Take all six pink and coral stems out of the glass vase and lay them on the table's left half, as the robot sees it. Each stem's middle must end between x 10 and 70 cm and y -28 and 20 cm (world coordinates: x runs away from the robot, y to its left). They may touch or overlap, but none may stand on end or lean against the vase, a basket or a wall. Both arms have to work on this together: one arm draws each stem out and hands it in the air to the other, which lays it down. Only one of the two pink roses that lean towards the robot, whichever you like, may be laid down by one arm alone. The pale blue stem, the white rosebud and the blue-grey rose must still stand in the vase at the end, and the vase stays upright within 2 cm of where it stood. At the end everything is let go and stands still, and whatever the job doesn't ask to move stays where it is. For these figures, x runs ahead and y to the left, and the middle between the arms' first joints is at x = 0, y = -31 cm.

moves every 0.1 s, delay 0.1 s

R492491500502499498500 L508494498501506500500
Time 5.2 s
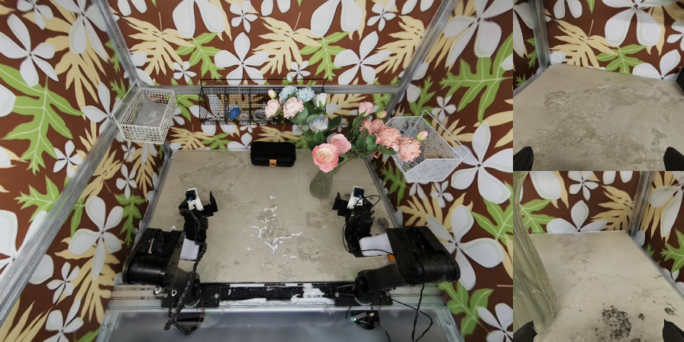C551 R600691371525519595597491476095 L439688370483513598598493518094

R485482501504497496500 L516488496501512500500
R470464501508495493500 L532477491502523500492
R462448502512494490500 L543469488503532500492
R456440504515493487486 L551470486501538501491
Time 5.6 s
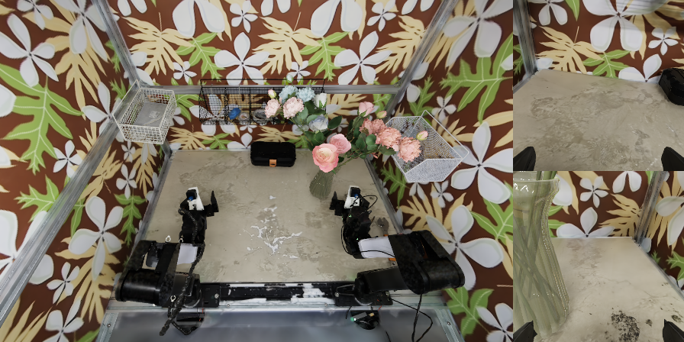C551 R596688371522517596597490479095 L442684369491511599599492510091

R457439504516494485486 L556477485499541502495
R456444503517493482460 L560478486498543503492
R454441501521491481461 L561472486499544502494
R461445501521492483460 L560467484501544502492
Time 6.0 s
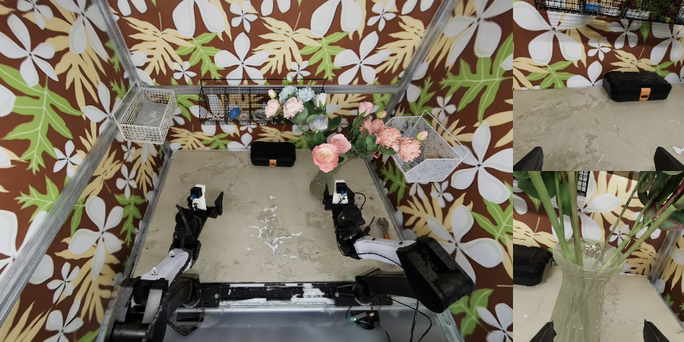C551 R577671372509498600597477491056 L459672365531506595595492469079

R467451501520493486474 L559463482502544502494
R481463500515497491485 L558462479503544501492
R490473499511498495500 L558462477503544501494
R495481499507499498500 L557463476503544501492
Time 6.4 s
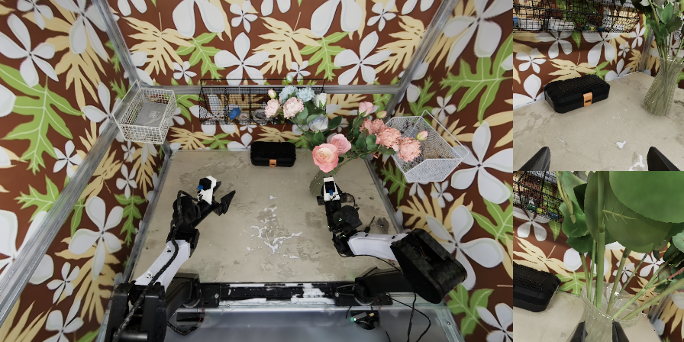C551 R568661372501484599593465493021 L475661362566504575575493434069

R496486500505499500500 L557463474504545501494
R496488500504499500500 L555461474505544500492
R496488500504499501500 L553461473505544500494
R496490500504499501500 L544466475504537500494
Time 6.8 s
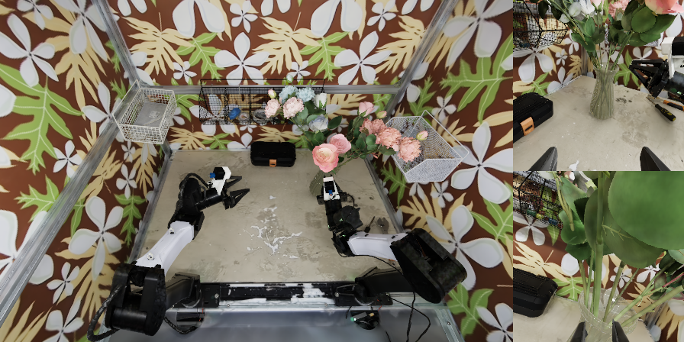C551 R568659372501481598593464492021 L492650357591502541541495409059

R497494500 L534472478504531500500
R498498500 L518483483502520500500
L509491489501512501500
L503495493501506501500
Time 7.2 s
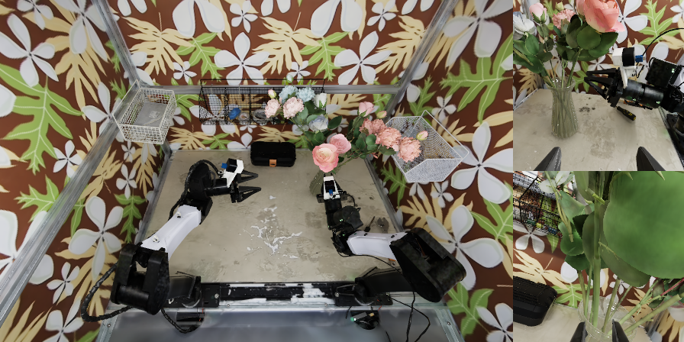C551 R567656372500478597593465492021 L502642353599501514514497401055

L502494496501504500500
L502494497502503500500
L502493498502502500500
L501494499
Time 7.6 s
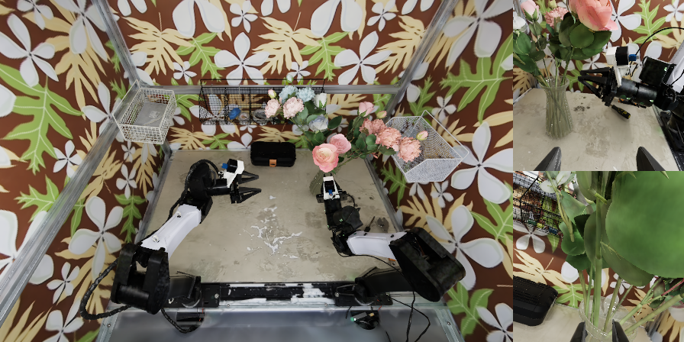C551 R567657372500478597593465492021 L503643352599501512512497401055

L501496499
hold
hold
hold
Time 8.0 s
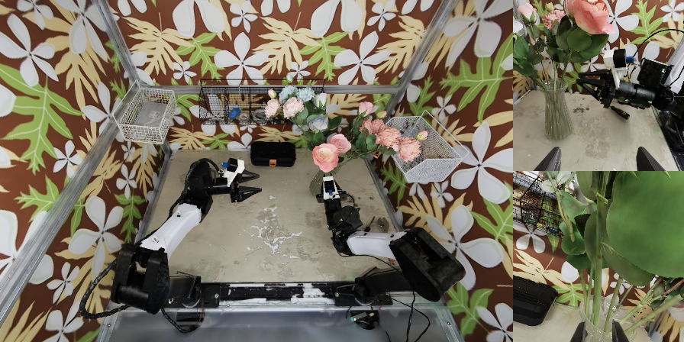C551 R567657372500478598593465492021 L503641351599501510510498401055

hold
hold
R499497515499500501500 L500499500
R498495529500499503500 L500499501
R498495531
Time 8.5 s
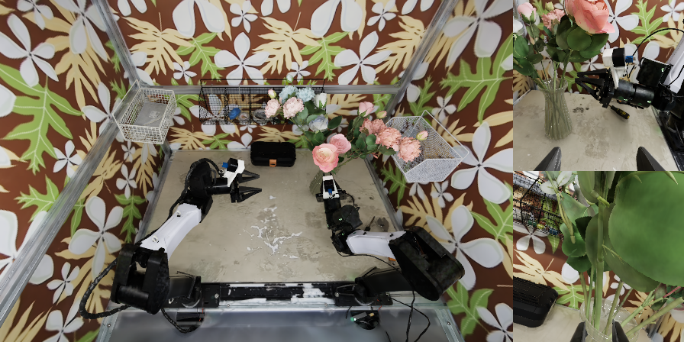C551 R566655374500477597593465492021 L503641351599501510510498401055

R502499531
R503500529497499502500
R503500526
R503502520497500501500
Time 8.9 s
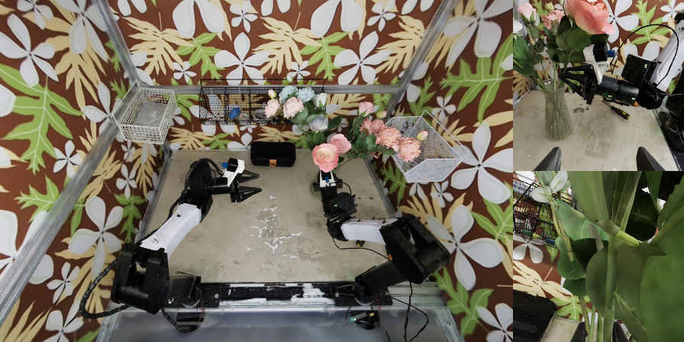C551 R565652384500476597594467492021 L503641351599501510510498401055

R503507510497500500500
R504508506497500500500
R506507503497500501479
R507505503497501501479
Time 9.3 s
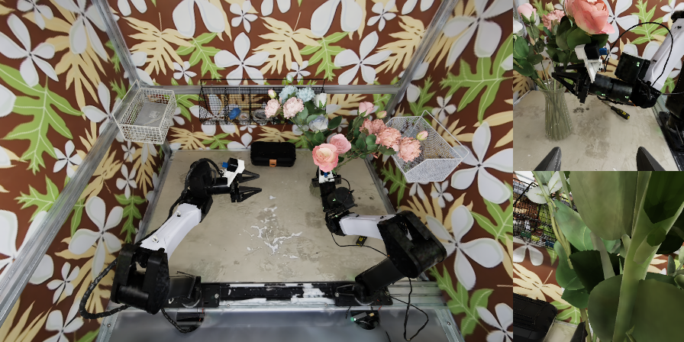C551 R565652387499476597594467493014 L503641351599501510510498401055

R505507502497500501493
R504507501497500501500
R502499499497501501500
R499491497497501501500
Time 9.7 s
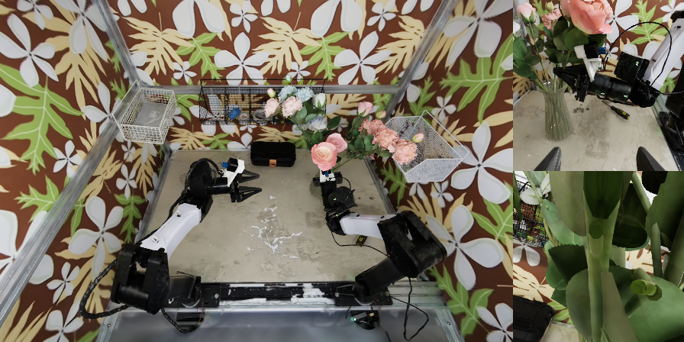C551 R566652388500476597594467492002 L503641351599501510510498401055

R498480496496504502499
R495469494497505503499
R493462495498508503499
R493462496497510503499
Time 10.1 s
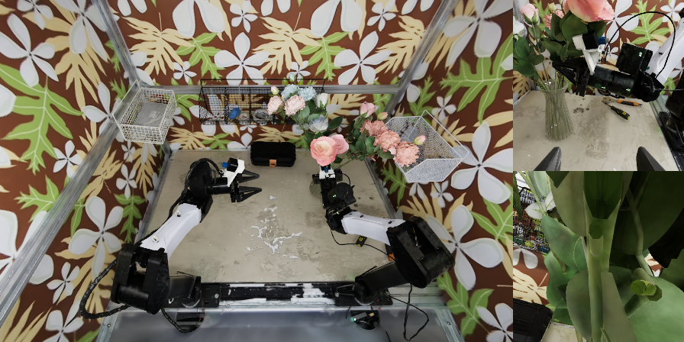C551 R564645387503478597594467489001 L503641351599501510510498401055

R490466499496513501499
R488466499496514500499
R486466499497515498499
R486470501497515497499
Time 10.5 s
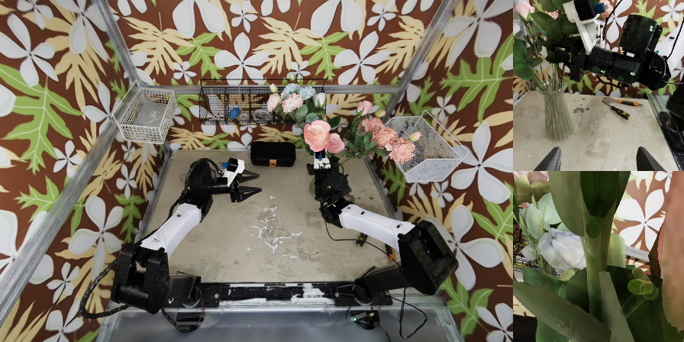C551 R559632387514479597592468480001 L503641351599501510510498401055

R486473504496514495499
R487474505496512495499
R488471503497510494499
R488469502498508493499
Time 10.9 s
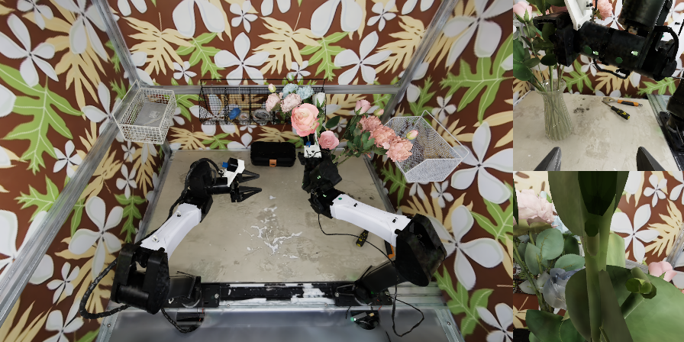C551 R553621388524479595588464470001 L503641351599501510510498401055

R488469501497506492499
R487469501497505491499
R492481501497503493499
R495485502496503493499
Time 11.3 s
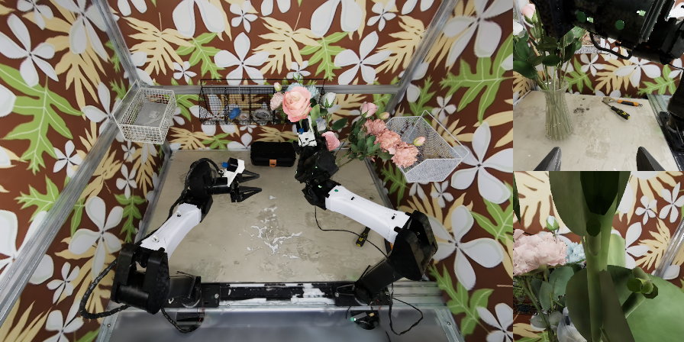C551 R548608388527476593585461465001 L503641351599501510510498401055

R497489503495503493499
R496486503496502494499
R497491502496502495499
R498494502496502496499
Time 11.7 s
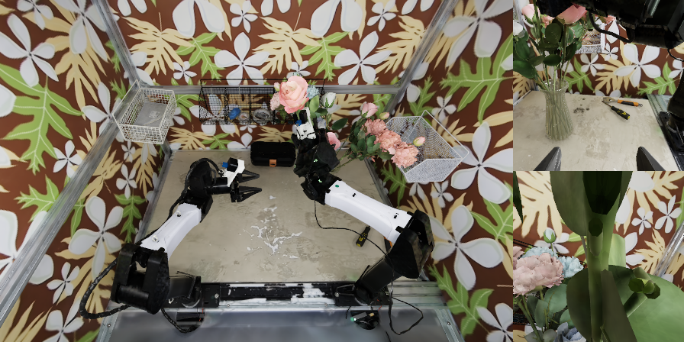C551 R547602388528475593584458464001 L503641351599501510510498401055

R498497503496502496499
R498496503496501497499
R499496502497501497499
R500496502497501497499
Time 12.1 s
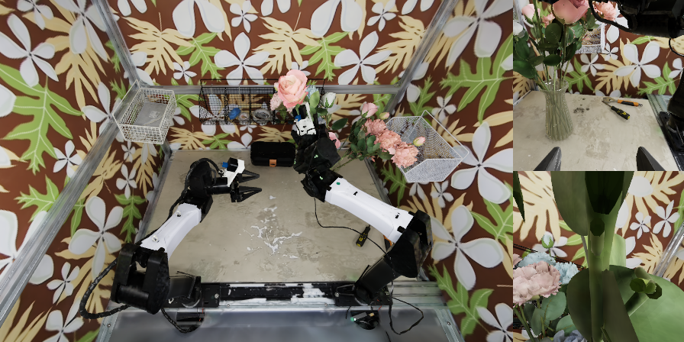C551 R546598388528476593583457464001 L503641351599501510510498401055

R500496502497501497499
R499496502497501498499
R499497502497501498499
R499501502497501498499
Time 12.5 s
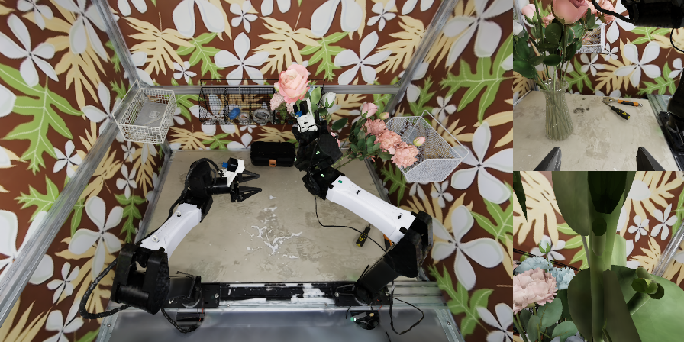C551 R546596388528475593582457464001 L503641351599501510510498401055

R499504502497501498499
R499506503497501498499
R499506502497501498499
R499505502497501498499
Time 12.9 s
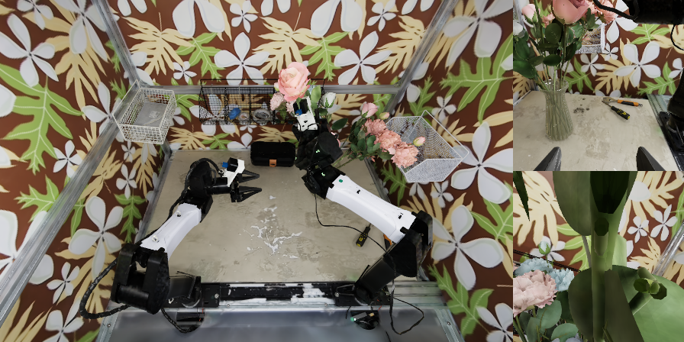C551 R546595388528476593582456464001 L503641351599501510510498401055

R500504502498501498499
R500503501
R500502501
hold
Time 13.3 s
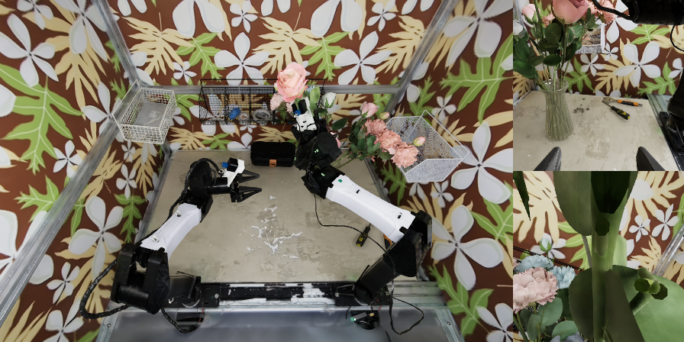C551 R546596389528477593582455464001 L503641351599501510510498401055

hold
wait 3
R493502492497495502499
R485504485495490504499
R472507470490482507499
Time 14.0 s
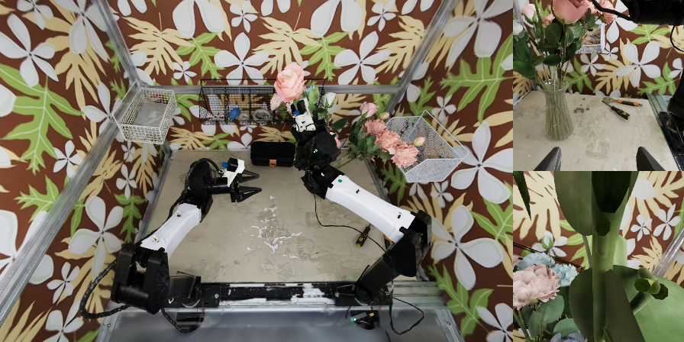C551 R544597389527479594581453466001 L503641351599501510510498401055

R466505457488475511499
R468507453486471514499
R471513456484469515499
R478523465481469515499
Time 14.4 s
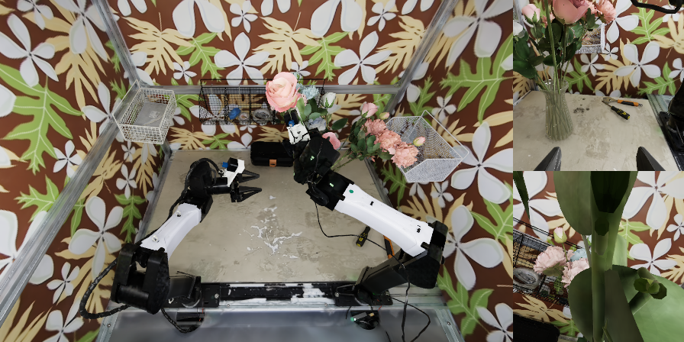C551 R533599377505491600590456492001 L503641351599501510510498401055

R480531470480468514499
R483535473479467514499
R484538473478466514499
R484540473478466513499 L505500500498500500500
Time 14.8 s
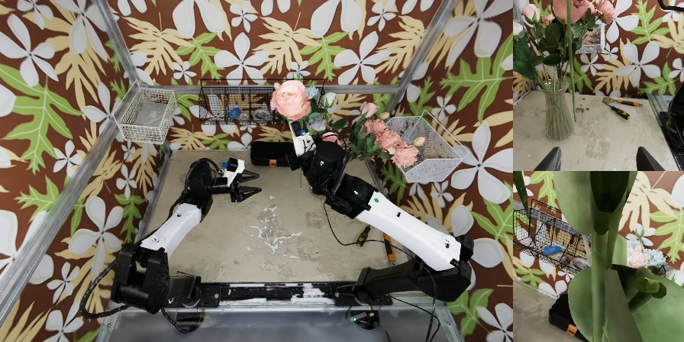C551 R527605368474507596591469527001 L503641351599501510510498401055

R484539473478466514499 L510500501496500500500
R475535474480468513499 L515500501494500499493
R468529475482471513499 L516501502493500499493
R457523478486475511499 L516500503493499499492
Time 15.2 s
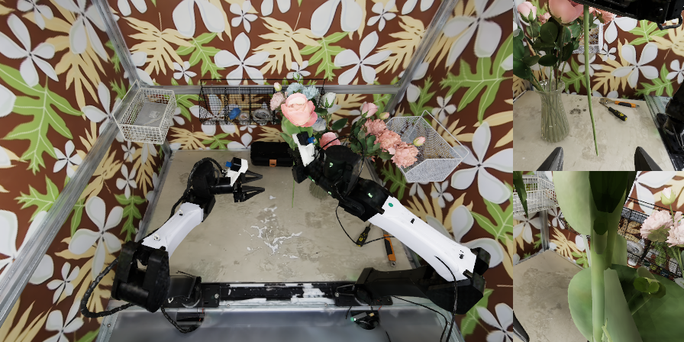C551 R523616362446521582581486557001 L506641351600501509509495400050

R451521483488479510499 L516499504493499499500
R454519489490485508499 L516497504494498499494
R459513491492488507499 L516497504493498499500
R476501494496493507499 L511498503495498499460
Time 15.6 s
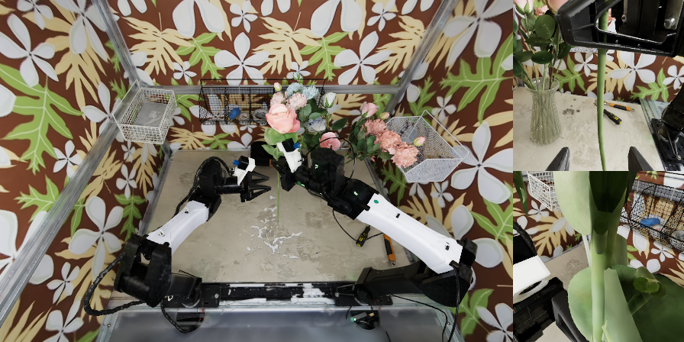C551 R510625358431528566569498573001 L512642351600502508508488401042

R489490496500496508499 L505498503497498499460
R496483497502498508499 L501498503499498500481
R497482496502498508499 L500498504
R497482496502498508499 L500498504
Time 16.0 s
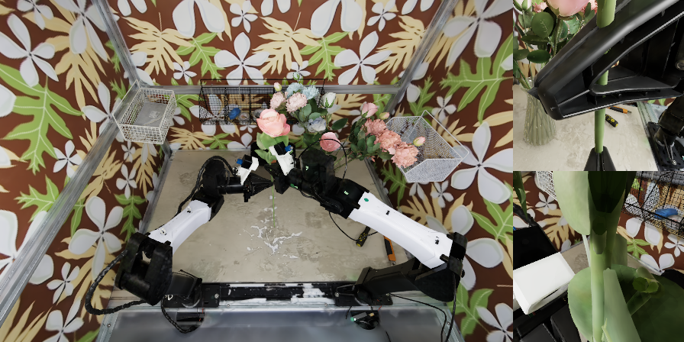C551 R507628358429531563567501574001 L514642351600502508508484402002

R497482496502498508499 L500499504
R497483496502498508499 L500499504
R497484496502498507499 L500499503
R497485496501498507499 L500500503
R497487495501498506535 L500502502
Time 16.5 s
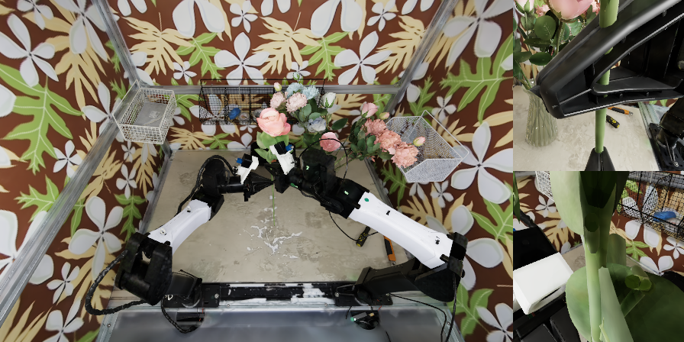C551 R507627358429529564567501574001 L514641352600501509509485402001

R497488495501498506535 L500503501
R498492496501498503523 L500504500
R504507502500502496500 L500503496
R504516505499502493500 L500503496
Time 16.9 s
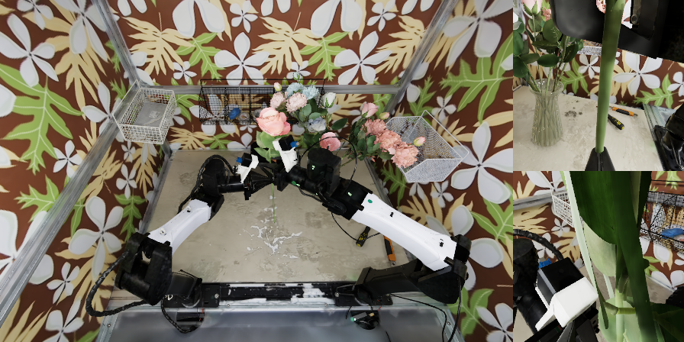C551 R505620356423519561563508577035 L514641353599501512512485402001

R504516505499502492500 L500503496
R511514499499502493500 L491503495499502502500
R517511493499502493500 L482503495498502503500
R533511488500505494493 L465506495498501509500
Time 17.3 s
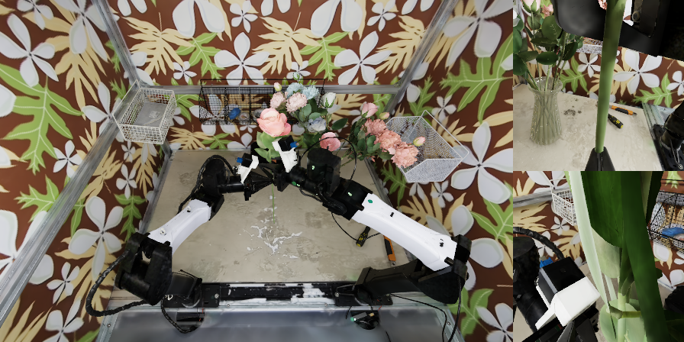C551 R505621355424520561563507577035 L513642353599503511511484402001

R546510486503507495492 L449506495498499513500
R557524500508513494495 L441514497497499521500
R562536516512518493500 L441522497495500526500
R564546531515523493500 L441537496491501531500
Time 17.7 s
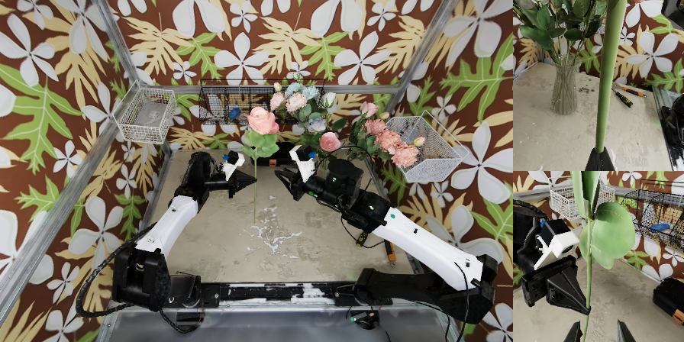C551 R518623350427518565567502574028 L498643357597517519521485404001

R563545535518524494500 L436553496486500535500
R564537534521524495500 L431561498483499538500
R565527532524523496500 L428560497484498540500
R565521531526523497500 L434556496485500538500
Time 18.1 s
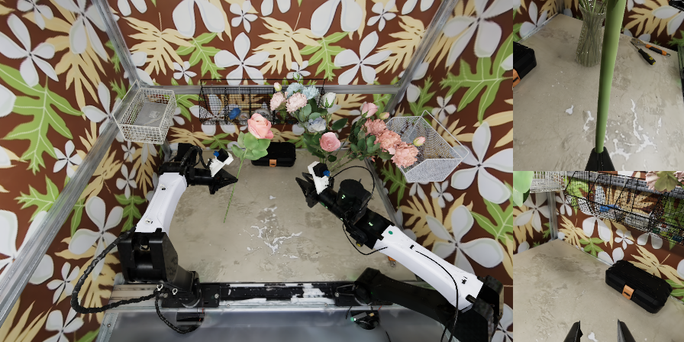C551 R539642359445515582581488557028 L479655363585548521532485407001

R565520530527523497500 L442552498487500535500
R563519529527523497500 L446550509489499533500
R562517529527523497500 L447550518490498532500
R547504527525519497500 L449551527491497530500
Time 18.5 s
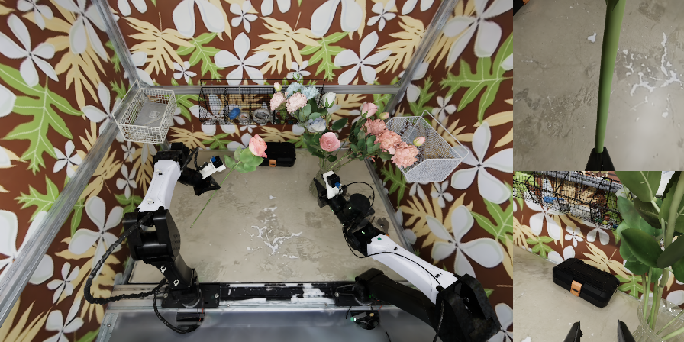C551 R559656369466500594591476533028 L461672366561577515540487409001

R534490523524516498500 L451551533492496529500
R520476512521511500500 L453552537493495528500
R514476504516508500500 L454551542494494527500
R511481499511506501500 L456551542495494525500
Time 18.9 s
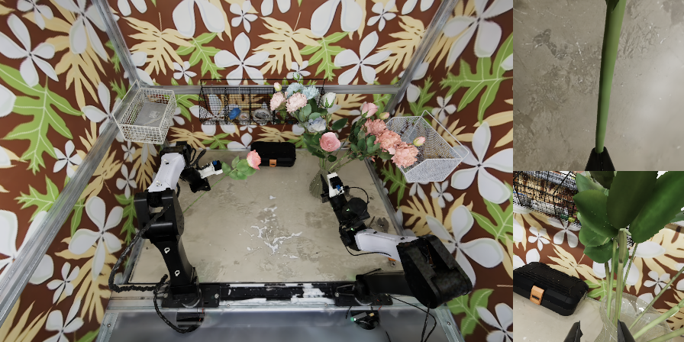C551 R567660376477486596594469517028 L448689377535593508545491411001

R510491500505505500500 L459551542496494524500
R509500502501505499500 L469550530497495518500
R508505503499504499500 L478548520498496513500
R507506503499504499500 L488539510499497507500
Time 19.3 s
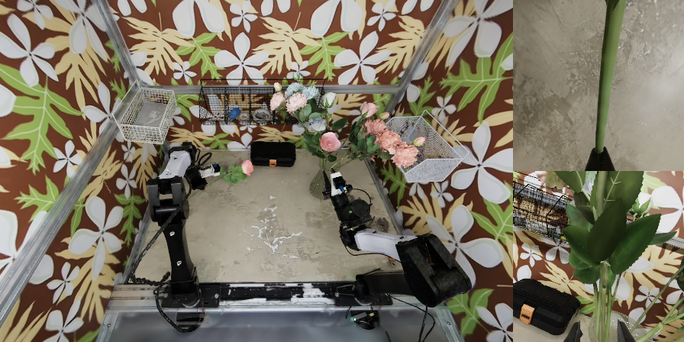C551 R568654376480477595594469513028 L436706388513599504550497413001

R505506502498503499500 L494533505500497503500
R503505501 L498528501
R501503500 L500525499
R500503500 L501520499499498499524
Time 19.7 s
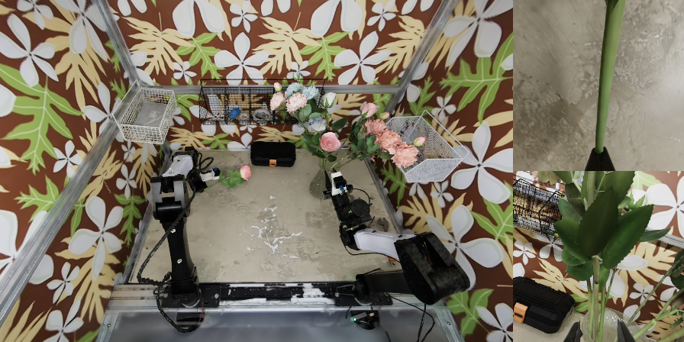C551 R569655376482478596594469510028 L433714390507600505551501414001

R500503500 L502516498498499498524
R499503500 L503513497498499498517
R499502500 L503510496497499498500
L503509495497499498500
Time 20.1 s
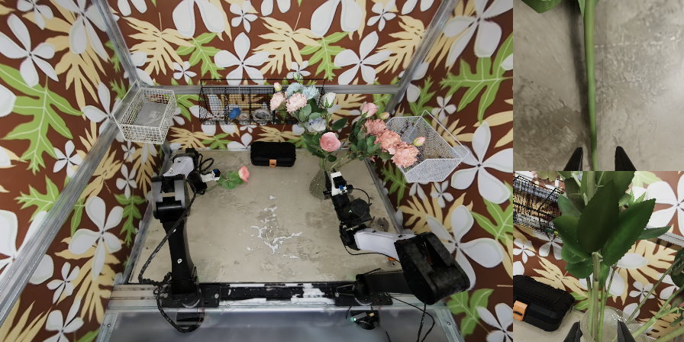C551 R569656376483479596594468510028 L433716391506600507551503414024

L503509494496499498500
L503508494497499498500
L503506494497499498500
L503503496498499498500
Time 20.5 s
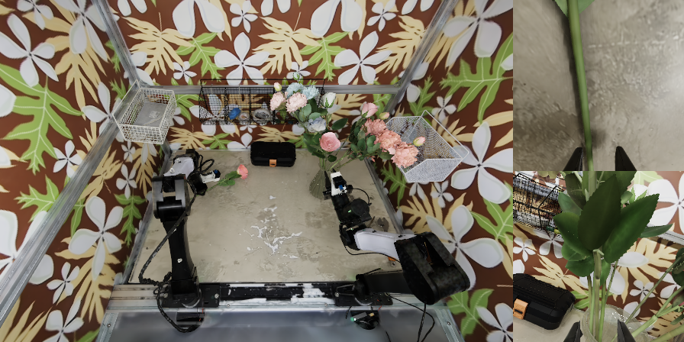C551 R569656376483479596594468510028 L433718390507600505551501414024

L502500499
hold
hold
hold
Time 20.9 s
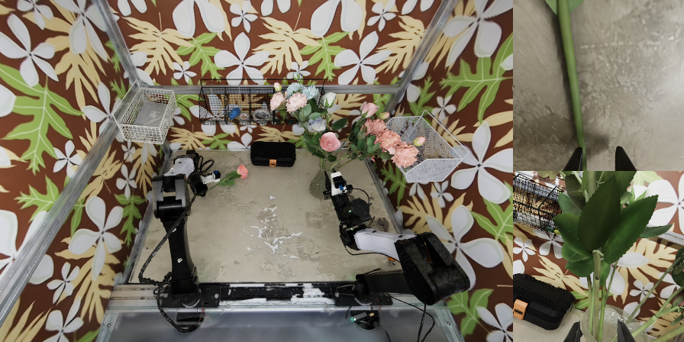C551 R569656376483479596594468510028 L434719390508600504552500415024

hold
hold
L500499501
L500498502
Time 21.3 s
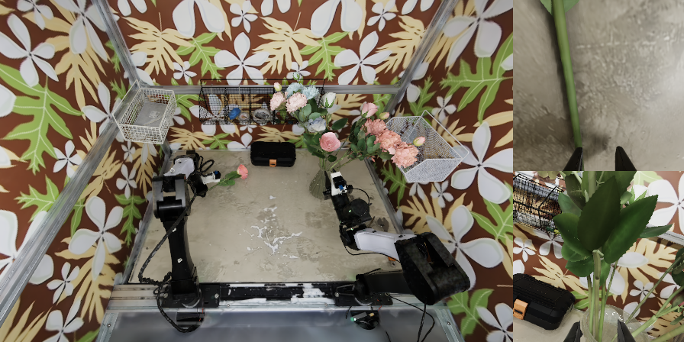C551 R569656376483479596594468510028 L434719389508600504552499415024

L500499502
R497496513501499501500 L500484502
R493493526 L500469501
R493492528 L500467501
R493488530 L508463495502501495500
R495489528 L516459488503502491500
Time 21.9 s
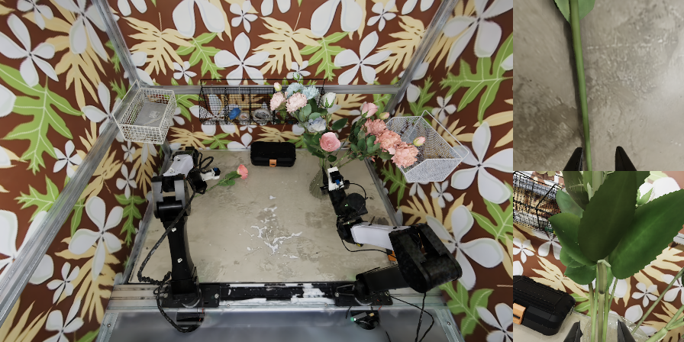C551 R568656381482480596594468510028 L434715391508600504552499415024

R496493524 L516460489504503491500
R497497519 L522455487508504488505
R498499514 L527457484508505484505
R498499513 L528464482507505484500
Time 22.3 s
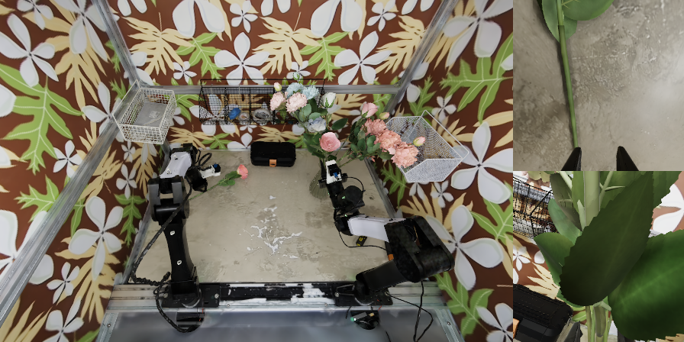C551 R567653387483478596594468510028 L439706388518598505551495414027

R499500511 L531463483508506482500
R499500509 L533463482509507481500
R499501507 L531465483509506482500
R499501507500500501472 L532462484510506482506
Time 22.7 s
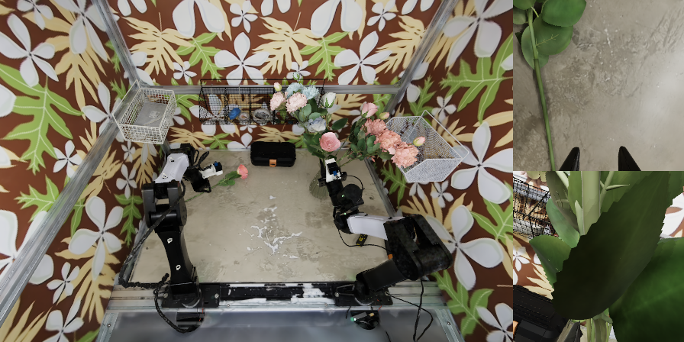C551 R567653389483478596594468510028 L446699383532594508548491413028

R499500507500500501472 L535460484511507481506
R499500507500500501490 L532463486510507482500
R500500505 L534462485511507481500
R500500503 L535461484511507480500
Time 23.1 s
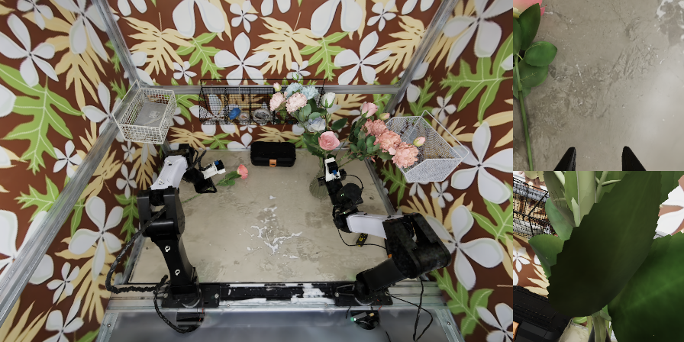C551 R566653390482478596595469510000 L455689378550586512542489410034

L532465483510506482500
R499494500 L534461484511506481506
R498487498 L534460483512506479506
R497484497499500501500 L531463485511506481500
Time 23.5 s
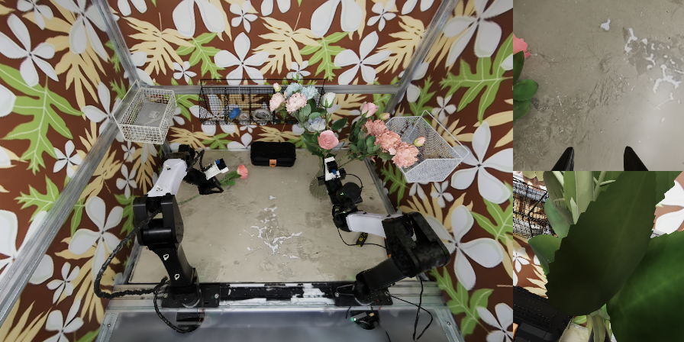C551 R566653390483478596595469510000 L463682374562577514537487408036

R497472495499500502500 L535459482511506479500
R497461493498500503500 L539455480512506476500
R498454495497500505500 L543451476512507473507
R498455496494500507500 L544446476513507472507
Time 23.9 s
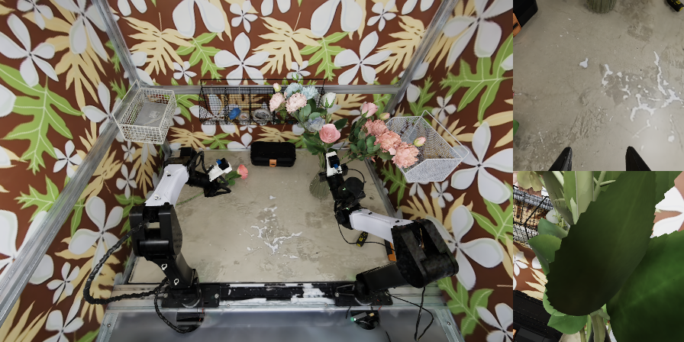C551 R566644391483479596595470510000 L474672367578561515529487405041

R499463500491500507500 L544444478514507471506
R500468502489500507500 L543445477514507470500
R502469503489499507500 L542444477514507470505
R503468503489499507500 L541442479514507470500
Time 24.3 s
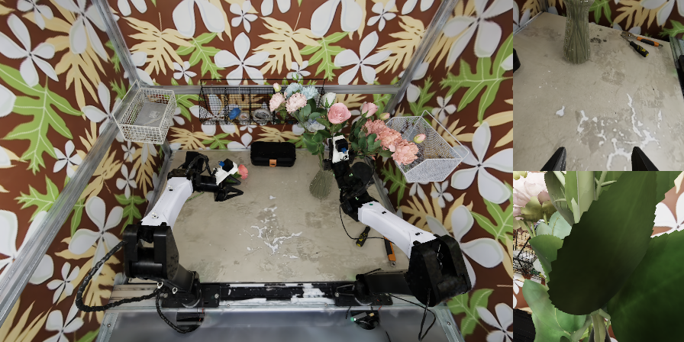C551 R566629392484481597596476511000 L488661359591538514520487403048

R504467502491499506500 L541439480516507470505
R505466501492500505500 L540436480517507470500
R504466499493500504500 L528446486515504477500
R502464497495499503500 L518454488514503483500
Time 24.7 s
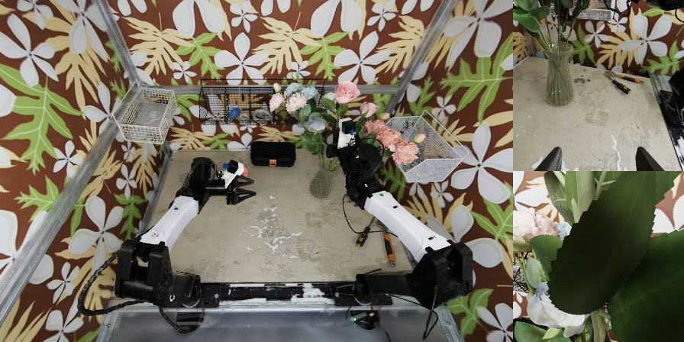C551 R567616394485486598597481512000 L500652354598515511513488402054

R500465497495499502500 L508461491513501488500
R499468498495499501500 L500468495512499492500
R498473499495499501500 L498478495510499495500
R498480499495499500500 L498484495509499497500
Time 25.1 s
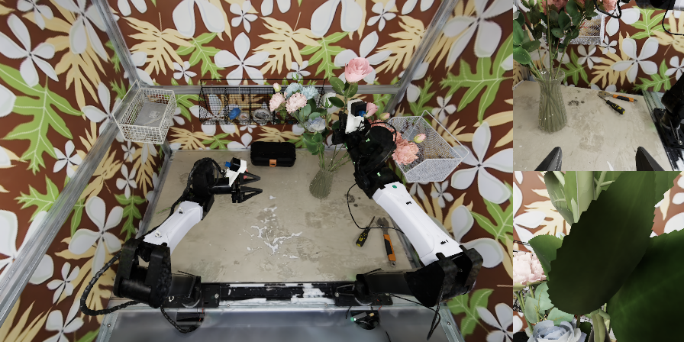C551 R568601394486486598598483512000 L504645352600504508509491401054

R498485499495499500500 L498487494508499498500
R498493499495499500500 L498489495507499498500
R498494498496499501500 L499494498505499499500
R498494498497499501500
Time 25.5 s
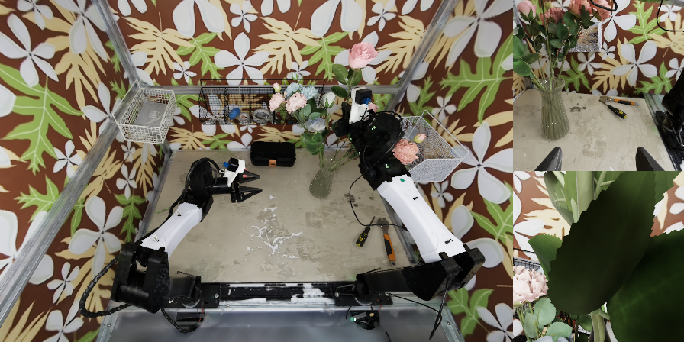C551 R568595394486488598598483512000 L503641351600501508508497400054

R498491497 L500501502
R498490497 L500502502
R498490496 L500502502
R498490496 L500502502
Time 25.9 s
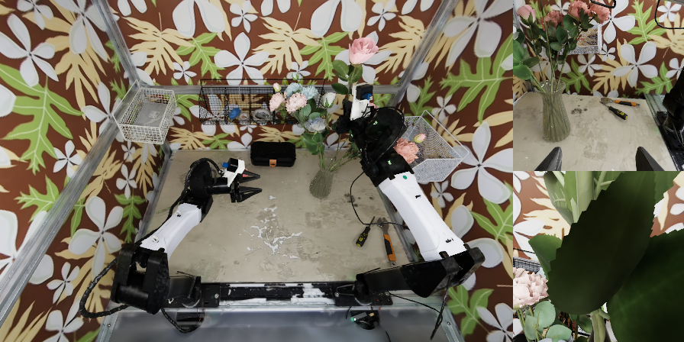C551 R568593395486490598598483512000 L503641351600501508508499400054

R498490497 L500502501
R498491496 L500502501
R498494496 L500502501
R498497496 L500502501
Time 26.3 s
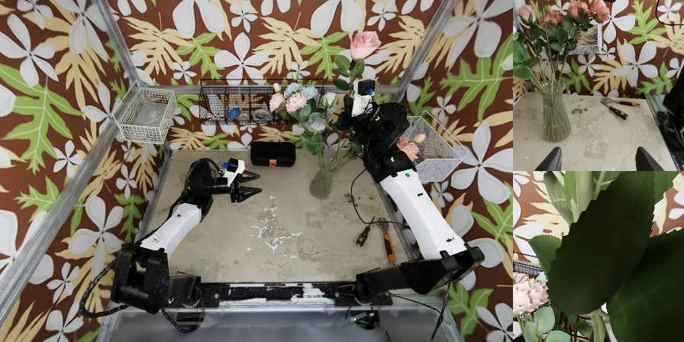C551 R568589395486490598598483512000 L503641351600501509509499400054

R498499497
R498498497
R498497496
R498496496
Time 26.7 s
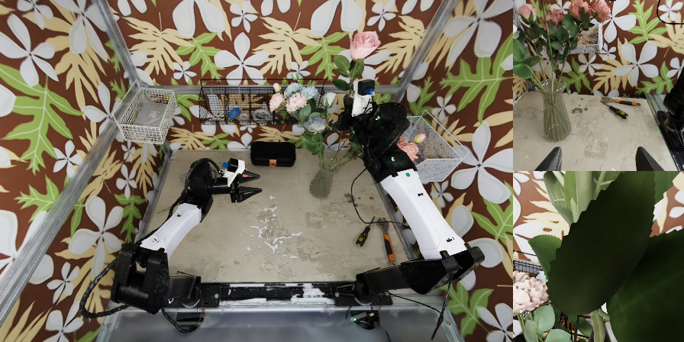C551 R568590395486491599598483512000 L503641351600501509509499400054

R499496496
R500496496
R500496497
R500497497
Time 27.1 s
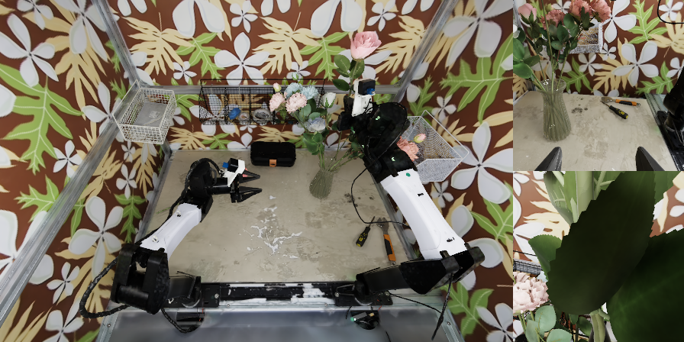C551 R568590395486491599598484513000 L503641351600501509509498400054

R500497497
R501497497
R501497497
R497497486500498500500
R494498476499495500500
R487501456498491501500
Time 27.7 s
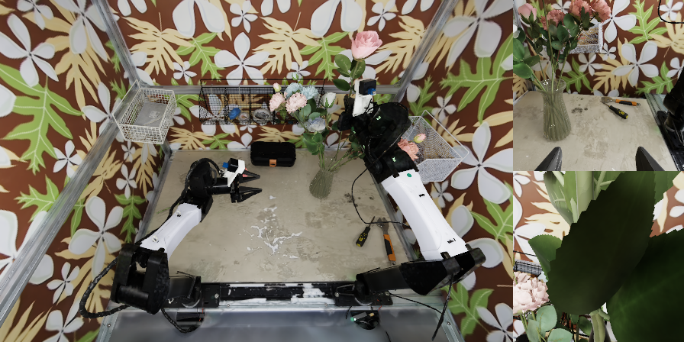C551 R568589393485491598598484513000 L503641351600501509509498400054

R479507443496487501500
R471517441493483501500
R467523446491482501500
R459537460489481500500
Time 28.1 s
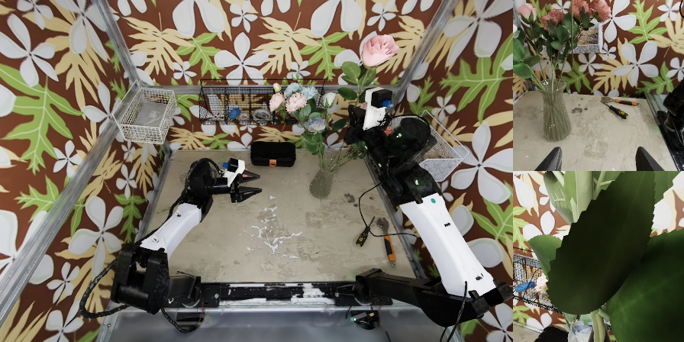C551 R564585376475488596596486524000 L503641351600501509509498400054

R452548471487480500500
R443560484486478499500
R437564491487477500500
R433564494489475501500 L505500501
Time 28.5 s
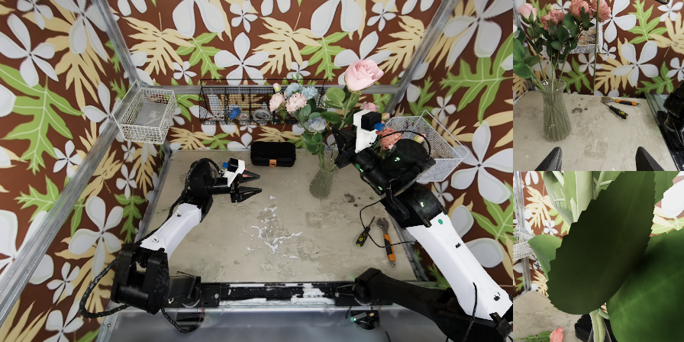C551 R551592361455494589589490545000 L503641351600501509509498400054

R431558494491475503500 L511500501499500499500
R431546495494477504500 L515500502498500499494
R431539495495478504500 L517497502498500499494
R434530495497482504500 L517495502498499499492
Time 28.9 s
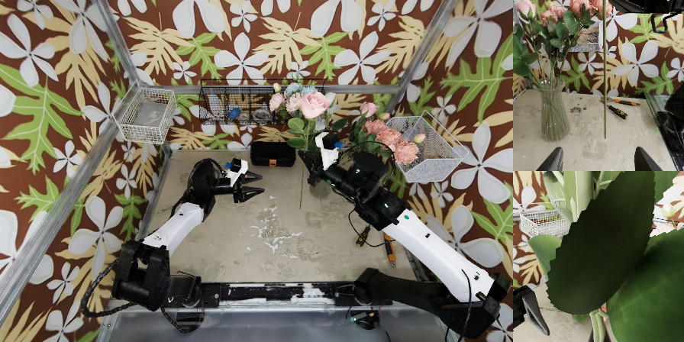C551 R528614358432505573573498569000 L506643351600502509509496400050

R437524495498486504500 L517492503499499499495
R448517495499490504500 L517490504500499499494
R458513497500493503500 L517488505
R477507501500497503500 L511487504501498498460
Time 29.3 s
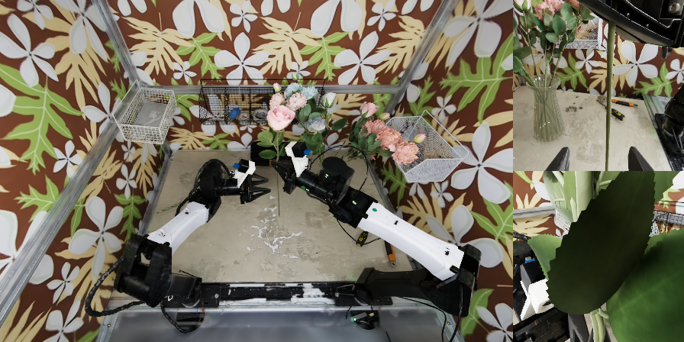C551 R510621356421507560561503579000 L511644351600503508508492401042

R487502502 L506488503501498498460
R494499502 L502488503502499498481
R492499498501498502500 L501488504503498498500
R492499498501498502500 L501488505503498498500
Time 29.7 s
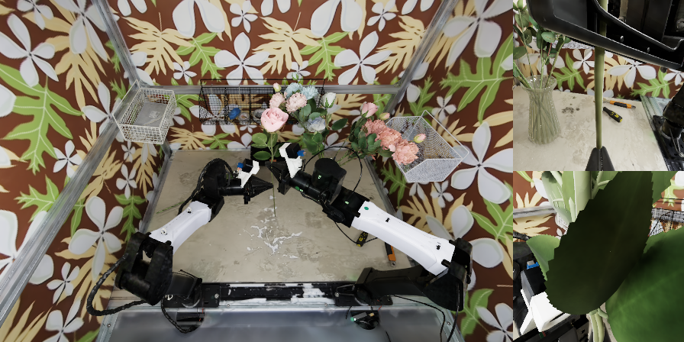C551 R507623357421507561561503579000 L514644351600503507507491401000

R492499498501498502500 L501488505503498498500
R492500498 L501489504503498498500
R493502497 L501492503503499499500
R493505496499497500536 L500494502
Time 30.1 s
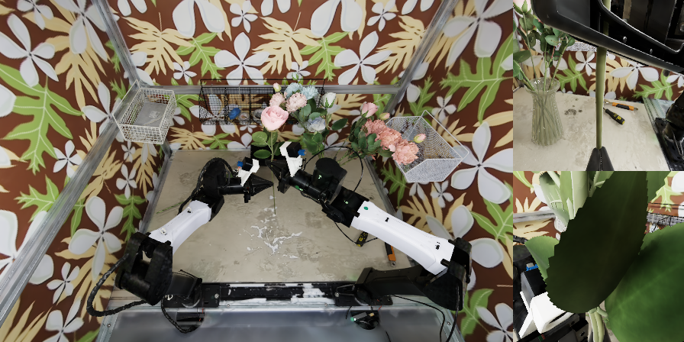C551 R507621357421504562562503579000 L514643352600502509509491401000

R493506495498497499536 L500495501
R496508497498498498523
R504507505499502498500 L500504496
R505506505499502497500 L500504497
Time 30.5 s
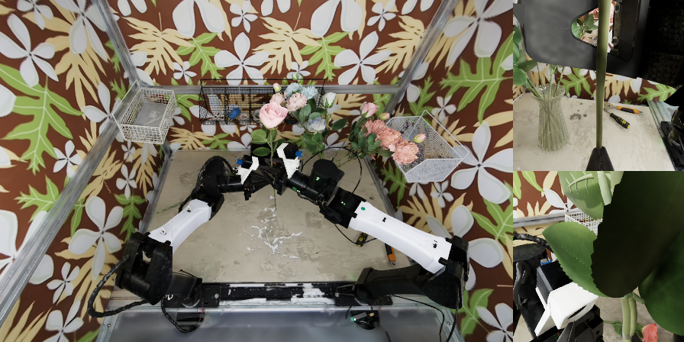C551 R504621355419502558558504581036 L514640353599501511511494401000

R505506505499502497500 L500504497
R512506499499502497500 L490504496498501502500
R519505492 L480505495498501504500
R530505487501505497500 L463509496497500511500
R539501485503509497500 L449512495496499516500
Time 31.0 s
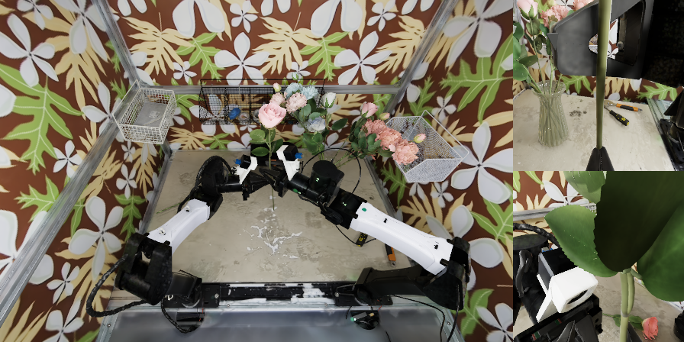C551 R505624353418506558558505581036 L511642354599503511512493401000

R536502498505519494500 L443523495495500525500
R529508513507528489500 L444537493491501531500
R523518525507535485500 L443555491487502537500
R523525530506539482500 L436569493482501542500
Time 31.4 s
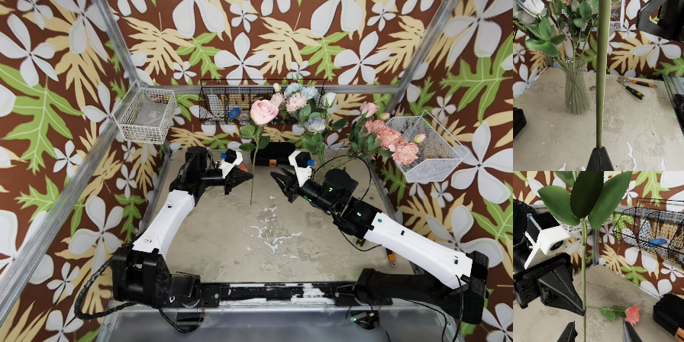C551 R514624351427507568568500573036 L496642358596521519519499402000

R527526533507542482500 L429576495481499546500
R530522533508543482500 L426575493481499548500
R531516531509544483500 L430573491481501546500
R532511530510544484500 L440569491482502542500
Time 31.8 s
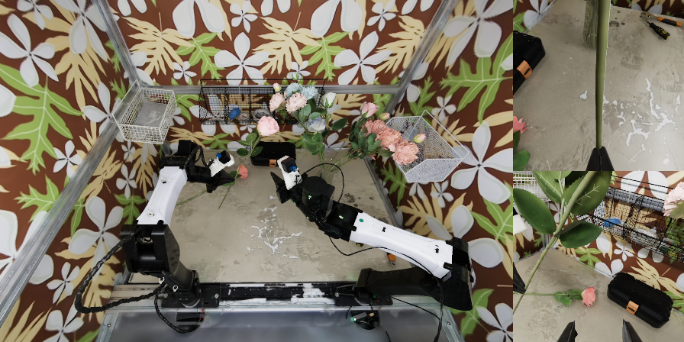C551 R516635359456515589587482546036 L476659366578559521528497404000

R532506528511543486484 L447565499484501538500
R533499526512543487484 L449563510487499536500
R532494523513542489491 L450563519488498534500
R531493520513542489500 L451564526490497533500
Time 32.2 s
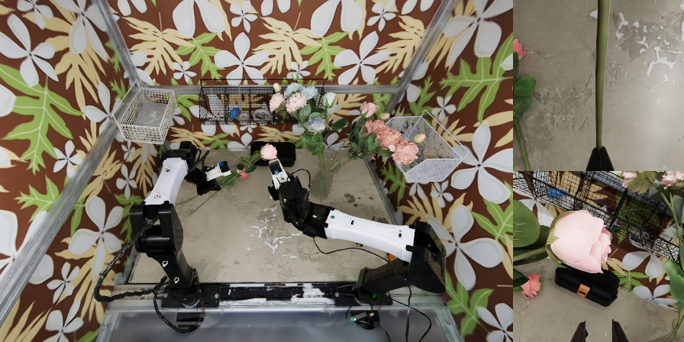C551 R521644367489515598592463516020 L463677369553584513529496404000

R532494520512540490500 L454564530491497531500
R535495521511538491500 L456563531492496530500
R541493524510535493500 L466560522494497523500
R546492526509533495500 L475557513495497517500
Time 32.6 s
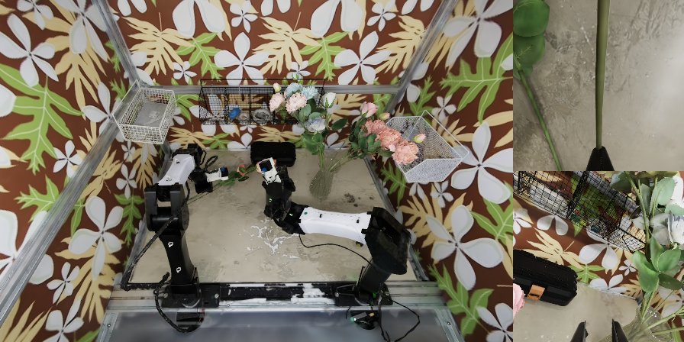C551 R525649376528502596582447478020 L447700381521598506533499406000

R550489528508528497500 L486546502496498510500
R552489528507523499500 L493539495496498505500
R554490529505519499500 L498532490495499502500
R553493532504516499500 L501529489495499500500
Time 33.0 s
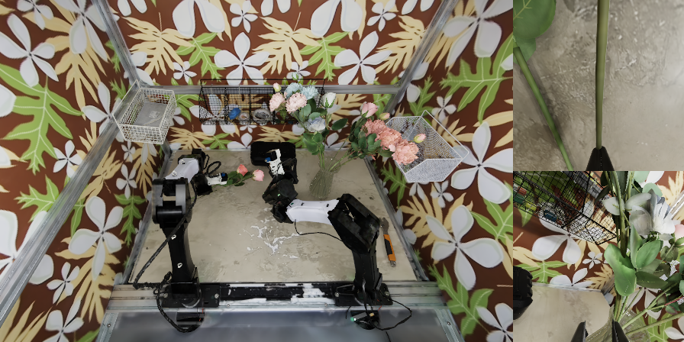C551 R538651388552493585568443454020 L442712385509599507534504406000

R541497528503512498500 L502524487494500499524
R530500524502508497500 L503521487493500498524
R514500515501504497500 L503515486493500498517
R504498507 L502512485493500498500
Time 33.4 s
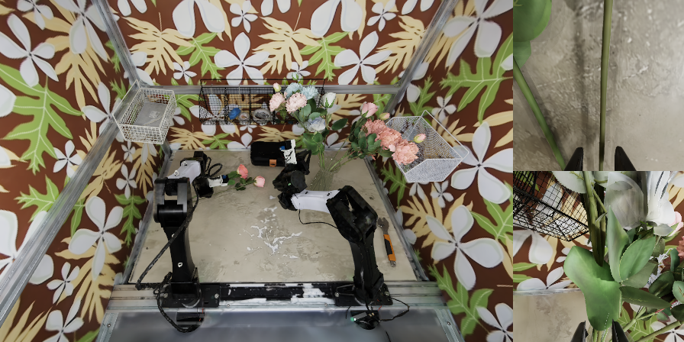C551 R553651397564490576560444442020 L442716386508599509534506406024

R500496503 L502510484493500498500
R500497502 L503510483493500498500
R500497502 L503510484493500498500
R500498502 L502507487494500498500
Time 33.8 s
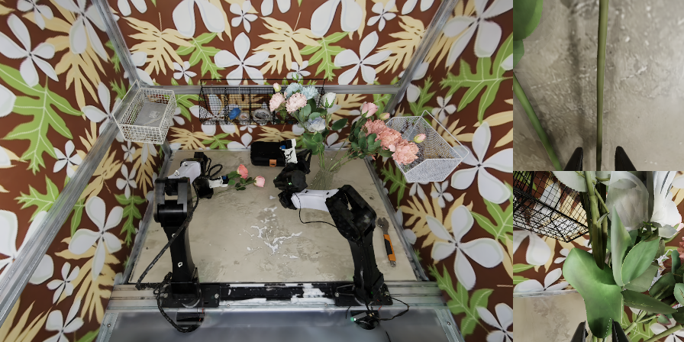C551 R553651398564489576559444442020 L442717385508599507534504406024

R500499502 L502504492496500498500
L502501495
L501500497
hold
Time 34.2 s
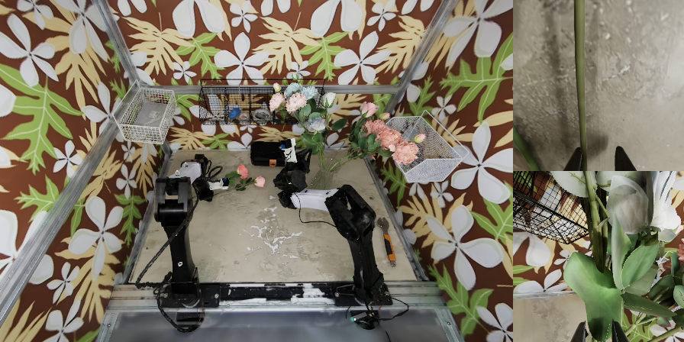C551 R553650398564488576559444442020 L443719383509600503534500406024

hold
hold
L499499501
hold
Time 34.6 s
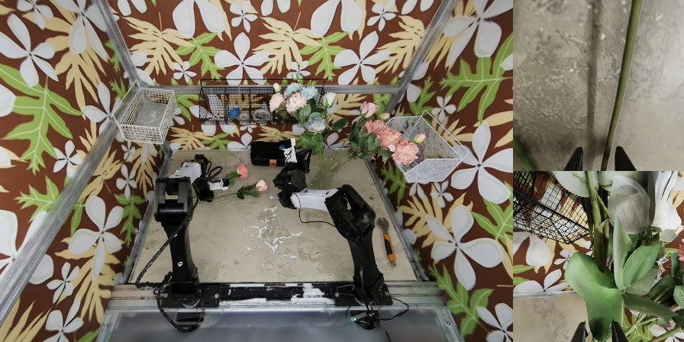C551 R553650398564488576559443442020 L443719382510600502534499406024

L499499501
hold
hold
hold
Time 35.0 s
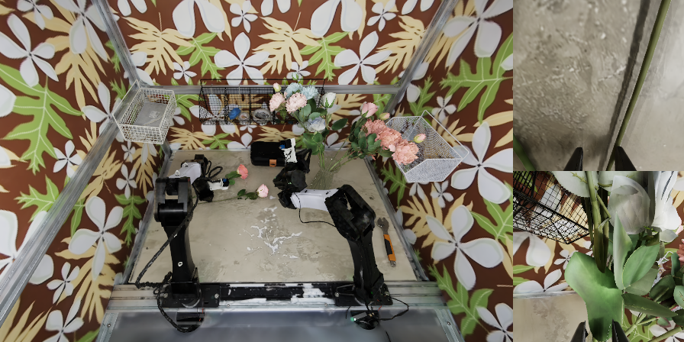C551 R553650398564488576559443442020 L443719382510600502534499406024

hold
hold
hold
R509499509499500501500 L500484501
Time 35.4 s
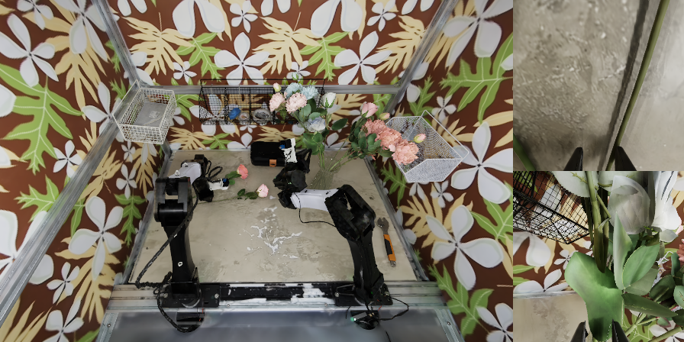C551 R553650398564488576559443442020 L443719382510600502534499406024

R518498519 L500469501
R518497519498500501500 L500466501
R521491519 L506457501503500495500
R518485518501498503500 L512451495505501491500
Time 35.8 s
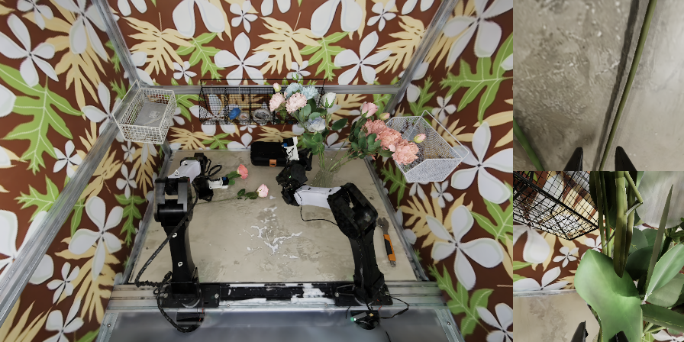C551 R556653403564490576557440443020 L443716382510600500534497406024

R512481511503498503500 L512457495505501491500
R509481507504498504500 L518455493506502487505
R509482504504499504500 L524457490507503482505
R508482501504500504500 L522464491505503484500
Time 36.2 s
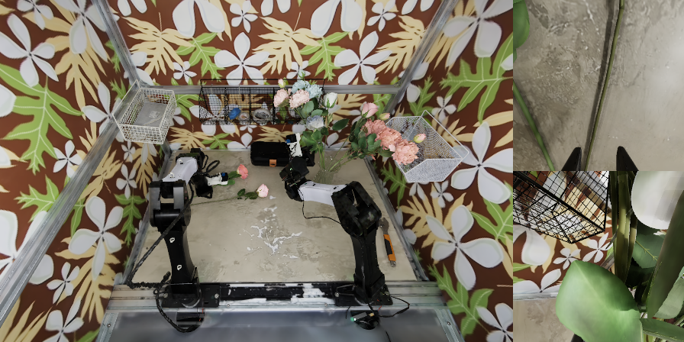C551 R560654408564491577557439445020 L446706380517598503534497406026

R508482499504500503500 L525462487506503482500
R507482497504500503500 L529461485506503479500
R506482496504500503500 L525467486505503482500
R507481495504501504480 L527463486505503480506
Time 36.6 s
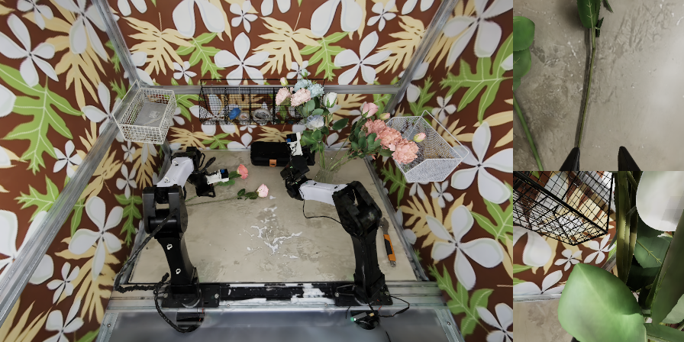C551 R560654410563491577558439446020 L453697376535593507531495405028

R508480494504501504480 L529461486506503479506
R508482494504501503494 L525467487505503482500
R506486495503501503500 L527463485506503480500
R505490495503501502500 L529460485506503478500
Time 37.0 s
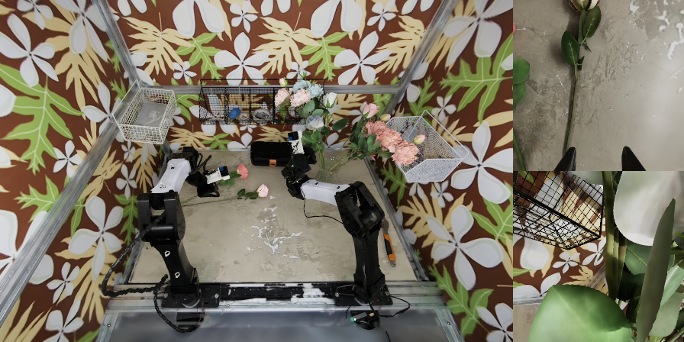C551 R561651410563491577559440445000 L459689372551586509528494404034

R505490495502501502500 L525465486505503481500
R502482496 L527460485506503479507
R499474498502501500500 L530457483507504476507
R492466501501501498500 L534452480508504473506
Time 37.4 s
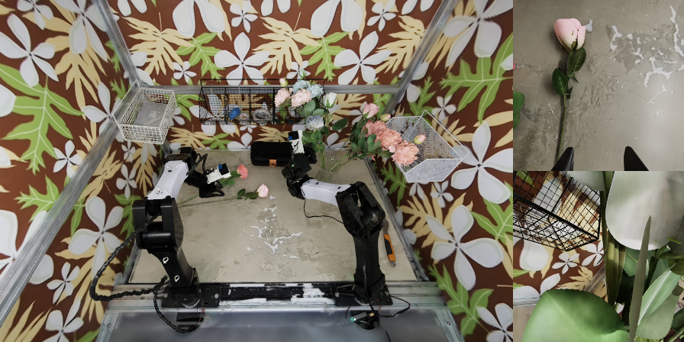C551 R561650409563490577559441445000 L466681368565575511524493403038

R485462504499501495500 L537448480509504471500
R480463505497501493500 L538446480509505470505
R474468506494501491500 L539445481509505470500
R467478508491500489500 L539445481509505469505
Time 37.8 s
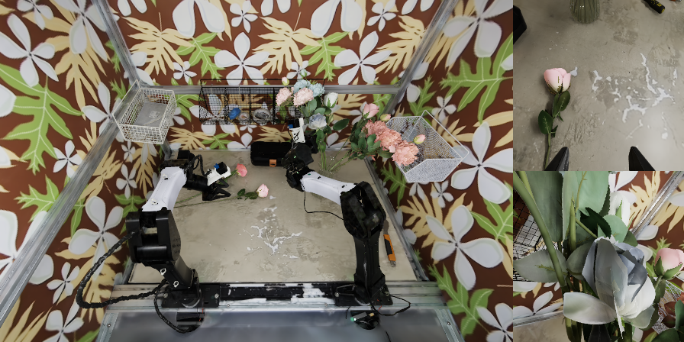C551 R560637411563487576558444441000 L473671363580559513521493403044

R463488512488499487500 L539445480508505469500
R461497515485498485500 L537443481509505469505
R459500516484497485500 L536441483509505469500
R457500516485495485500 L535440483510505469505
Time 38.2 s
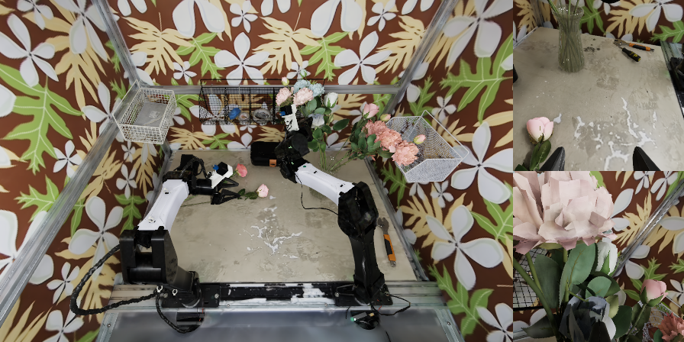C551 R551621413561484577556440443000 L485658355594532513516492402050

R455499515486494486500 L534437484511506470500
R452500512487492486500 L525445490510505477500
R449502510488491485500 L519453491510504482500
R449503504490489485500 L513459490510504487500
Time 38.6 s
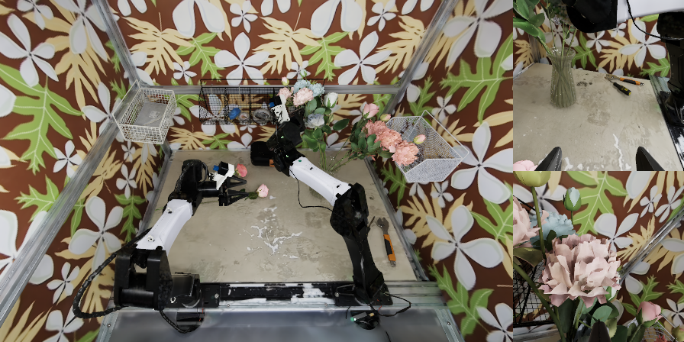C551 R542613414556484581554433449000 L493651353599511512514491401054

R449503499492489486500 L507464492510503491500
R452501494495489488500 L504470495510502495500
R455496490497489490500 L503479495508501497500
R460495488499490491500 L503484495506501498500
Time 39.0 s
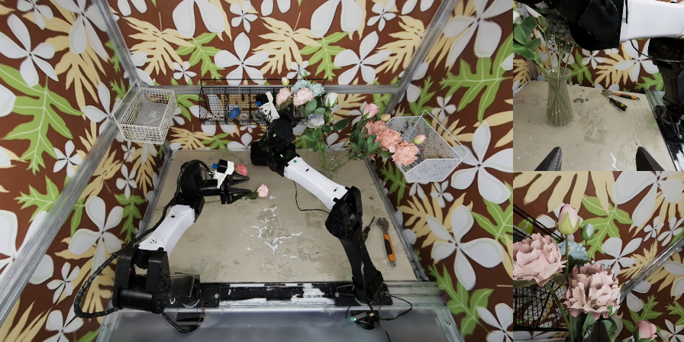C551 R530607412547482587554428456000 L495645352599503511511493401054

R465495488499491492500 L503485495506501498500
R471494489500493494500 L502488496506501499500
R480495492500495496500 L501492497504500499500
R483493492501496497500 L501496499
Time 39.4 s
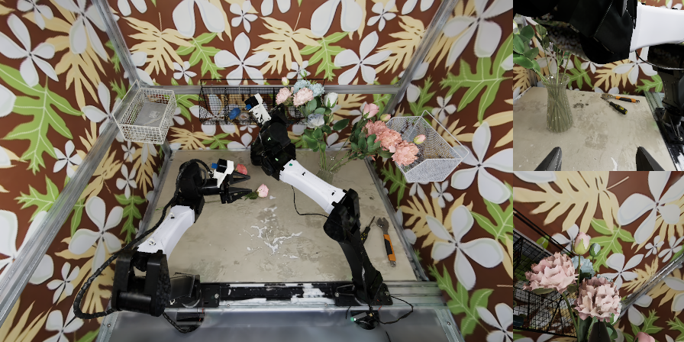C551 R522604408539479590554426460000 L495642351600501510510497401054

R484495493500497497500 L501498501
R484494492500497497500
R483495492500497497500 L500501502
R482500495499497496500 L500501502
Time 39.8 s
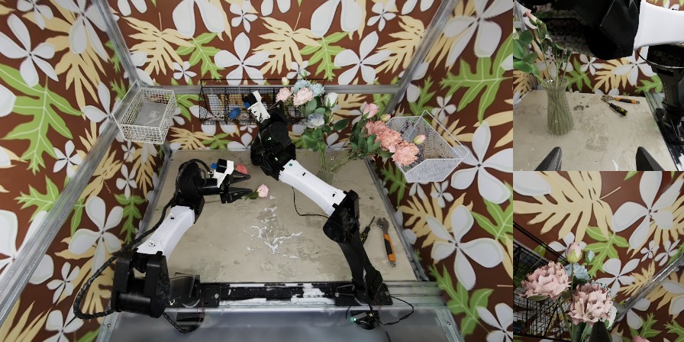C551 R521600406537478590555427459000 L495641350600501509509499400054

R482502496499497496500 L500501502
R482503497499497496500 L500501502
R481506497499497495500
R482509499498497495500
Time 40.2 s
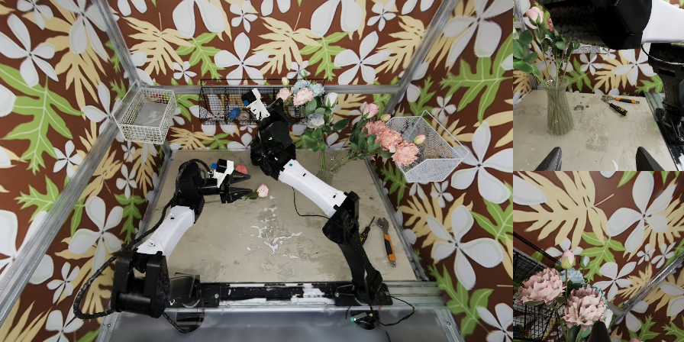C551 R520596404536476590556429459000 L495641350600501509509499400054

R483511501498498495500
R485511501498498496500
R486511502498498496500
R486511502498498496500
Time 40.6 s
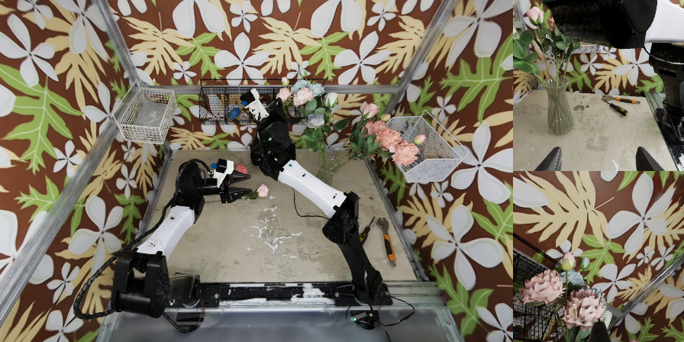C551 R519596403535476590556428459000 L495641350600501510510499400054

R486512502498498496500
R487511502498498497500
R489511503498499497500
R492511503498500497500
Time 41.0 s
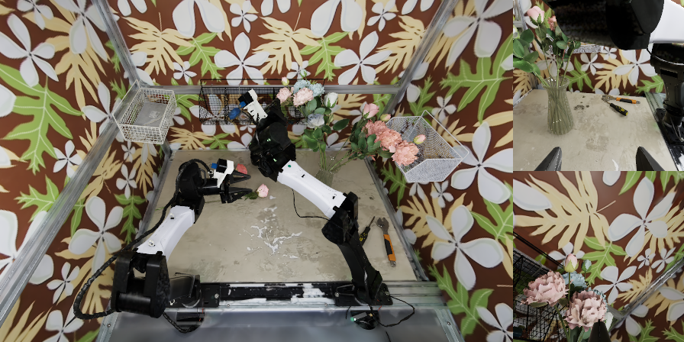C551 R517597403533475591556427460000 L495641350600501510510498401054

R496507503
hold
R502498499
R502497499
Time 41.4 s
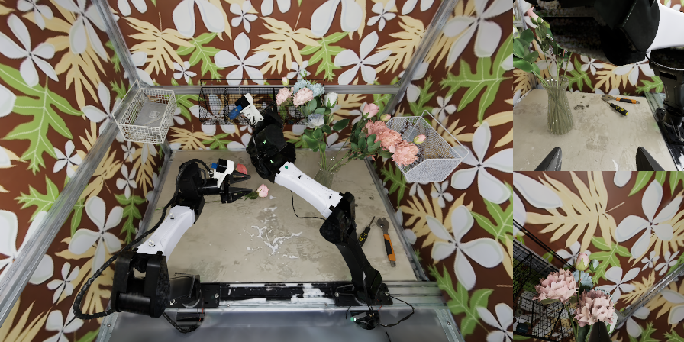C551 R515600404532476592553425461000 L495641350600501510510498401054

R502497499
R502497499
R502498499
R502498499
R502499499
R501499499
hold
R509504491501498506514
R517509482502497511508
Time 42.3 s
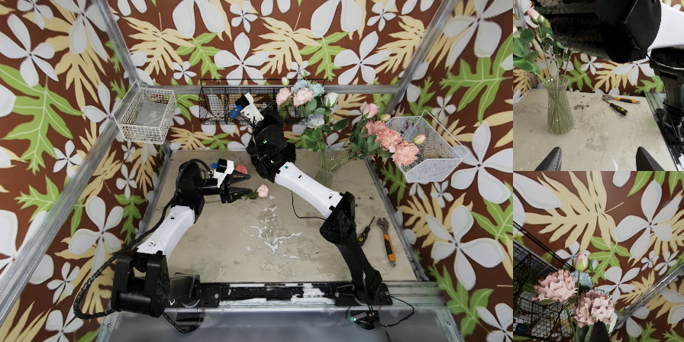C551 R515600404532476592554425461002 L495641350600501510510498401054

R532517465505494520512
R547510448510492531505
R558507440513491540513
R562504441515490546509
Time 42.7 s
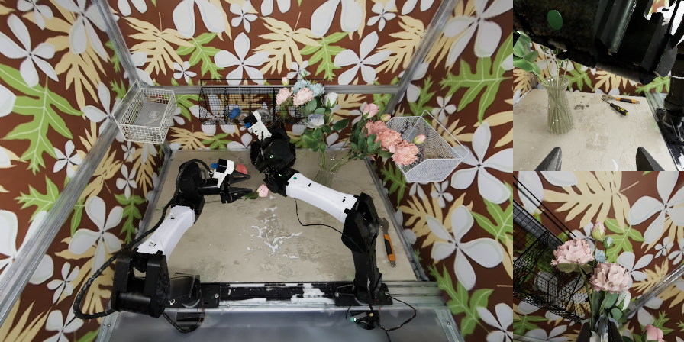C551 R522612395529482594561427468016 L495641350600501510510498401054

R563513449515490548509
R561525458514490546505
R559536468513489545500
R559541475512488544500
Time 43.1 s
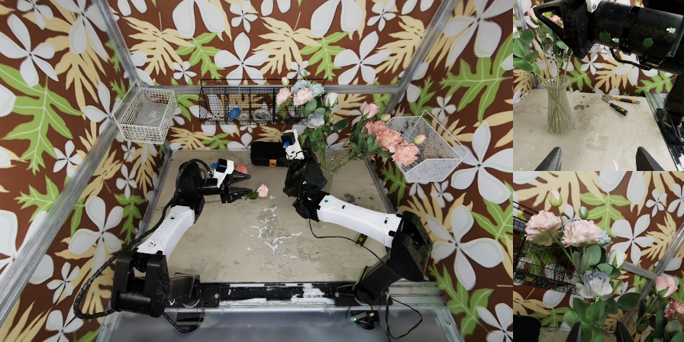C551 R541619378527483595586460469027 L495641351600501510510498401054

R562542479512488545500
R562541480513487545500
R557542484513486543500
R552543488512486541500
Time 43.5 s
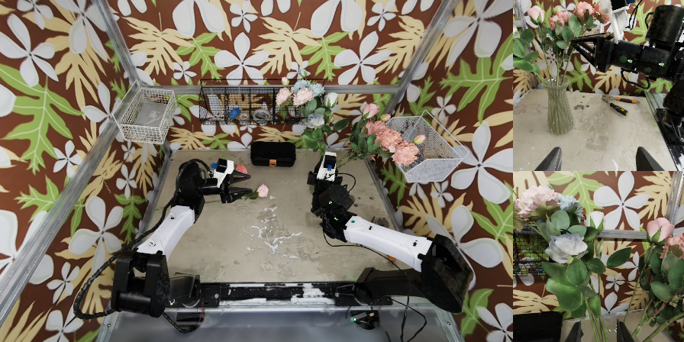C551 R563634371525485596597497474027 L495641351600501510510498401054

R544542499511486536500
R538539506510487532500
R531537517509488526500
R526535523508488522500
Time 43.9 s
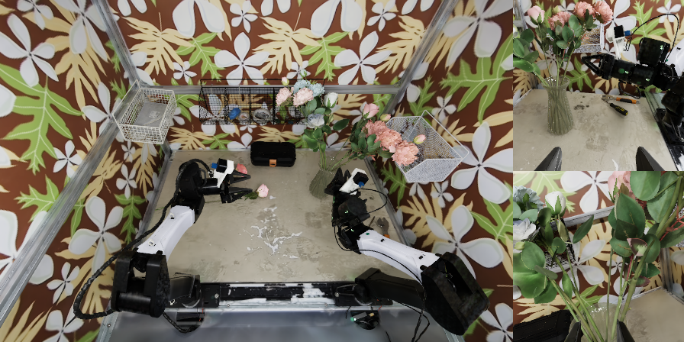C551 R580650372524486596594528481027 L495641351600501510510498401054

R518528522508489517500
R513517516508490514500
R505501506509492511500
R501493499509495507500
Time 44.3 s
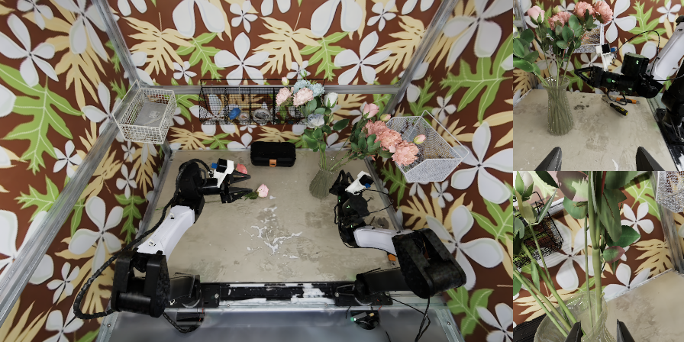C551 R588662380520489597590541487027 L495641351600501510510498401054

R501491496507497505500
R502496496504499503500
R504500496502500502500
R505501496
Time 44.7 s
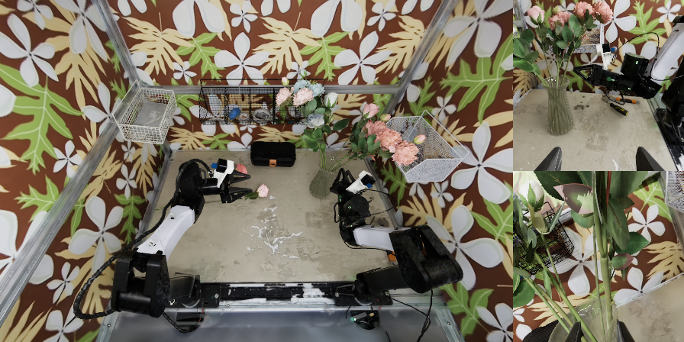C551 R587660380516484597589546493027 L495641351600501510510498401054

R505502496
R503502498
hold
hold
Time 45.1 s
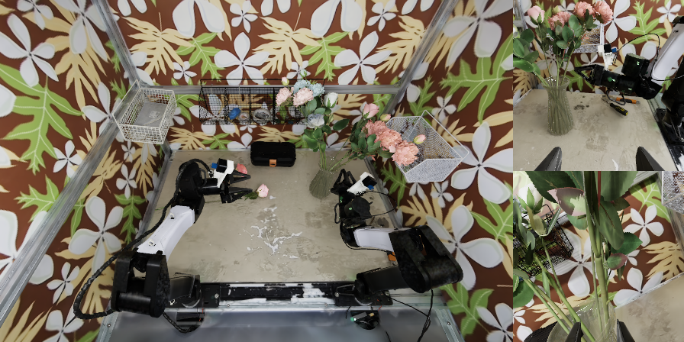C551 R588660379517483597588547493027 L495641351600501510510498401054

hold
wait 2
R507493511500501494500 L513500501
R513486522501502488500 L526500502
R512484524502502488500 L526500503
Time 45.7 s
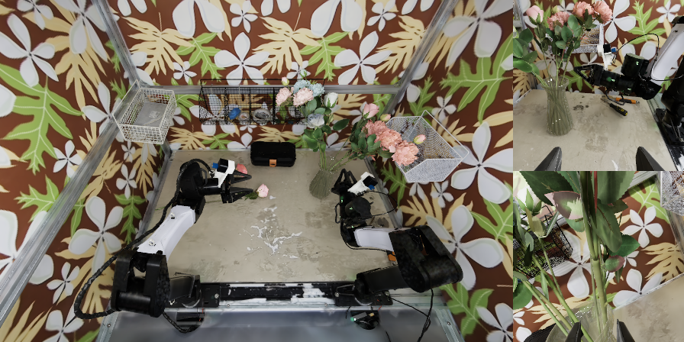C551 R590660380518482597589546492027 L498641350600501509509498400054

R505483529501500490500 L514500505
R500487531500499493500 L503500506501496500500
R500489528500499495500 L499499506501497500500
R499494522499499496500 L499499504
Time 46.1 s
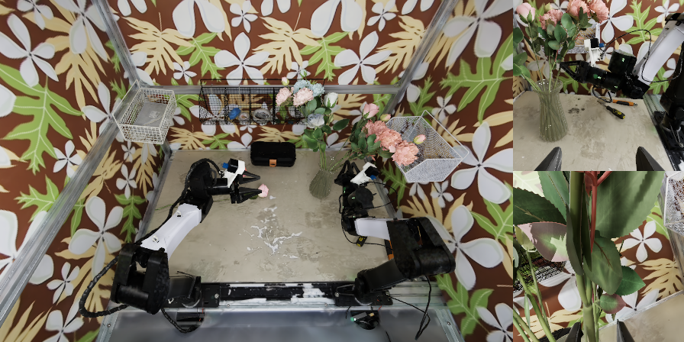C551 R593656389518479596591540491027 L503641350600501508508497400054

R498498512498499497500 L499499503
R498498508499499497500 L499500502
R498497506499499498473
R498497505499500498473
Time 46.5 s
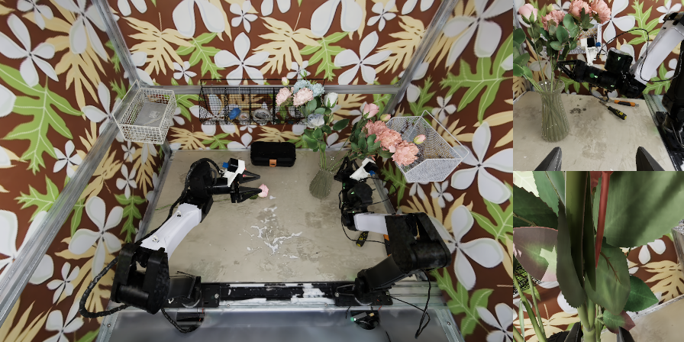C551 R593656392517479596592539492019 L503641350600501508508498400054

R499497505499500498489
R499497505
R499497504
R500498502
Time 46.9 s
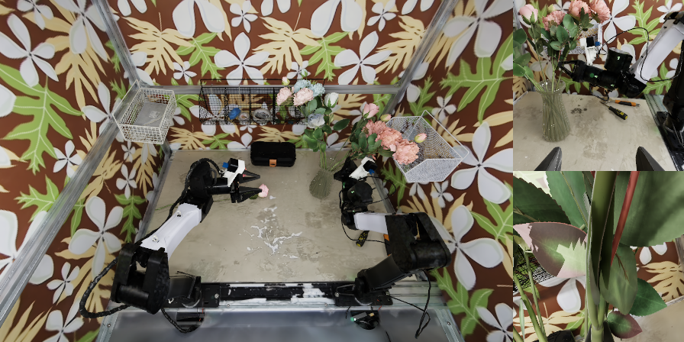C551 R593655392516480597593537492004 L503641351600501509509498400054

R500498501
R500498500
R501490498
R503481497501500499497
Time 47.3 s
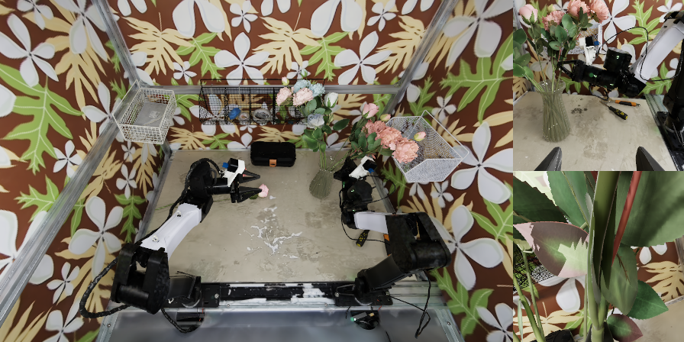C551 R593655393516481597593536492003 L503641351600501509509498400054

R504470494501500498497
R505459491501501497497
R501453491501500495497
R498454492499500493497
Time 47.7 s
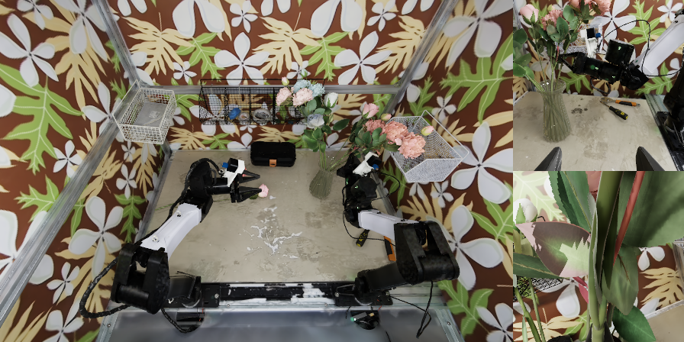C551 R594647392518480596593536490003 L503641351600501509509498400054

R495458494497500491497
R492462495496500490497
R490465495495501490497
R487466495495500490497
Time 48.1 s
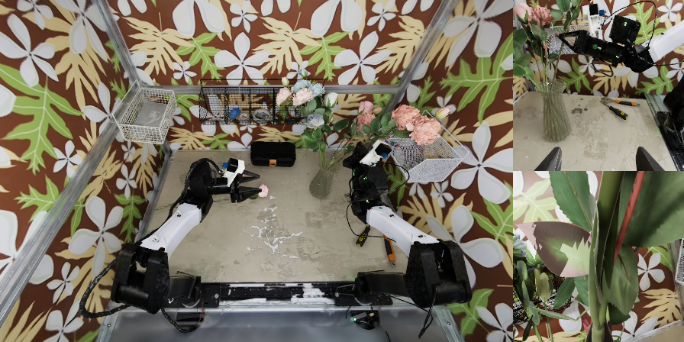C551 R594632390518478596595530489003 L503641351600501509509498400054

R486465494496500491497
R487462493497500493497
R489459492498500495497
R491457491499500496497
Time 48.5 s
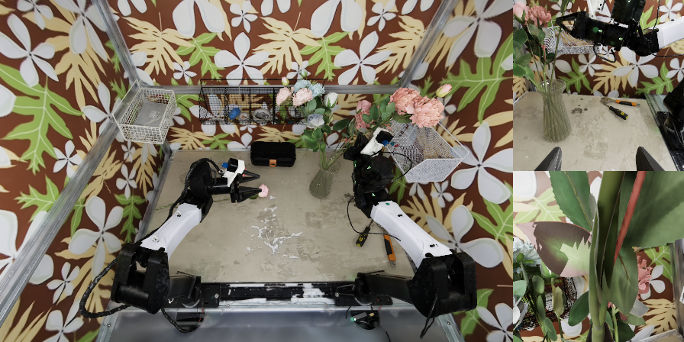C551 R591620390516481597597523488003 L503641351600501509509498400054

R494456491
R495456491
R497461492
R497468494
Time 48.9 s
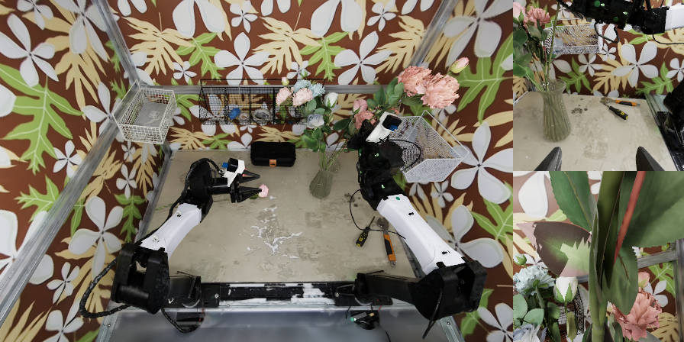C551 R589605389516479597597522489003 L503641351600501509509498400054

R497477496497500498497
R497490498497500498497
R496495500496500498497
R496498502496500498497
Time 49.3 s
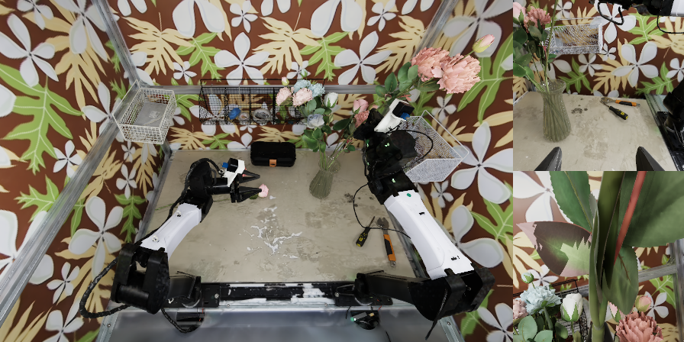C551 R589596387516478596597522489003 L503641351600501509509498400054

R496493502497500498497
R497490500
R497490499
R497491499
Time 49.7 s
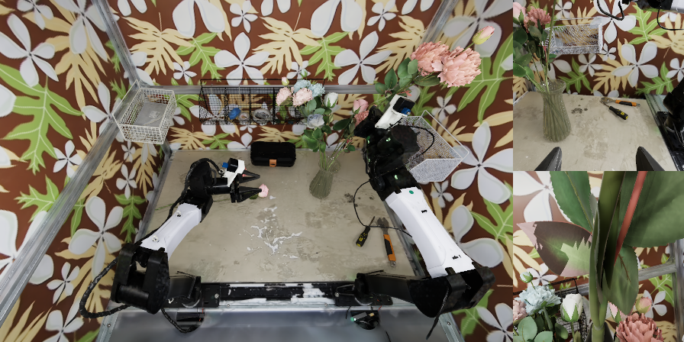C551 R589594388516481597597522488003 L503641351600501509509498400054

R497492500
R496493500
R496496499
R496499499
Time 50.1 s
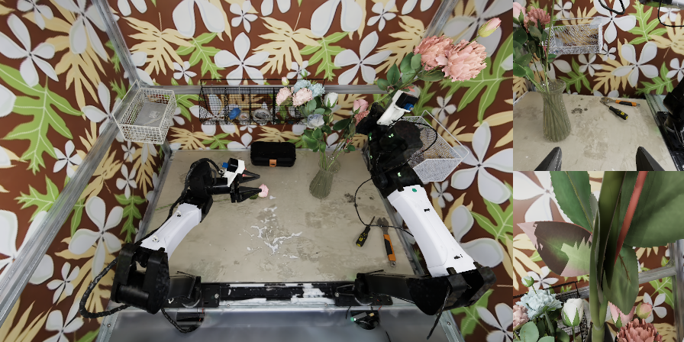C551 R589591388516481597597522488003 L503641351600501509509498400054

R497500499
R497499499
R497499499
R497498499
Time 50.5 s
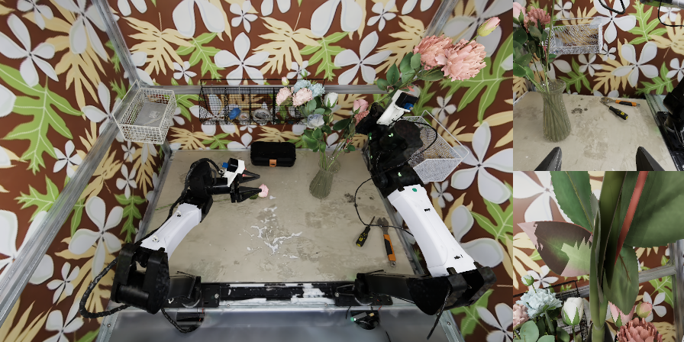C551 R589591388516482597597522488003 L503641351600501509509498400054

R497498499
R498498499
R499498499
R500498499
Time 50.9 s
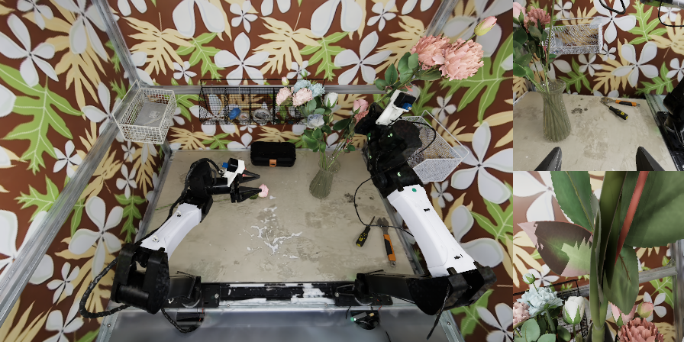C551 R588591388516482597597520488003 L503641351600501509509498400054

R501498499
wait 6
R495499489501494498497
R489499479501488497497
R479502460500478493497
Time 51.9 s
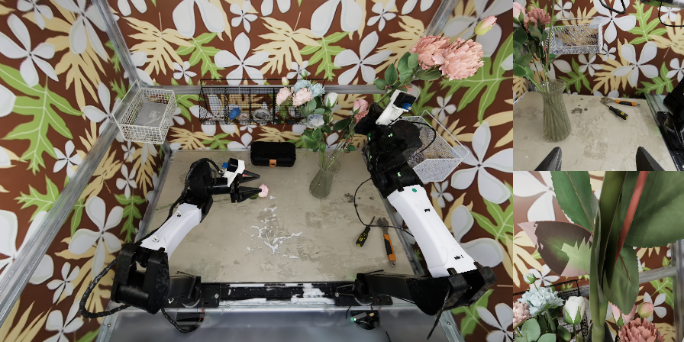C551 R587591387514481597598520490003 L503641351600501509509498400054

R470506446498470490497
R460515445497464487497
R450523451495461486497
R438538466492459484497
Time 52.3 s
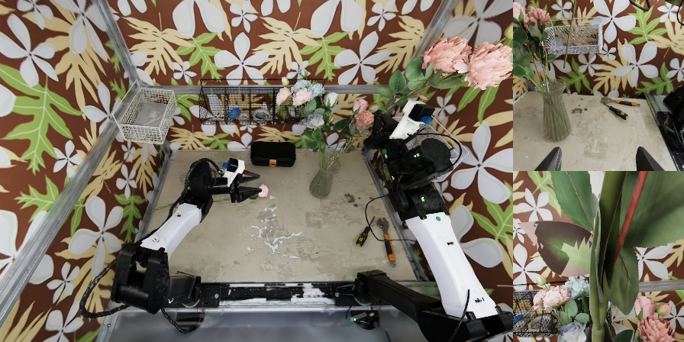C551 R581586368487475596598512517003 L503641351600501509509498400054

R431549478490458484497
R426557487490458483497
R421558488491458484497
R420554486493458484497
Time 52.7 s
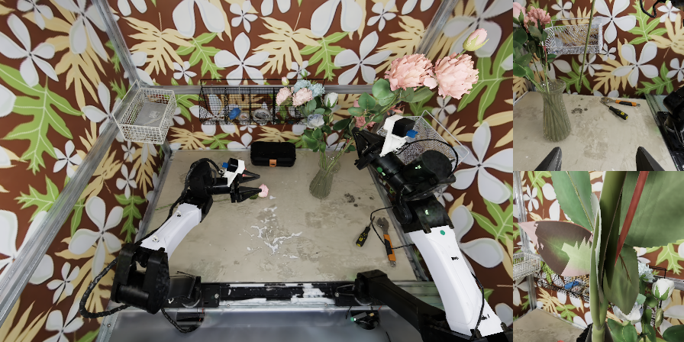C551 R562594360448483584585499553003 L503641351600501509509498400054

R422551485495459485497
R425548484497461486497 L505500500502500500500
R426547483498461486497 L511500501504500500500
R430543483499464488497 L516500501506500501493
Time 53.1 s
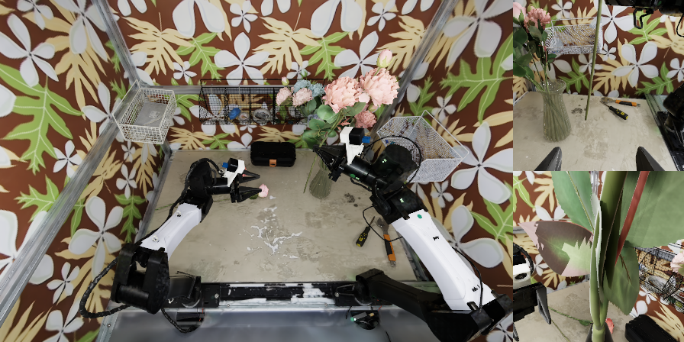C551 R537607356417497555555492583003 L503641351600501509509498400054

R433536484500467489497 L519500502507500501493
R439524484501471491497 L519497503508499501492
R442517484502475493497 L518495504508499500500
R454515486501480494497 L518494504509499500494
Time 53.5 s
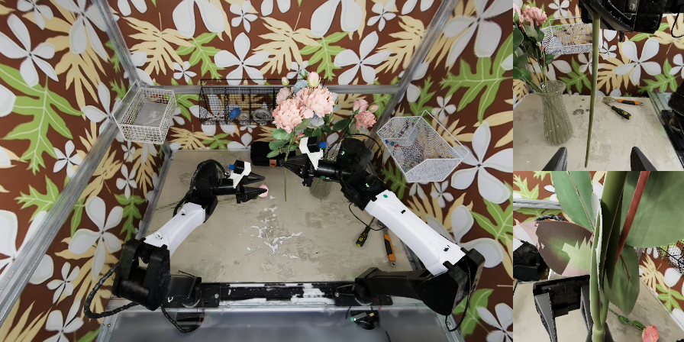C551 R515618353403508525524489596003 L508643351600502509509503400045

R464517489500485495497 L519494504509499500500
R481514493499491496497 L514493504508499500460
R491510495498495497497 L509492503507499499460
R497507496498497498497 L504492503505499499481
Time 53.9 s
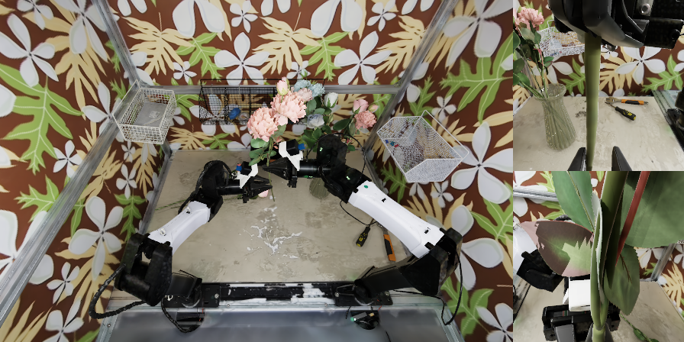C551 R504621351401511511510487599003 L513643352600502510509508401011

R498506499 L504492500503501499500
R498506499 L504493500
R498507499 L504493500
R498507499 L504493499
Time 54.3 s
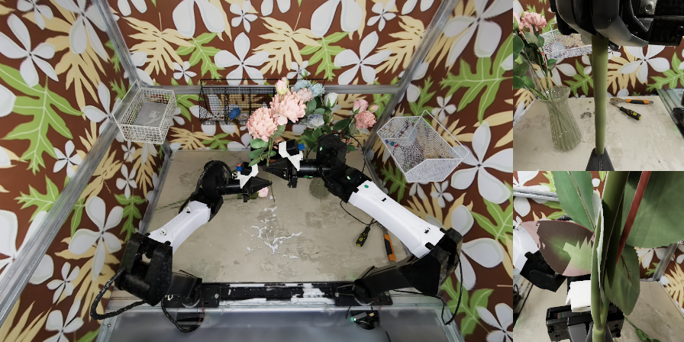C551 R504621350401511510509487599003 L513643352599502510510511401000

R498508498 L503494499
R497508498498498499497 L503495499
R497508498498498499533 L503495499
R497508498498498499533 L502495498
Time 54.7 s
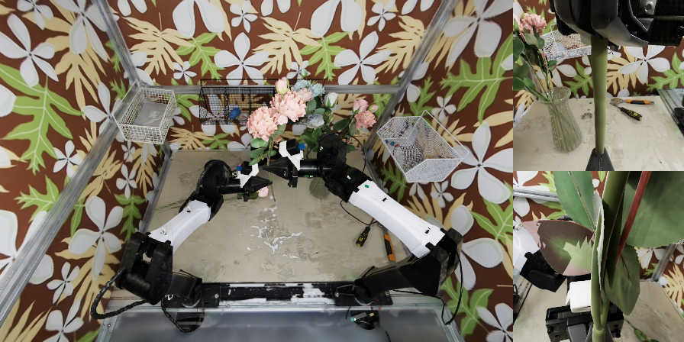C551 R504621351401511511509486599008 L513642352600502510510512401000

R498507498498498499523 L500497499
R502503500 L496504502
R504499501 L496505501
R504499501 L497505500
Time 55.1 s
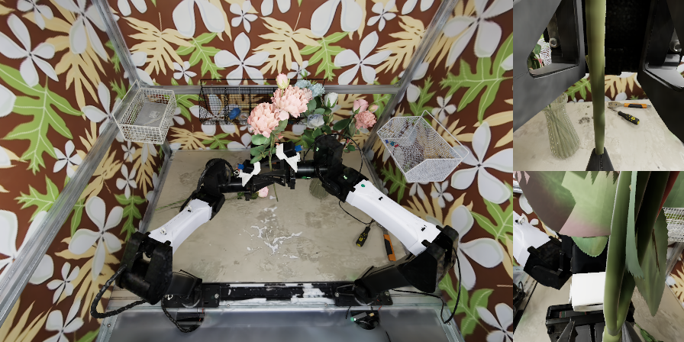C551 R503623350401513507505488599035 L515640352600501508508512401000

R513496501 L488505499500499503500
R522494500 L479506498500500504500
R536493500500505501500 L463509496500501510500
R546491499500509502500 L453512491500503515500
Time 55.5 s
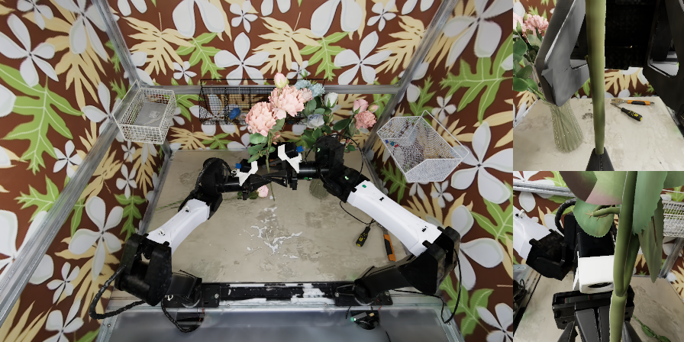C551 R504625350401513507506489599035 L512641353599502511510511401000

R544498504498518502500 L449521487500507523500
R539504509496525503500 L449531482500509529500
R534509518494532504500 L449546477497512535500
R533510526493537505500 L442561476493512541500
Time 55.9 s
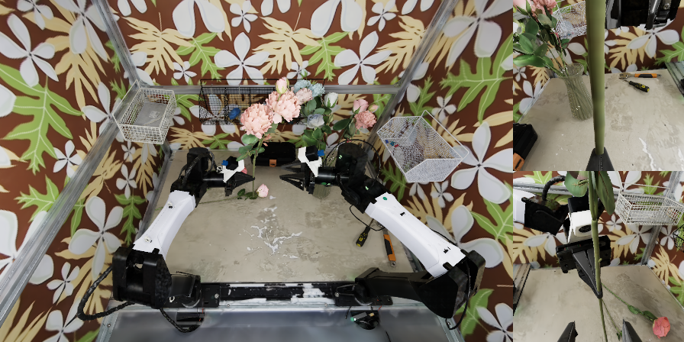C551 R518625350403513521520491598035 L498641356597518515512518402000

R535507531494540505500 L433568473491512546500
R537504532494542506500 L427568469492512549500
R539503531495542506500 L427568464492514550500
R539504529495542506500 L433565461491515547500
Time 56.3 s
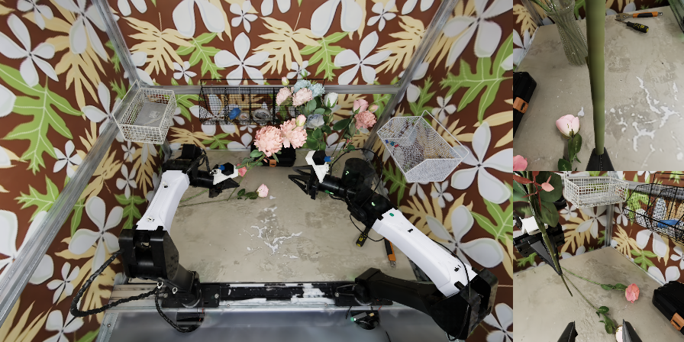C551 R529633356418516554555500584035 L480658358583555513503520402000

R541505529496543506500 L445564462491514541500
R542506529496544507500 L449563470492511538500
R544506528496544507485 L450569474492508536500
R545505527496545507485 L451569479495507535500
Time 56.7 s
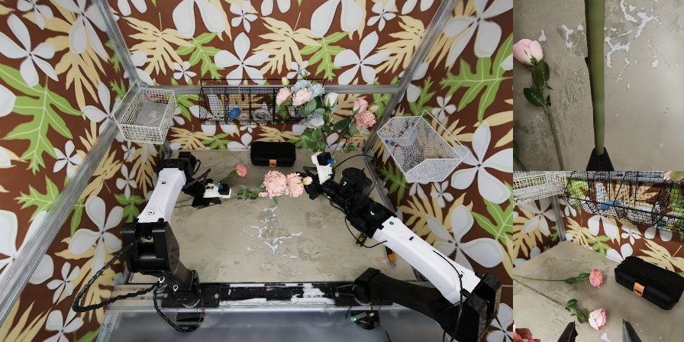C551 R538639363443521579582505558032 L463678350552585503485512402000

R546504526497545507491 L454568484497506534500
R546508526496545507500 L456566488500505532500
R547509525496545507500 L467559493501504524500
R547507523496545507500 L477555497501504517500
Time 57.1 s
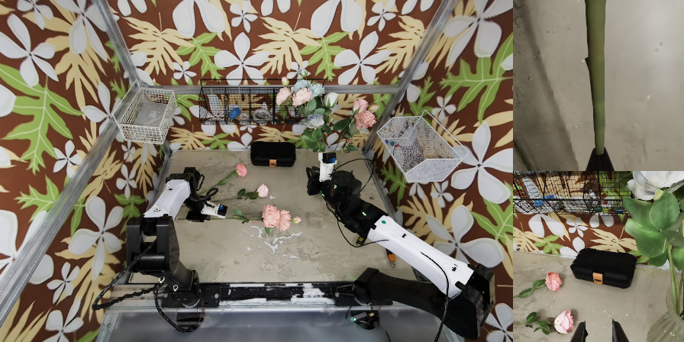C551 R547644369472525593596509526021 L451698345524597496480501402000

R546502522498543507500 L489543500501503509500
R546501523499541506500 L496537500500503504500
R546504526500537506500 L500527497
R547508529500534505500 L503523494497502499500
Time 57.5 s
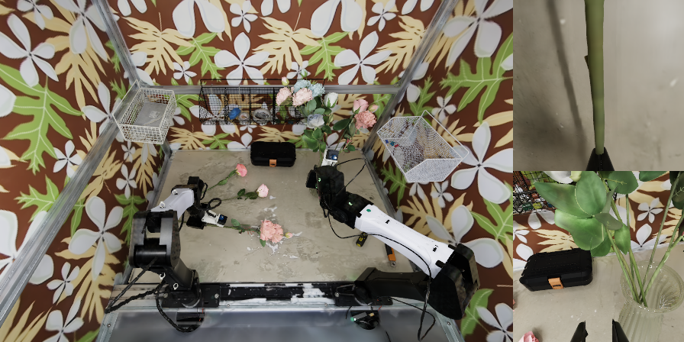C551 R559651377511532594598511484021 L444713346508600500478502403000

R548511534500531505500 L505517492496502498524
R545511537501527504500 L504516490495502498524
R537507532502522504500 L504514490495502498517
R530503526503518503500 L504508488494502498500
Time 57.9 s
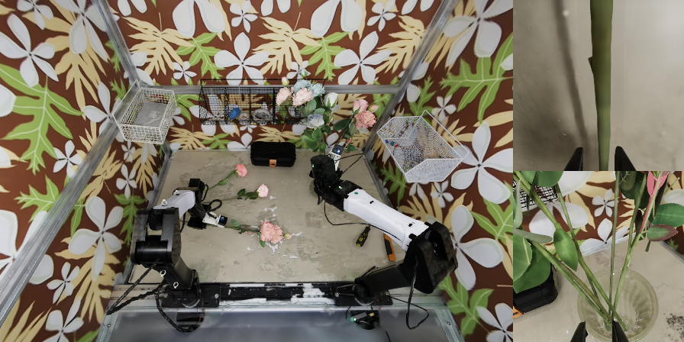C551 R571659388536537586590511457021 L444716347508600502477504403023

R519495515504512503500 L504506487494502498500
R512490509504509502500 L504506485493502498500
R508488504504507501500 L504505485494501498500
R507488503504506501500 L504504487494501498500
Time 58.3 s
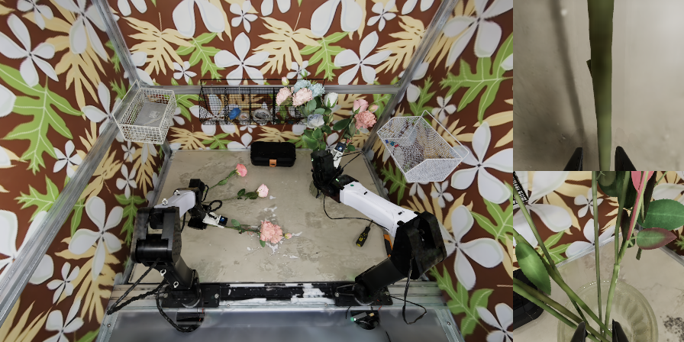C551 R576661393542539582586512450021 L444717347508600501477503403024

R507491503504505500500 L504502491496501498500
R507491502503505500500 L503500495
R506492503503504500500 L502499498
R505493502503503501500
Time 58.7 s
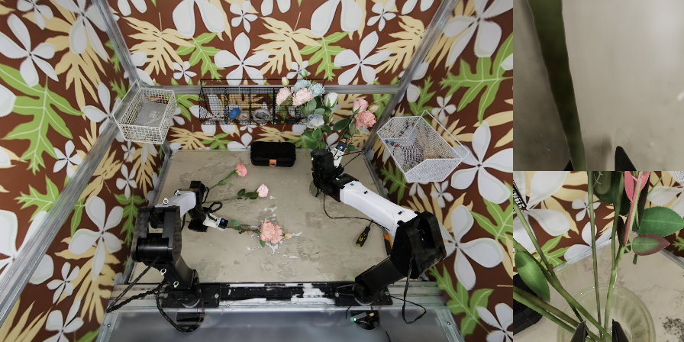C551 R577659393544537581584513448021 L445718344509600497476499403024

R503497501
hold
hold
hold
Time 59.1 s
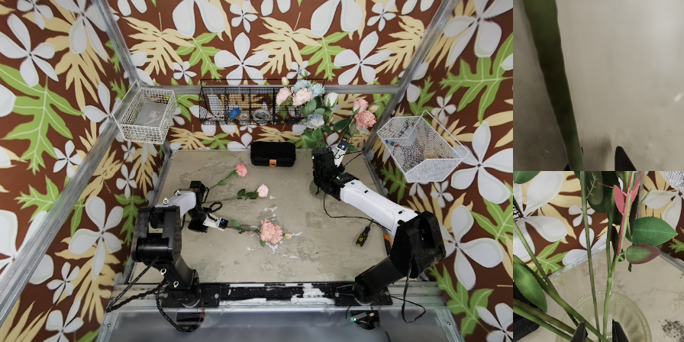C551 R578658393546536581583514446020 L445718344509599496476499403024

hold
R510506509500501503500 L500486501
R521512517500502506500 L500472501
R523514520500502507500 L501467503
R517515524500499507500 L507458506502498495500
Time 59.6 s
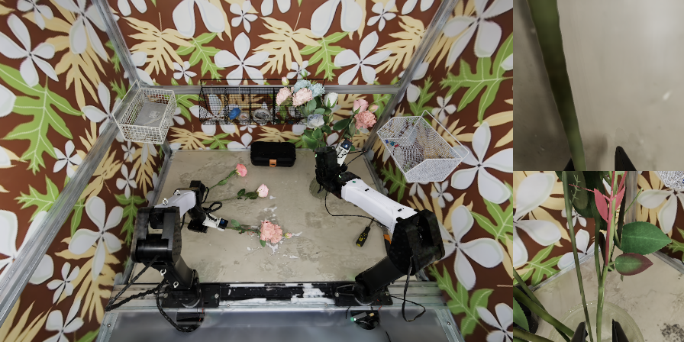C551 R583660396549537579580516443020 L445715343509599495476497403024

R509512528501497506500 L514456504501497490500
R502507522501496504500 L512467501499497491500
R499503517501495503500 L519467500499497486505
R498503511500495502500 L525466500498496481505
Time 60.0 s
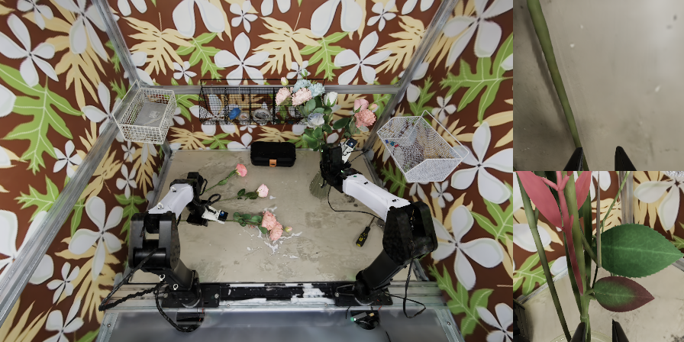C551 R589664402549539578578519441020 L448706345515599497476500403024

R497501509500496501500 L522470501499496484500
R496501507500496500500 L525466503500495481500
R495501505499496500500 L528464503499494479500
R495502503499496499500 L523468503500494482500
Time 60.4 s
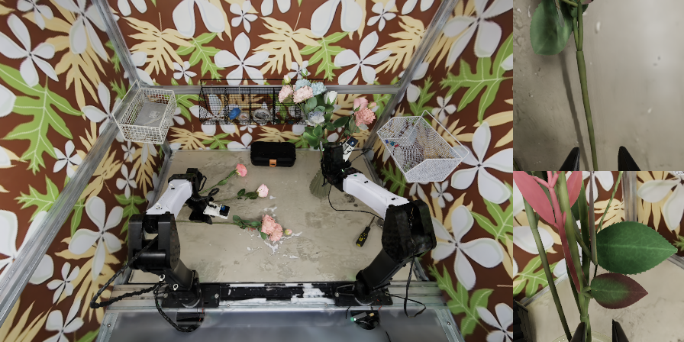C551 R589665404548539579578522442020 L455698345532594494477501403028

R495502503499497499479 L525464505500493480506
R495502503499497499480 L527462504499493478506
R496502503498497499494 L522466505500494482500
R496501502 L525463506500493480500
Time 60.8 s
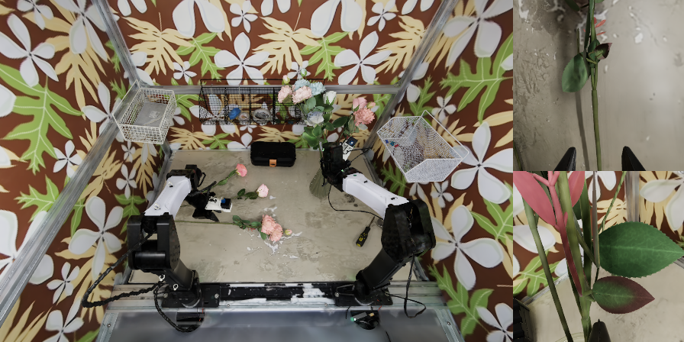C551 R589665405547539579579521443000 L463690346549587494482503402034

R497500501 L527461505499493478500
R498499500 L523466505499494481500
R500491501 L526461505500494479507
R503483502 L530458505499494477507
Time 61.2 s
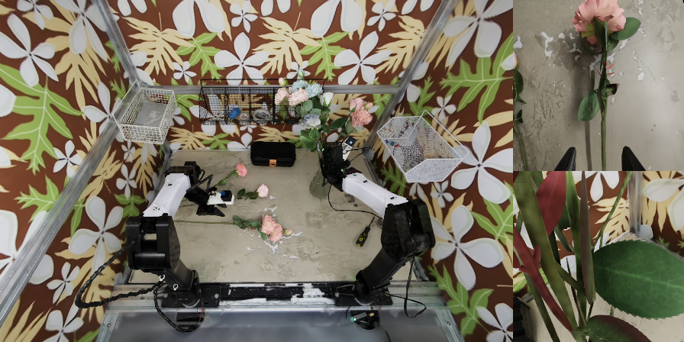C551 R588665405546539580580521444000 L469683346562578495486504401034

R505472502501500499500 L535452506499493473506
R507467501502501498500 L537447507500493471500
R508464497502501497500 L538445507500492470505
R507460495502501496500 L538444509501492470500
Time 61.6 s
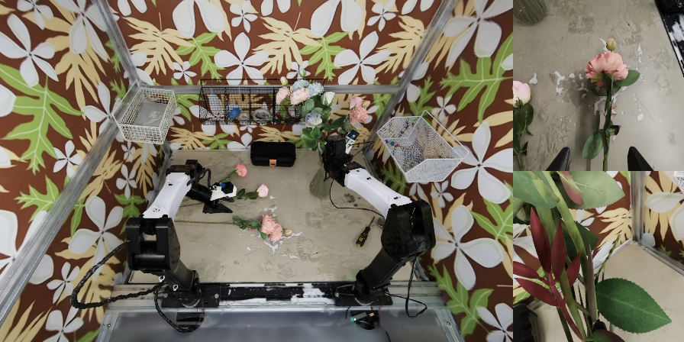C551 R589657408546537581580522445000 L479673347579561497494503400043

R508456492503501496500 L538444509501493469505
R508451489504502495500 L537446508500493469500
R509449487505502495500 L536447509499493469505
R508447485505503495500 L535445511500494469500
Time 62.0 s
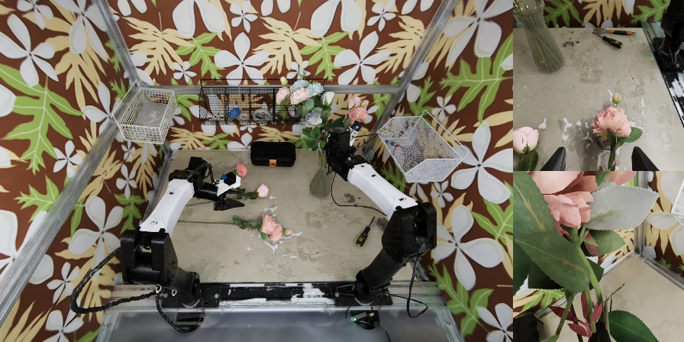C551 R589647409546534582582521446000 L490660348592538502502501400049

R508448485504503496500 L534440514502494468505
R507449484503503496500 L535435516503494467500
R508451485501502497500 L527443512504495473500
R509453485500502497500 L520448507506497478500
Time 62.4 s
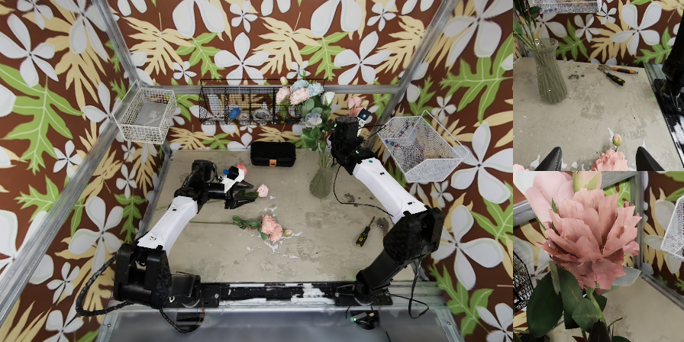C551 R590632408548528583582521446000 L499654350598518507508494400054

R508454487499502498500 L513452504508497483500
R507459489498502498500 L506458503509497488500
R505469492496502498500 L500466505510496492500
R504483495493502498500 L499475504509496495500
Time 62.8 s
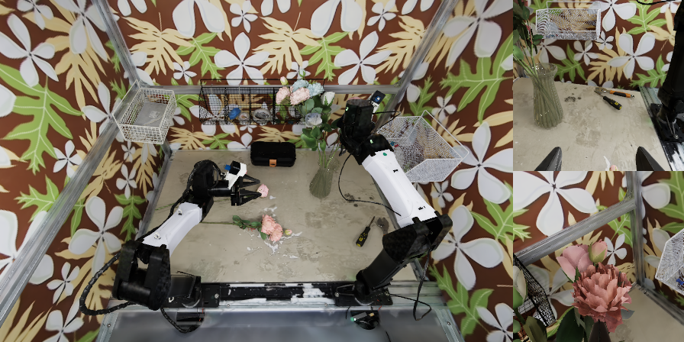C551 R591612405547523585582525448000 L503647350600506506507492401054

R503493497492502497500 L499481504508496496500
R503502496492502497500 L498484503507496497500
R503502495493502498500 L498487503507497498500
R503499496494502498500 L499491502505498498500
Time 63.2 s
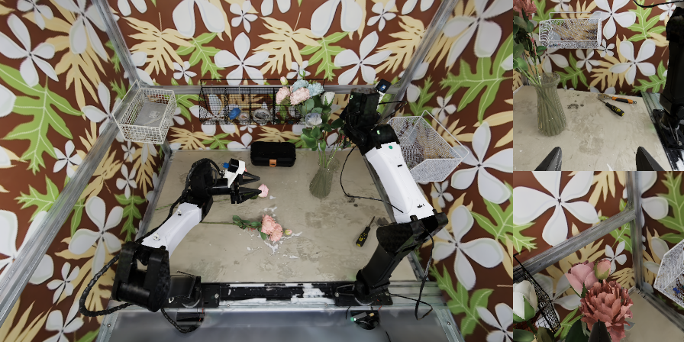C551 R591606405548524584582523447000 L503643351600502508508495400054

R503495497496501498500 L499496502503498499500
R503496496496501499500 L500498502
R503499496496501499500
R502498497496502499500
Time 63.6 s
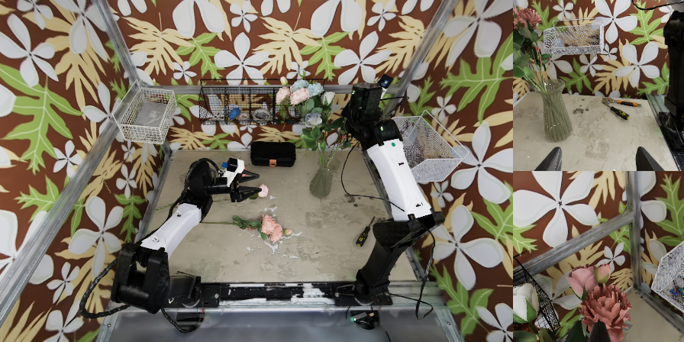C551 R592603405548525584582522447000 L503641351600501510510499400054

R502500498496502499500
R502501498496502499500
R502504497496501499500
R502506497497501499500
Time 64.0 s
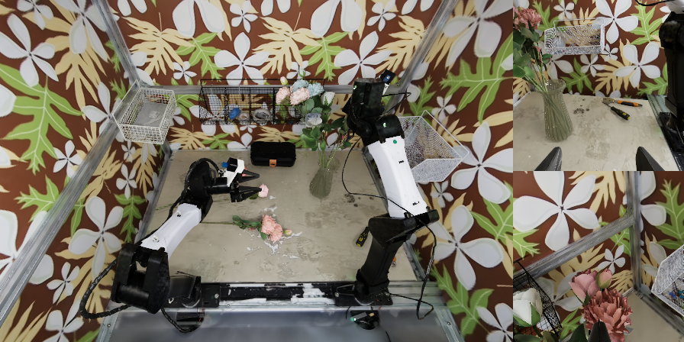C551 R592600405548525584582522447000 L503641351599501510510499401054

R502506497497501499500
R502506497497502499500
R502506497498501499500
R502505498
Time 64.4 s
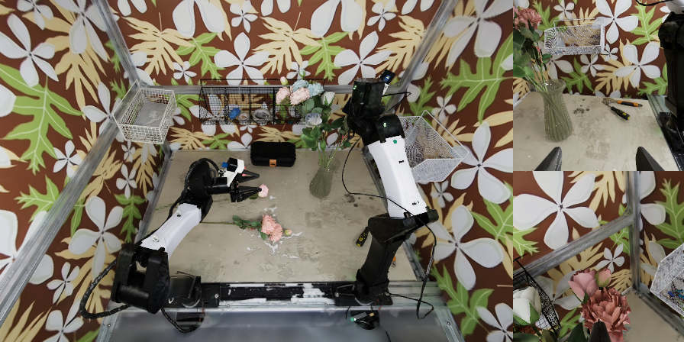C551 R592600405548526584582521446000 L503641351599501510510498401054

R502504498
R502497496
R502495495
R502495496
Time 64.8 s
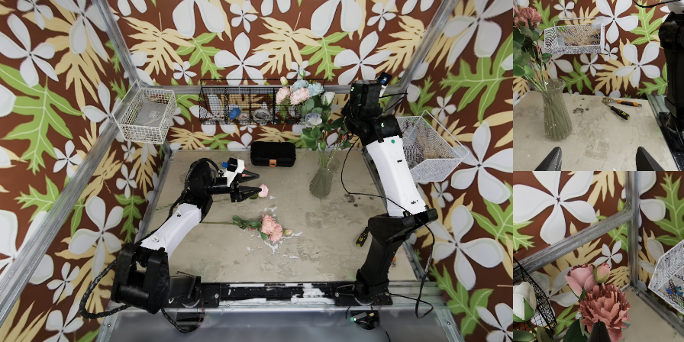C551 R592603405549528583582519446000 L503641351599501510510498401054

R502495496
R501495497
R501496498
R500497500
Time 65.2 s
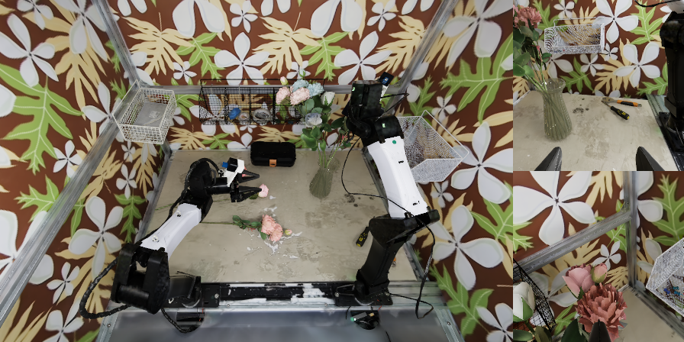C551 R592602404549527583582519445000 L503641351599501510510498401054

hold
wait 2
R499507493500496501514
R497514485500491501509
R495527471501482502519
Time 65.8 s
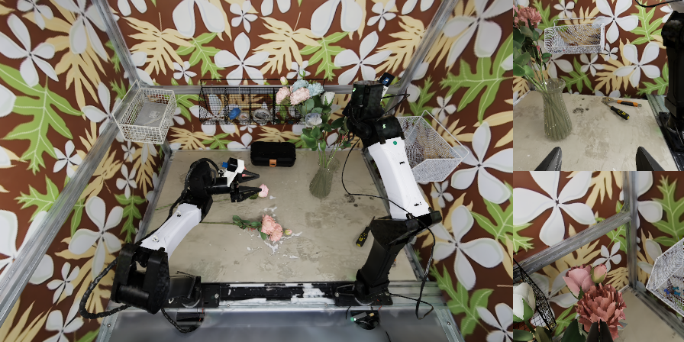C551 R592604403548528583582518446007 L503641351599501510510498401054

R493526463506475505511
R491531471509469507514
R487532485511465508507
R483543505511461508500
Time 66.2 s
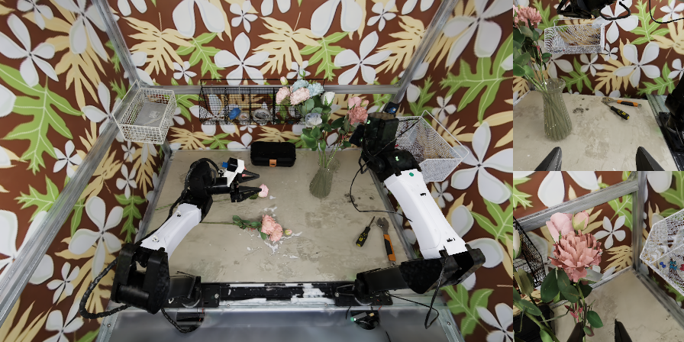C551 R595619389531531590590520462026 L503641351599501510510498401054

R479555516509458507500
R476559520508456506500
R474555518510455506500
R471542517512458506500
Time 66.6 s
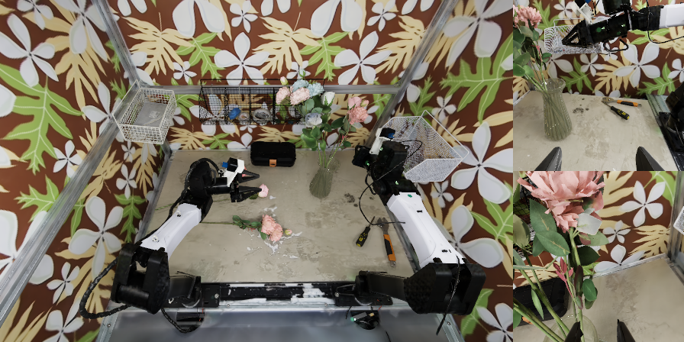C551 R597642390500531595595528491028 L503641351599501510510498401054

R471538518511462505500
R470529521510469503500
R471522522509476502500
R476514519508483501500
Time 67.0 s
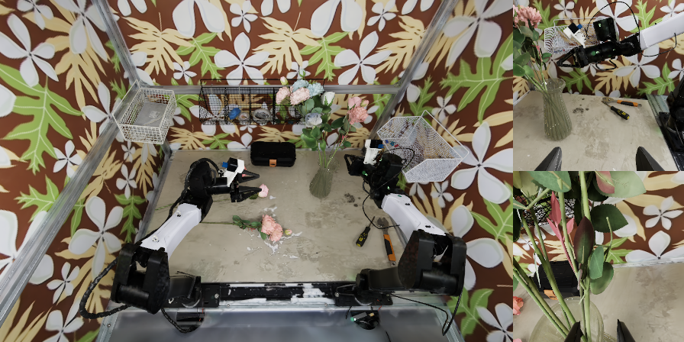C551 R592657397470525592592534520028 L503641351599501510510498401054

R481511516506488501500
R486506509504492501500
R488503505503494501500
R489502502502494500500
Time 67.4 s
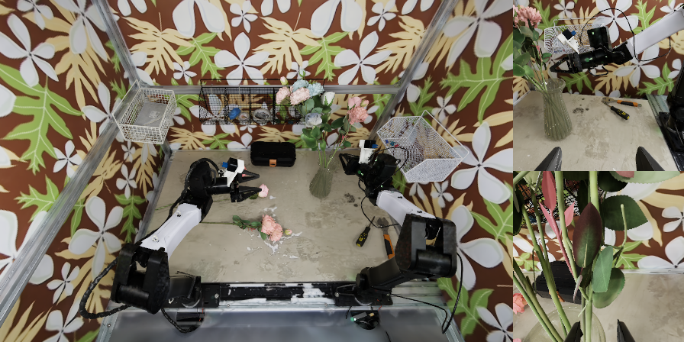C551 R590660401463520591590533529028 L503641351599501510510498401054

R489504501500495501500
R490507501499495501500
R490507501498495501500
R492507501498496501500
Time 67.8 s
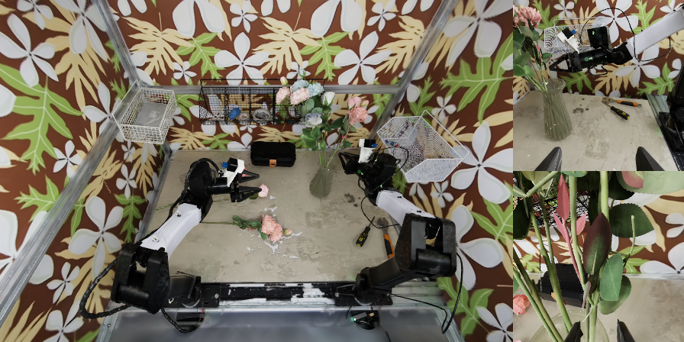C551 R589660402461519590589532532028 L503641351599501510510498401054

R495505500
R497502500
hold
hold
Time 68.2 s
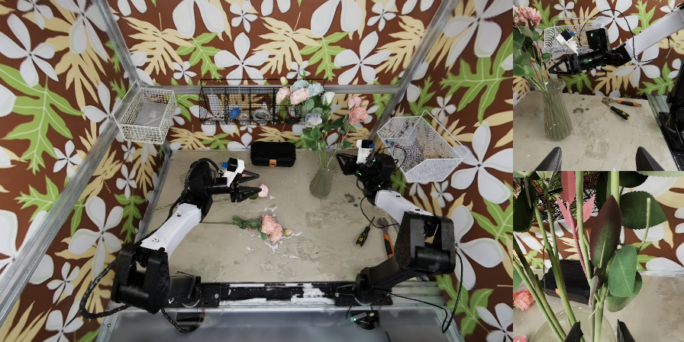C551 R587661402459519589588533534028 L503641351599501510510498401054

hold
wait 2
R498503505495496500500
R496505509491492500500
R497504509491493500500
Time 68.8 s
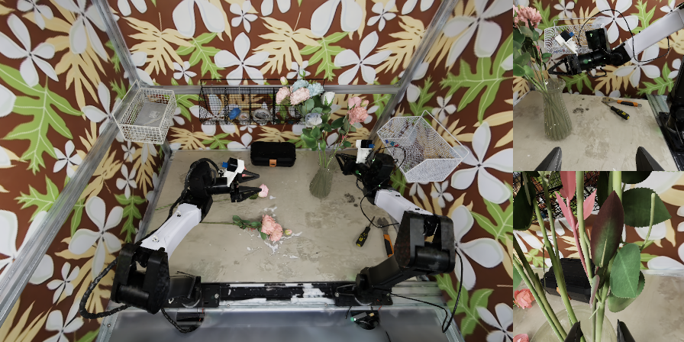C551 R586661402457521588587534535028 L503641351599501510510498401054

R497505506490492501500
R498508503489493501500
R498509505488492501500
R498508503490493501500
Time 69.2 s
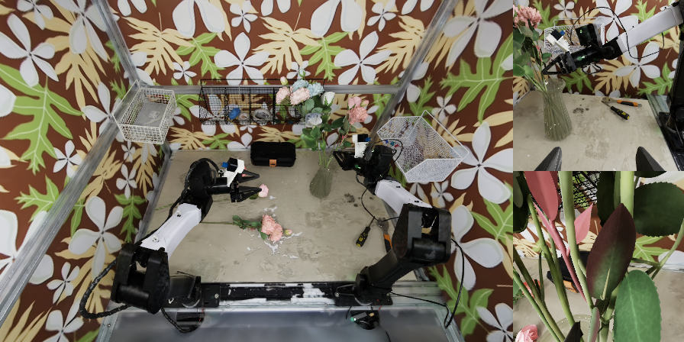C551 R584662406450528582584537539028 L503641351599501510510498401054

R498508502492496501500
R498508501495498500500
R499506502497499500500
R501503503
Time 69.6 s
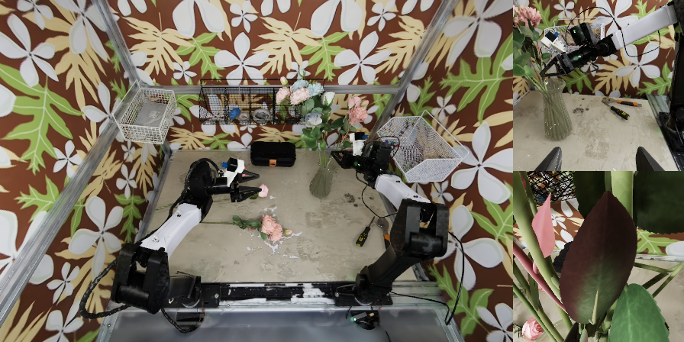C551 R583664407446533578582540540028 L503641351599501510510498401054

R501499502
R501497501
R501497501
R501497501
R501497501
R501497500
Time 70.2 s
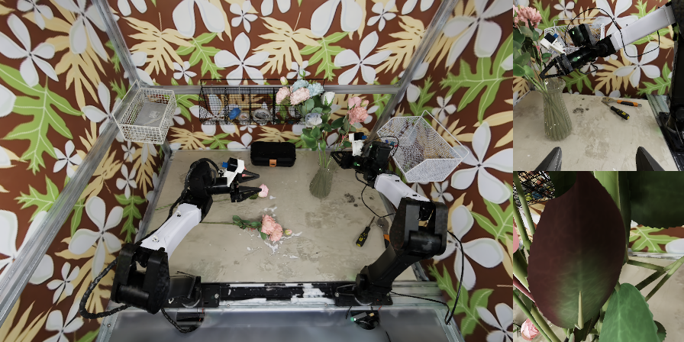C551 R583665408446533577582540540028 L503641351599501510510498401054

hold
hold
hold
hold
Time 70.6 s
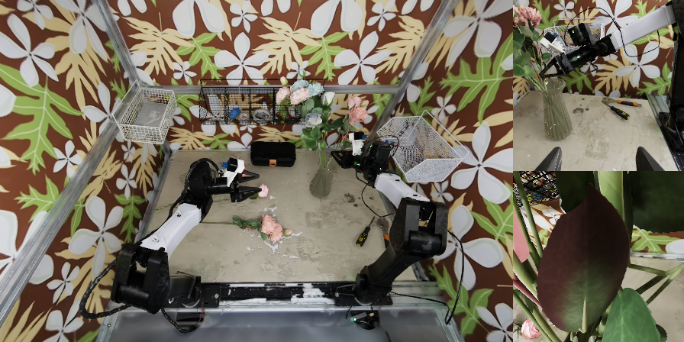C551 R583665408446534577582540540028 L503641351599501510510498401054

hold
hold
R501499500500500500472 L500502500
R500499500500500500472 L500502500
R500499500500500500489 L500502500
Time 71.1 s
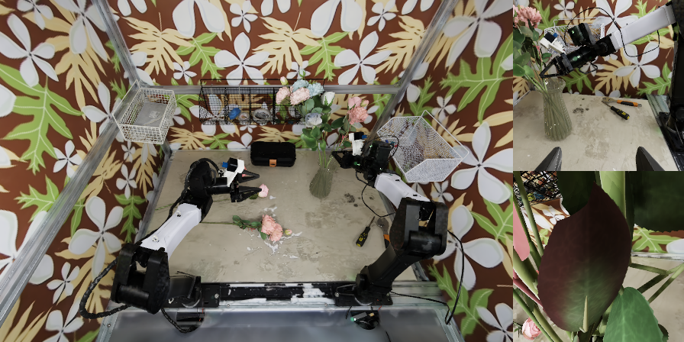C551 R583664408446534577582540540007 L503641351599501510510498401054

L500502500
R502494501
R503487503
R504479504501501501498
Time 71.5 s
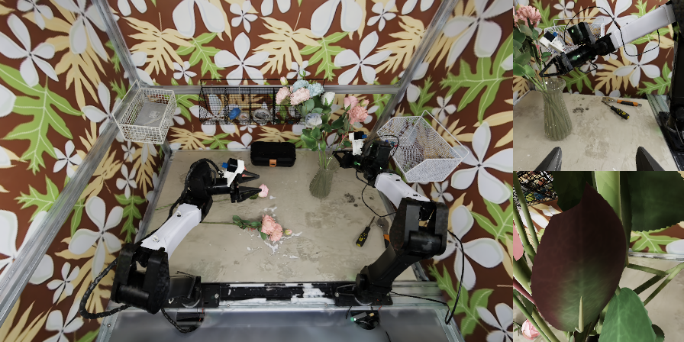C551 R583664408446534577582540540003 L503642351599501510510498401054

R505474504503501501498
R507470501504501501498
R509465499504502501498
R510460497506502501498
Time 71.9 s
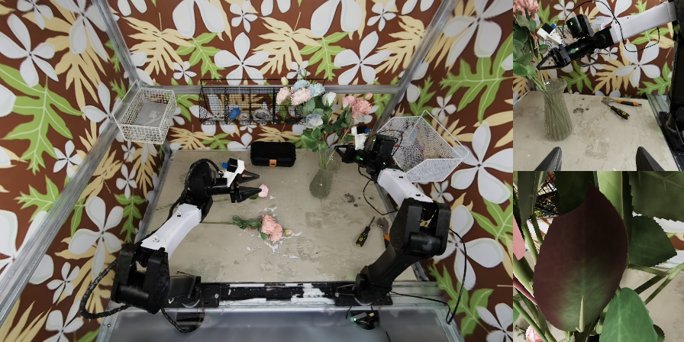C551 R584657410446532578582539541002 L503641351599501510510498401054

R509455494507502500498
R509451490509502500498
R508447488510502501498
R507446486510502501498
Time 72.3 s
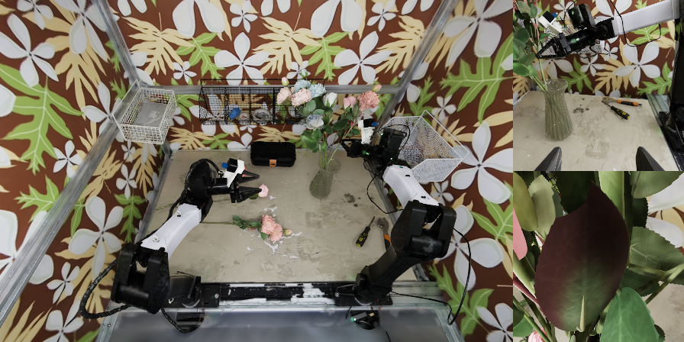C551 R587649410447529579583538542002 L503641351599501510510498401054

R507447486509502501498
R505448487507501501498
R504449488505501501498
R503450490504501501498
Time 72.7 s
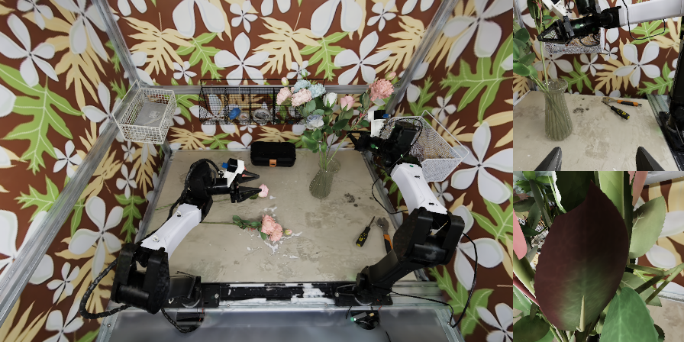C551 R589634408448522583583534544002 L503641351599501510510498401054

R503452490
R502455491
R502459492
R501468494498501503498
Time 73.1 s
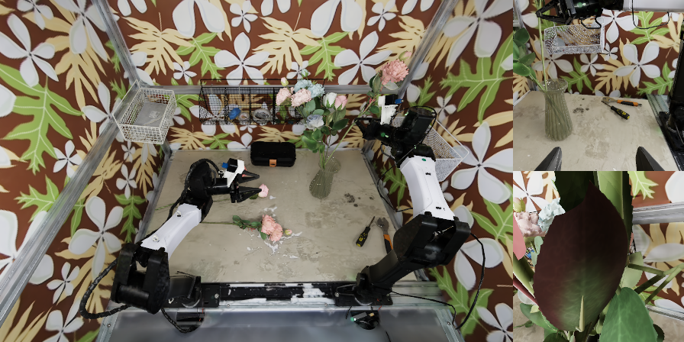C551 R590619406448518584584530545002 L503641351599501510510498401054

R502480498496501503498
R504491500494501503498
R504499502494502503498
R504499501495502503498
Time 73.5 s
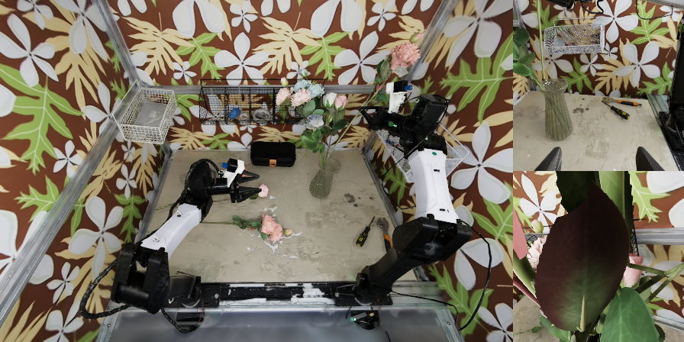C551 R589606405448515584583529547002 L503641351599501510510498401054

R504497500496502502498
R504493500498502502498
R504492500
R504494500
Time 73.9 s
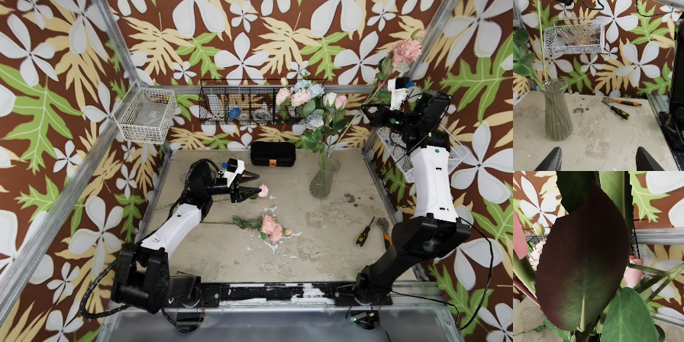C551 R589604404448517584583531546002 L503641351599501510510498401054

R504494501
R504494502
R504497502498502501498
R504500501498502501498
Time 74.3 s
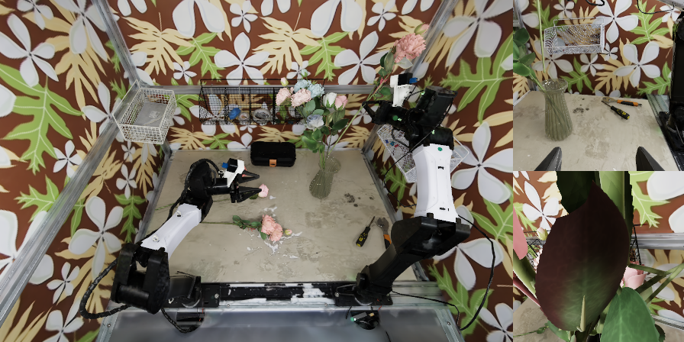C551 R589601404448516584583530546002 L503641351599501510510498401054

R504503501498502501498
R504504502498502501498
R504502502
R504502502
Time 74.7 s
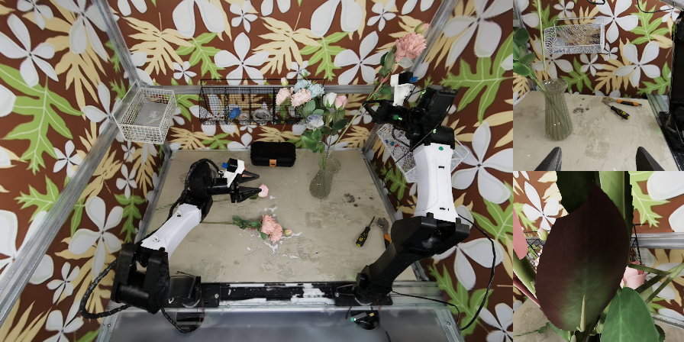C551 R589601404448517583583531546002 L503642351599501510510498401054

R504501502
R504501502
R503501502
R502500501
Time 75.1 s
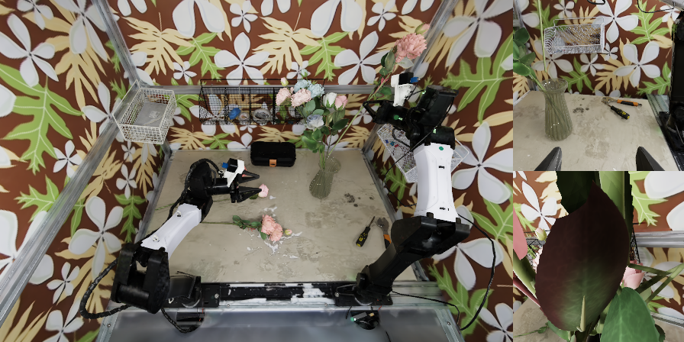C551 R590601404448517584584532545002 L503642351599501510510498401054

R501500501
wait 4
R496499489501498500498
R493500478502497499498
R487500456503495497498
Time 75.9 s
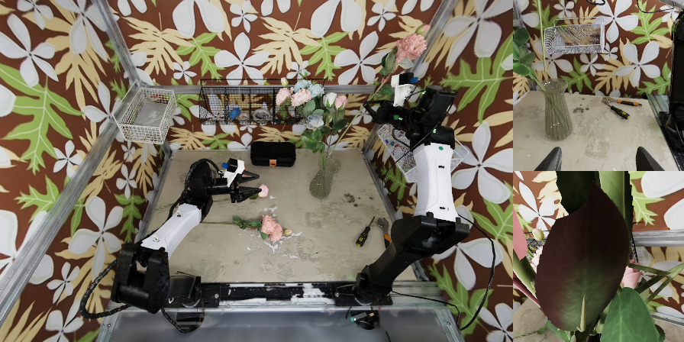C551 R591601404449518584584532544002 L503642351599501510510498401054

R480494436506492496498
R474485424510490494498
R471483421512488492498
R467491429511487492498
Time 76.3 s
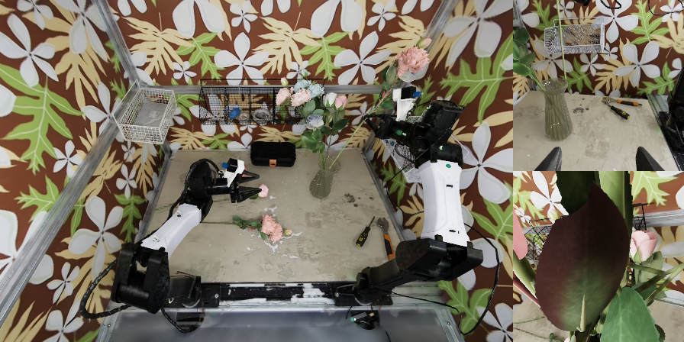C551 R587604387446519582582532547002 L503642351599501510510498401054

R464503438509486492498
R457515448506486492498
R450519455505485492498
R440521462506484491498
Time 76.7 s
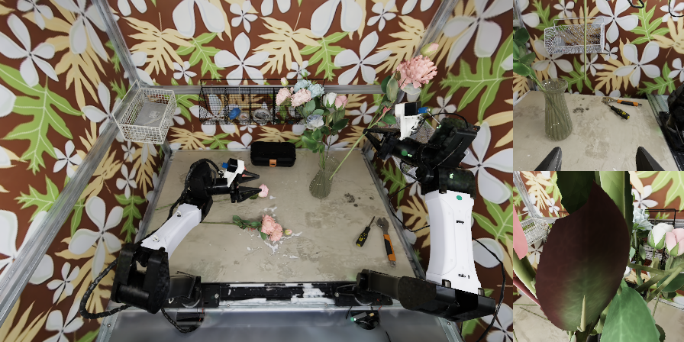C551 R577602368438515577578521558002 L503642351599501510510498401054

R438522468507486491498
R434525478508487490498
R432525486510489490498
R431525493512490489498 L505500500501500500500
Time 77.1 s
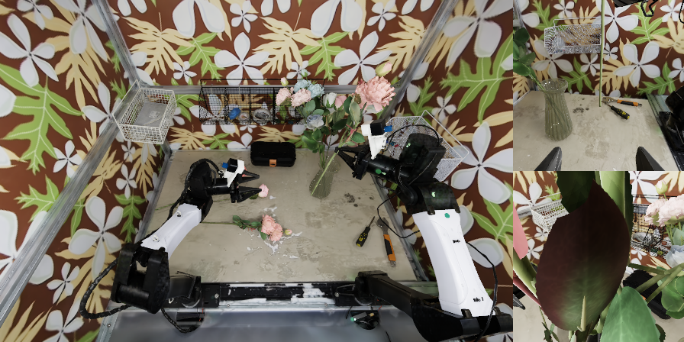C551 R554609357425517564566513574002 L503642351599501510510498401054

R432525496513491490498 L511500501502500500500
R436522499513493491498 L515500501503500500493
R438521500512494492498 L517498502504500500493
R442517500512495493498 L516495504506499500492
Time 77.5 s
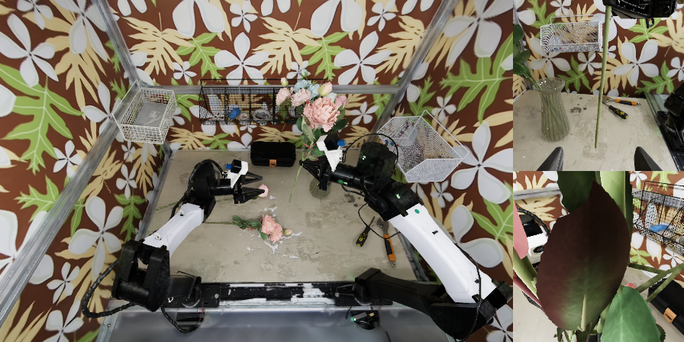C551 R529618353417521552553502585002 L506643351600502509509497400050

R445514500511496495498 L516492505507498500500
R457510500510498497498 L516489506507498499494
R466506500509499498498 L516488506507498499500
R482499500508500500498 L511488506506498499460
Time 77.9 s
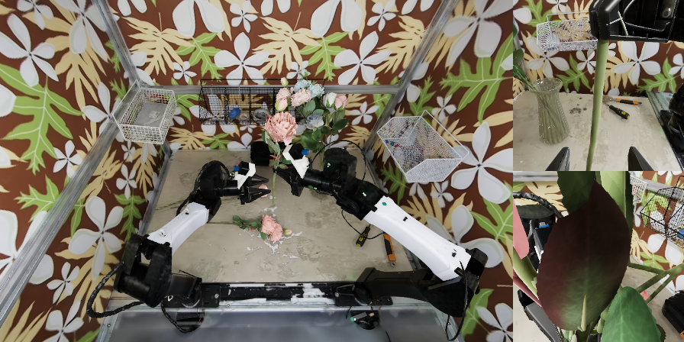C551 R512625352415524547547494588002 L511645351600503508508500400041

R492495499506500501498 L506487505506498499460
R498493498505500501498 L502486504506499498481
R499492499506500501498 L503486499503501498500
R499492499506500501498 L503486499
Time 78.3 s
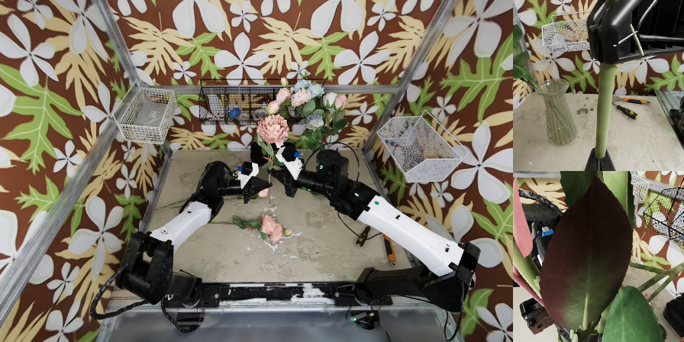C551 R509627352415524548547492588002 L513645353599503511511504401001

R498493499505500501498 L503486499
R499493498505500501498 L503487498
R499495498504499500498 L502489497
R499498498503499500498 L502493496
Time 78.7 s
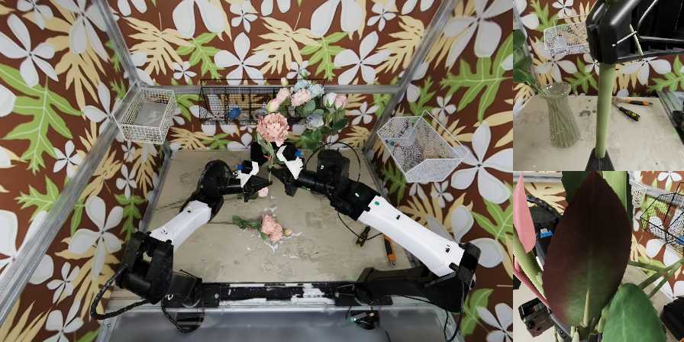C551 R509625352416522549548491587002 L513643353599502512512506401001

R498501498502499499534 L502495496
R498503498501499499534 L501497496
R499505497499499499523 L500499498
R500507499496499499500 L496501502
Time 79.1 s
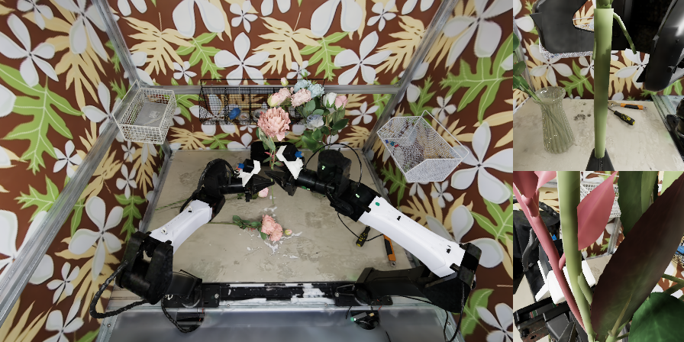C551 R508623352415519550548485587035 L515642352600501509509503400000

R501507499496500499500 L496501502503499501500
R501506499496500500500 L497501502503499501500
R509504495496500500500 L488501501502499502500
R517502490496500500500 L478502500502499504500
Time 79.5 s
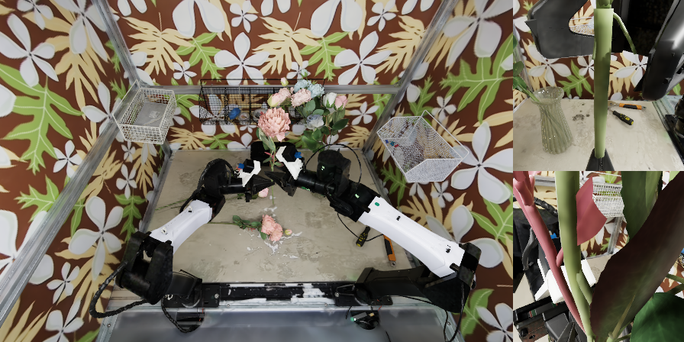C551 R508623352415519550548485587035 L515642352600501508508503400000

R535497487497502501500 L461506499501500510500
R549491487497503503500 L450512496500502515500
R562495499496508505500 L442525495499504524500
R566503510494510506500 L438542491496507531500
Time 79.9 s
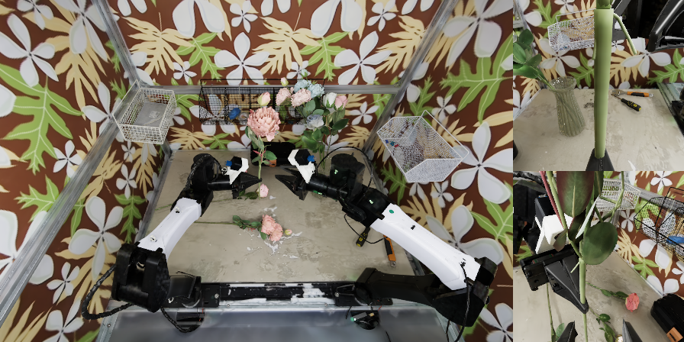C551 R519623350417519552550487585035 L502640355599509513512510401000

R567513519491512506500 L434560486492508538500
R566517521490512507500 L423573486489508544500
R564515520490511508500 L411579483488508550500
R563512518491510509500 L403579477488510554500
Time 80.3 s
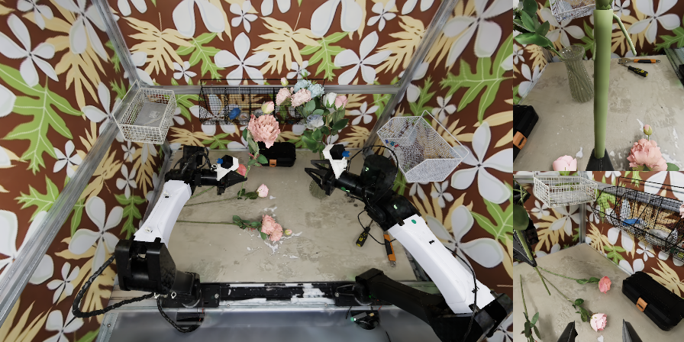C551 R544627358427519566566495575035 L489647359594530515511515402000

R562508517493509510488 L402580471488513555500
R561508517493509510488 L407580465486515554500
R559508518494509510493 L423579464484515548500
R557507521495509510500 L437574469486513541500
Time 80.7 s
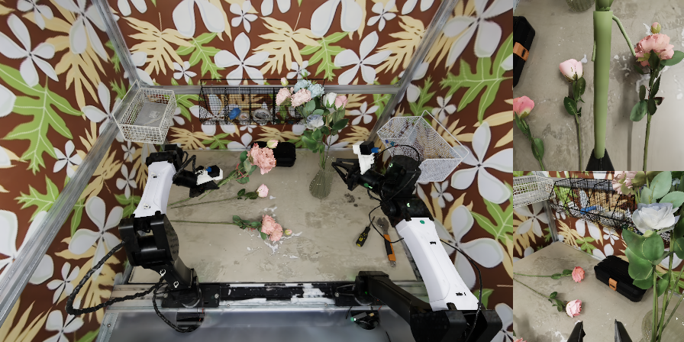C551 R567631366439519577579506561024 L461667361568572515504517401000

R549510526495508509500 L444574478488510538500
R542511529495507508500 L444579485488507536500
R529510533496506507500 L445580492490505534500
R521506537498506506500 L446578495492504533500
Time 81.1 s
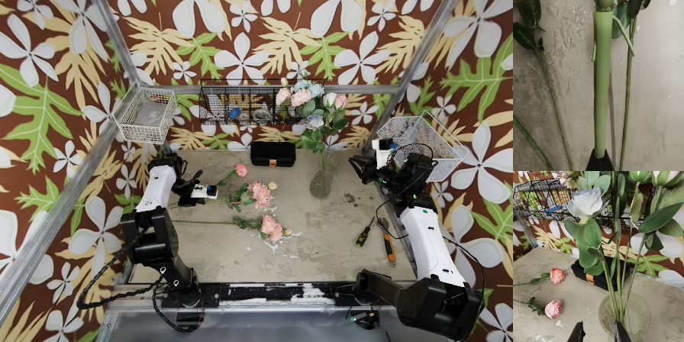C551 R585637375447521582585517550024 L445687356537593505489509401000

R509500542501506504500 L458573495494503526500
R501496548503507503500 L469568495495502519500
R492495552504507502500 L481555495496501511500
R487495554504507502500 L489545494496501506500
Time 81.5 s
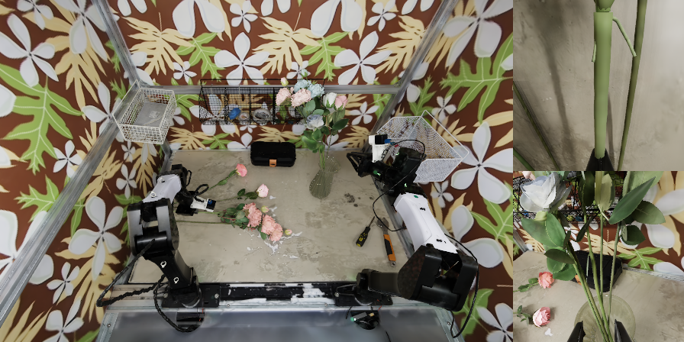C551 R587644388450524583586524545024 L434707357514599502486504401000

R491494547504507501500 L494534492495500503500
R495491540505507501500 L497529489494500501500
R501487525505506501500 L498524486493500501524
R502484515505505501500 L498520482492500501524
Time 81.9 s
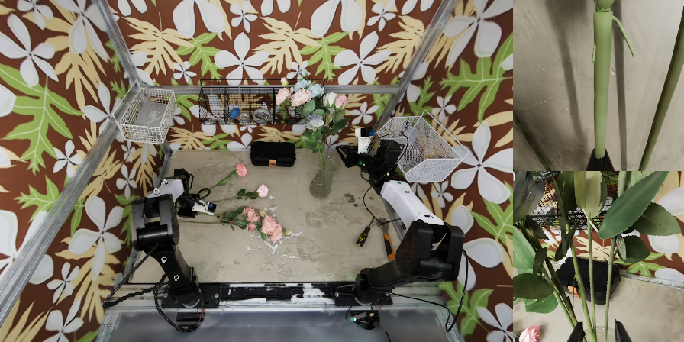C551 R582648401453524585587525542024 L432714359510599505485507401004

R503484508505503501500 L499516481491500501517
R502484506504502500500 L500514480490500500500
R500485505504501500500 L500514479490500500500
R500486505503501500500 L500514479490500500500
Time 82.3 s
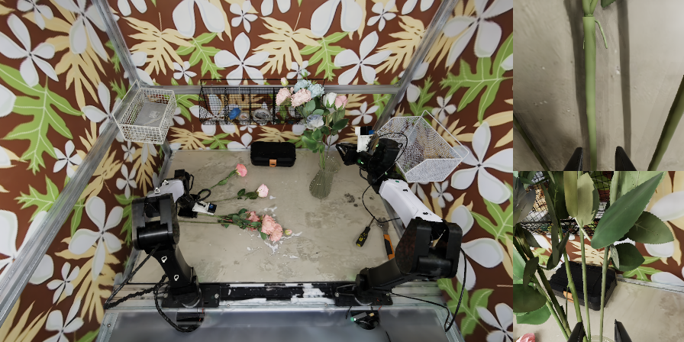C551 R583648403455523586588525540024 L432715360509599507485508401024

R500490504 L500512480490500499500
R500495503 L500507484493500499500
L500506485493500499500
R500502501 L501506486493500500500
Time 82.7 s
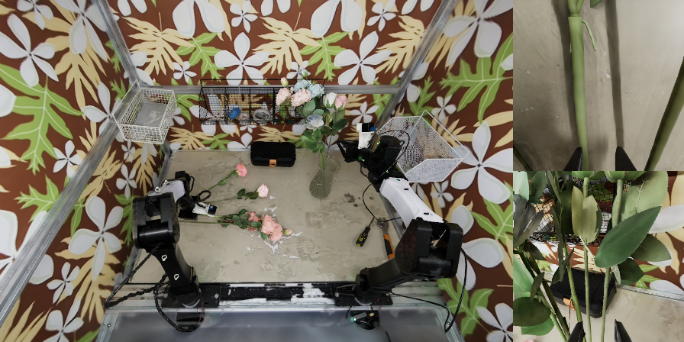C551 R583644404455520587589524540024 L432717358509599504485505401024

L501506486494499500500
L501505487494499500500
L501505487494499500500
L501505487494500500500
L501505487494500499500
L501505487494500499500
L501505487494499499500
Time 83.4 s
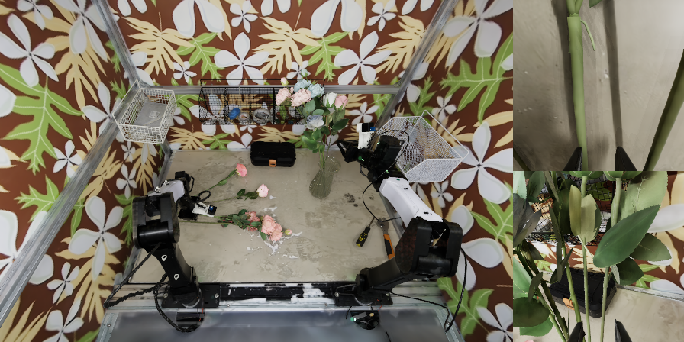C551 R583644404455520587589524540024 L432717358510599503485505401024

L501505487494500500500
L501505487494500500500
L501505487494500500500
L501505487494500500500
R497510512497501502500 L502491487494500500500
R494519523493501503500 L502477487494500499500
R494522526492502504500 L502473488494500499500
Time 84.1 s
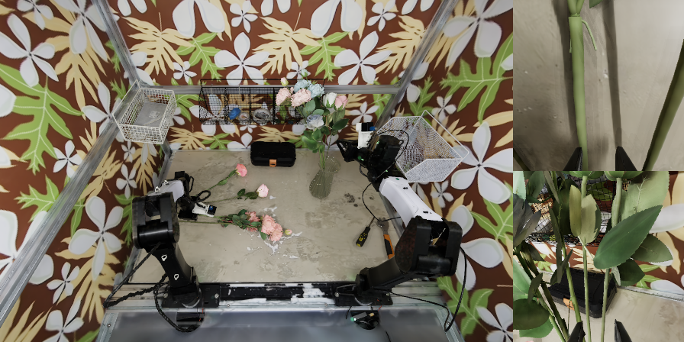C551 R582645406455521587588525540024 L432717357510599501485503401024

R493521527493502503500 L510462494498499495500
R491515525496502502500 L516452509505499491500
R493506520 L516455518510499492500
R495504513 L525453519512498487505
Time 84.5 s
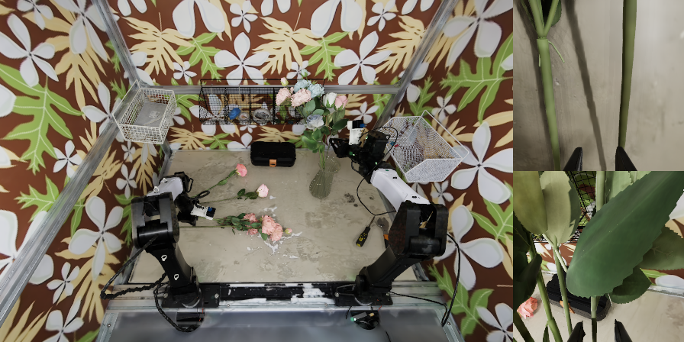C551 R579651414455526586588530537024 L433712349514598487486489402024

R499502509 L534453517511497482505
R500500507 L533456518511497482500
R500500505 L537453519512496480500
R500501503 L541451518512496478500
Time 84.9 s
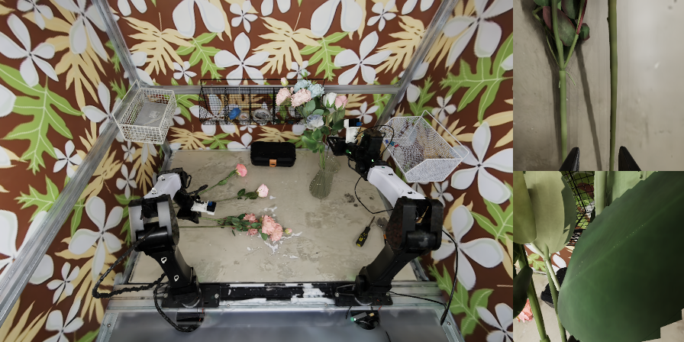C551 R577652417455526586588530537024 L438705349525596486487489401029

R501500502 L538453518512496480500
R499500502501500500476 L540451518513496478506
R497499501501500500476 L542449516512496477506
R496499501501500500491 L538452516512496479500
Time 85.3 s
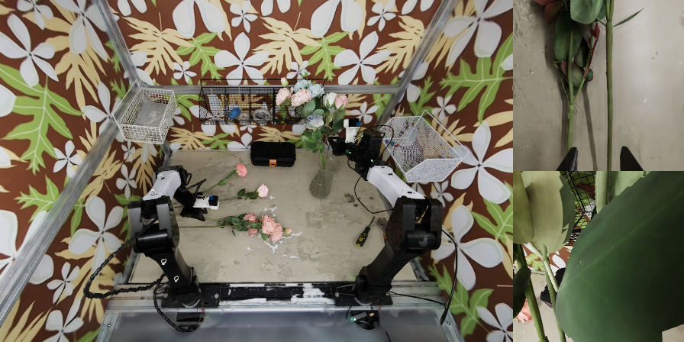C551 R577652417456526586588530536006 L448697348543589486490490401033

R497500500 L541449516512496478500
R498500500 L543446515512496477500
R498500500 L539450515513496479500
R498493502 L540447514513496477506
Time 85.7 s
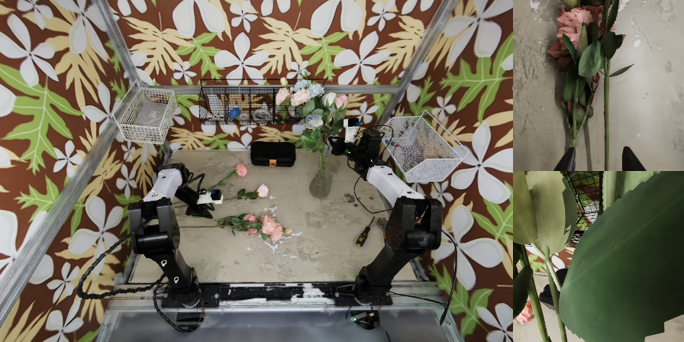C551 R577652417457526586589530536002 L456691348557581487492490401034

R499486503 L542445513512495476506
R499484504 L538449513512496478500
R501478504502500501499 L542444513512495476500
R502476503502500501499 L545439512513495473500
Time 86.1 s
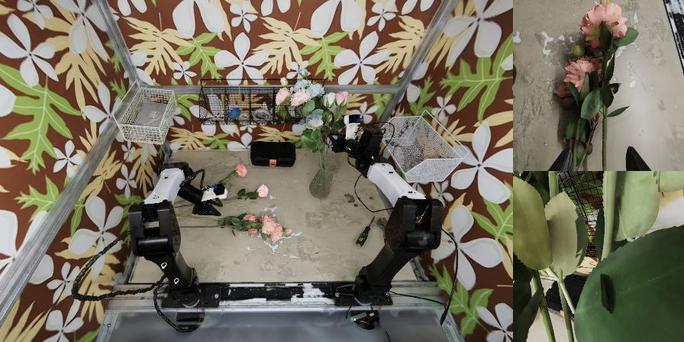C551 R577647419456524587588529536002 L466682348572569489494490401039

R503470502503501501499 L550434510512494470506
R504466500504501501499 L552432509512494467506
R506464497505501502499 L552432508512494466506
R507462495505501502499 L551433507511494465500
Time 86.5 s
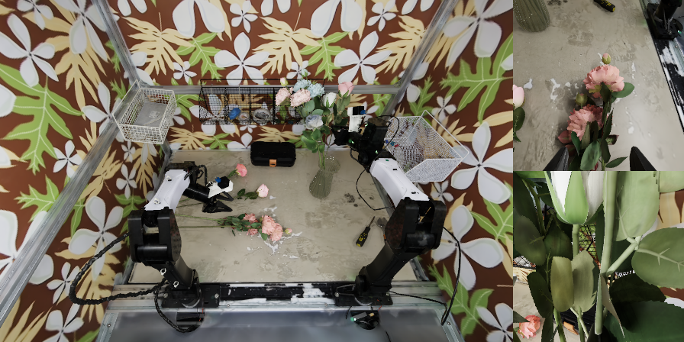C551 R577638420456520588588528537002 L479671347585552494498491400045

R509459492506501502499 L551430508511495465505
R509453488508501502499 L550426508512495464500
R507463488507500502499 L536433510513498471505
R509459484507500501499 L538428509514499469500
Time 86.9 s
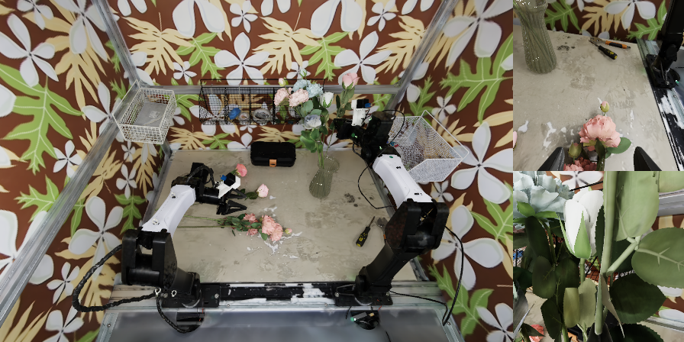C551 R577630420456517588588528538002 L491664346594533500505487401050

R507465486506500501499 L530433505515501474500
R508457483507500501499 L538424499516501471500
R506463483507500501499 L532426496518502474500
R505469485505499501499 L526429493519503478500
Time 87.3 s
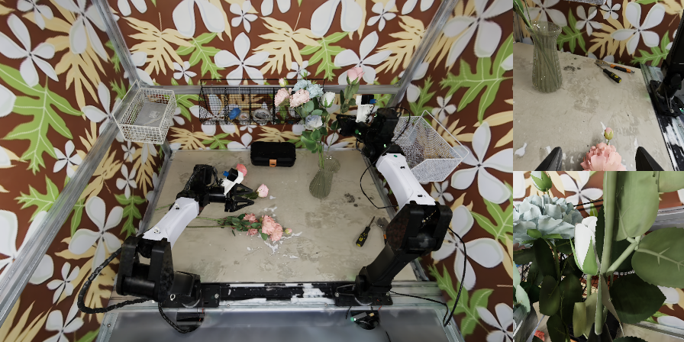C551 R579624419457513589588528538002 L498660350598519506509482402053

R505464484505499501499 L519433491520503481500
R506456483506499501499 L512438491521502485500
R507448482506499501499 L506443492521502489500
R507446482506499501499 L503450492521502491500
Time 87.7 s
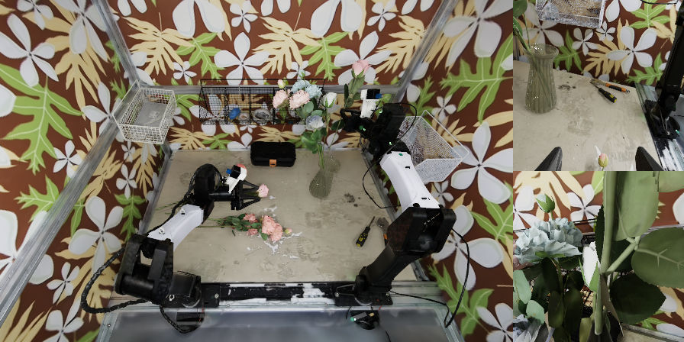C551 R580616417457509590588526539002 L503655350600508506507480402053

R506448482504499501499 L503456491520502493500
R504454483503499501499 L503459491520502494500
R504475488 L503461491519502494500
R504486492497500501499 L502464492518502495500
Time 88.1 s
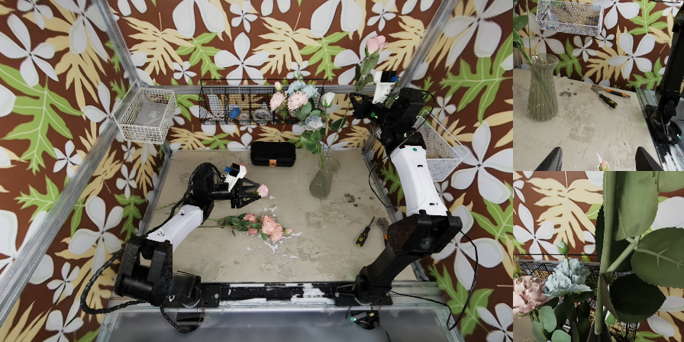C551 R580598413457501590588522541002 L503652350600506506507482402053

R505494496495500501499 L501472496515501496500
R506491496496500501499 L501480499512501497500
R506494497 L501487500508501498500
R506497497 L501493500505501498500
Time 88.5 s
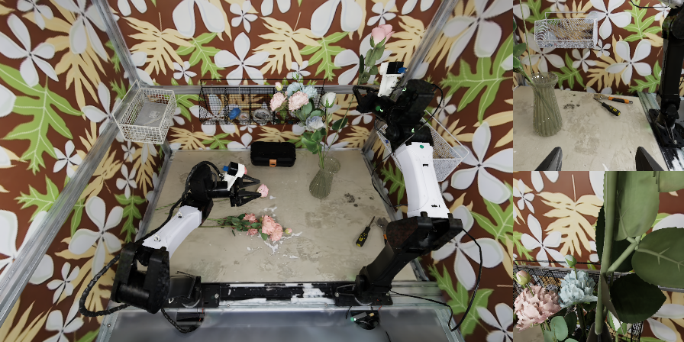C551 R580590411456499590588522543002 L503644349600501506506494400053

R506499499497501500498 L500497500
R507499499
R507498499 L500503500
R507498499498501500498 L500504500
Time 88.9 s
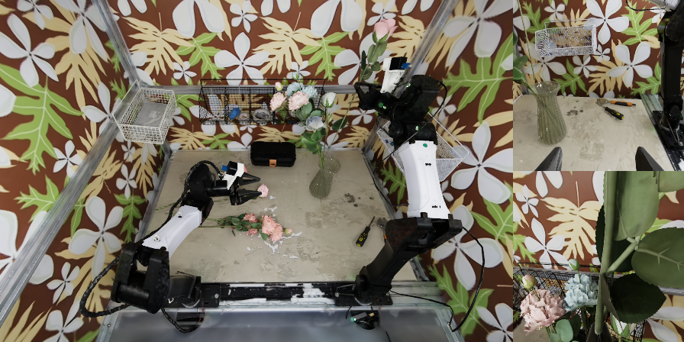C551 R580587410456499590587523543002 L503642349600499505505500400053

R507497499 L500505500
R507499499 L500505501
R507501500498501500498 L500505501
R507504501 L500505501
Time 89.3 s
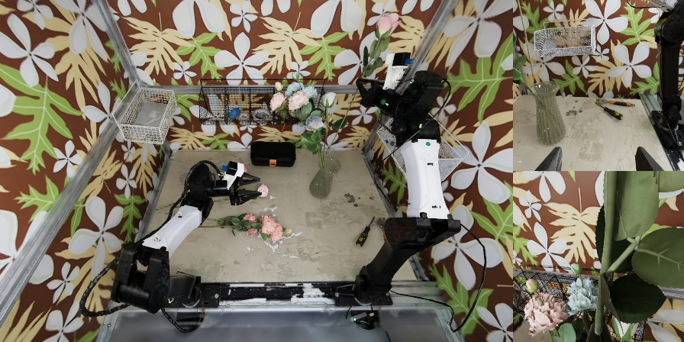C551 R580584409456499590587522543002 L503642348600499505505499400053

R507506501 L500503500
R507506501 L500503500
R507505501 L500503500
R507505501 L500503500
R506505501 L500502500
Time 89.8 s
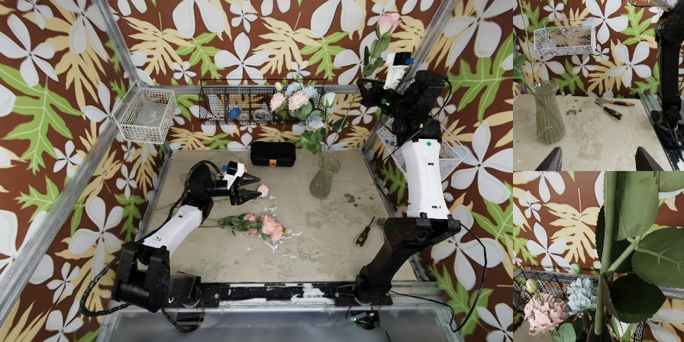C551 R580584409456499590588522543002 L503642349600499505505499400053

R503504501 L500503500
R501503501 L500502500
R500502501
R500502501
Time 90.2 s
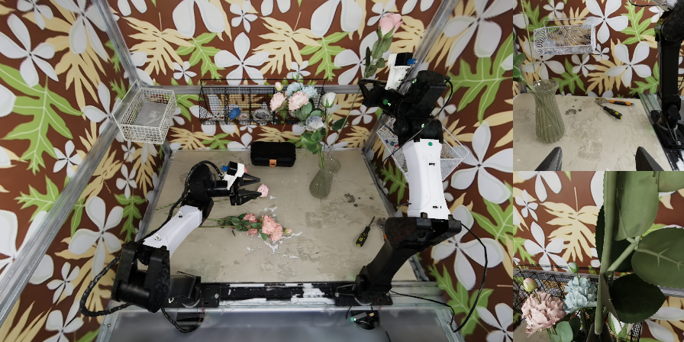C551 R581584409457500590588523542002 L503643348600499505505498400053

R500502501
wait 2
R498501490
R495501479501499500498
R490499458503497499498
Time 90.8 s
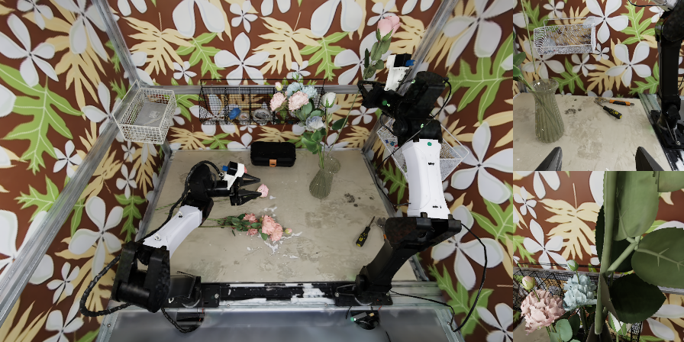C551 R581586409457501590588523542002 L503643348600500505505498400053

R485484436508496498498
R481470421513494497498
R479464417515494497498
R478472423514493496498
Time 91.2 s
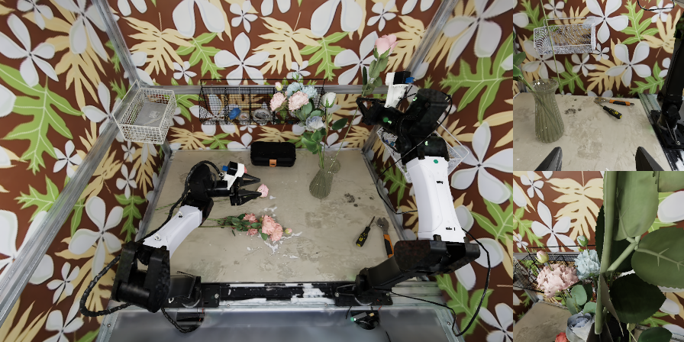C551 R579591394454505589587526543002 L503643348600500505505498400053

R476486432511493496498
R469501444509492496498
R464509451507492496498
R460514459508492496498
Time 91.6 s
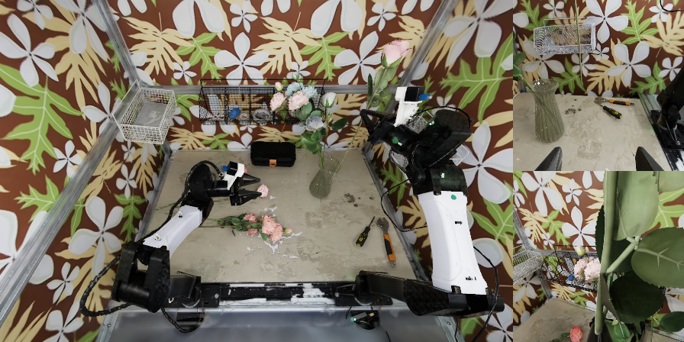C551 R571589372448499585584520551002 L503643348600500505505498400053

R458514465509493495498
R454519474511494495498
R452522481512495496498
R449527489513496496498
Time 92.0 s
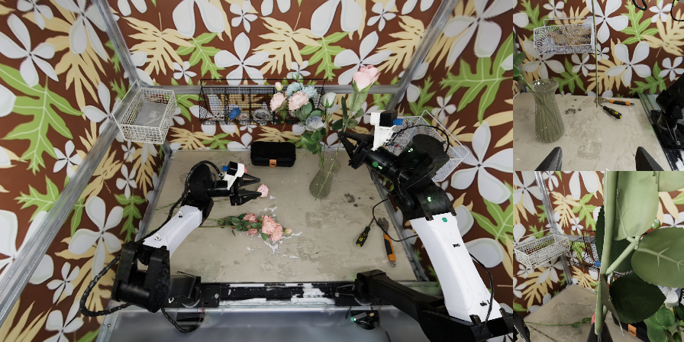C551 R555599361436499577576515563002 L503643348600500505505498400053

R448527494514497497498
R448523496515498498498 L505499502501499501500
R448520497516498499498 L510499504501498501500
R449514499515498500498 L514498506502497501494
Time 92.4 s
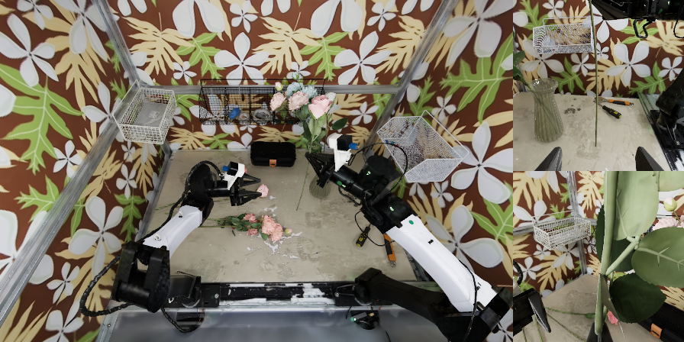C551 R534615357428500569569508572002 L504644348600500504504497400053

R450510498515498501498 L515494510504496500494
R452502497514499502498 L515490512505495500493
R453497495513499503498 L515488512506495500500
R463492495511500503498 L515488512506495500494
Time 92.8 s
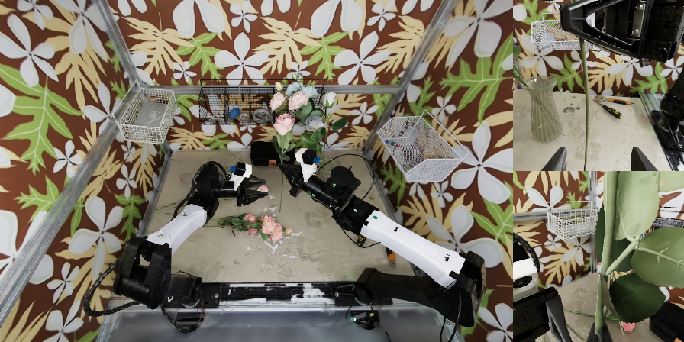C551 R515626357423499564564501577002 L509645349600502506506496400046

R472489496510501504498 L515489512506495500495
R487482497509502504498 L510490511505496500460
R496477498508503505498 L505490508505496500460
R501475498507502505498 L501490506505497499481
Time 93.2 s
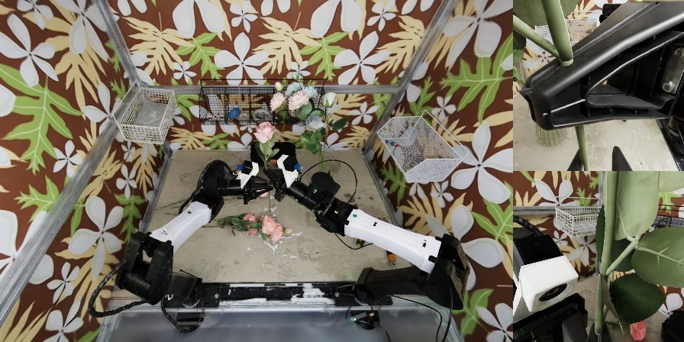C551 R505630356422498562562497578002 L513645352599503510510497401011

R503475499506503505498 L503490499505501499500
R503476499506502505498 L502490499505501499500
R503476499506502505498 L502490499505501499500
R503477499506502505498 L502491499504501499500
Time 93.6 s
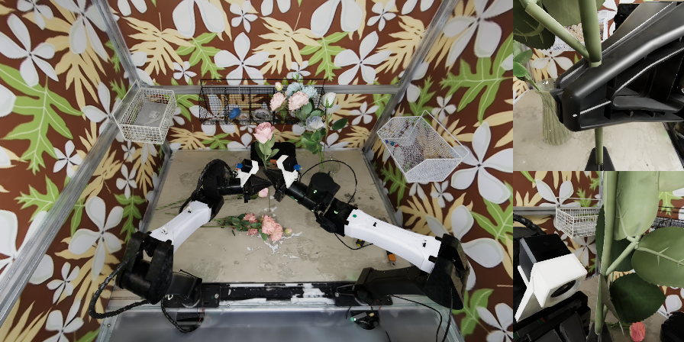C551 R505629356422497562563496578002 L513644353599503512512498401001

R502480499505502505498 L502493498503501499500
R502483499503501505534 L502496497
R502485499502501505535 L502498497
R502488498501500504523 L500500498
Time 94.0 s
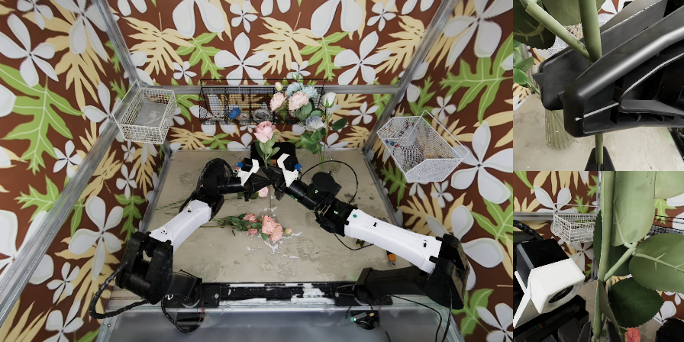C551 R506625356424492564565494576024 L514642353599502511511501401001

R500504497 L497500502
R498515498496498496500 L497500502
R497517498496498496500 L498500501
R504518492496498495500 L489500500500499502500
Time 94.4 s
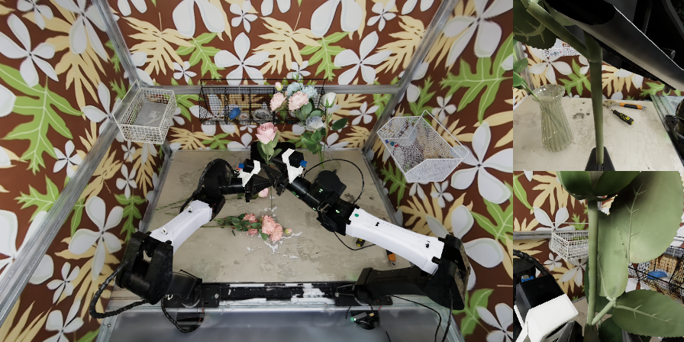C551 R507619356425486565566495575035 L515642352600502510510501400001

R512518486497498496500 L479500500499499504500
R530518483497499496500 L464505500498498509500
R543515483497500497500 L455507498497499514500
R557516498495501496500 L454518501495499522500
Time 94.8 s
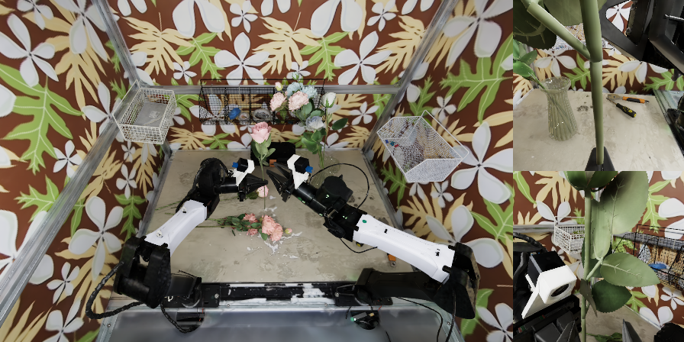C551 R512622351424488564565495576035 L507643354599506513513502401001

R567519514493502494500 L456532502492500529500
R568525524491501492500 L458550502488500534500
R564532523489498491500 L454566503483499539500
R560535520487495492500 L449573504482498543500
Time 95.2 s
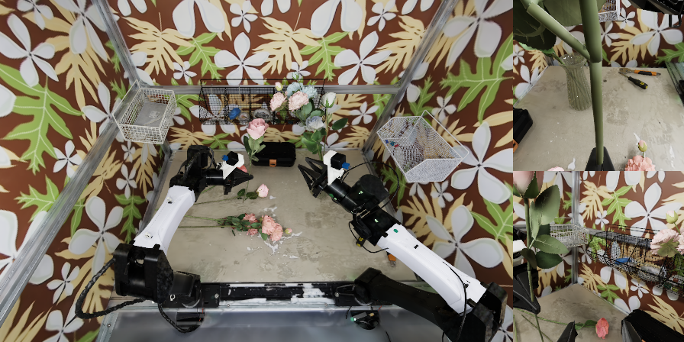C551 R538621357431489571572494569035 L495644359595527517516507402001

R560534518487494493500 L447570502483498544500
R559531516487493494484 L450566501484499542500
R559527516488493495484 L453562503485499540500
R554522518489492496491 L455560511486498537500
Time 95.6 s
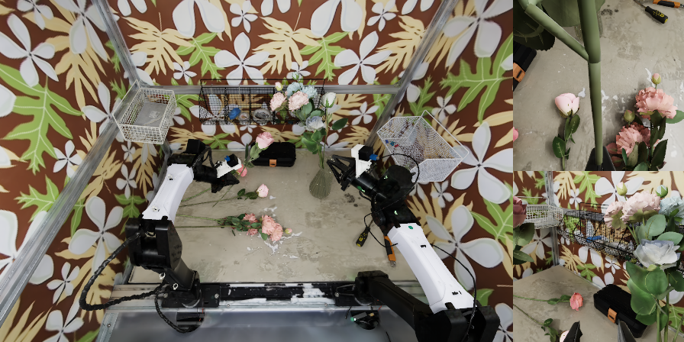C551 R563628366435500576576497565024 L481662366576563516519503402001

R550516518492492496500 L455560519487497536500
R538514521494492496500 L456560526488497534500
R529515524495494496500 L458559531489497532500
R514517528496495496500 L459559535490496531500
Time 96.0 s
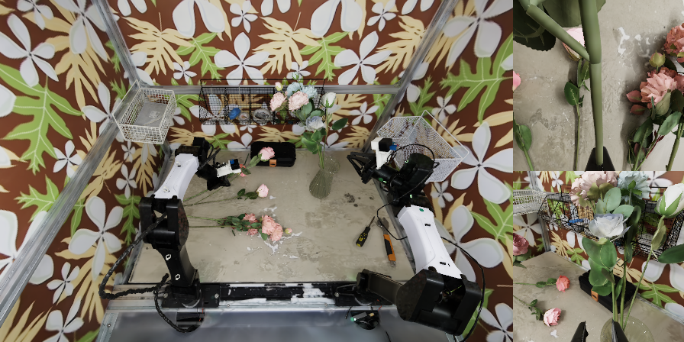C551 R580632374435508576576501565020 L472677374554583512520501402001

R506518532497497496500 L460558537491496530500
R492518537498498497500 L463558536491496529500
R482517542498499497500 L465557534491496527500
R473516546499500497500 L473556521491497522500
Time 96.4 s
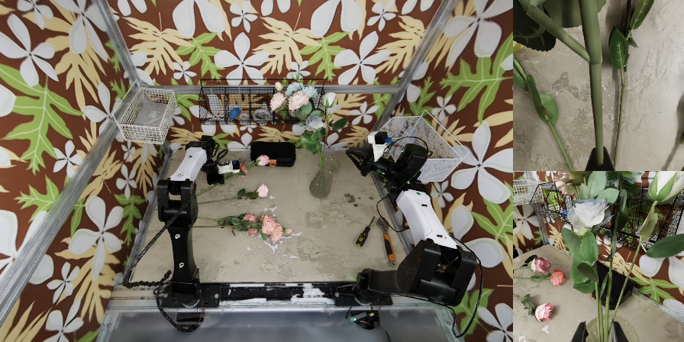C551 R582638385433514573574503568020 L460697391526596509523503403001

R472514550500502497500 L479555508492497516500
R479511544501504497500 L486545496493498510500
R485510537501504498500 L492537493495498506500
R495505524501504499500 L495532491494498504500
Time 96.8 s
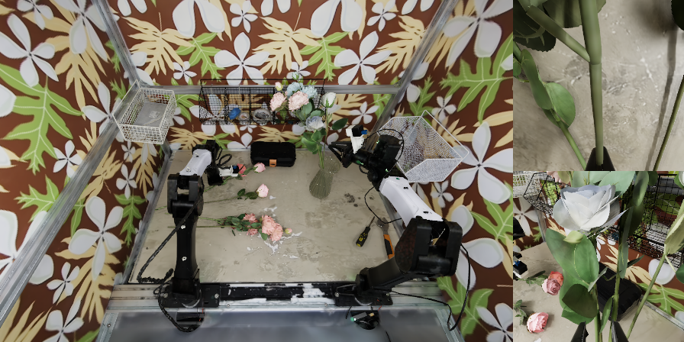C551 R571642398431517571572502569020 L454711398512599507524504403001

R501502515501503499500 L498531490494498502500
R503501509 L499526489493499501524
R502501507 L500523487492499501524
R502502506 L500519486492499501517
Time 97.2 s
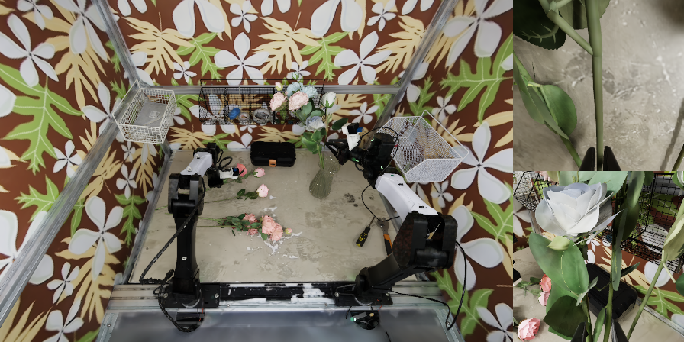C551 R570643401433517573574501567020 L453716399510599508524506403015

R501503506 L500515485492499501500
R501503505 L499513485492499501500
R501504503 L499513484492499501500
R500502501 L499513484492499501500
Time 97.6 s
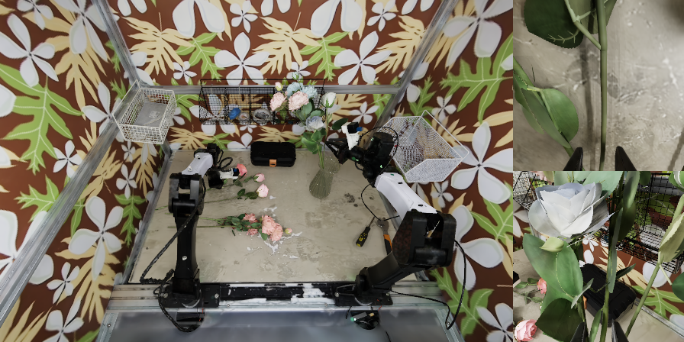C551 R570643403434517573574501567020 L454717399510599508524506403024

L499510486493499501500
L500505492496499501500
L500501497
hold
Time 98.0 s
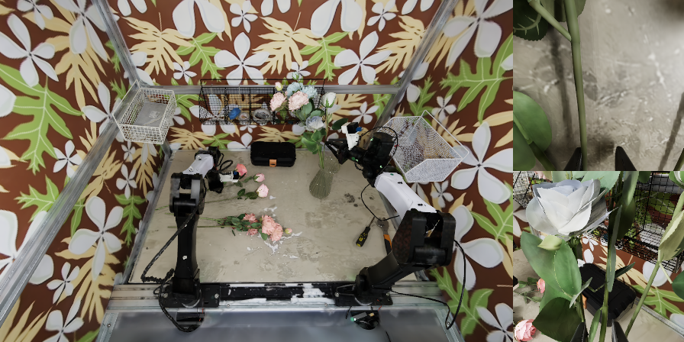C551 R570643403434517573574501567020 L453720395509600502525500403024

hold
hold
hold
hold
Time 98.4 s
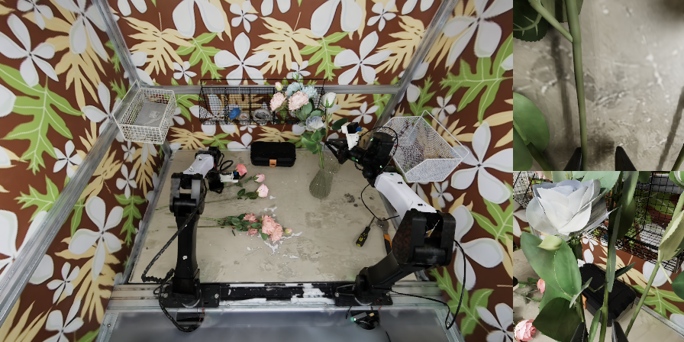C551 R570643403434517573574501567020 L453720395509600502525499403024

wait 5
R495503510 L501483500
R489505519 L501468500
R489506519 L501466501501500499500
R490506515 L507456499504501494500
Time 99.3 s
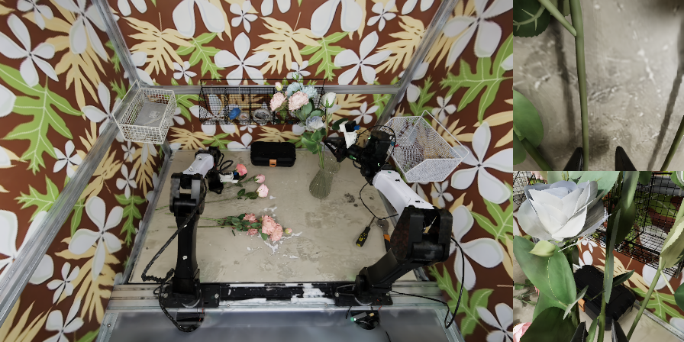C551 R568644406433517573574500567020 L453718394508600500526497403024

R492504512 L512452493504501490500
R494499509 L512456492504501490500
R495499506 L519454488505502485505
R498501503 L524457483505502480505
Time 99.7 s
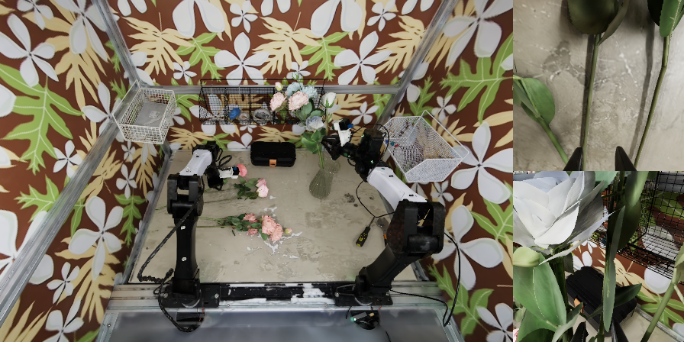C551 R566645410433517573574500568020 L455709393513599502526498403025

R499501502 L523464483504503481500
R498501499 L526460484506503478500
R496501495 L527457485507503476500
R495501494 L524461488507502479500
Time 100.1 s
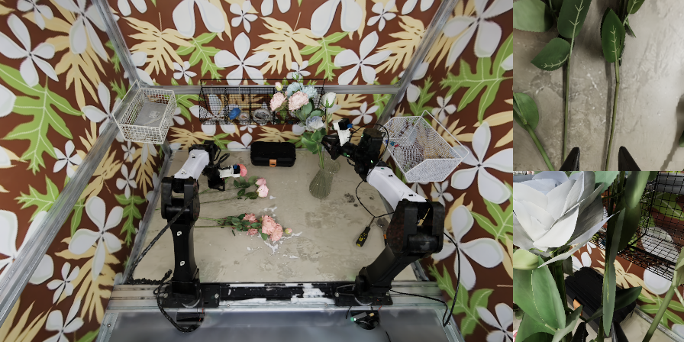C551 R566645410434517573574499567020 L461702387526597502524495403028

R494502490 L525457489509502478506
R494502487 L527455488509502476506
R495502486 L523461489508502478500
R495497484 L524457489509502477500
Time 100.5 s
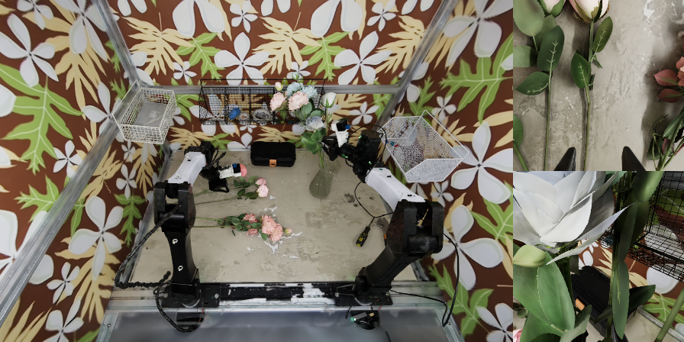C551 R564647409434517573574500567020 L468693380545589504522493403034

R494495482 L526455488509502475500
R494496483 L523459489508502478500
R494497483 L525455489509502476506
R494498484 L526453487509502475506
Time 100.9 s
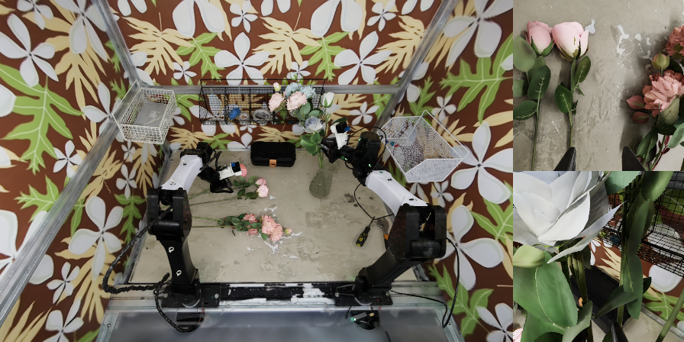C551 R563646406434517573574500567020 L474685375560580506519493402035

R495499485 L523458488508501478500
R495499488 L524454487508501476500
R496499490 L527451486509502474500
R497500491 L524457487508502477500
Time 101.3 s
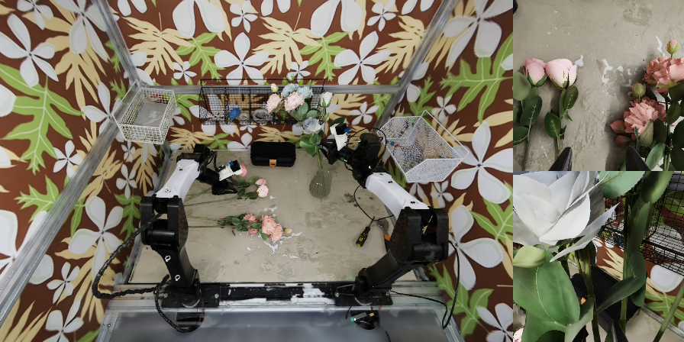C551 R562646405434517574575499567020 L480677370573568508518492402039

R498500491 L526453486508502476507
R498500491 L528450485509503474507
R498499492 L525455486508503477500
R498500495 L525452485509503476500
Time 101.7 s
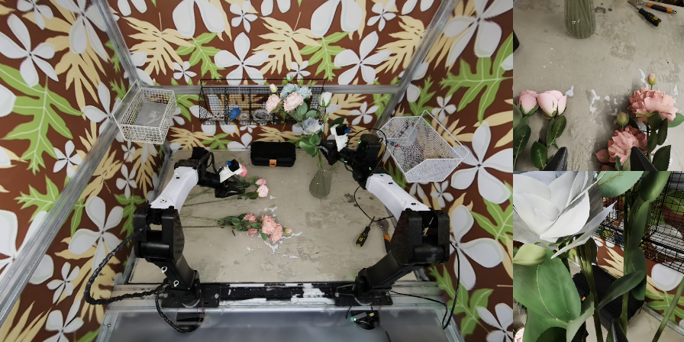C551 R562645403434517574575500566020 L486669365584553510517492402046

R499501498 L526449484509503474500
R500502499 L523455485509503477500
L523450485510504477506
L521449488511504477506
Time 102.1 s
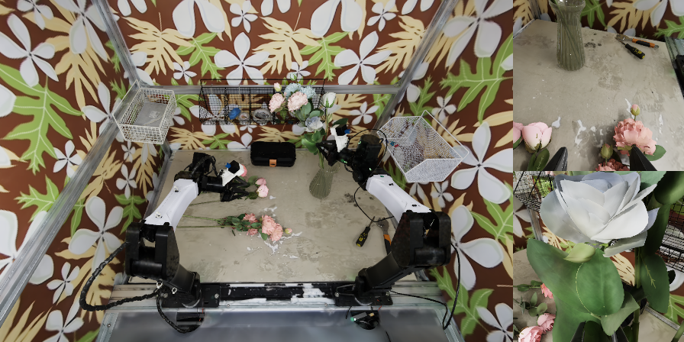C551 R561645402434517573574500567020 L492662359592537512516491402047

L520452487510504478500
L515458491509504483500
L512459493510503485500
L510461492510503486500
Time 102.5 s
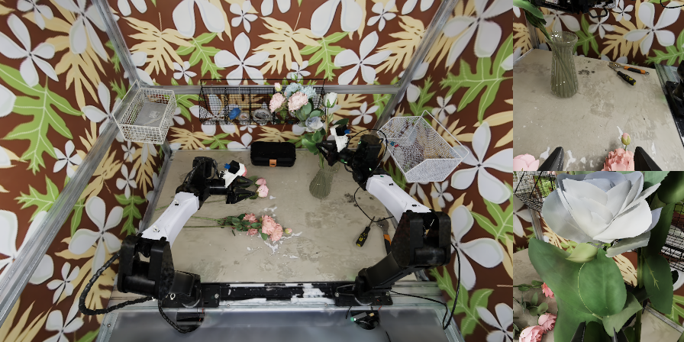C551 R561645402434517573574501567020 L498655356597522513515491402051

L510465489510503487500
L509465490510504489500
L507466491511503490500
L506469491511503491500
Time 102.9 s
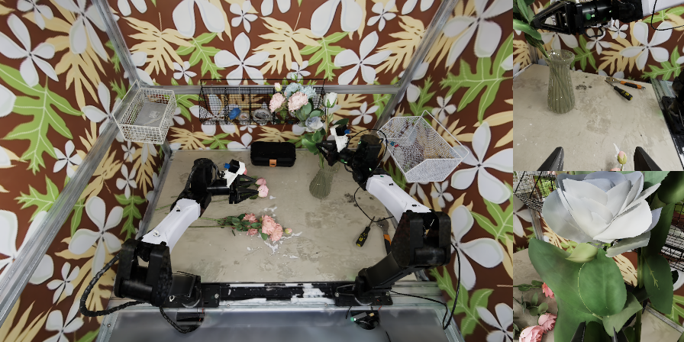C551 R561645402434517573574501567020 L500651355598513513514490402051

L505472490510503492500
L505472490510502492500
L504473491510502493500
L502476492510502494500
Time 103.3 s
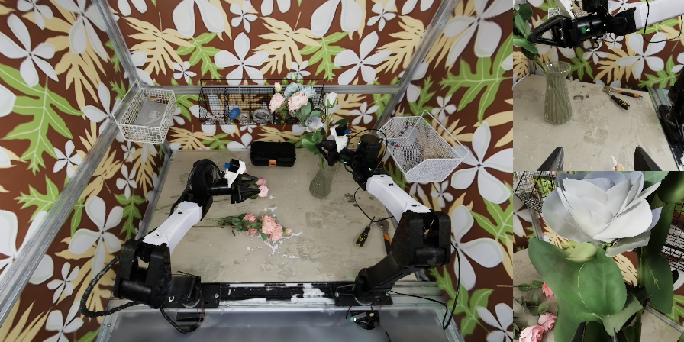C551 R561645402434517573574501567020 L502648353599507512512490401051

L501479495510501496500
L500482495509501497500
L500484495508501497500
L500484495508501497500
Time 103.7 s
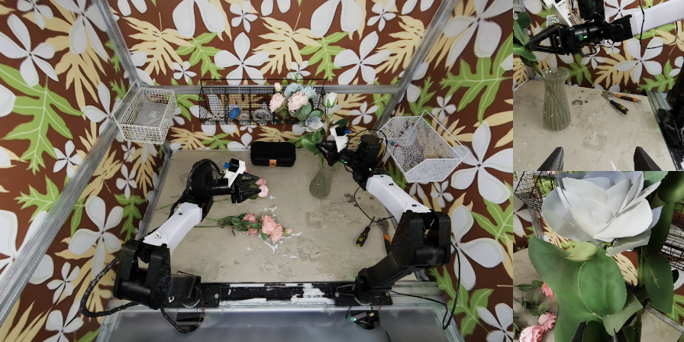C551 R561645402434517573574501567020 L503646353599504511511492401051

L500487495507501498500
L500491496505501499500
L500496498
hold
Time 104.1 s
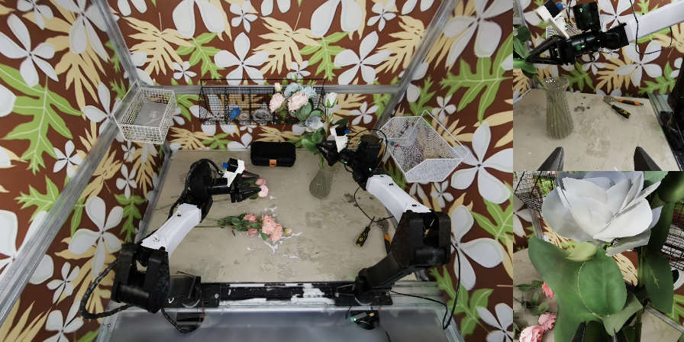C551 R561645402434517573574501567020 L503642352599502511511497401051

hold
hold
R507495507
R515490513
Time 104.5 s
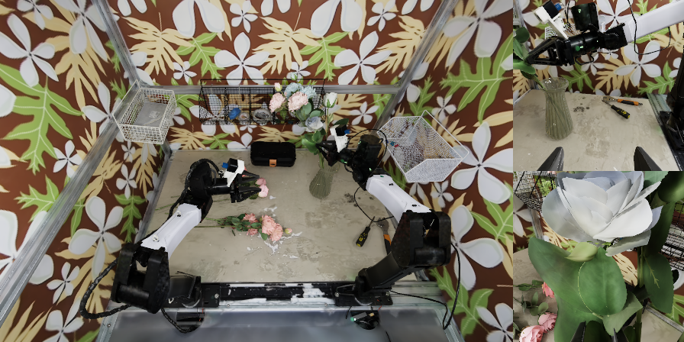C551 R561645402434517573574501567020 L503642352599501510510498401051

R516486518
R515486522
R504494519
R495501516
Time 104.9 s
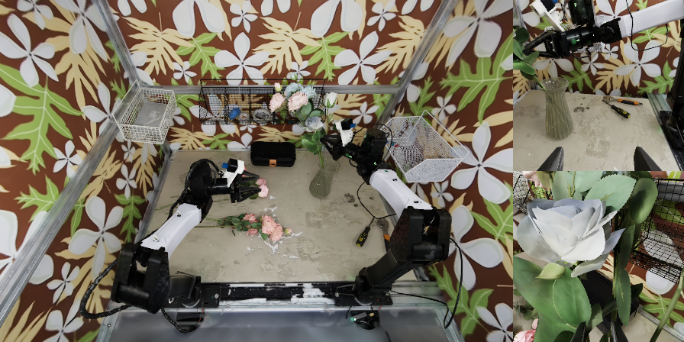C551 R565641406434516574575501567020 L503642351599501510510498401051

R491502515
R491501515
R491498512
R492498508
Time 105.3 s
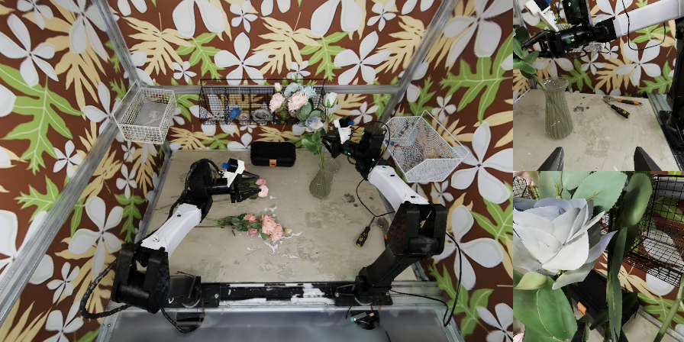C551 R564642409434517573574502567020 L503642352599502510510498401051

R492498503
R491499500
R491498499
R492498497
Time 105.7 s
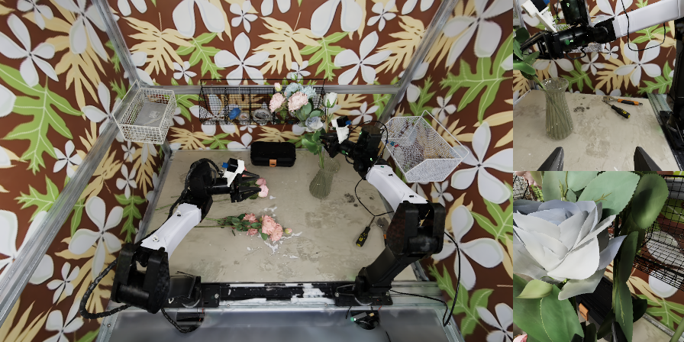C551 R562642409433517573574502567020 L503642352599502510510498401051

R492497495
R491496493
R491493493
R491492493
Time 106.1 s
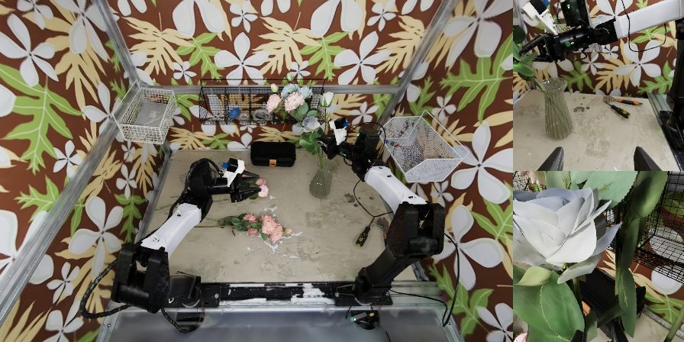C551 R561644408434519573574502567020 L503642352599502510510498401051

R492492494
R493493496
R494493497
R495493498
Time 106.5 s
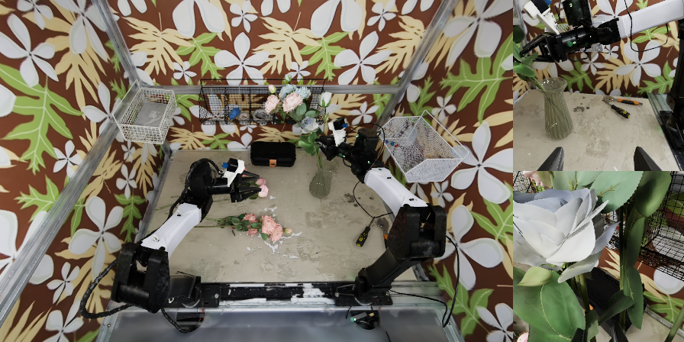C551 R560643407434519573574502567020 L503642352599502510510498401051

R496493499
R496492499
R496492499503500500500
R496492499
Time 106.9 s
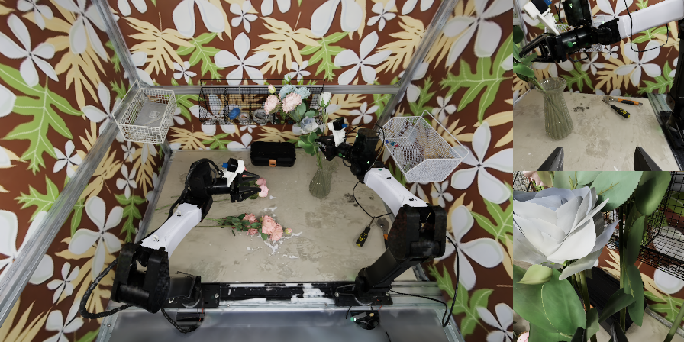C551 R559644407434519573574502567020 L503642352599502510510498401051

R497493499
R500495500
R502499501
R502501501
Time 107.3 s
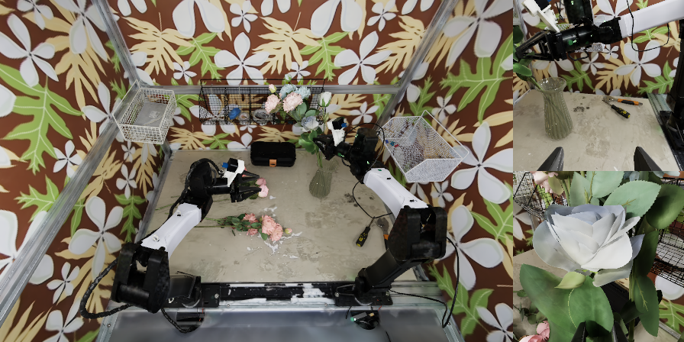C551 R558641406433517573574500568020 L503642352599502510510498401051

R502501501
R501502501
R501502501
hold
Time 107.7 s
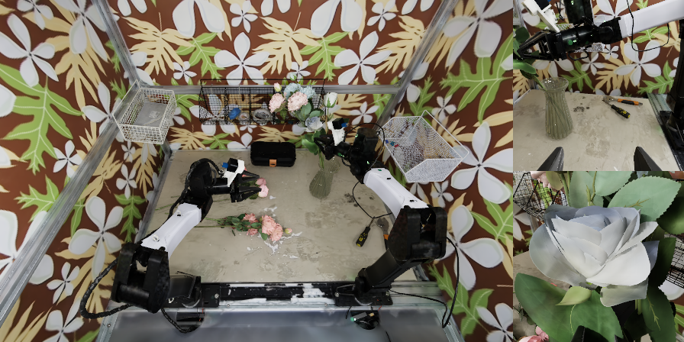C551 R558641406434517573574500567020 L503642352599502510510498401051

hold
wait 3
R507501494
R512501487
R512500489
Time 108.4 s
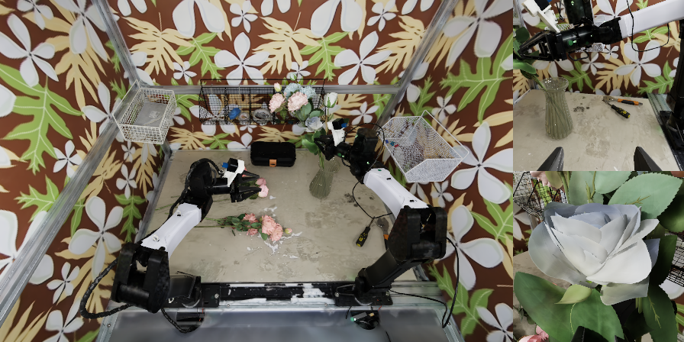C551 R559642406434517573574501567020 L503642352599502510510498401051

R512495494
R512494503
R513497509
R510496509
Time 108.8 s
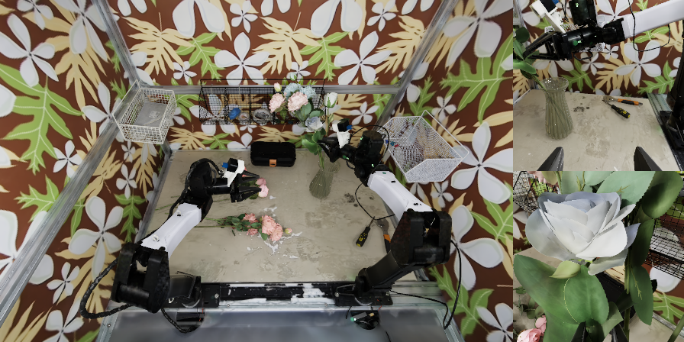C551 R563642404435517574575501566020 L503642352599502510510498401051

R507498511
R505501510
R503503509
R501503508
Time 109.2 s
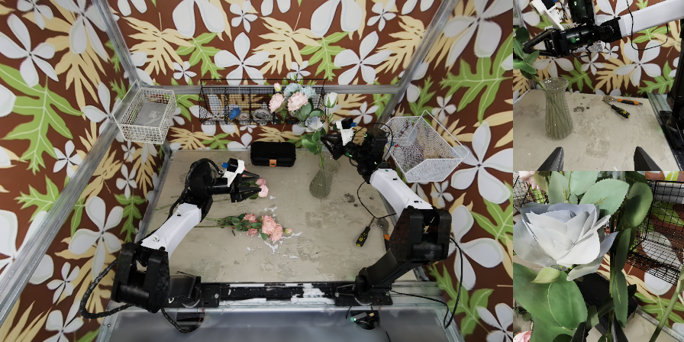C551 R566641406435516574575501566020 L503642352599502510510498401051

R497503508
R495502510
R494502510
R493503511
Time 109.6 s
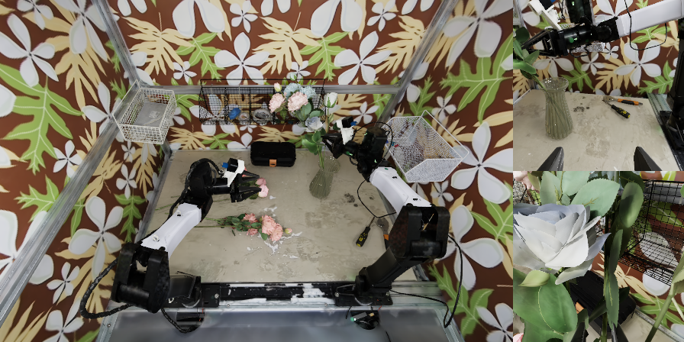C551 R566641408435516574575501566020 L503642352599502510510498401051

R491503510
R490503511
R491503509
R494504508
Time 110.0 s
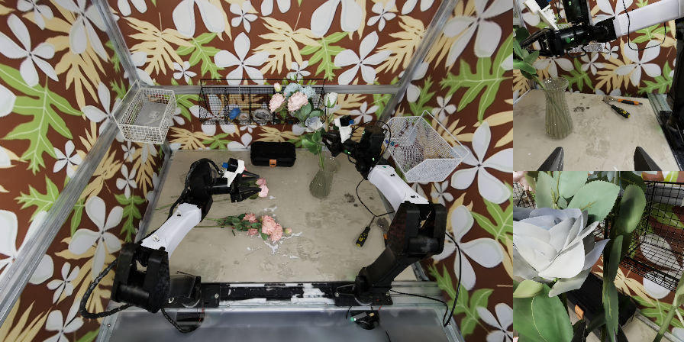C551 R565641410434516574575501566020 L503642352599502510510498401051

R496503506
R496503505
R496503505
R496503505
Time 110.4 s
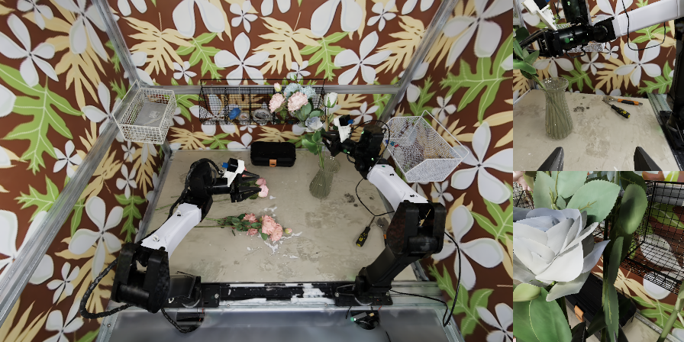C551 R564641411434516574575501566020 L503642352599502510510498401051

R496503504
R497503502
R499502501
hold
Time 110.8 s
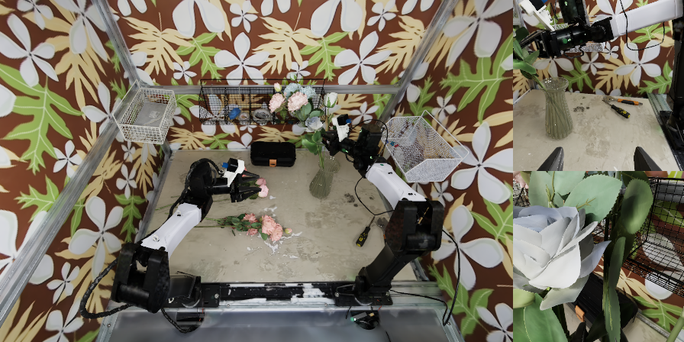C551 R563642412434517573574501567020 L503642352599502510510498401051

hold
hold
hold
R498496503
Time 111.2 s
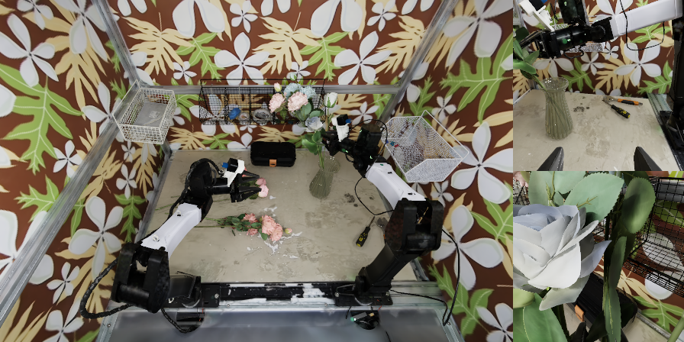C551 R563642412434517573574501567020 L503642352599502510510498401051

R495492505
R495493504
R495497501
R495502496
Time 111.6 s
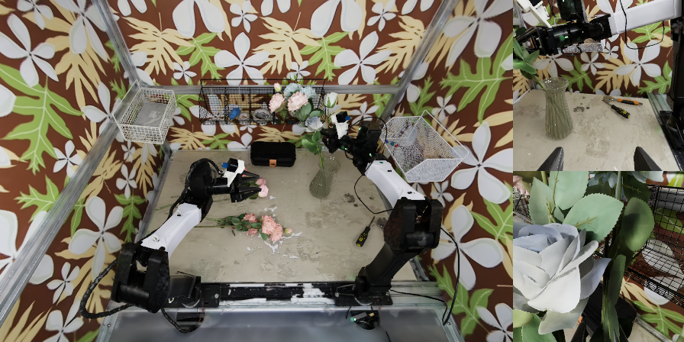C551 R562639413434516573574500567020 L503642352599502510510498401051

R494503494
R492503491
R492503489
R493502488
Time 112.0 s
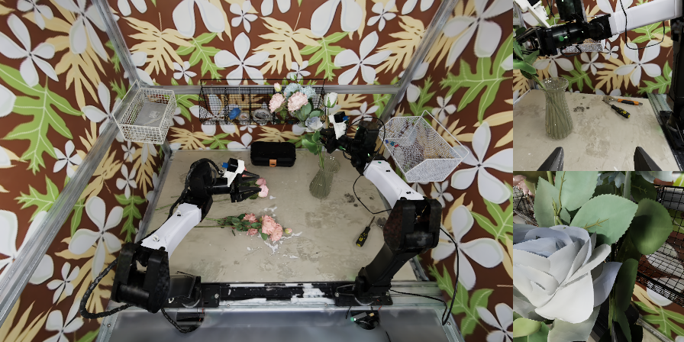C551 R560640413434517573574500567020 L503642352599502510510498401051

R493498486
R493493485
R493491484
R494492486
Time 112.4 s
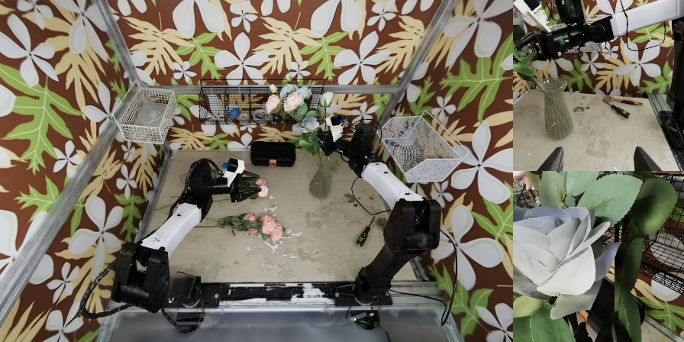C551 R559642411434519573574501567020 L503642352599502510510498401051

R496493488
R498493490
R499493491
R499493491
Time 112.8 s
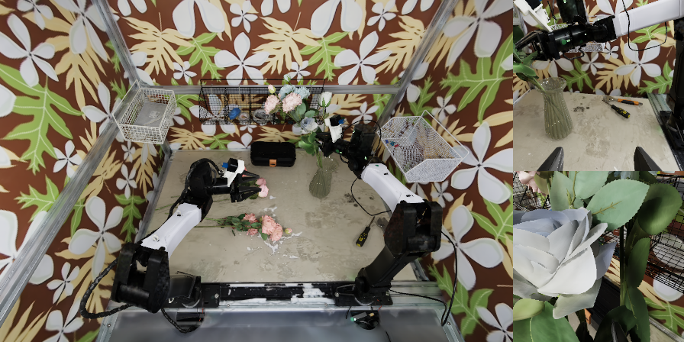C551 R557642410434519573574500567020 L503642352599502510510498401051

R499493491
R499493493
R499494496
R499497499
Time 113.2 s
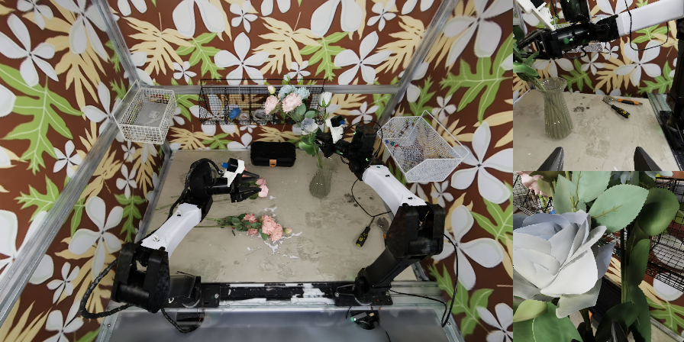C551 R557640408434518573575500567020 L503642352599502510510498401051

hold
hold
hold
R502501501
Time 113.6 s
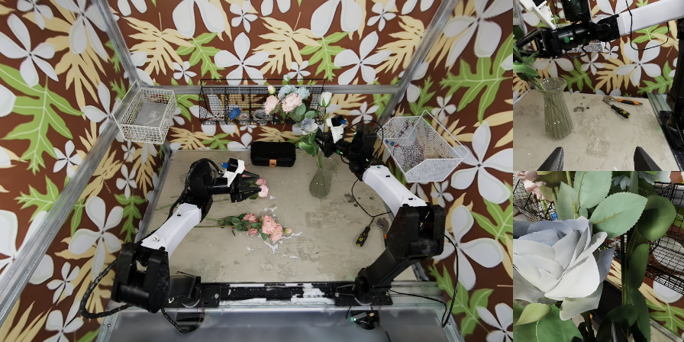C551 R557640408434517573575500567020 L503642352599502510510498401051

R504501502
R509501505
R513501507
R515501507
R518501508
R519501502
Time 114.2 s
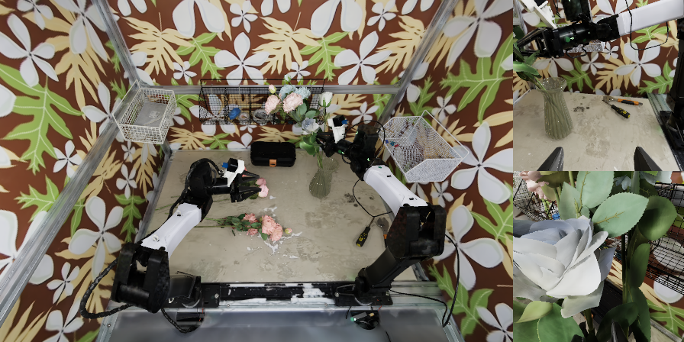C551 R559640408433516573574501568020 L503642352599502510510498401051

R520501496
R521503491500504498500
R521504486501507496500
R520503481503513491500
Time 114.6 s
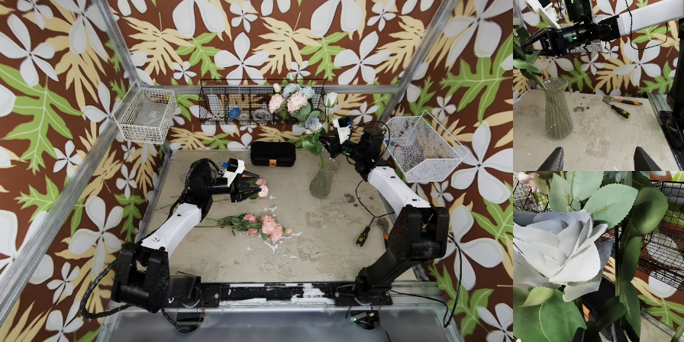C551 R563640406434517573575502567020 L503642352599502510510498401051

R521502480505520487500
R514504483506527483500
R505507487506531480500
R499510493506534478500
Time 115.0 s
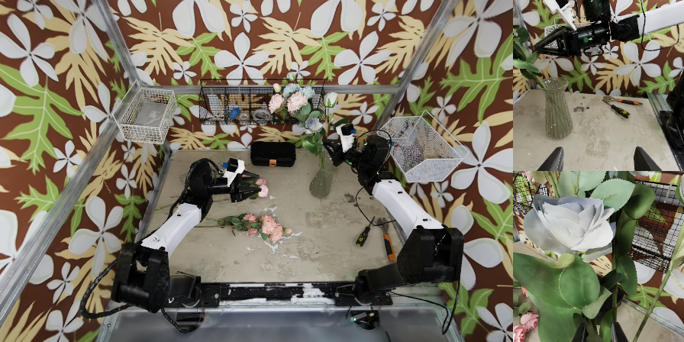C551 R565640398449518584584491554020 L503642352599502510510498401051

R503512497506538477500
R509512503507542477500
R512509506508544476500
R512505510509545477500
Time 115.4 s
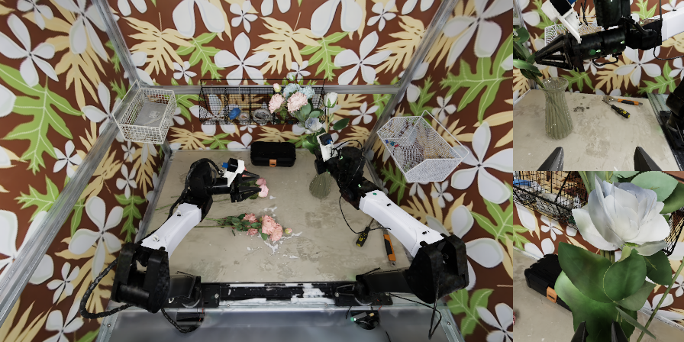C551 R557643393476520595591471529020 L503642352599502510510498401051

R510508515508545477500
R507508518507545477500
R505499518509544477500
R506490513510539481500
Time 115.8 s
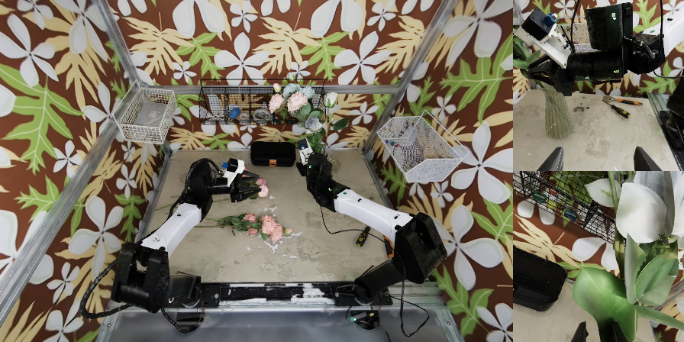C551 R552649397514515598586449496020 L503642352599502510510498401051

R508488509509533485500
R513488503507524491500
R513489501504516495500
R511492500502510497500
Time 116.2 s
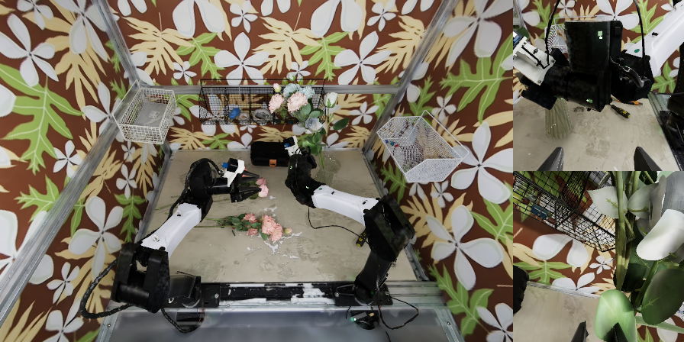C551 R551648400540504592574439471020 L503642352599502510510498401051

R506495502501507498500
R503498504500505498500
R502499504500504498500
R501501504499502498500
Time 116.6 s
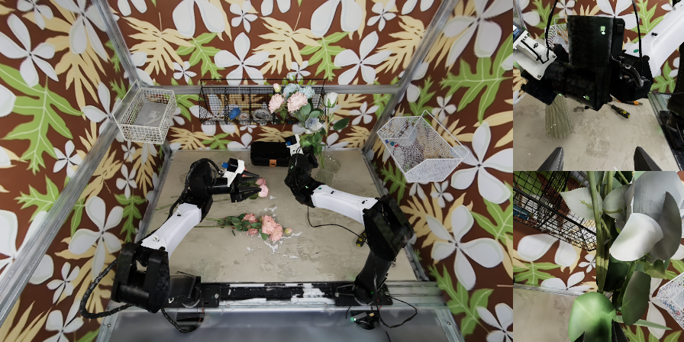C551 R553646399545501589571439465020 L503642352599502510510498401051

R501504503
R500504502
R501503502
R501502501
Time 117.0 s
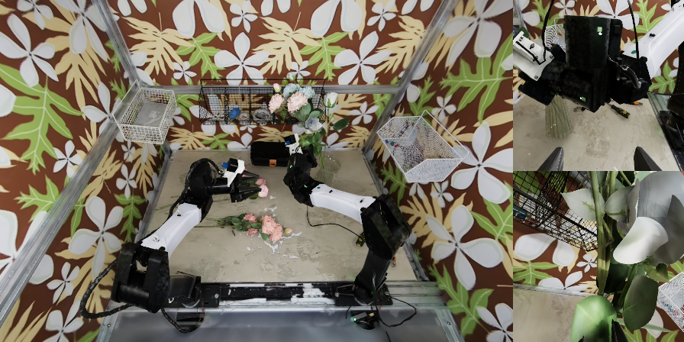C551 R553646400546501589570438464020 L503642352599502510510498401051

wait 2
R504503503501500501500
R507506505503500501500
R508507506505500502495
R510509506505500502495
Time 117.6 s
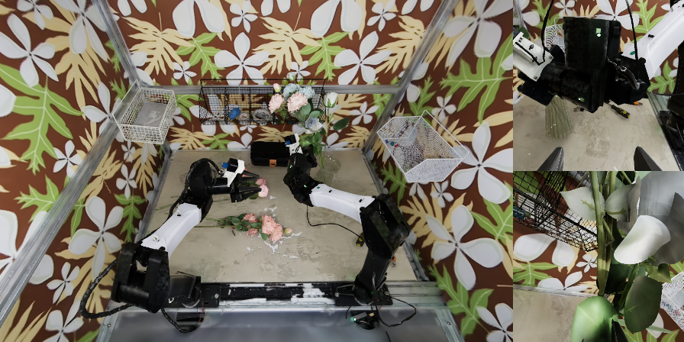C551 R553646400547500588570439463019 L503642352599502510510498401051

R508510505504499502500
R507510504504498501500
R506509504504498501500
R507511504504498501500
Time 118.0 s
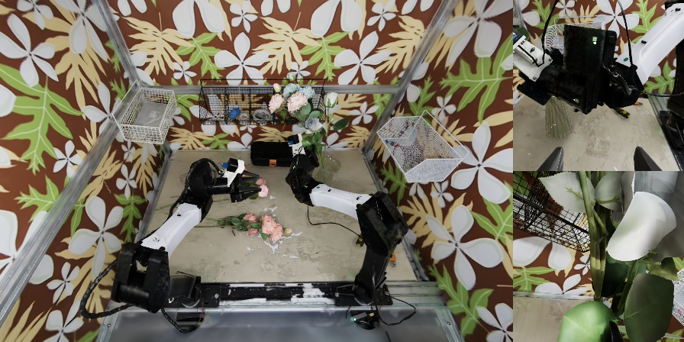C551 R556648402548497588571442459015 L503642352599502510510498401051

R505510503503498501500
R503508502
R501506500
R500506500
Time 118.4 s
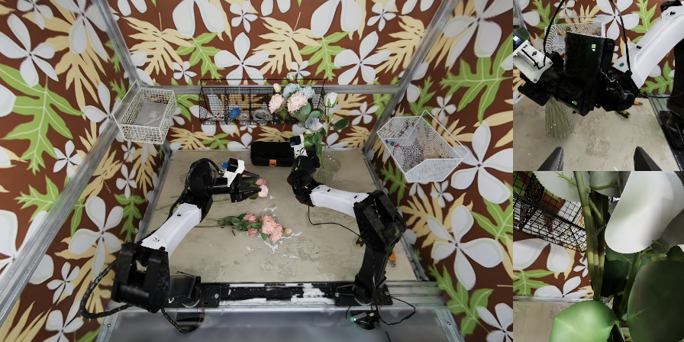C551 R558649403548495588572445458015 L503642352599502510510498401051

R500507500
R501507500
R501507500
R501504500
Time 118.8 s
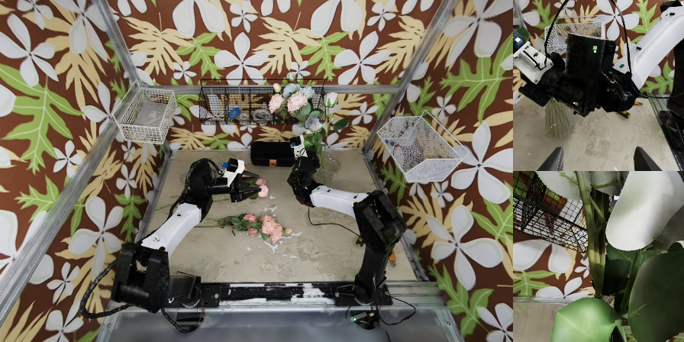C551 R558650403547495588572445458015 L503642352599502510510498401051

hold
hold
hold
R501501502
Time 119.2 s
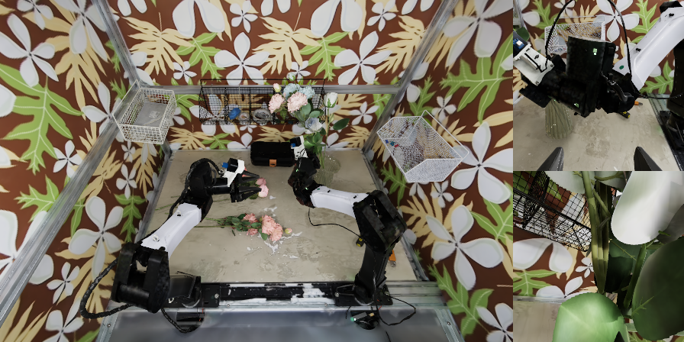C551 R558650403546495589572445459015 L503642352599502510510498401051

R501501504
R503500507
R504499509
R504496511
R503494511
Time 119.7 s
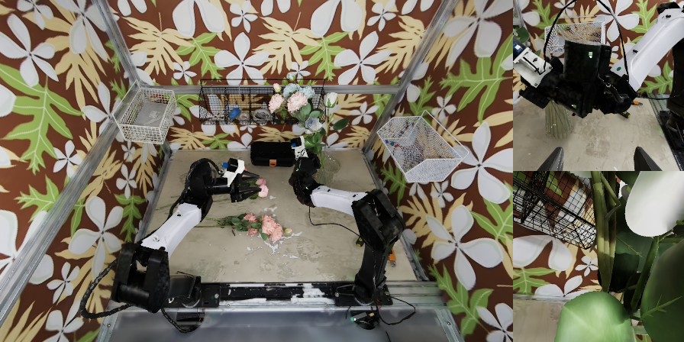C551 R559652405547495588572443459015 L503642352599502510510498401051

R501492510
R501492509
R501492509
R501493509
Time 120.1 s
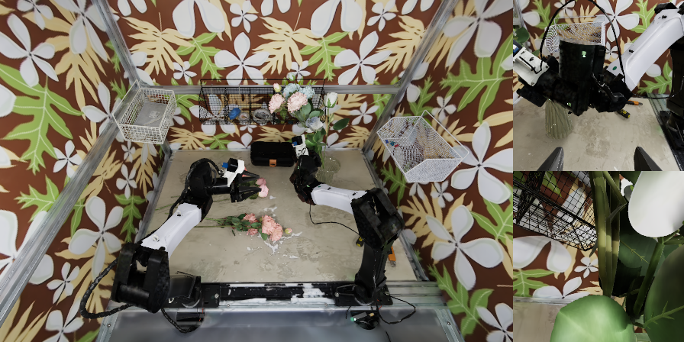C551 R560652407546495588571443459015 L503642352599502510510498401051

R501492507
R502492504
R501492503501500502485
R500492502501500502485
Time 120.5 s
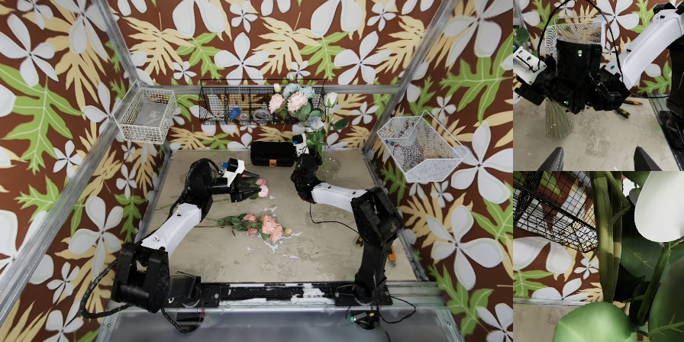C551 R561652409546495589571443460010 L503642352599502510510498401051

R500492502501500502495
R500492501
R500492501
R500492501
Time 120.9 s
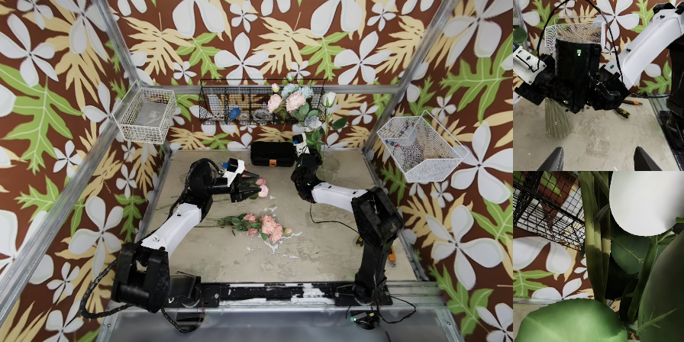C551 R561652409546496589571443460003 L503642352599502510510498401051

R500492500
R500493500
R500493499
R500493499
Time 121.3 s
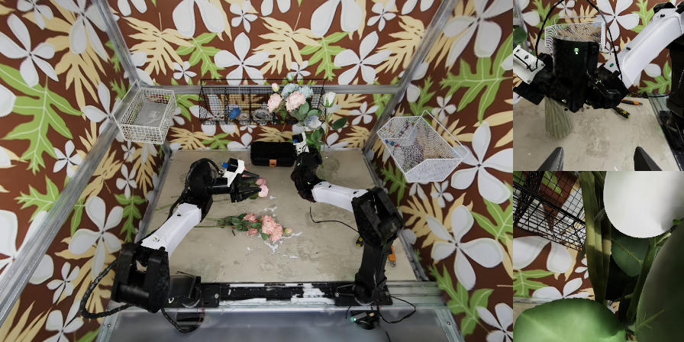C551 R561652409546496589572442460002 L503642352599502510510498401051

R500494499
R500495499
R500495499
R500496499
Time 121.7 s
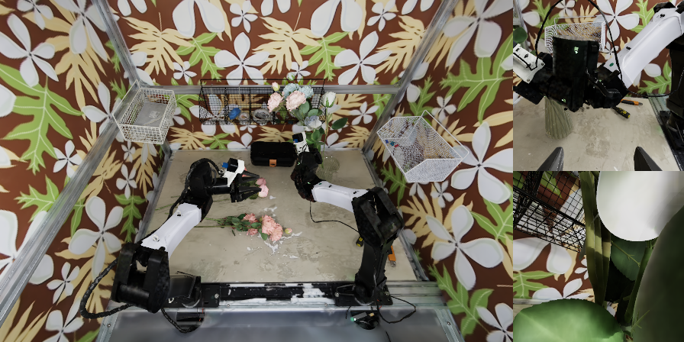C551 R561651409546496589572443460002 L503642352599502510510498401051

R500496499
R500496499
R501496499
R501497499
R501497499
R500498499
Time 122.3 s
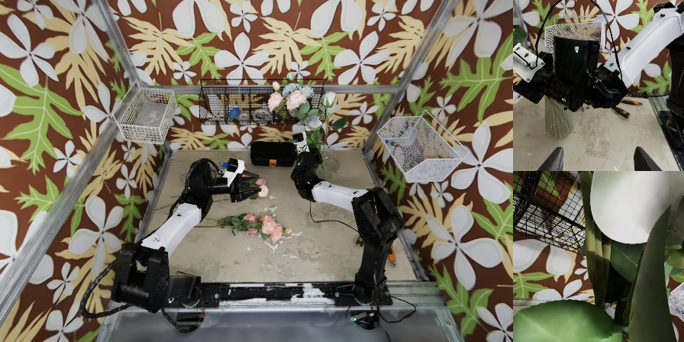C551 R561651409546496588572444459002 L503642352599502510510498401051

R500498499
hold
hold
hold
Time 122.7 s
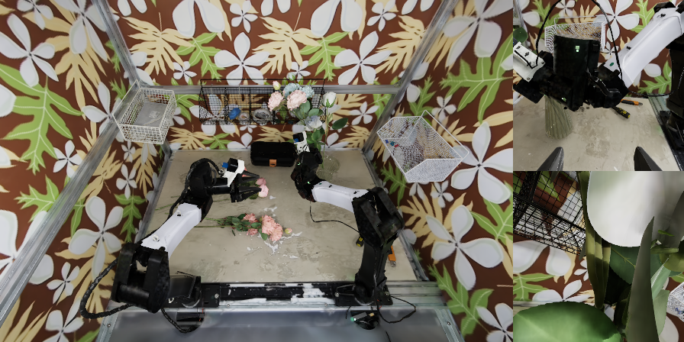C551 R561650409546495588572444459002 L503642352599502510510498401051

hold
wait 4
R499498498501499499498
R498493495502498498498
R496488491504496497498
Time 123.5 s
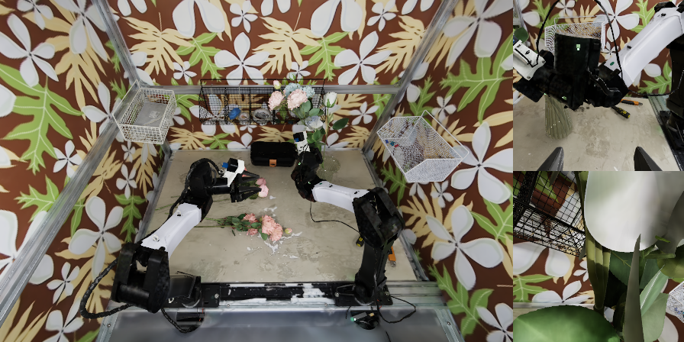C551 R561649409547495588573445459002 L503642352599502510510498401051

R495485488505495496498
R492484486505494494498
R489485486505494493498
R485485486505493491498
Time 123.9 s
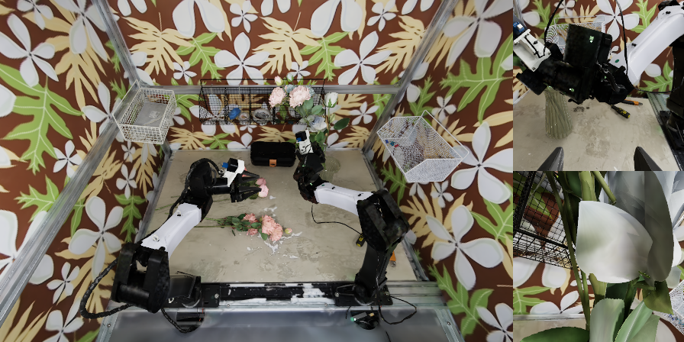C551 R561643406544488589574448457002 L503642352599502510510498401051

R484485486504492490498
R483486486504492490498
R483486486504492490498
R485489488503494490498
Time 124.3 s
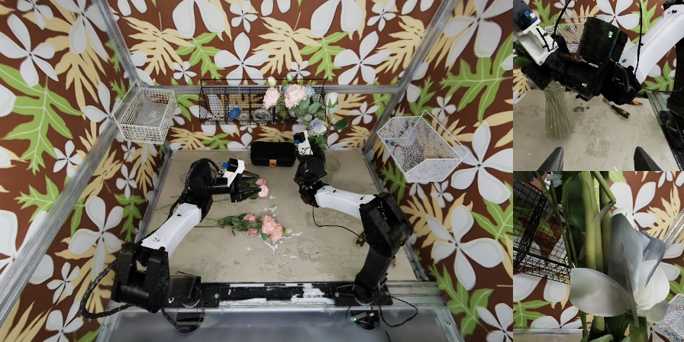C551 R558637402537480591575448458002 L503642352599502510510498401051

R486493490501495490498
R489499494500496491498
R492504496498497492498
R494507498497498493498
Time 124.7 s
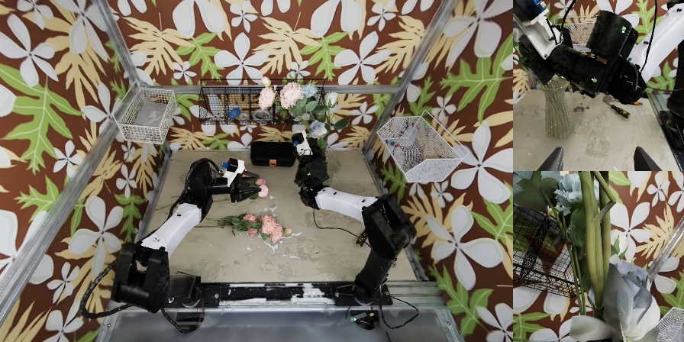C551 R555632400532474591575448459002 L503642352599502510510498401051

R495509499497499494498
R495509499497499494498
R495509499497499494498
R496509499497500495498
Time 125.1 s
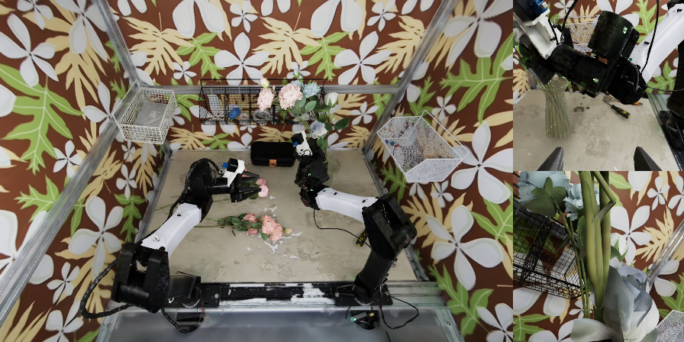C551 R555632400531474591575447459002 L503642352599502510510498401051

R497507500497500497498
R499505500497501498498
R501505501
R501504501
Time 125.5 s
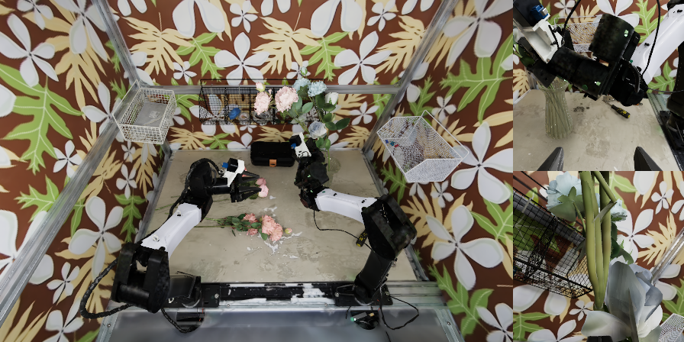C551 R553633399529474592573444461002 L503642352599502510510498401051

R501504501
R501504500
R501502500
hold
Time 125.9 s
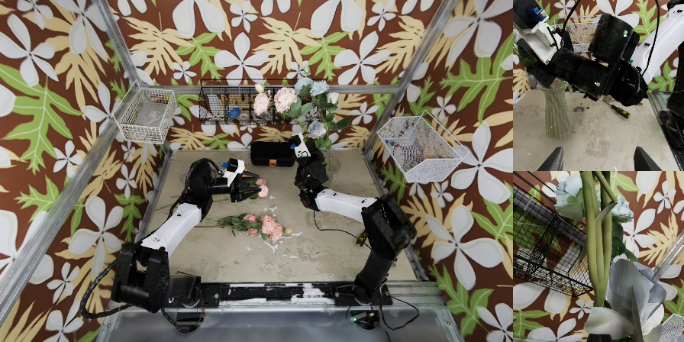C551 R553634399528474592572443462002 L503642352599502510510498401051

hold
hold
hold
hold
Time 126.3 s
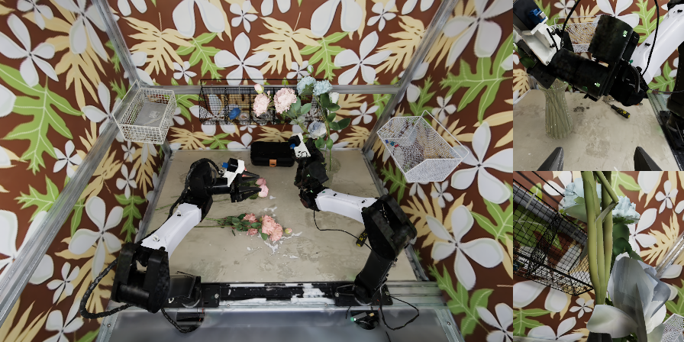C551 R553634400528475593572442462002 L503642352599502510510498401051

hold
hold
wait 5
R495498500501499499498
R490496499500498498498
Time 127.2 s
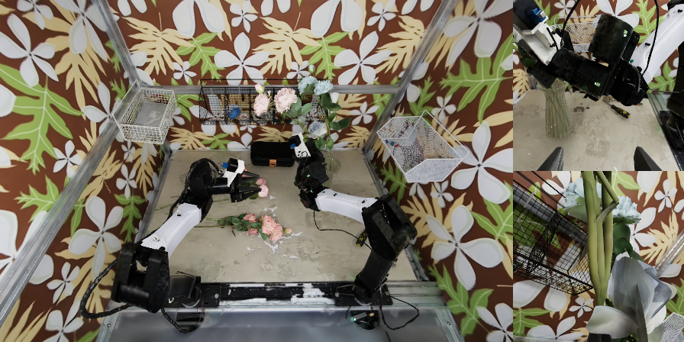C551 R553634399529475592572442462002 L503642352599502510510498401051

R486493499500497496498
R482490498500496495498
R481486498500496494498
R481482498500495494498
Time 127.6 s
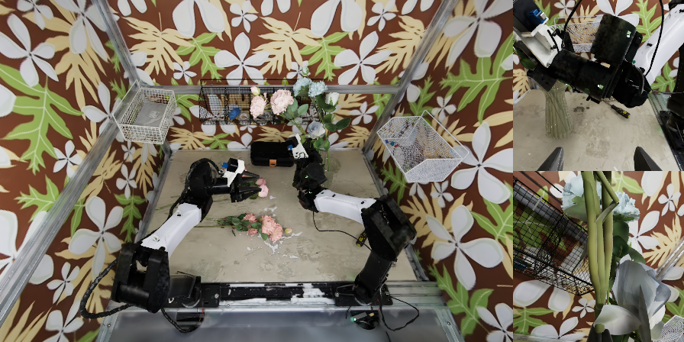C551 R551634399527476593572441464002 L503642352599502510510498401051

R480476497501494494498
R481473496501493495498
R481471496501493495498
R481471496501492496498
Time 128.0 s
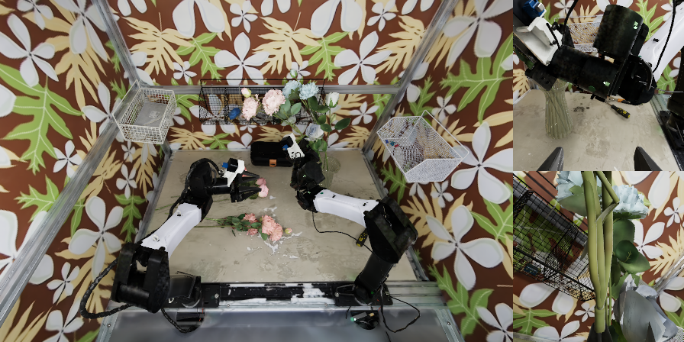C551 R545631397521477595570436469002 L503642352599502510510498401051

R483473497501493496498
R484476498501493497498
R488483499501495497498
R491487500501496498498
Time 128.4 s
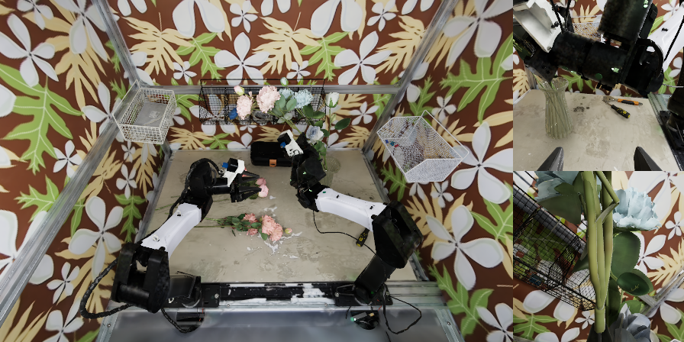C551 R542626396516477596570434472002 L503642352599502510510498401051

R493488501502496499498
R494488501503497500498
R495487501503497500498
R495487500503497501498
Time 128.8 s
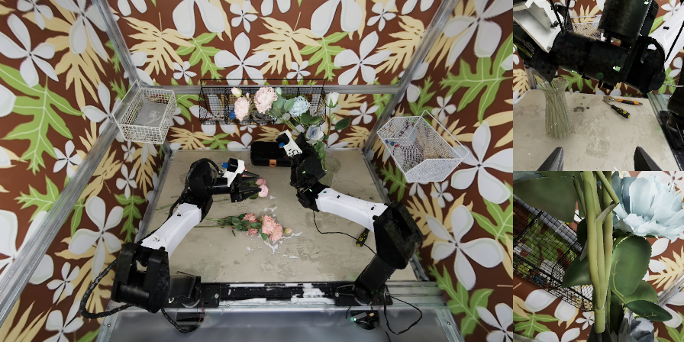C551 R541626396515478596569432474002 L503642352599502510510498401051

R496488500503498501498
R497492500
R498495500
R498498500
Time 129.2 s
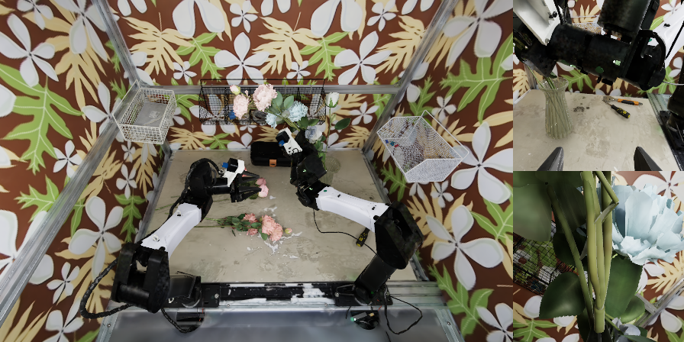C551 R540623396513476596569433474002 L503642352599502510510498401051

hold
hold
hold
hold
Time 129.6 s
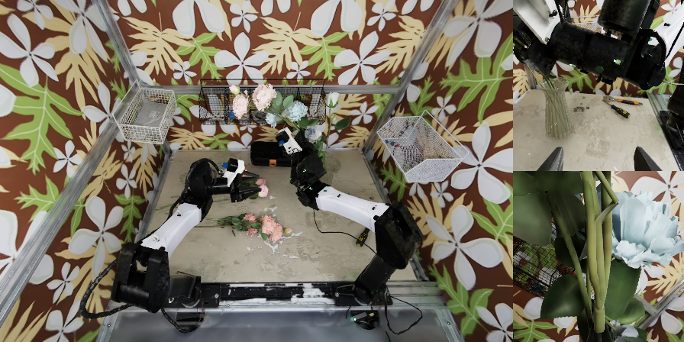C551 R540623396513476596570433474002 L503642352599502510510498401051

hold
hold
hold
hold
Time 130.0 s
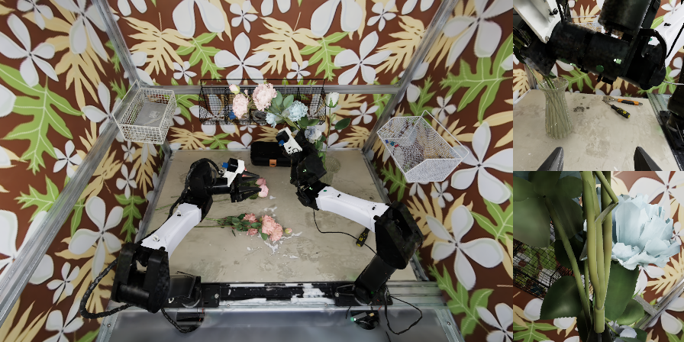C551 R540623396513475596570434474002 L503642352599502510510498401051

R500502501
R500502501
R500502501
R497499498500498499499
R493495495501496498498
R487490490502494497498
R483485486502492496499
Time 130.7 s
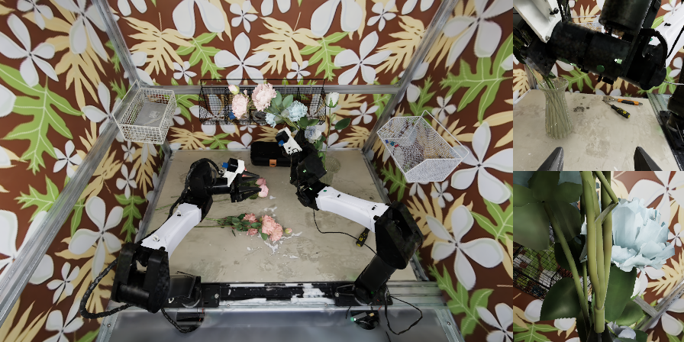C551 R539622395511475596570433474002 L503642352599502510510498401051

R481478481502489495499
R480472478501486495498
R480468479498485495499
R477467481496485494498
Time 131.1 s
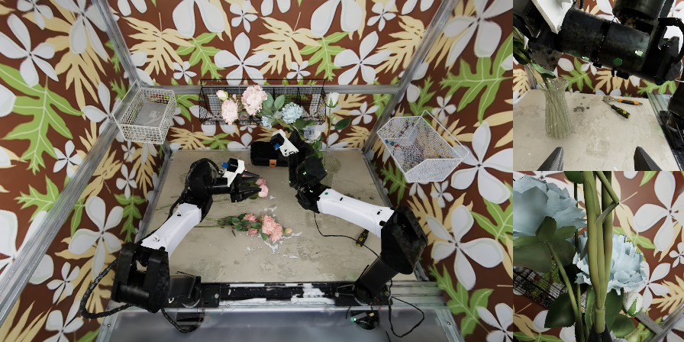C551 R532617390500473596570431481002 L503642352599502510510498401051

R474469486492485494499
R472474490489485493498
R471479493486486492499
R470483494485486491499
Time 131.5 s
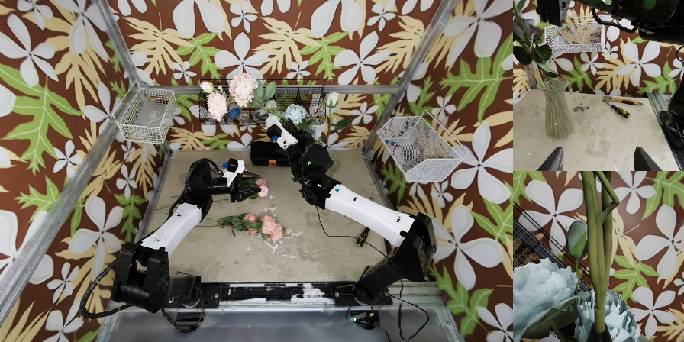C551 R526604386487474596570429490002 L503642352599502510510498401051

R470486494485487491499
R467493497484488490499
R473512502486492490499
R479529506487495490499
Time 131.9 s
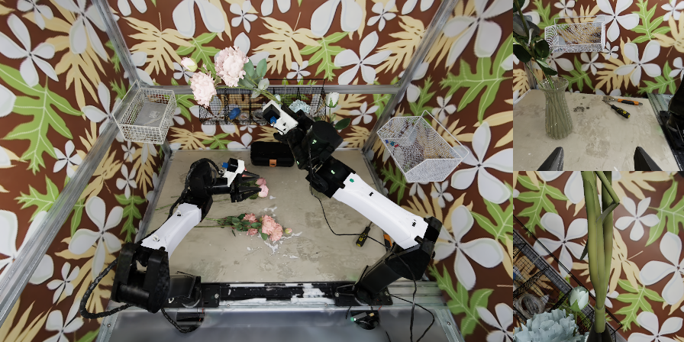C551 R518586382474480594569428504002 L503642352599502510510498401051

R487538508488498491499
R490533508491499493499
R492525506493499496499
R494519505495499498499
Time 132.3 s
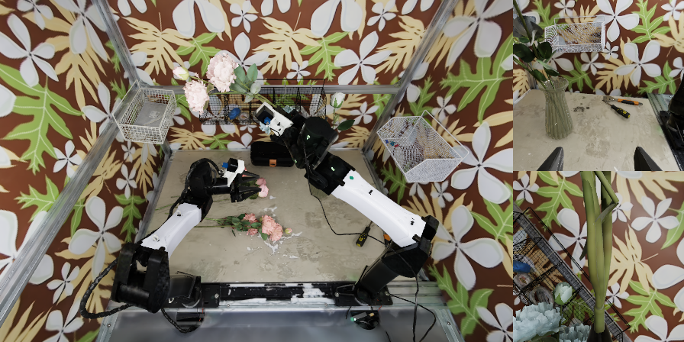C551 R515590382470488595564424511002 L503642352599502510510498401051

R495516505496499498499
R496513504497500498499
R498510503
R500506502
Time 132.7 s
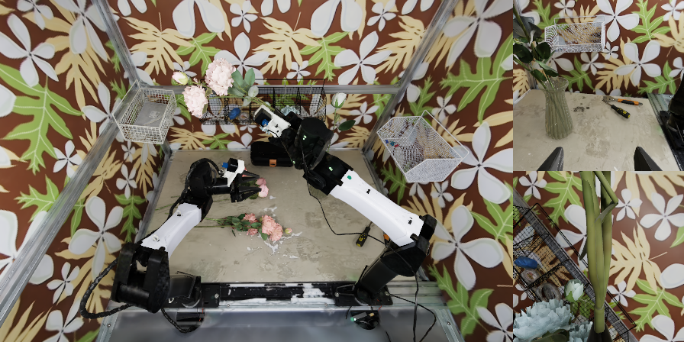C551 R514593383469491595563423514002 L503642352599502510510498401051

R501503501
hold
R501498500
R501497500
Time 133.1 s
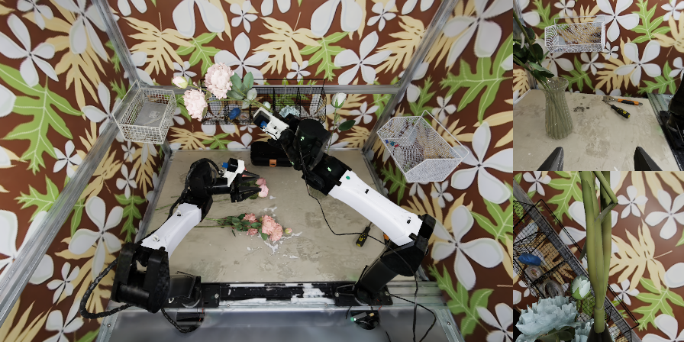C551 R514595383469493595562423515002 L503642352599502510510498401051

R502497500
R501497500
R501497500
R501497500
R501497500
R501497500
R502499492498496504499
R503500484495492506499
R505504468489484511499
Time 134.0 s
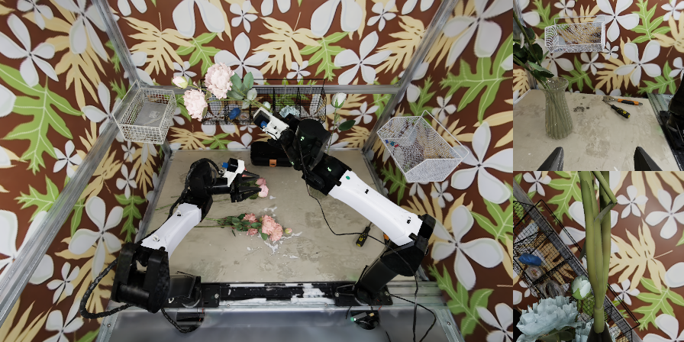C551 R513596383468494595562424516002 L503642352599502510510498401051

R509503454484478515499
R512502449481473518499
R511504451480471520499
R507517461478470519499
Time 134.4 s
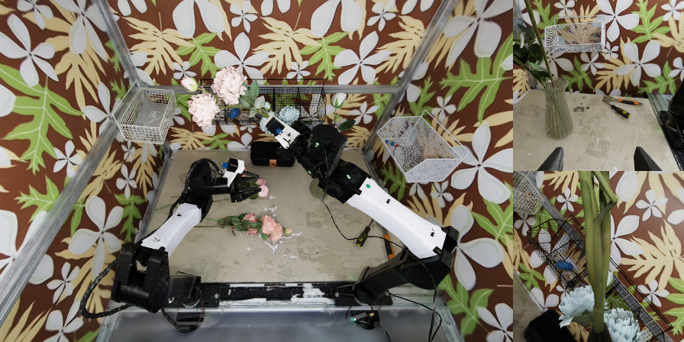C551 R516597372451501587566436538002 L503642352599502510510498401051

R502531470476469517499
R497538475475468516499
R495538476475467517499
R496531473477467519499 L505500500497500499500
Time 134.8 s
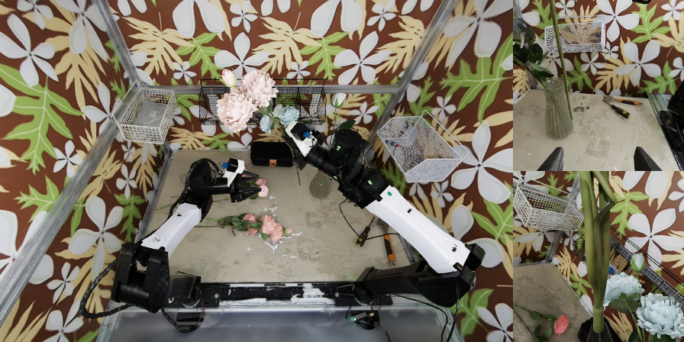C551 R519606366430508571562459566002 L503642352599502510510498401051

R498521470479466521499 L511500501494500499500
R495513469482467522499 L515500501492500499500
R492509469483467522499 L517501503490499499500
R478507470486470520499 L516499505490498499493
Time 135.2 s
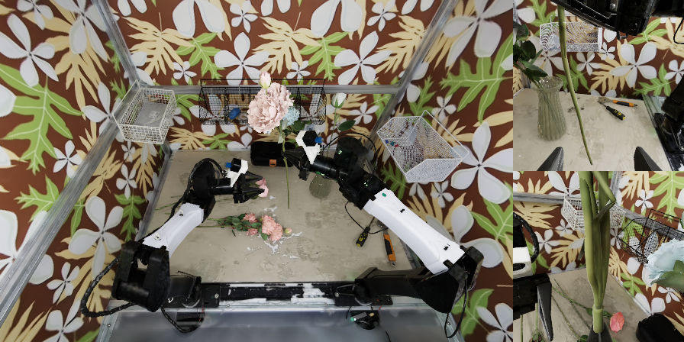C551 R519619363412509547546488588002 L506643351600502508508493401051

R467506474488473518499 L516496506490498499493
R465505482490479514499 L516495507491497499492
R466506485492483510499 L517494507491497499495
R480500488496490507499 L512496506493498499460
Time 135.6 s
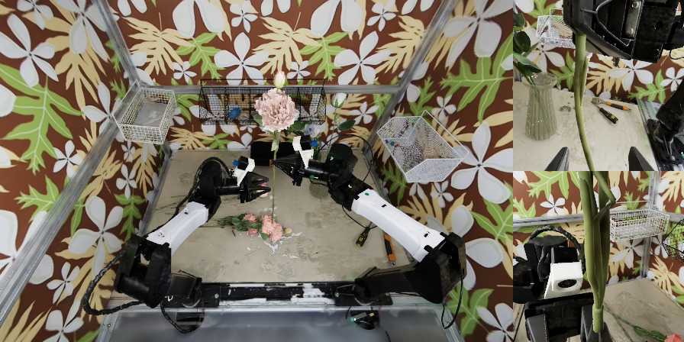C551 R510623358403499525525508596002 L511643351600502508508483402042

R491496490499494505499 L506497506495498499460
R498495493500497503499 L502497505498498499481
R499496496 L502496500
R499497496 L502496500503500500500
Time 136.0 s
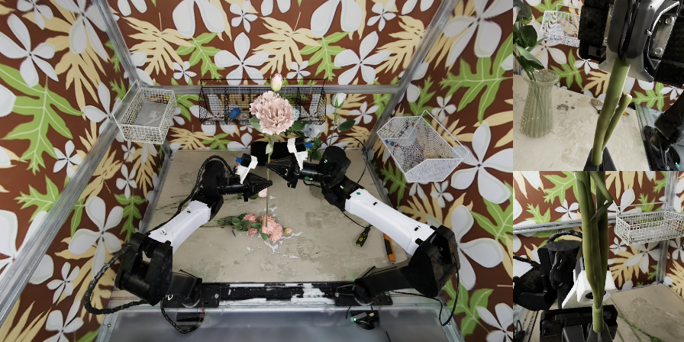C551 R507623356402495519519510598002 L513643353599502511511474404002

R499497496 L502496500504500500500
R499497496 L502497500504501500500
R499498497 L502497499504501500499
R499499497 L502498499503501500499
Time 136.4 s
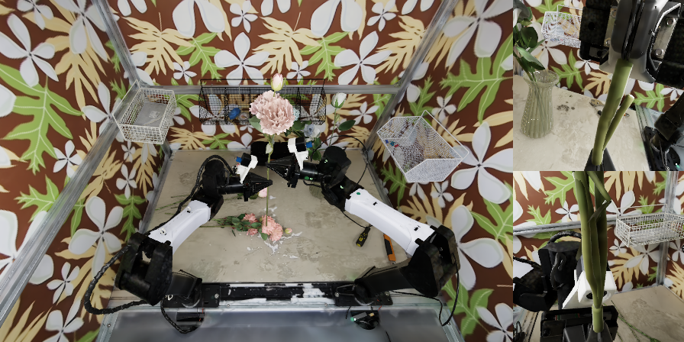C551 R507623356402494519518509598002 L513643353599502511511474404002

R499500497498499500534 L502499499
R499500498498500500534 L502500499
R500501498500500499523
R502502501502501498500 L498499502
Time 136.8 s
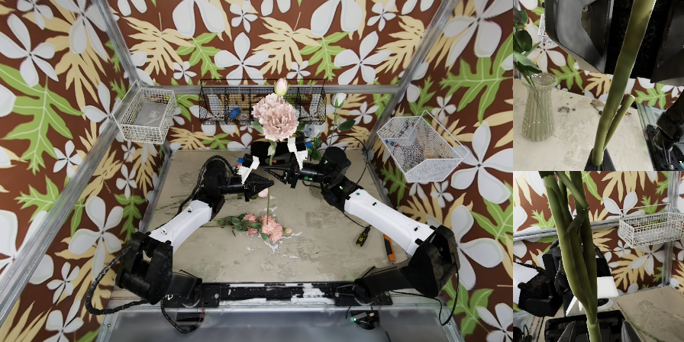C551 R506622355402493518517514598035 L514643352599502510510479403002

R503502502503501498500 L497498502
R502502502503501498500 L497498501
R512502500503501498500 L489499499498500501499
R521502498 L479500498498500503499
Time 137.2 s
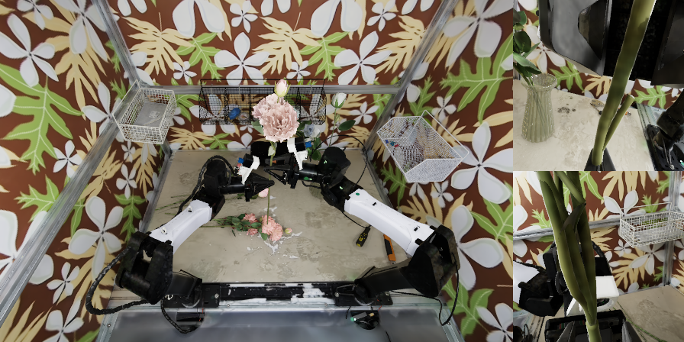C551 R506622355402494517517513598035 L514642352600502509510479403002

R538505495501505498500 L462505498498499509499
R550508493500508497500 L450508495498500515499
R556515493499517495507 L445519493498502524499
R556520495498525492507 L444535491496504531499
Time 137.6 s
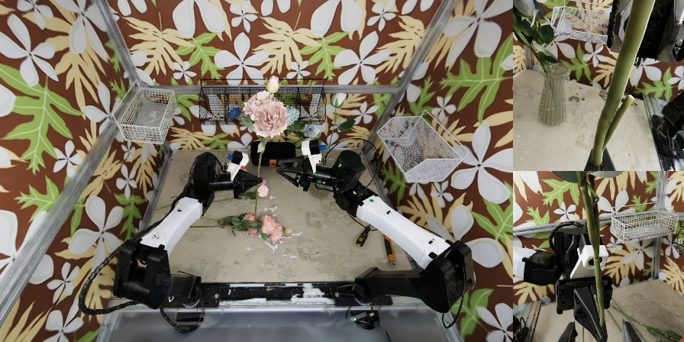C551 R516623354403495523522512597035 L505643355599508513515479403002

R555527497497531490509 L443556487491505537499
R557532504495536489506 L435571488487505543499
R561537510494539488508 L426578487486504548499
R563540512492540487505 L420577483487505552499
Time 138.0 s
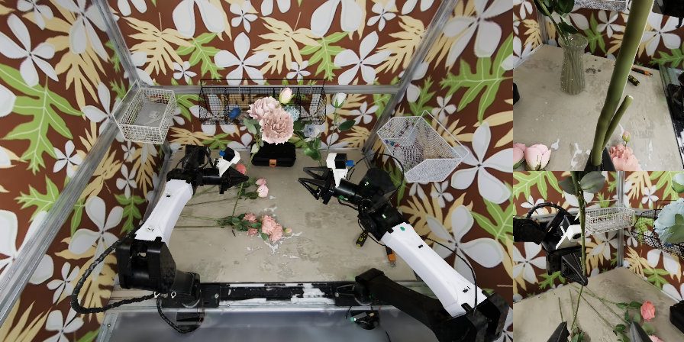C551 R536626348413500550550508586048 L490648360593533517522488403002

R565541512492541487508 L421577479487506552499
R566540510492541487506 L428574476486508549499
R557537509492536489506 L441572478486507543499
R549532509492531490500 L445568489488506540499
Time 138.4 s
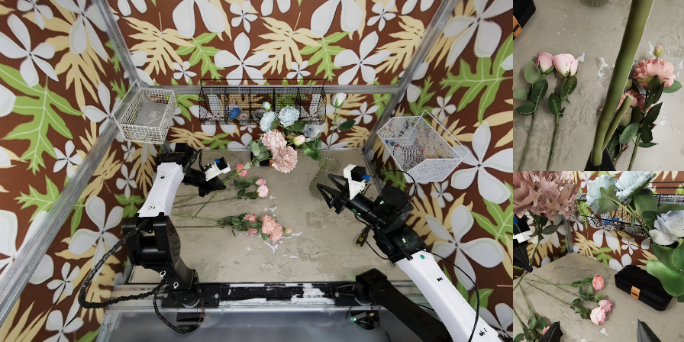C551 R554634348438508578578504562057 L468668363567573514527494404002

R533523509494521493500 L446569499491503538499
R520519509495513494500 L446573504491501536499
R512514507497508496500 L449576505491500535499
R508509505498505497500 L451576507492500533499
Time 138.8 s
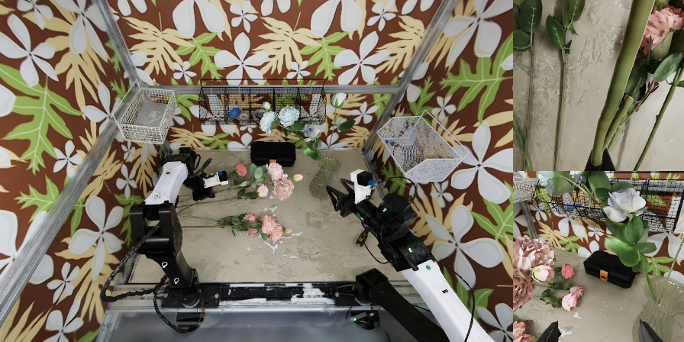C551 R563639349454515588589502546059 L454688366537593509525499403002

R505506504499504498500 L462570503494500526499
R504505504499503499500 L472565499495501519499
R503504503 L484552494496501512499
R501503502 L491541492496500507499
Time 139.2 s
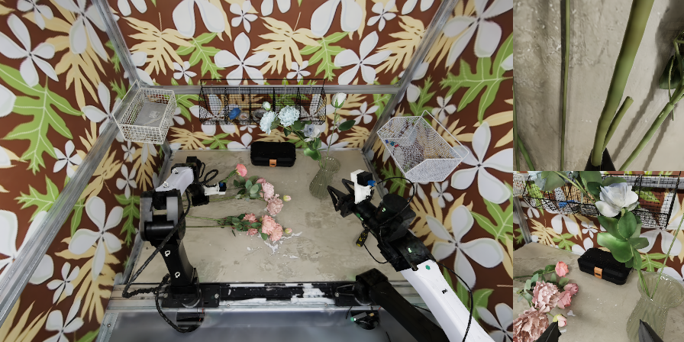C551 R564640349457516589590501543059 L444706369515599506526502403001

R500501502 L495531490496500503499
L498526487495500501499
L500520485494500501523
L501515482493500501523
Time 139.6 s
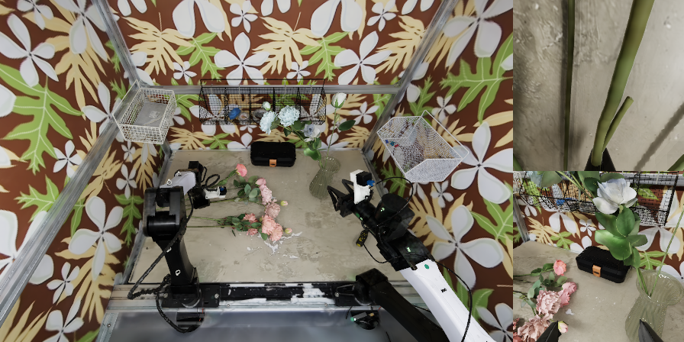C551 R564641350458517589591501542059 L441716372509599509526506404004

L500512481492500500517
R500498500 L500511479491500500500
L500511477491500500500
L501511477491500500500
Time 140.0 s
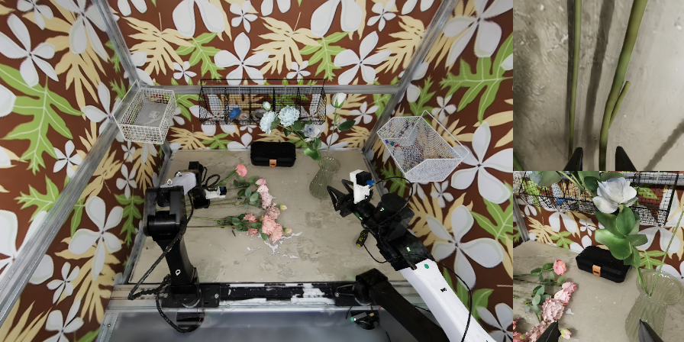C551 R564641350459517589591501542059 L441716373509599510526508404024

L500510479491500500500
L500506485493500501500
L499503491496500501500
L499501495
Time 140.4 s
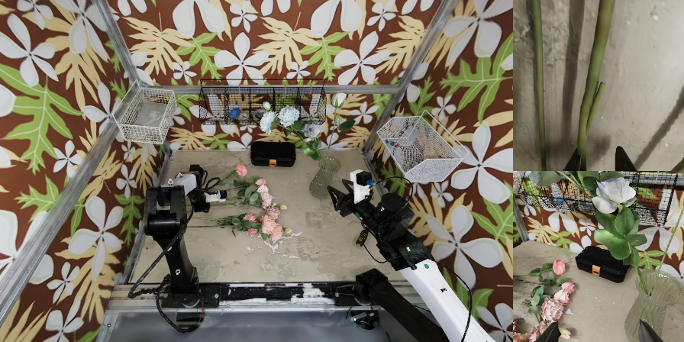C551 R565641350459517589591501542059 L441719368509599504526502403024

L500500497
hold
hold
hold
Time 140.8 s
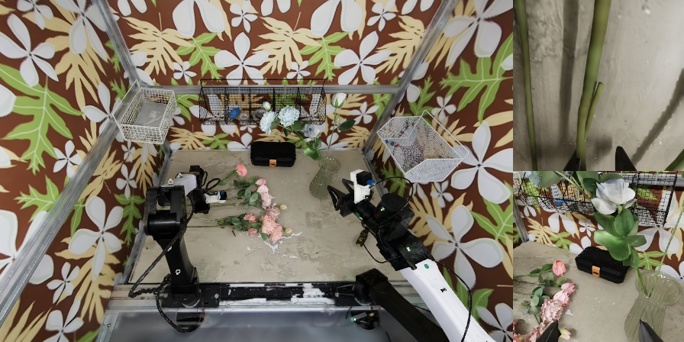C551 R565641350459517590591501542059 L441719367509600502526500403024

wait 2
L500482501
L500465501
L498445499501500500508
L496429499504500500508
L493420492504500500518
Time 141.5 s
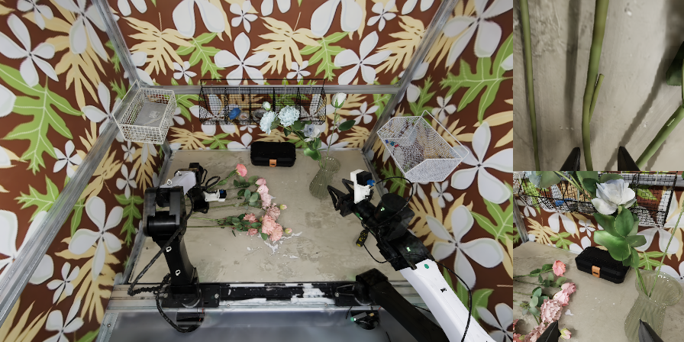C551 R565641350459517590591501542059 L441712366509600500526497403029

L492419483502501499514
L493444483499501499507
L495468486
L498488490
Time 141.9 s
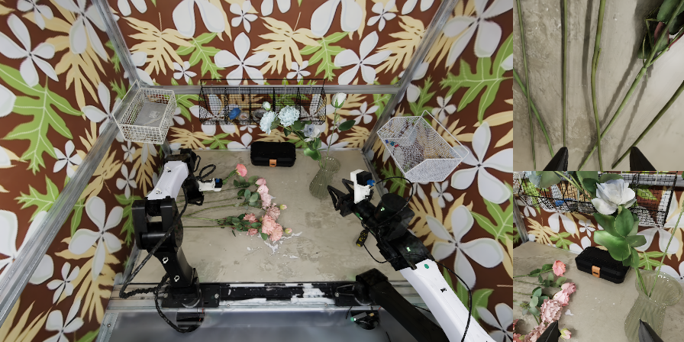C551 R565641350459517590591501542059 L440692364508600504525501403045

L499493495
L499493500
L498493502
L498493504503500499500
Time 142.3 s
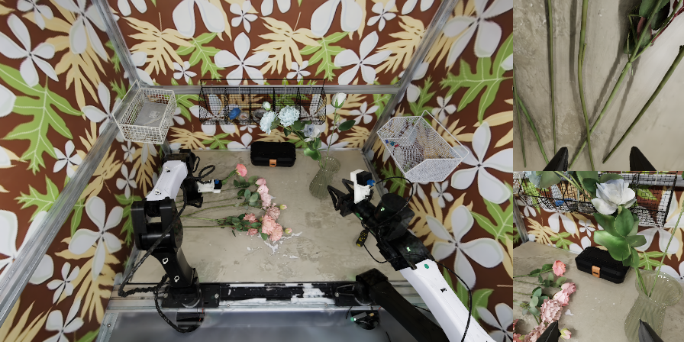C551 R565641350459517590591501542059 L440691361508600499524497403045

L499493504503499499500
L501495504
L502496502
L502497501
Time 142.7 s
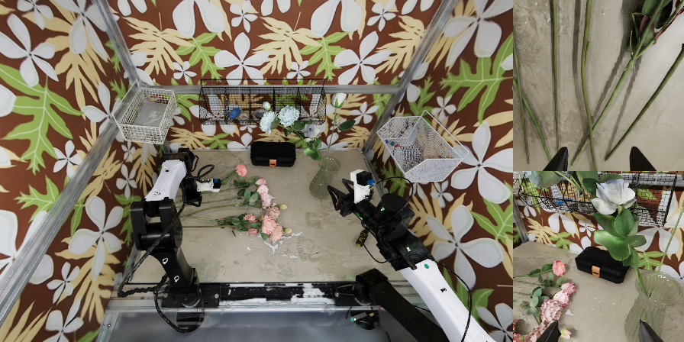C551 R565641350459517590591501542059 L439690362509600501525498403045

L501497501
L501498501
hold
hold
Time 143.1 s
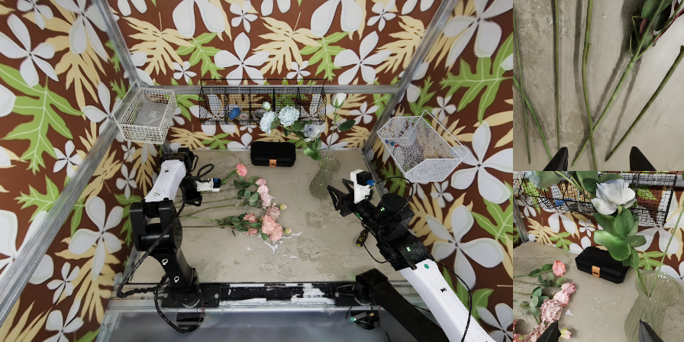C551 R565641350459517590591501542059 L439689362509600502525499403045

hold
hold
hold
hold
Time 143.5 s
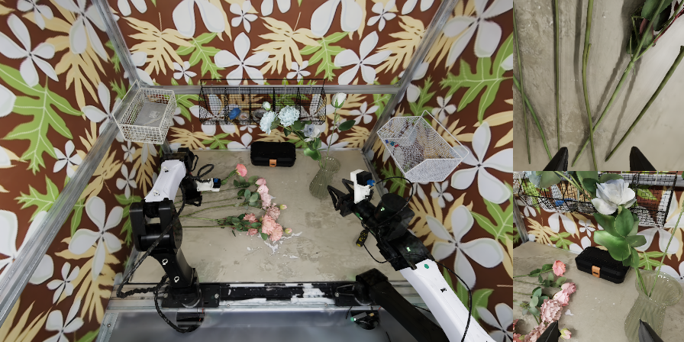C551 R565641350459517590591501542059 L439689362509600502525499403045

hold
hold
hold
hold
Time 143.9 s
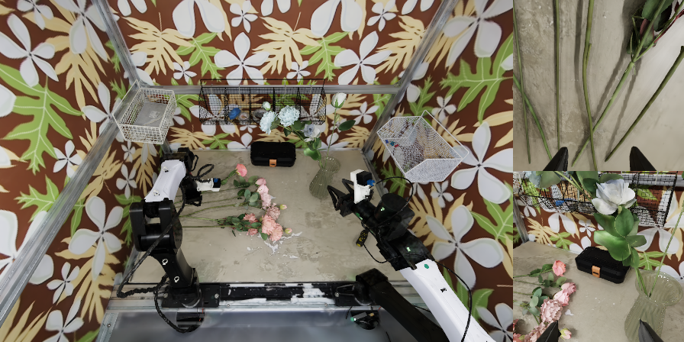C551 R565641350459517590591501542059 L439689362509600502525499403045

hold
hold
hold
hold
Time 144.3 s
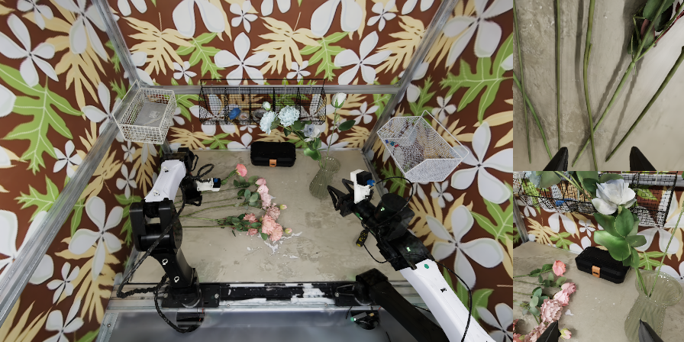C551 R565641350459517590591501542059 L439689362509600502525500403045

done
